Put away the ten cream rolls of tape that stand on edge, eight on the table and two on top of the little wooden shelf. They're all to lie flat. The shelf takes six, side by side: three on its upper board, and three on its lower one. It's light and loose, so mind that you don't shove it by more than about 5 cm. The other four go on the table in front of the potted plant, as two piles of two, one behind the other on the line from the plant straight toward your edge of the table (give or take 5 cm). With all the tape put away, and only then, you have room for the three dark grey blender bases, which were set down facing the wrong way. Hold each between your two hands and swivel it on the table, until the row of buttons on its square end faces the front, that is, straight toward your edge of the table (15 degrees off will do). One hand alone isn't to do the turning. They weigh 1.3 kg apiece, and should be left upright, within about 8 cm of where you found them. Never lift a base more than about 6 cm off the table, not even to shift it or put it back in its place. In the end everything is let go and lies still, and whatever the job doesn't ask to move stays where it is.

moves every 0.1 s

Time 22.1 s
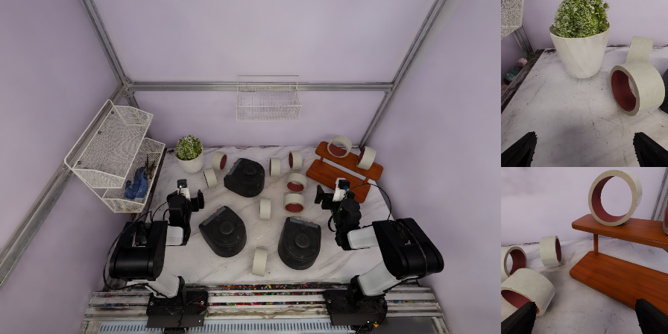C551 R585691380501517599600504498092 L434700379489536593599506510092

R498499499498497498488 L506496498499500500488
R496499499497494497488 L512493496497501499488
R493497498494489494491 L518487493496501499491
R490494498492485491500 L523480491495500498500
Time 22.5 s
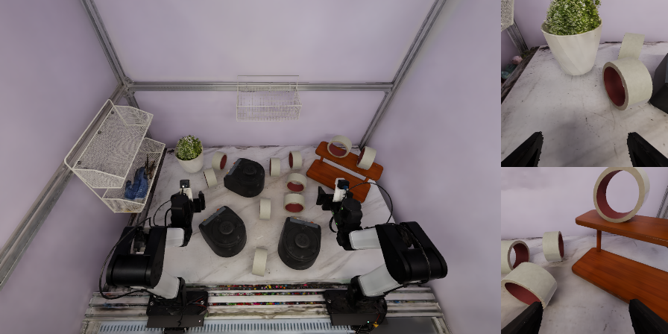C551 R584691379497521598600502503079 L438698378491539592600505507080

R487494497490481489500 L526478490494499498500
R483495497488478488500 L528480489491499498500
R482501495486476487500 L530486485489498499500
R481505494485476487500 L531490483487498499500
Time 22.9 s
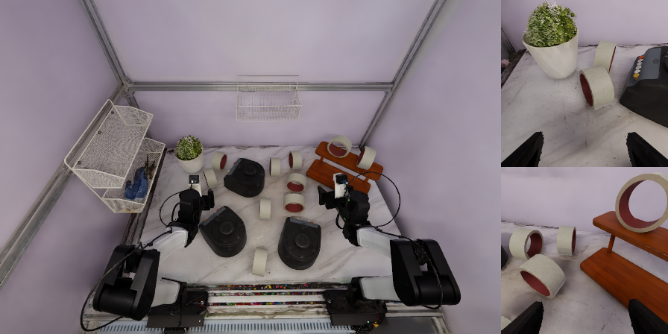C551 R581687379482530594598492521078 L450690375496543590600504502079

R484507493487481490500 L520497485489497500500
R484506492487481490500 L519498485489496500500
R485503491487480490500 L522497484489496500500
R488499493491483492500 L518493487493496500500
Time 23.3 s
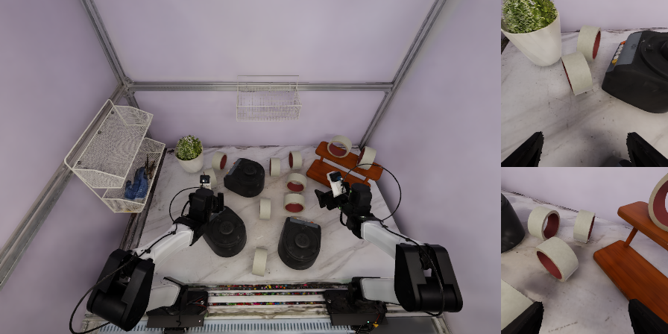C551 R578689378471542586592488537078 L459691371497553585600504501079

R488496493491482491500 L522490487494497499500
R486499490490481491500 L523491485493496500500
R489498492491484492500 L518492489494496500500
R488498492491483492500 L523492488494497500500
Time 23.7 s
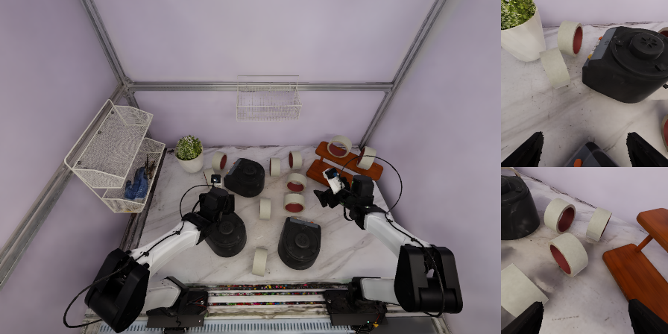C551 R575686377463550578584483551078 L470687367501557582600502497079

R488502490488481491500 L524498486492496501500
R490503491489484493500 L518500488493496502500
R489503490489483492500 L523500488493497501500
R488505487487481491500 L524500487492497501500
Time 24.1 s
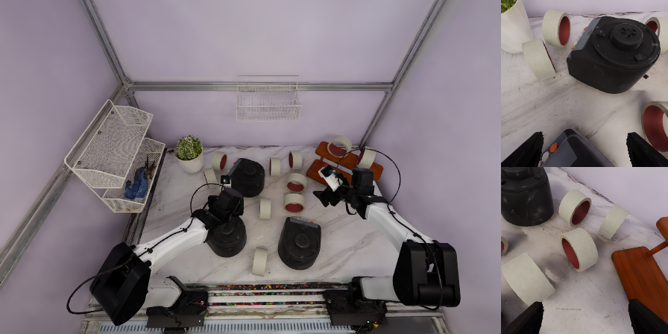C551 R573685377457561566573481565078 L480687363502564577600501496079

R489504489489484493500 L518500490494496502500
R488503488489482493500 L524499488494497501500
R487505485487481492500 L524500487493497502500
R488504487488483494500 L519500490494497502500
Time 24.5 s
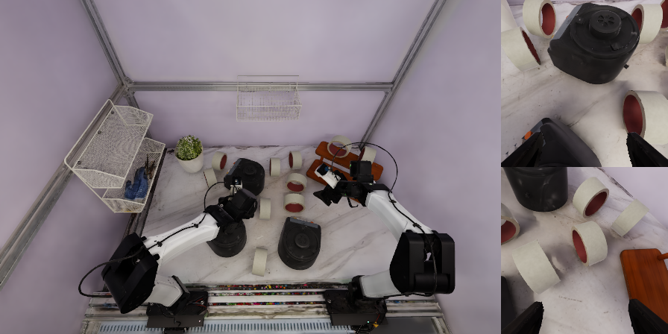C551 R572685377454570554562481576078 L490687359504569572600500494079

R485502486488482493500 L523500489494498502500
R484503483487480493500 L524502487493497502500
R486503485488483494500 L519501491494497502500
R486504484488482493500 L524502489494498502500
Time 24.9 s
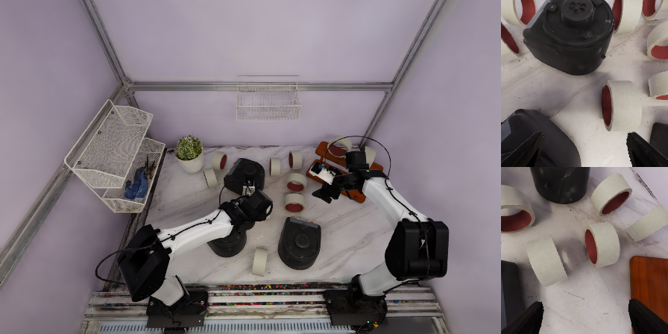C551 R569684376453577543549483585078 L499687356505573568600499493079

R486505482486481492500 L525503488493498502500
R488504484488484493500 L521503491494498503500
R488506484487483492500 L523507492494499502500
R489508481485483491500 L519511494494499502500
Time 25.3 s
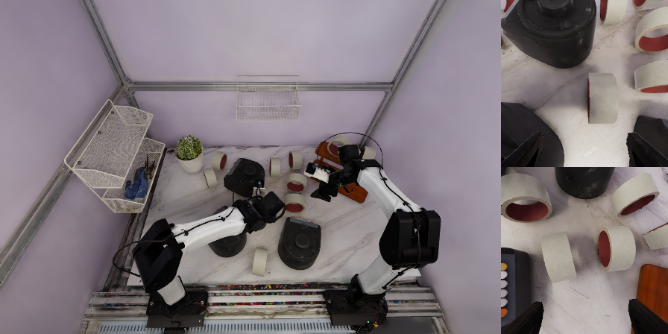C551 R565684375453584527533488594078 L509689353505577564600499493079

R490507484487485492500 L516510496495499502500
R489513484488486492500 L515511497495500502500
R489516481488487492500 L512510499495500502500
R489516484488488493500 L512509501496500501500
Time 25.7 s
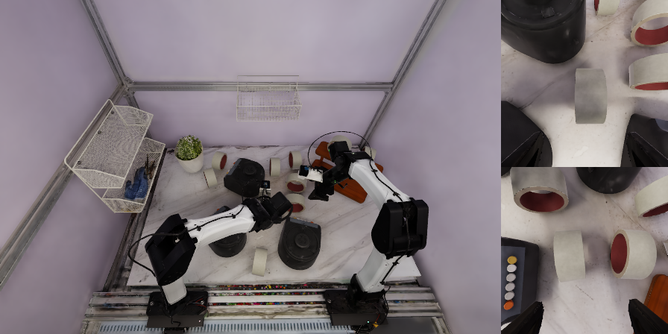C551 R561687374457589514519493598078 L514692353505580560600500492079

R490515487491491495500 L508509501497499501500
R494513489493495497500 L503508501
R496511490495497498500 L502506502
R495512491495498499500 L502505503
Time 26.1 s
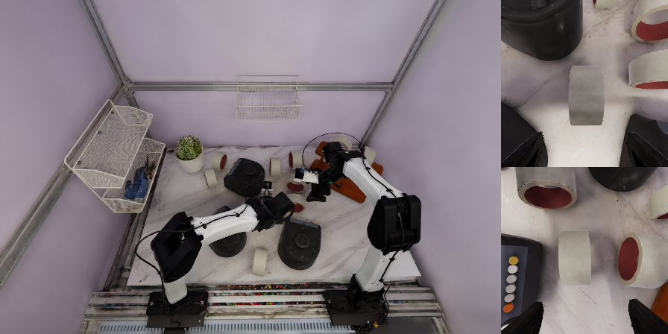C551 R559690373459591510514495599078 L515695354504581559600500492079

R495514491495498499500 L502505504
R494516492495498500500 L502505505
R495515492495498500500 L501505504
R496512493495498500500 L501504503
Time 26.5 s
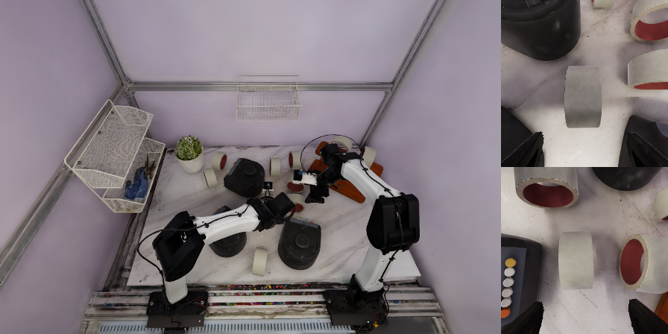C551 R558692373459591510513496599078 L516696354505581559600499492079

R496509492495499500500 L500502503
R496507492495499500500 L499502502
R497507492495499500500 L498503502
R497507491495499500500 L498503502
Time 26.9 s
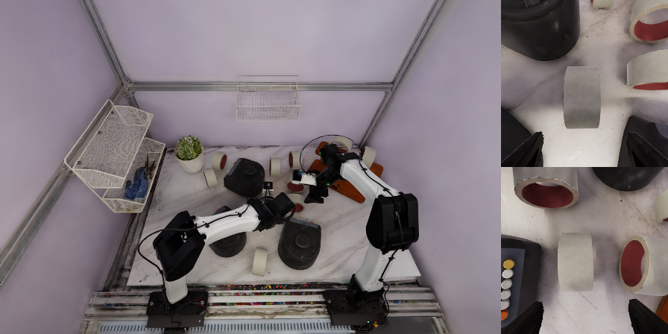C551 R558693373459591509513496599078 L516696354505581559600499492079

R498507492495499500500 L498502502
R499505492495499500500 L499500502
R499502494496500500500 L499499502
R500500496 L499498502
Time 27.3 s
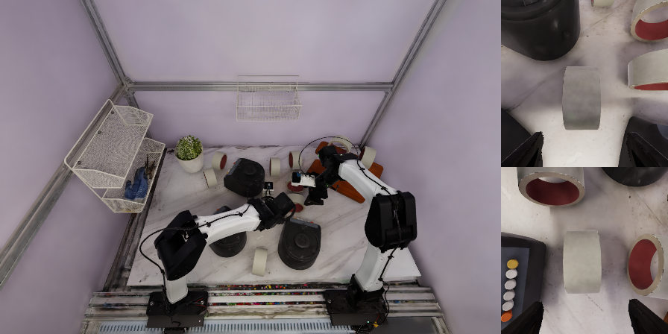C551 R558695372460591505512500599078 L516697355505581559600499492079

R499498498 L498499501
R499498500 L498500500
R499498501
R499498501
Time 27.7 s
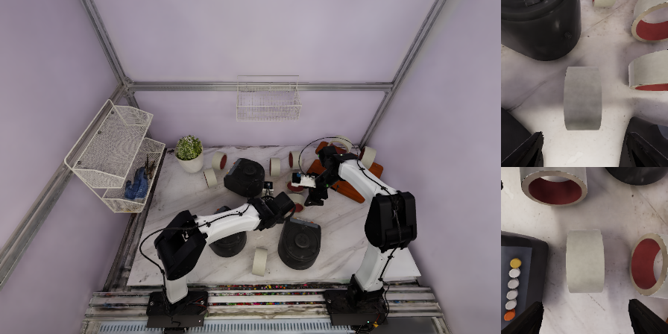C551 R558695371460591504512501599078 L516697355504581558600500493079

R499498501
R499498501
R499498501
R499498501
R499498501
R499498501
R500498501
R500498501
R500498501
R500498501
R500498501
R500498501
R496506502 L500507505
R493513502 L501512509
R492517502 L501515511
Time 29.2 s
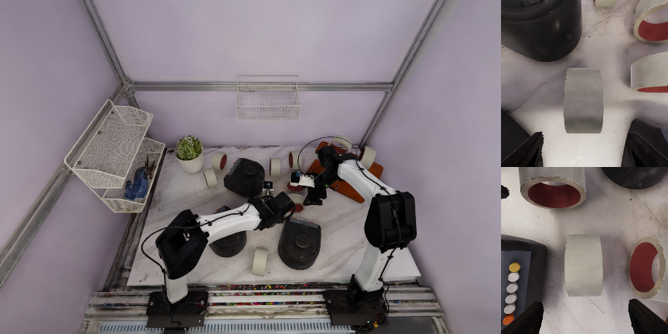C551 R556695372459591505512500599078 L516698356503581559600501493079

R493521500 L501515511
R495522500 L502513509
R496521501 L502512507
R497521501 L501512505
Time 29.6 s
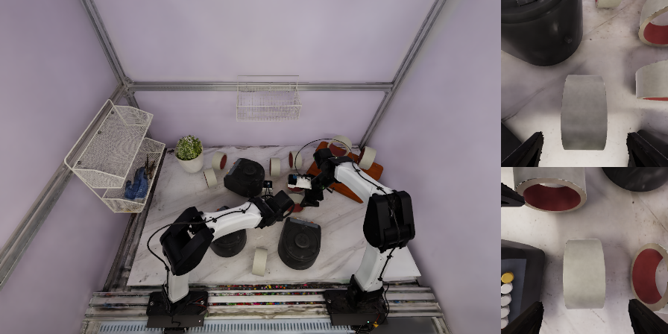C551 R554698372459591506512499599078 L516701359503580559600501494079

R497521500 L501512504
R498521499 L500513504
R497520499 L500515503
R499518499 L500514502
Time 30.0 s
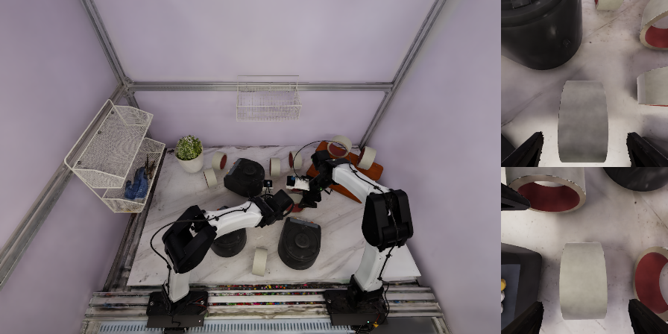C551 R553701372458591506512499599078 L517703361503580560600500494079

R500516499 L500511499
R501514498 L499509498
R502513498 L499508497
R502513497 L499508497
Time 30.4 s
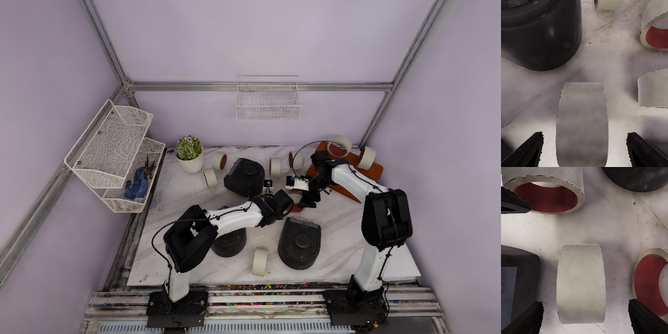C551 R552702373458591507512498599078 L517703362503580560600500494079

R502513497498499498500 L499508497498502500500
R502511497 L499507497
R501506499 L500505498
R501502500 L501502499
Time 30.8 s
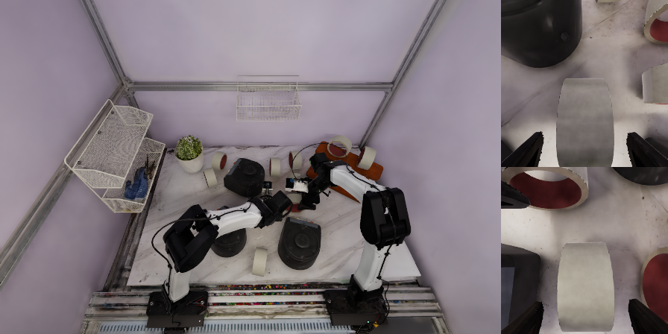C551 R552704372459591504512501599078 L516705361504581559600501493079

hold
hold
hold
hold
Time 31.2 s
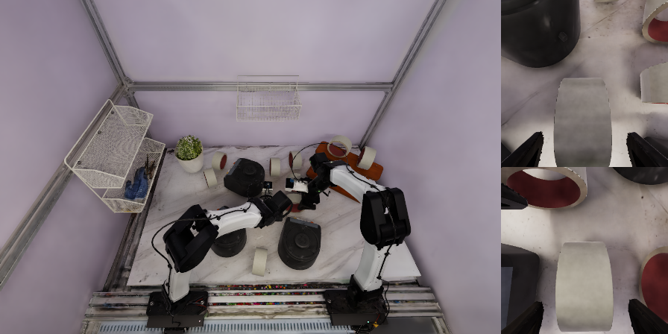C551 R553705372459591505512500599078 L517705361504581559600500492079

hold
hold
hold
R500500499500500500460 L500500500500500500460
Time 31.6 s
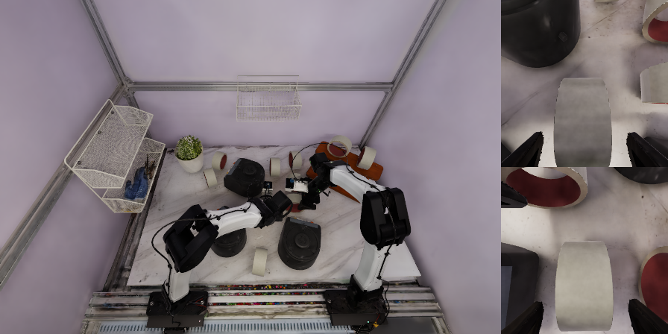C551 R553705372460591505512500599069 L517705361504581559600500492070

R500500499500500500460 L500500500500500500460
R500499500500500500460 L500500500500500500460
R500499500500500500460 L500500500500500500460
R500499500500500500460 L500500500500500500460
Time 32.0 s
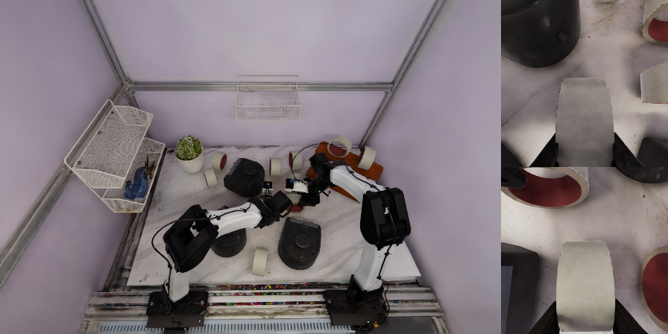C551 R553705372460591505512500599043 L517705361504581559600500492043

R500499500500500500460 L500500500500500500460
R500491500 L500492499
R499483500 L500484499
R508471500504502499490 L492468501501501503490
R516460501509503497490 L485453502502503506490
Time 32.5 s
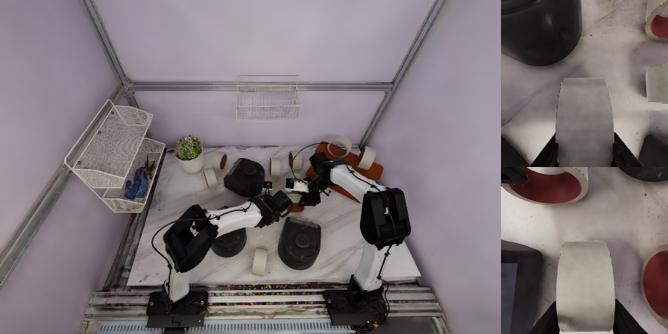C551 R553703371461592504512501599043 L515704360502582557600503491043

R524460501514504496490 L476444506504506508490
R529463500517504495490 L471439509507507509490
R533473500517505494490 L467440510508508511490
R525484503513504495490 L476454508507506509490
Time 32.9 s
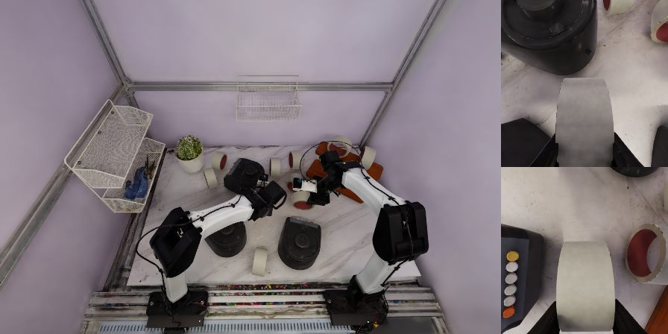C551 R561695368467593516515489598043 L507693362499582558598512485043

R525487507515504495490 L474459510508507511490
R527486509518504494490 L470460512509509513490
R530484508520505494490 L467457514510509513490
R533481510522505493490 L461458517511509514490
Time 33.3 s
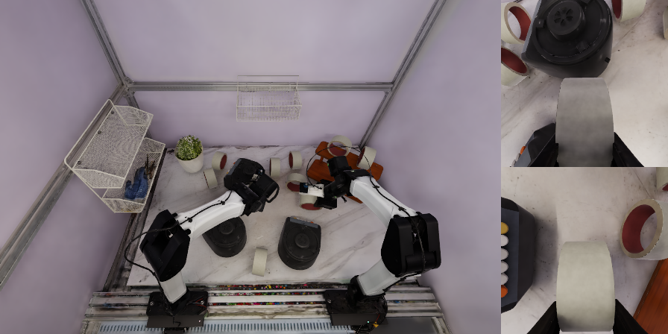C551 R568695366474593526517478596043 L499686365495579561594524477043

R534481513524505493490 L459463517510510516490
R532483513522505493490 L462470516509510516490
R534483514523505493490 L462473517510511516490
R535482516525505492490 L462474518511512516490
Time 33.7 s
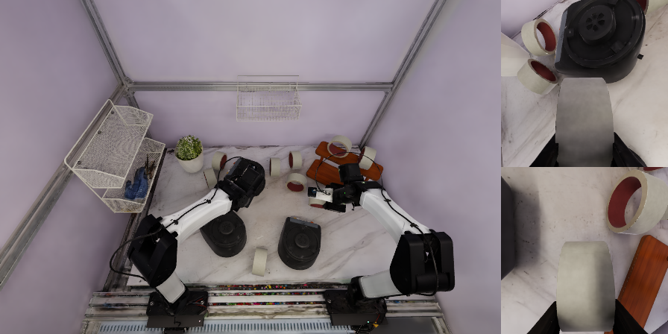C551 R578695365481589541518462591043 L486683369489576564586539469043

R533482515524505493490 L465474518511510514490
R534480517525505492490 L465474519512510514490
R535479519526504492490 L464476519512511514490
R534479518525504492490 L466479516512511513490
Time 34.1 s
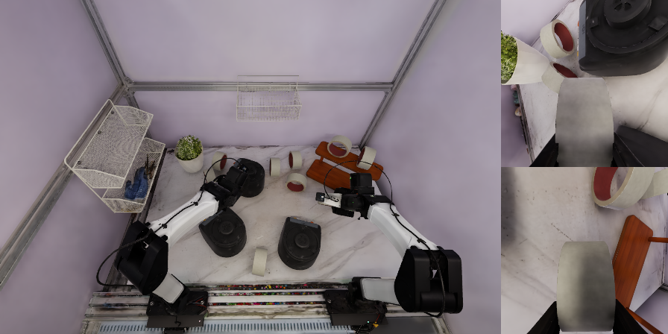C551 R588695365489583555519448583043 L473683373483572567576553462043

R536480519525504491490 L464480516512511513490
R537479521526504490490 L466480517513513513490
R536478522526504491490 L470481517512512512490
R536478524526504491490 L470482518512513512490
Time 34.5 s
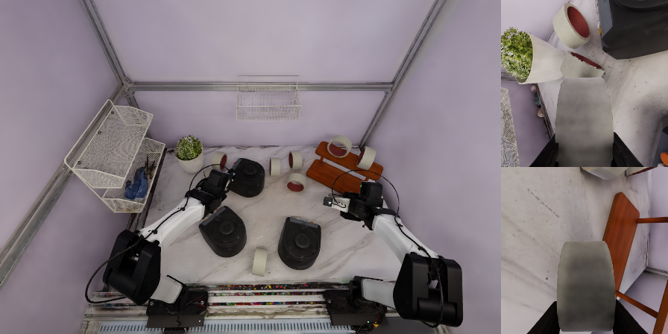C551 R597697365497576565518437575043 L460685374479568570564564457043

R535476526526503491490 L471482520513514512490
R532476526525502491490 L472483519513514511490
R529477527523501492490 L472484520514515512490
R526480527521500493490 L474483523515516513490
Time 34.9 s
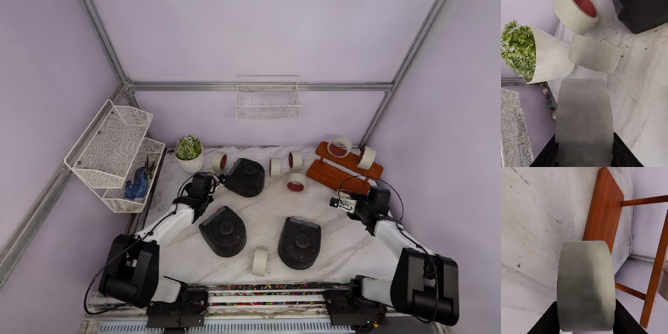C551 R607699369506566575516425564043 L446690377477564573548573451043

R523481525519500494490 L476482523515515512490
R521482524518500494490 L477484526516515512490
R520482524517500494490 L478487530516516513490
R518482523516500495490 L481491529515515513490
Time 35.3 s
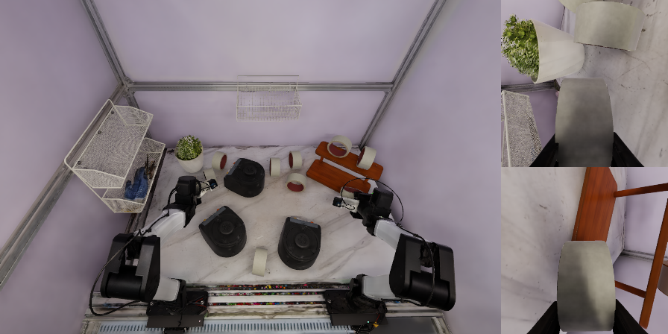C551 R613701373509560580513420559043 L434694381477558578533580450043

R521484524516500495490 L484497531514515513490
R522485525516500495490 L486498533514516513490
R524485527515501494490 L489496535515514511490
R523483528515500494490 L492493533515512509490
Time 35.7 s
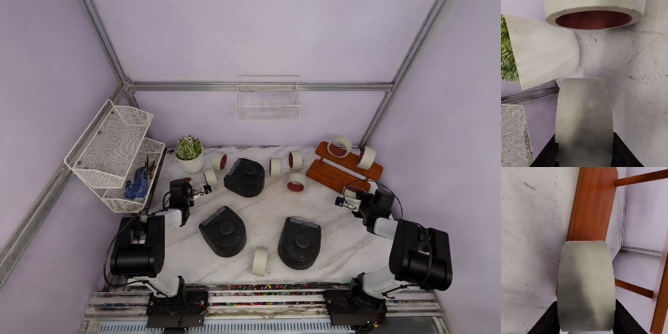C551 R618705376511557582512418555043 L427704386479555581518583448043

R522478529516500494490 L498487530515510507490
R522477529515500494490 L500484528515509505490
R521479527513500495490 L501484526514507504490
R519481525512500495490 L500486525513506503490
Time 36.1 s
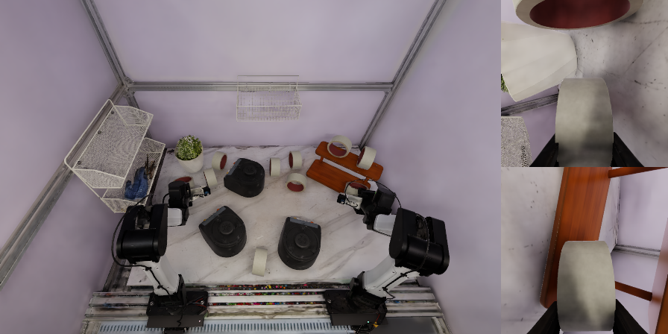C551 R622706381512552584510415551043 L426708390482552583510585449043

R518484522511500496490 L501487522512504502490
R515487519510501496490 L502485521512504501490
R513488516509501497490 L502484518511503500490
R511490513508501497490 L502487515510502499490
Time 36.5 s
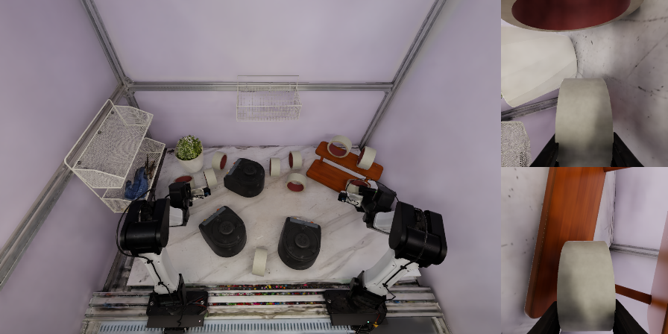C551 R624707385513548587508413548043 L425710392483549586507587452043

R510492511506501498490 L503489513508502499490
R509495509506501499490 L503491512508502499490
R509495508505501499490 L503491510507502499490
R508497506504501499490 L503493509506502498490
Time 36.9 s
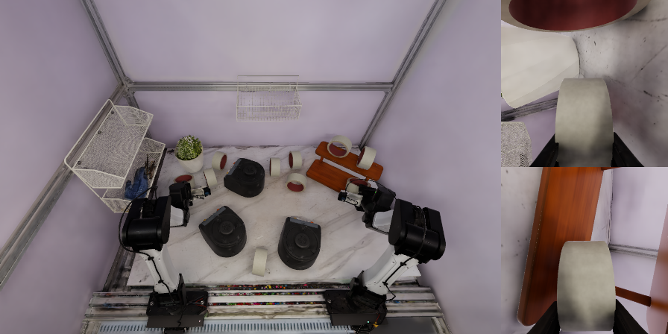C551 R625707387513546588507411545043 L425711394483546587507589455043

R507499505503501500490 L504496507505502498490
R507499504 L504495507505502498490
R507498504 L504495506504502498490
R507498503 L504495505503502498490
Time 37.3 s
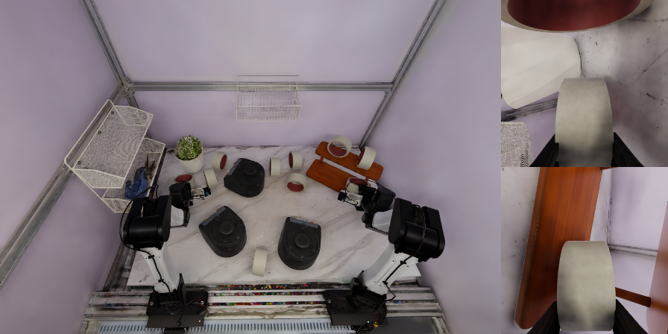C551 R625707387513545589507411544043 L425711394483545588507589456043

R506498502 L504495505503502498490
R506498503 L504494505503502498490
R506498503 L504495505503502498490
R506498502 L504495505503501498490
R505498501 L503495504503501498490
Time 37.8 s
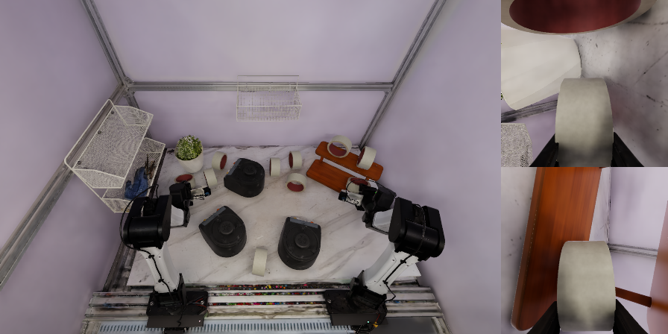C551 R626707388513544589507410544043 L426711395484544588507590456043

R503498501 L502495504
R502498501 L502495503
R502498501 L501495503
R502498501 L500495503
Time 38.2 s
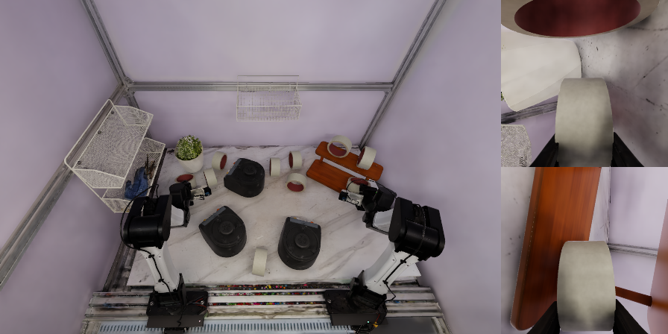C551 R626707388513544589507410543043 L426711395485544589508590457043

R502498501 L500495503
R501498500 L499495502
R501498500 L499495502
R501498500 L499496502
R501498500 L500496502
L500496501
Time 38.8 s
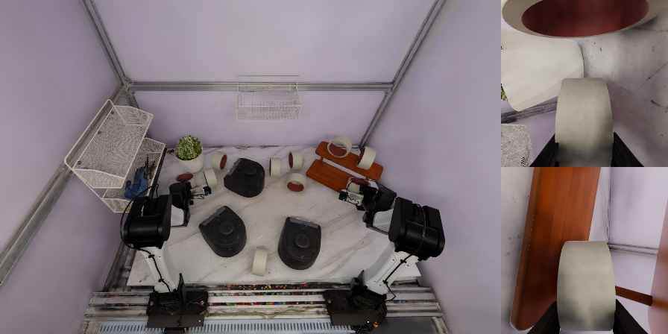C551 R626707388513544589508410543043 L426710395485543589508590458043

L499498500
hold
hold
hold
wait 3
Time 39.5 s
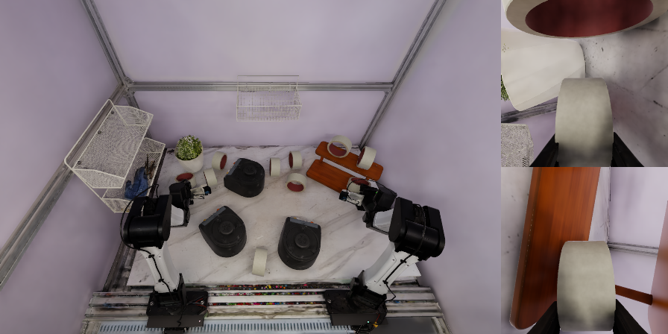C551 R627707388514544589508410543043 L426710396485543589508590458043

R499498501501500499540 L500500500500500501540
R499498501501500499540 L500500500500500501540
R499499501501500499535 L500500499499500501536
R498498501 L500502498498500500505
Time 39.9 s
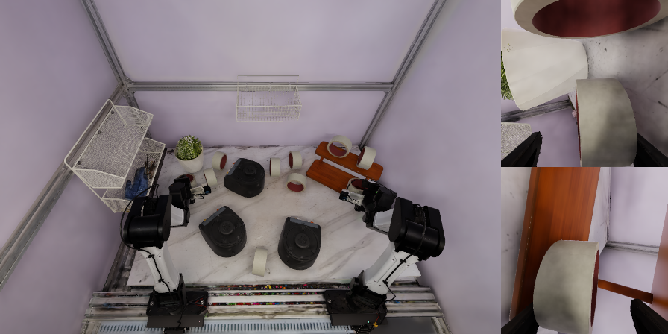C551 R627707388515544589508410543082 L426709396485541590508591459082

R498499501 L500503498
R498499501 L500503498
L501503498
L501502499
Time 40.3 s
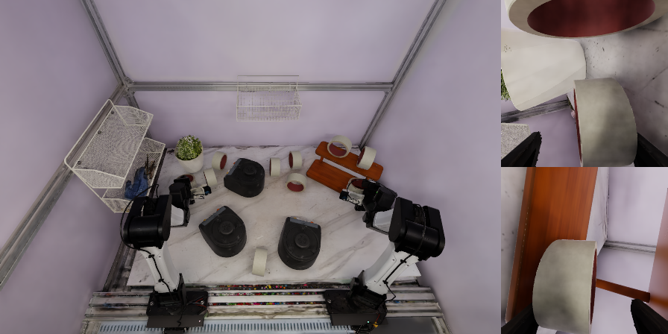C551 R627707388515543589507410542083 L426710396485543589508590458083

R499501494 L502500494
R498501488 L503498490
R496500480 L506496483
R495495476 L507498478
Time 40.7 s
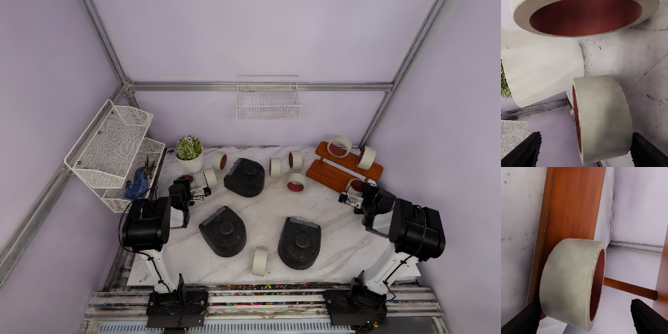C551 R626709384515545588508411544083 L427709393485543589508590457083

R495481474502499501500 L512491473
R494472472502500502500 L514482471500498499500
R491468476502504509500 L521470467496495495500
R488472480501508516500 L525466464492491491500
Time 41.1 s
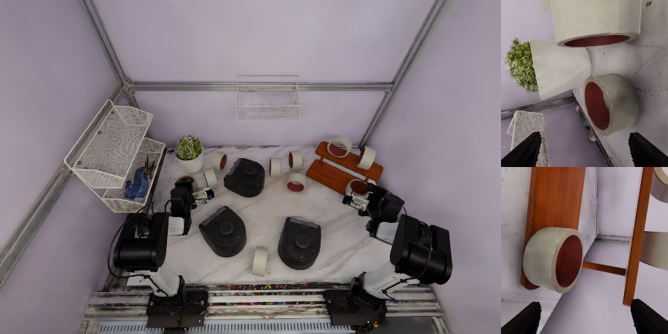C551 R626699378517539590508408538083 L431702386485541590508591459083

R489484487499510521495 L526475463487489488495
R492496489497511523495 L523490464482487487495
R492502492496511522500 L517501467480485488500
R493498496497512521500 L518505466479484489500
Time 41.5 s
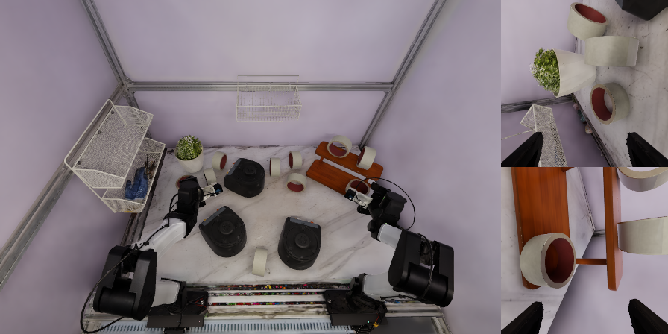C551 R624692375520540590530410533079 L444687377485549586522586455079

R494490499499512521500 L519503464480483489500
R496486501501512518500 L516501467482484490500
R497484501501512519500 L516500467483483489500
R496486501501513520500 L517501465483482489500
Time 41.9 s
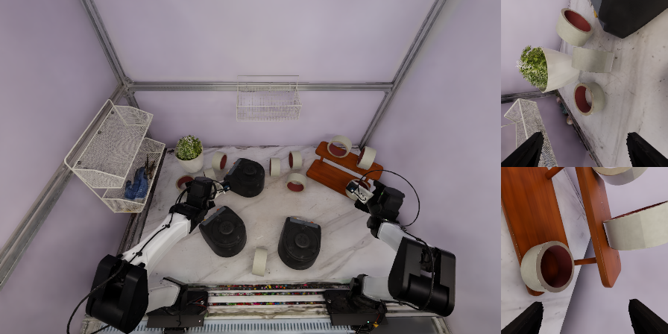C551 R622687375523541588547416527079 L453682370483562577537576447079

R497488500501512518500 L516502467485484491500
R497486501501512518500 L517503466485483491500
R497486501501513519500 L517505465484482491500
R497486501501512517500 L515507469485483493500
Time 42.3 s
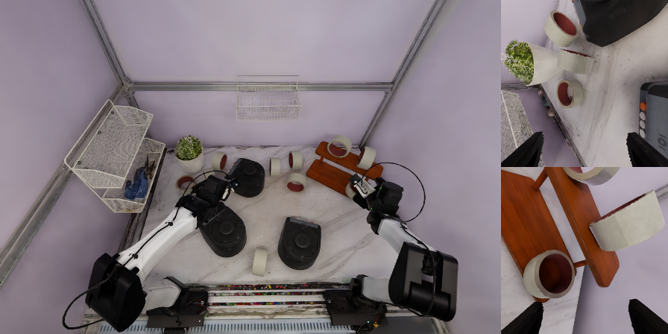C551 R621683377526542587563424519079 L462678362484571568551565444079

R496485501502512518500 L517508468485483493500
R496485500502513519500 L517509465484482493500
R496486500501512517500 L516508468486483494500
R496484501502512517500 L518508467486483494500
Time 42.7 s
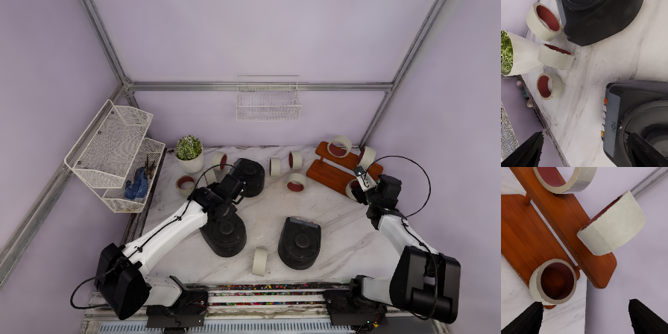C551 R620679378528544585575435509079 L471677354484580558563554444079

R497484500502513518500 L519509465485482493500
R497486500501512516500 L519510467485484494500
R497484500502512517500 L520511465485484493500
R496484500502512518500 L521512463484483493500
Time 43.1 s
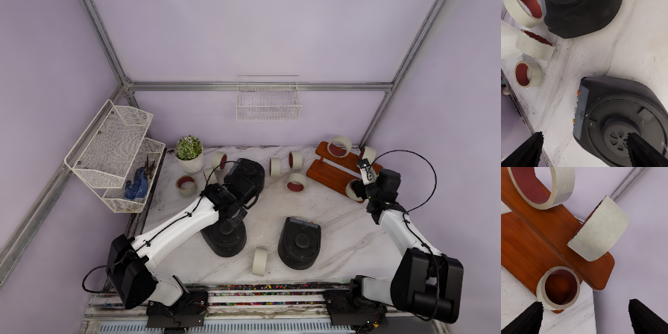C551 R619674380531546583585447498079 L480677346485587548575541448079

R496486500501512517500 L520512464485485494500
R496486500501512517500 L522512464485484494500
R496487500501513518500 L522513462485483494500
R497491500500512517500 L520512465486484495500
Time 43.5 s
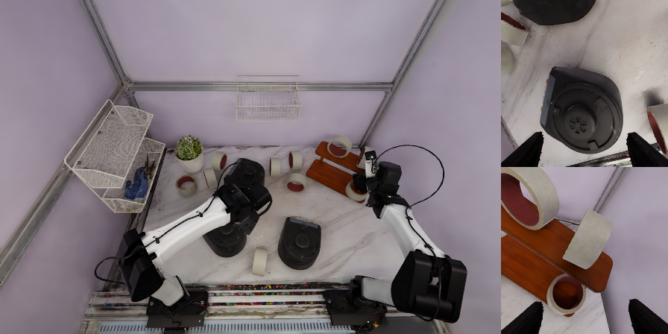C551 R618668381533547582591461486079 L490677337490592537584528453079

R497492501500512517500 L521513464485484495500
R497494502500512518500 L522513463485484495500
R497495502499512516500 L522513465485485496500
R498494503500512517500 L523515464485485496500
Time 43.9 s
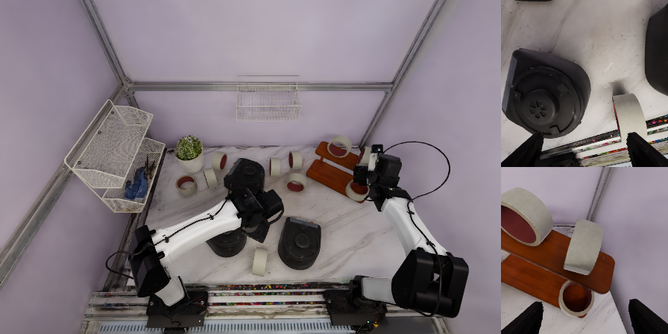C551 R618664383534549580594476475079 L499679328496596526591514461079

R498494504500513518500 L523517464485484496500
R499496504500512516500 L521517467486485497500
R499499506499511515500 L518520470487486497500
R500502507499510513500 L516521475489488498500
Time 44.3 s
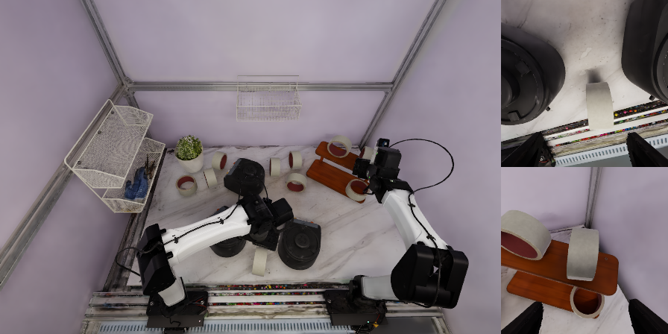C551 R617662385535552578593489466079 L506682320500599516595505470079

R501503508499508512500 L513522479490489499500
R501503507499507510500 L510524481491491501500
R500502504499505507500 L503522486493493503500
R501503504498503504500 L499522490494496504500
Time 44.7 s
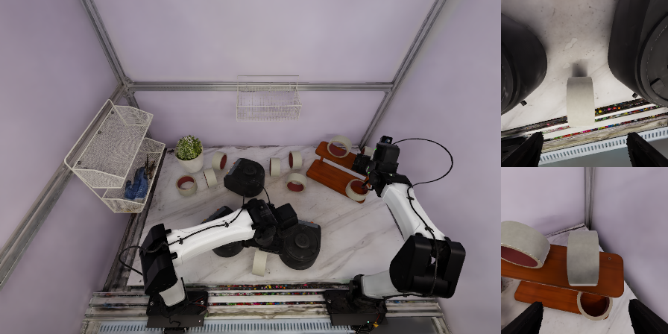C551 R618662389535554576591499459079 L511685315506599511597496478079

R502505505498502503500 L496522493495497505500
R503506506498502502500 L494523494496498506500
R503506506 L494522495496498506500
R503503507 L494522496497499506500
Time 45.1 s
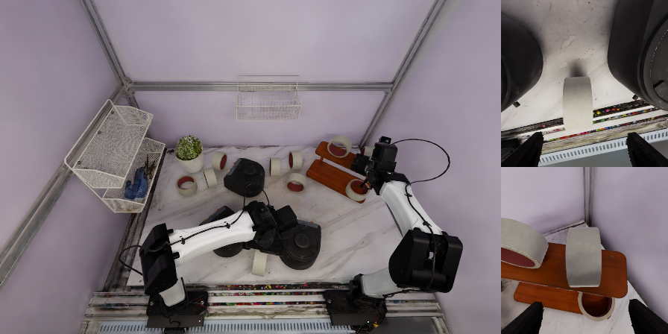C551 R618665390535557575591500458079 L512687315507599510598495479079

R504501508 L494522496497499506500
R504499508 L493521496497499507500
R502497506 L493519496496499507500
R501495505 L493516495496499507500
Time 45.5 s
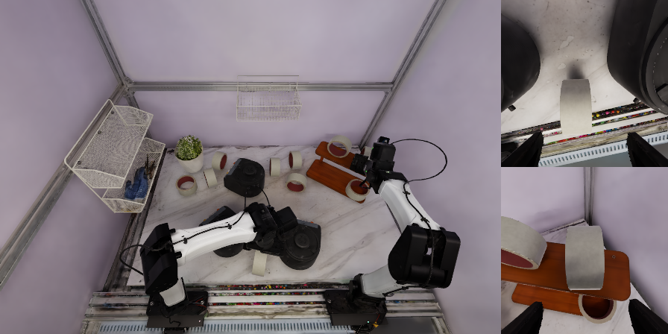C551 R619667391535557574591500458079 L513689315507599510598495479079

R501494504 L492515495496499507500
R501494503 L491514495497499507500
R501495503 L491514495497499507500
R501496503 L491512495497499506500
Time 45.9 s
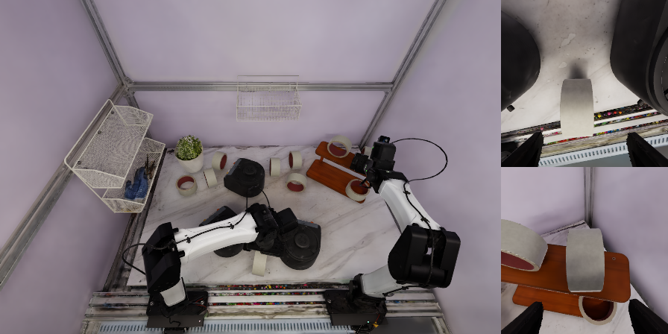C551 R619666392535557575591500458079 L512692314505600508598497480079

R501497502 L493508496498500505500
L495503497
L497501498
L498500499
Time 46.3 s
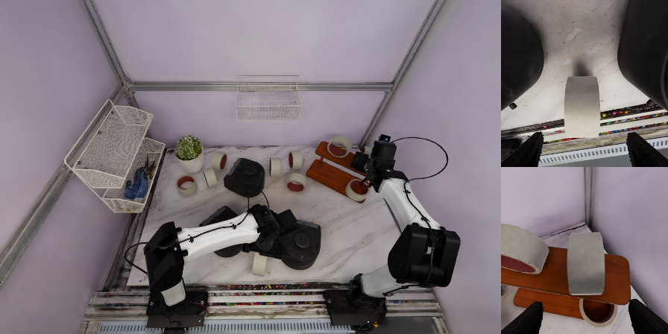C551 R619665393535556575591500458079 L511693314501600507598500480079

hold
hold
hold
hold
R504506505 L500508501
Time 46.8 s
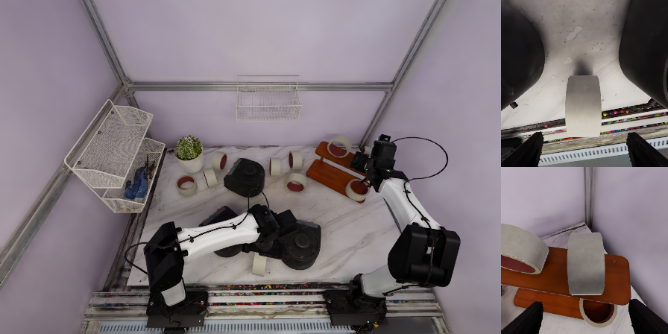C551 R619665393535556575591500458079 L510693313501600507598501480079

R506510511 L500516501
R507511513 L500518501
R506509513 L504516503
R504502513 L507512505501500497500
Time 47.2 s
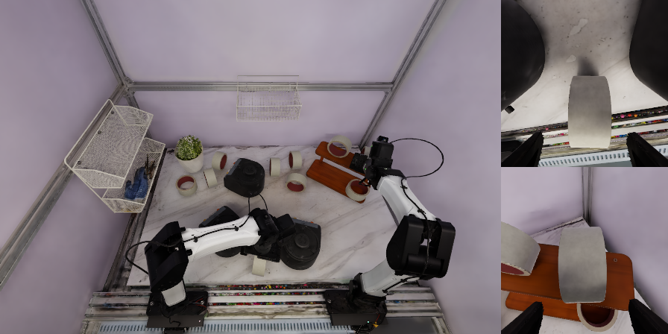C551 R621671395535559572590499457079 L509699313498600506598503480079

R504498513504499499500 L507511505501500496500
R503497512504499499500 L506510505501500497500
R503499511503499499500 L505509504
R503499511 L506509504
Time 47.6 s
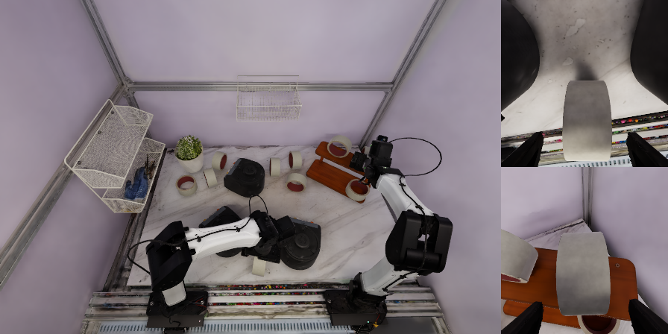C551 R622672398535559573590500456079 L509702313499600506598502480079

R504499511502499499500 L505509504
R503498508502498499500 L504507504
R502497506502498499500 L504504503
R500497504503498499500 L504501503
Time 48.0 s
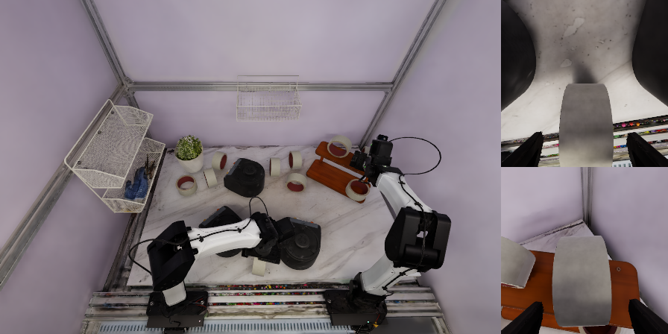C551 R623672399535559573590500456079 L510704313499600506598502480079

R499496504502498499500 L504500503
R499497503 L503500503
R499498503 L503500503
R500498502 L503500502
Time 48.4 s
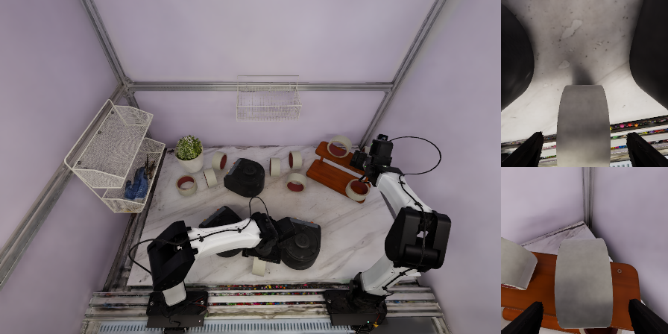C551 R623672400535558574590500457079 L510704313501600507598501480079

R500498502 L501500502
hold
hold
hold
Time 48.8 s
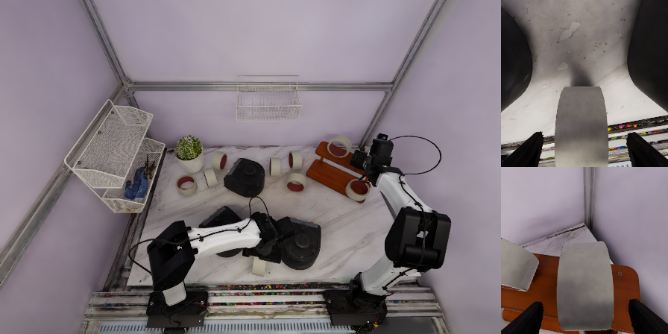C551 R623671400535557574591500458079 L511704314501600507598500479079

hold
hold
hold
R500501500500501500460 L500500500500500500460
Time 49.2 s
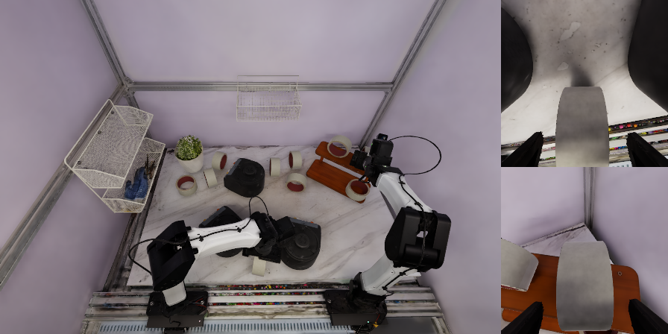C551 R623671400535557574591500458069 L511704314501600507598500479070

R500501500500501500460 L500500500500500500460
R500501500500500500460 L500500500500500500460
R500500500500500500460 L500500500500500500460
R500500500500500500460 L500500500500500500460
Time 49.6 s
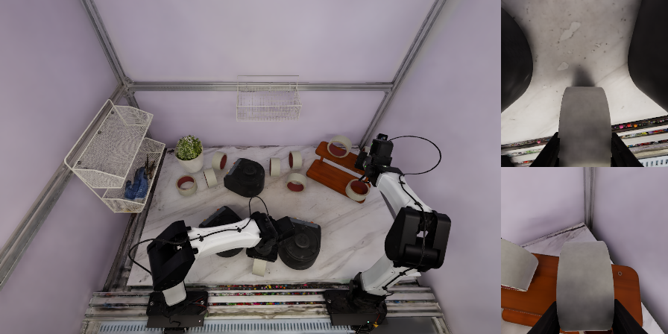C551 R623672401535557574591500458043 L511704314501600507598500479043

R500500500500500500460 L500500500500500500460
R500492500 L500493500
R499484499 L501486499
R500472499498498496490 L497474501501500500490
R501462498497496491490 L496462504503500499490
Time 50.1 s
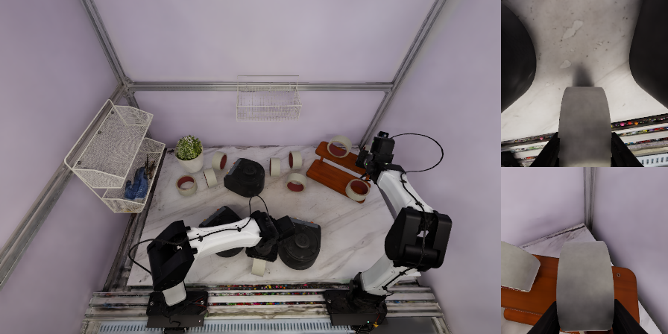C551 R623669401535558574591499458043 L510703313500600506598501479043

R503465496494494486490 L492452508506500498490
R503475494491493482490 L486446511508500497490
R503487492490494484490 L484452510509500498490
R504492492490494483490 L480453512510500499490
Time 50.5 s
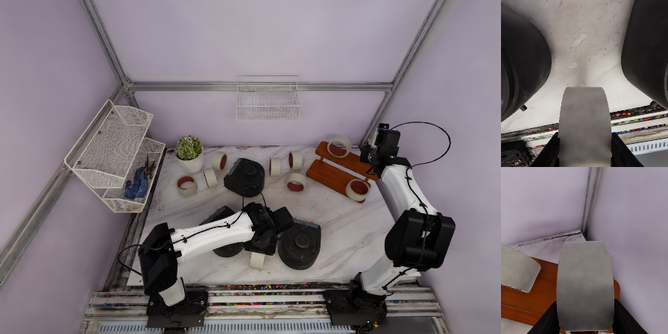C551 R624661401537557574592486464043 L508691316503600510598499480043

R505492492491494482490 L478455514511501500490
R505490494492494483490 L479457516511501499490
R505488495492494482490 L475455519513501499490
R504487495492493481490 L472455520513501499490
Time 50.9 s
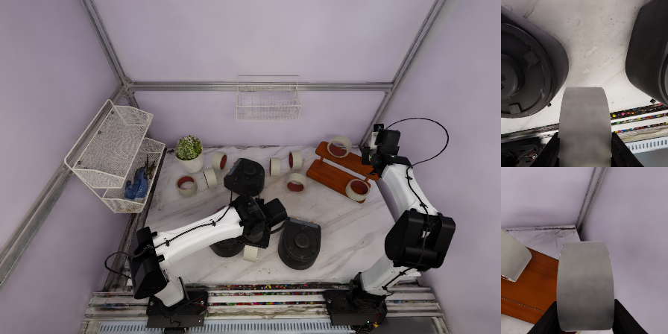C551 R626661400540558571591470473043 L503682319503599516598501479043

R504488496493494482490 L473458520513501500490
R503490496493493482490 L470461523513501501490
R502490496492493481490 L467465525514501501490
R501490497493493482490 L468469524513501502490
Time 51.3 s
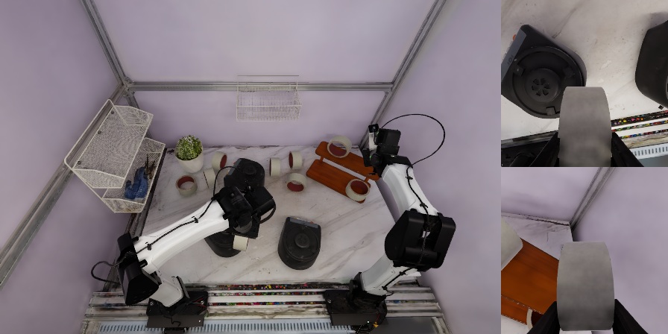C551 R627660399544557569586452484043 L493673326501597525598504480043

R501490497493493482490 L465471525513500503490
R502490496493493481490 L464475526513500505490
R502490496494493482490 L466477525512500505490
R502491496494493482490 L464480526512500507490
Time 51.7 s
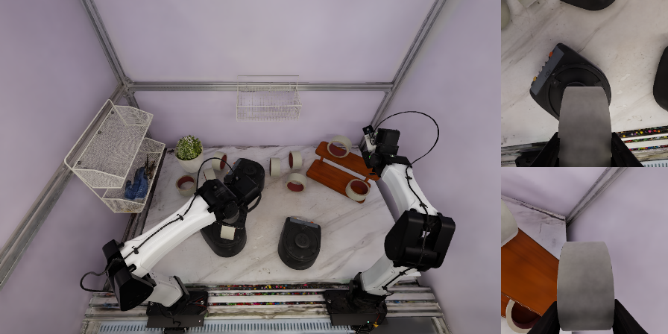C551 R628659398547556568580440494043 L484669332497595531598509483043

R501492496494493481490 L462483526511499509490
R501492496494493482490 L463486525510499510490
R501491496494493481490 L461490524508498513490
R501489496494492481490 L460493525508498514490
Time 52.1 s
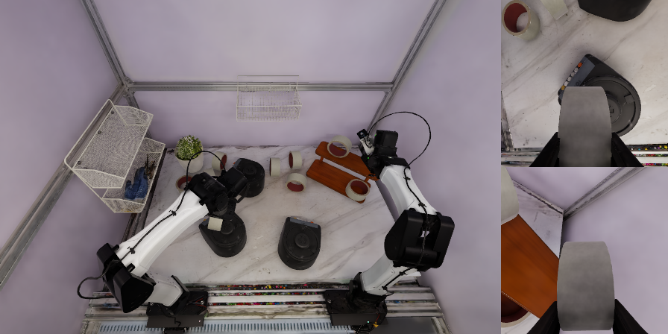C551 R629661398551555567568427508043 L472667340486592536597519486043

R501489496496493482490 L464494523507498514490
R501489495495493481490 L463498524506497515490
R501488495495492480490 L464501527506496517490
R501486495497493482490 L468503525505496516490
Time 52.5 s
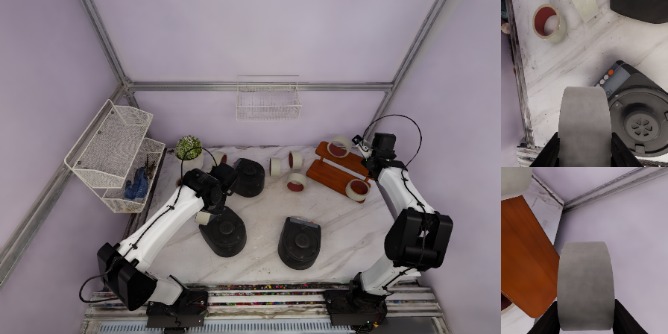C551 R630663398553553566555419521043 L461669346473589535594532491043

R500486495498493483490 L468506527505496517490
R500486494499494484490 L467506528506495518490
R500484495500495486490 L470504526506496516490
R500485495501496487490 L470507527506495517490
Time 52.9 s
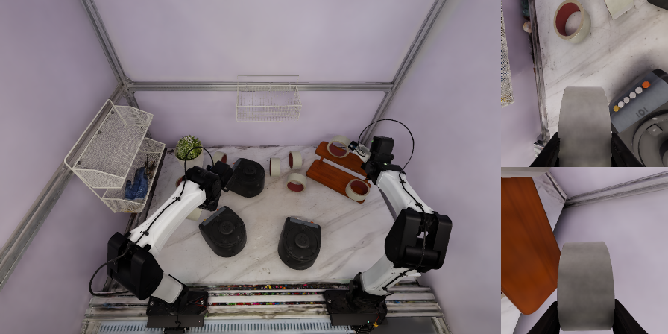C551 R631665397555551566543415530043 L452674352458585533589546495043

R500486496501496488490 L469509528506495518490
R499487495502497490490 L473507525506495516490
R499488495502498491490 L472510526505495517490
R499489496503498492490 L472511528506494518490
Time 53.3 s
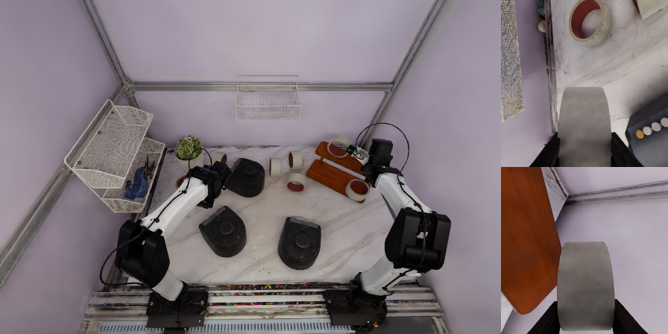C551 R631667397556549567535413535043 L444681358446579530582557499043

R499488496503499493490 L474509525505495517490
R499490496503499494490 L473513525505494518490
R499492496504499494490 L473513526506495518490
R499494496504499494490 L474512525506495517490
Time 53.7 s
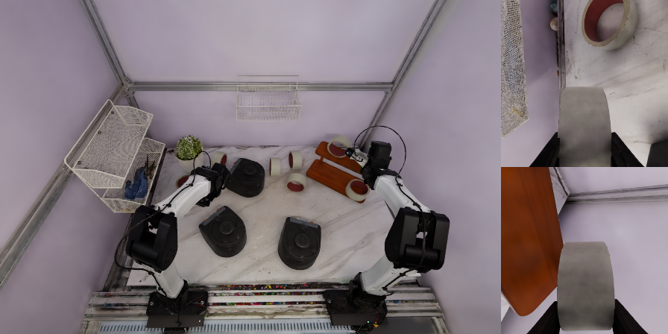C551 R631669397556548567531412536043 L438688363436572526575566502043

R499497496504500495490 L475516524505495518490
R499496497504500496490 L477516524506495517490
R499494498505501497490 L480514521506496516490
R499496498505501497490 L483512517506497514490
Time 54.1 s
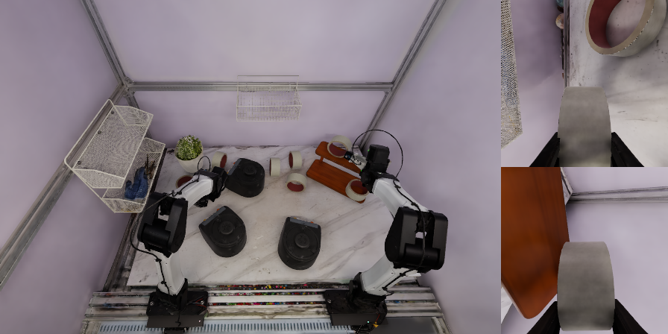C551 R631672397557547568529412537043 L431699369425563521565576505043

R499497498504501498490 L486508515506498512490
R499498498504501498490 L488506514506498510490
R499497498503501498490 L490505512506498510490
R499497498503501498490 L492500509505499509490
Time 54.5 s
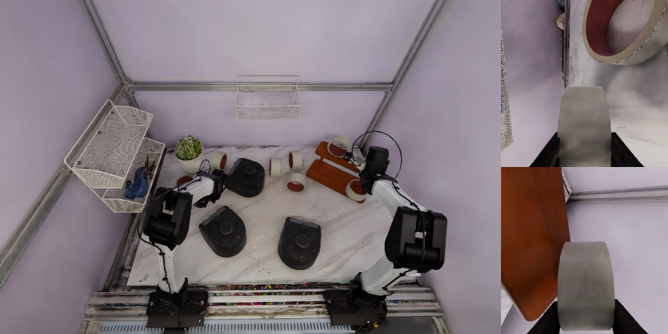C551 R632673397557545568528411536043 L429704372422559521561579507043

R499498498 L494499506505499508490
R498498498 L495497505505499506490
R498499498 L495499505504499506490
R498500498 L495501504504500506490
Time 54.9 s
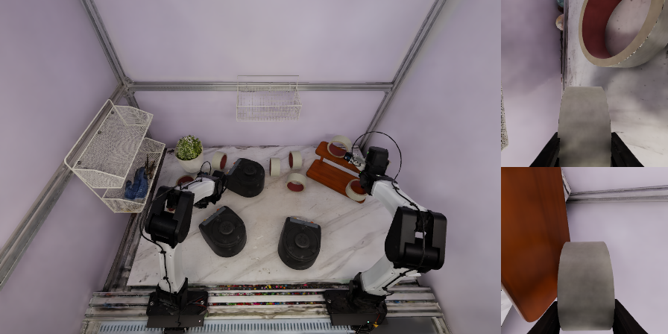C551 R632673397557545569528411535043 L429706372421558521561579507043

R498500498 L495502503504500506490
R498501498 L495501503504500506490
R498500499 L495497505504499506490
R498499499 L496496505503499505490
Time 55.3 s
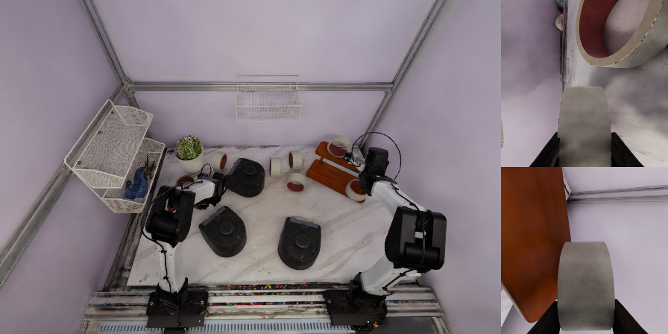C551 R632673396557545569528410535043 L428708372420556522559580508043

R498499499 L497496504503499504490
R498499498 L498495504503499503490
R498499499 L498495504503499503490
R499498499 L498496504503499503490
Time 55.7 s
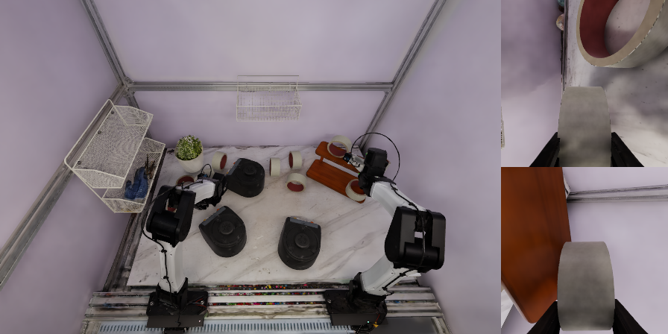C551 R631674396558544569527410534043 L428708372420556522558581508043

R499498499 L498495504503499503490
R500498499 L499495504503499502490
L499495504503500501490
R500498499 L499495503
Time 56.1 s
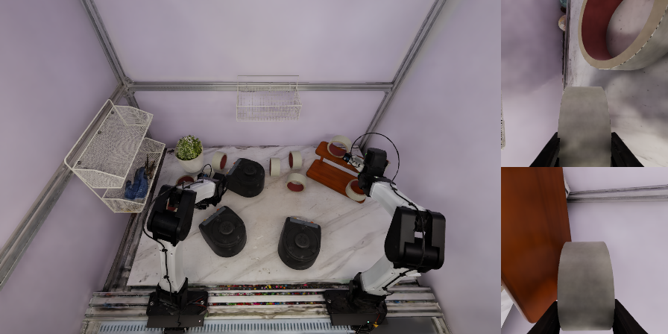C551 R631674396558543569527410534043 L428708373419554522557581509043

L499496502
L499496500
L499497500
L500497500
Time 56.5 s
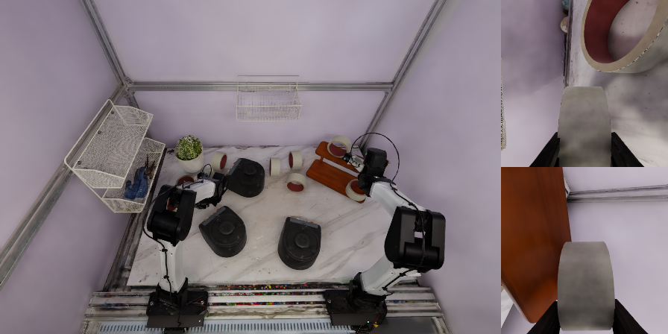C551 R631674396558543569527410534043 L427708373419554523557582510043

L500497499
L500498499
L500498499
L500498499
L500498499
L500498499
hold
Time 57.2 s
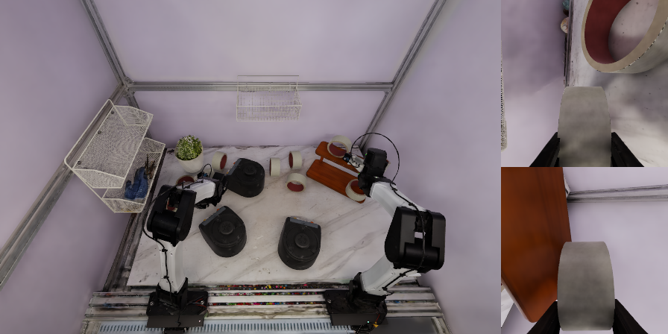C551 R631674396558543569527410534043 L427707373419553523557582510043

hold
hold
hold
hold
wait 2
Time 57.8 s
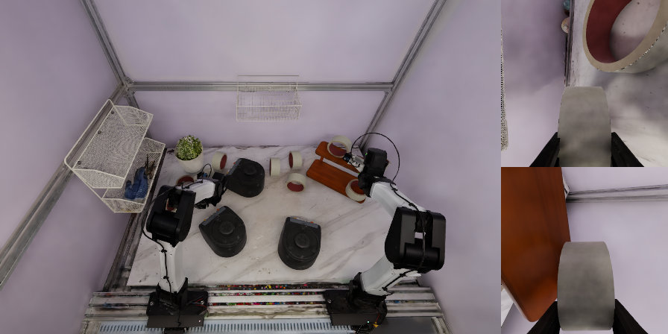C551 R631673396559543569527410534043 L427707373419553523557582510043

R500500500500499501540 L500501500500500500540
R500500500500499501540 L500501500500500500540
R500500500500500501535 L500501500500500500536
R499502501 L501501500500500500505
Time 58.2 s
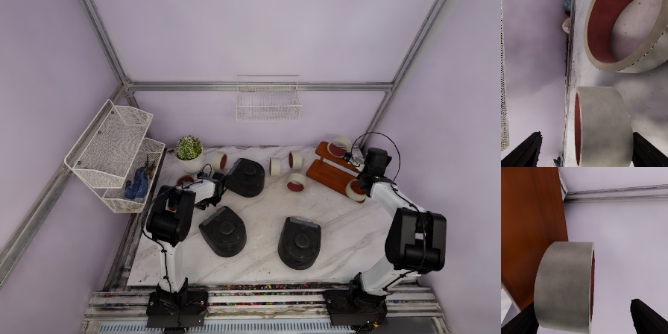C551 R631672396559542569527409533082 L427707373418553523556582510082

R499504501
R500503501
R500503501
R500503501
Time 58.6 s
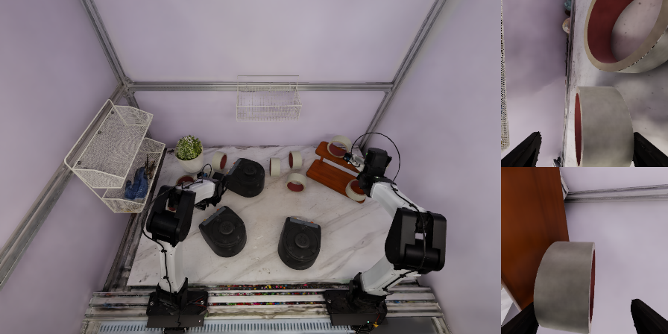C551 R631673396559543569527410533083 L427707373418553523556582510083

R497502496 L505501501
R493501492 L509500502
R489500486 L514500503
R484499481 L519499504
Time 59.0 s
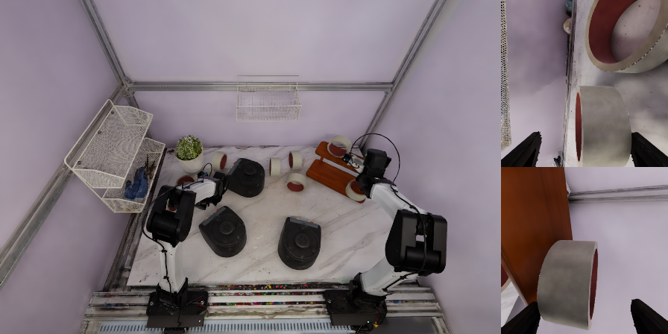C551 R629673394558544569528410534083 L429705373418553524556582511083

R477491476499499501500 L523498506500499499500
R474484473498499502500 L523498505
R468490478492497507500 L523494505498498497500
R464501483486494511500 L524490505498498495500
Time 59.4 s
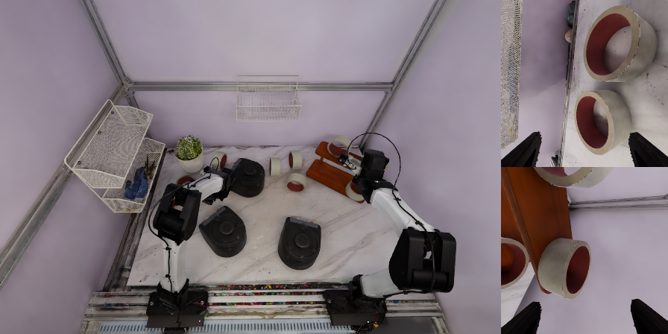C551 R620666388553545572529411535083 L436700377419553526557581514083

R463513491482492514495 L523488508500497490500
R462518494480490516495 L522490510501497485500
R461524497479489517500 L520496510502497482495
R461529499477488518500 L519500510502497480495
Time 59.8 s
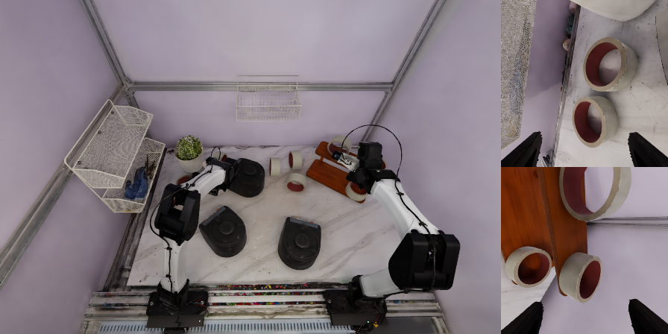C551 R610664389539560569537421548079 L441694382425560528566573520081

R460533499476488518500 L519500510504497478500
R459533498476487518500 L519497512505497477500
R458531498477487518500 L518495513507497476500
R458530497477487518500 L517492516509497476500
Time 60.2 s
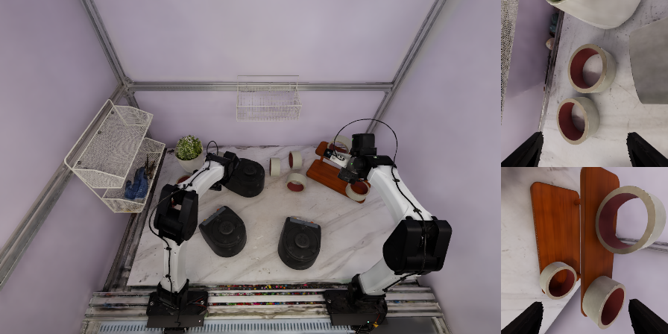C551 R599669392520577561542437565079 L445693385435570529576560524079

R458529497477487518500 L518489517511497475500
R458529497477487519500 L519489519511497475500
R457529496477487519500 L520490520512498475500
R456529495477486519500 L520490521512498475500
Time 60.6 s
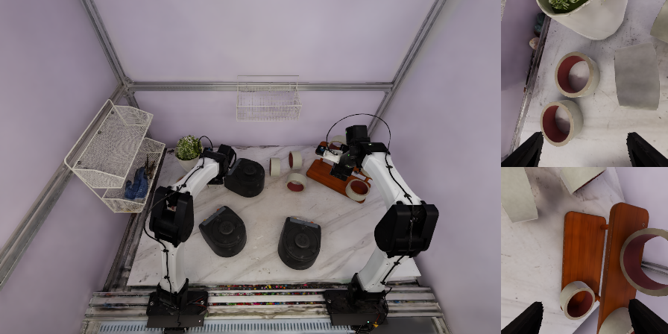C551 R589673395500587549543456579079 L448691389448579534585543531079

R455530494477486519500 L520491522512498474500
R455530493477486519500 L519491523512498474500
R454532493477485519500 L519493526512498475500
R454532492477485518500 L519494527513498476500
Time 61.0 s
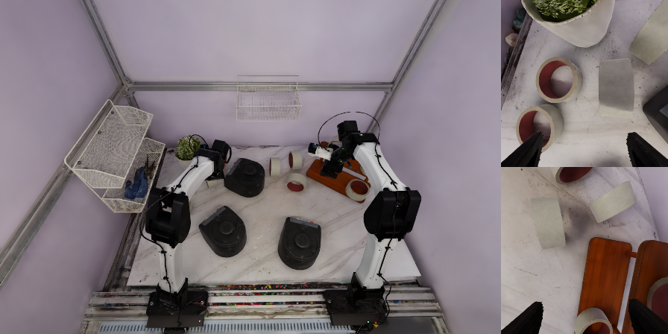C551 R579678398482592536540473588079 L450690392460583538590526536079

R465527489481488514500 L517494523510499481500
R469527488483490512500 L515497521509500483500
R473525487485491510500 L512499519507500486500
R475524491487492509500 L511501518507501487500
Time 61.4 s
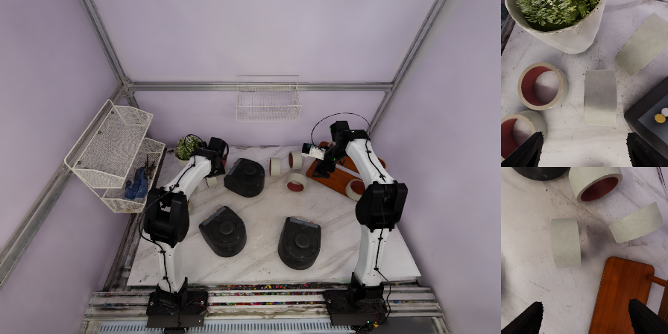C551 R570684399468592523534489593079 L452690397471585544591511539079

R476525491488492508500 L510503516506501489500
R482522490490494506500 L510504513504501490500
R485520491492495504500 L508506511503501492500
R488518491493496503500 L507508510502501493500
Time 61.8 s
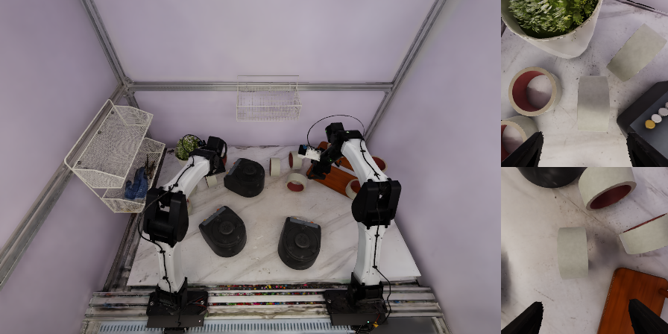C551 R567687399464591518532494595079 L453690400475584547592506539079

R488520492493496503500 L506510510502501494500
R489523493493497502500 L505513510501501495500
R489526493493497502500 L505515510500501495500
R490528492492497502500 L505516510500501495500
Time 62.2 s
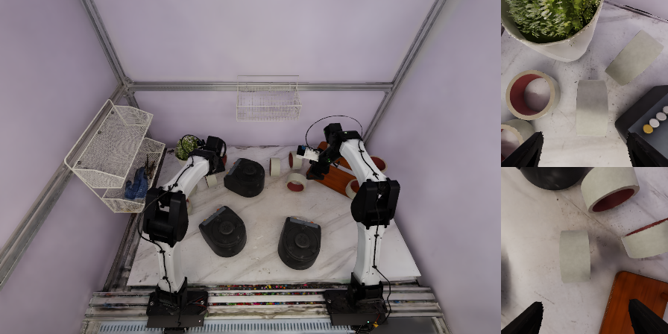C551 R565688399463591518531494595079 L453690401475584549592504540079

R491527492492497502500 L506517509499501495500
R492523492493498502500 L506517508499502496500
R493521492493498502500 L507517506498502496500
R493519491493498502500 L506516506498502496500
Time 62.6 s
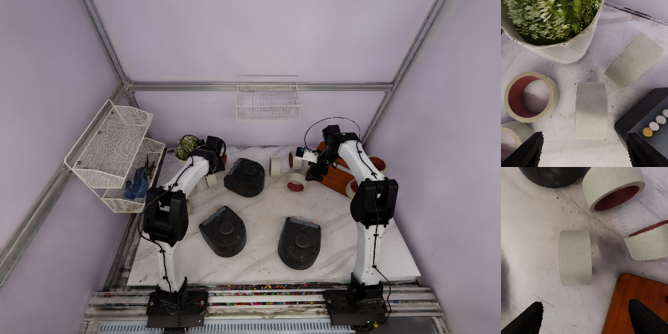C551 R565690399463591517531495595079 L453690402475583549592503540079

R493516491493498502500 L506516505498502496500
R493517491493498502500 L506516505498502496500
R494516492494498502500 L506513504498501496500
R496512494495498501500 L504508503
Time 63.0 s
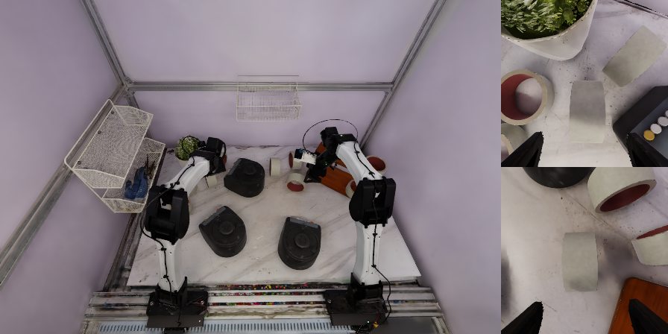C551 R563694398461591513529499596079 L454694403478585548592502539079

R498505496 L503502502
R500500498 L501498502
R500496499 L500497501
R501496499 L499497501
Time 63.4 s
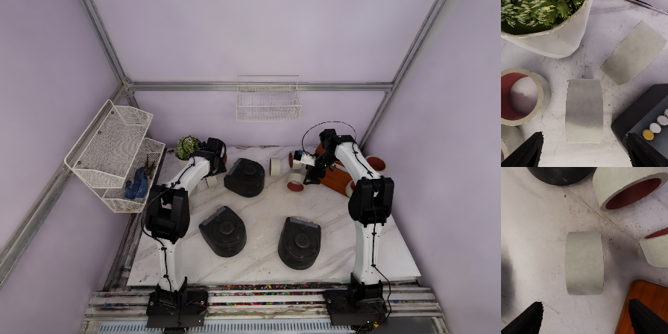C551 R563695397461591511529501596079 L454695403480586547592501539079

R501496500 L499497501
R500496501 L499497501
R500496501 L500497501
R500496502 L500497501
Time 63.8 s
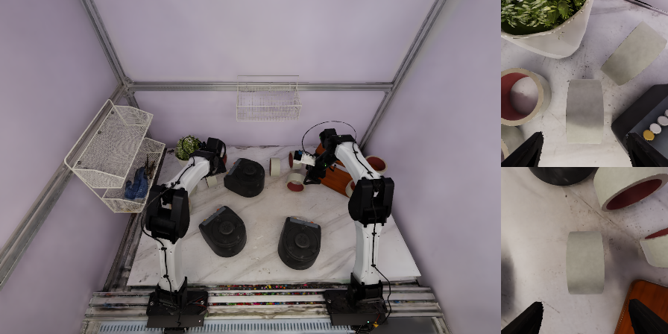C551 R563695397461591511529501596079 L454695403480586547592500539079

R500498501 L500497501
R500498501 L500497501
L500498500
hold
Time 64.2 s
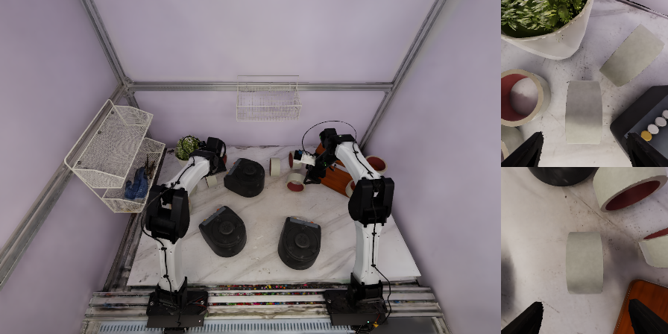C551 R563695397461591511528501596079 L454694403480585548592500539079

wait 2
R497507501 L499508500500501501500
R494514501 L500515501
R493517502 L500519501
R493519502 L498521501
R495517504 L498521502
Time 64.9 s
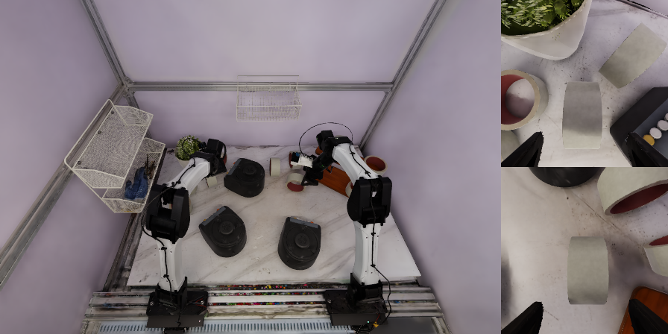C551 R560698398460591511527500596079 L454697404480585549592499539079

R496517504 L497519503
R497518503 L496519503
R498518502 L496518502
R498519502 L496518502
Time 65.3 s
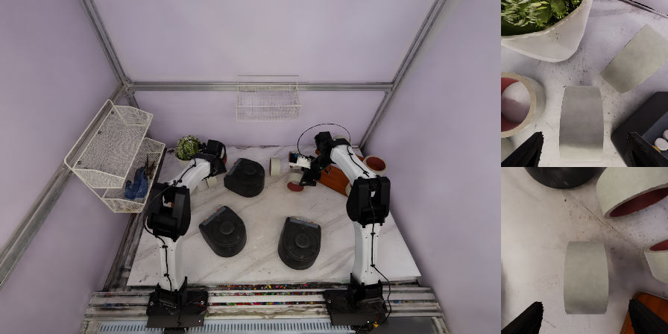C551 R559700398460591512526499596079 L454699406480584550592499540079

R498520501 L497518501498502501500
R499518501 L498516500498502501500
R500516501 L498514499498502501500
R501515500498502499500 L499512498498503501500
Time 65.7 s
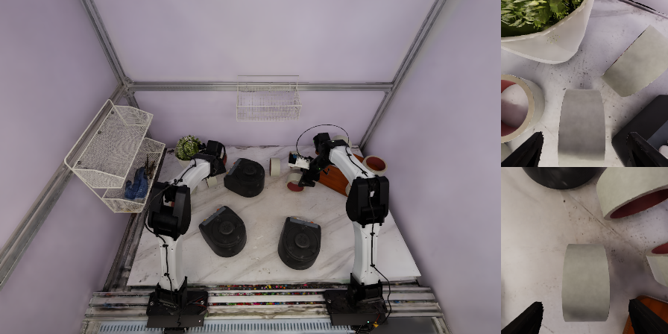C551 R558701399460591513526498596079 L453700407480584550592498540079

R501514500498502499500 L499512497498503502500
R501514499498502499500 L499513496497502502500
R502513499497502499500 L499512496497502501500
R502511499498502499500 L500509497498502501500
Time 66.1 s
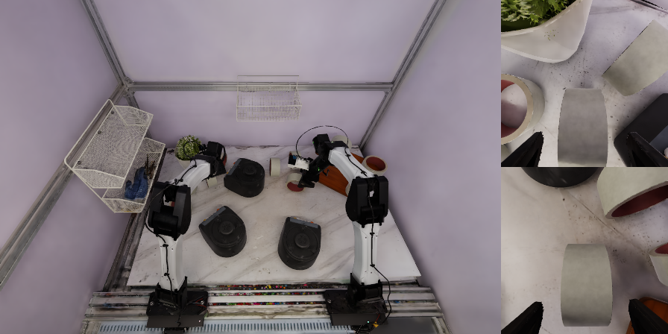C551 R558703398460591512527499596079 L453702406479585549592500539079

R502507500 L500507498
R502503500 L500504499
hold
hold
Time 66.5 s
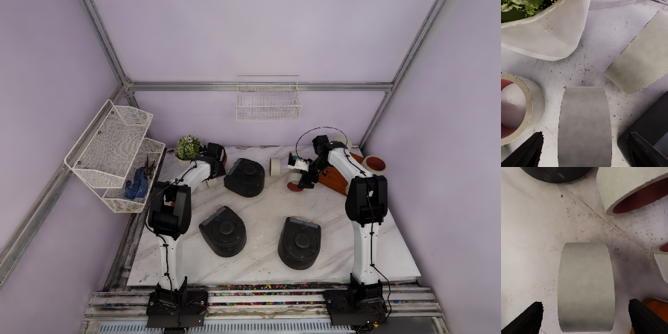C551 R558705399461591512528500596079 L453703406479585549593501538079

hold
hold
hold
R500499500500500500460 L500500500499500500460
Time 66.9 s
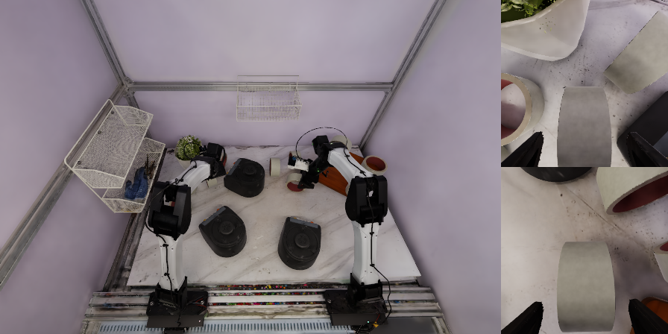C551 R558705398461591512528500596079 L453704406480585549593500538079

R500498500500500500460 L500500500500500500460
R500498500500500500460 L500499500500500500460
R500498500500500500460 L500499500500500500460
R500498500500500500460 L500499500500500500460
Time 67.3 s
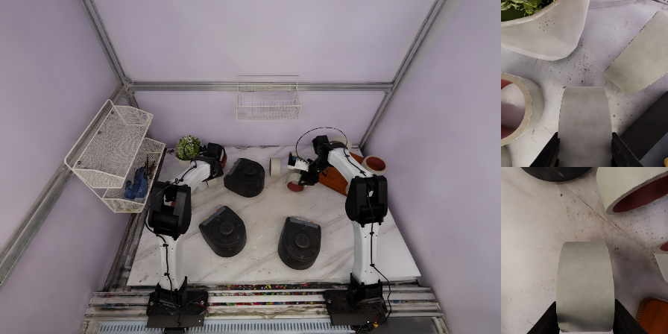C551 R558705398461591512528500596043 L453704406480585549593500538043

R500498500500500500460 L500499500500500500460
R500490500 L501497500
R500482500 L501496500
R504470498504500498490 L500493501
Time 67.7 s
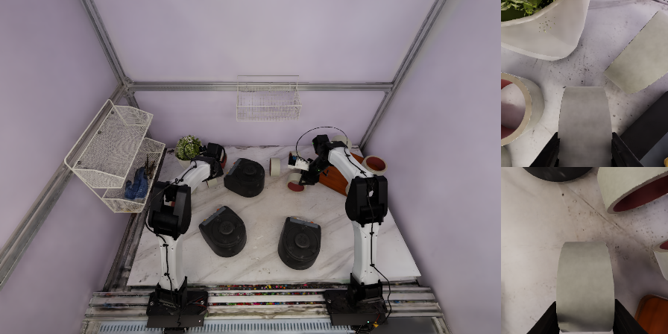C551 R559703398462592511529500596043 L453704406480585549593500538043

R507462496509501496490 L501490501
R514463491515502492490 L501487500
R518460489522502490490 L501483501
R520462494528503489490 L500479502
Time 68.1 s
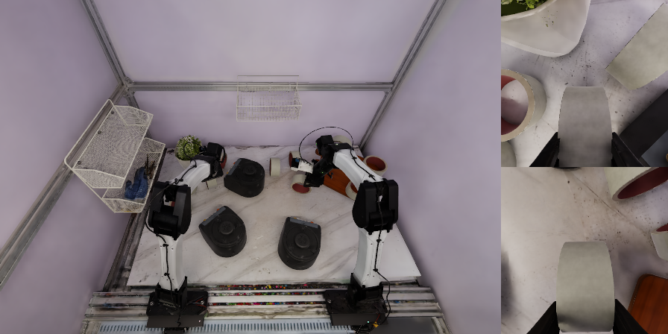C551 R563698391470594518530492595043 L453703405479586546593502538043

R521467501531503488490 L500475502502500500490
R521474508533503487490 L498471500502500502490
R522477510533502487490 L496468498502500503490
R523476512534502486490 L493465494501500506490
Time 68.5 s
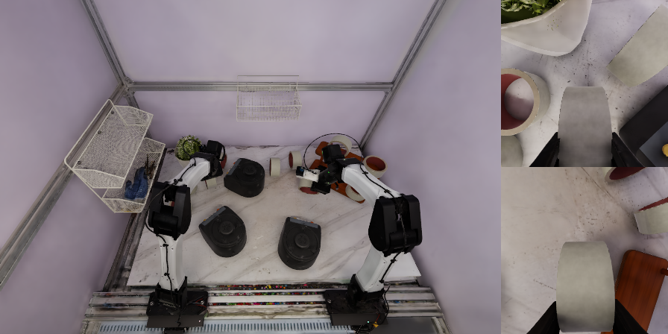C551 R570696386483591537530469590043 L453701403479587544593504537043

R524473514535502486490 L491462491501500509490
R525472516536502486490 L488457488501500512490
R526472517537502486490 L486453486501501514490
R530473520537502486490 L483450483500501517490
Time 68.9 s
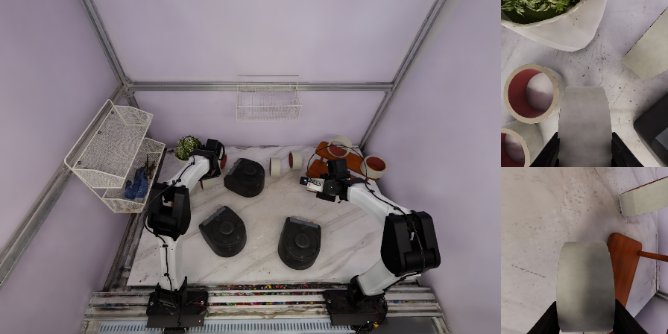C551 R577697382495582557524446580043 L449698400471588538592514536043

R533473522537503485490 L483450482499501518490
R534473527535503486490 L483452480498502520490
R537473530534503487490 L482455478497502521490
R535473534531502489490 L481457476497502522490
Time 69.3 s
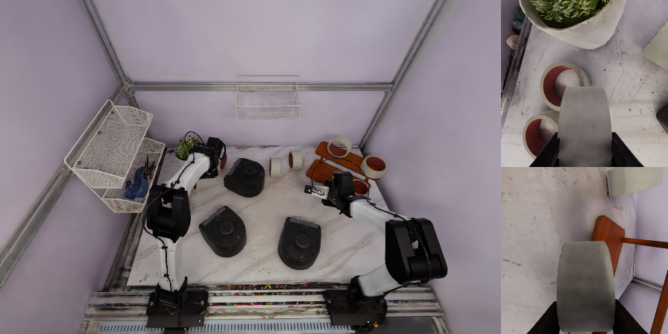C551 R586701384504569572517428568043 L445692394458585533589532532043

R532475535529501491490 L480458477497502522490
R527480534525501492490 L479458478498502523490
R524485530521500493490 L479458478498502523490
R520484527518500494490 L479460478497502523490
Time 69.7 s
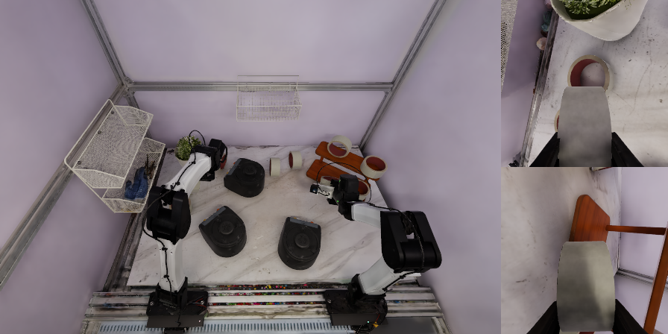C551 R594703390510559580513419557043 L440687389445578528583549527043

R518481526517499495490 L479462477497503523490
R516480524516499496490 L479465475496503524490
R516480523515499496490 L479468474495503524490
R516480523514499496490 L479470475495503525490
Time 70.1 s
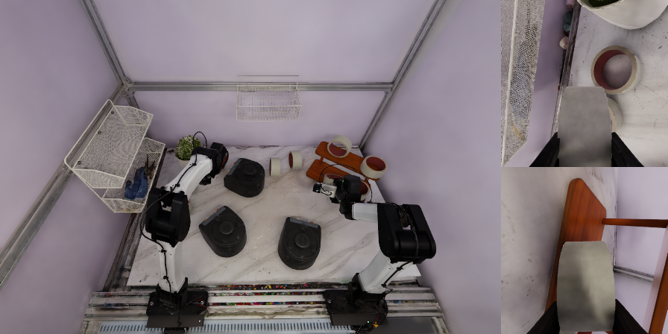C551 R599705393512555583511416554043 L435684383432569524574565520043

R516480524513499496490 L479473476495503525490
R516479525513499496490 L478481476495503525490
R516481524513499496490 L479487477496503525490
R514485522512499497490 L481496481497503522490
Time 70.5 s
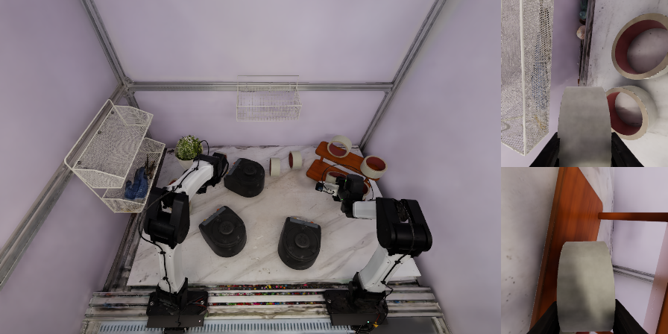C551 R603706397513552585509414551043 L430686377422559519562578511043

R513487520511499497490 L486500488500503518490
R509487517509499498490 L491494495504503514490
R507490514508499498490 L494494500506502511490
R505492511507499498490 L496495502506502509490
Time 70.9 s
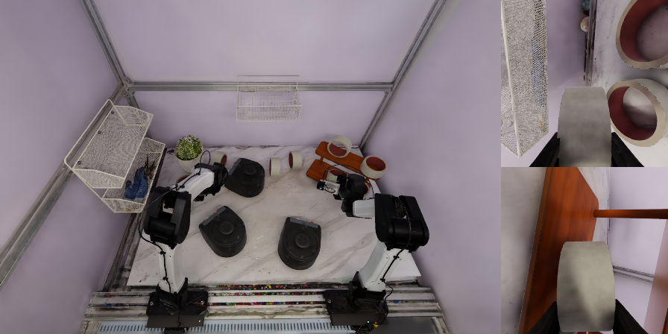C551 R605707400513548587508412548043 L427692373416552518553584506043

R505493510507499498490 L497498502505502508490
R505494509506499499490 L498499501504502507490
R504494507505500499490 L498496501503502507490
R504495506504500499490 L498495501503502507490
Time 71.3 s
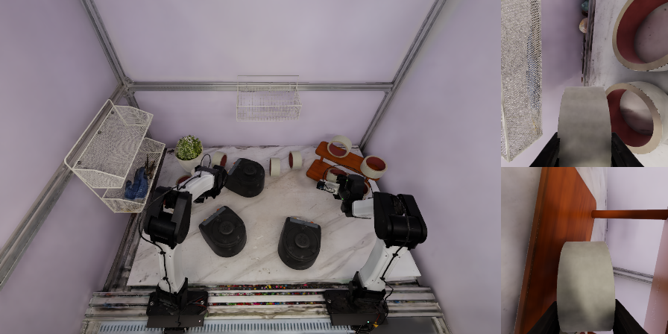C551 R605707401513546588508411545043 L426695373416550520553585508043

R504496506504500499490 L498496501502501507490
R504496506504500499490 L498498501502501507490
R504497505503500499490 L499499501501501507490
R503498505 L498500500502501506490
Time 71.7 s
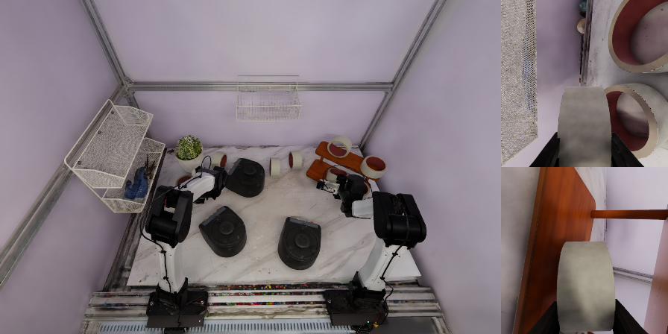C551 R605707401513545588508411545043 L426697373416550520552585508043

R503498504 L498497500502501506490
R503498504 L498494499502501506490
R503498504 L499493500501501506490
R503498504 L499493499501501506490
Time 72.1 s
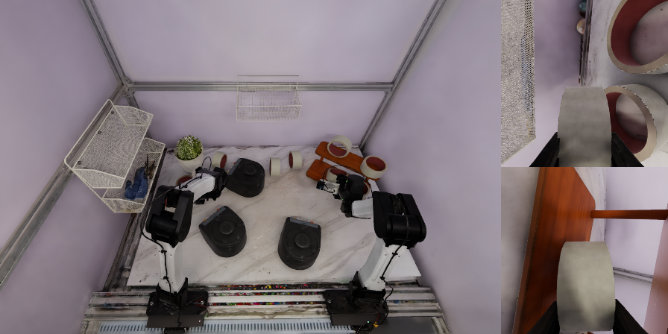C551 R605707401513545588508411544043 L426698373416549520552585509043

R503498504 L499493499501501506490
R503498503 L499492499501501506490
R503498502 L499493499501501505490
R502498501 L499494499501501504490
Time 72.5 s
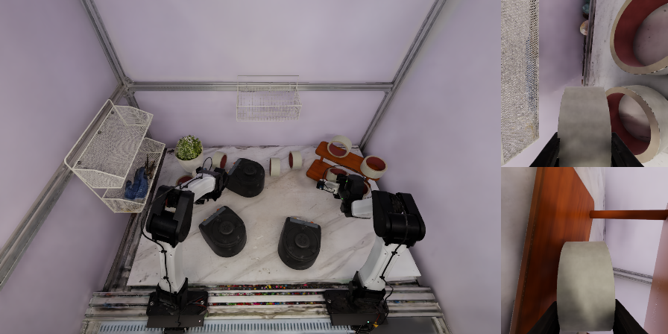C551 R605707402513544589507410544043 L426697373414547521550586509043

R502498501 L499496499
R502497501 L499496499
R502498501 L500497500
R501498501 L500498500
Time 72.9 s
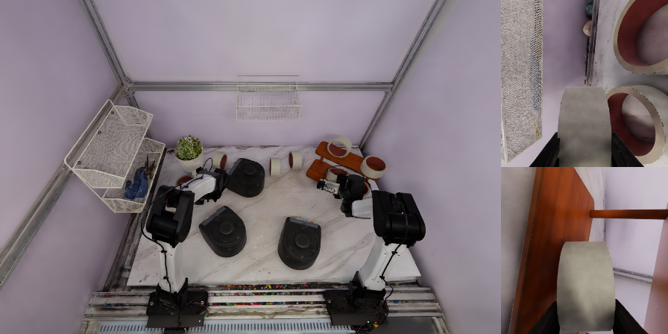C551 R606707402513544589507410543043 L426697373413545522547588509043

R501498501
R501498501
R501498501
R500498501
R500498501
R500498501
R500498501
hold
hold
R500498500
R500498500
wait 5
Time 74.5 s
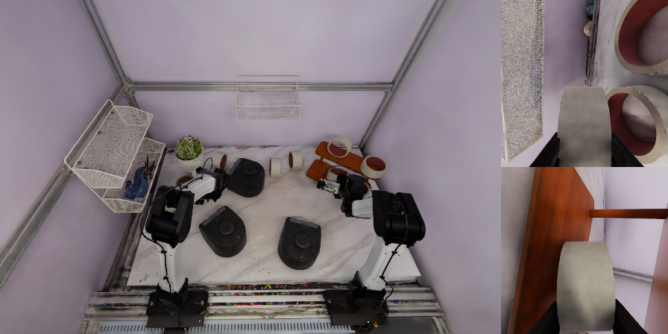C551 R606707402513544589507410544043 L426696373413545522547588509043

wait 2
L502501500
L503502500501500500490
L503502500
L503502500
L502502500
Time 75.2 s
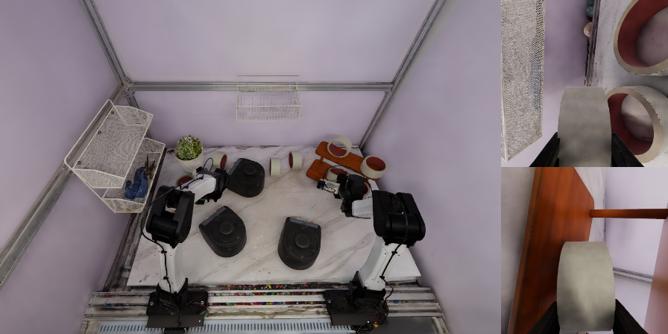C551 R606707402513544589507410544043 L426696373413545522548587510043

L501502500
L501502500
L501502500
L501502500
L501502500
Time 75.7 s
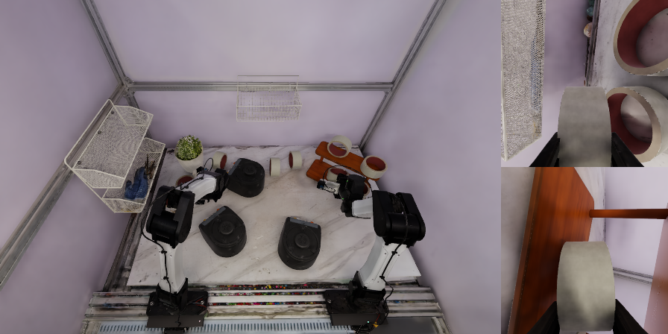C551 R606707402513544589507410544043 L427696373413545523548587511043

L500502500
L500502500
hold
hold
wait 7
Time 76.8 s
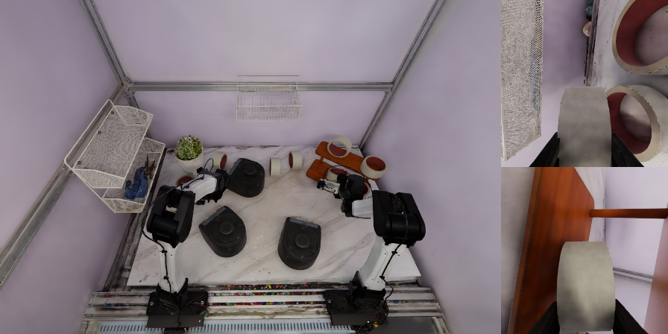C551 R606707402513544589507410543043 L427697373413545522547587510043

hold
hold
R499499500500500500540 L500499500500500500540
R500499500500500500540 L500499500500500500540
R499499500500500500535 L500499500500500500540
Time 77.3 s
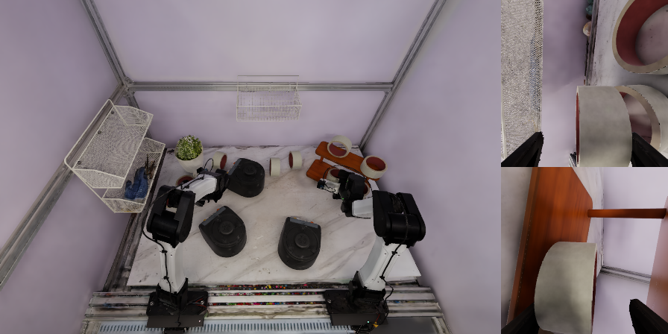C551 R606707402513543589507410543081 L427697373413544522547588510082

L500500501500500500513
R499502500 L500500501500500500508
R499502500
R499502500
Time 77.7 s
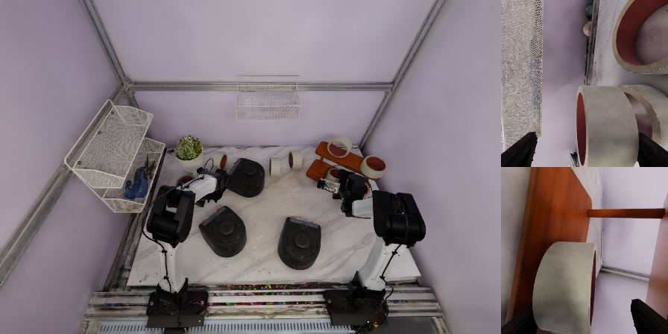C551 R606707402513543589507410543083 L427697373413544522547588509091

R499502500
R499502500
R499502494 L506502501
R498501488 L512505502
R497500480 L516511502
R496500476 L517515501
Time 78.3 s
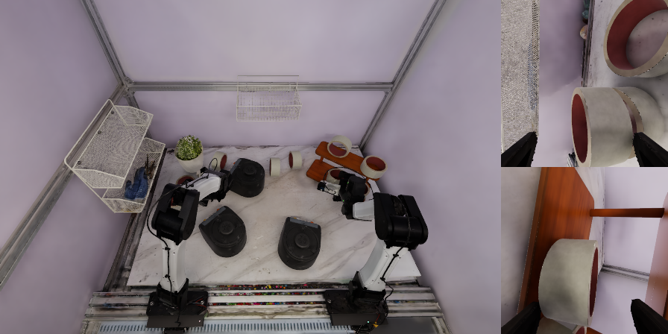C551 R605706399513544589507410543083 L431698375413544523547588509091

R496489473500500502500 L521510504500500498500
R496480471499500504500 L526503508501500497500
R498472478496500510500 L527494516503502491500
R500472485492500517500 L525492520503504486500
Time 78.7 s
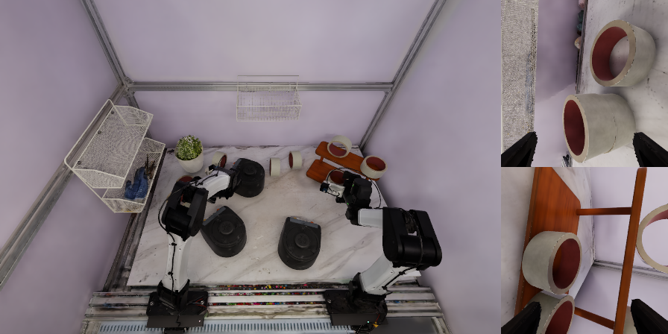C551 R605695392512541591510409540083 L439698380415545527549586511091

R502483493487500523495 L519493521502506481489
R502490497483499526495 L518494524502509478489
R499496499482498528500 L516491525504511475482
R497498498481498529500 L515487528507512474488
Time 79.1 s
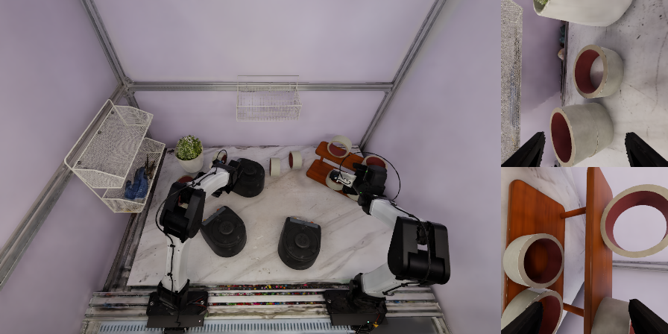C551 R608685394506546588526414544079 L444698385424556532561579508076

R495497498481498530500 L514486528508513473493
R495496500482498530500 L515491526507515474500
R495497501482498530500 L517495525507516474500
R495503501480497531500 L518494526507516474500
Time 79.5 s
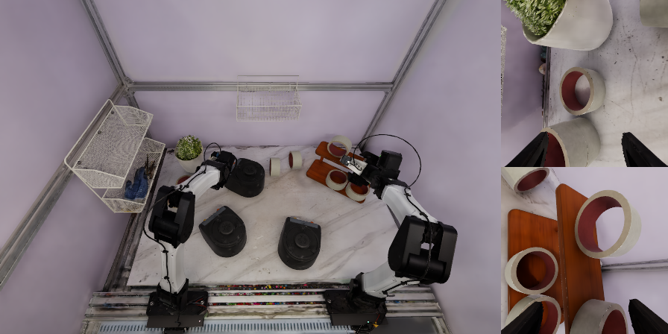C551 R610674397494553585544425549079 L446695392441569542577563506070

R495506501479497531500 L519491528509516473500
R495505501480497532500 L519489529510516473500
R495503501481497532500 L520488528510517473500
R494501501481497532500 L521487528511517473500
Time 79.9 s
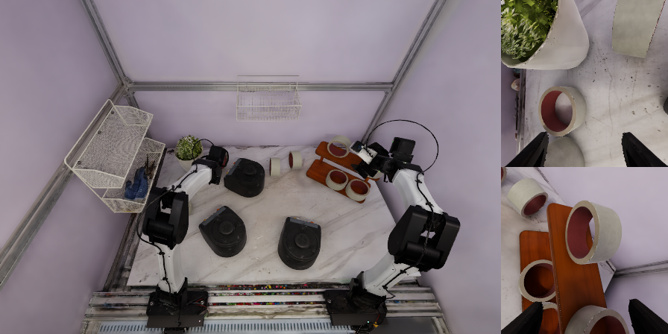C551 R613667401479559578562446557079 L449696399464578551591542499070

R494500503481497532500 L523486529511518473500
R494500503481497532500 L523485529512518473500
R494502504481497533500 L524485532513518473500
R495503504481497533500 L525486534513518473500
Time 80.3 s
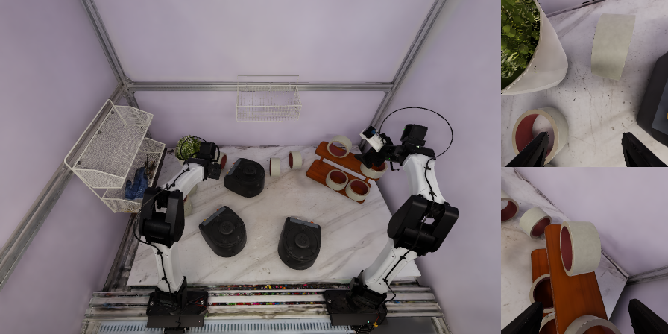C551 R615660406464559573571467562079 L452696406488580559597521491070

R494509505482497531500 L524490534512516477500
R494514504483497527500 L523495533511515481500
R493517502484497524500 L521498530510513484500
R493517500487497519500 L518495525509511487500
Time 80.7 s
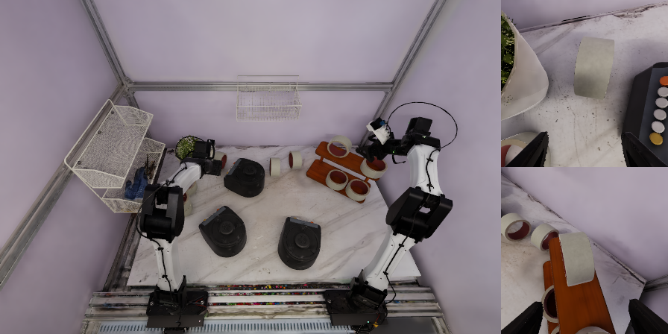C551 R616658410454557568575484564079 L455698412504578562599507485070

R491518499489497515500 L514492522509509490500
R489519499491498512500 L511490520509507493500
R489519502492498510500 L509491519508506495500
R489521504493498509500 L508494518507506496500
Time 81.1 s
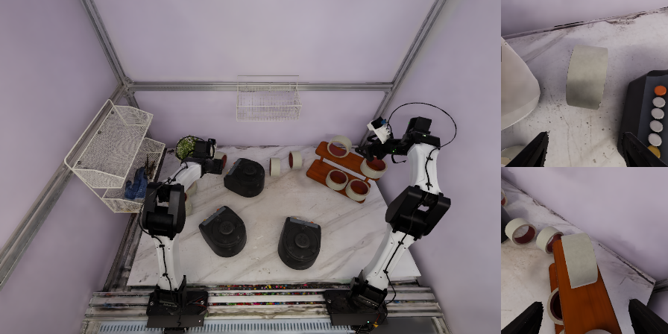C551 R616659411450556566576492565079 L457699416510577563598503482070

R490522505494498508500 L507495517507505496500
R489522506494498507500 L507495516507505496500
R488520506495498507500 L507493514507505496500
R490521504494498507500 L507491513507505496500
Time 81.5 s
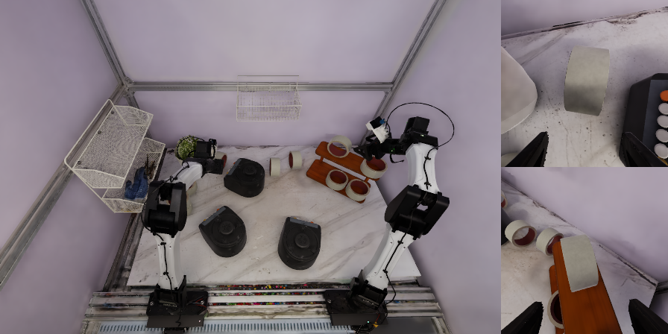C551 R615660412450556566576493564079 L458702417510577563598502482070

R492522503494498507500 L506489512507505496500
R493522501494498507500 L506488512507505496500
R494522501494498506500 L506488511506505496500
R493522501494498506500 L506489511506505496500
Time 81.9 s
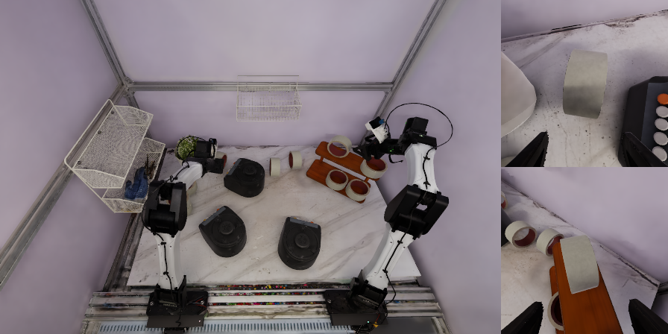C551 R615661412449556565576494564079 L458701418512575565598501481070

R494519501494498506500 L505491509505504497500
R494513499496498504500 L503494506504503498500
R496505498498498503500 L502497503502502499500
R497498497 L501499501
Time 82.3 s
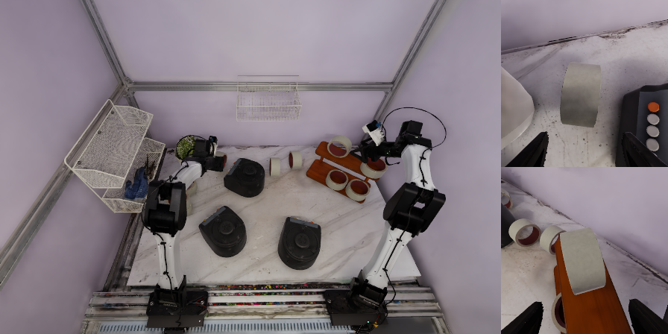C551 R613666413445556562575501566079 L460698420516572567597500478070

R498497498
R500497499
R501497499
R501497500
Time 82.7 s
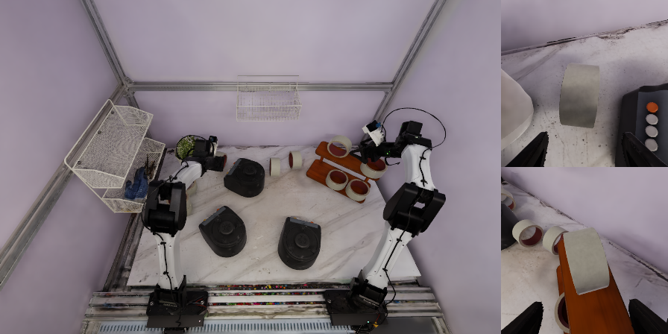C551 R613666412444556561575502566079 L460698421516572567597500477070

R501497501
R501496501
R501496501
R501497501
hold
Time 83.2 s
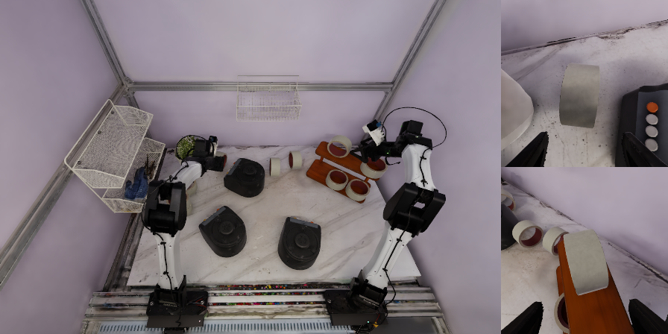C551 R613665412445556562575501566079 L460698421516572567597500477070

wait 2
R495504506 L499507506
R491508510 L500512511
R489510512 L500513513500499500500
R489514513 L501511512
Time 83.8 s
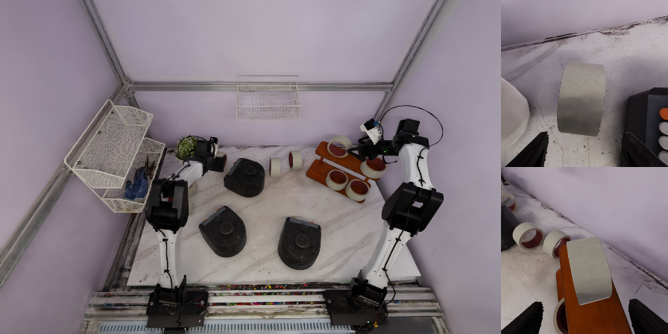C551 R610665414443555562573499568079 L460703423516574566597499477070

R493517512 L502504511
R497519511498502499500 L502499512503499500500
R499520510497503499500 L502499511503499500500
R499520509497503499500 L503500511503499500500
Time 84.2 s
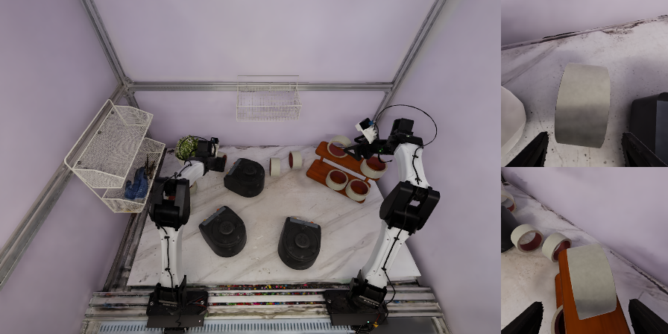C551 R607666417443554562573498568079 L460706425515574566597500478070

R498520509497503500500 L503502510
R498519509497503500500 L503502510
R499518508497503500500 L503500508
R501516506497503500500 L503497506
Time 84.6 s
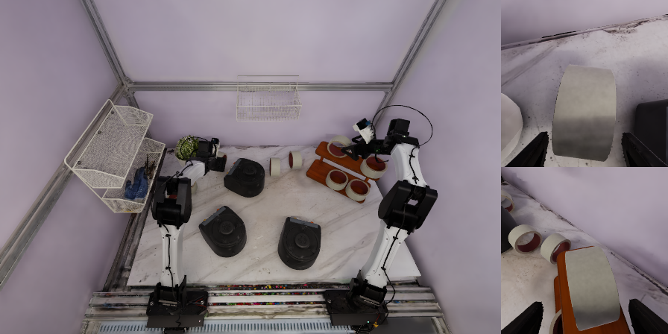C551 R606668418443554562573498568079 L460708427515574566597500478070

R502515504497503500500 L503495505
R503514503496503500500 L503494504
R503515503496503500500 L503494504
R503514503496503500500 L503495504
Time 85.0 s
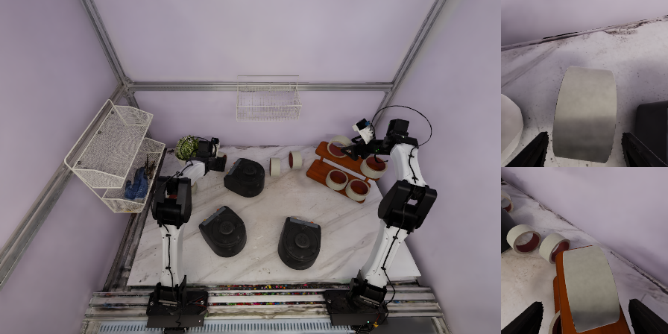C551 R606668419444554562573499568079 L460708427515574566598500478070

R502512502497502500500 L503495503
R501508501 L502496502
R500504500 L501498501
hold
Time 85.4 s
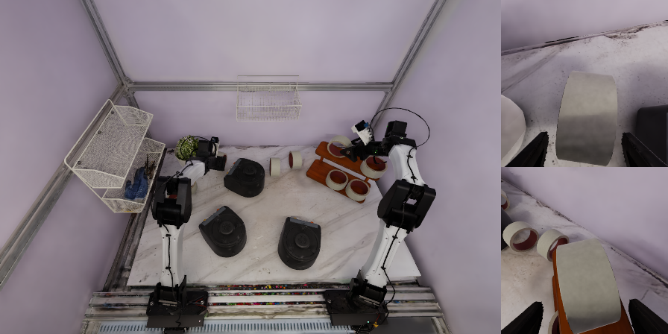C551 R607672419445556562575501566079 L460707428514572567598501479070

hold
hold
hold
R500499500500500500460 L500500500500500500460
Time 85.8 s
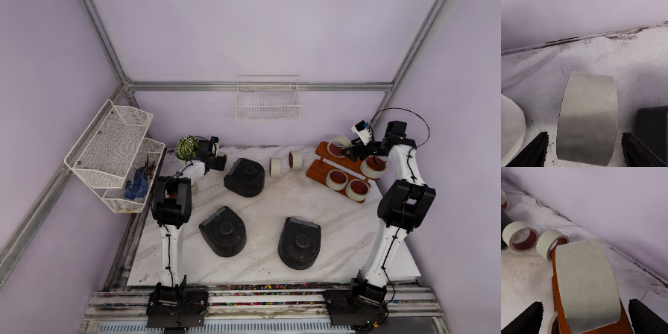C551 R607672419445556562575500566079 L460707428514572568598500479070

R500499500500500500460 L500500500500501500460
R500499500500500500460 L501500500500501500460
R499499500500500500460 L501500500500501500460
R499499500500500500460 L501500500500501500460
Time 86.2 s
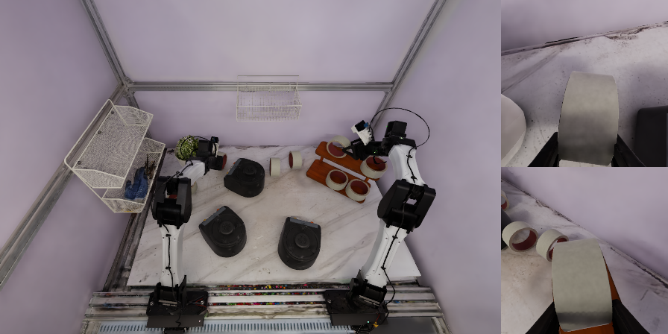C551 R607672419445556562575500566045 L460707428514572568598500479045

R499499500500500500460 L501500500500501500460
R500491499 L500494500
R499483499 L500487500
R500471498502500495490 L499477495499500502490
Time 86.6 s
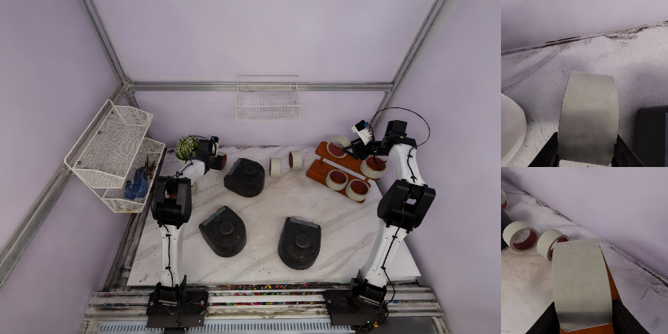C551 R607670419445557561575501566045 L460706428514573567598500479045

R501461497505499491490 L498469490499499505490
R501464494508499485490 L495464481498499509490
R502471492509499480490 L494455474499499513490
R504480490510499476490 L492447469500499517490
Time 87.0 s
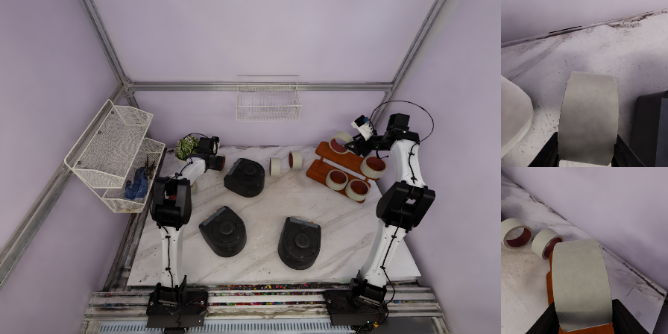C551 R607666419453562563574490566045 L459702423508578563598506480045

R504474488512499473490 L490448465500499520490
R506467490516499472490 L486460460498498522490
R508463493519498471490 L483473457495497523490
R509465496520498470490 L480481457493497524490
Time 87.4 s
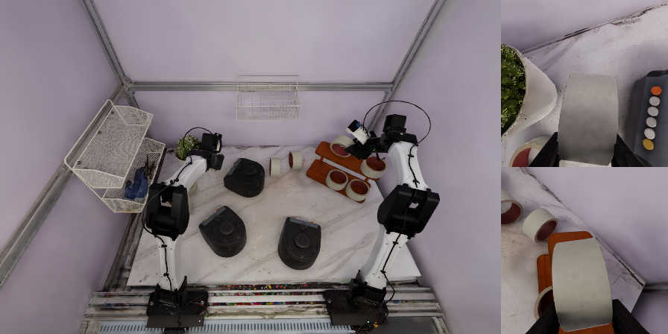C551 R607665415466568565568470567045 L458691414494578562595524480045

R510468498520499470490 L479481459493497525490
R511470499520499470490 L477478461494497525490
R511469499521499470490 L475475463495496525490
R512466500521499469490 L472475465495496525490
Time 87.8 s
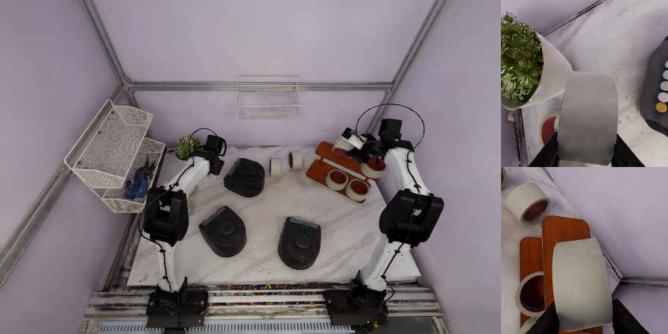C551 R608667412481569570556449565045 L454688405476579556588542479045

R512464501522499469490 L469475468496496525490
R512463502522499469490 L467477470495496525490
R512465501522499469490 L466477472495496526490
R512467502522500471490 L465477475495496526490
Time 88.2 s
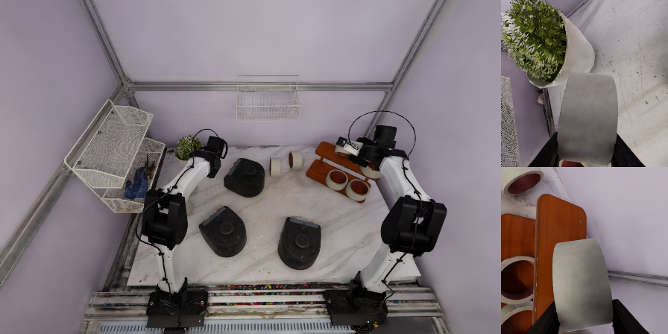C551 R609668410496565576538431561045 L447685400458575552578558479045

R512467502521500472490 L465477477496496526490
R511467504520500476490 L464478479496496526490
R510466504519500478490 L463478481496496526490
R510468504518501482490 L462482486496496526490
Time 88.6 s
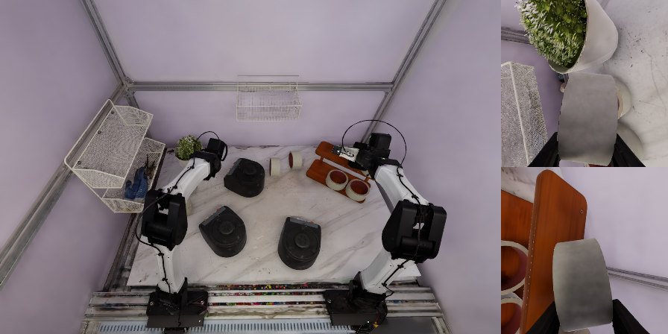C551 R610670410506558581522420556045 L440683397443567547565572477045

R508470503516501484490 L462487489496496527490
R508473503515501487490 L465498496497496524490
R507476502514501488490 L467508502498496522490
R507481501513501489490 L473516505499496518490
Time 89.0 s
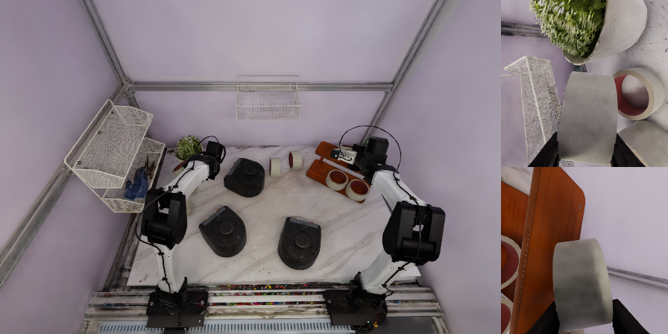C551 R611671410510552585514415550045 L432684397431556545551582475045

R506485500511501491490 L479522505499497515490
R505484500509501492490 L485516501499497511490
R505488500507501494490 L488511499500497508490
R505491499506501495490 L489507498501497507490
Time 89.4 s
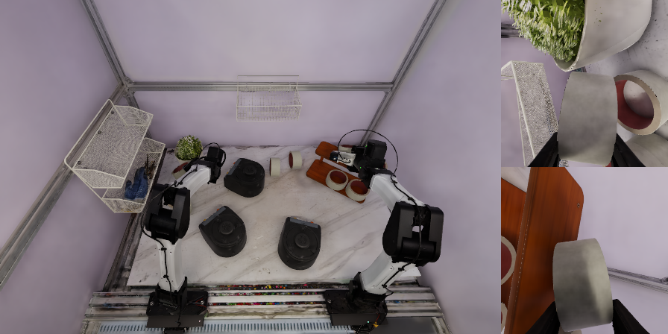C551 R611671410512548587510412547045 L431690400428553545546585474045

R505493499506501496490 L489508496501497506490
R504496499505501497490 L489511494499497506490
R504498498503502497490 L489511493499497505490
R504500498502502497490 L489510493499497505490
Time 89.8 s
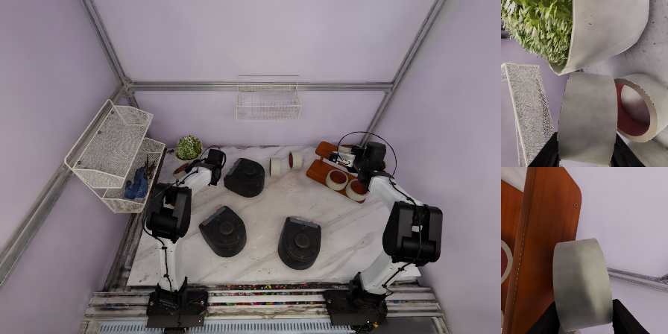C551 R611672411512544589508410543045 L430694400428551546545586475045

R504500498501502497490 L489507492499496505490
R504502498 L490508492499496505490
R504504498 L490508492499497505490
R504505498 L490507492499497505490
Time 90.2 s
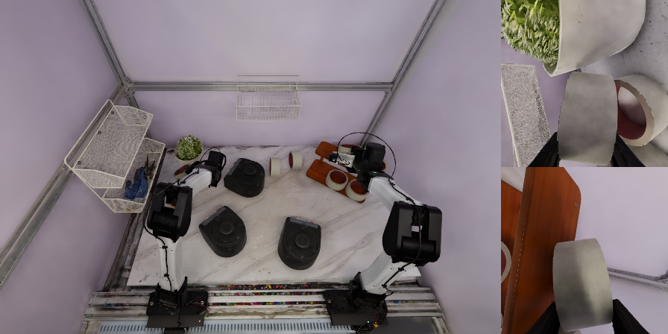C551 R611672411513543589508410542045 L430696400427551546545586475045

R504504498 L490504492499497505490
R504504498 L490501493499497505490
R504504498 L490501492499497505490
R504504498 L490501491498497505490
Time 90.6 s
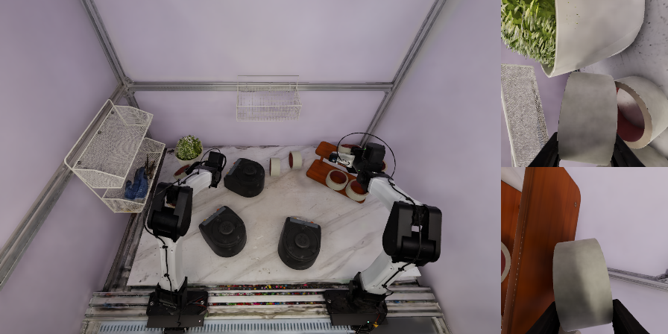C551 R611672411513542590508409542045 L430697400427551546545586476045

R504504498 L490501491498496505490
R504504498 L491500493498497504490
R504504498 L493499495499498503490
R504504498 L496500496
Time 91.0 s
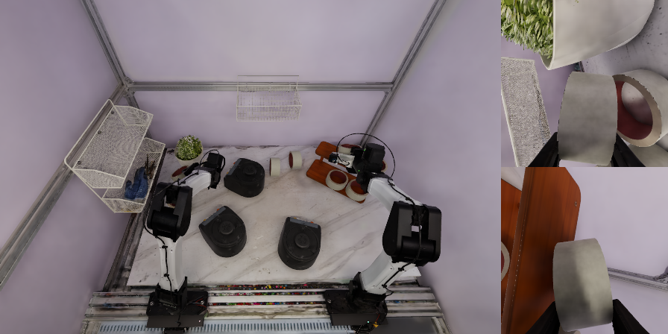C551 R611672411514542590507409541045 L428697399424549544542587476045

R503503498 L499500497
R503504498
R502503498 L501498500
R502503498
R501503498
R501503498
R500503498
R500503498
R499503498
R499503498
R500503499
R500503498
R500503498
R500503499
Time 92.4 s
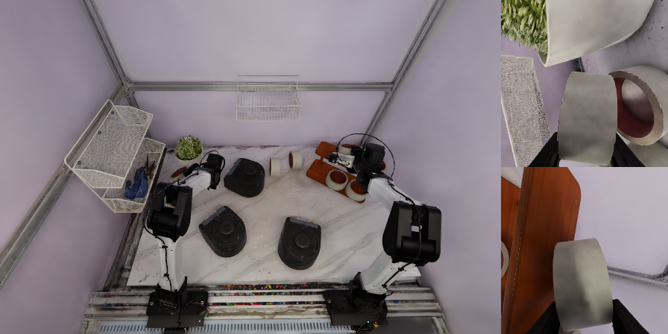C551 R611672411515542590506409541045 L428697398424548543542587475045

R500502499
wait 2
L499497501503498502490
L496496501507496505490
L496496501507496505490
L496497501506496504490
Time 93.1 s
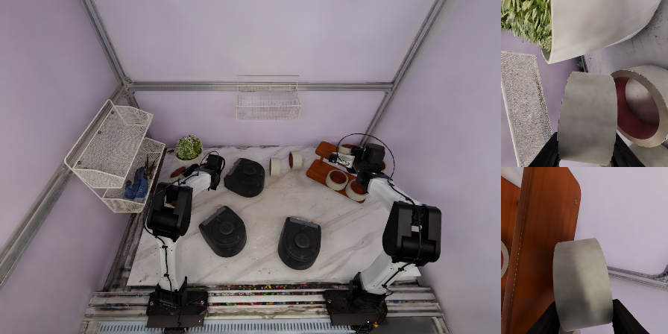C551 R611672411515542590506409541045 L427697398422545543540589478045

L497497502504497502490
L498498502504498502490
L498498502503498501490
L499499502503498501490
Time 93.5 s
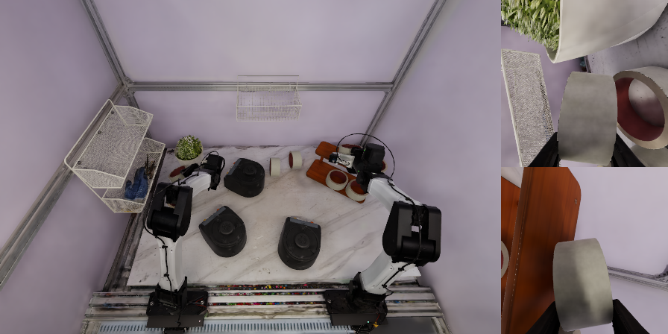C551 R611672411515542590506409541045 L426696398421544543539590480045

hold
hold
L500501502
L500502502
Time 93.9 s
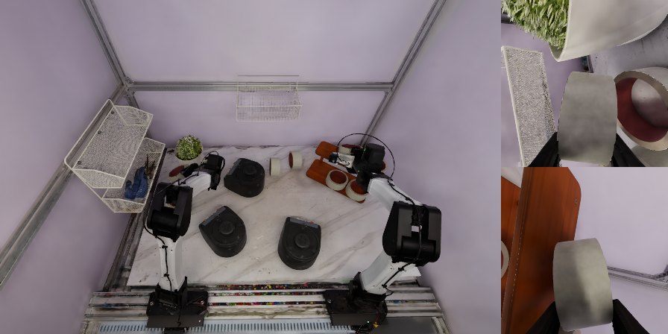C551 R611672411515542590506409541045 L426695398420543543539590482045

L500502502
L500502502
L500502501
L501502501
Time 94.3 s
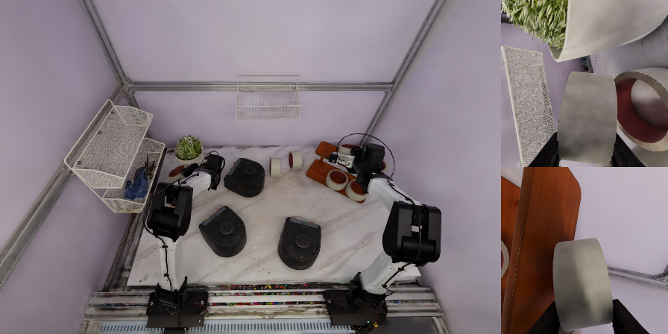C551 R611672411515542590506409541045 L426696398420543543539590482045

hold
hold
hold
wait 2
L502501500501499499490
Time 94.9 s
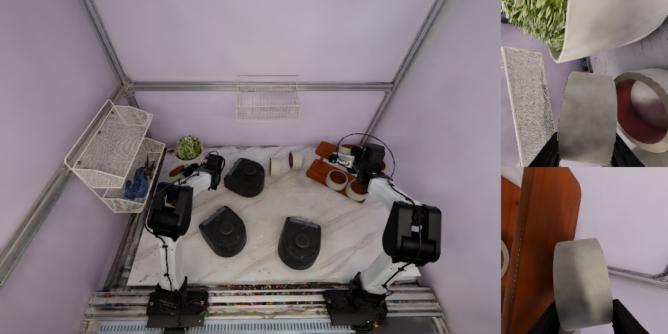C551 R611672411515542590506409541045 L426696398420543543539590482045

L504502500503498498490
L503502500502498498490
L503503498
L502502497
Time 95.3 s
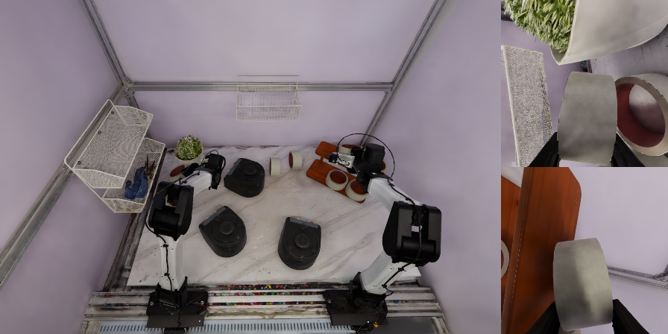C551 R612672411515542590506409541045 L426696399420543542541590486045

L502502497
L502502498
L502501498
L501501498
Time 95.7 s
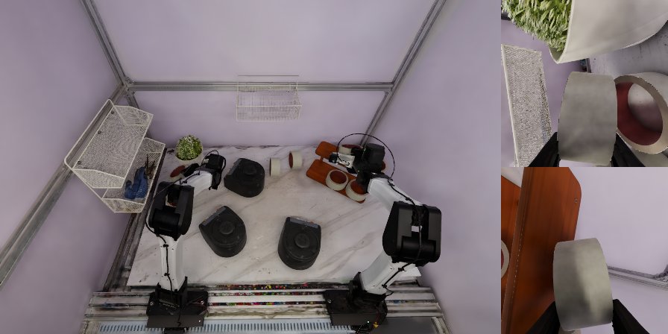C551 R612672411515542590506409541045 L427696399420543542541590486045

hold
hold
hold
R499500500500499501540 L500500500500500501540
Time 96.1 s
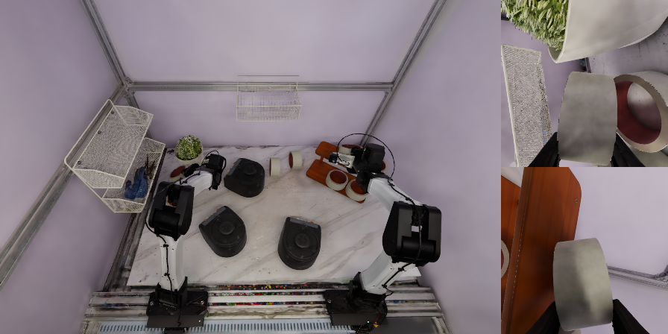C551 R612672411515542590506409541045 L427696398420543542541590485045

R499500500500499501540 L500500500500500501540
R499499501501499501533 L500500500500500501540
R500481509509499499500 L501501500500501500511
R500480510509499499500 L501502501500501499506
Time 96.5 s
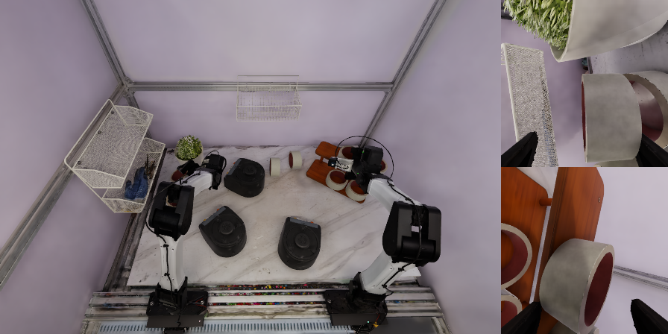C551 R611678408515550585508413549083 L427696398419542542540591486090

R500480510509499499500 L501502500
R500480509509499499500 L500502500
R500481509509499499500 L500503499
R500482508508499499500 L500503499
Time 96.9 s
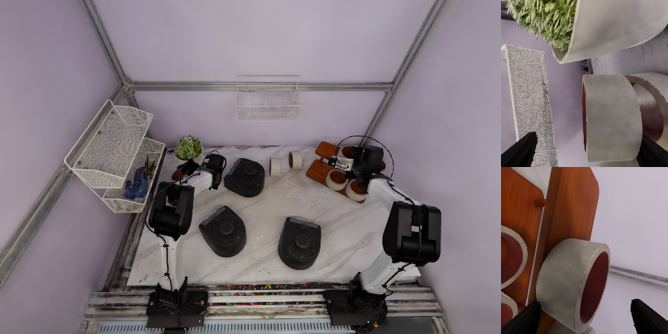C551 R611676409514547587507412547083 L427696399420542542540591486091

R499485501507500499500 L505505496
R499489494505500500500 L509507494
R497492484 L513510492
R496492475 L514514490
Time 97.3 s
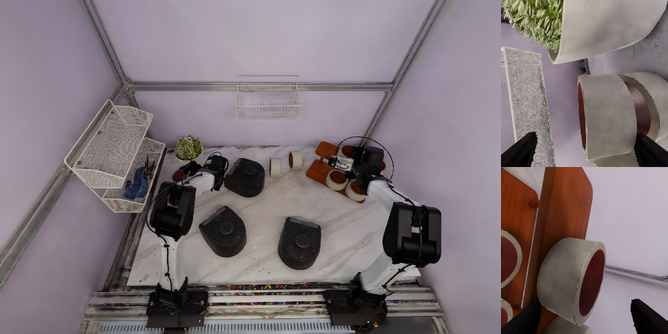C551 R611676408514545588507411544083 L430697398421542544540590485091

R495483471 L515513487
R495476472 L516512484500498498500
R488481475501503507500 L517505479500498496500
R480493476498506514500 L518500474500498494500
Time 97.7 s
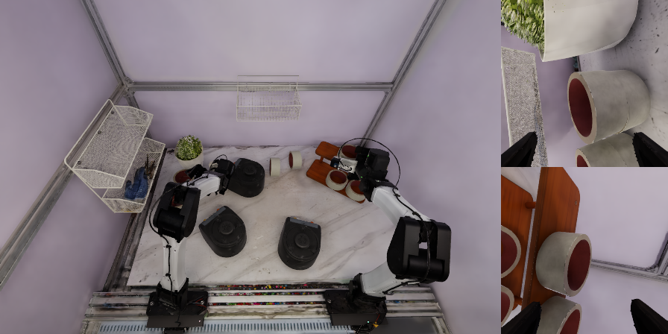C551 R609667401514540591509408539083 L436699395422544545542589485091

R475508482495508520495 L513492470502498489500
R471518487494510524495 L509483468504499483500
R473522492493512526500 L505477469507499478500
R476524495494514527500 L505478471508500476500
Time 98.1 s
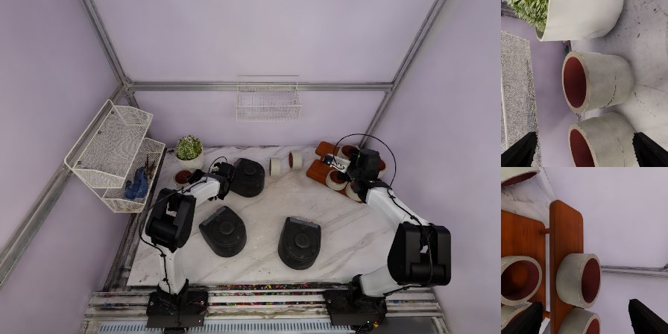C551 R599669400509544589530413540079 L439695386429552547553584488091

R477525498494514527500 L506484473507501475488
R477526501494515527500 L507491473505502475488
R477526502494515527500 L507492475505502475479
R477522503495515527500 L507491475506502475486
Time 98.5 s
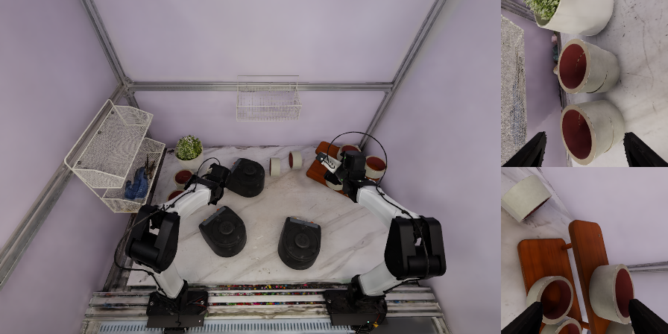C551 R590677400507550586555426539079 L441691377442563552570571491070

R477518505497515527500 L505490476506502475479
R477516507497515526500 L505489477507502474486
R477516508497515526500 L506489478507502474492
R476516509498515526500 L507489478507503474500
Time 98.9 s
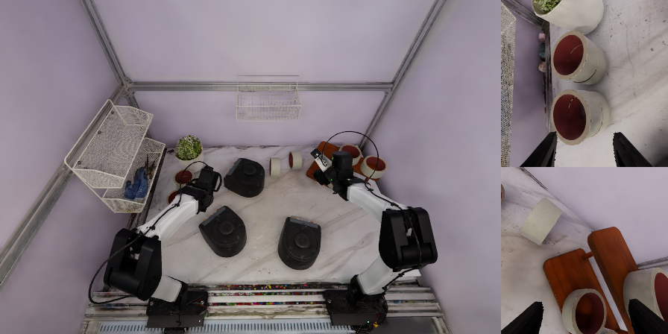C551 R581683403503555584575444534079 L442688369458571557583555493053

R476516509498515527500 L508489478506503474486
R475515509499515527500 L508489478506503474486
R475514512499514527500 L509489478506504474479
R475513514500514526500 L510491476506504474486
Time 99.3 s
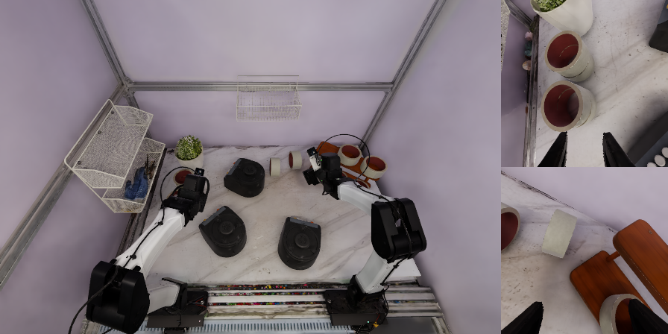C551 R573690405499558582590465526079 L442684363476574563593535494031

R474513517500514526500 L510492476505504475479
R473515518500514526500 L511492477505504476486
R481509513501511520500 L509495484502504482493
R486508514501510516500 L509497487501504485486
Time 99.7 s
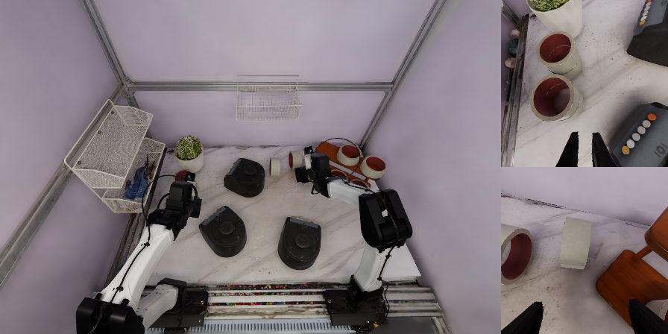C551 R565696409495559581598486516079 L443681357491573568598518494009

R489506515501508513500 L509498489500503487486
R488507518501507512500 L507499488501503488500
R488508515501506510500 L506497489501502489500
R492505509500504507500 L505498492501502491500
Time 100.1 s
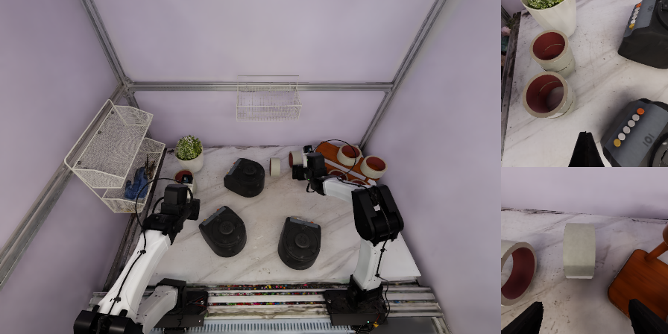C551 R562700414494558581599497510079 L444680354498572569599510492000

R495503508501503504500 L505498493500501492500
R496501509501502502500 L504499493500501493500
R497502511 L503498493500501493500
R497504510 L503498493501501493500
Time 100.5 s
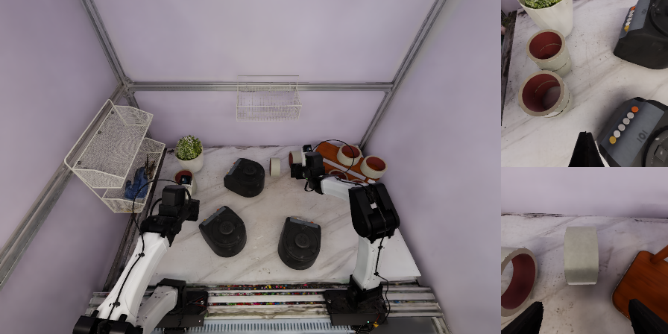C551 R561701416493557582600499509079 L445680353501572570599507491000

R498505509 L503498493501501493500
R498505508 L503498493501501494500
R499504507 L503498495501501494500
R499502505 L503498496500501495500
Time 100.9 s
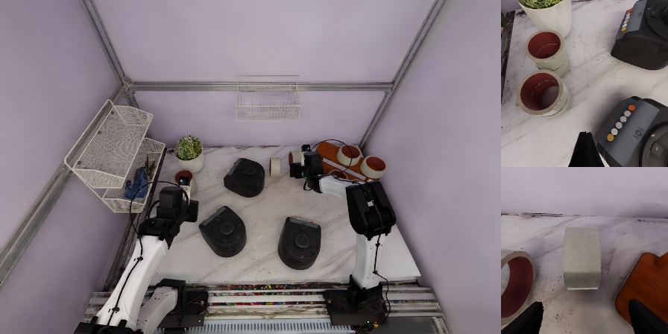C551 R561702418494557582600499509079 L445679352504571570599504491000

R500500503 L503499497500500495500
R500499503 L503499497500500496500
R500499502 L502499497500500496500
R500499502 L502499497
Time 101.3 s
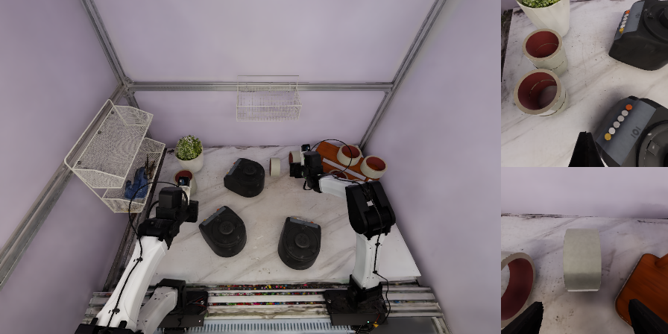C551 R561702419493557582600499508079 L445679352505571570600502491000

L501500498
hold
hold
hold
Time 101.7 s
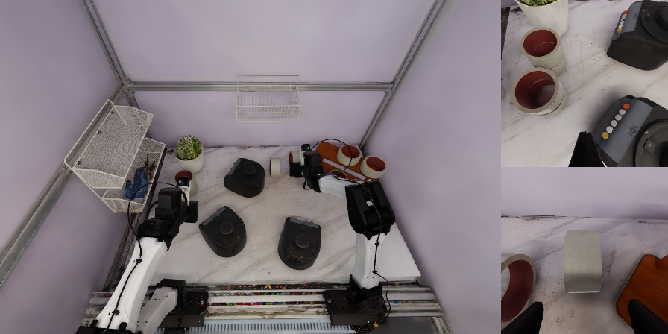C551 R561702419493557582600500508079 L446679351507571570600500491000

hold
hold
R499504507
R497507514500500500500
R497509516
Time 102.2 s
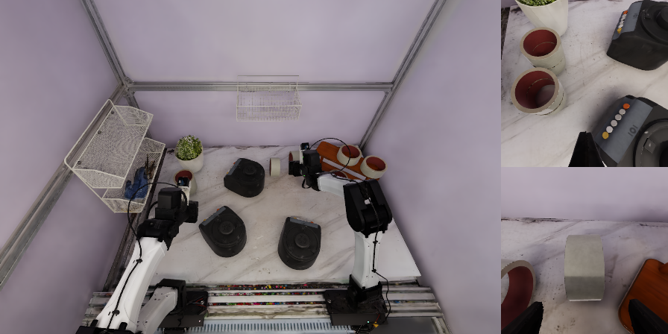C551 R560703422493556583600500508079 L445679351507571570600500491000

R499511512
R500509509
R501506508
R501505508
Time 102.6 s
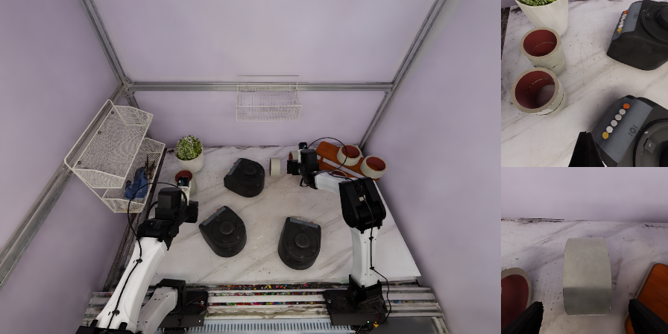C551 R559706426493556582600500508079 L445679351507571570600500491000

R501506507
R502507507
R502508506
R503506504
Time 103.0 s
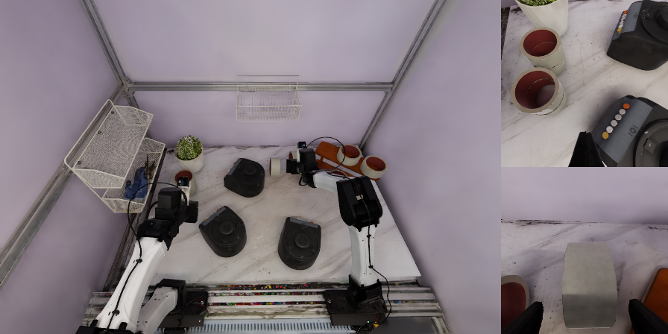C551 R558707428493556583600500508079 L445679351507571570600500491000

R503504502
R503502500
R503502500
R503503499
R504503499
R502503499
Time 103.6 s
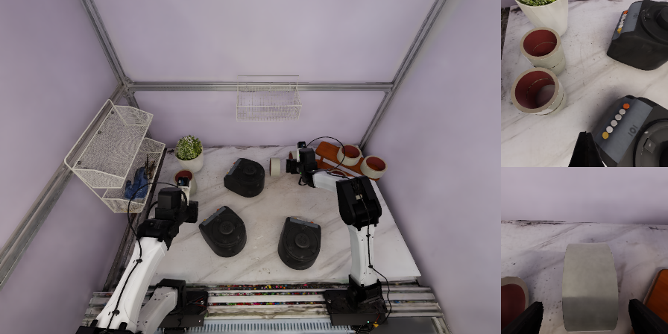C551 R558707429493556583600500508079 L445679351507571570600500491000

R501503499
R501502499
hold
hold
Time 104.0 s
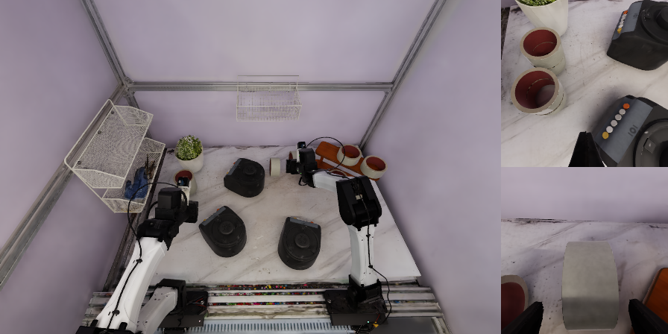C551 R558708428493557582600500508079 L445679351507571570600500491000

hold
hold
R501501500501500500460
R501500500501500500460
R500500500501500500460
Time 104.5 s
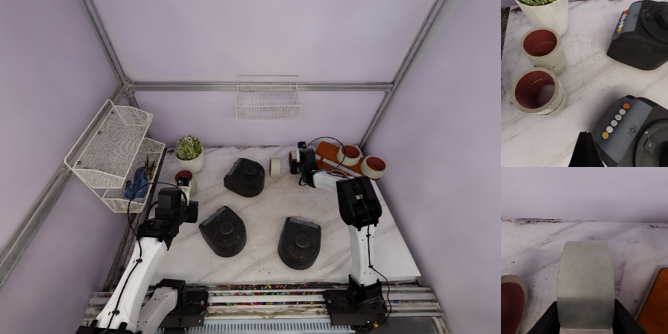C551 R558708428493557582600500508043 L445679351507571570600500491000

R500501500501500500460
R500501500501500500460
R500500500501500500460
R500492499
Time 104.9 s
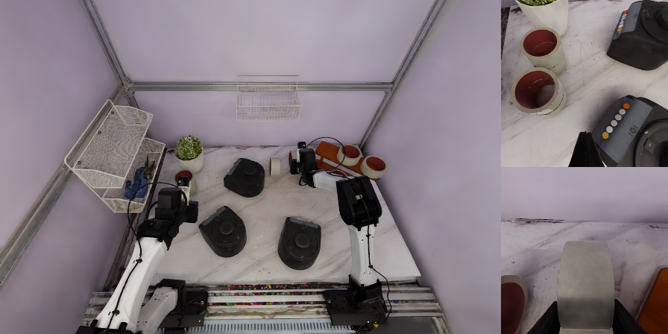C551 R558708428493556582600500508044 L445679351507571570600500491000

R500484499
R502473496500499495490
R503461493500497491490
R506457489500495484490
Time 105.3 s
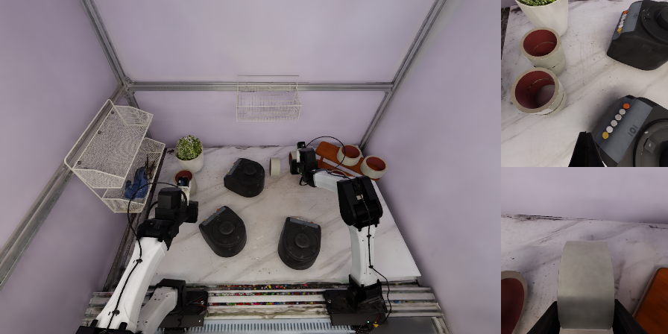C551 R559707428493558581599497510044 L445679351507571570600500491000

R507454486501494479490
R508454487503494475490
R509457487504494474490
R510464485504494473490
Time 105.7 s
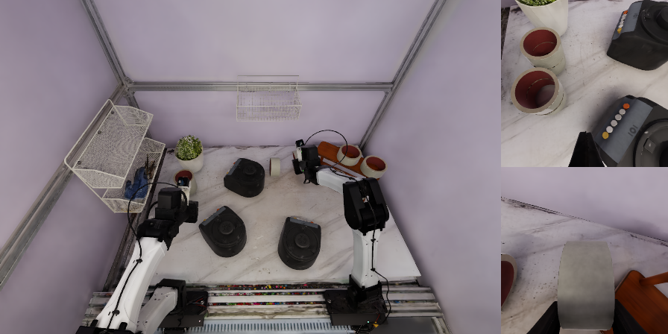C551 R563701424501560580595474518044 L445679351507571570600500491000

R508471483503493472490
R507474482502493472490
R507472484503493472490
R508470485504493472490
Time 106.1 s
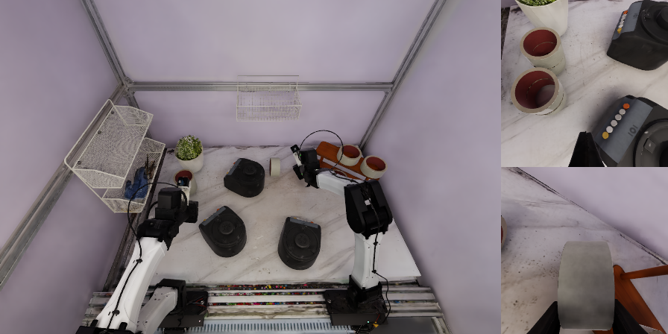C551 R565701419509561579585454526044 L445679351507571570600500491000

R509468486505493472490
R509468488506493473490
R509467490507493473490
R510468492507493474490
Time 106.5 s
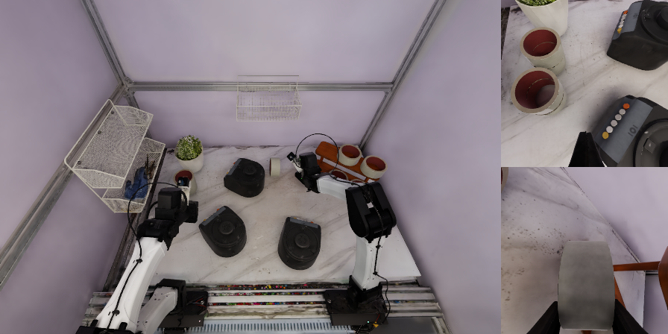C551 R568702414519560578564432537044 L445679351507571570600500491000

R510469493507493474490
R511472495507493475490
R512474497508493475490
R513475501508493478490
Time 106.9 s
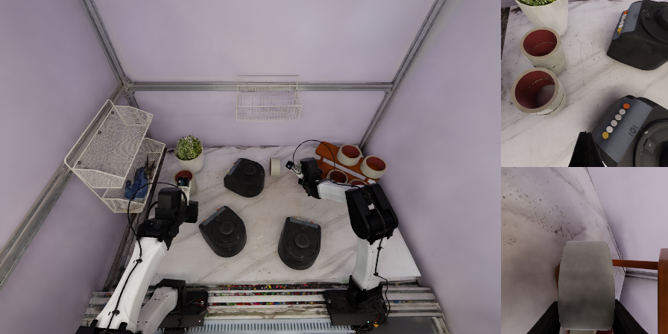C551 R572703411524556579544421543044 L445679351507571570600500491000

R514476504508494481490
R514475508509496485490
R515477509508497488490
R515481510507499490490
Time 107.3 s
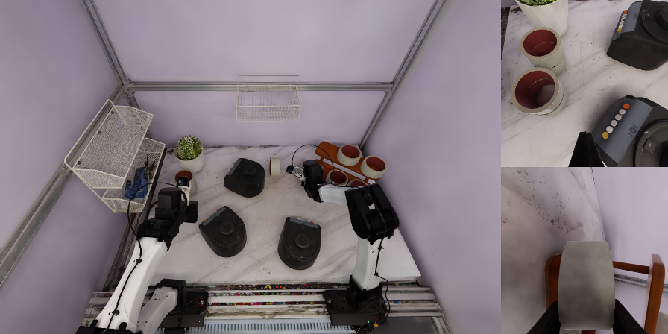C551 R575703411527550582525414544044 L445679351507571570600500491000

R514485509506499492490
R514489509505499492490
R516493509504499493490
R516496509503499494490
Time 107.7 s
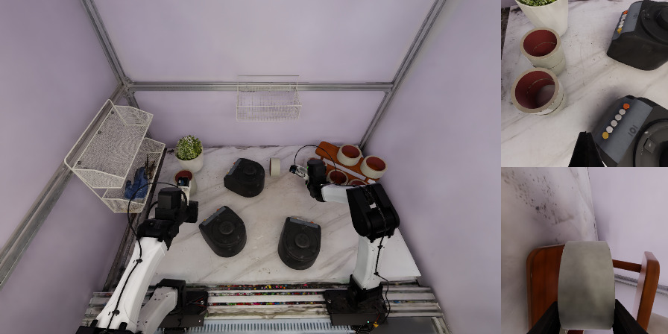C551 R580702413529546584518411543044 L445679351507571570600500491000

R516496510503499495490
R511497510503499497490
R506499509503499498490
R502497508504499499490
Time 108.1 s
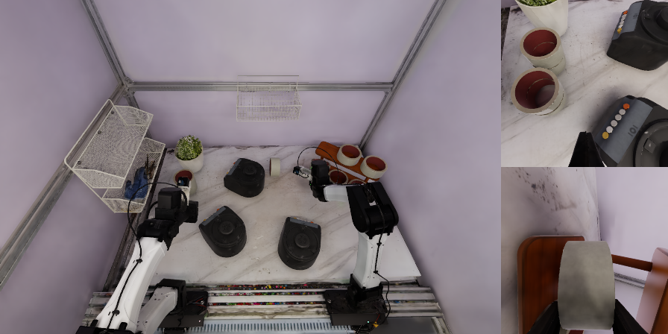C551 R584706415531546583514411544044 L445679351507571570600500491000

R500496508504499500490
R500494508505499501490
R500495508505500501490
R500493507505500501490
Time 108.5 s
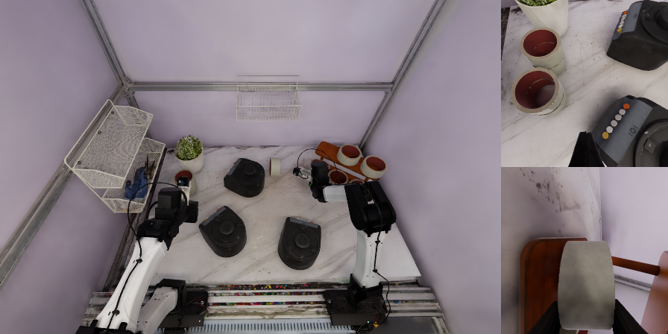C551 R584707416530546584513411544044 L445679351507571570600500491000

R499494506504500501490
R499497505503500501490
R500496505503500501490
R500496504
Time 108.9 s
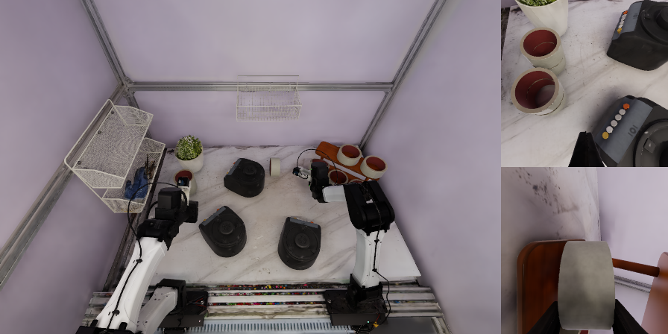C551 R584708417530544585513410542044 L445679351507571570600500491000

R500496503
R500496503
R500496503
R500495503
R500495502
R500496502
R500496502
R500496502
R499496502
R499496502
R499496502
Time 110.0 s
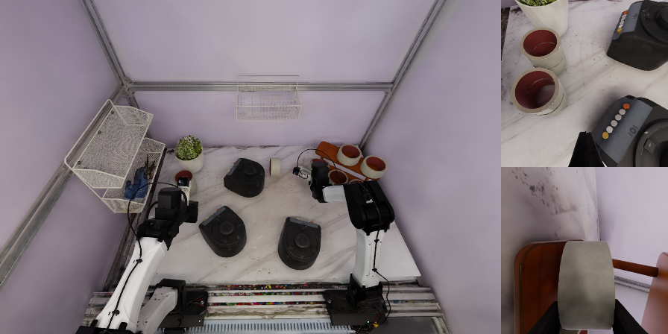C551 R584707417530543585513410541044 L445679351507571570600500491000

R499497501
hold
hold
hold
R500499500500501500540
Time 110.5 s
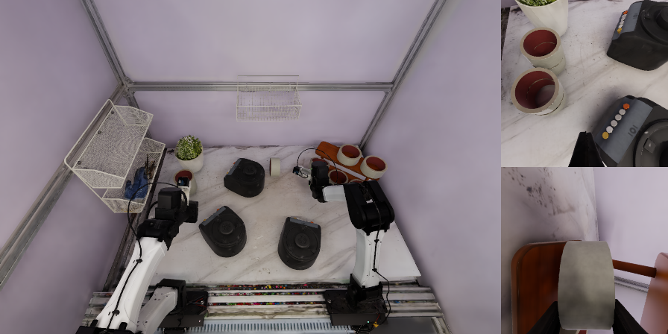C551 R584707417530543585514410541046 L445679351507571570600500491000

R500499500500501500540
R500500500500500500535
R501502498
R501502498
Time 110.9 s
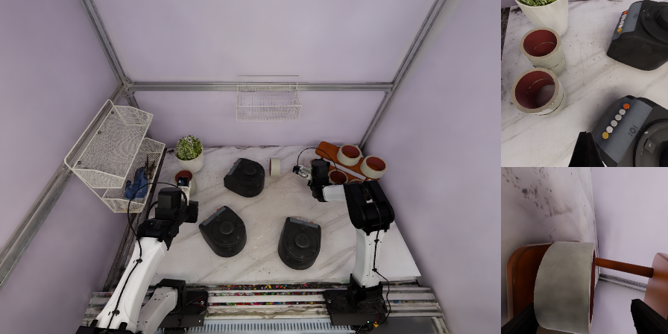C551 R584706418529542586514409540083 L445679351507571570600500491000

R500502498
R500502498
R498502493
R497501488
R495500480
R494495476
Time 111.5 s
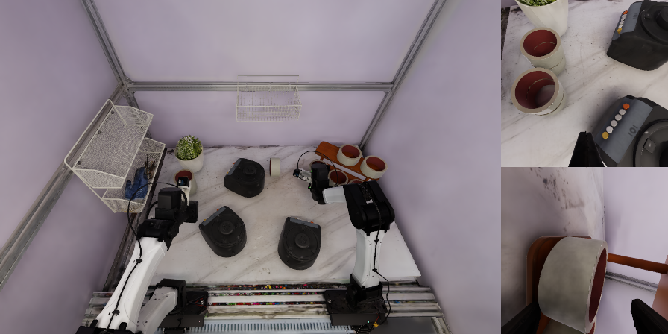C551 R585710415530545584514411543083 L445679351507571570600500491000

R486478473502501503500
R481464472504502505500
R475463475502506511500
R472472478498509517500
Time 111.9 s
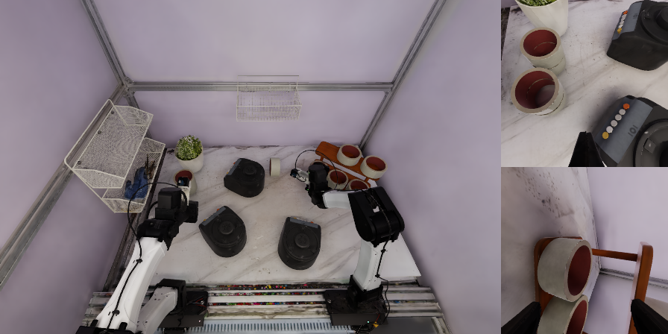C551 R578700407529543585520410539083 L445679351507571570600500491000

R472486483494511521489
R473493487491512522489
R475494488491513523490
R476494488491514524500
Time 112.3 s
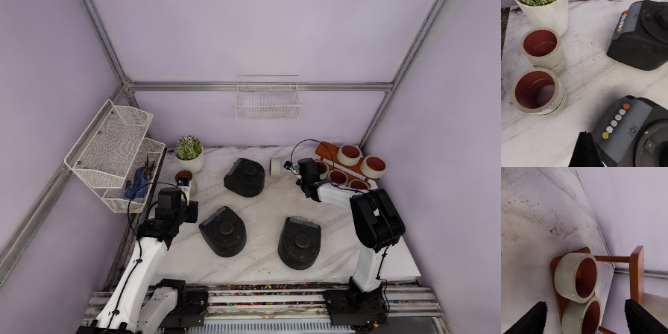C551 R568695406527553581543419539070 L445679351507571570600500491000

R476495488491514524500
R475497489490513524500
R474501489490512524500
R472507490489512524500
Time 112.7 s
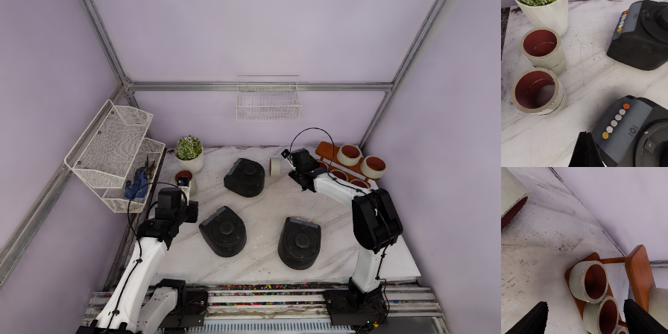C551 R560688407523560577566433533069 L445679351507571570600500491000

R471513489487511524500
R470515490486511524500
R471513490487511524500
R470511490488511524500
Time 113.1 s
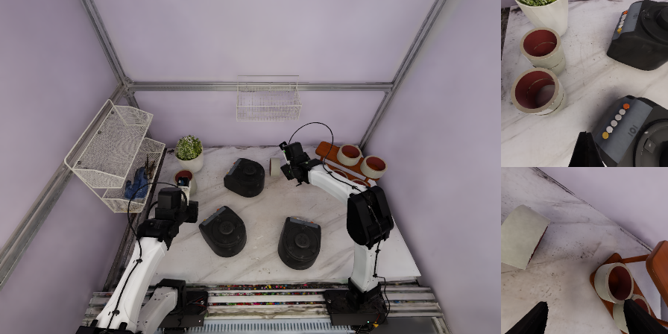C551 R551687407515569571584453527069 L445679351507571570600500491000

R470511491488510524500
R469511492488510524500
R468513494488510524500
R467514495488510524500
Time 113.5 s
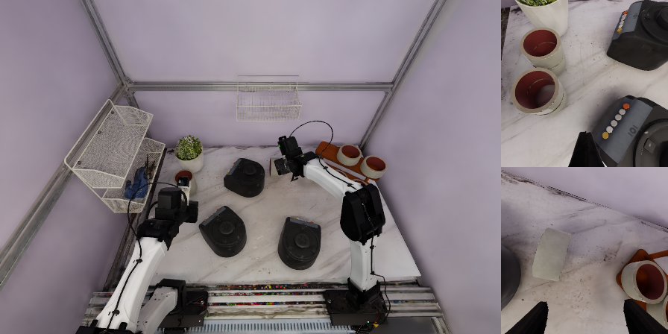C551 R544686408506574567594474520069 L445679351507571570600500491000

R470518497488509521500
R474521499489507518500
R479522499490506514500
R486520497492503509500
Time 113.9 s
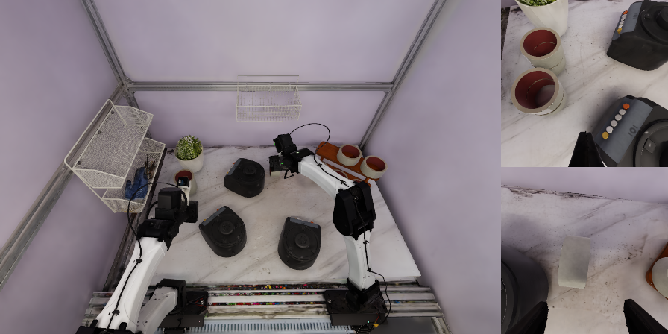C551 R536690411497578562599495511069 L445679351507571570600500491000

R490518498494501505500
R493516498495500503500
R494516500496499501500
R494516502496499501500
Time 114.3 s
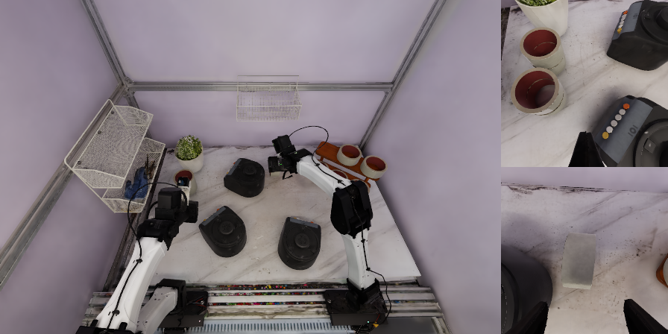C551 R534692411495580560600499510069 L445679351507571570600500491000

R495515504497499501500
R495513504
R496511503
R496508502
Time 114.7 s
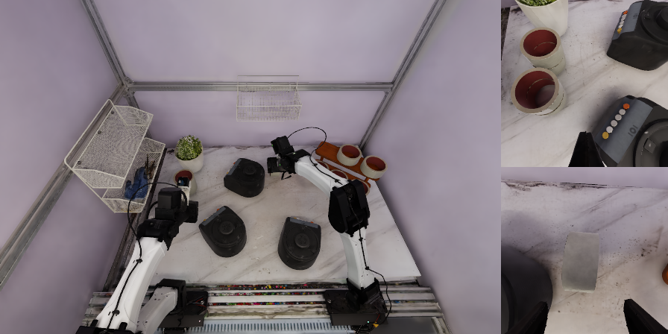C551 R534695412495580559600499510069 L445679351507571570600500491000

R497507501
R497506501
R498506500
R498507500
R497507500
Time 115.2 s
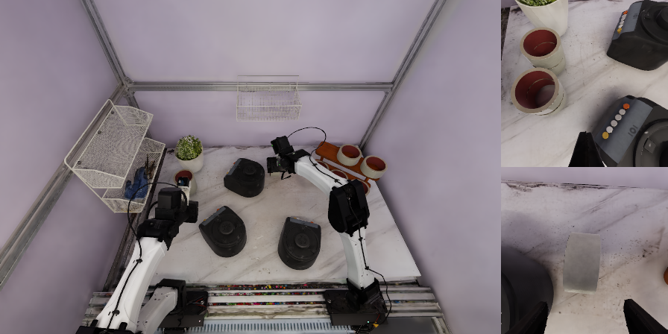C551 R533695412494580559600500510069 L445679351507571570600500491000

R497506500
R499504499
R500502499
hold
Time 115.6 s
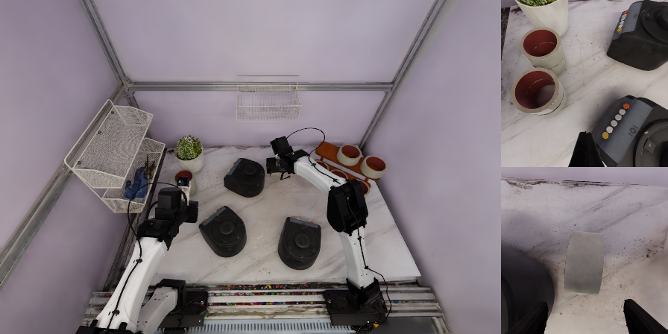C551 R533697412494581558599500511069 L445679351507571570600500491000

hold
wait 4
R500507504
R499512509
R499515511
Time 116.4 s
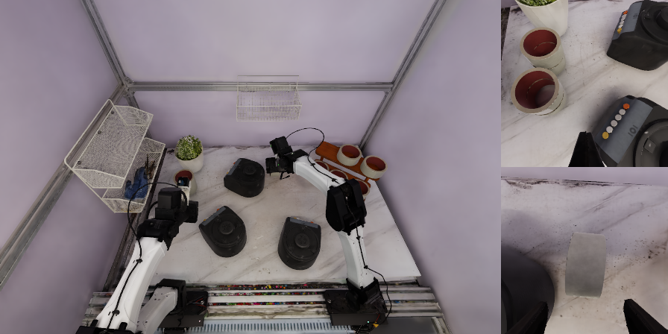C551 R532698413494581558599500511069 L445679351507571570600500491000

R499516510
R499512509
R499507511
R500504512
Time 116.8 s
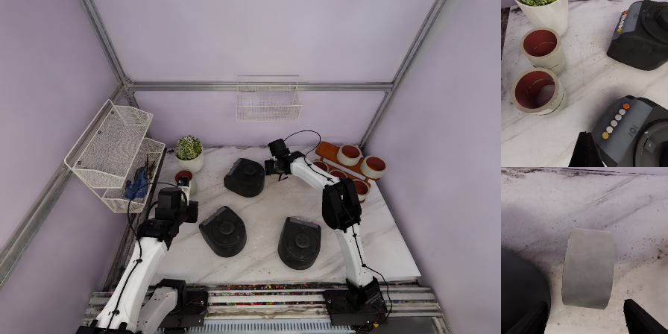C551 R531704415494583556599499511069 L445679351507571570600500491000

R500503512503500501500
R501504511
R500505511
R500504509
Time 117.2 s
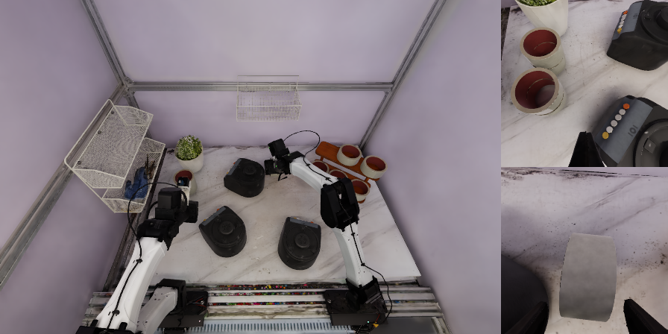C551 R531705417494582557599500511069 L445679351507571570600500491000

R500502507
R501499505
R501498505
R501498505
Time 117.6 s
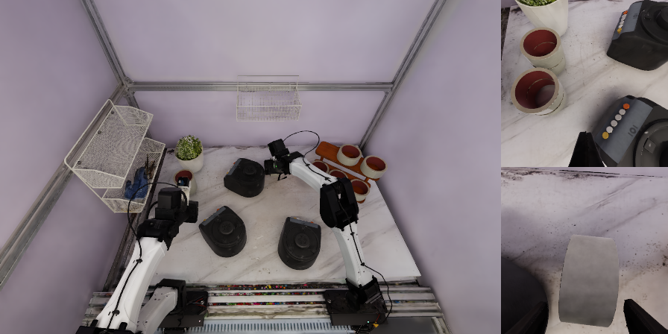C551 R531706417494582557599500511069 L445679351507571570600500491000

R501499504
R501500503
hold
hold
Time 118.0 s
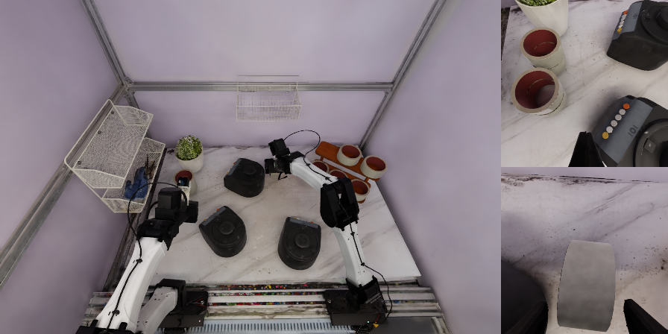C551 R532705418494581558599500511069 L445679351507571570600500491000

hold
hold
R500502499
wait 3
R500501499500500500460
R500501499500500500460
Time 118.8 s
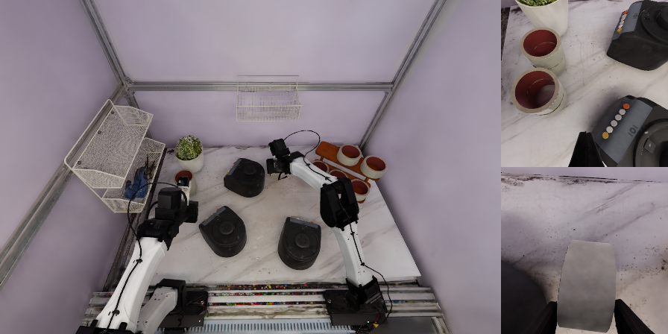C551 R531705419493581558599500511051 L445679351507571570600500491000

R500501499500500500460
R500501499499500499460
R500501499499500499460
R500501499499500499460
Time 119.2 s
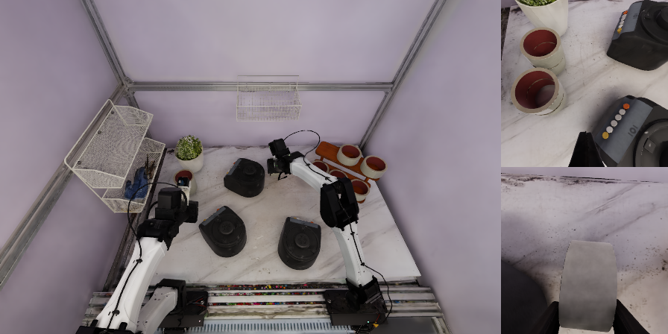C551 R531705419493581559599500511045 L445679351507571570600500491000

R500492499
R500484499
R506470495500499495490
R512456493502498491490
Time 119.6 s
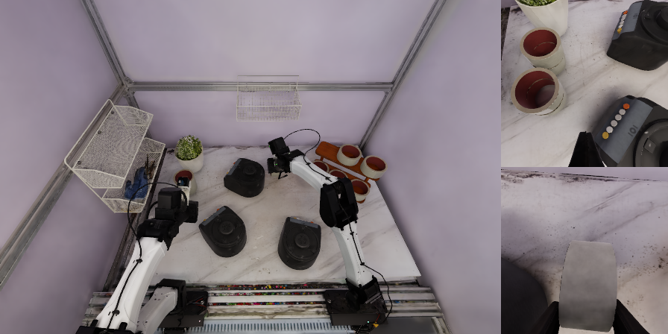C551 R532704418495583556599498512045 L445679351507571570600500491000

R521448490503496483490
R528440488505495478490
R533435488507494475490
R536431488508494473490
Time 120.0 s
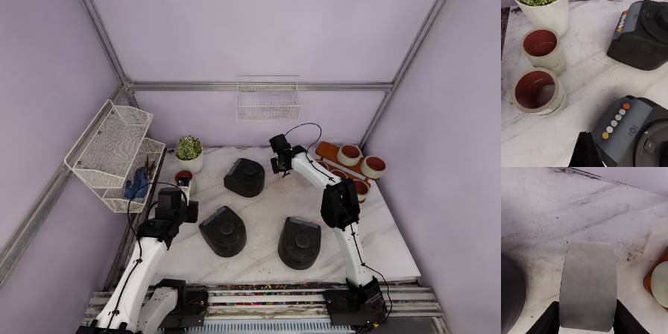C551 R539698415508584554596479518045 L445679351507571570600500491000

R537430490509493473490
R538433492509494472490
R539435494508494471490
R540438494507494471490
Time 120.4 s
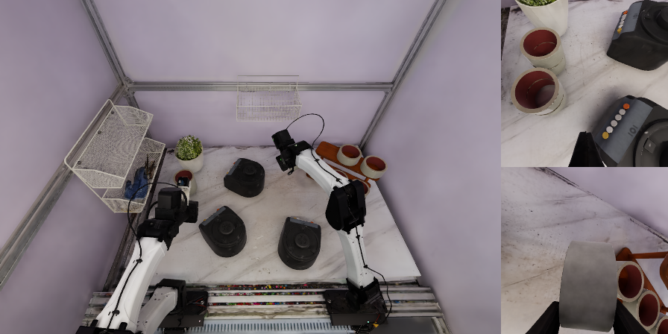C551 R548687413524578558585454526045 L445679351507571570600500491000

R541439495507494470490
R541437496507494471490
R545437498508495470490
R547440499507495470490
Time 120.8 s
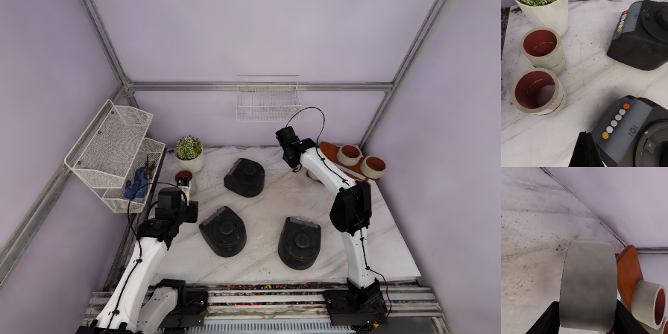C551 R557677413538569562566433533045 L445679351507571570600500491000

R548446502507495470490
R547448506508495470490
R548455512508496473490
R548459518509497475490
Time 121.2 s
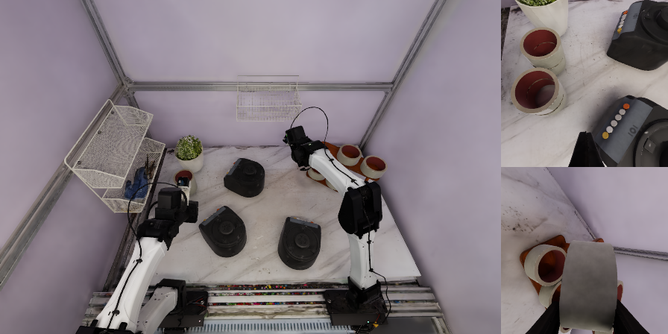C551 R570673415550558565543419539045 L445679351507571570600500491000

R537462516510498482490
R536468517509500485490
R532470518509500489490
R526470519510501492490
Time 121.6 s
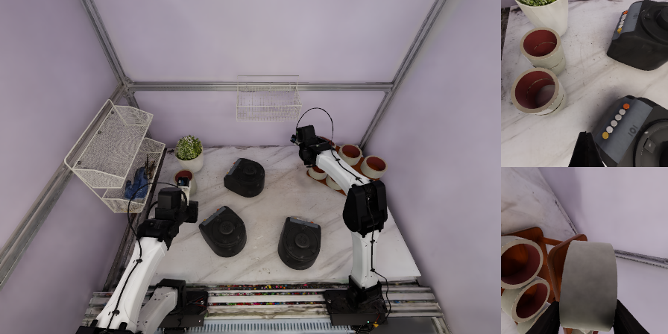C551 R580671421555549567530413539045 L445679351507571570600500491000

R524475518508502494490
R520482515506502496490
R517487515505503497490
R512491512506502499490
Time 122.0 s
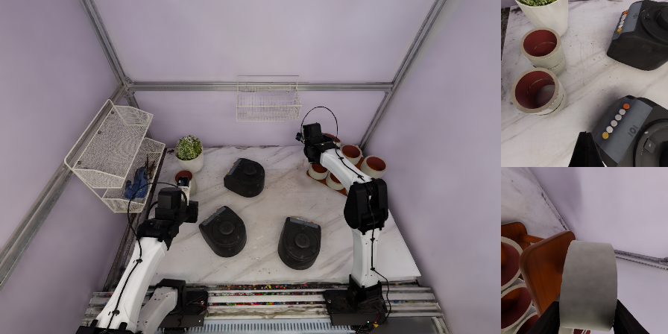C551 R587672425558547567526412539045 L445679351507571570600500491000

R508491509506502500490
R505490507507502500490
R502492505506501500490
R501496504506501500490
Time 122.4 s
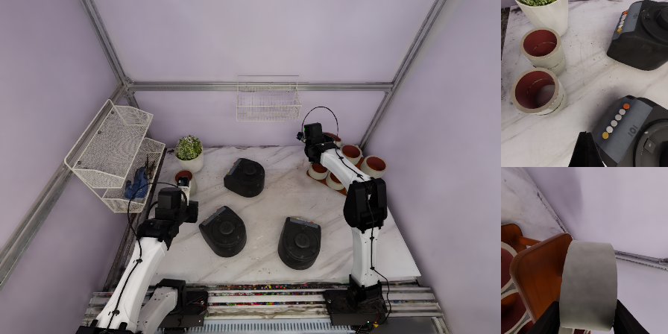C551 R588672426558545568526411537045 L445679351507571570600500491000

R501499502505501500490
R502498501505501501490
R501497501505501501490
R500496501505501501490
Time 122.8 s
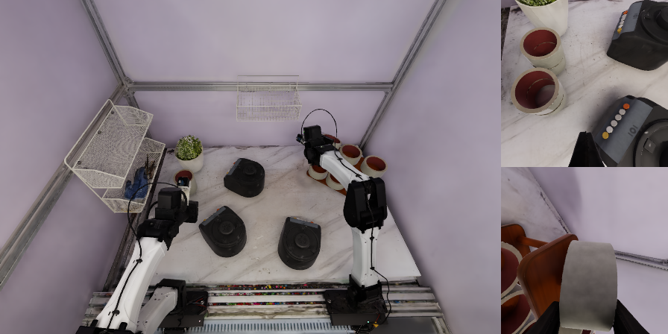C551 R588675426558545568526411537045 L445679351507571570600500491000

R501494501505501501490
R501493500504501501490
R501493500504501501490
R501493500503501500490
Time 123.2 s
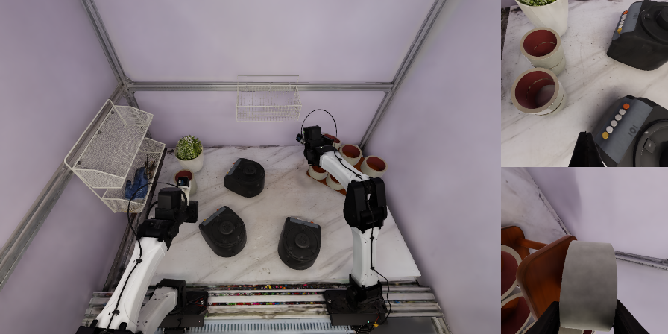C551 R588675427558544568526410536045 L445679351507571570600500491000

R501493500503501500490
R501493500503501500490
R501493500503501500490
R501493499503501500490
R500493499
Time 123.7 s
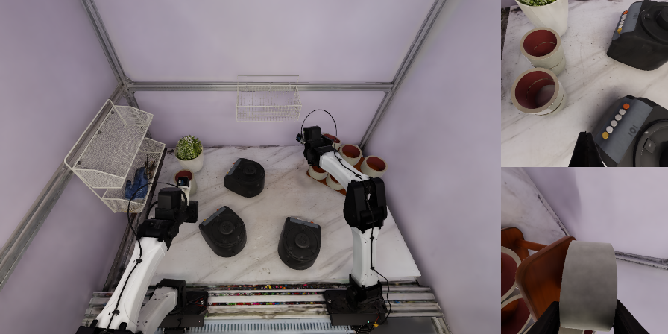C551 R588675427558543569526410535045 L445679351507571570600500491000

R501493499
R500493499
R501494499
R500494499
R501494499
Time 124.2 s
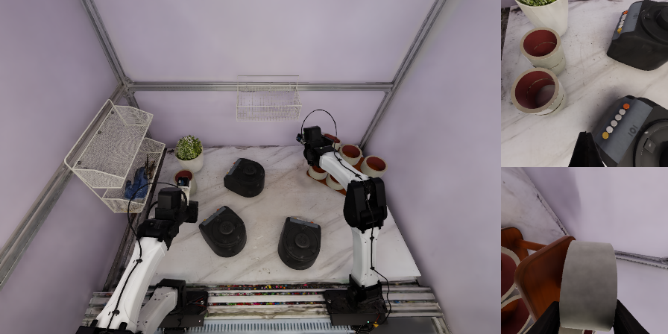C551 R588675427559543569526410534045 L445679351507571570600500491000

R500494499
R501495499
R500495499
R500495499
R500495500
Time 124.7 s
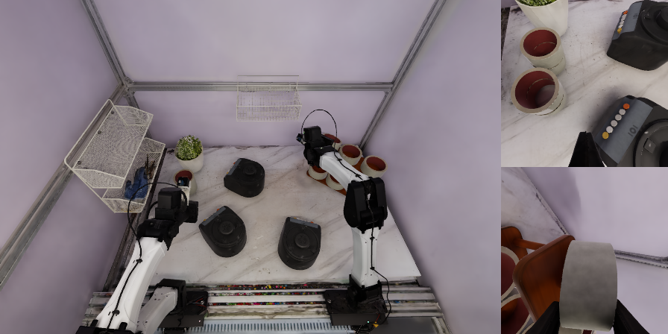C551 R588674427559543569526410534045 L445679351507571570600500491000

R500496500
R500498500
hold
hold
hold
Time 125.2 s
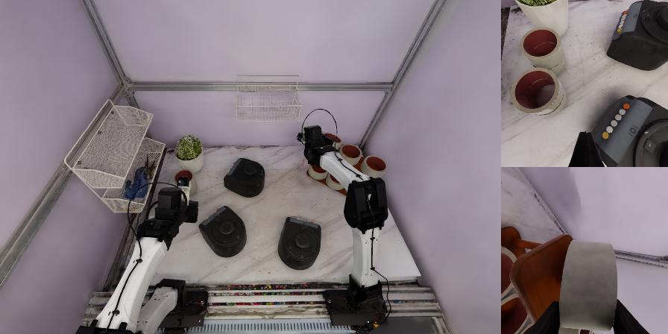C551 R588674426559542569526409534045 L445679351507571570600500491000

R500500500500500501540
R500500500500500501540
R500500500500500501533
hold
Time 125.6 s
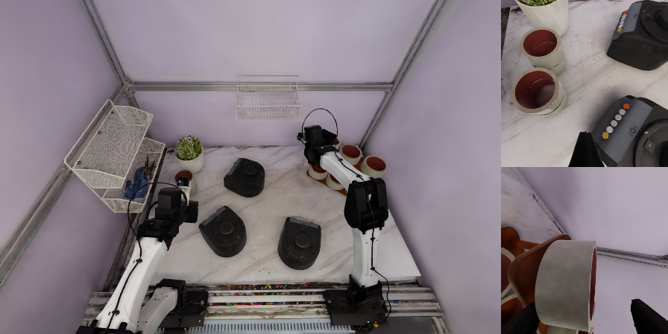C551 R588673426559542569526409533083 L445679351507571570600500491000

R499502501
R499502500
R499502500
R496502496
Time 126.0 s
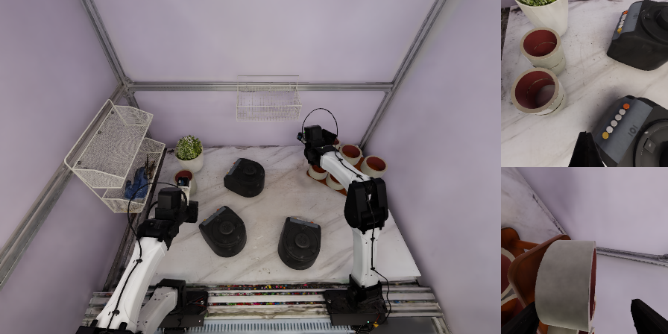C551 R588673426559542569527409532083 L445679351507571570600500491000

R492501492
R488500485
R485501480
R480495472498500500500
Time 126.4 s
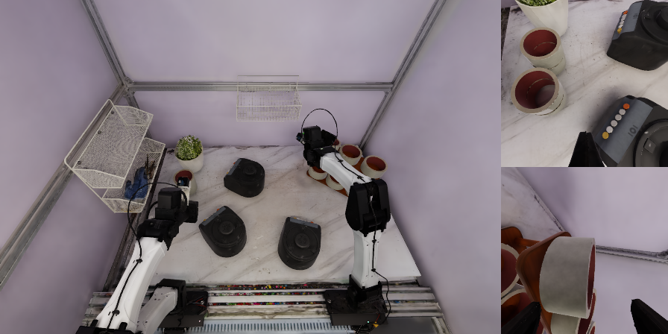C551 R585671423558542570528409531083 L445679351507571570600500491000

R478490467498500502500
R486494473497501502500
R493500467497502507500
R498510461496503513500
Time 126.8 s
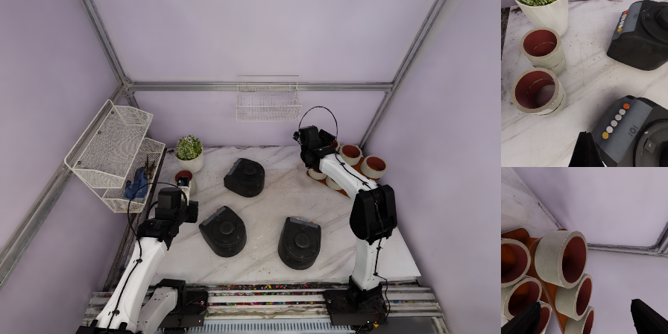C551 R580664416556542571532409528083 L445679351507571570600500491000

R499516463495503512500
R496517462496502517500
R494519461497501520500
R495525456496501524489
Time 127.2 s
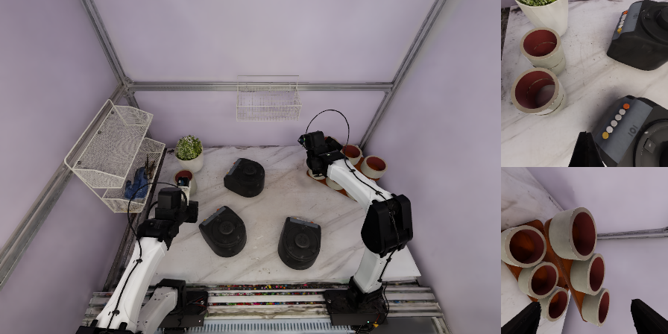C551 R582665403552551569549416525081 L445679351507571570600500491000

R496525455497501526489
R496525457498502527481
R497526458497502527487
R497527459497502528481
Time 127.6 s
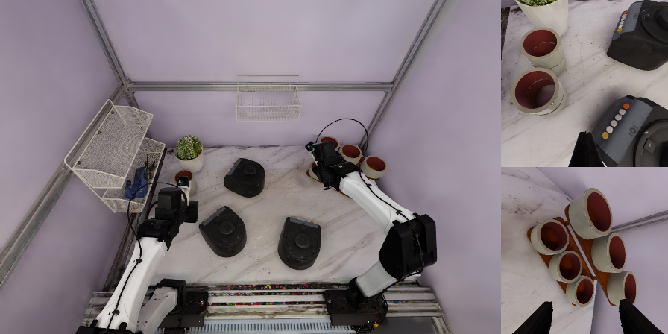C551 R581667389539560570569431521058 L445679351507571570600500491000

R499528459497502528487
R499527459497502528481
R497526459497501528487
R496526460497501528481
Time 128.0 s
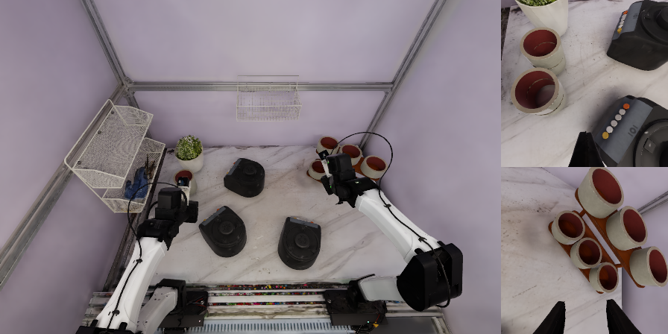C551 R583670375524566571586451516033 L445679351507571570600500491000

R496526460497501528487
R496525462497501527481
R495524466496500525487
R493522473496499521494
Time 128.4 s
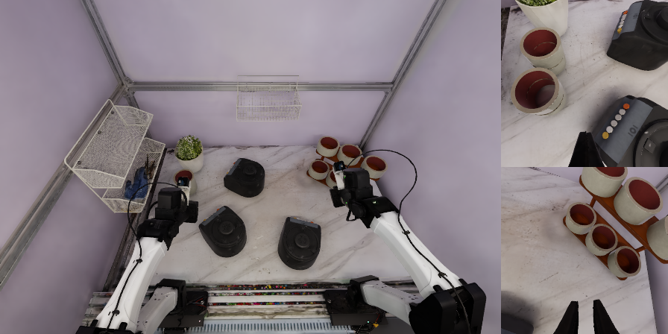C551 R585672364512568572595471512012 L445679351507571570600500491000

R492521478495498517488
R492522480494498515488
R494521482494498513500
R495520483494498511500
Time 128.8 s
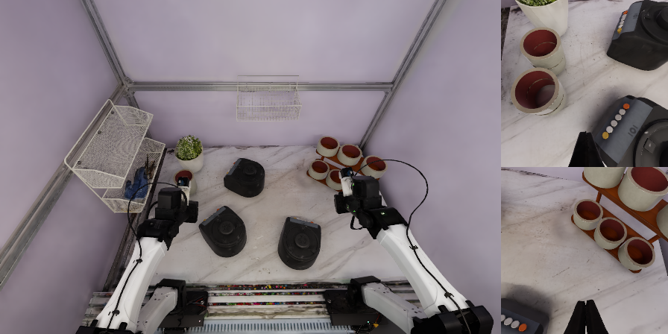C551 R585674358502568573599487510000 L445679351507571570600500491000

R495519487494498508500
R495519488494498507500
R495519488494498507500
R496519487494498507500
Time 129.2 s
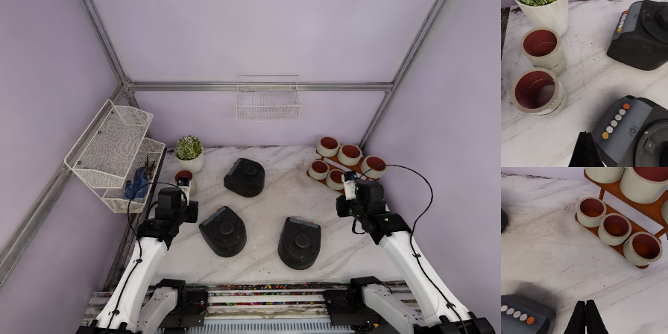C551 R584674355498567574599493509000 L445679351507571570600500491000

R496518487494498507500
R496518490494498505500
R496518493493498504500
R496518495493497503500
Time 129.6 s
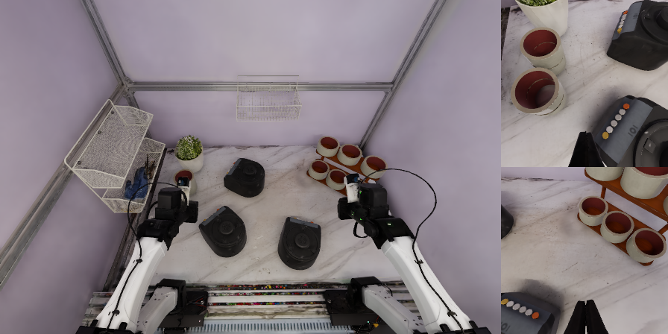C551 R584675353495567574600497509000 L445679351507571570600500491000

R496517496493497502500
R496517496494497501500
R496517496494497501500
R497515496494498501500
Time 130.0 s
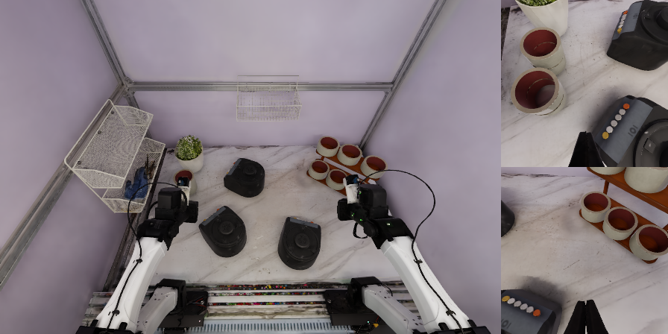C551 R584677353494569572600499510000 L445679351507571570600500491000

R498510498496498500500
R499505499
hold
hold
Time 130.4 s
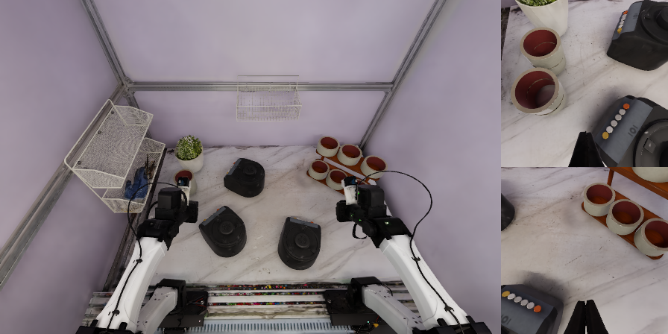C551 R583679352492571570599500511000 L445679351507571570600500491000

hold
hold
hold
hold
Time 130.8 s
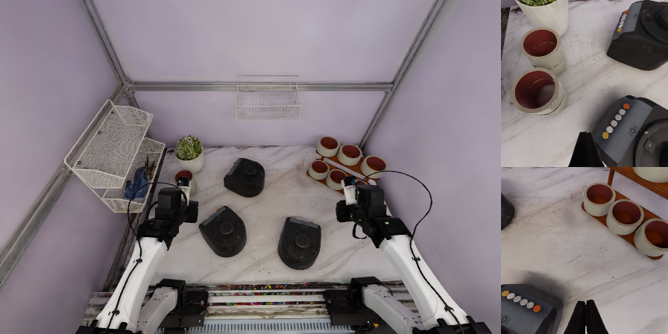C551 R583679352492571570599500511000 L445679351507571570600500491000

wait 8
R500492498500499500500 L505493500499501499500
R499484496499498500500 L509486500498503499500
R496484489498493501500 L524487501494507496500
R492484484497489502500 L537491501491510493500
R491491484497489502500 L534499499491509493500
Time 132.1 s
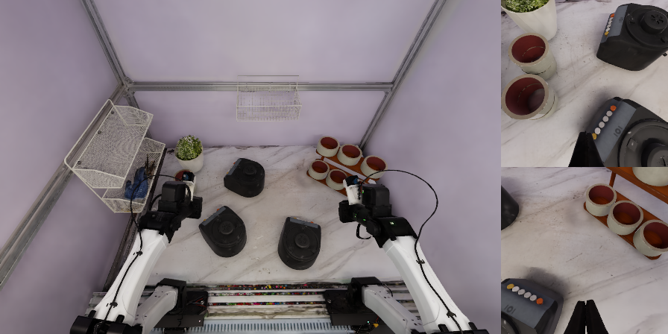C551 R584676350490572569599500515000 L452676353513574566599497484000

R488497481496487502500 L536506496489510492500
R487499479495485503500 L539507496489511491500
R488499480496486503500 L540505498490511491500
R487501478495485503500 L544506498489512490500
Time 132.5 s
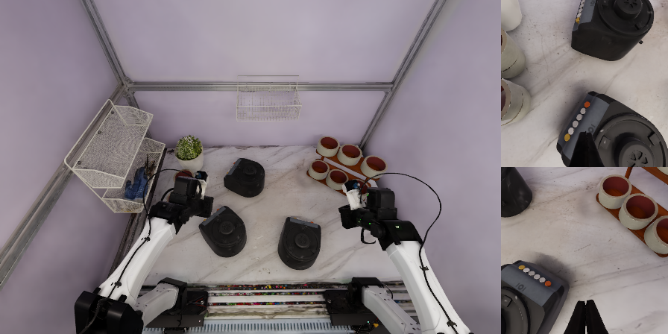C551 R582677345481574564597502525000 L462679353525579556596488475000

R485502477495483503500 L545506497489512489500
R485503477495484503500 L543505498489512489500
R485504476495483504500 L545506497489513489500
R484505474494482504500 L546505498489513489500
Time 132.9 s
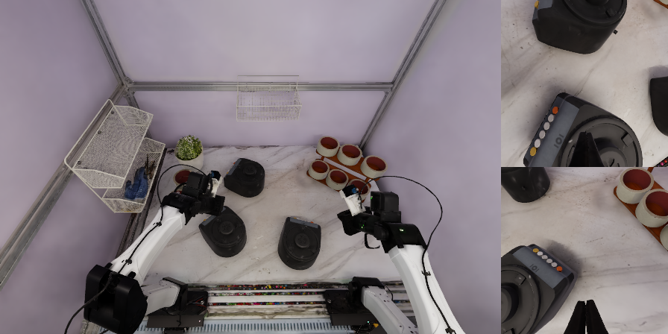C551 R580677340473576560593504536000 L473682353536582545592478467000

R485506475494484504500 L545504497490512489500
R484508474493483504500 L546505497489513489500
R484509473493482504500 L547505498489513488500
R485509474493484504500 L544504499490513489500
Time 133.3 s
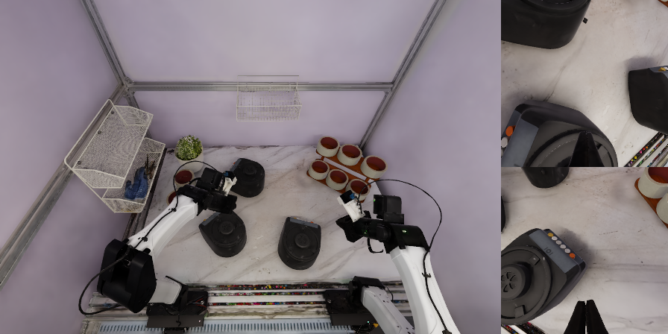C551 R578679334464578551587508549000 L487687353549583528584465459000

R484510473493483504500 L546506497490513488500
R483512471493483505500 L547506496490514487500
R485511473493484505500 L545505496490513488500
R484512472493484505518 L546507496490513488500
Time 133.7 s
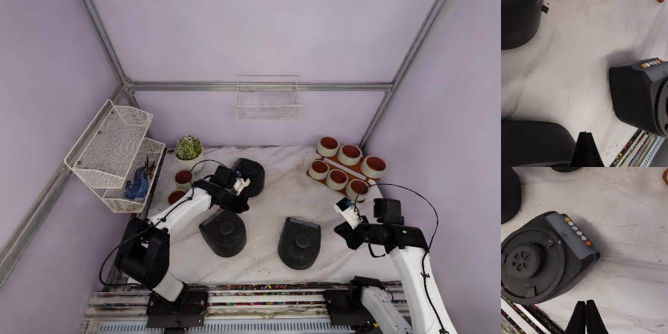C551 R575682328456579543579511560002 L499691353558580513575453454000

R483511471493483506518 L547507495489514487500
R484511473493484506513 L543507494490513488500
R484513473493484506519 L543510493489514487500
R482514473493484506519 L543512490488514487500
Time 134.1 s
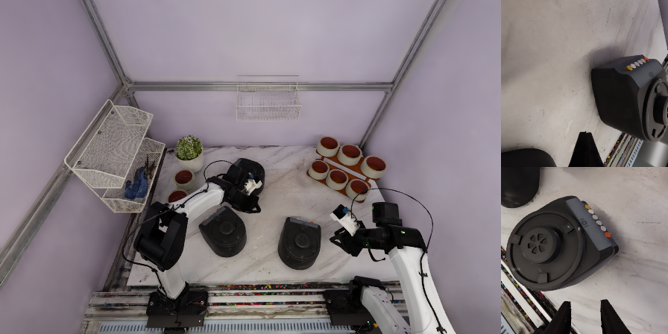C551 R573686323450580534570514570030 L511696353566575498565441452000

R483514474493485506510 L540511491490514487500
R482519475494486507519 L538516486490514487500
R481523477495485507518 L536519483490514486500
R481522479495487507510 L531517484491513487500
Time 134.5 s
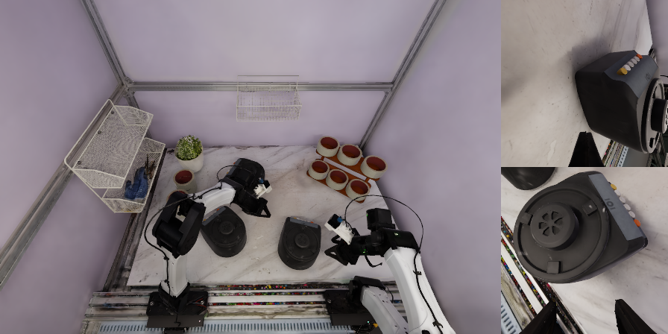C551 R570693318446580525563519576053 L520702351572568485555432452000

R482520486498489506519 L526516485493511489500
R484519493500491506519 L521512487494510489500
R485522496500493506526 L518510488496508490500
R486521498501495507517 L515511489496507492500
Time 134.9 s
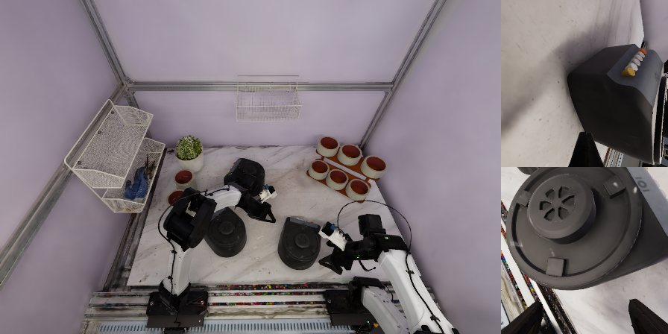C551 R567702315442579519555520581083 L526709348575561475546424454000

R488514499501497506509 L512507490497506494500
R489510500501498506500 L509508489497506495500
R490507501500498506500 L508509489497505496500
R490508499499499506500 L507510489497505496500
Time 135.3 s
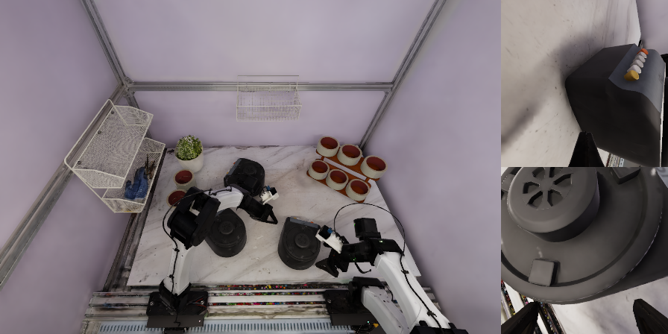C551 R566707315441578520553519583087 L528711348577559473543423453000

R491506498498499505500 L506509489497504497500
R491503496498499505500 L504510489497504498500
R492501496497499505500 L504511488496504498500
R493501495496499505500 L503514488496504499500
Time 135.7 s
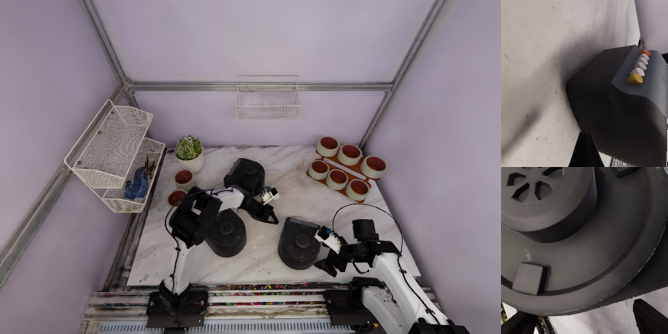C551 R565709316440577522553518583087 L529713348577558473541423452000

R493502494496499504500 L503516487496503499500
R493502493496499504500 L503515487496503499500
R493501493496499504500 L502511487496503499500
R494500493496499504500 L503508489496503499500
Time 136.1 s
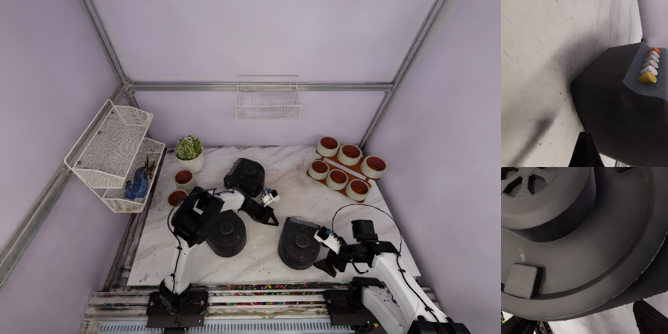C551 R565710316440577522553518583087 L529715348577557473541423451000

R494499493496499504500 L502506489496503500500
R494499492495499504500 L502506488495503500500
R494499492495499504500 L501506488495503500500
R494499493495499504500 L501506488495503500500
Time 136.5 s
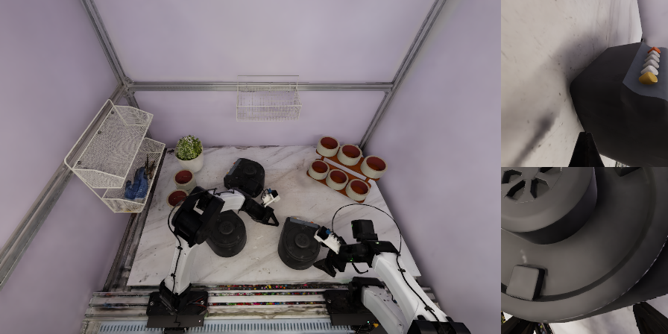C551 R565710316439576522552518583087 L529715348577557473540422451000

R496499494497499503500 L501505490496502500500
R497499495497500502500 L500503492497502500500
R498499497 L499501495
L499501497
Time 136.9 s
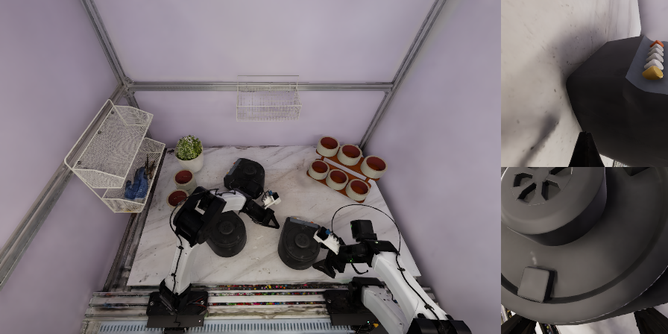C551 R563710315437575519551523583087 L530716345577556470539421453000

L499501499
hold
hold
hold
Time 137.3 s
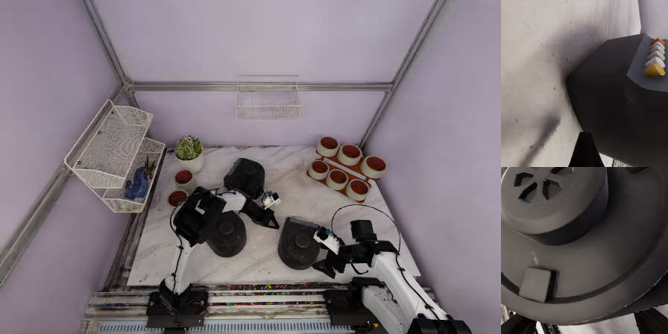C551 R563710315437575518552523582087 L530717345577556469539421454000

hold
R493496503501499502500 L508496498502502497500
R485494506500499504500 L517491496503505495500
R482491506501499507500 L523485496505506492500
R481485506502498511500 L526479499507506489500
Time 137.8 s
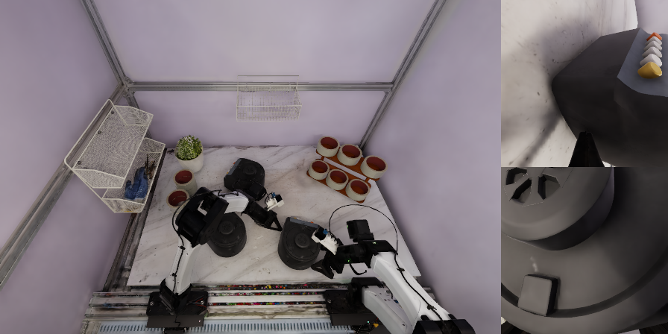C551 R562711314439577516554526580087 L532716342577555466536420452000

R482482507502500513500 L526474503509506487500
R481480507501501514500 L529470504510507484500
R483482511501508511500 L532468504514510481500
R486484515501513508500 L536465503517512479500
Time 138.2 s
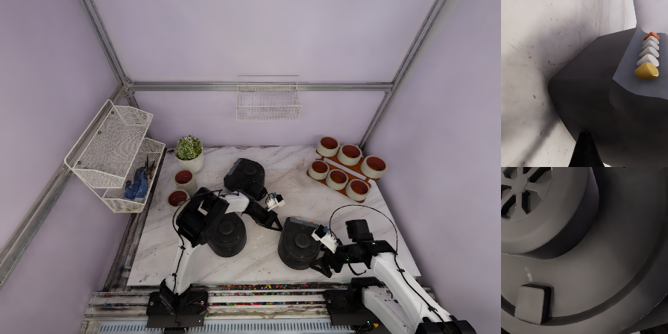C551 R561710314438577516559531575088 L533716342577554466535420451000

R488484520504518505500 L537466502518514478500
R491483528507522503500 L538468499517515479500
R492478535513526502500 L538470495516516480500
R493472542518529502500 L536472491514516481500
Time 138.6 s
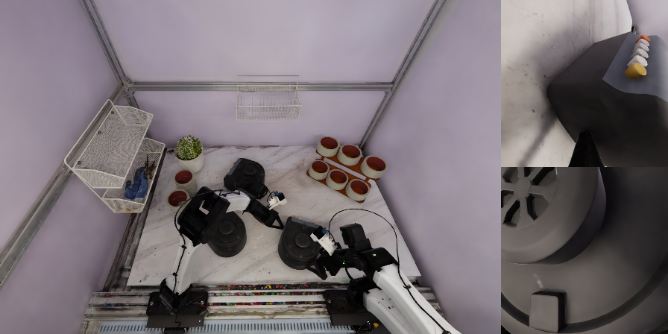C551 R559710312444580522570531564088 L534716344578553466528422444000

R494470547522532501500 L544471486515519480500
R497469550524536500500 L545471489515519479500
R497467550528538502500 L542473483512518481500
R497464550531540504500 L539475478509518482500
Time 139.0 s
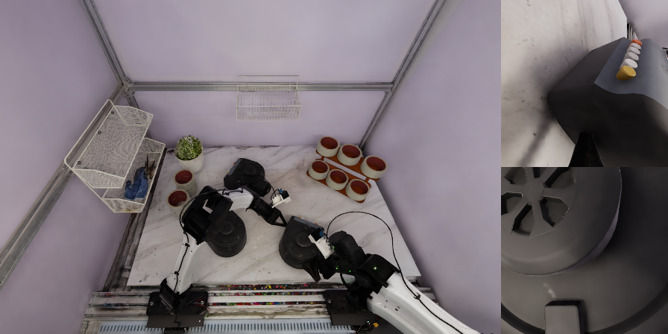C551 R558710311457583535582521553088 L538715347578551465518427434000

R494459547534542509500 L540477473507519483500
R491455544535544514500 L539478469506519483500
R484450537536544521500 L539480465504520484500
R476447530536544528500 L537480462503521484500
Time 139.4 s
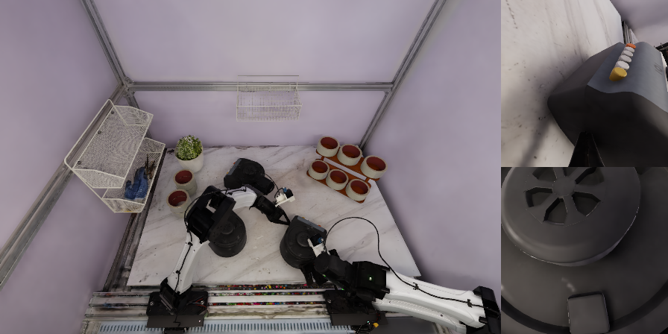C551 R556710310471579554591507540089 L542714348579549463509432427000

R468445522534541535500 L536482459501522484500
R459444516530538542500 L533484457500522484500
R455447514525534542500 L537483450500525483500
R453452511521530541500 L538484455501526481500
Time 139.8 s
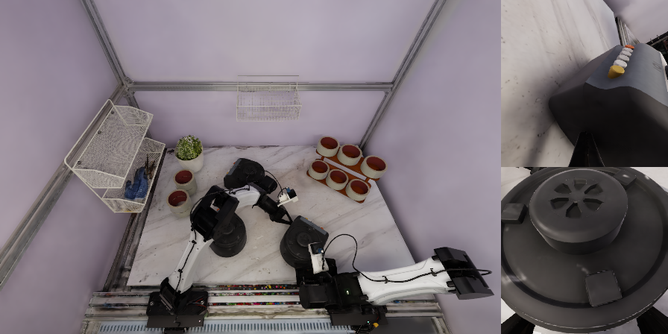C551 R553709309481567572598505521089 L544714348578548460501434424000

R456461510517526532500 L534483455500524481500
R460471510514523524500 L537482448499527479500
R464479511509521516500 L541478452500527476500
R466485511506519512500 L538480449498525477500
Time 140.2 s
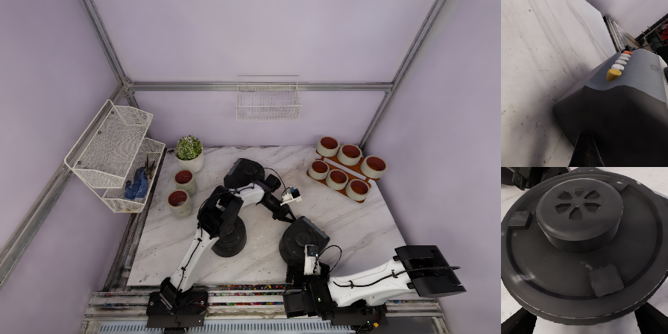C551 R548708309496562578600507499089 L548714350578542454486441421000

R465485512503517511500 L535481447496523479500
R464486514502516511500 L533482448495523480500
R464485516501516512500 L531483448495522481500
R463486519502515513500 L529485447495521482500
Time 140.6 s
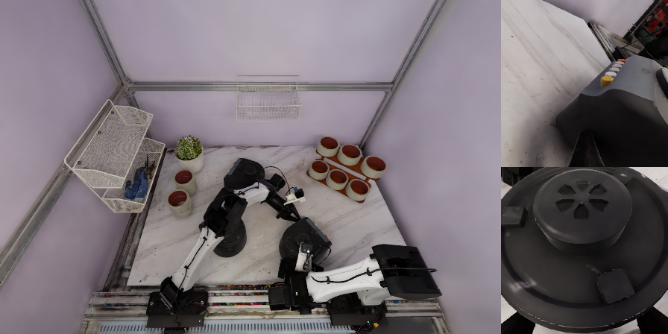C551 R544709309516569571597501478089 L553713350578534448467451419000

R463486523503515513500 L530487440495521483500
R464486525504516514500 L533486441496522481500
R464486529505515514500 L529489442495520484500
R464485533506514513500 L527491441494519487500
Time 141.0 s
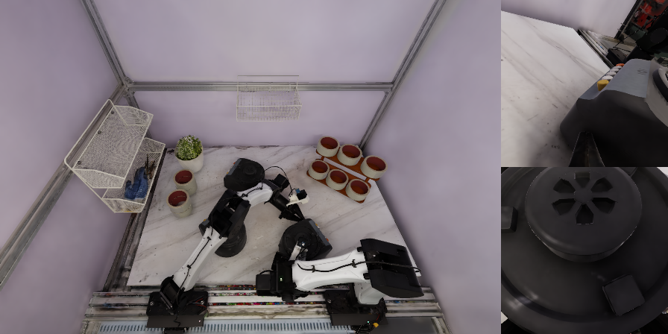C551 R541709310527576559592499461089 L557712349578528443455462419000

R465484536509511512500 L524492442493518490500
R467484538511508511500 L521494443492516493500
R470485540514504510500 L518495445490515495500
R472484541517502509500 L516497446489513498500
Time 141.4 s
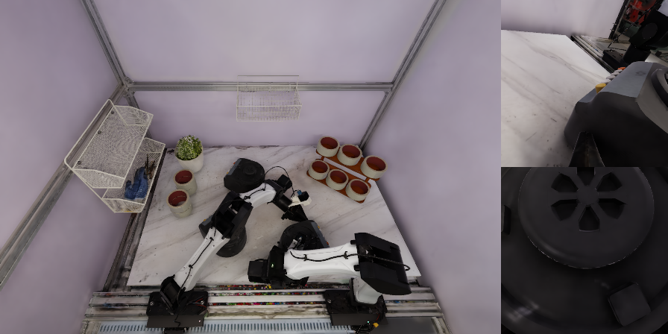C551 R538709311532582547585496448089 L560711347577524440446472420000

R472483543520500509500 L516499447488512501500
R471482545522499508500 L515500449488511503500
R470480547523499509500 L515500450488511503500
R471481548524498509500 L514501451488511504500
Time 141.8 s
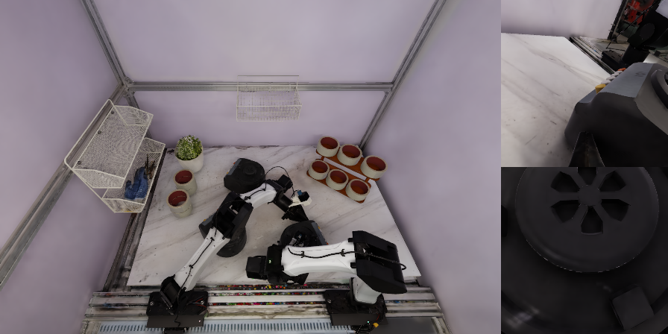C551 R538709311534583543583495445089 L561711347576522439445474421000

R472480547524497509500 L513501451488511504500
R473481546525496508500 L512501452488511504500
R473480546525496508500 L512501452488510504500
R473480546525496508500 L511501452488510504500
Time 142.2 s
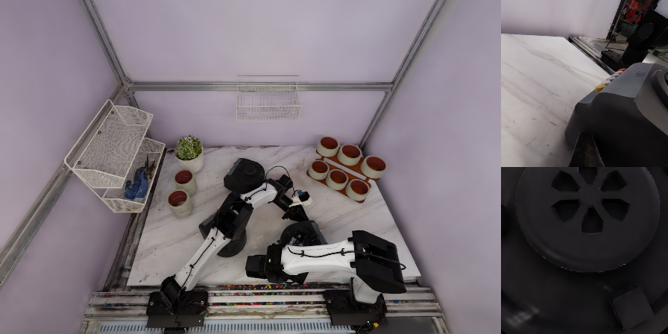C551 R538709311534584543583495444089 L561711347576522439444474421000

R500500500500500500500 L500500500500500500500
hold
R499500502 L501500497
R500498505 L502500496
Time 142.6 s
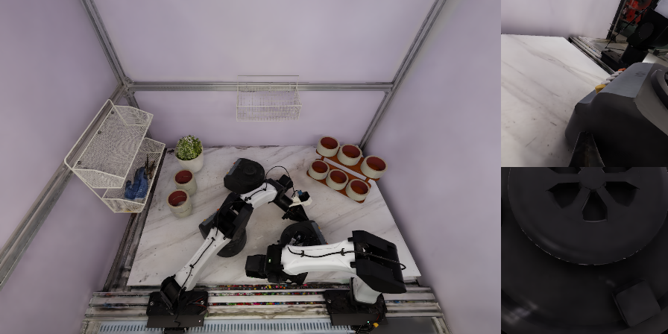C551 R537709310533585541582495444089 L561711347576522439444474421000

R501497507504500499500 L502500496
R502497507504499499500 L502500496
R501497506503499499500 L501500496
R501497505503499499500 L501500497
R501498504 L501500497
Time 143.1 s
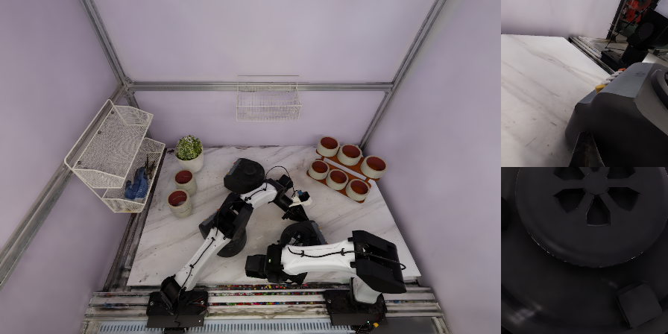C551 R537709311532585542583496444089 L561711347576522439444474421000

R501498503 L501500497
R501498503 L501500497
R501498503 L501500497
R501498503 L501500497
R501498503 L501500497
R501498503 L501500497
R501498503 L501500497
R501498503 L501500497
R501498503 L501500498
R501498503 L501500498
R501498503 L501500498
R501498503 L501500498
R501498502 L501500498
R501499502 L501500498
R499497500500495498500 L500498502500500500500
R497496497499490497500 L499497506500499499500
R495494495498485496500 L498495509501498499500
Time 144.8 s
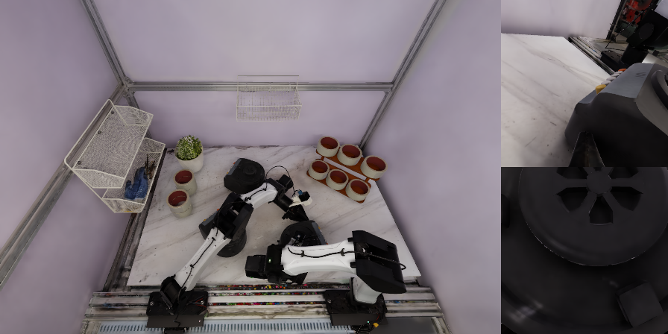C551 R536709311532585542584495446089 L561711347576522438444474422000

R493493493497482496500 L497494513502498498500
R491482488498483498500 L492483515501496499500
R490472483498486500500 L488471517501495500500
R495470480496486503500 L478461516499491503500
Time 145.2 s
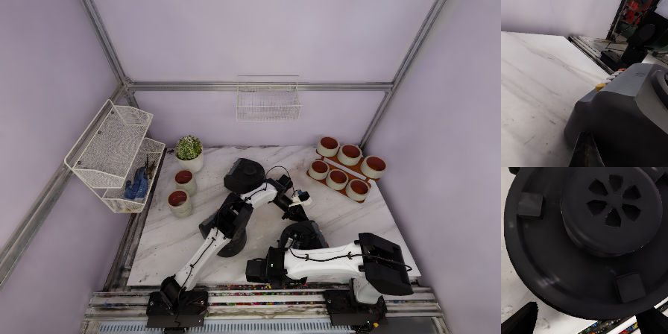C551 R535703310528583548591493459089 L560711347576523439445471422000

R501474477493485506500 L470449516499488505500
R509485474489485505500 L468442517500486505500
R515494472486483504487 L471441513502484505500
R516500471484481503487 L470449509502481507500
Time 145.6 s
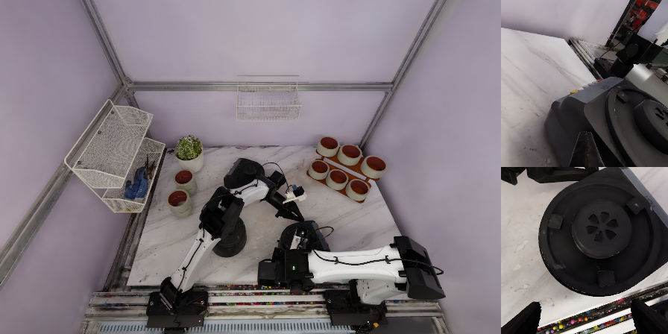C551 R538694308515584552596500473080 L551699344579525444456460420000

R512505472484483503493 L474461509502483507500
R508505472483481505487 L477467504502482507500
R507506471482478507487 L478472501502480508500
R503508472482482506493 L480478503503482507500
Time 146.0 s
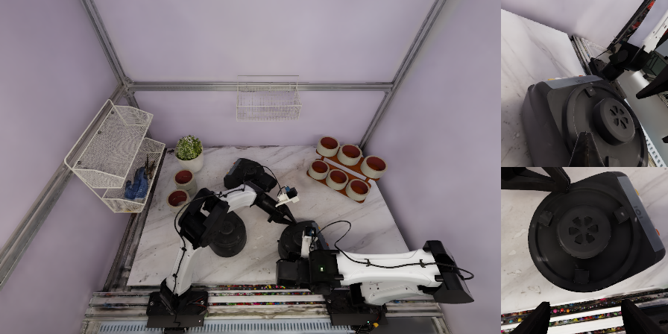C551 R544692306505586551599501487064 L543694338581530450469450419000

R503506475482480507488 L483476503505479506500
R502506476482478507488 L483478500506477506500
R501509477483481506493 L484483502505480505500
R500505478483478508487 L486479503506478505500
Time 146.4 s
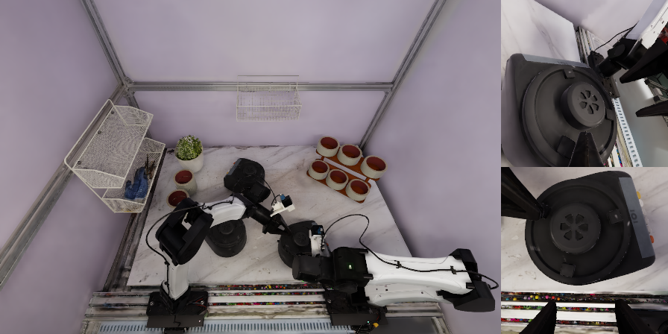C551 R550689305492589546600507505050 L537691328583538460487443419000

R500504480482475509487 L487479503506475505500
R497506480483478508493 L486484504506478504500
R495503482484475509487 L488483502506476504500
R493503483484470510487 L489483504506473504500
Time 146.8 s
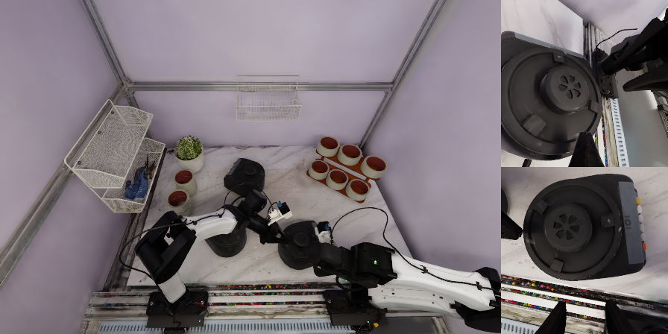C551 R555688306483590541598511516035 L533691320584545468501441420000

R496503490484467511481 L485488496504469506500
R493500493485463514488 L487486494504467506500
R485495497487458517485 L492486501505464505500
R478494500488454519490 L494488506504462505500
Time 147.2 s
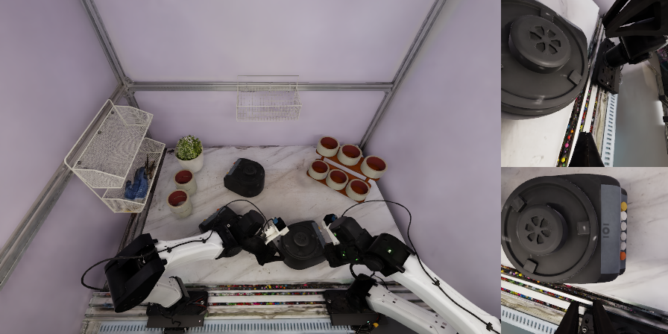C551 R564688311478593530595514527011 L528692307581555482523441423000

R472490507491452522489 L499492511504460504500
R467484515494453526495 L503493515504459503500
R463480524498455529500 L508495518505458502500
R463479530501457531500 L511494522505457501500
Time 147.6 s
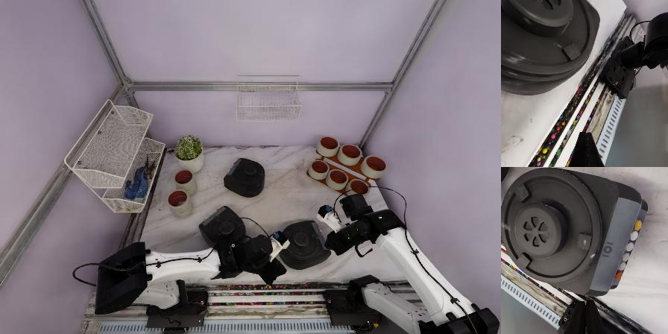C551 R567690319466594506580526554000 L529696297574567502550446433000

R462480536503461532500 L514493525506456500500
R462482539504464532500 L517492528506455499500
R461482541506467532500 L521487529507455497500
R460484542505470532500 L521485529507456495500
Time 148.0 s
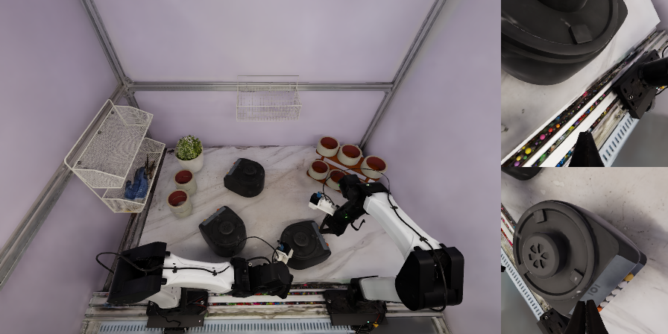C551 R564690333454588491556537574000 L535701293563574523572454448000

R464485529504479528500 L514483532507464494500
R464488528503481528500 L513484532507464494518
R464490530503481529500 L513485529507464495518
R466490527501485527500 L513484528507469494514
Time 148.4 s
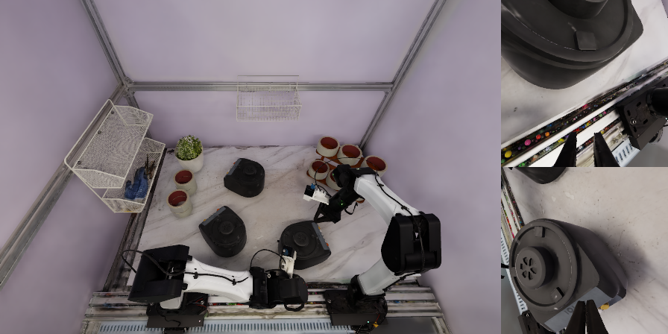C551 R562691341449584483538540584000 L539703294554575538583458464017

R466497528501485528500 L513485525508469495519
R466500527500484528500 L511486527508466496519
R467509529500482530500 L517487527509463496528
R469519526500482531500 L516489526510463497519
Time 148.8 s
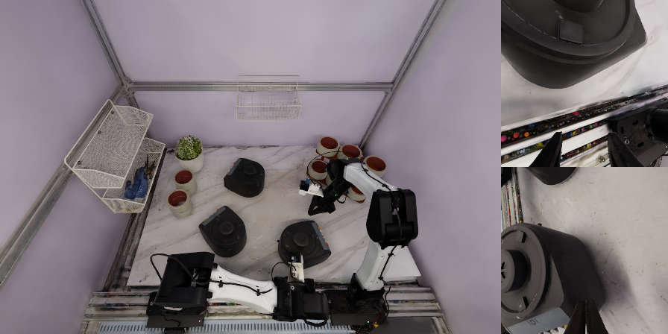C551 R559698352444578472514543589000 L547704292541576551591461485048

R471510513499488528500 L505489529510470496510
R474511506499490527500 L501489533510471497500
R475510504500491527500 L500489535510472497500
R476510504499493526500 L505487533510476497500
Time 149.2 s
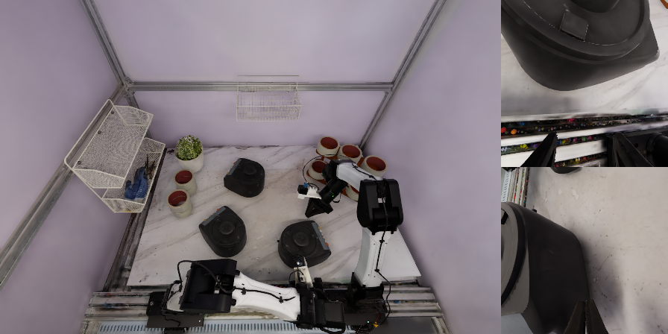C551 R559707354442572462494543590000 L551706293528575560593463503053

R478511500497495524500 L503489534510479496500
R479507497497497523500 L498489535510481497500
R479503497497499522500 L499489535510483497500
R480501497496501521500 L501489534510485496500
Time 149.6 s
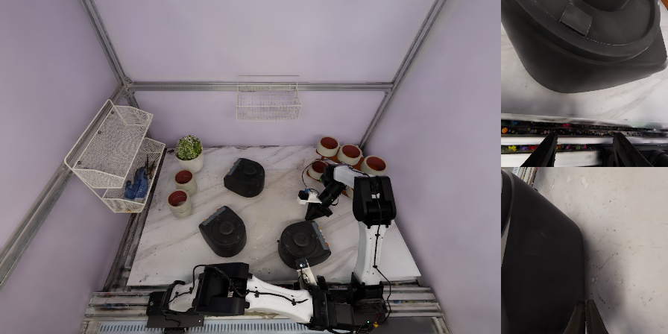C551 R560713353441568456482543589000 L552707294520575564593465512053

R479500497495502519500 L500490534510487496500
R479498496494504518500 L499489535510488496500
R478497496494505517500 L500488535510489496500
R478498498493506516500 L501489533509490495500
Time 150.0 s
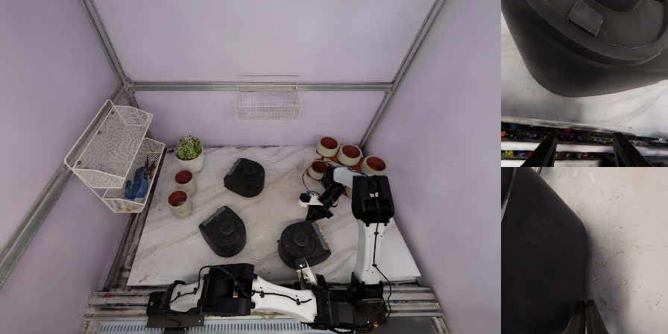C551 R561716352441566453475541588000 L552709296516574565592466516053

R477500498493507515500 L501491531509492495500
R476501499493508514500 L501492530509492495500
R476498500493509514500 L501491529509493495500
R476496502494509514500 L501490529509493495500
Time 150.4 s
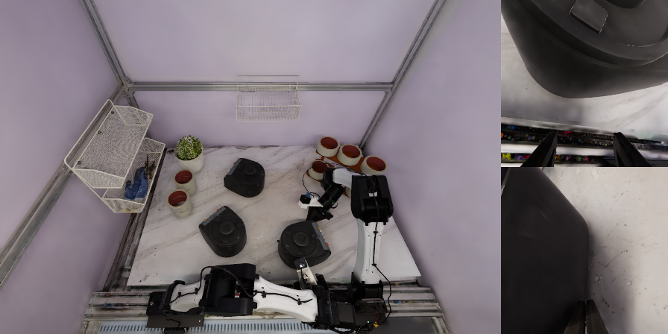C551 R561717351441564451474542587000 L552711296515574566592466517053

R476495502494509514500 L501489529509493495500
R476495503494509514500 L500488529509493495500
R476495503495509514500 L500488529509493496500
R476495503495509514500 L500488529509493496500
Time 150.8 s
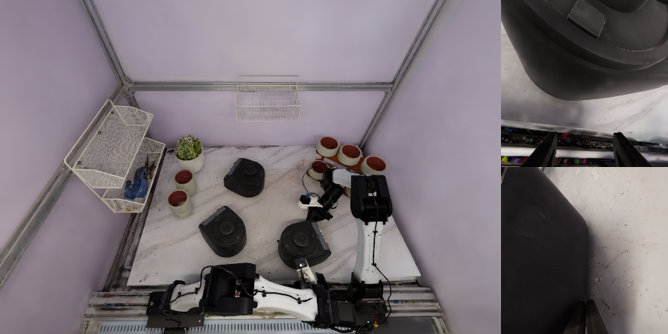C551 R561718350440563451474543587000 L552710298515573567592464519053

R477493503495509513500 L499489526508494496500
R480491504497509512500 L500491518507496497500
R483490506498508510500 L500493508505498498500
R485491506499507509500 L500495502503500499500
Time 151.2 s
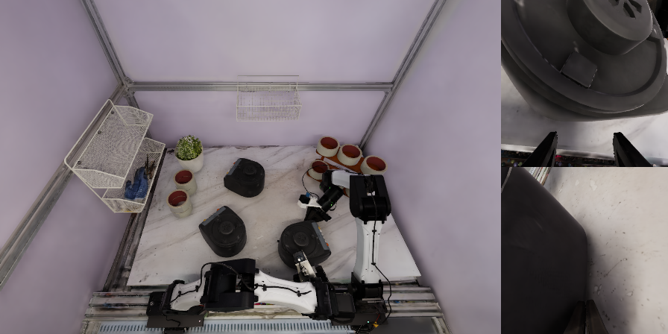C551 R558718350434558452475544586000 L552708304514568572590461521053

R488492506499505507500 L500497500
R491494504499504505500
R493496503500503503500
R496497502 L500499498
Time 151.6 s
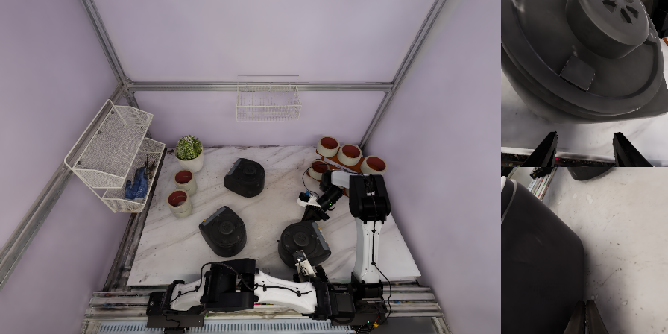C551 R556717351430554454476543587000 L552708304514567573589460520053

R498498501
hold
hold
hold
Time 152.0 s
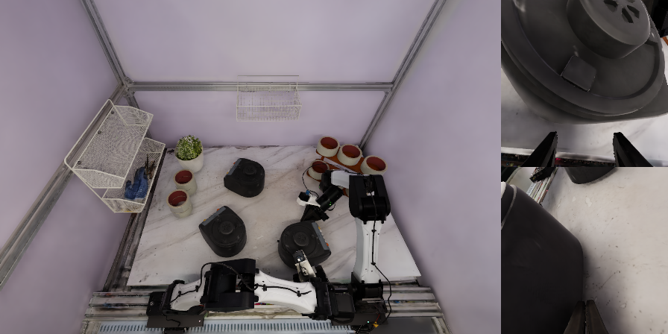C551 R555716351429554454477543587000 L552708304513568573589460520053

R506498488496498498500 L494495512502499502500
R509497476490497496500 L488493526505498504500
R513497472488496494500 L484487535509498507500
R516496472489495492500 L484479541513498508500
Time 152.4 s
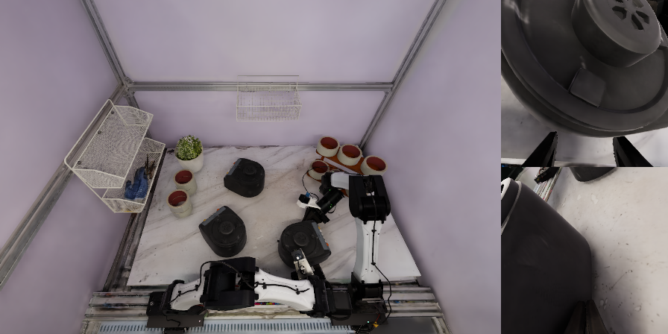C551 R556717348429552452477547585000 L550709306512567573592464518053

R517493474489498493500 L483475542518500511500
R518490472487501494500 L481471545523501514500
R519489471485506496500 L482470545527503516500
R520488471484509497500 L484468545530505517500
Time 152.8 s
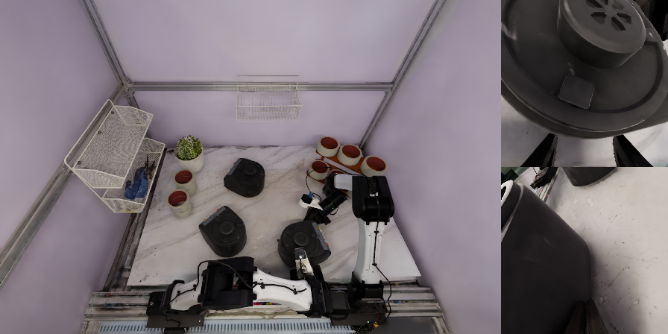C551 R557717348424550458482545587000 L549709307513564576596473506053

R520488471483513498500 L485468546532509517500
R518489470483515499500 L487467547532511515500
R516491469482516499500 L491466545528513510500
R514493468481516500500 L496467544523514505500
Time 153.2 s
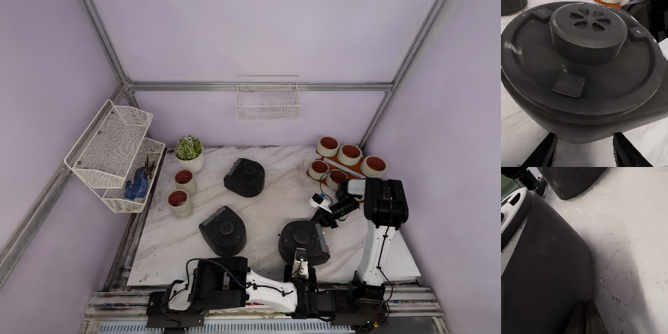C551 R563715348415546475499546589000 L545709309520555581598490483053

R512494466480514500500 L499466541520514500500
R511495464480514499500 L499464544520519498500
R509495462479512499500 L507461541517518493500
R507495461478511499500 L511460537514518489500
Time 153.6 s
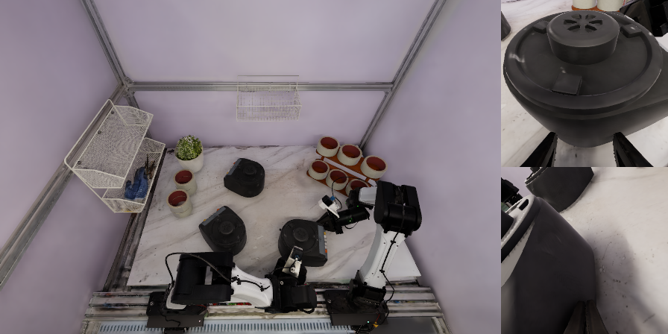C551 R568714346409542492515549586000 L539709313536549580591503458053

R505496459476509500500 L513460533512518486500
R503496457476508500500 L514460528511520484500
R501496455475507500500 L513459524512520483500
R499497453474506500500 L514458523513520482500
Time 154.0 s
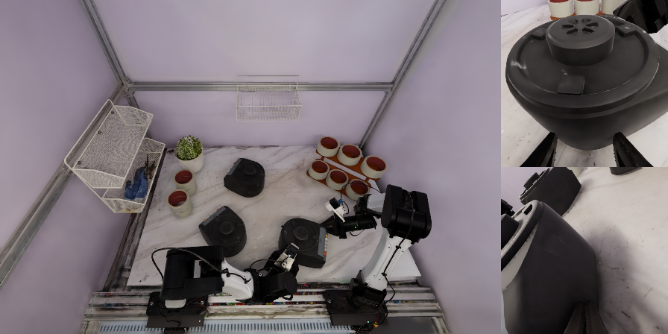C551 R571713344408539505527553581000 L537709316553545572579506439053

R497497452473504500500 L515459522513520482500
R496497451472503501500 L516459521513520481500
R494497450471502501500 L515458518513520481500
R492497449470502501500 L514457516514520481500
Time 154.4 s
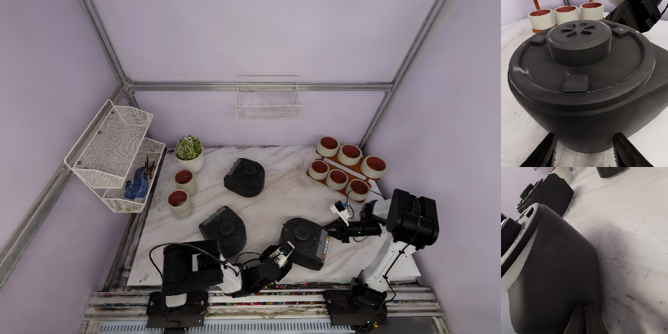C551 R573713341408538512534557575000 L535709318566540564567508426054

R490497448470501502500 L514457514514520481500
R489497448470501502500 L515457513514521481500
R488497447469500503500 L517459512512522484500
R488497447469500503500 L517461512511523487500
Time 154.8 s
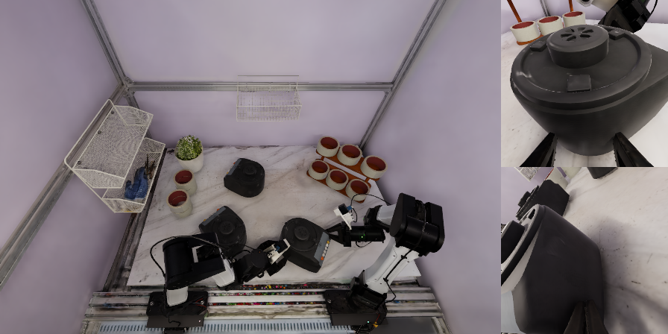C551 R574712338409538518539562568000 L533709321578536552552510415054

R487496445468500504500 L517463512509524491500
R485496444467500505500 L516461516509526494500
R485495448468500505500 L516458518507531496500
R483493448468500506500 L514460514506528500500
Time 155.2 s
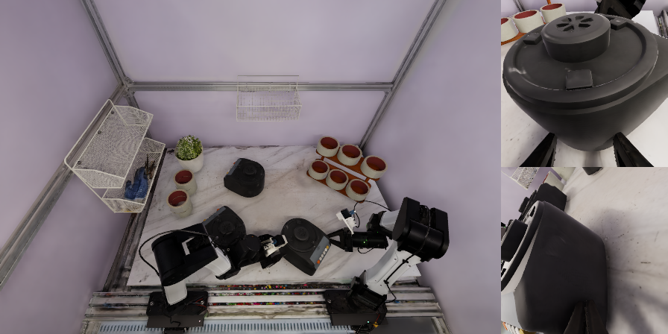C551 R575712332410538521543570557000 L531710324584544533532511406054

R482493447468500506500 L517460514506528502500
R482492447468500507500 L520460515505528502500
R481492448468499507500 L524459516506530500500
R480491448468499508500 L526456517507532496500
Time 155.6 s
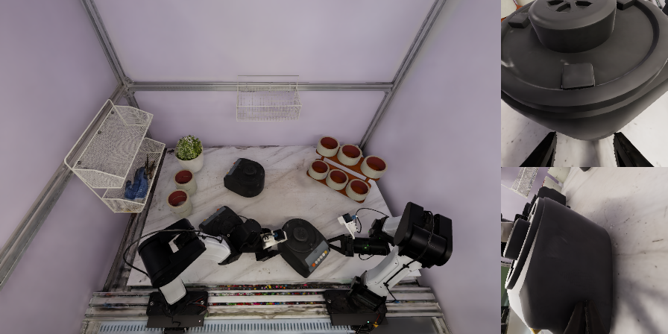C551 R574711326410539522545578545000 L529711327581557515512508401054

R481491451470498507500 L532450521506538493500
R483489454472498507500 L528456515506536488500
R482488455473497508500 L529459511506536483500
R479487456473497508500 L530459510505536479500
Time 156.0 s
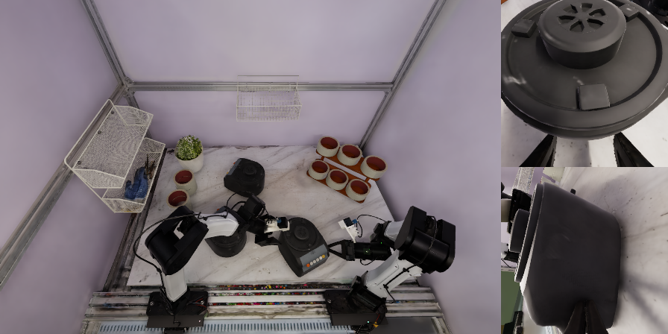C551 R573711322411540522545583534000 L530709333578562489485501401054

R477488458475496508500 L530464510504534479500
R476488459476495509500 L530467509503532479500
R476488465480494509500 L531469510503527480500
R478488469483494509500 L534471511503523480500
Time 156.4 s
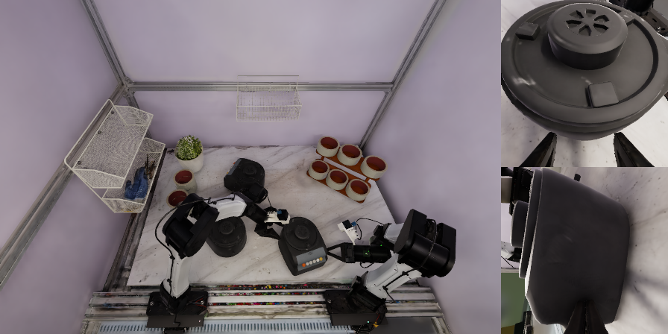C551 R572710319411540520545585528000 L531708337574559469465495407054

R483492476488494507500 L528477511502512484500
R488494480492495505500 L523483511502504488500
R490494481492495504500 L523483509504502488500
R495494483494495503500 L517484508503499490500
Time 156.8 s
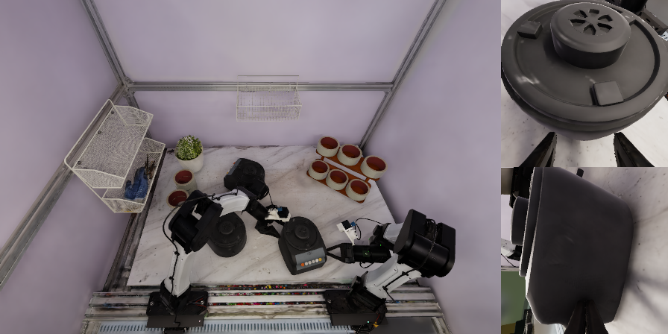C551 R571710319411541519544585529000 L531709338573558465461493408054

R499495485495496503500 L513486507503497491500
R501495485495496502500 L510487506503496492500
R502496488496496501500 L508487504503496493500
R503498491498496500500 L506486503502496494500
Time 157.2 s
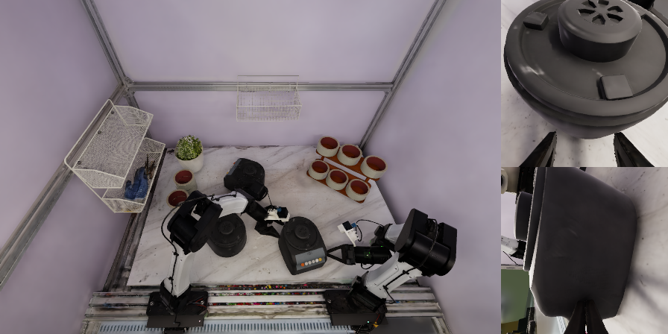C551 R572710317410539517543586528000 L531710339575559468466493406054

R503499495499496499500 L505486501501496495500
R504501497500497498500 L503488499500496496500
R505502499502497497500 L503489498500496497500
R504501499502498498500 L504488499500498496500
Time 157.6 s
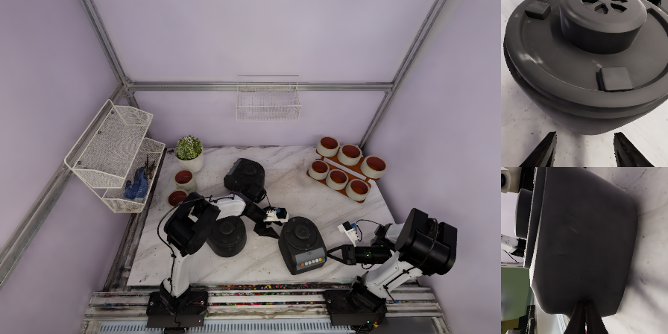C551 R572710317410540516543586529000 L530711338575560472470493405054

R503502499501498498500 L508487500501499495500
R501503499 L510487500501500494500
R500503499 L511487499501501494500
R500500500500500500500 L500500500500500500500
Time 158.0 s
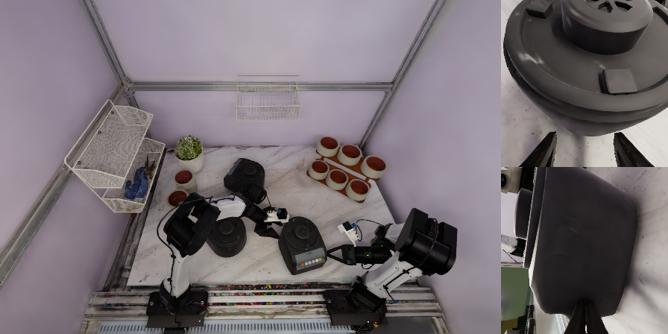C551 R572710317410540517543585529000 L530711339575561474472493404054

L500500500
hold
L502497498
L503495498499501497500
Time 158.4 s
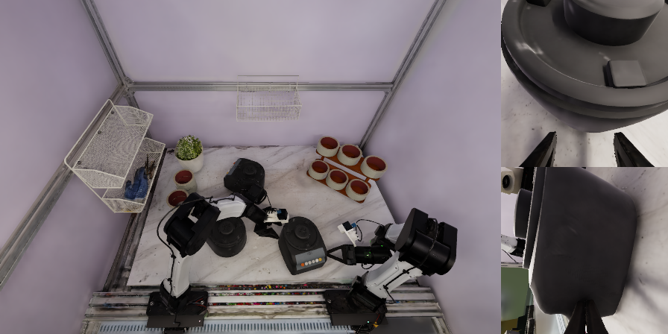C551 R572710317410540517543585529000 L530712339573563475473493404054

L503495497499501497500
L503495497499501497500
L503495498499501497500
L504494499499501496500
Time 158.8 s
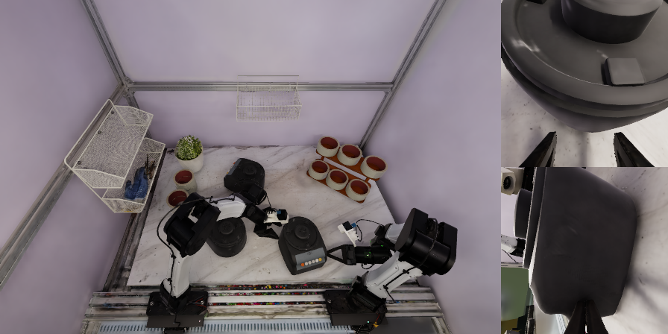C551 R572710317410540517543585529000 L530712339574563474473493404054

L503494500499501497500
L503495500
L502497500
L502498501
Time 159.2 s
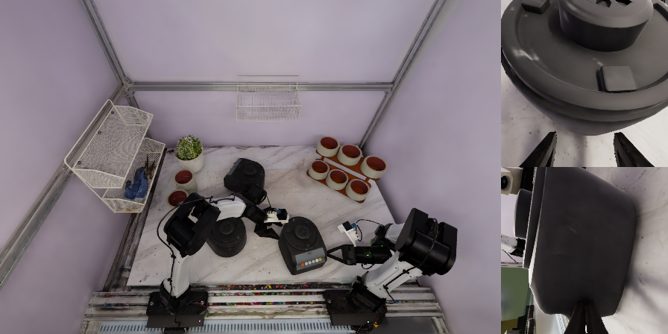C551 R572710317410540517543585529000 L530712338575561473472493404054

L501498502
L501498502
L501498502
L501499501
hold
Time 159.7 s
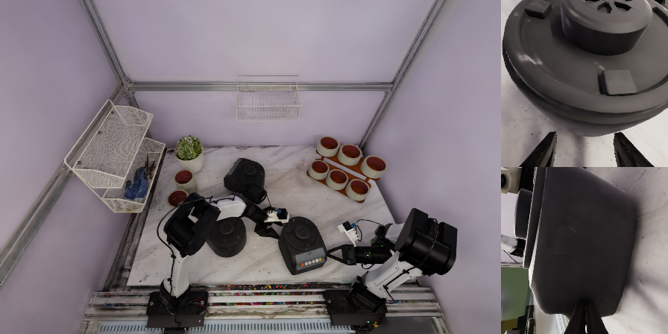C551 R572710317410540517543585529000 L531711338575561473471493404054

hold
hold
R496504498497496500500 L505488497502493497500
R490508496494492500500 L511478494505485494500
R487506490491492501500 L517468498510487489500
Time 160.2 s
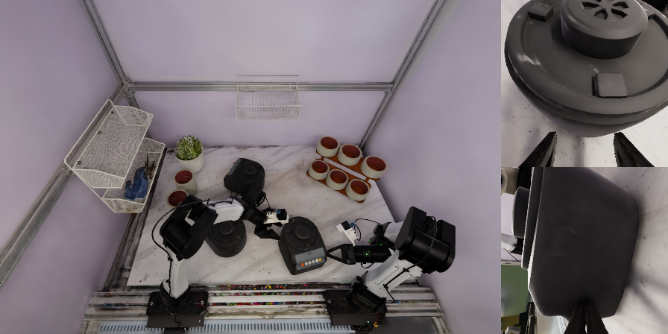C551 R571710317409540514542586530000 L530710337576560477476493403054

R486501483488493503500 L525460506515492486500
R488497477486496504500 L523468517514499485500
R488495472484495504500 L523472518514505484500
R486494471483495504500 L524470518513510481500
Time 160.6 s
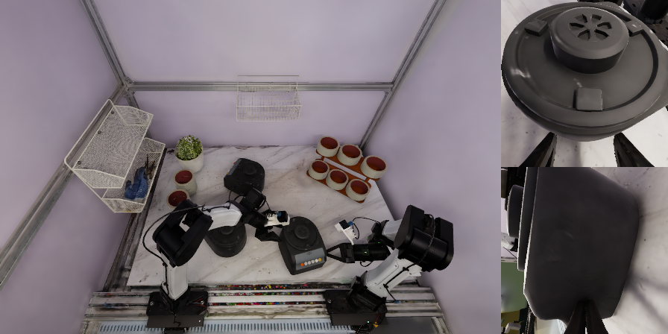C551 R571711317409541511542586530000 L531707335578559481480495402054

R485494469483495504500 L525469518512515479500
R484493469484495504500 L525470518510518478500
R483492470485495504500 L526471517509519479500
R485492474487496504500 L524475513507518481500
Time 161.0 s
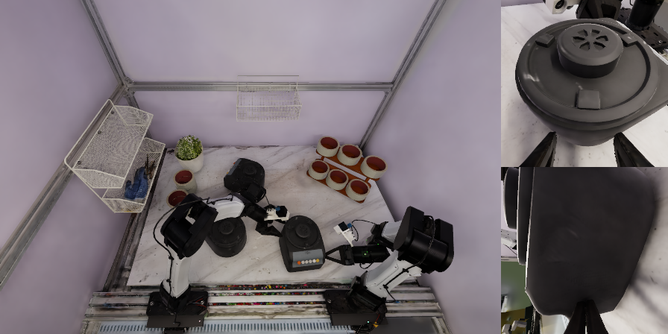C551 R570710315409540509541587527000 L532706338580553472469497405054

R487491478489496503500 L522480509505516483500
R486491478490495503500 L521486506504513486500
R486492481492495503500 L518491504502510489500
R490495486494497503500 L514497502501505494500
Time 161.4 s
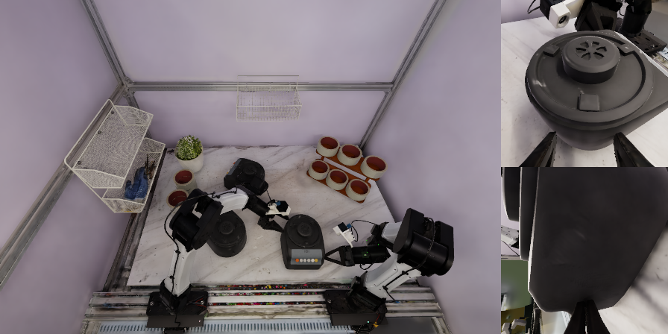C551 R569710314409541508542587527000 L535703342581547464460499408054

R493498491496498502500 L510502501499501498500
R499500494498498500500 L502506498498499501500
R504501497500498499500 L497510496495498504500
R506502497500498498500 L493512494494498506500
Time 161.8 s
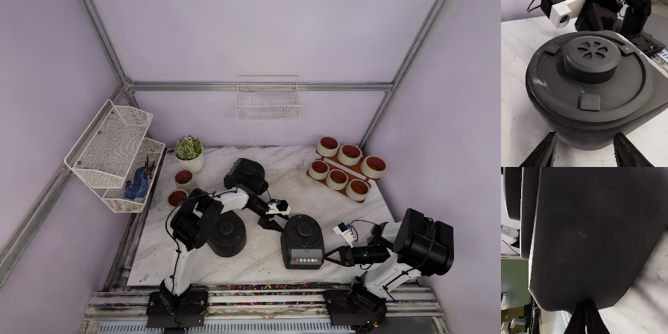C551 R569710313409541508542587528000 L535704342581547463460496408054

R508502498500498498500 L489513494494498507500
R509502500501498497500 L487514493494498507500
R509502502502498497500 L487515492494498507500
R508503501502498497500 L487514492495498507500
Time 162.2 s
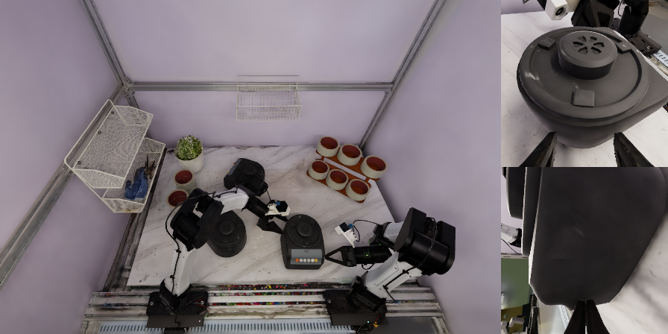C551 R571710314410542508542586529000 L534705340579547462461492408054

R507503501501498497500 L487513494496498507500
R507504501501498497500 L487512496496497507500
R507504502501498497500 L487511497497497507500
R504504501501499497500 L489511497498497506500
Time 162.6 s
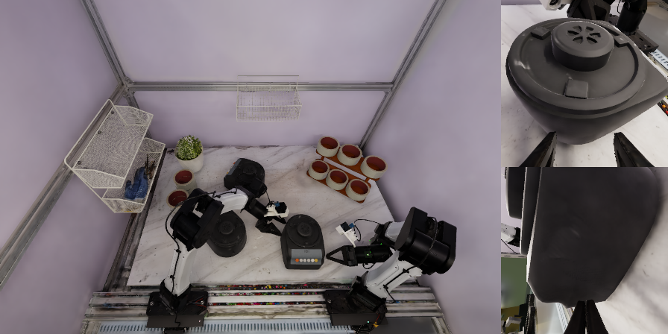C551 R572710314410543508543585531000 L532706339578549461462488408054

R503503501 L491509498498498505500
R501504500 L493508498499498504500
R500505500 L495507498500498504500
R499505501 L496508498500498504500
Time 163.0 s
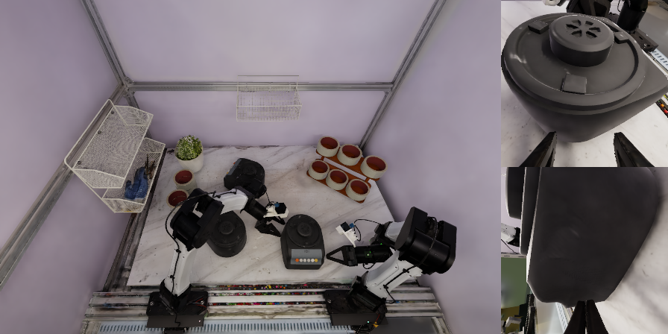C551 R572710314410543508543585530000 L532707339578549461462486408054

R500500500500500500500 L500500500500500500500
R500500500 L500500500
hold
hold
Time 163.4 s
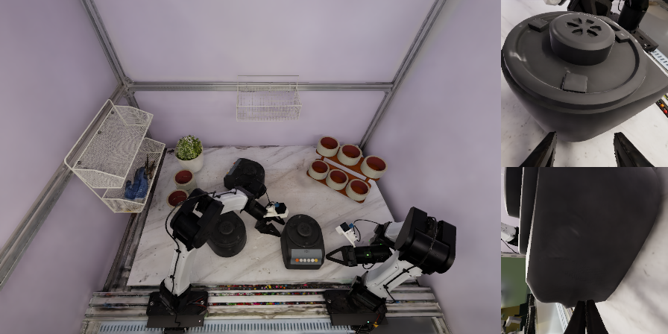C551 R572710314410543508543585530000 L532707339578549461463486408054

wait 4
R500498500 L496498501
R500496500 L493496502
R500491500 L488490505500500500500
R500487502 L484484508500499501500
R501484504501501498500 L484478510499498502490
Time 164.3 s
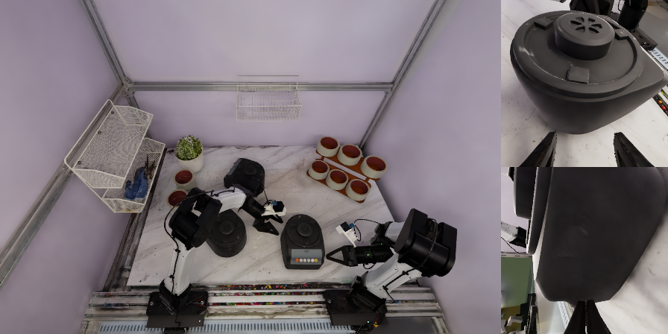C551 R572708314410543508543585531000 L529706341578550461463486408052

R502482507501501496500 L486475509499497503490
R501481507501502495500 L485477508499497504482
R500480506501502495500 L483480506498496505487
R499480504500504495500 L478484507497495507481
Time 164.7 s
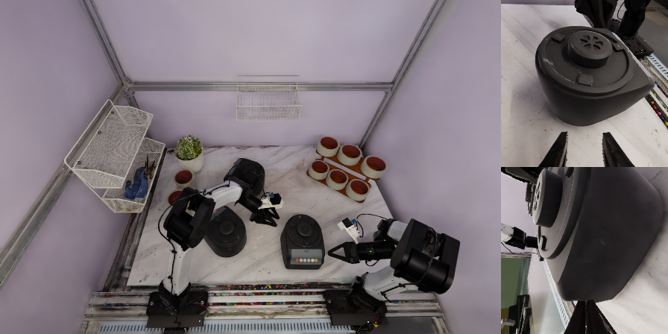C551 R572704315413547510548581534000 L527700343578550463466484407033

R498479504500504495500 L475486507497493508487
R497476504502505492500 L469486509497491510482
R495473504503506491500 L463486510496489512488
R492470504505508489500 L457487510495487514484
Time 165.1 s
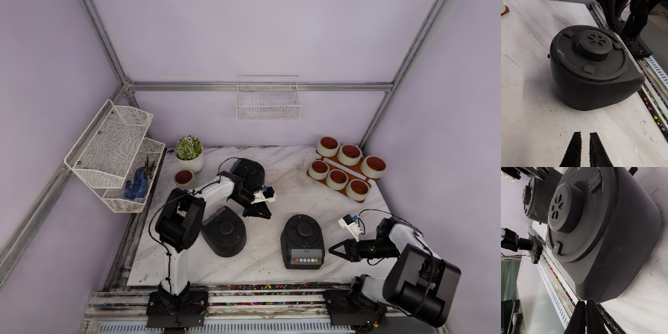C551 R571696316419556516558573537000 L518694347578554468475479405005

R489469504505510489500 L453489510494486516491
R489472505504510490500 L456491507493487515500
R484474506503511491500 L455493506492487516500
R479477507503513491500 L454495505492486516500
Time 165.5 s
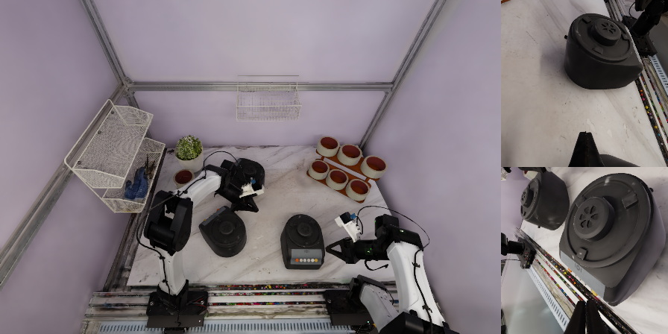C551 R566688314426563523566563541000 L507691351576559475489474404000

R479479510504514490500 L454495505492486516500
R477481516506518491500 L454496504492486516500
R474481522509522491500 L454496503492487516500
R469481528511525492500 L454497503492487516500
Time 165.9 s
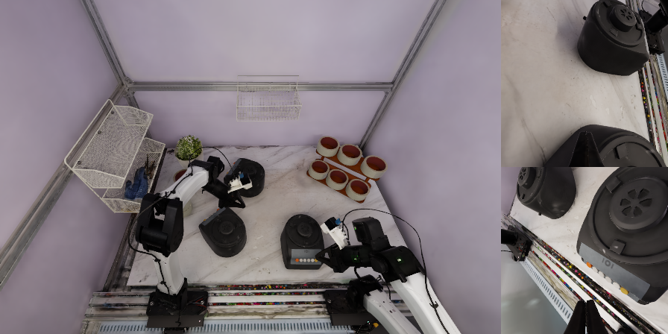C551 R554686306435573520572551547000 L493689355572567482507467406000

R466479534514529495500 L454499502492487515500
R463477541517533499500 L456499501492487515500
R458473542519533503500 L457500499492487515500
R465468540519530507500 L468500498493491512500
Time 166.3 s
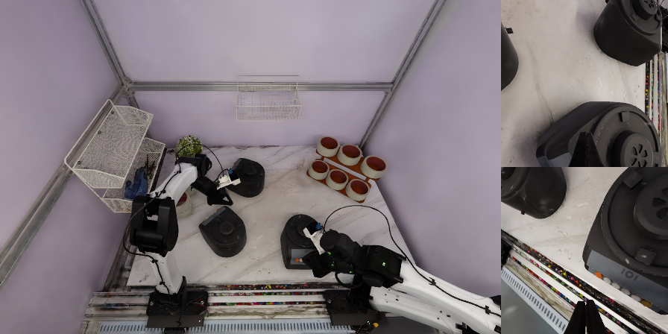C551 R544689306451582530583535543000 L481688357566574487523464410000

R461466537519527511500 L469502497493491512500
R456467531518524512500 L468503498493491512500
R447470525518520511500 L464505499493489513500
R454472521515517512500 L470504498494491511500
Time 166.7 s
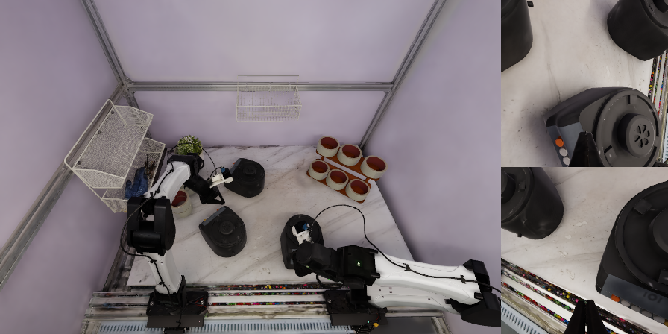C551 R534689309461581544590524536000 L473689359561578490534462414000

R454475520515517514500 L472507498494491511500
R453476518515516515500 L472509497494491511500
R443479515515515514500 L468511498493490512500
R452479514513513514500 L473510497494492510500
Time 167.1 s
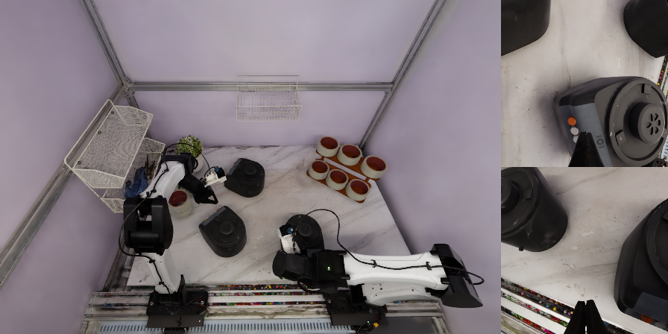C551 R523692310467578554593518531000 L466691360557582492543463418000

R453482514513513514500 L474514495493492510500
R452484513513513514500 L475519494492492511500
R445490511513513513500 L472524494492491511500
R454489510512511513500 L476522494492492510500
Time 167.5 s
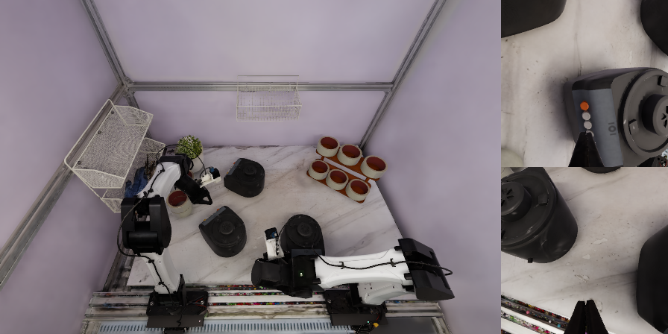C551 R512695311472574561595514527000 L460693360552585494551463422000

R456490510512511514500 L478525494492492510500
R454491510512512514500 L479527494492492510500
R450495509512511513500 L478531492492491510500
R450500509512511512518 L477533492492491510500
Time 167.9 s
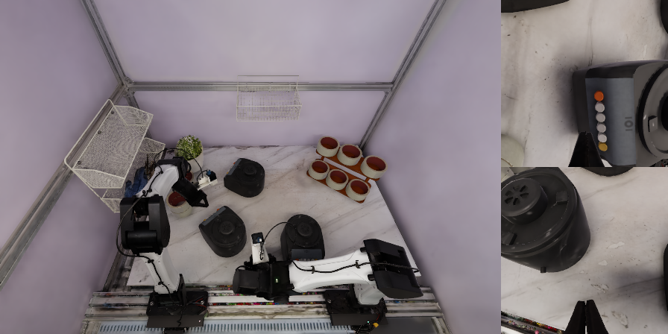C551 R502700311476571567597511522002 L456698360547588494558464427000

R453501509512511512518 L478534493492491510500
R455499510512510513531 L482532493493492510500
R458499510511509513519 L484532493493493509500
R463498510511509512528 L487531490493493509500
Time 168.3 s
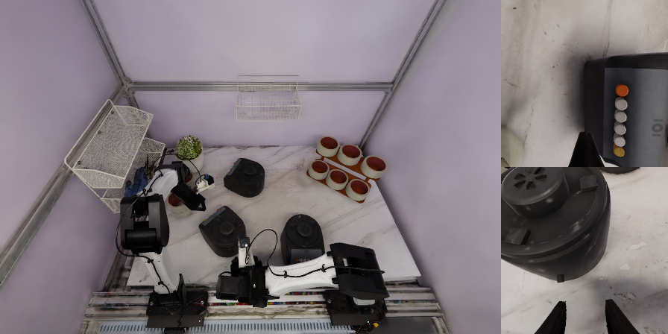C551 R493706312480568571598510519035 L453704359543590495564465431000

R465498510511508512519 L489530489493493508500
R468498510510507512528 L493529487493494508500
R471499509510507511519 L496527487494495507500
R476494508509506511510 L496521489495496506500
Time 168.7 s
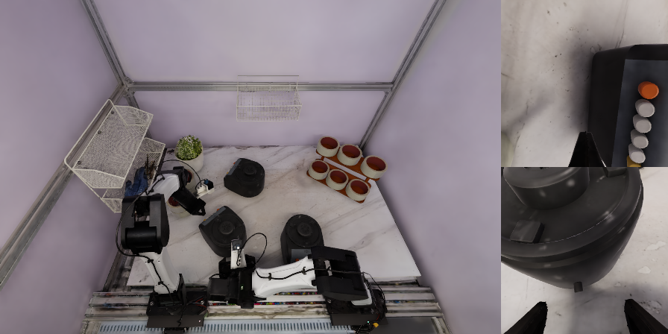C551 R487711314482565574598509516071 L452710357540591494569466436000

R477493509508506511519 L497519490495496506500
R481493509508505511519 L499517491496497505500
R481493509508505511510 L500517490496498505500
R483495510508505510500 L499517491496498505500
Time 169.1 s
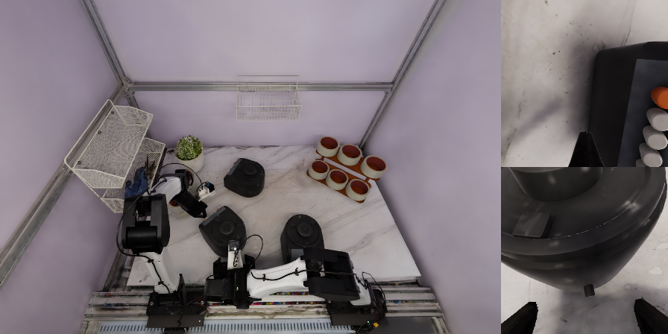C551 R484714314483564575599509515089 L453714356539592494571466438000

R484494511507505510500 L498516493496499505500
R484493512507505511500 L497516495496499505500
R486491511507504511500 L497515493495499504500
R486492510507504511500 L497517493495499504500
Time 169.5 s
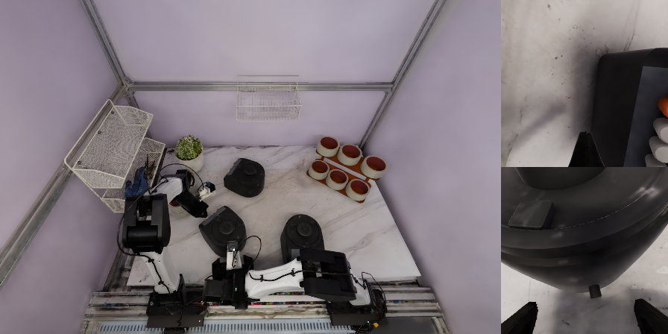C551 R482715314482563575598511515089 L453715357539592496571468437000

R488493512507504510500 L497518493495499504500
R491494511507504509500 L497517493494499504500
R492494511507504508500 L496515491494500504500
R493494510507504507500 L496513490494500504500
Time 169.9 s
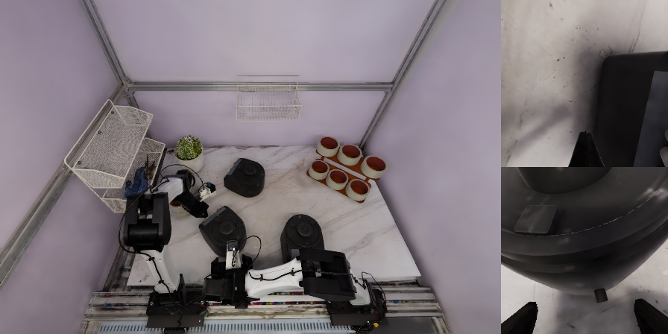C551 R481715315481563575598513514089 L453716358539592496571467438000

R493494510507504506500 L496511491495500504500
R494494510507504506500 L496511491495499504500
R494493510506504507500 L496511491495499504500
R494492508506503507500 L497510491495500503500
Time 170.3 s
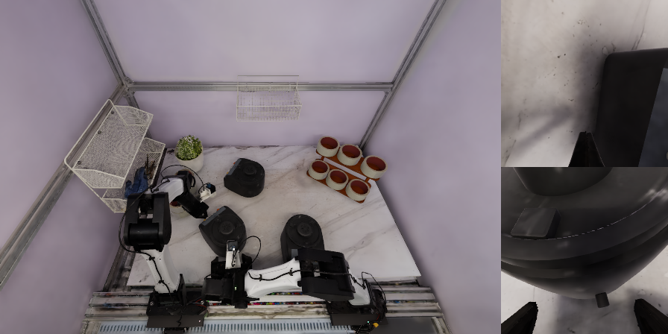C551 R481715316481561577598514513089 L453718357537593494572468438000

R495493506505502505500 L498508493496500502500
R497495503503502503500 L498504496
R499499501 L499501497
L500500498
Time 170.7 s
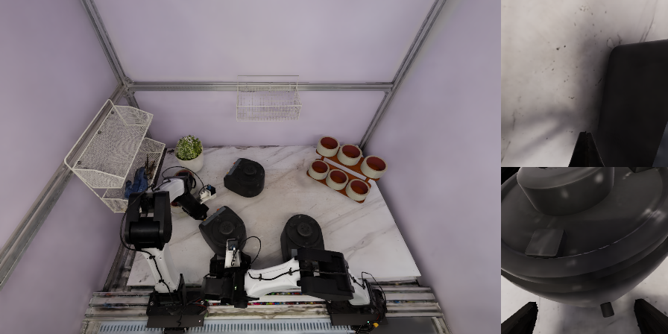C551 R480714317480557580598517512089 L452719356536593492572467439000

L500499498
hold
R499499499
hold
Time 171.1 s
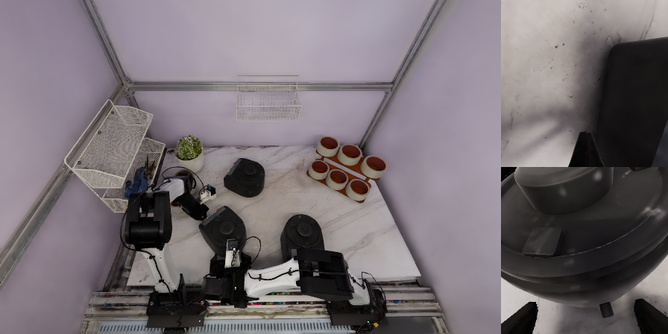C551 R480714317480557580598517512089 L452719356536593492572467439000

R499499499
hold
R498499499
R499499499
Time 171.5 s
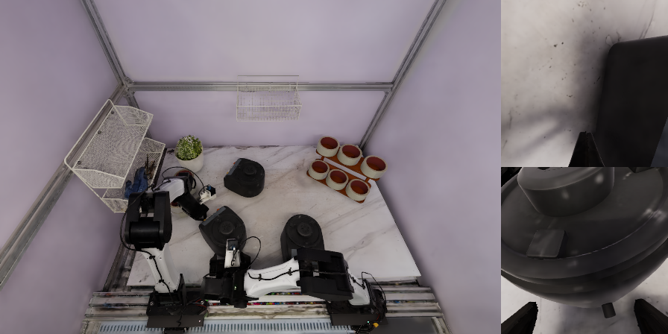C551 R480714317480557580598518512089 L452719355536593491572467439000

hold
hold
hold
R498496508500500501500 L507498489497502499500
R495493516501500503500 L514497477493504498500
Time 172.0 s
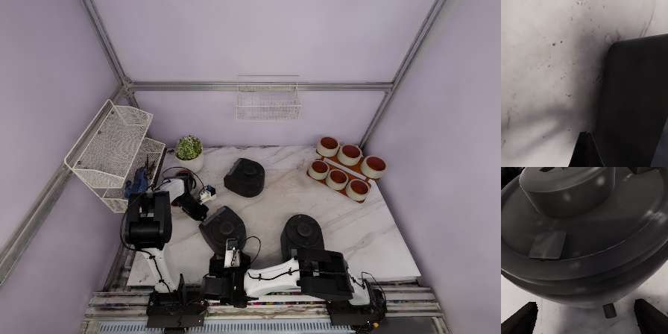C551 R480713318480557580598518511089 L453720354536593490572466440000

R490487519502500505500 L516496465487504497500
R487481519504500508500 L516492461484503495500
R483476516505499509500 L517489459483501492500
R479469518506499512500 L521487453481500489500
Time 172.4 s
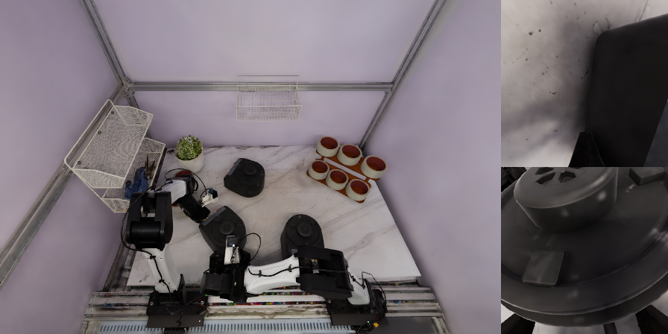C551 R480713320481557580598516512090 L454720352535593487571465439000

R478468518507498513500 L524485456485498483500
R477466518507496513500 L528483458489497476500
R477466516508494514500 L529483459492494470500
R477464515508492516500 L531482459494493466500
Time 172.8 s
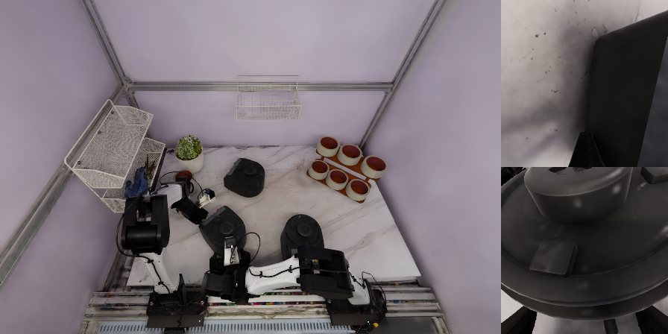C551 R480714319478556580598511518090 L454720352544590496571463440000

R476464514507490517500 L531483460497494465500
R476463513507488517500 L531483460499495465500
R476463510508485516500 L530484461502496467500
R476463508508482515500 L529485462504498469500
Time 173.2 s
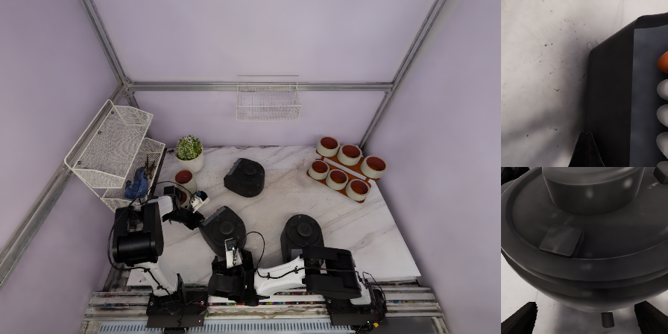C551 R480714318469554578594509531090 L453719351559580515569461438000

R478463505511479514500 L529486462507499471500
R479462503512476514500 L529486462509501473500
R480460503515475515500 L529486458508498471500
R480457503516474517500 L530486456506496468500
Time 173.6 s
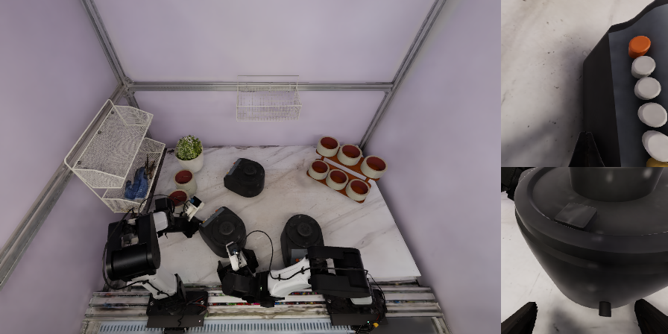C551 R482715317456550574587504549090 L452718350564570533569468435000

R481455503517473519500 L531487453499493464500
R481453503517472520500 L532488451491492461500
R482452501513470520500 L532489450482491460500
R483452499511468518500 L533490449477491460500
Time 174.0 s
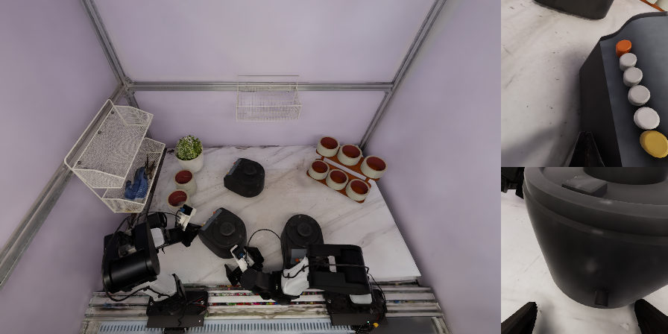C551 R487718317439545565572496569090 L451717345568554550572463442000

R482451499506467516500 L534491449472491461500
R481450498504465514500 L534492450469491461500
R482448498501465512500 L535492451466491462500
R483446497500465510500 L535492451464492462500
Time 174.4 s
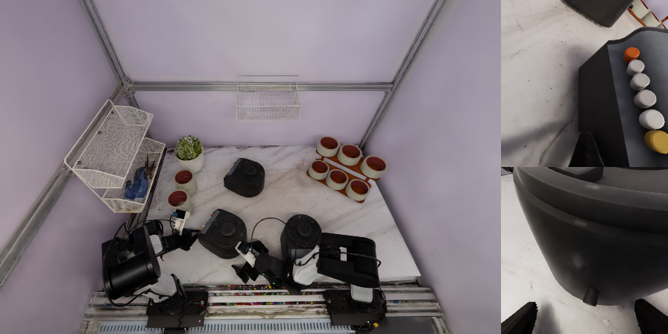C551 R492719319429552547554498584090 L450717340568551553573445460000

R484444499499464510500 L537492450462492463500
R485442499499463510500 L536492451461493464500
R483443498500461512500 L536491452461493465500
R479445496501459513500 L534490455461492467500
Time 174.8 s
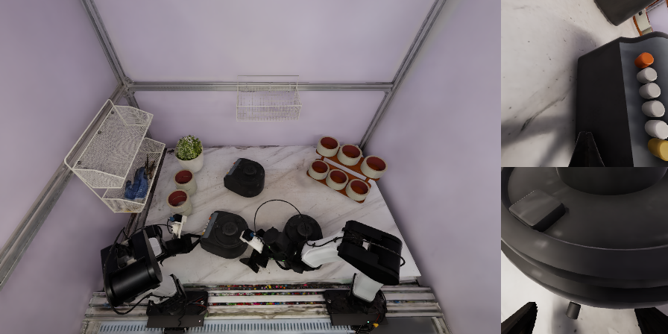C551 R496716324425561527538506592090 L451718335570551550567428480000

R477449494503458514500 L534490456461492469500
R476451490504455515500 L532490458461492471500
R474450490506453518500 L532491459460492473500
R473451491507452522500 L532491460459492474500
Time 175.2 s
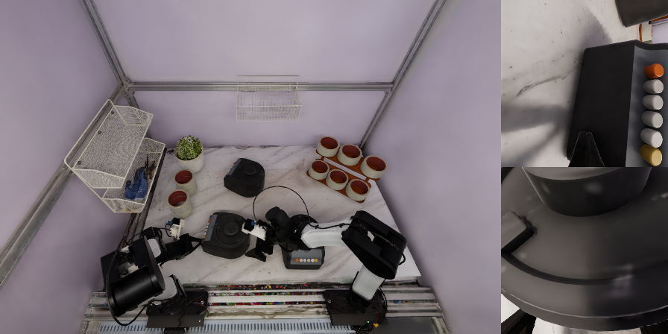C551 R499715329425566504517514597090 L452717331570554546558419506000

R472452492509452526500 L532490461459492477500
R472453490510452530500 L532490462459492478500
R473455486510451531500 L535490465459491480500
R473456484509450532500 L535489468459490480500
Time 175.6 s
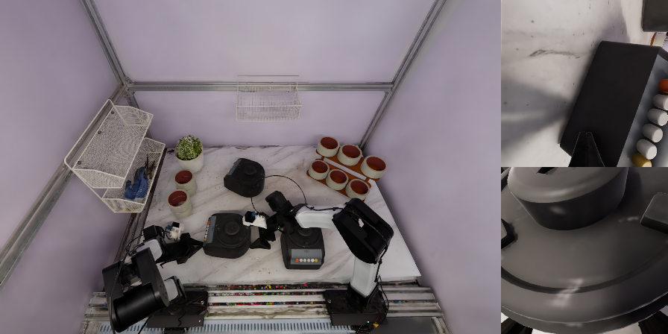C551 R500714336424563484492516598090 L454716328569561540551421534000

R470456484509449532500 L537485473460489481500
R470457485507449531500 L542481477457487481500
R457450482509444534500 L542480481461486483500
R455445478506448536500 L529480489472488485500
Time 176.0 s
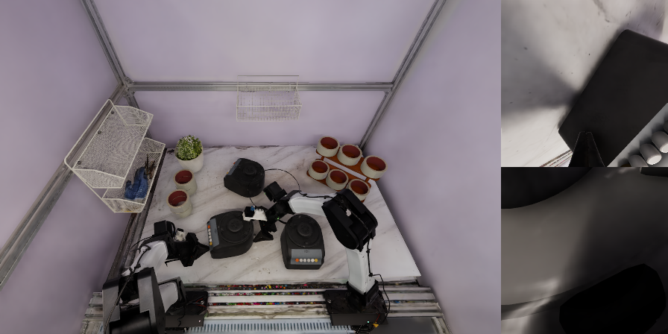C551 R502718343431568475481517597091 L460715324567569527543435562000

R449437465507450543500 L524480492482493484500
R447436471506454541500 L515480496491496485500
R461441459500467539500 L513480503499499487500
R461440456499470538500 L511481508503500489500
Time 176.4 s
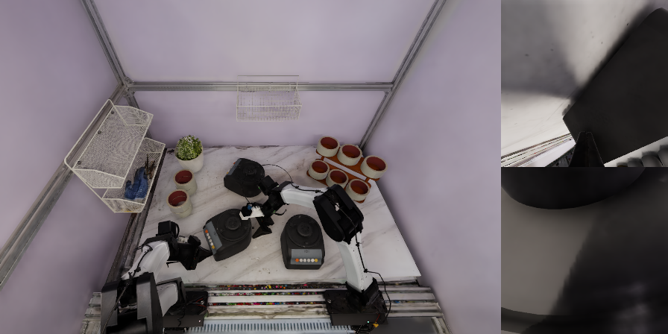C551 R498717347435567465458507591091 L463714318569571518534447578000

R464443453494475535500 L510481510505500490500
R467445451491478531500 L509481512507501491500
R467445450489479530500 L508481513508501491500
R467446450488480529500 L507480514508501491500
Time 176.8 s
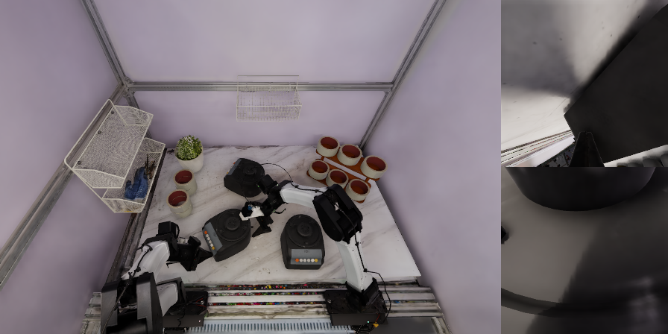C551 R498717347434566465454502589091 L464714317569570517533448579000

R467447450488481529500 L507480514509501491500
R467448449487481529500 L507481515509501492500
R467448449487481528500 L507481515510501492500
R467449449487481528500 L507481516510501492500
R500500500500500500500 L500500500500500500500
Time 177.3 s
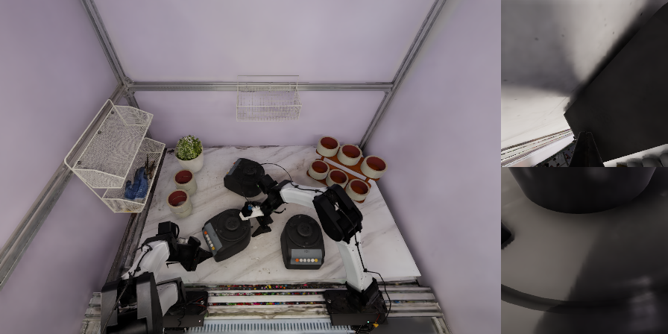C551 R497716347434566465454501589091 L464714317570570516533449579000

hold
R497498496
R496496495499498502500
R496496495499498503500
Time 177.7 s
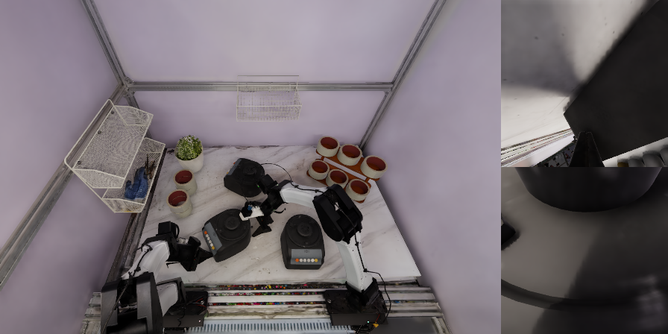C551 R498717348435567466454501589091 L464714317570570516533449579000

R496495494498498503500
R496495494498498503500
R496495494498498503500 L491497501
R496495495498498503500 L481494500
R500493498498498503500 L484491501
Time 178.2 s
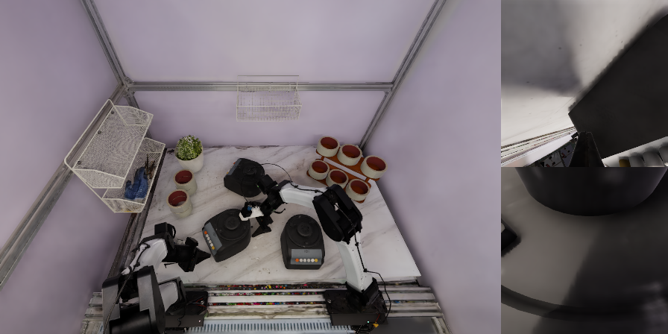C551 R497717348435567465454501589091 L461714317570570516530451582000

R503491499498498503500 L492488501503503501500
R508486501498499503500 L498488499503504501500
R512483503 L497487500503503501500
R513474504499502502500 L488484508505506502500
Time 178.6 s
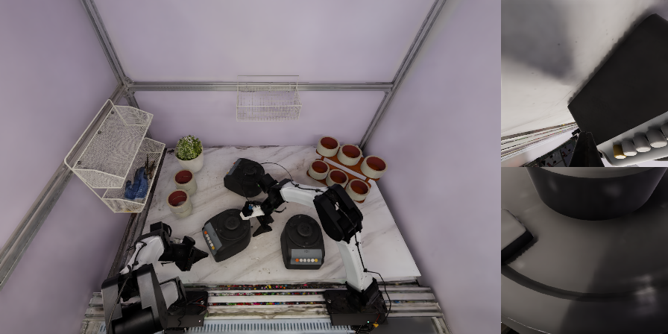C551 R498715347434566464452501588091 L460712316570569516531450581000

R513464505500505501500 L480481515506509503500
R512452504502511502500 L478478519510514505500
R511445503503517503500 L481478516513519507500
R513453496503521503500 L489479512516522508500
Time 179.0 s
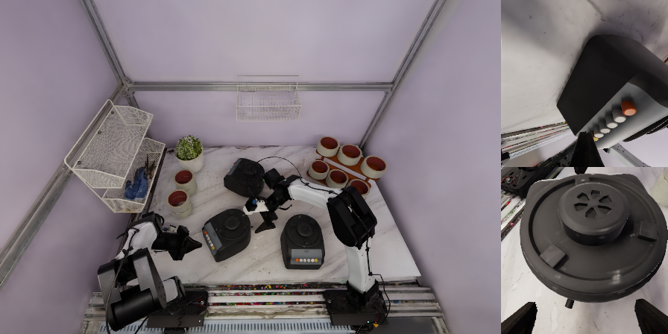C551 R501703346430564469460500592091 L454704324570570515541444571000

R513465495504524503500 L494481511516523509500
R511480494505526503500 L498483511516524509500
R509487495506528503500 L500484512516524509500
R503489495508529505500 L499485513517524508500
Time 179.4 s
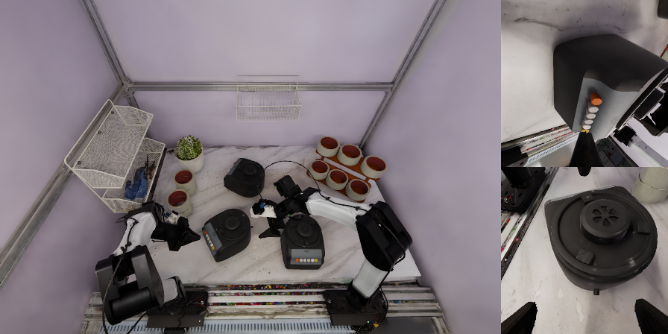C551 R506697340425564483478500597091 L453699328568572512557438554000

R499487496509529507500 L497486514518523508500
R496487498510530508500 L495486516518523508500
R495486500511531509500 L495486517519524508500
R494487501511532510500 L494487518519524507500
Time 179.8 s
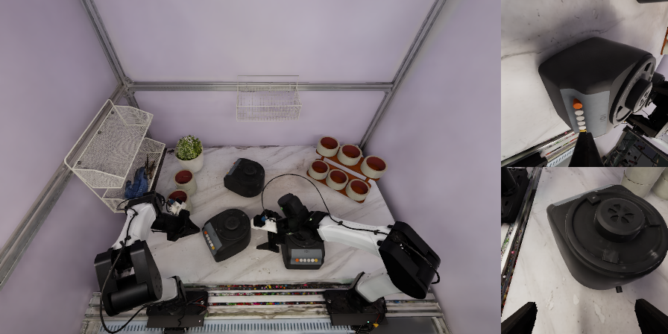C551 R507698330422563505501494600091 L452694334566575511570434526000

R494486502511533510500 L494489518519525507500
R493485505511535511500 L495491518519525507500
R492484507511536512500 L495492519520525507500
R493484508511536513500 L495494520520525506500
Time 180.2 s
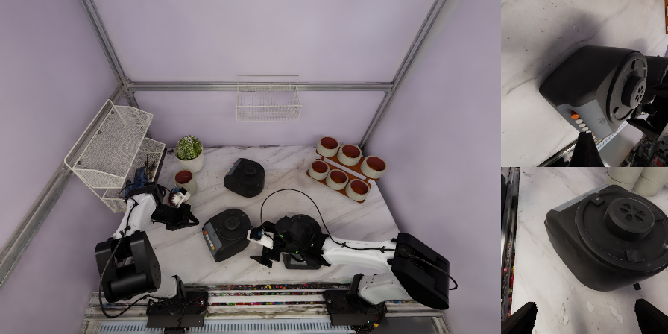C551 R503700322424560526522487597091 L451691340564576510576435499000

R495484509511537514500 L495496522520525506500
R495484510511537515500 L496501524521525505500
R496486511511538515500 L497505525521525505500
R497490511510538514500 L498511526522525504500
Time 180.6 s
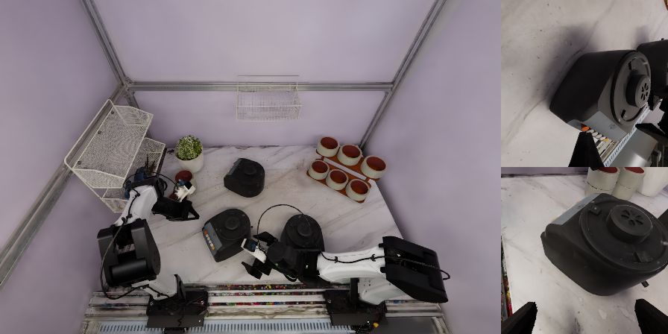C551 R499701317430553547544481587091 L451693346565576507575439473000

R499490511510538514500 L499514528523525504500
R498487513509536515500 L501517525523524503500
R496483515509534517500 L503518523522522502500
R497481516509530517489 L505517519520519501500
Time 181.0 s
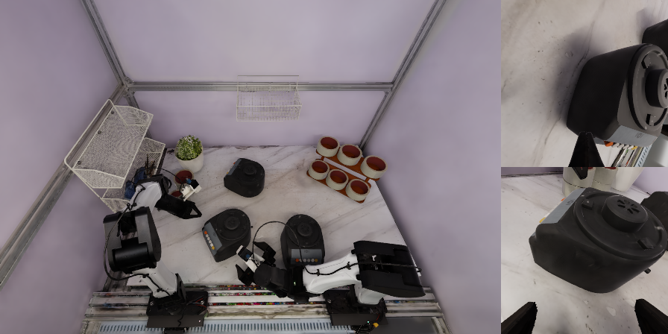C551 R496704315441546566564477573088 L451699351565576506567447449000

R499484515508526515489 L507518516517516500500
R501486514507522513482 L508517511514513499500
R501487513506519512487 L509518507512511498500
R501488511505516511481 L510517504510509498500
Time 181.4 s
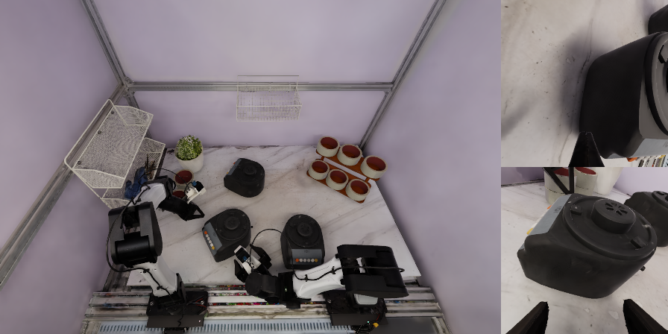C551 R494704316449541575574477563068 L453704352565576506561452437000

R501490510505514510488 L511516502509508498500
R501491510504512509494 L511515502508507498500
R501492510504511509500 L511515501507506497500
R501492510504510508500 L510515502506505497500
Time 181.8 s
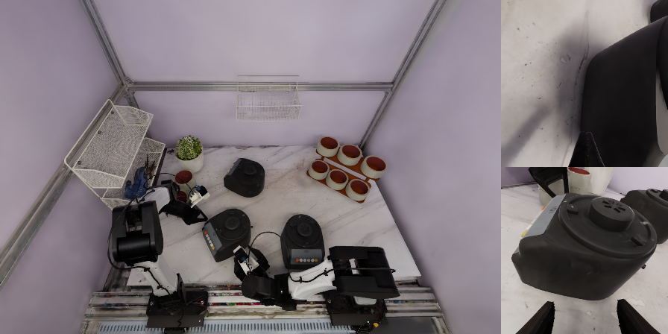C551 R493706317452539579578478558057 L456710351566575505557454432000

R501492510504510508500 L510514502506505497500
R501491510504509508500 L508510503505504498500
R501492510504508508500 L507508505505503498500
R502494511504508508500 L506507506505502498500
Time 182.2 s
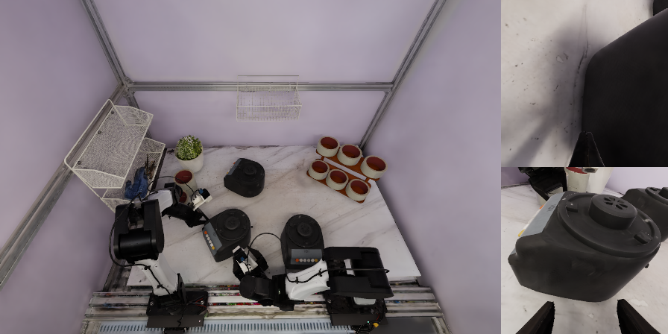C551 R492707317453538580579478557057 L457713351566575505555456429000

R501495512504508507500 L506509506504502498500
R502493512504508507500 L505507505503502498500
R502492513504507507500 L504506506502501498500
R502492513504507507500 L504505507502501498500
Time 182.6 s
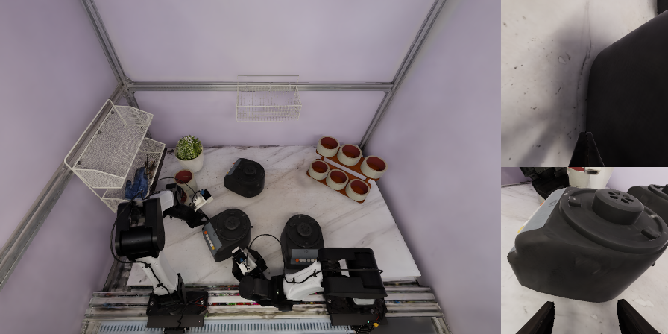C551 R491709317453537580580479557057 L458716351566575505555456429000

R503492512504507506500 L504503506502501498500
R504492512503507505500 L504502505502501498500
R504490512503507505500 L503499505503500498500
R504489512503507505500 L503499505502500498500
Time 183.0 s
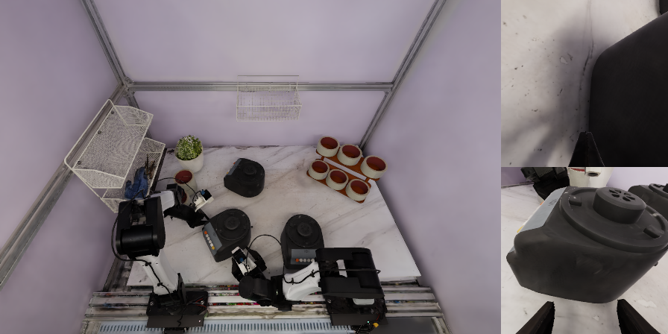C551 R491710317453537580580480557057 L458717352566575505554456428000

R504490511504506505500 L503499504
R505490510504506505500 L503499503
R505491509503506504500 L503499503
R505495506502505502500 L502499502
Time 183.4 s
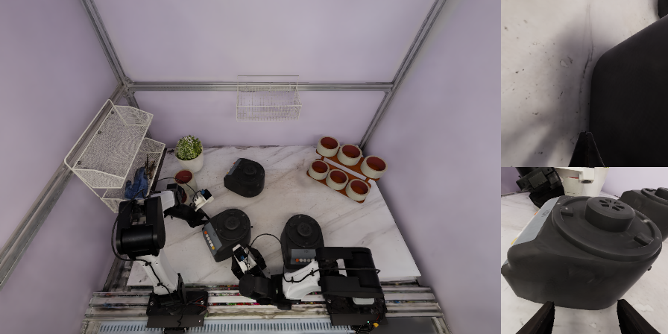C551 R491708319455534582583481553057 L458716352567574506554456428000

R504498504502503501500 L501500502
R502499502
hold
R501502500
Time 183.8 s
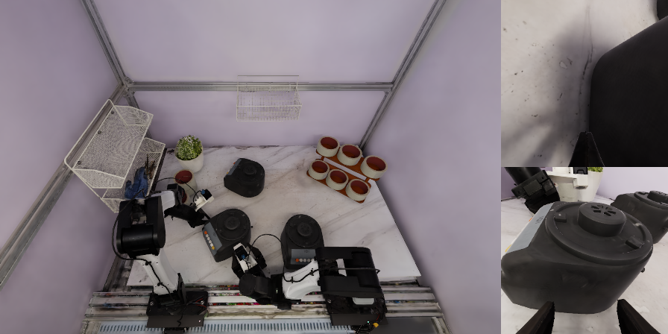C551 R492707320456532584584482551057 L459717352568573506554456428000

R501503499
R501503499
R501503499
R501502499
R501502499
R501502499
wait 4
R498500508498500500500 L505499488497502499500
R495499518496501501500 L511499477493504498500
R490494518496501504500 L514498467488504497500
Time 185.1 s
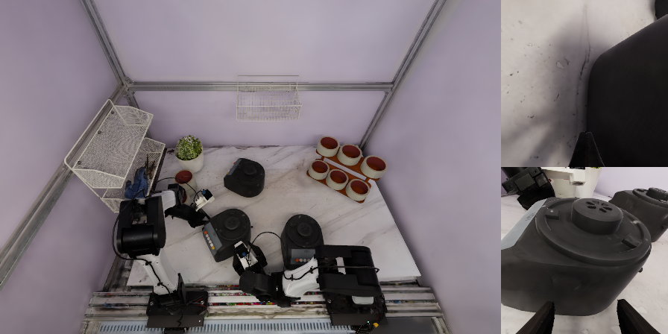C551 R493708323458533584585482550057 L460717351568573503552454428000

R484487513497499508500 L514497459484503496500
R478479506499496511500 L512495460484502495500
R473472507500494514500 L514493453481502493500
R471470508501490514500 L515491453483500490500
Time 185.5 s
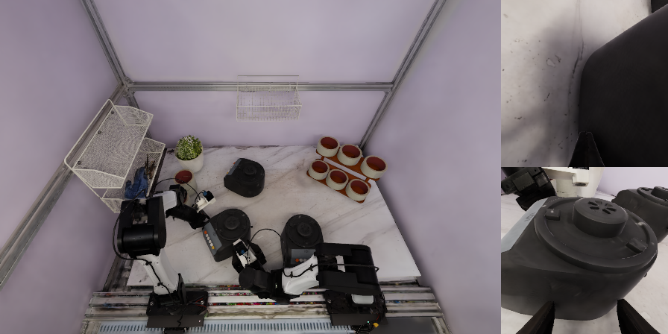C551 R491708323455535583583481553056 L461717350568573502552453428000

R470468508501487515500 L516489452485498486500
R472469507502483516500 L516489454489496483500
R476470503502480515500 L516488455492495481500
R476470500502475515500 L516489455495494480500
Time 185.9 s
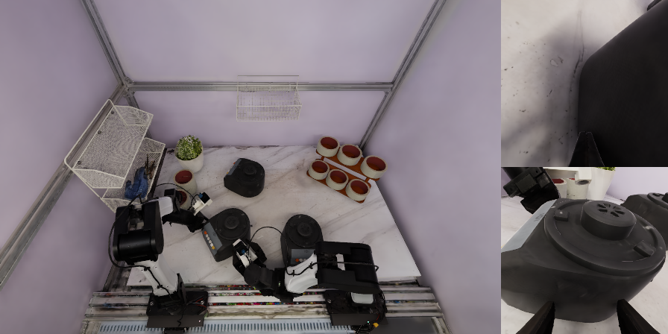C551 R491708324447533578578481560056 L459716349572568512553457427000

R477470497501471514500 L516489454497493480500
R478470497500469513500 L517490453497492480500
R479470497499469511500 L518490453496492479500
R478469500498471510500 L519491453494493478500
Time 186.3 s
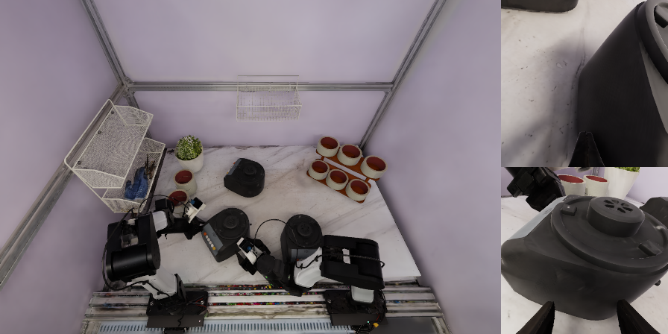C551 R492709325435535567566483573056 L457714347574561529558465426000

R476468502497472509500 L521492452493494477500
R477466502496474507500 L523492451490495476500
R472461505495470507500 L523492454490495476500
R470458504494467508500 L522492457488495475500
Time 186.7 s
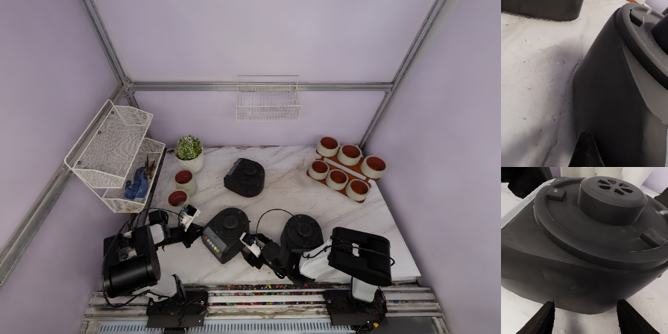C551 R496711329430544556556485581056 L455713341575552540562465430000

R469459499496470508500 L524492457487496474500
R465457497496466509500 L523492456483496473500
R465454494498467511500 L525491453479496471500
R454446496497459513500 L523491455478495471500
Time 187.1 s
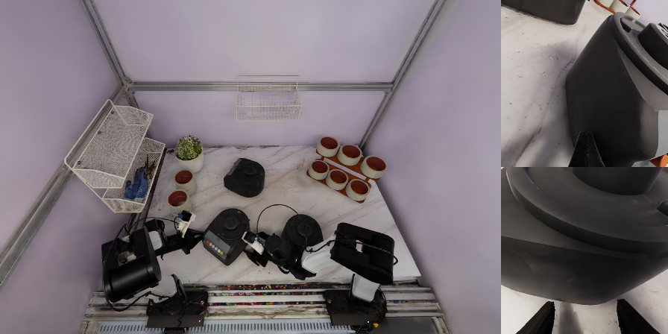C551 R498715330428554544545488588056 L455712336578544544562453437000

R454439501498464516500 L523493462482497476500
R460445497502469516500 L523492464482497477500
R461447495504471516500 L523493464481497478500
R462446496504469517500 L522492462478495476500
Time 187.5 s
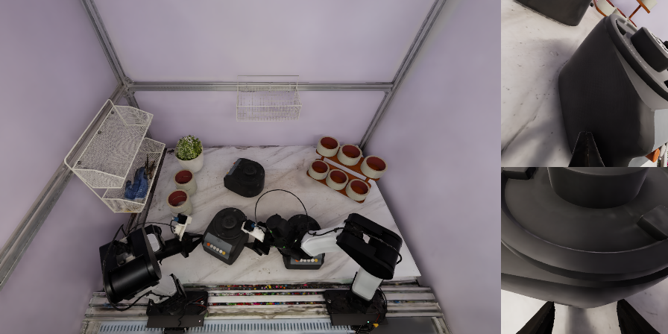C551 R498714335424560527531496595056 L455712333579540546561445444000

R461446497504467517500 L522493462477495477500
R461447497505466517500 L522494462476495478500
R461448496506465518500 L522495463474496479500
R462447496507464520500 L522495462473496479500
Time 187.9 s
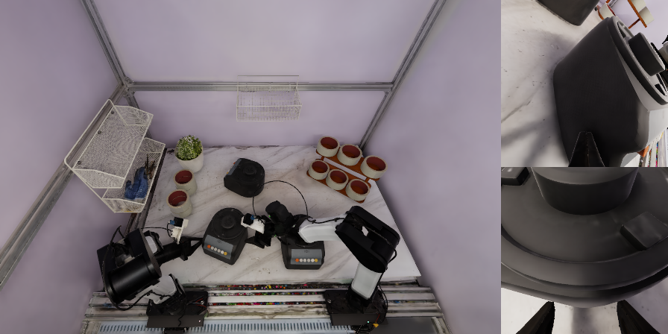C551 R497714338422562512516502599056 L454711330579538548560435453000

R463448495507463522500 L522495461471496480500
R464449494507462523500 L522496461469497480500
R457442490507461526500 L522497464473499483500
R458440495508466526500 L522498470478500486500
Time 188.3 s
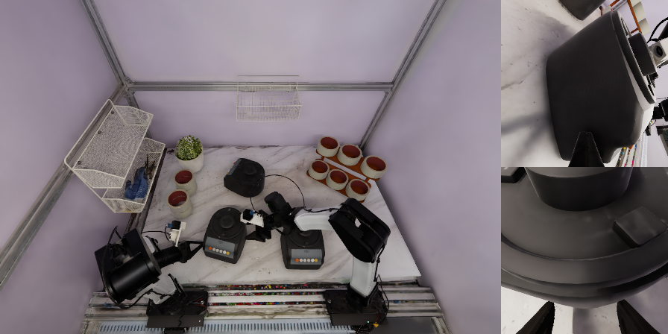C551 R497714341421561497500505600056 L455710326580537547555423466000

R465446487508469525500 L521498470477501486500
R465447488507468525500 L521497468474501485500
R465450489505465525500 L520495465471501484500
R466454487503465525500 L520494465470502484500
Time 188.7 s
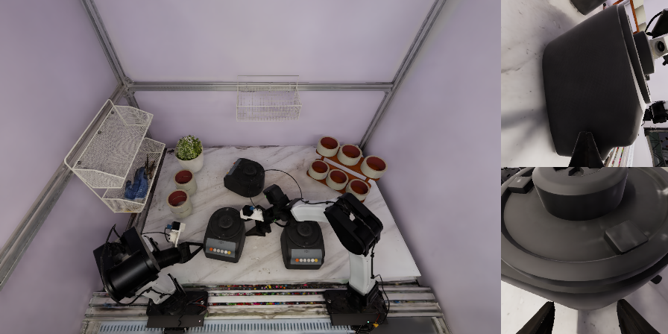C551 R495713345419557484484505599056 L455710324582537544550417477000

R468457486502467523500 L521494466471503484500
R470460484501469522500 L521493468472504484500
R466456482500468523500 L520493469474504484500
R463453488500469523500 L518493471475504486500
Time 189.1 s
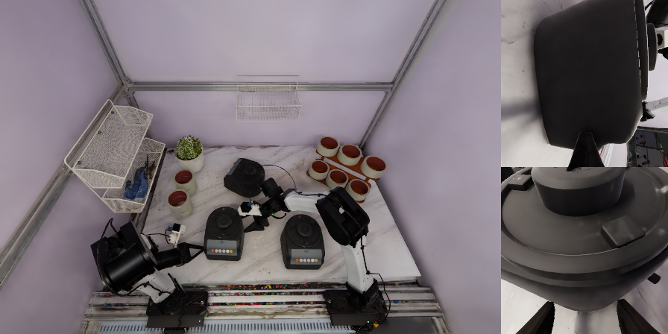C551 R492713348421554471468504595057 L456710321585536538543410491000

R469460480497475520500 L517494476480504488500
R471462481497480518500 L515493479484503490500
R477468483496486515500 L512496484489502493500
R481473486495492512500 L509499489494502496500
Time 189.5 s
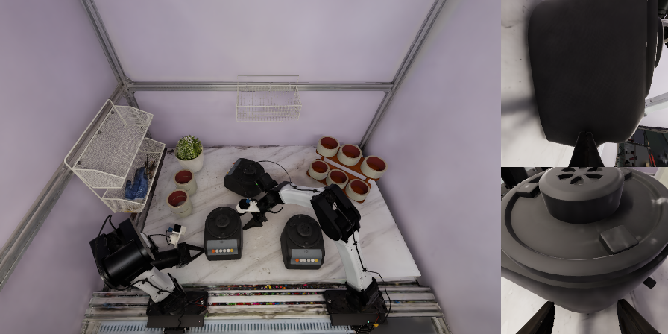C551 R490712350423553464460504592057 L457709320587536535540408496000

R491477486494498508500 L501500494500501501500
R498480485493502505500 L496501497505501504500
R502482486493504504500 L494502499508500506500
R505481487494505502500 L491502501509501508500
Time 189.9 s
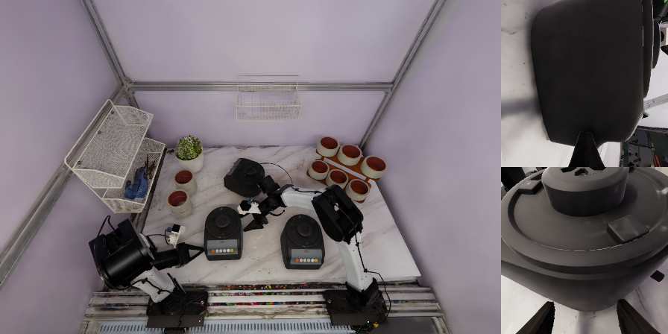C551 R492713348421552466464507593057 L456710321586536537541409493000

R505480490495505502500 L491502501509501508500
R504481493496504501500 L491501501508502508500
R503483496497504501500 L494502500507502507500
R502484498498504501500 L495502499506502507500
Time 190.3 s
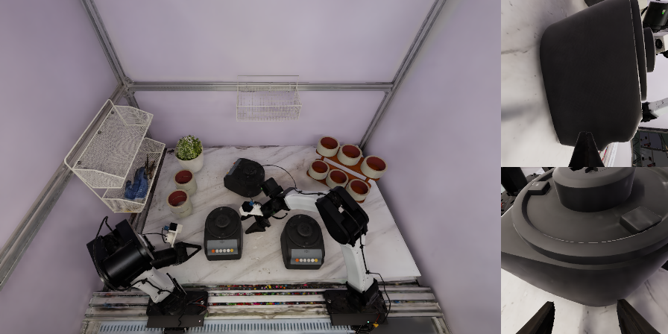C551 R494713346421552467468511594057 L453710322584537540545412487000

R503486497498504500500 L496502499506502507500
R503486497498504500500 L495502499506502507500
R502485498499504501500 L496502499505502506500
R500484498499503502500 L497502498503502505500
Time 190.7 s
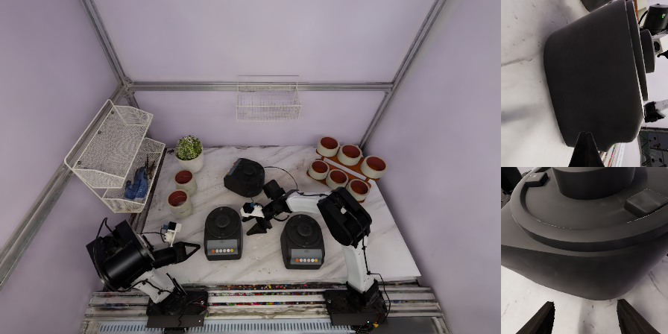C551 R496714345421554470473513595057 L452710323582538542549414483000

R497484499 L500503497502502504500
R495484499 L501503497501501504500
R494485498 L503503497501501503500
R500500500500500500500 L500500500500500500500
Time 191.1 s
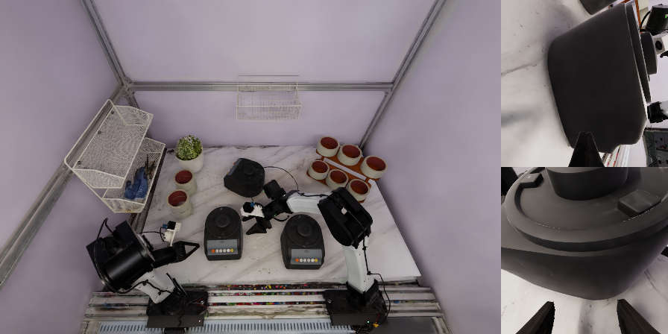C551 R495714346421554472474513596057 L451710324581539543551416480000

R500500500 L500500500500500500500
hold
R500498498 L502499498
R499498497 L502499498
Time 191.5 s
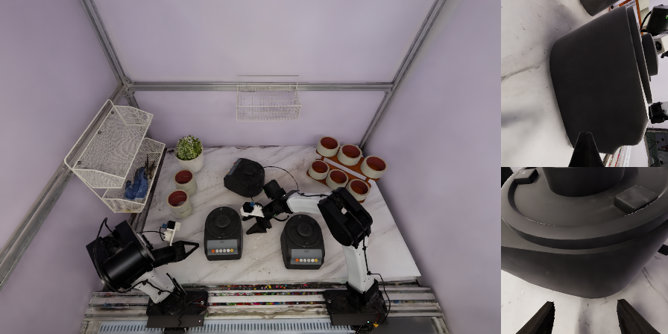C551 R495714346421555473475512596057 L450710325581540544552417480000

R499497497 L502499498
R499497496 L502499498
R499497497 L502499498
R499497497 L502499498
R499497498 L502499498
R499497498 L502499498
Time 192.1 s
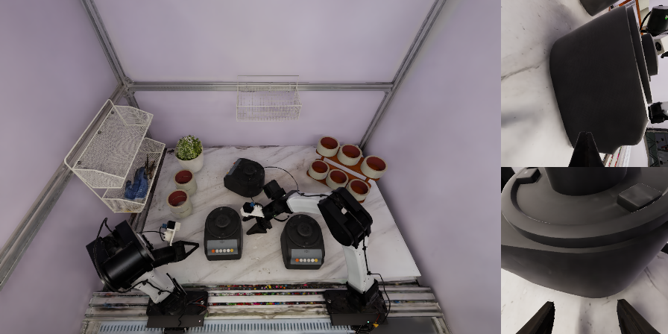C551 R496714345421555472475513596057 L450710325581540543551416480000

R499497499 L502500498
R499498500 L502500498
R499498501 L501500498
hold
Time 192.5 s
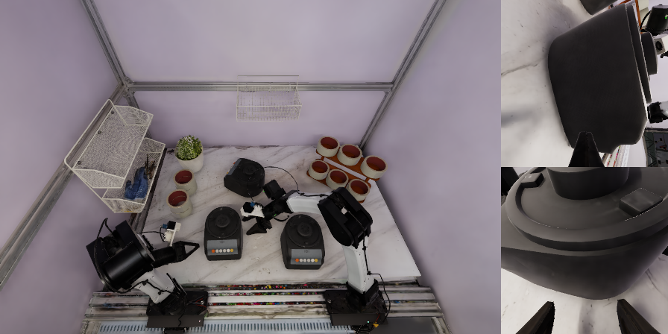C551 R495714345421554471474514596057 L451710324581539543551416481000

hold
hold
hold
R506496502 L493496499
R513491503 L487492497
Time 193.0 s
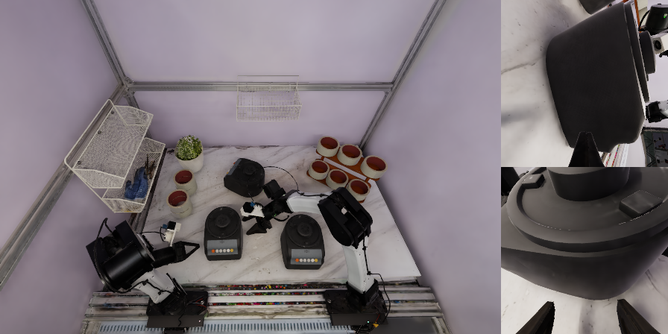C551 R496714345421554470474514595057 L450709324581539543550416481000

R518485510499504500500 L485479504501499503500
R521478518499507501500 L488470510501499505500
R517474519500508502500 L495470510501500505500
R512474519500509503500 L502471517499498505500
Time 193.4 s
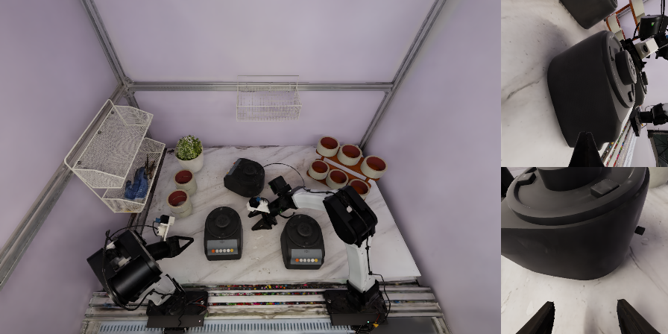C551 R502712350420554474480516597057 L447701327578542547557421476000

R507478518498511503500 L508473523497496504500
R506481521497513503500 L510471532499494505500
R504484516498511503500 L502477531500493504500
R506486517498512503500 L500481538501492503500
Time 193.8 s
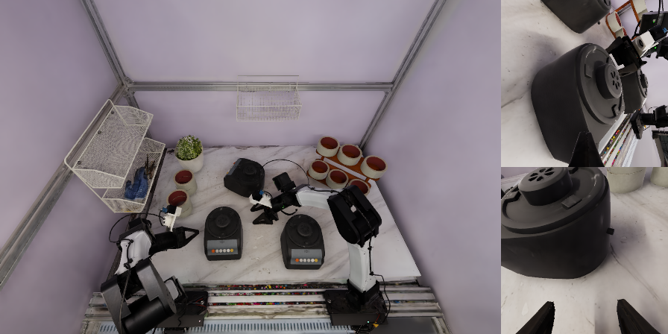C551 R503709355417552481489519598057 L452694332575547546561425476000

R506486517498513503500 L501484544500492503500
R507486520498514503500 L504482551503493506500
R506486518499512502500 L498484545504493507500
R507486519500513502500 L494486550505492508500
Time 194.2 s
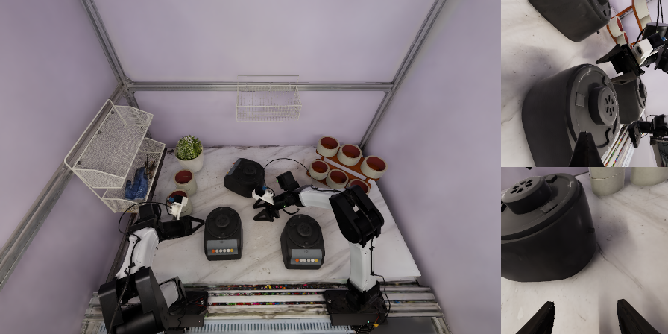C551 R505709359415550486498523597057 L457691340575549545562425478000

R508487519500514502500 L495490554505492508500
R510489521500515502500 L498491560506494509500
R508489519501513502500 L496492550506494508500
R509489520501513501500 L494492553508494508500
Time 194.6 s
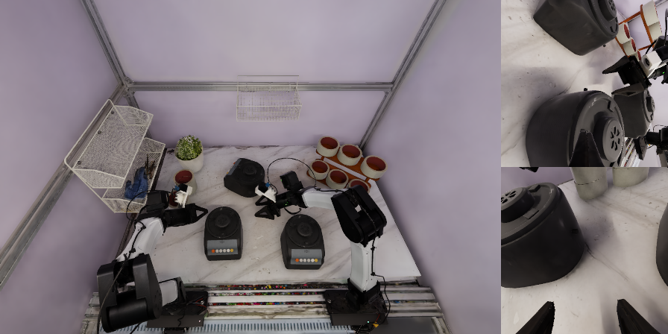C551 R507708363413548493508527596057 L458691352571553546567428480000

R509489521501514501500 L495493555508495508500
R511489523501516501500 L498495562508496508500
R509489519502514501500 L496493551508496507500
R509488520502514502517 L496494551509496507500
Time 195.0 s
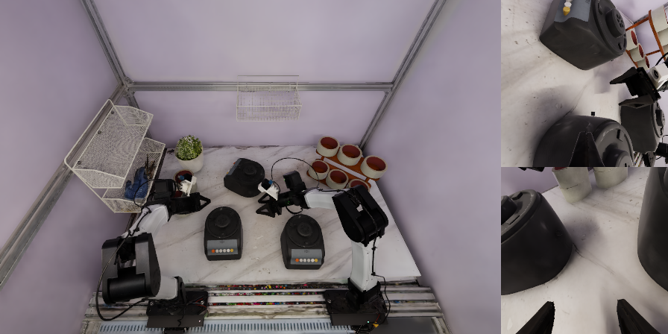C551 R509709366412548501518531594060 L460692363569556546570431480000

R509488521502514502517 L497495554509497508500
R511488524501516502510 L500498561509498508500
R510488520502513501500 L498497550508497507500
R510488520502514501519 L498498549508497506500
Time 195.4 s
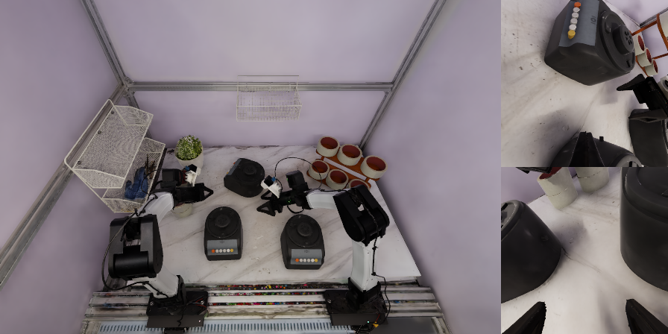C551 R511709370412547507526533591073 L461693374567559546572435478000

R511489521502514502518 L498499552508497506500
R512490523501516502510 L501501561508498507500
R511489521502514502500 L499500549508498506500
R510490521502514501500 L500502547508498506500
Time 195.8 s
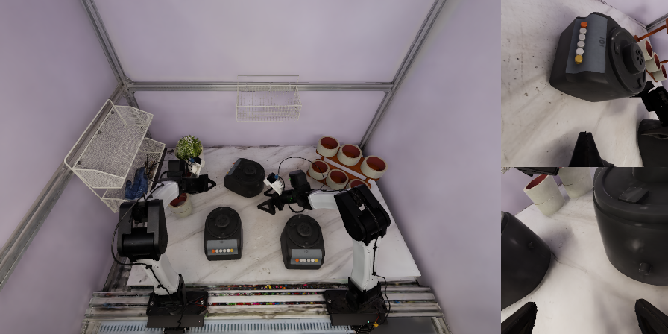C551 R513709375413547516535536587091 L462695386565561546575438476000

R510492521502515501500 L500505549508498506500
R512493524501516501500 L502509558508499507500
R511493520502514501500 L500507547508499506500
R511495522501514501500 L501510544508499506500
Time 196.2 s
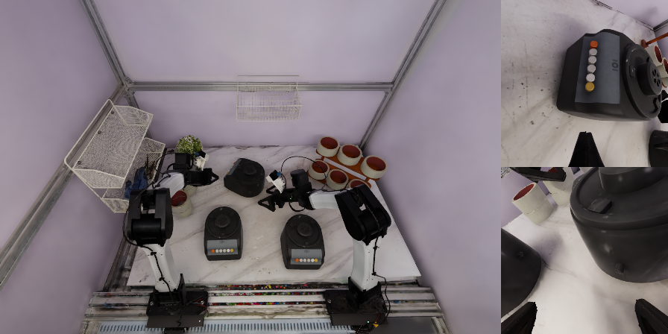C551 R515709379415547523543538582091 L464699397563563545576441475000

R510498523501515502500 L501514544508500506500
R510500526500517502500 L504519551509501506500
R509501522500514501500 L502516540508500505500
R507506521499513501500 L502520532508500505500
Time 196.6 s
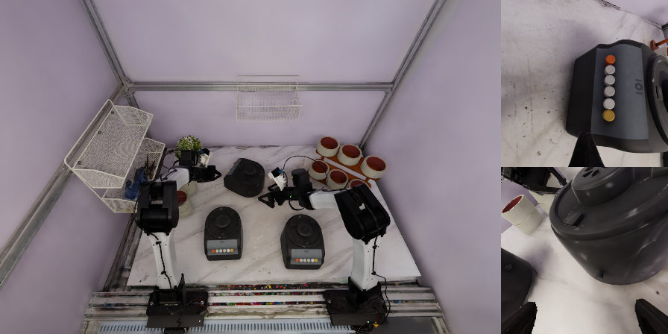C551 R516709383416546530550540577091 L466706406563564544577443473000

R506506522500513500500 L502520529509500504500
R505504523501512501500 L502521531510501504500
R501502524502511501500 L503521527510501503500
R499498523504509501500 L502517523510500503500
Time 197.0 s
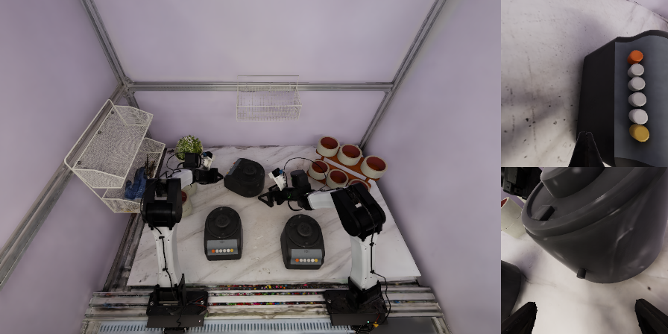C551 R517713386419548534555543572091 L467714408563565543577443472000

R497498522504508501500 L502511521511500503500
R498497519504507501500 L502508520510500503500
R498498517504507501500 L501509518509499502500
R497498515504506501500 L500510518507499502500
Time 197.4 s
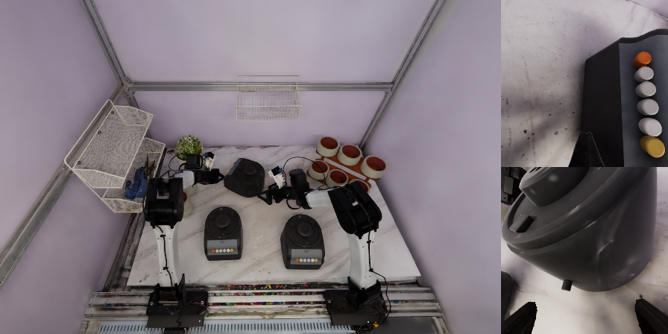C551 R516714389420547536557543570091 L468716410563564544577445469000

R495499514504505501500 L500510518507499502500
R493499514505504500500 L500509518506499502500
R492498513505504500500 L501507519507499502500
R493497512505504500500 L501503520508499502500
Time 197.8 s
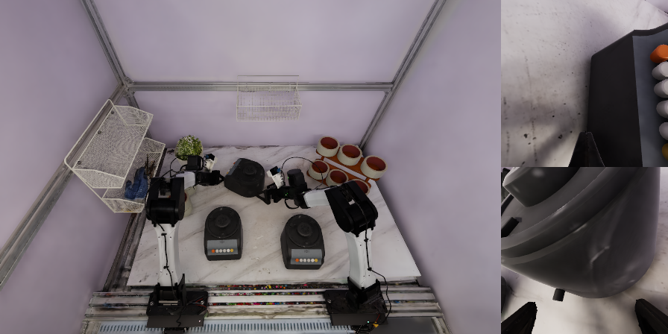C551 R515716390420548537557543570091 L469719410564564543577444470000

R496496511504504501500 L500500519508498502500
R498495510504504501500 L499499519508498502500
R499494510504504501500 L499499519508498502500
R499494509504504501500 L499499518508498502500
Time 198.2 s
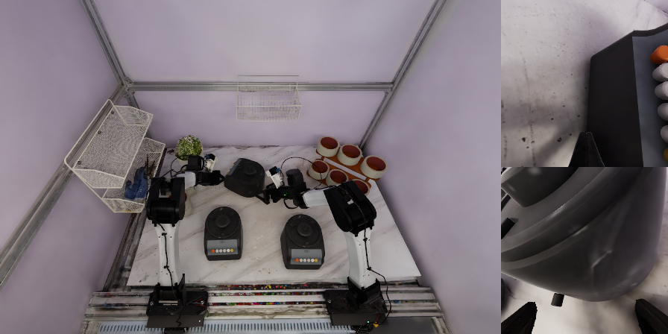C551 R514716391420547537558543570091 L469719411564564544577445469000

R500494509504504501500 L498499518508498502500
R500495508504504500500 L498499515506498502500
R499496505503503500500 L499498512505499501500
R499498503 L499497508503499501500
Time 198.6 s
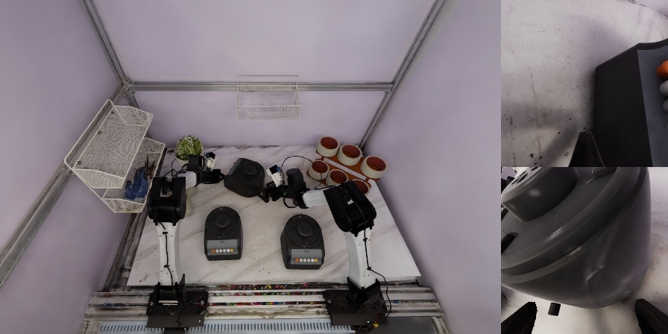C551 R514715393421546541560540569091 L468720414562563547578448467000

L500498504
hold
hold
hold
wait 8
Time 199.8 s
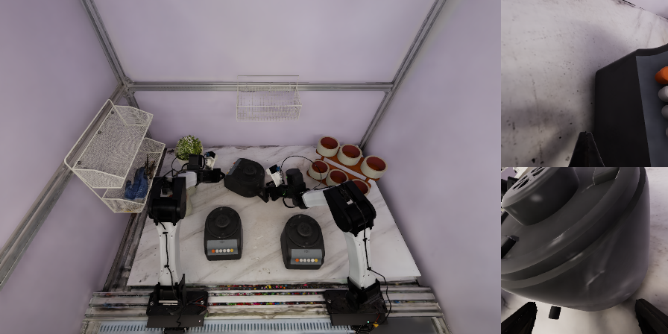C551 R514715393422546542560540569091 L468719415561562548579448467000

R492493503502498501500 L512500490498504498500
R482485508505496503500 L526500483497507496500
R476473508510494505500 L534500476495511494500
R475465505513492507500 L537499469492513491500
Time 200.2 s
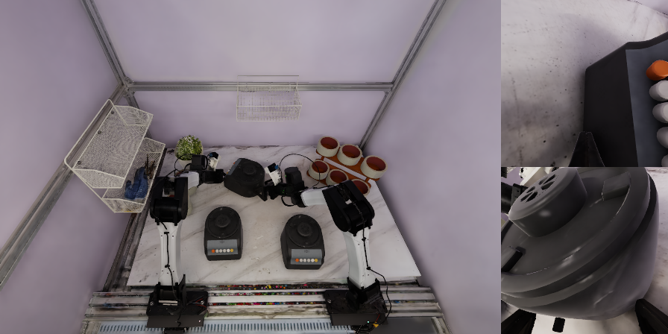C551 R512713395420544541559539571091 L472720414563563546578448465000

R476466500514490507500 L535499465491514490500
R474466496515486507500 L540498459490516489500
R475467495519483507500 L537496457491518490500
R476467495522480508500 L533495454492519492500
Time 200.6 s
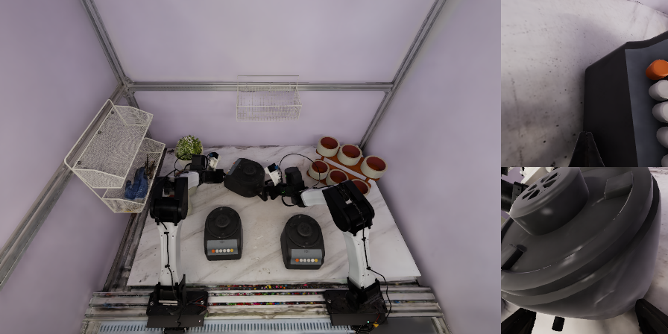C551 R512713394420544541557537573091 L472720414563563546578449464000

R477466495526477509500 L532492449493521492500
R478465495528475510500 L531489444493522492500
R479465494530474511500 L531486441493524491500
R479464493531473512500 L532484440493525489500
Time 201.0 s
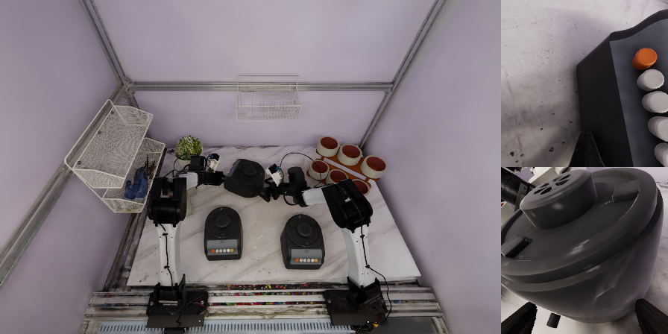C551 R513714396414537536547529583091 L471719410564564543577454456000

R477466491531473513500 L534482441495526488500
R477466490530472513500 L535480441496527486500
R476468487529472513500 L537478443499528485500
R478469485528471513500 L540477444501528485500
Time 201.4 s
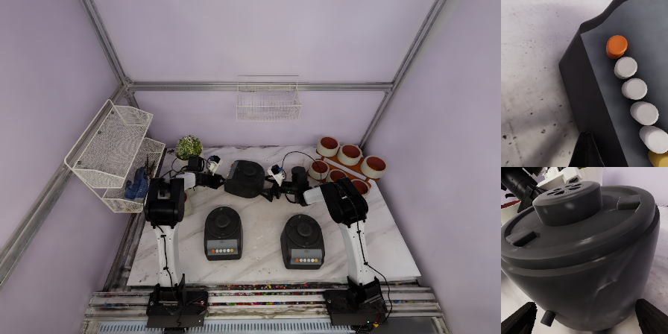C551 R514714398408526530535518592091 L471718405567564538572458445000

R479472482527470513500 L544476446505530485500
R477474480525468512500 L547474447508531486500
R476477479523468510500 L550474449512532486500
R476476477519473508500 L549474452508529485500
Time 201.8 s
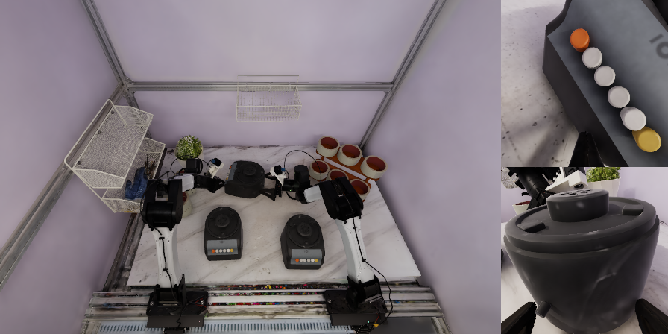C551 R515714400403517519520507598091 L471717401569563536566467432000

R477479475518473507500 L551473453511530485500
R477479475518473506500 L553472453513532486500
R476479474516474505500 L553472454510529485500
R476480472513478505500 L551472457505526484500
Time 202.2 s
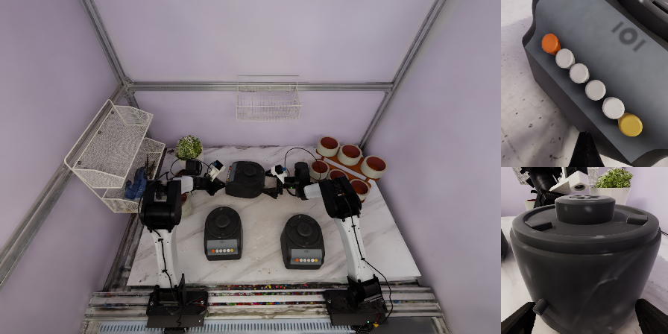C551 R515714402402514511511498599091 L471716399570561537560478423000

R476481473513477505500 L553471456507528484500
R476481472512478505500 L553472456505526483500
R475481472511479505500 L552472457503525483500
R476481473512479504500 L556471456506527483500
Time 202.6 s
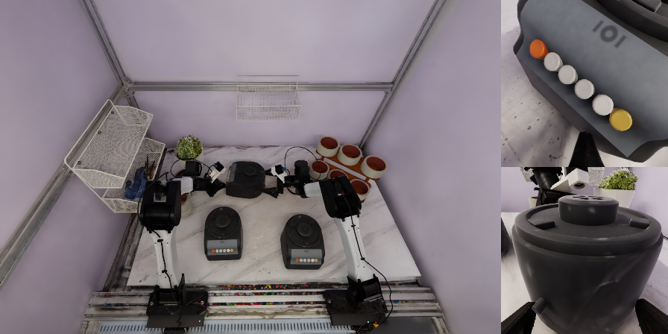C551 R515714402401514508508494600092 L471716398570561537556484419000

R476481473511479504500 L555471456504526482500
R476481473510480505500 L554471457503525482500
R476481472508481505500 L553471458500524482500
R476481471508482506500 L552472459499523481500
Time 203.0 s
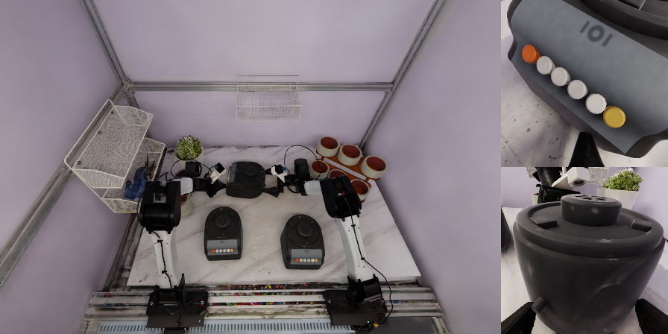C551 R515714403401516506505490599092 L471716397571560537553489416000

R476481471507482506500 L552471459498522481500
R476480474510480506500 L554470456503526482500
R476481474510480506500 L554469455503526482500
R476481473509481506500 L553469456502525481500
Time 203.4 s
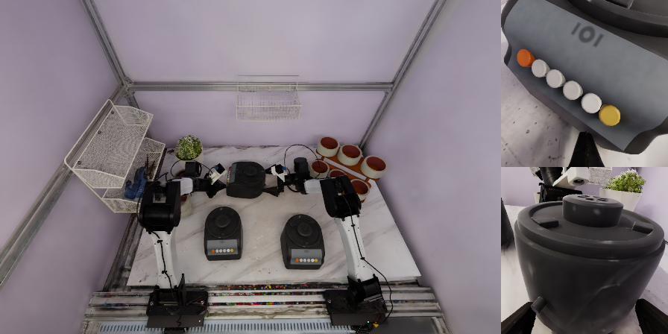C551 R515713403401516504502488599092 L472716396571560536550492414000

R477481472508482506500 L551469457500524481500
R476480475511481505500 L554468456505527481500
R476480475511481505500 L554468456504526481500
R476480475510482505500 L552468457502525481500
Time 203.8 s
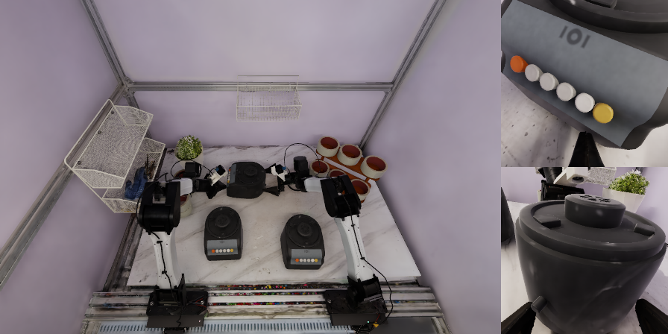C551 R516713404401517502499485599092 L472715395572559536547496412000

R477481474508483506500 L551468459500523481500
R476480476511482505500 L553467457505526481500
R476480476510482505500 L552467458504526481500
R476480475509483506500 L551467459503525481500
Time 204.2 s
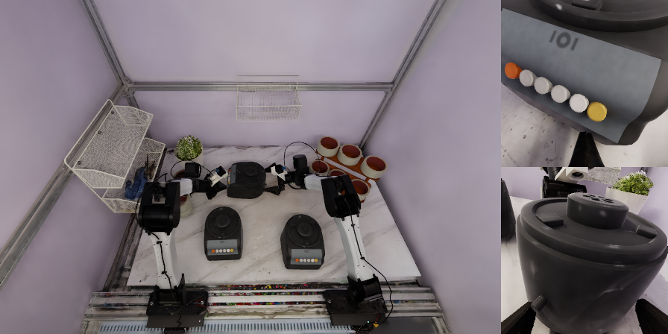C551 R516713404402518500496481598092 L472715394573559535542500409000

R474480477511483505500 L553466459506527481500
R474480477511484505500 L552466460505525481500
R474480477510484506500 L551466460503524480500
R472481478512484505500 L552465459506526480500
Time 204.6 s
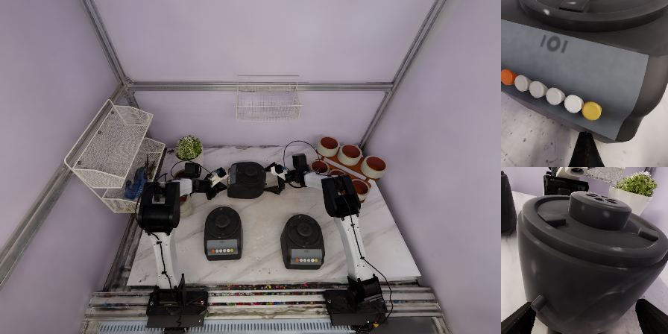C551 R516713405402520498493478597092 L473714393574558534538505408000

R472480479511484505500 L551465459505526480500
R472480478510485506500 L549464459504525480500
R471481480513485504500 L552463460507527480500
R472481480512486505500 L551463460506525480500
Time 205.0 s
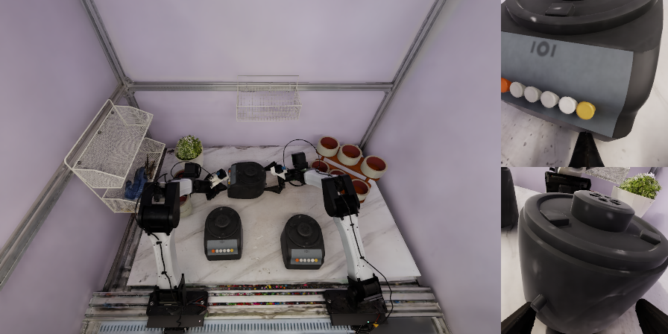C551 R516713405403522496490473596092 L473714393575557533533510406000

R472481479511486505500 L550462461504524479500
R471481482514486504500 L552462461507526479500
R471481482512486504500 L551462462506525479500
R471481481511487505500 L549461463505524479500
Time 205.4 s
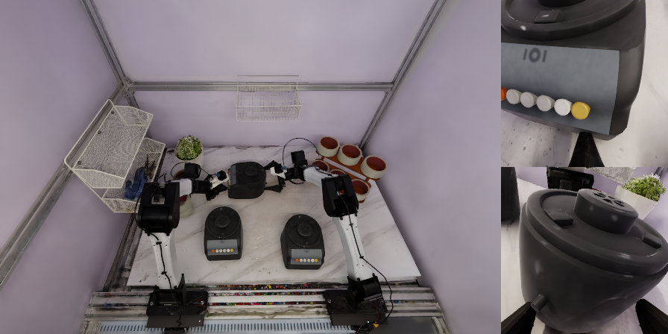C551 R516713406403525495487469594092 L473714392577556531529513405000

R471480483514487504500 L550460464507526479500
R471480483513487504500 L549460464507525479500
R471479486516486503500 L551459465509527479500
R472479485514487504500 L549459466507525479500
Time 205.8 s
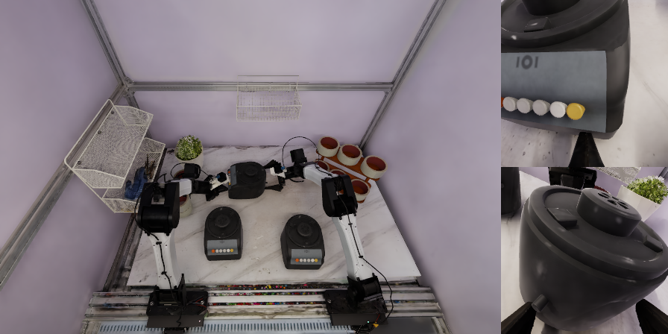C551 R516712407404527494484463592092 L474713390578555529524517404000

R473477485513487506500 L547459469508523480500
R475474485512487507500 L547459472507522481500
R474473487509489507500 L542465472503518482500
R473472488508490507500 L537471472498515484500
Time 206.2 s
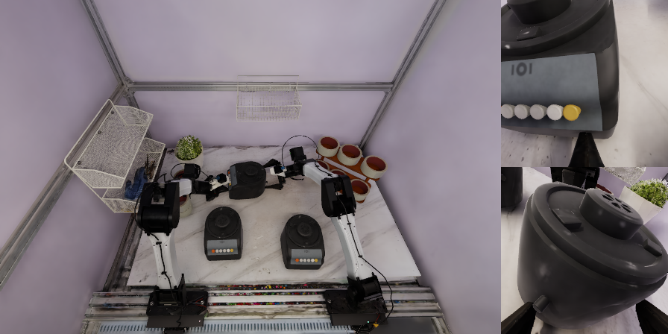C551 R516712407405529493481459589092 L475713390580553528520519404000

R484476494504495506500 L527476470493510486500
R493480500502499505500 L520480467489507487500
R498482503501501504500 L515483467487506488500
R504482505500503504500 L510484468486504489500
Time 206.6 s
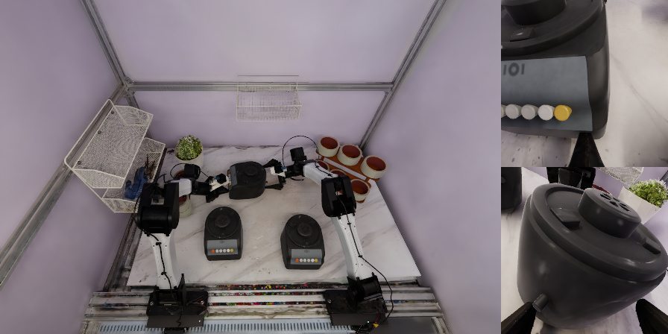C551 R516712408404527493482461590092 L475712387581553524520513403000

R508483506500504502500 L505485472488502491500
R510483507500504501500 L501485476490501492500
R511483507499505500500 L498486481492499494500
R510483507499504500500 L497487486495498496500
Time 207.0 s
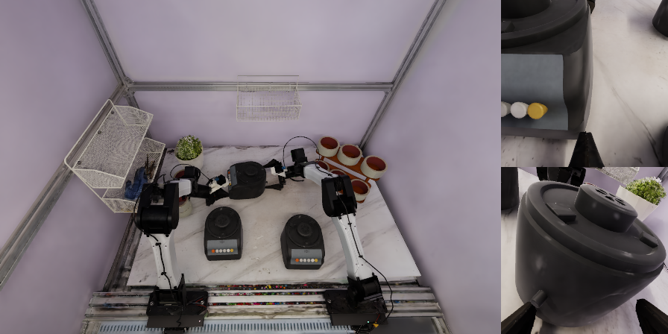C551 R517713408404526495485462591092 L476713382583552518520502402000

R511484507499505500500 L497488488496498497500
R510483506499504500500 L496488490496498497500
R509484505498504500500 L495489492497497498500
R508484504498504500500 L494490492497497498500
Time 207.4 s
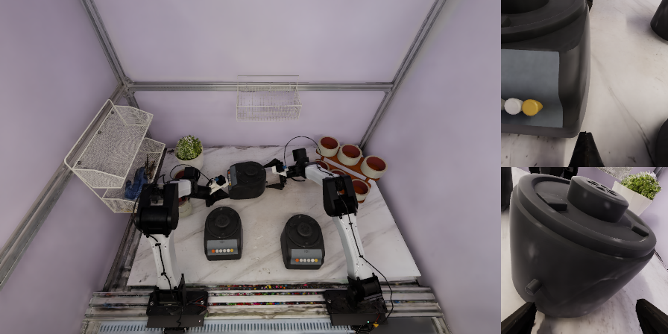C551 R519713410404527498487463592092 L476713381583553518521499402000

R507484503498503500500 L495490493498497498500
R505484502 L496490494498498498500
R503483502 L498490495
R501483502 L499491495
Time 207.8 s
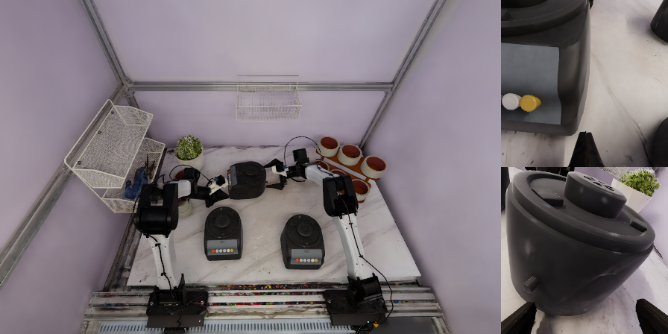C551 R519714410404527498489464593092 L476713380583553518522497403000

R500500500500500500500 L500500500500500500500
R500500500
hold
R502500500
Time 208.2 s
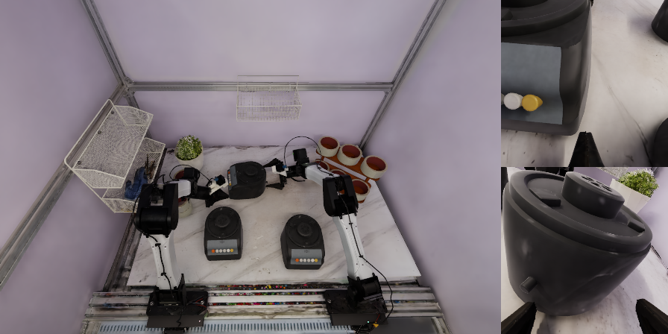C551 R519713411404527499489464592092 L476713380583553518523497403000

R503499500
R503500500
R502500500
hold
R501497500 L498498497
R503496500 L496496496
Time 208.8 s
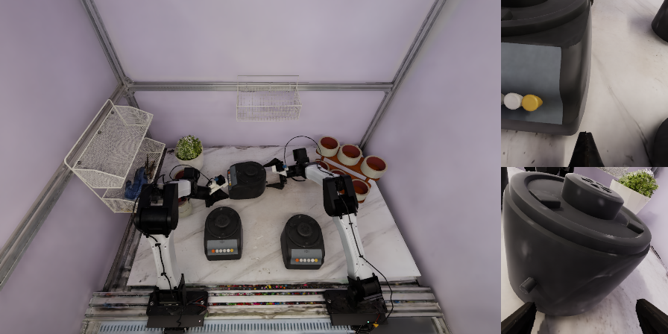C551 R519713411404527499489463592092 L476713380583553518523497403000

R505491501 L492491493
R508488501 L487486491
R512484499496503500500 L483480492499498500500
R515481495494506500500 L483474493499496500500
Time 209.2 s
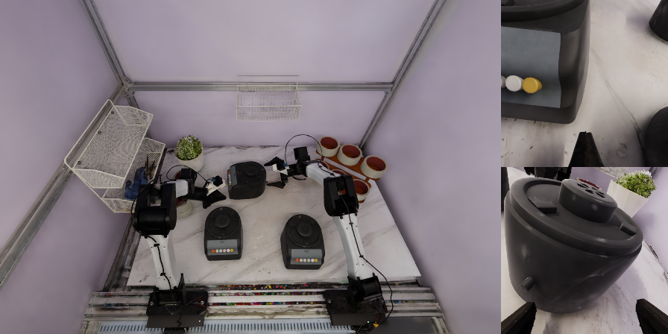C551 R520712411404528499489466593092 L472713379582554517524494403000

R515481489489509501500 L486473497498494500500
R512473488489512501500 L488476500497493501500
R508470489489515502500 L490484504494491501500
R506471489488518502500 L490489508492488502500
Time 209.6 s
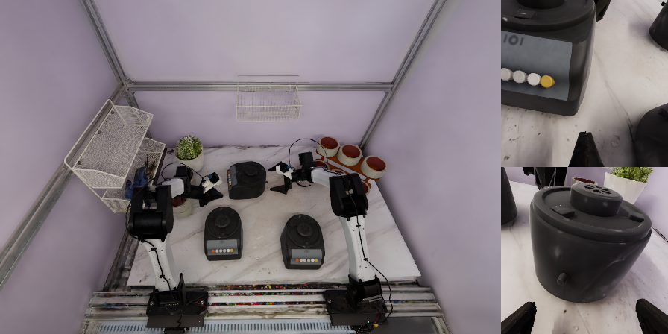C551 R524712403404529504499482598092 L469709379581555520530490405000

R505476490487520502500 L491491513491487502500
R503479491486521501500 L491491516492486502500
R501481492486521501500 L492492519492485502500
R499482491486521502500 L493496519492485502500
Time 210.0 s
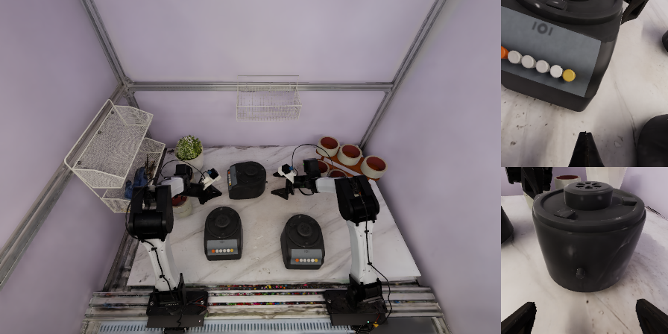C551 R527711398407533516516499599092 L468709381578558523539482410000

R494484490486521502500 L494500521492485502500
R492487489486521502500 L496503522492486502500
R489489493487520502500 L497511523492487501500
R489491496488519502500 L500517522491488501500
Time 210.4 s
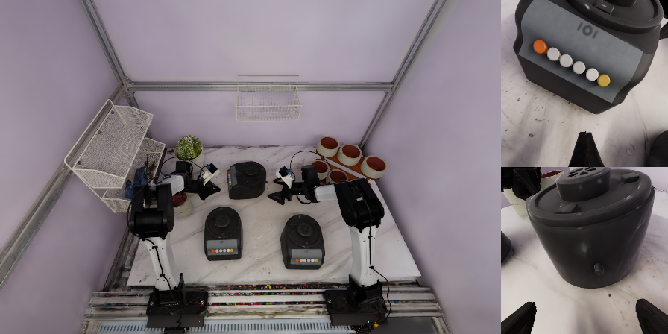C551 R525713392411538525534517593092 L466709387573562528551476418000

R492489502493515503500 L501515516494491501500
R491490505497512503500 L504512513496494501500
R491489508500509503500 L505508512499495500500
R489491508502506502500 L506509512500497500500
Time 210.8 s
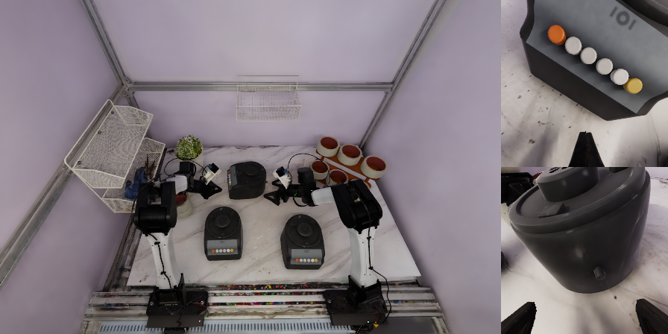C551 R522714392415541532545525586092 L467715391571564529557471423000

R489494506502504502500 L505509510
R492495505502504502500 L504506509
R492496507502503502500 L505504508
R492498508503502501500 L506502508
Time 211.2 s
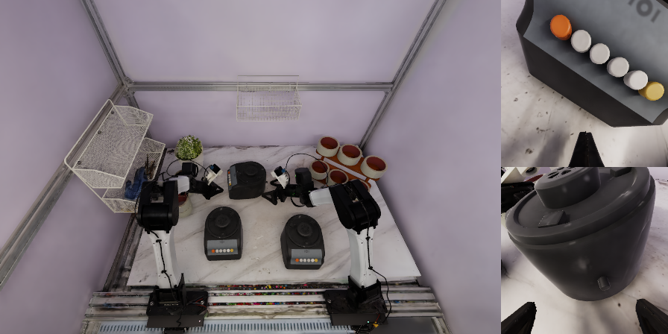C551 R520714392415541534546526585092 L468718392571564529558470424000

R491500508503501501500 L508503507
R491501507503501501500 L508504506
R493499505503501502500 L505503506
R495497504503501502500 L502502505
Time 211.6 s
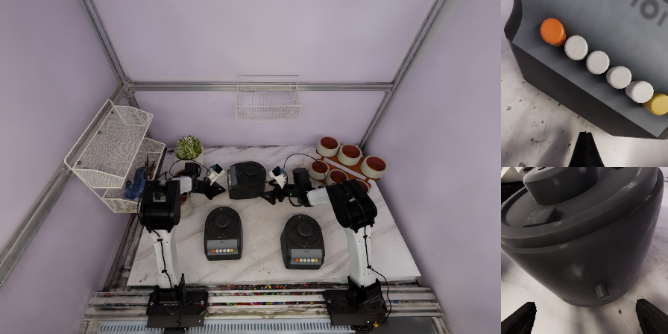C551 R518716393415541534546526585092 L470719393571564529557471424000

R496495504503501502500 L501501504
R496494504503501502500 L500500504
R496494504503501501500 L500500503
R497494503503501501500 L500500503
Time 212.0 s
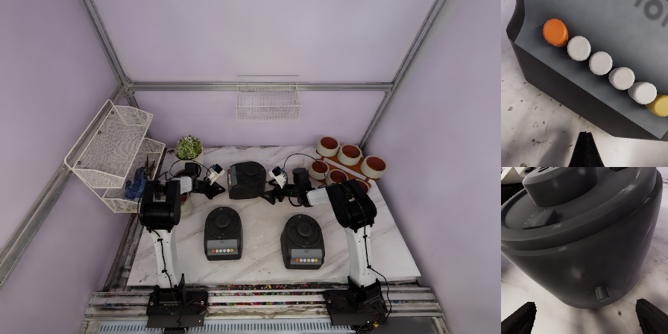C551 R518715394415540535547525585092 L470719393571564530558471424000

R497495503 L501500503
R498497502 L501501502
R499498501
hold
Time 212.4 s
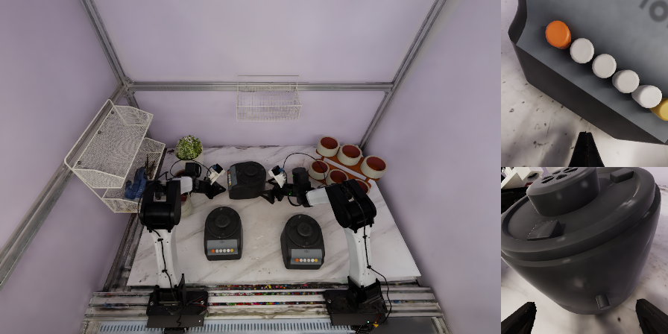C551 R517714394415539536547524585092 L470719394571564530558471424000

hold
hold
hold
R490495499501497502500 L511496498500503498500
R479489499503494503500 L523493497501506496500
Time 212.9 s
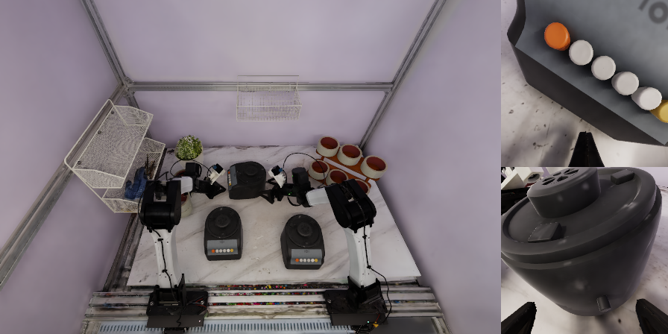C551 R516714395415538536546524585092 L471719394571564530558472423000

R470481493506490505500 L531490493500509494500
R467475486508486507500 L533487489500510491500
R469480478507482507500 L535484485500512488500
R467483473506479507500 L542480481501515485500
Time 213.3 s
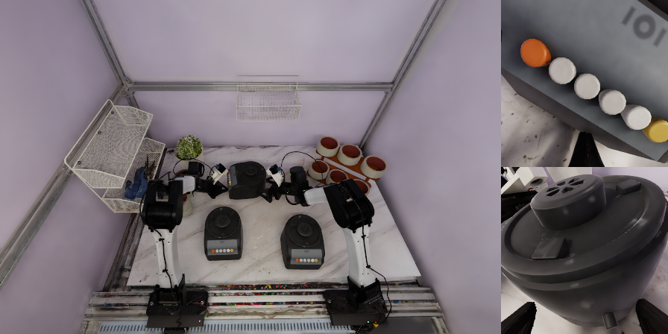C551 R514713395415538536546523586092 L473719394571564529557472423000

R469479475511477509500 L542479479504517486500
R473476478516475511500 L541478477507520486500
R476475479519473513500 L542476473511523486500
R478473479521471515500 L543475470513526486500
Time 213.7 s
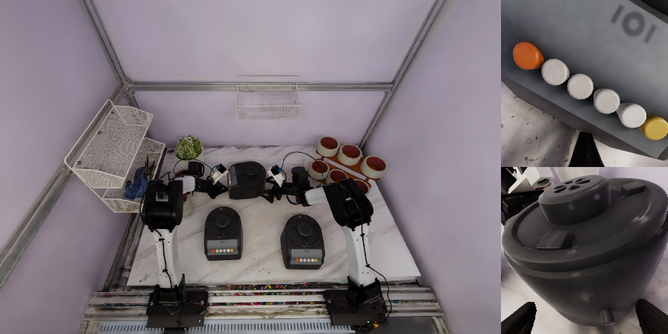C551 R515713395411533532539520590092 L473719394571564529553477419000

R479473479523470515500 L544473465515528486500
R481472479524469515500 L545472460515530486500
R481475477522467514500 L547470457515531485500
R482478475519466513500 L549469456515532485500
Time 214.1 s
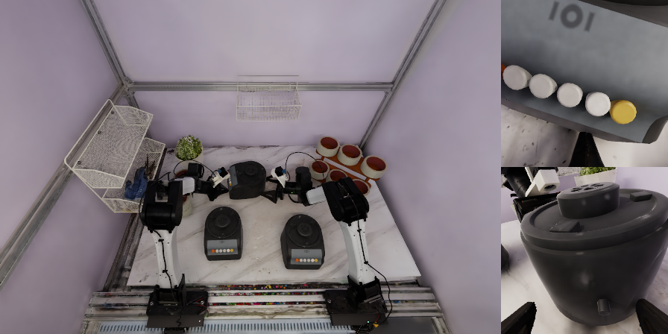C551 R517714396405522521525513596092 L474718391574562527542490410000

R482478476519466512500 L552468458515532484500
R482479475519466511500 L554466459516532483500
R481479475520466509500 L556465462515532481500
R478479472516470508500 L553465465511528481500
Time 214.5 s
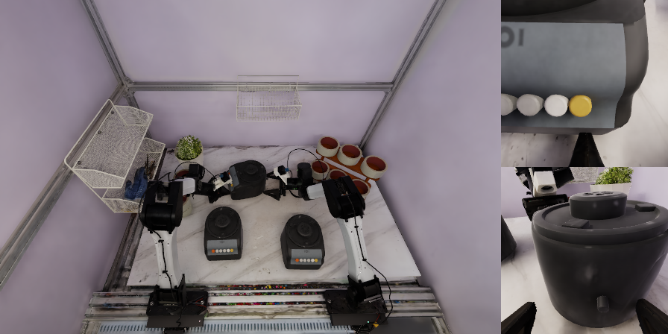C551 R518714400402516510511502599092 L477717388577559522527501404000

R479479471515470508500 L552463467512527481500
R478478470514470508500 L549462471511526481500
R478476471515469508500 L550461474512525480500
R477475470513470509500 L548461477512524480500
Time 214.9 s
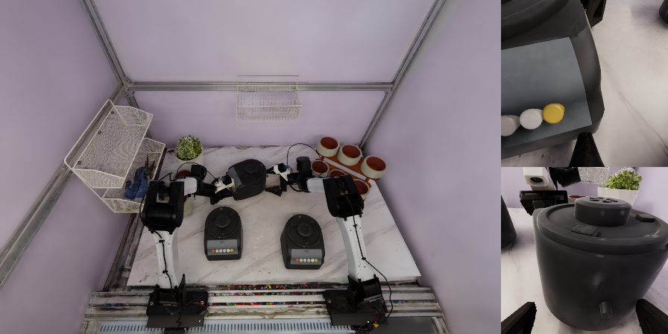C551 R518713403401516504503492600092 L480716384581556516516505401000

R477477467511471509500 L544462481512522480500
R477480465508473510500 L538464486512520482500
R478480463506474510500 L534465490511518482500
R477480462503476511500 L531468494511515483500
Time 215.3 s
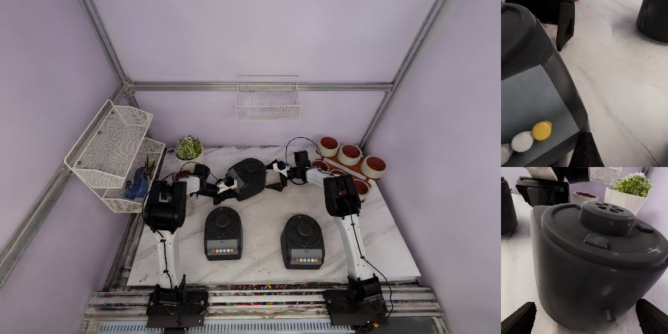C551 R518711407402521496492479597092 L486712381586550508505508400000

R475480463501477511500 L530470495511514484500
R474479463499479512500 L529473498511512486500
R472478464498480512500 L527474500510510488500
R472478465496483512500 L521481500507507491500
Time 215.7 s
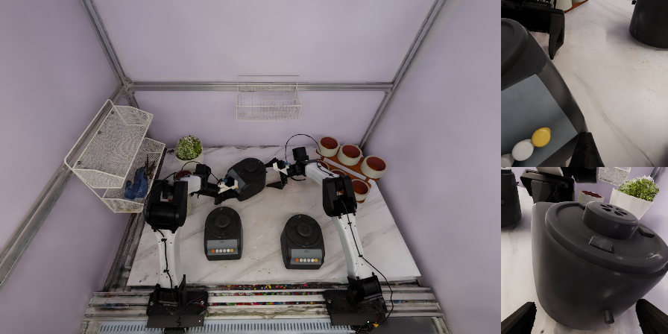C551 R518711409403522492486474596092 L487711380588547505501509400000

R472477467495485511500 L515488499504505493500
R483482473494491509500 L506493496501502496500
R492486479493494508500 L500496493498501498500
R497488482492497506500 L496499491496500499500
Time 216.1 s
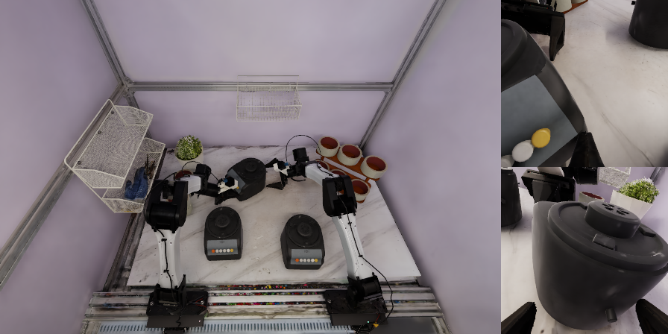C551 R519711409403521492486473595092 L487711380588547505501509400000

R501487486492498504500 L492500489495499500500
R505486489493499503500 L489501489495498501500
R507485492494500503500 L490502487494498501500
R509484493494501502500 L489502487495497502500
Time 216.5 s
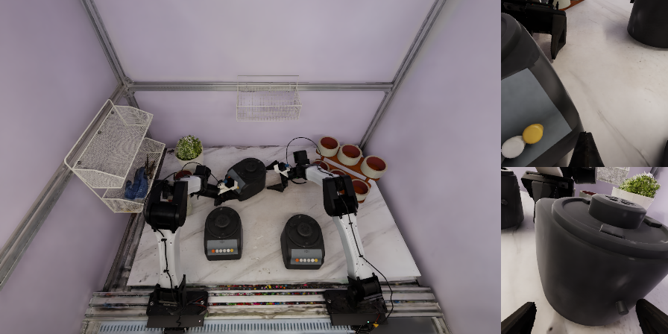C551 R519713407402520492488478597092 L487712379588547504501506400000

R509482495495501502500 L490500489495497502500
R508480498497501502500 L491498491496498502500
R507480499498502502500 L492495493497498501500
R508481500498502501500 L491494493497497501500
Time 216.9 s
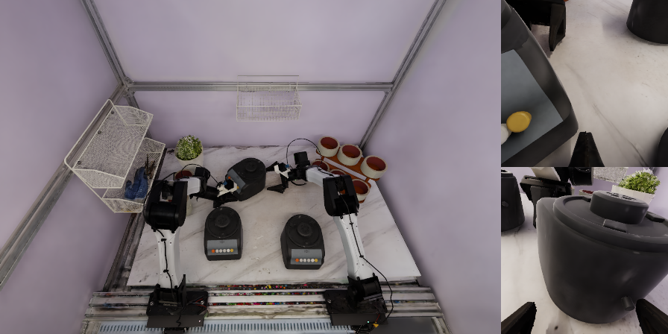C551 R520714406402520493489481598092 L485715377587550504503503400000

R508481501 L492495493497497501500
R508481502 L493494493498498501500
R506481502 L496492494
R504481501 L497492495
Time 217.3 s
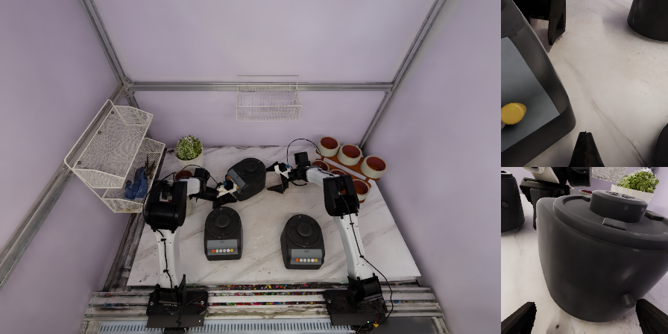C551 R520714406402520493490482598092 L485716377586551504504502400000

R502482501 L499492495
R500500500500500500500 L500500500500500500500
R500500500 L500500500
hold
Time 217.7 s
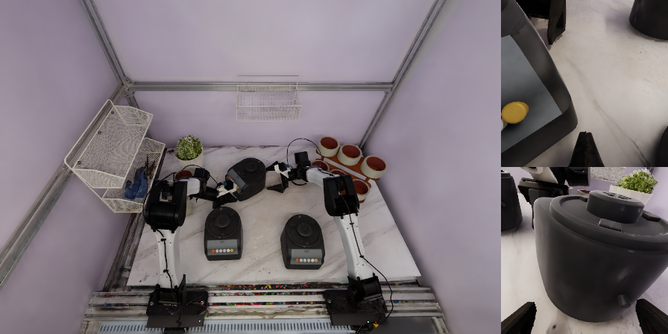C551 R520714407402520494490481598092 L485716377586551505504503400000

R503499500 L498499499
R503499500 L498500498
R503499500 L498500498
R503499499 L499500497
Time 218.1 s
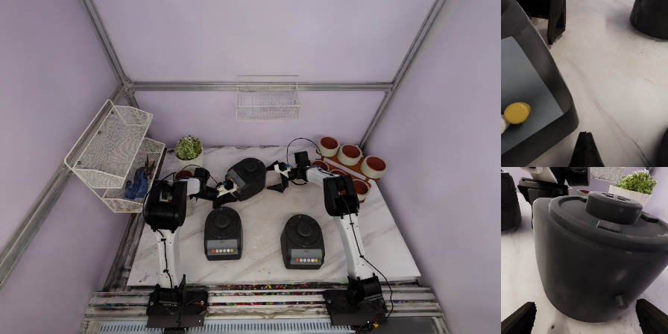C551 R520713407402520494490480598092 L485716377586551505504503400000

R502500498 L500500497
R501501498 L500500497
R501500498 L500500498
hold
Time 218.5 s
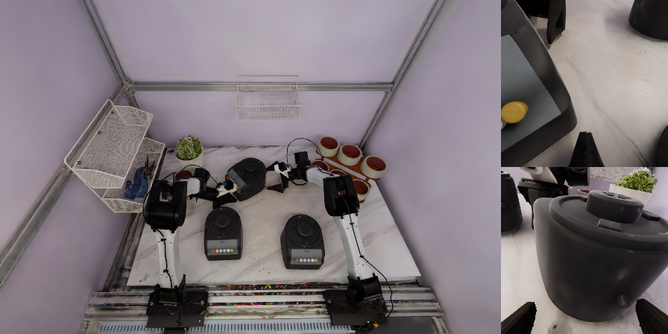C551 R520714407402520494490482598092 L485716377586551504504502400000

hold
hold
hold
R499495499 L501495499
R499491499 L501491499
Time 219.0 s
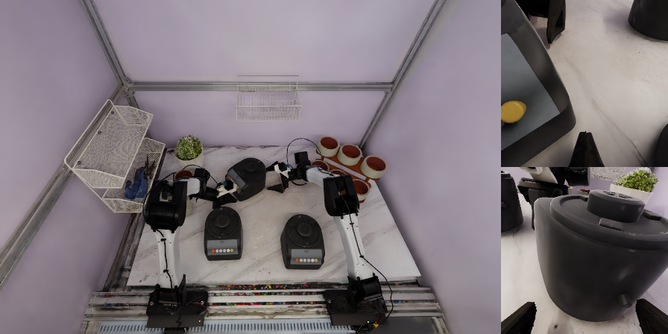C551 R520714406402520494490482598092 L485716377586551504504501400000

R504486499500502500500 L494485502500499500500
R508482498499505500500 L486479505500497500500
R510478495498508499500 L480474511501494499500
R512472498499512499500 L475471515501492499500
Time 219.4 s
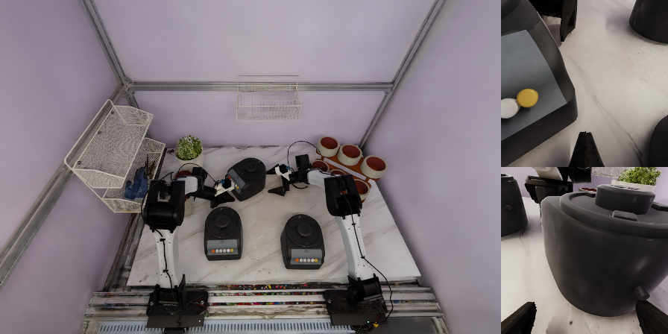C551 R521715403402521494492488599092 L482715377586552504506498400000

R511467500501518498500 L475468522501488499500
R510468500501522497500 L476465528500486499500
R507471498500526496500 L476465534499483499500
R504471500500528496500 L476465539499481499500
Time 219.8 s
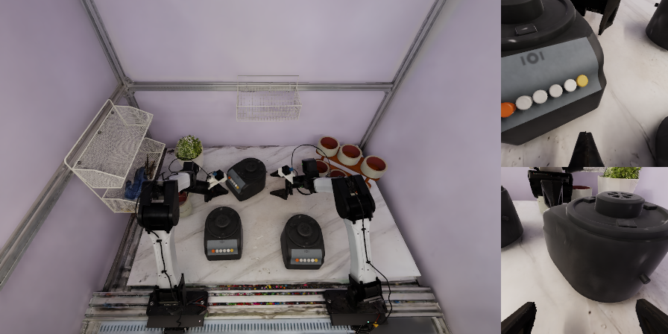C551 R525711397404526511510496599092 L474709385585551515520495402000

R501473500499530496500 L476467541499479499500
R496473499499530496500 L477469543499478500500
R493475498499531496500 L478470546499478500500
R494476498499532496500 L479470548500478501500
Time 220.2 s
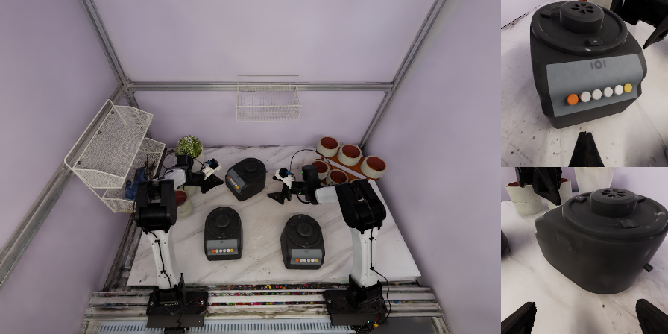C551 R524709392411534529531500595092 L469705394582552526535490407000

R496478499499533497500 L481475550499477500500
R498480500498534497500 L483484548498477500500
R498481500498534497488 L489496547496478499500
R499483500498534497488 L494508547495478498500
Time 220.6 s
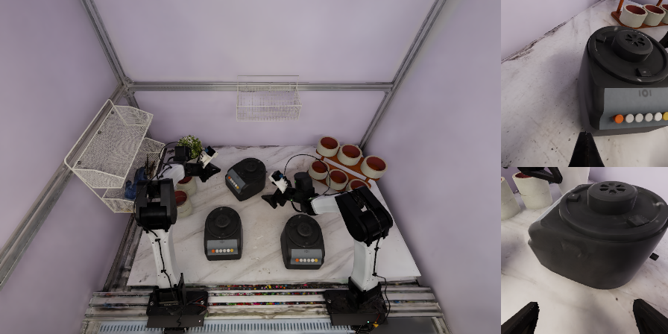C551 R520707387425544550556502582084 L465699409575552541554487417000

R499485503498532498481 L503519537494481498500
R501489505498530499487 L511524528495484497500
R505493508499525499481 L515520518497489497500
R507494509500520500487 L514517511499492498500
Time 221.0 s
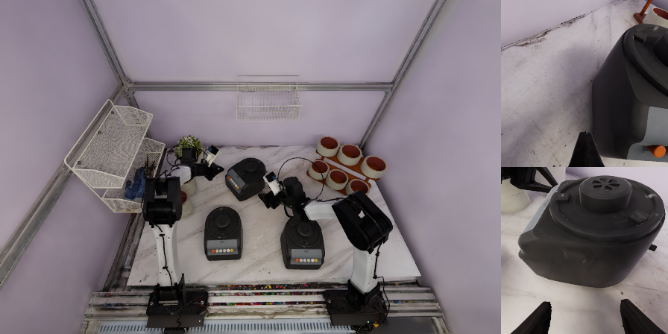C551 R516707385439549562572502569060 L469707415571554546563480425000

R506491510501515501493 L509516506500494498500
R504490510502512501500 L507515503500495499500
R499490510503510502500 L507516503501496499500
R496491511503508502500 L508515502501497499500
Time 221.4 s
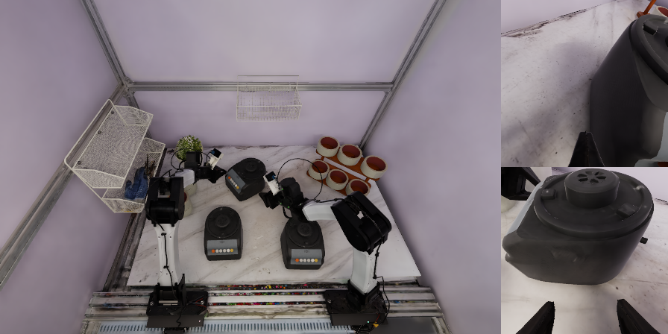C551 R517708386445551566577502563056 L471711414571554546565477428000

R497492510503507502500 L506511503501497500500
R497497511503506502500 L504510505502497500500
R498500511502505501500 L503508506502497500500
R496500512502505502500 L502509507502497500500
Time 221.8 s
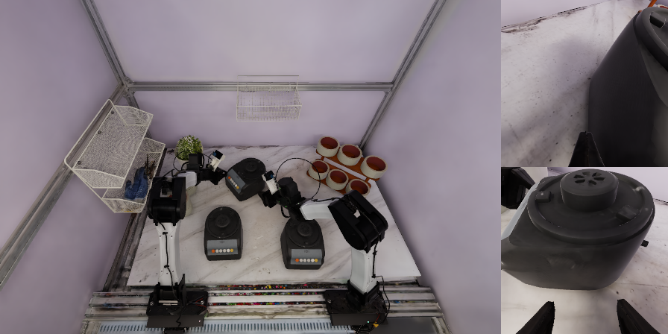C551 R516709388447552567579502561056 L473714415571553546565475428000

R496496510503504502500 L502509505
R496495510503504502500 L502508506502498501500
R496496510504504502500 L501506507503498501500
R495497511504504502500 L501505508503498501500
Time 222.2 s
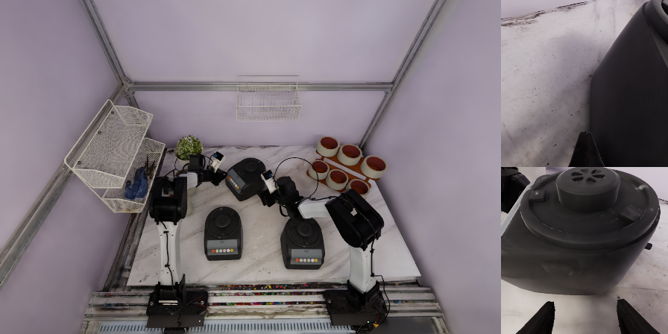C551 R515710390447552567579502561056 L473717415571553546565475428000

R497497509503504502500 L500503508503498501500
R497493508504503503500 L500500508503498501500
R498490508504503503500 L500497508504498501500
R498489507504503503500 L500496508504498501500
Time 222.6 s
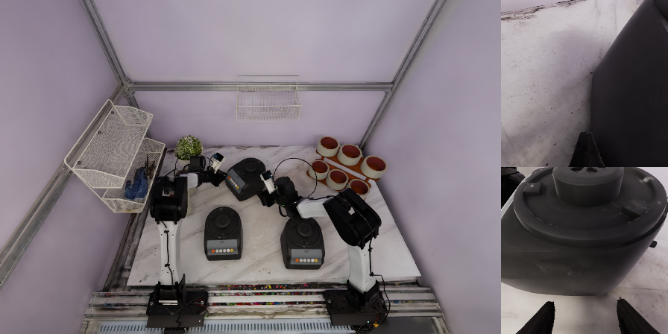C551 R515712390447552567579502561056 L473718415571554545565474429000

R498490507504503503500 L500496509504498501500
R499491507504504503500 L500497507504498501500
R499491506504503502500 L500498506503499501500
R499493505504502502500 L500498503
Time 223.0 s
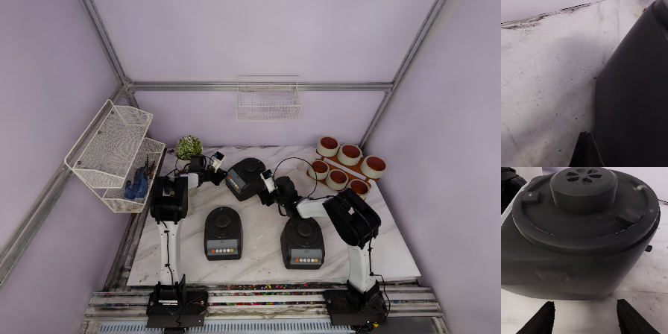C551 R514711391448551569580502559056 L474717416570553548566477429000

R499495503503501501500
R499497502
hold
hold
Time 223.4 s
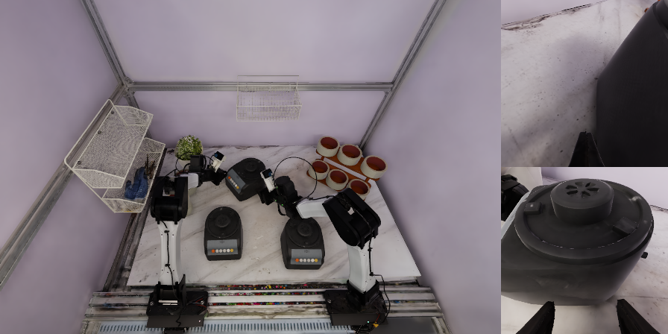C551 R514709392448548571581501558056 L473717417570553549567478429000

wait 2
R493495504501499501500 L508501490497503499500
R485489509503497502500 L516502481495505497500
R480481510506495504500 L522504473492508495500
R480477506507493505500 L524504467489509493500
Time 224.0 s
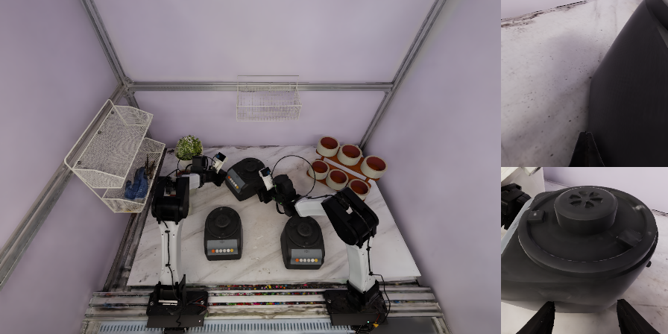C551 R512708393447547571581501559056 L475718415570553547566477428000

R478474503509490505500 L525503462486511492500
R475472500511486505500 L529504454483512490500
R474474497512481504500 L528502452480511489500
R474477496512477503500 L527501448476510488500
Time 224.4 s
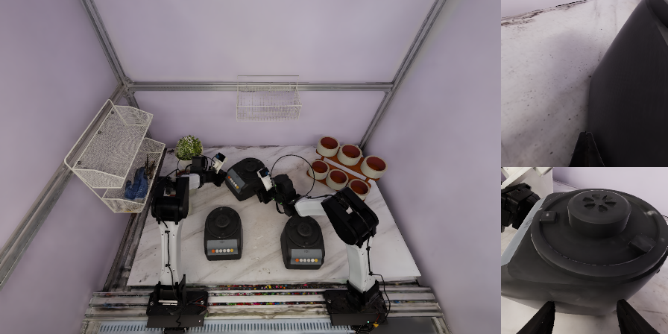C551 R511708393443546568577499564056 L475718415570554547566476428000

R479479497513475503500 L526498447474509487500
R480479495514470503500 L526496445472508487500
R480480495515467503500 L526492444472507486500
R482480493515465502500 L526490445473507485500
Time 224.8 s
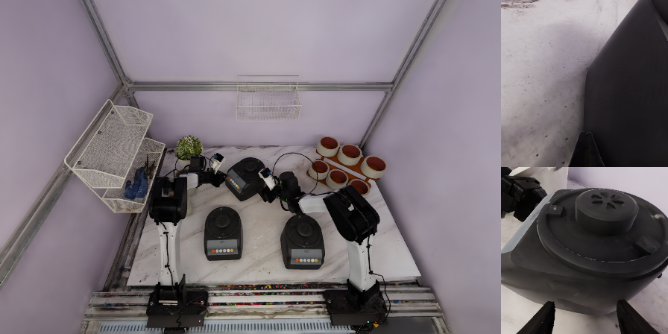C551 R512708394434545560565494576056 L474718411570556543567467434000

R481480493516465503500 L527487445473507484500
R481480492516465503500 L528485447475508483500
R481480491516465503500 L529483448475509482500
R481481490516465503500 L530481448476509482500
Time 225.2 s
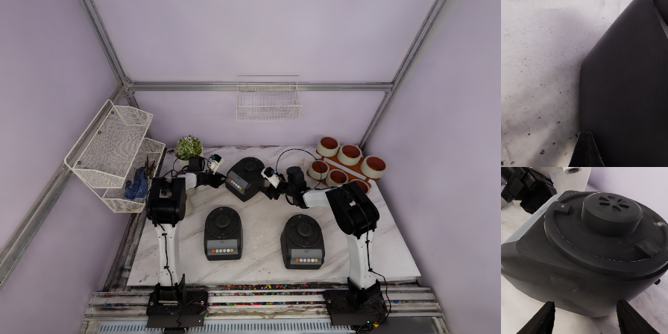C551 R514708397423541548548487587056 L473718408570559540569458441000

R481481490516466502500 L532480448477510481500
R480482489516466502500 L533478448477510480500
R479484489515467501500 L535477449478511478500
R477488487515467501500 L536476449478511478500
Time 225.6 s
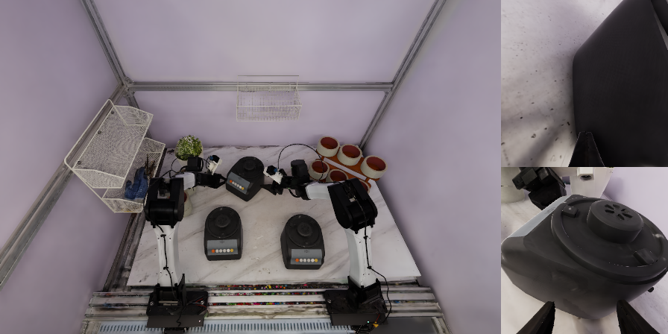C551 R516707401415539536529477593056 L472716405572559536568449448000

R476490486515467501500 L537476449478511477500
R473491482515466501500 L537475450479511477500
R472492483517463500500 L537474451479511478500
R475495478514466499500 L537473451480512478500
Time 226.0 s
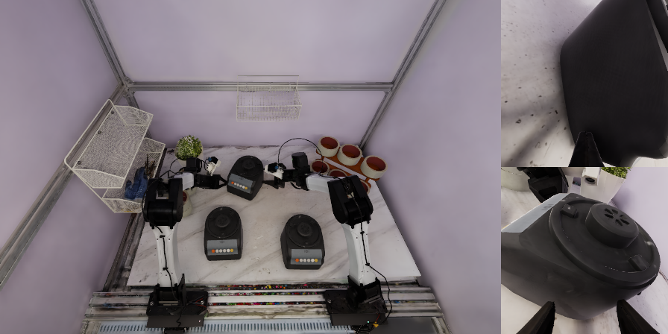C551 R516706407412539527513464592056 L473715401576557531565439455000

R476494475513468499500 L537472453481512478500
R474494475513468500500 L538471454482512478500
R472495475513470501500 L538471455483511479500
R470496476513471501500 L539471456484511480500
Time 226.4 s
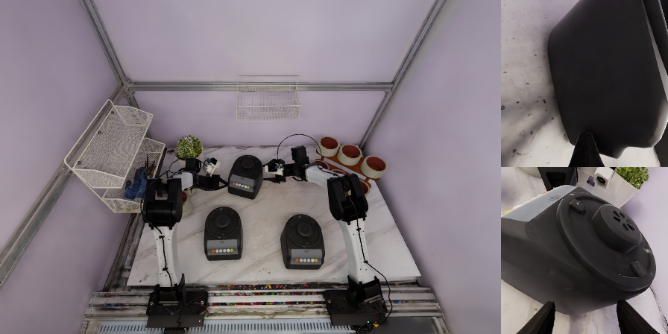C551 R516706411411542519495450586056 L474714397579555527561431462000

R469497475513472501500 L539472457485511481500
R469496476513473501500 L540472459485511482500
R469497474512475502500 L540473461487511483500
R469497474511476502500 L542473462488512483500
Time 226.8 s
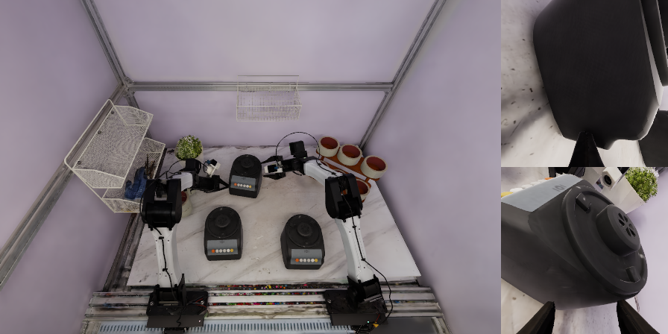C551 R516705415412544516482437575056 L475712394581553523558425469000

R470496471507478504500 L542473465492513484500
R471496470503479505500 L542473467495514485500
R471496470499484505500 L536476472498512488500
R470494473497488506500 L530478476499511489500
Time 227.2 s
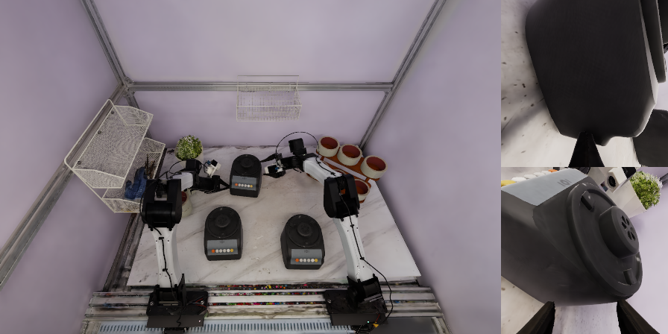C551 R515704416412545514476431568056 L476712393582552521557423470000

R482499476491494505500 L520482481500508492500
R492501479488498503500 L512485484501507494500
R499504480486500502500 L507486487502506496500
R498504480487499501500 L507486486501506496500
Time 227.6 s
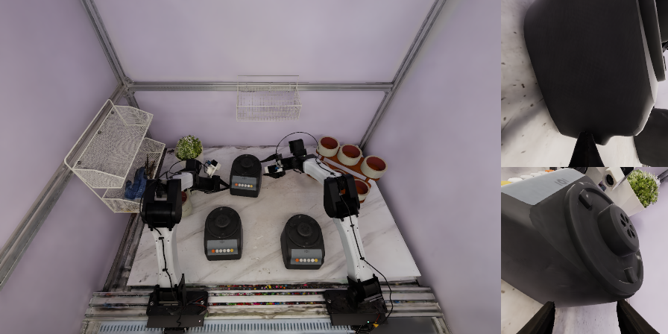C551 R515705416411543515478432570056 L476712393583552521557423469000

R503502481487500501500 L502487488501504497500
R505498484488501501500 L498487491502503498500
R508498485488502501500 L495487493502502498500
R508493489490503501500 L494487495503502499500
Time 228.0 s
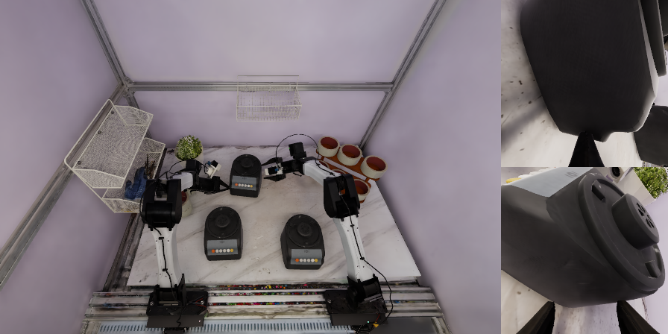C551 R516710414412545513480439577056 L476712392583553520556424468000

R509489492492503501500 L494488496503501499500
R509486494493503501500 L493488498503501499500
R509484495494503501500 L491488499503500500500
R509484495495503501500 L490489500503500500500
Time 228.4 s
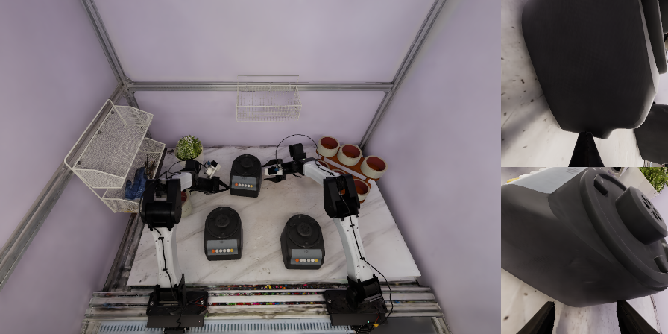C551 R517711413412546512481443580056 L475712392583553520556424467000

R509485496495503500500 L492489500503500500500
R509485496496502500500 L493489500
R507485496497502501500 L495490500
R505486496497501501500 L496491500
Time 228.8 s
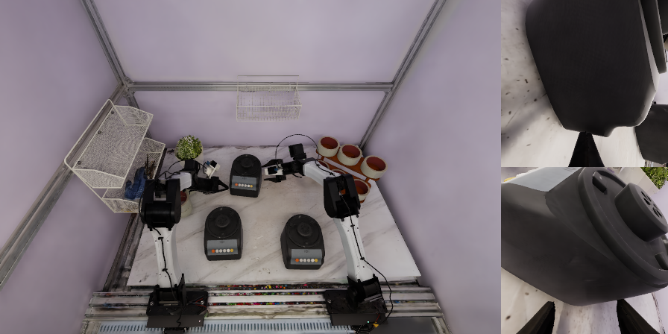C551 R517711413413547513482444581056 L475712392582553520557424467000

R503486496497501501500 L497491500
R500500500500500500500 L500500500500500500500
hold
hold
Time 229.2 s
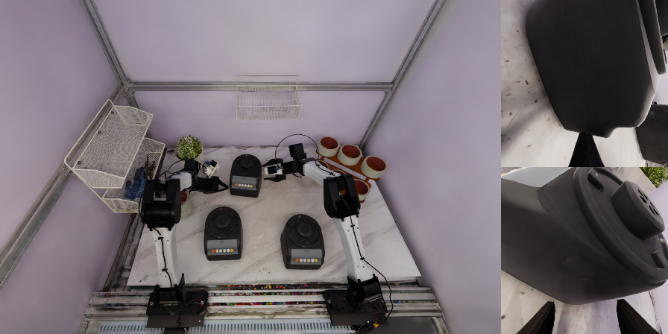C551 R517711415413547515483443580056 L475712392582553521557425466000

R503500498
R504500497 L498500499
R503500497
R502501496
R500500496
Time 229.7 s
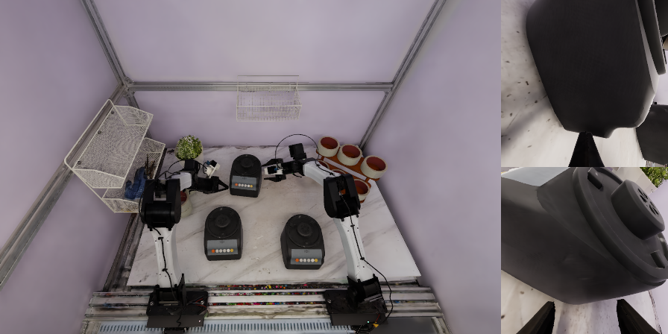C551 R517711414413547515483443581056 L475712392582553521557425466000

R500500497
R500499497
R500499498
R499498499
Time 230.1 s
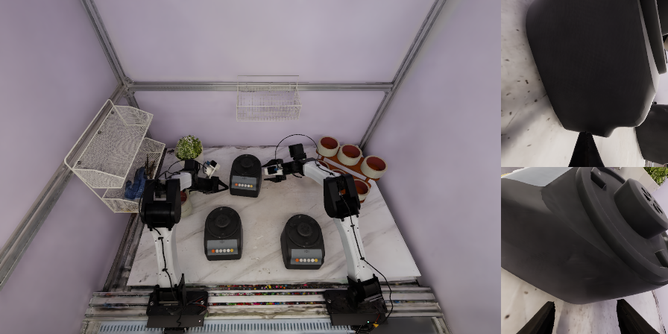C551 R517711414413547514483445582056 L475712392582553520557425467000

R499498499
R499498499
hold
hold
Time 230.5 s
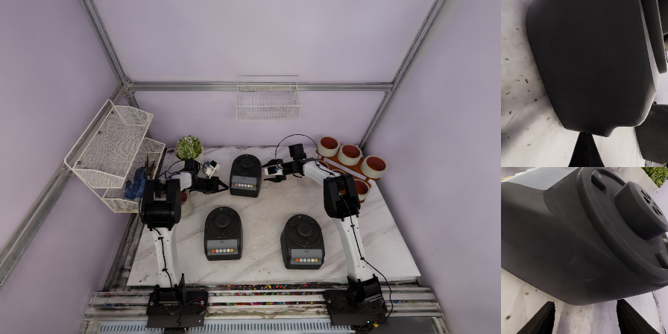C551 R517711413413547513483445582056 L475712392582553520557424467000

R506496500500501500500
R511493500500502500500
R514491499500502500518 L497497499500500500518
R516489499500502500518 L494495499500500500518
R517482499501501500528 L489491497500500500532
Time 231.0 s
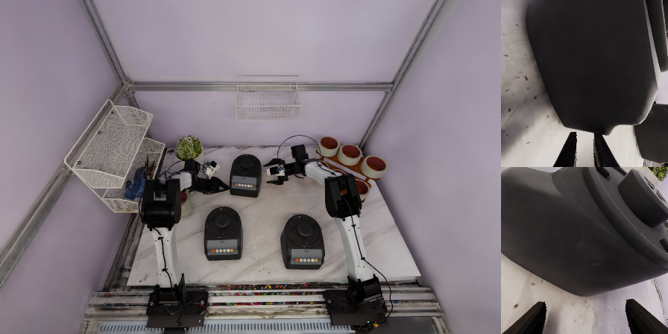C551 R520713413413547513484446583077 L474712391582553519557424469021

R517476498502501500519 L485486498502500500520
R517469495502500500510 L485478495504500500529
R517465493 L488469492506500500520
R510462489503500501500 L494458489510500500529
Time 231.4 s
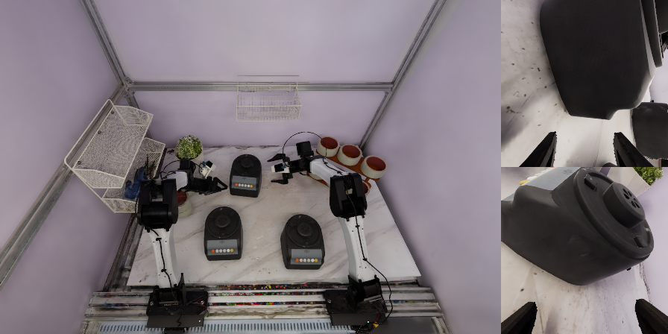C551 R524707414413547514484445582091 L470711390582554520558424471054

R502461485504501501500 L498452486512499500519
R493463484504501501500 L500456486513499500529
R488463487506501502500 L501462490513498500520
R489473494505501501500 L501475496509498500511
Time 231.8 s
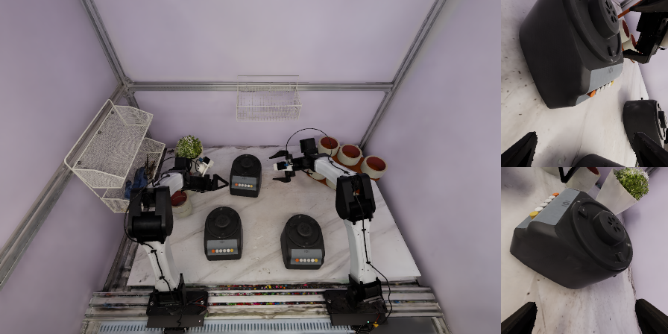C551 R525697409412545516485442580091 L470698386581552527558428463091

R491483496503501501500 L501485499506499500500
R496491499 L500492501504499500500
R500494500 L500494500503499500500
R500494500 L500494499
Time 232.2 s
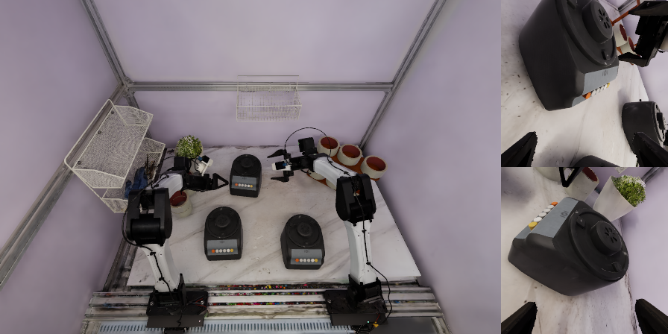C551 R523695409412544516485441579091 L470696386581551529558428462091

R500494500 L500494498
R500493500 L500494499
R500492501 L500493500
R500495501 L500496501
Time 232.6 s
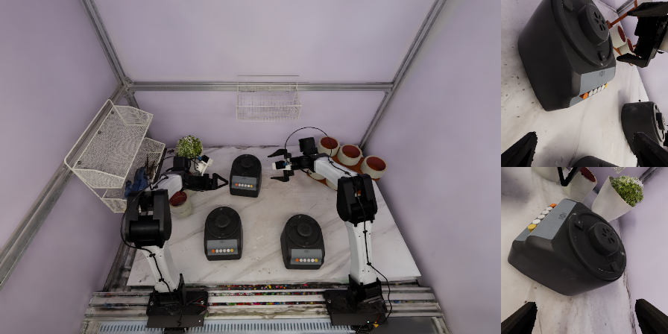C551 R523693409412544518486441579091 L470695386581550530558429461091

hold
R500502500
R499503500 L500502499
R499503499
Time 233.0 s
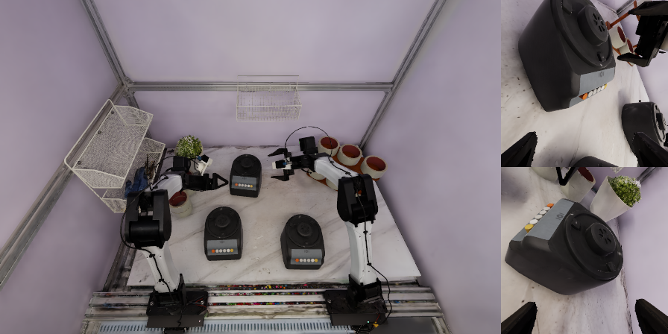C551 R523693409412544519486440579091 L470695386581550530559429461091

R499503499
R500502499
R501502500
R501502500
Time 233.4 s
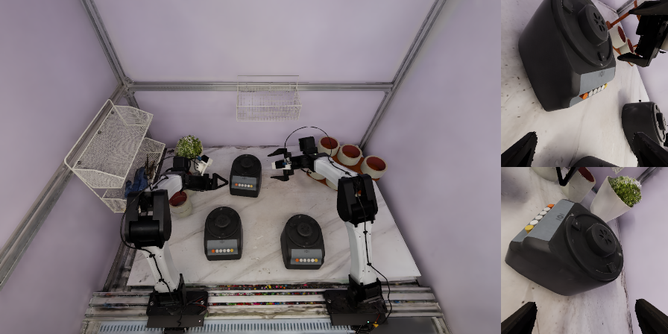C551 R523693409412544519486440579091 L470695386581550530559429461091

R501502500
R501502500
R501502500
R500502500
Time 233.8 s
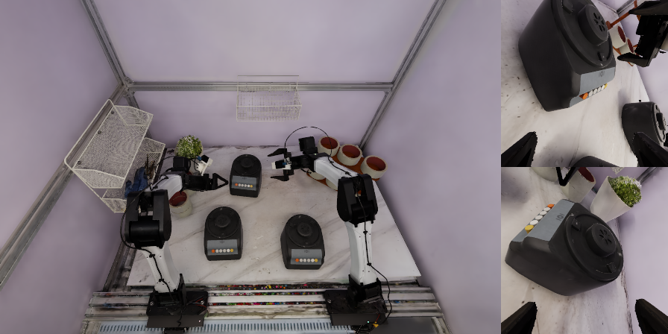C551 R523693409412544519486440579091 L470695386581550530559429461091

R501502500
R500502500
hold
hold
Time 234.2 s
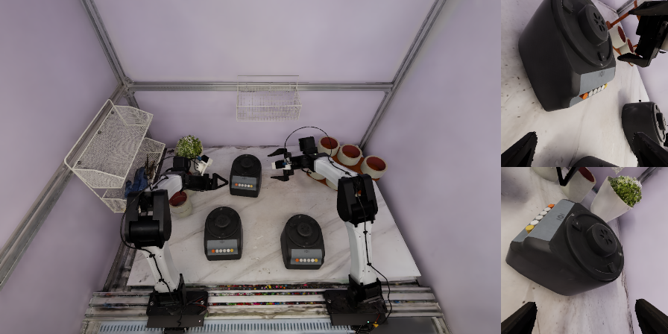C551 R523693409412545518486440579091 L470695386581550530559429461091

done
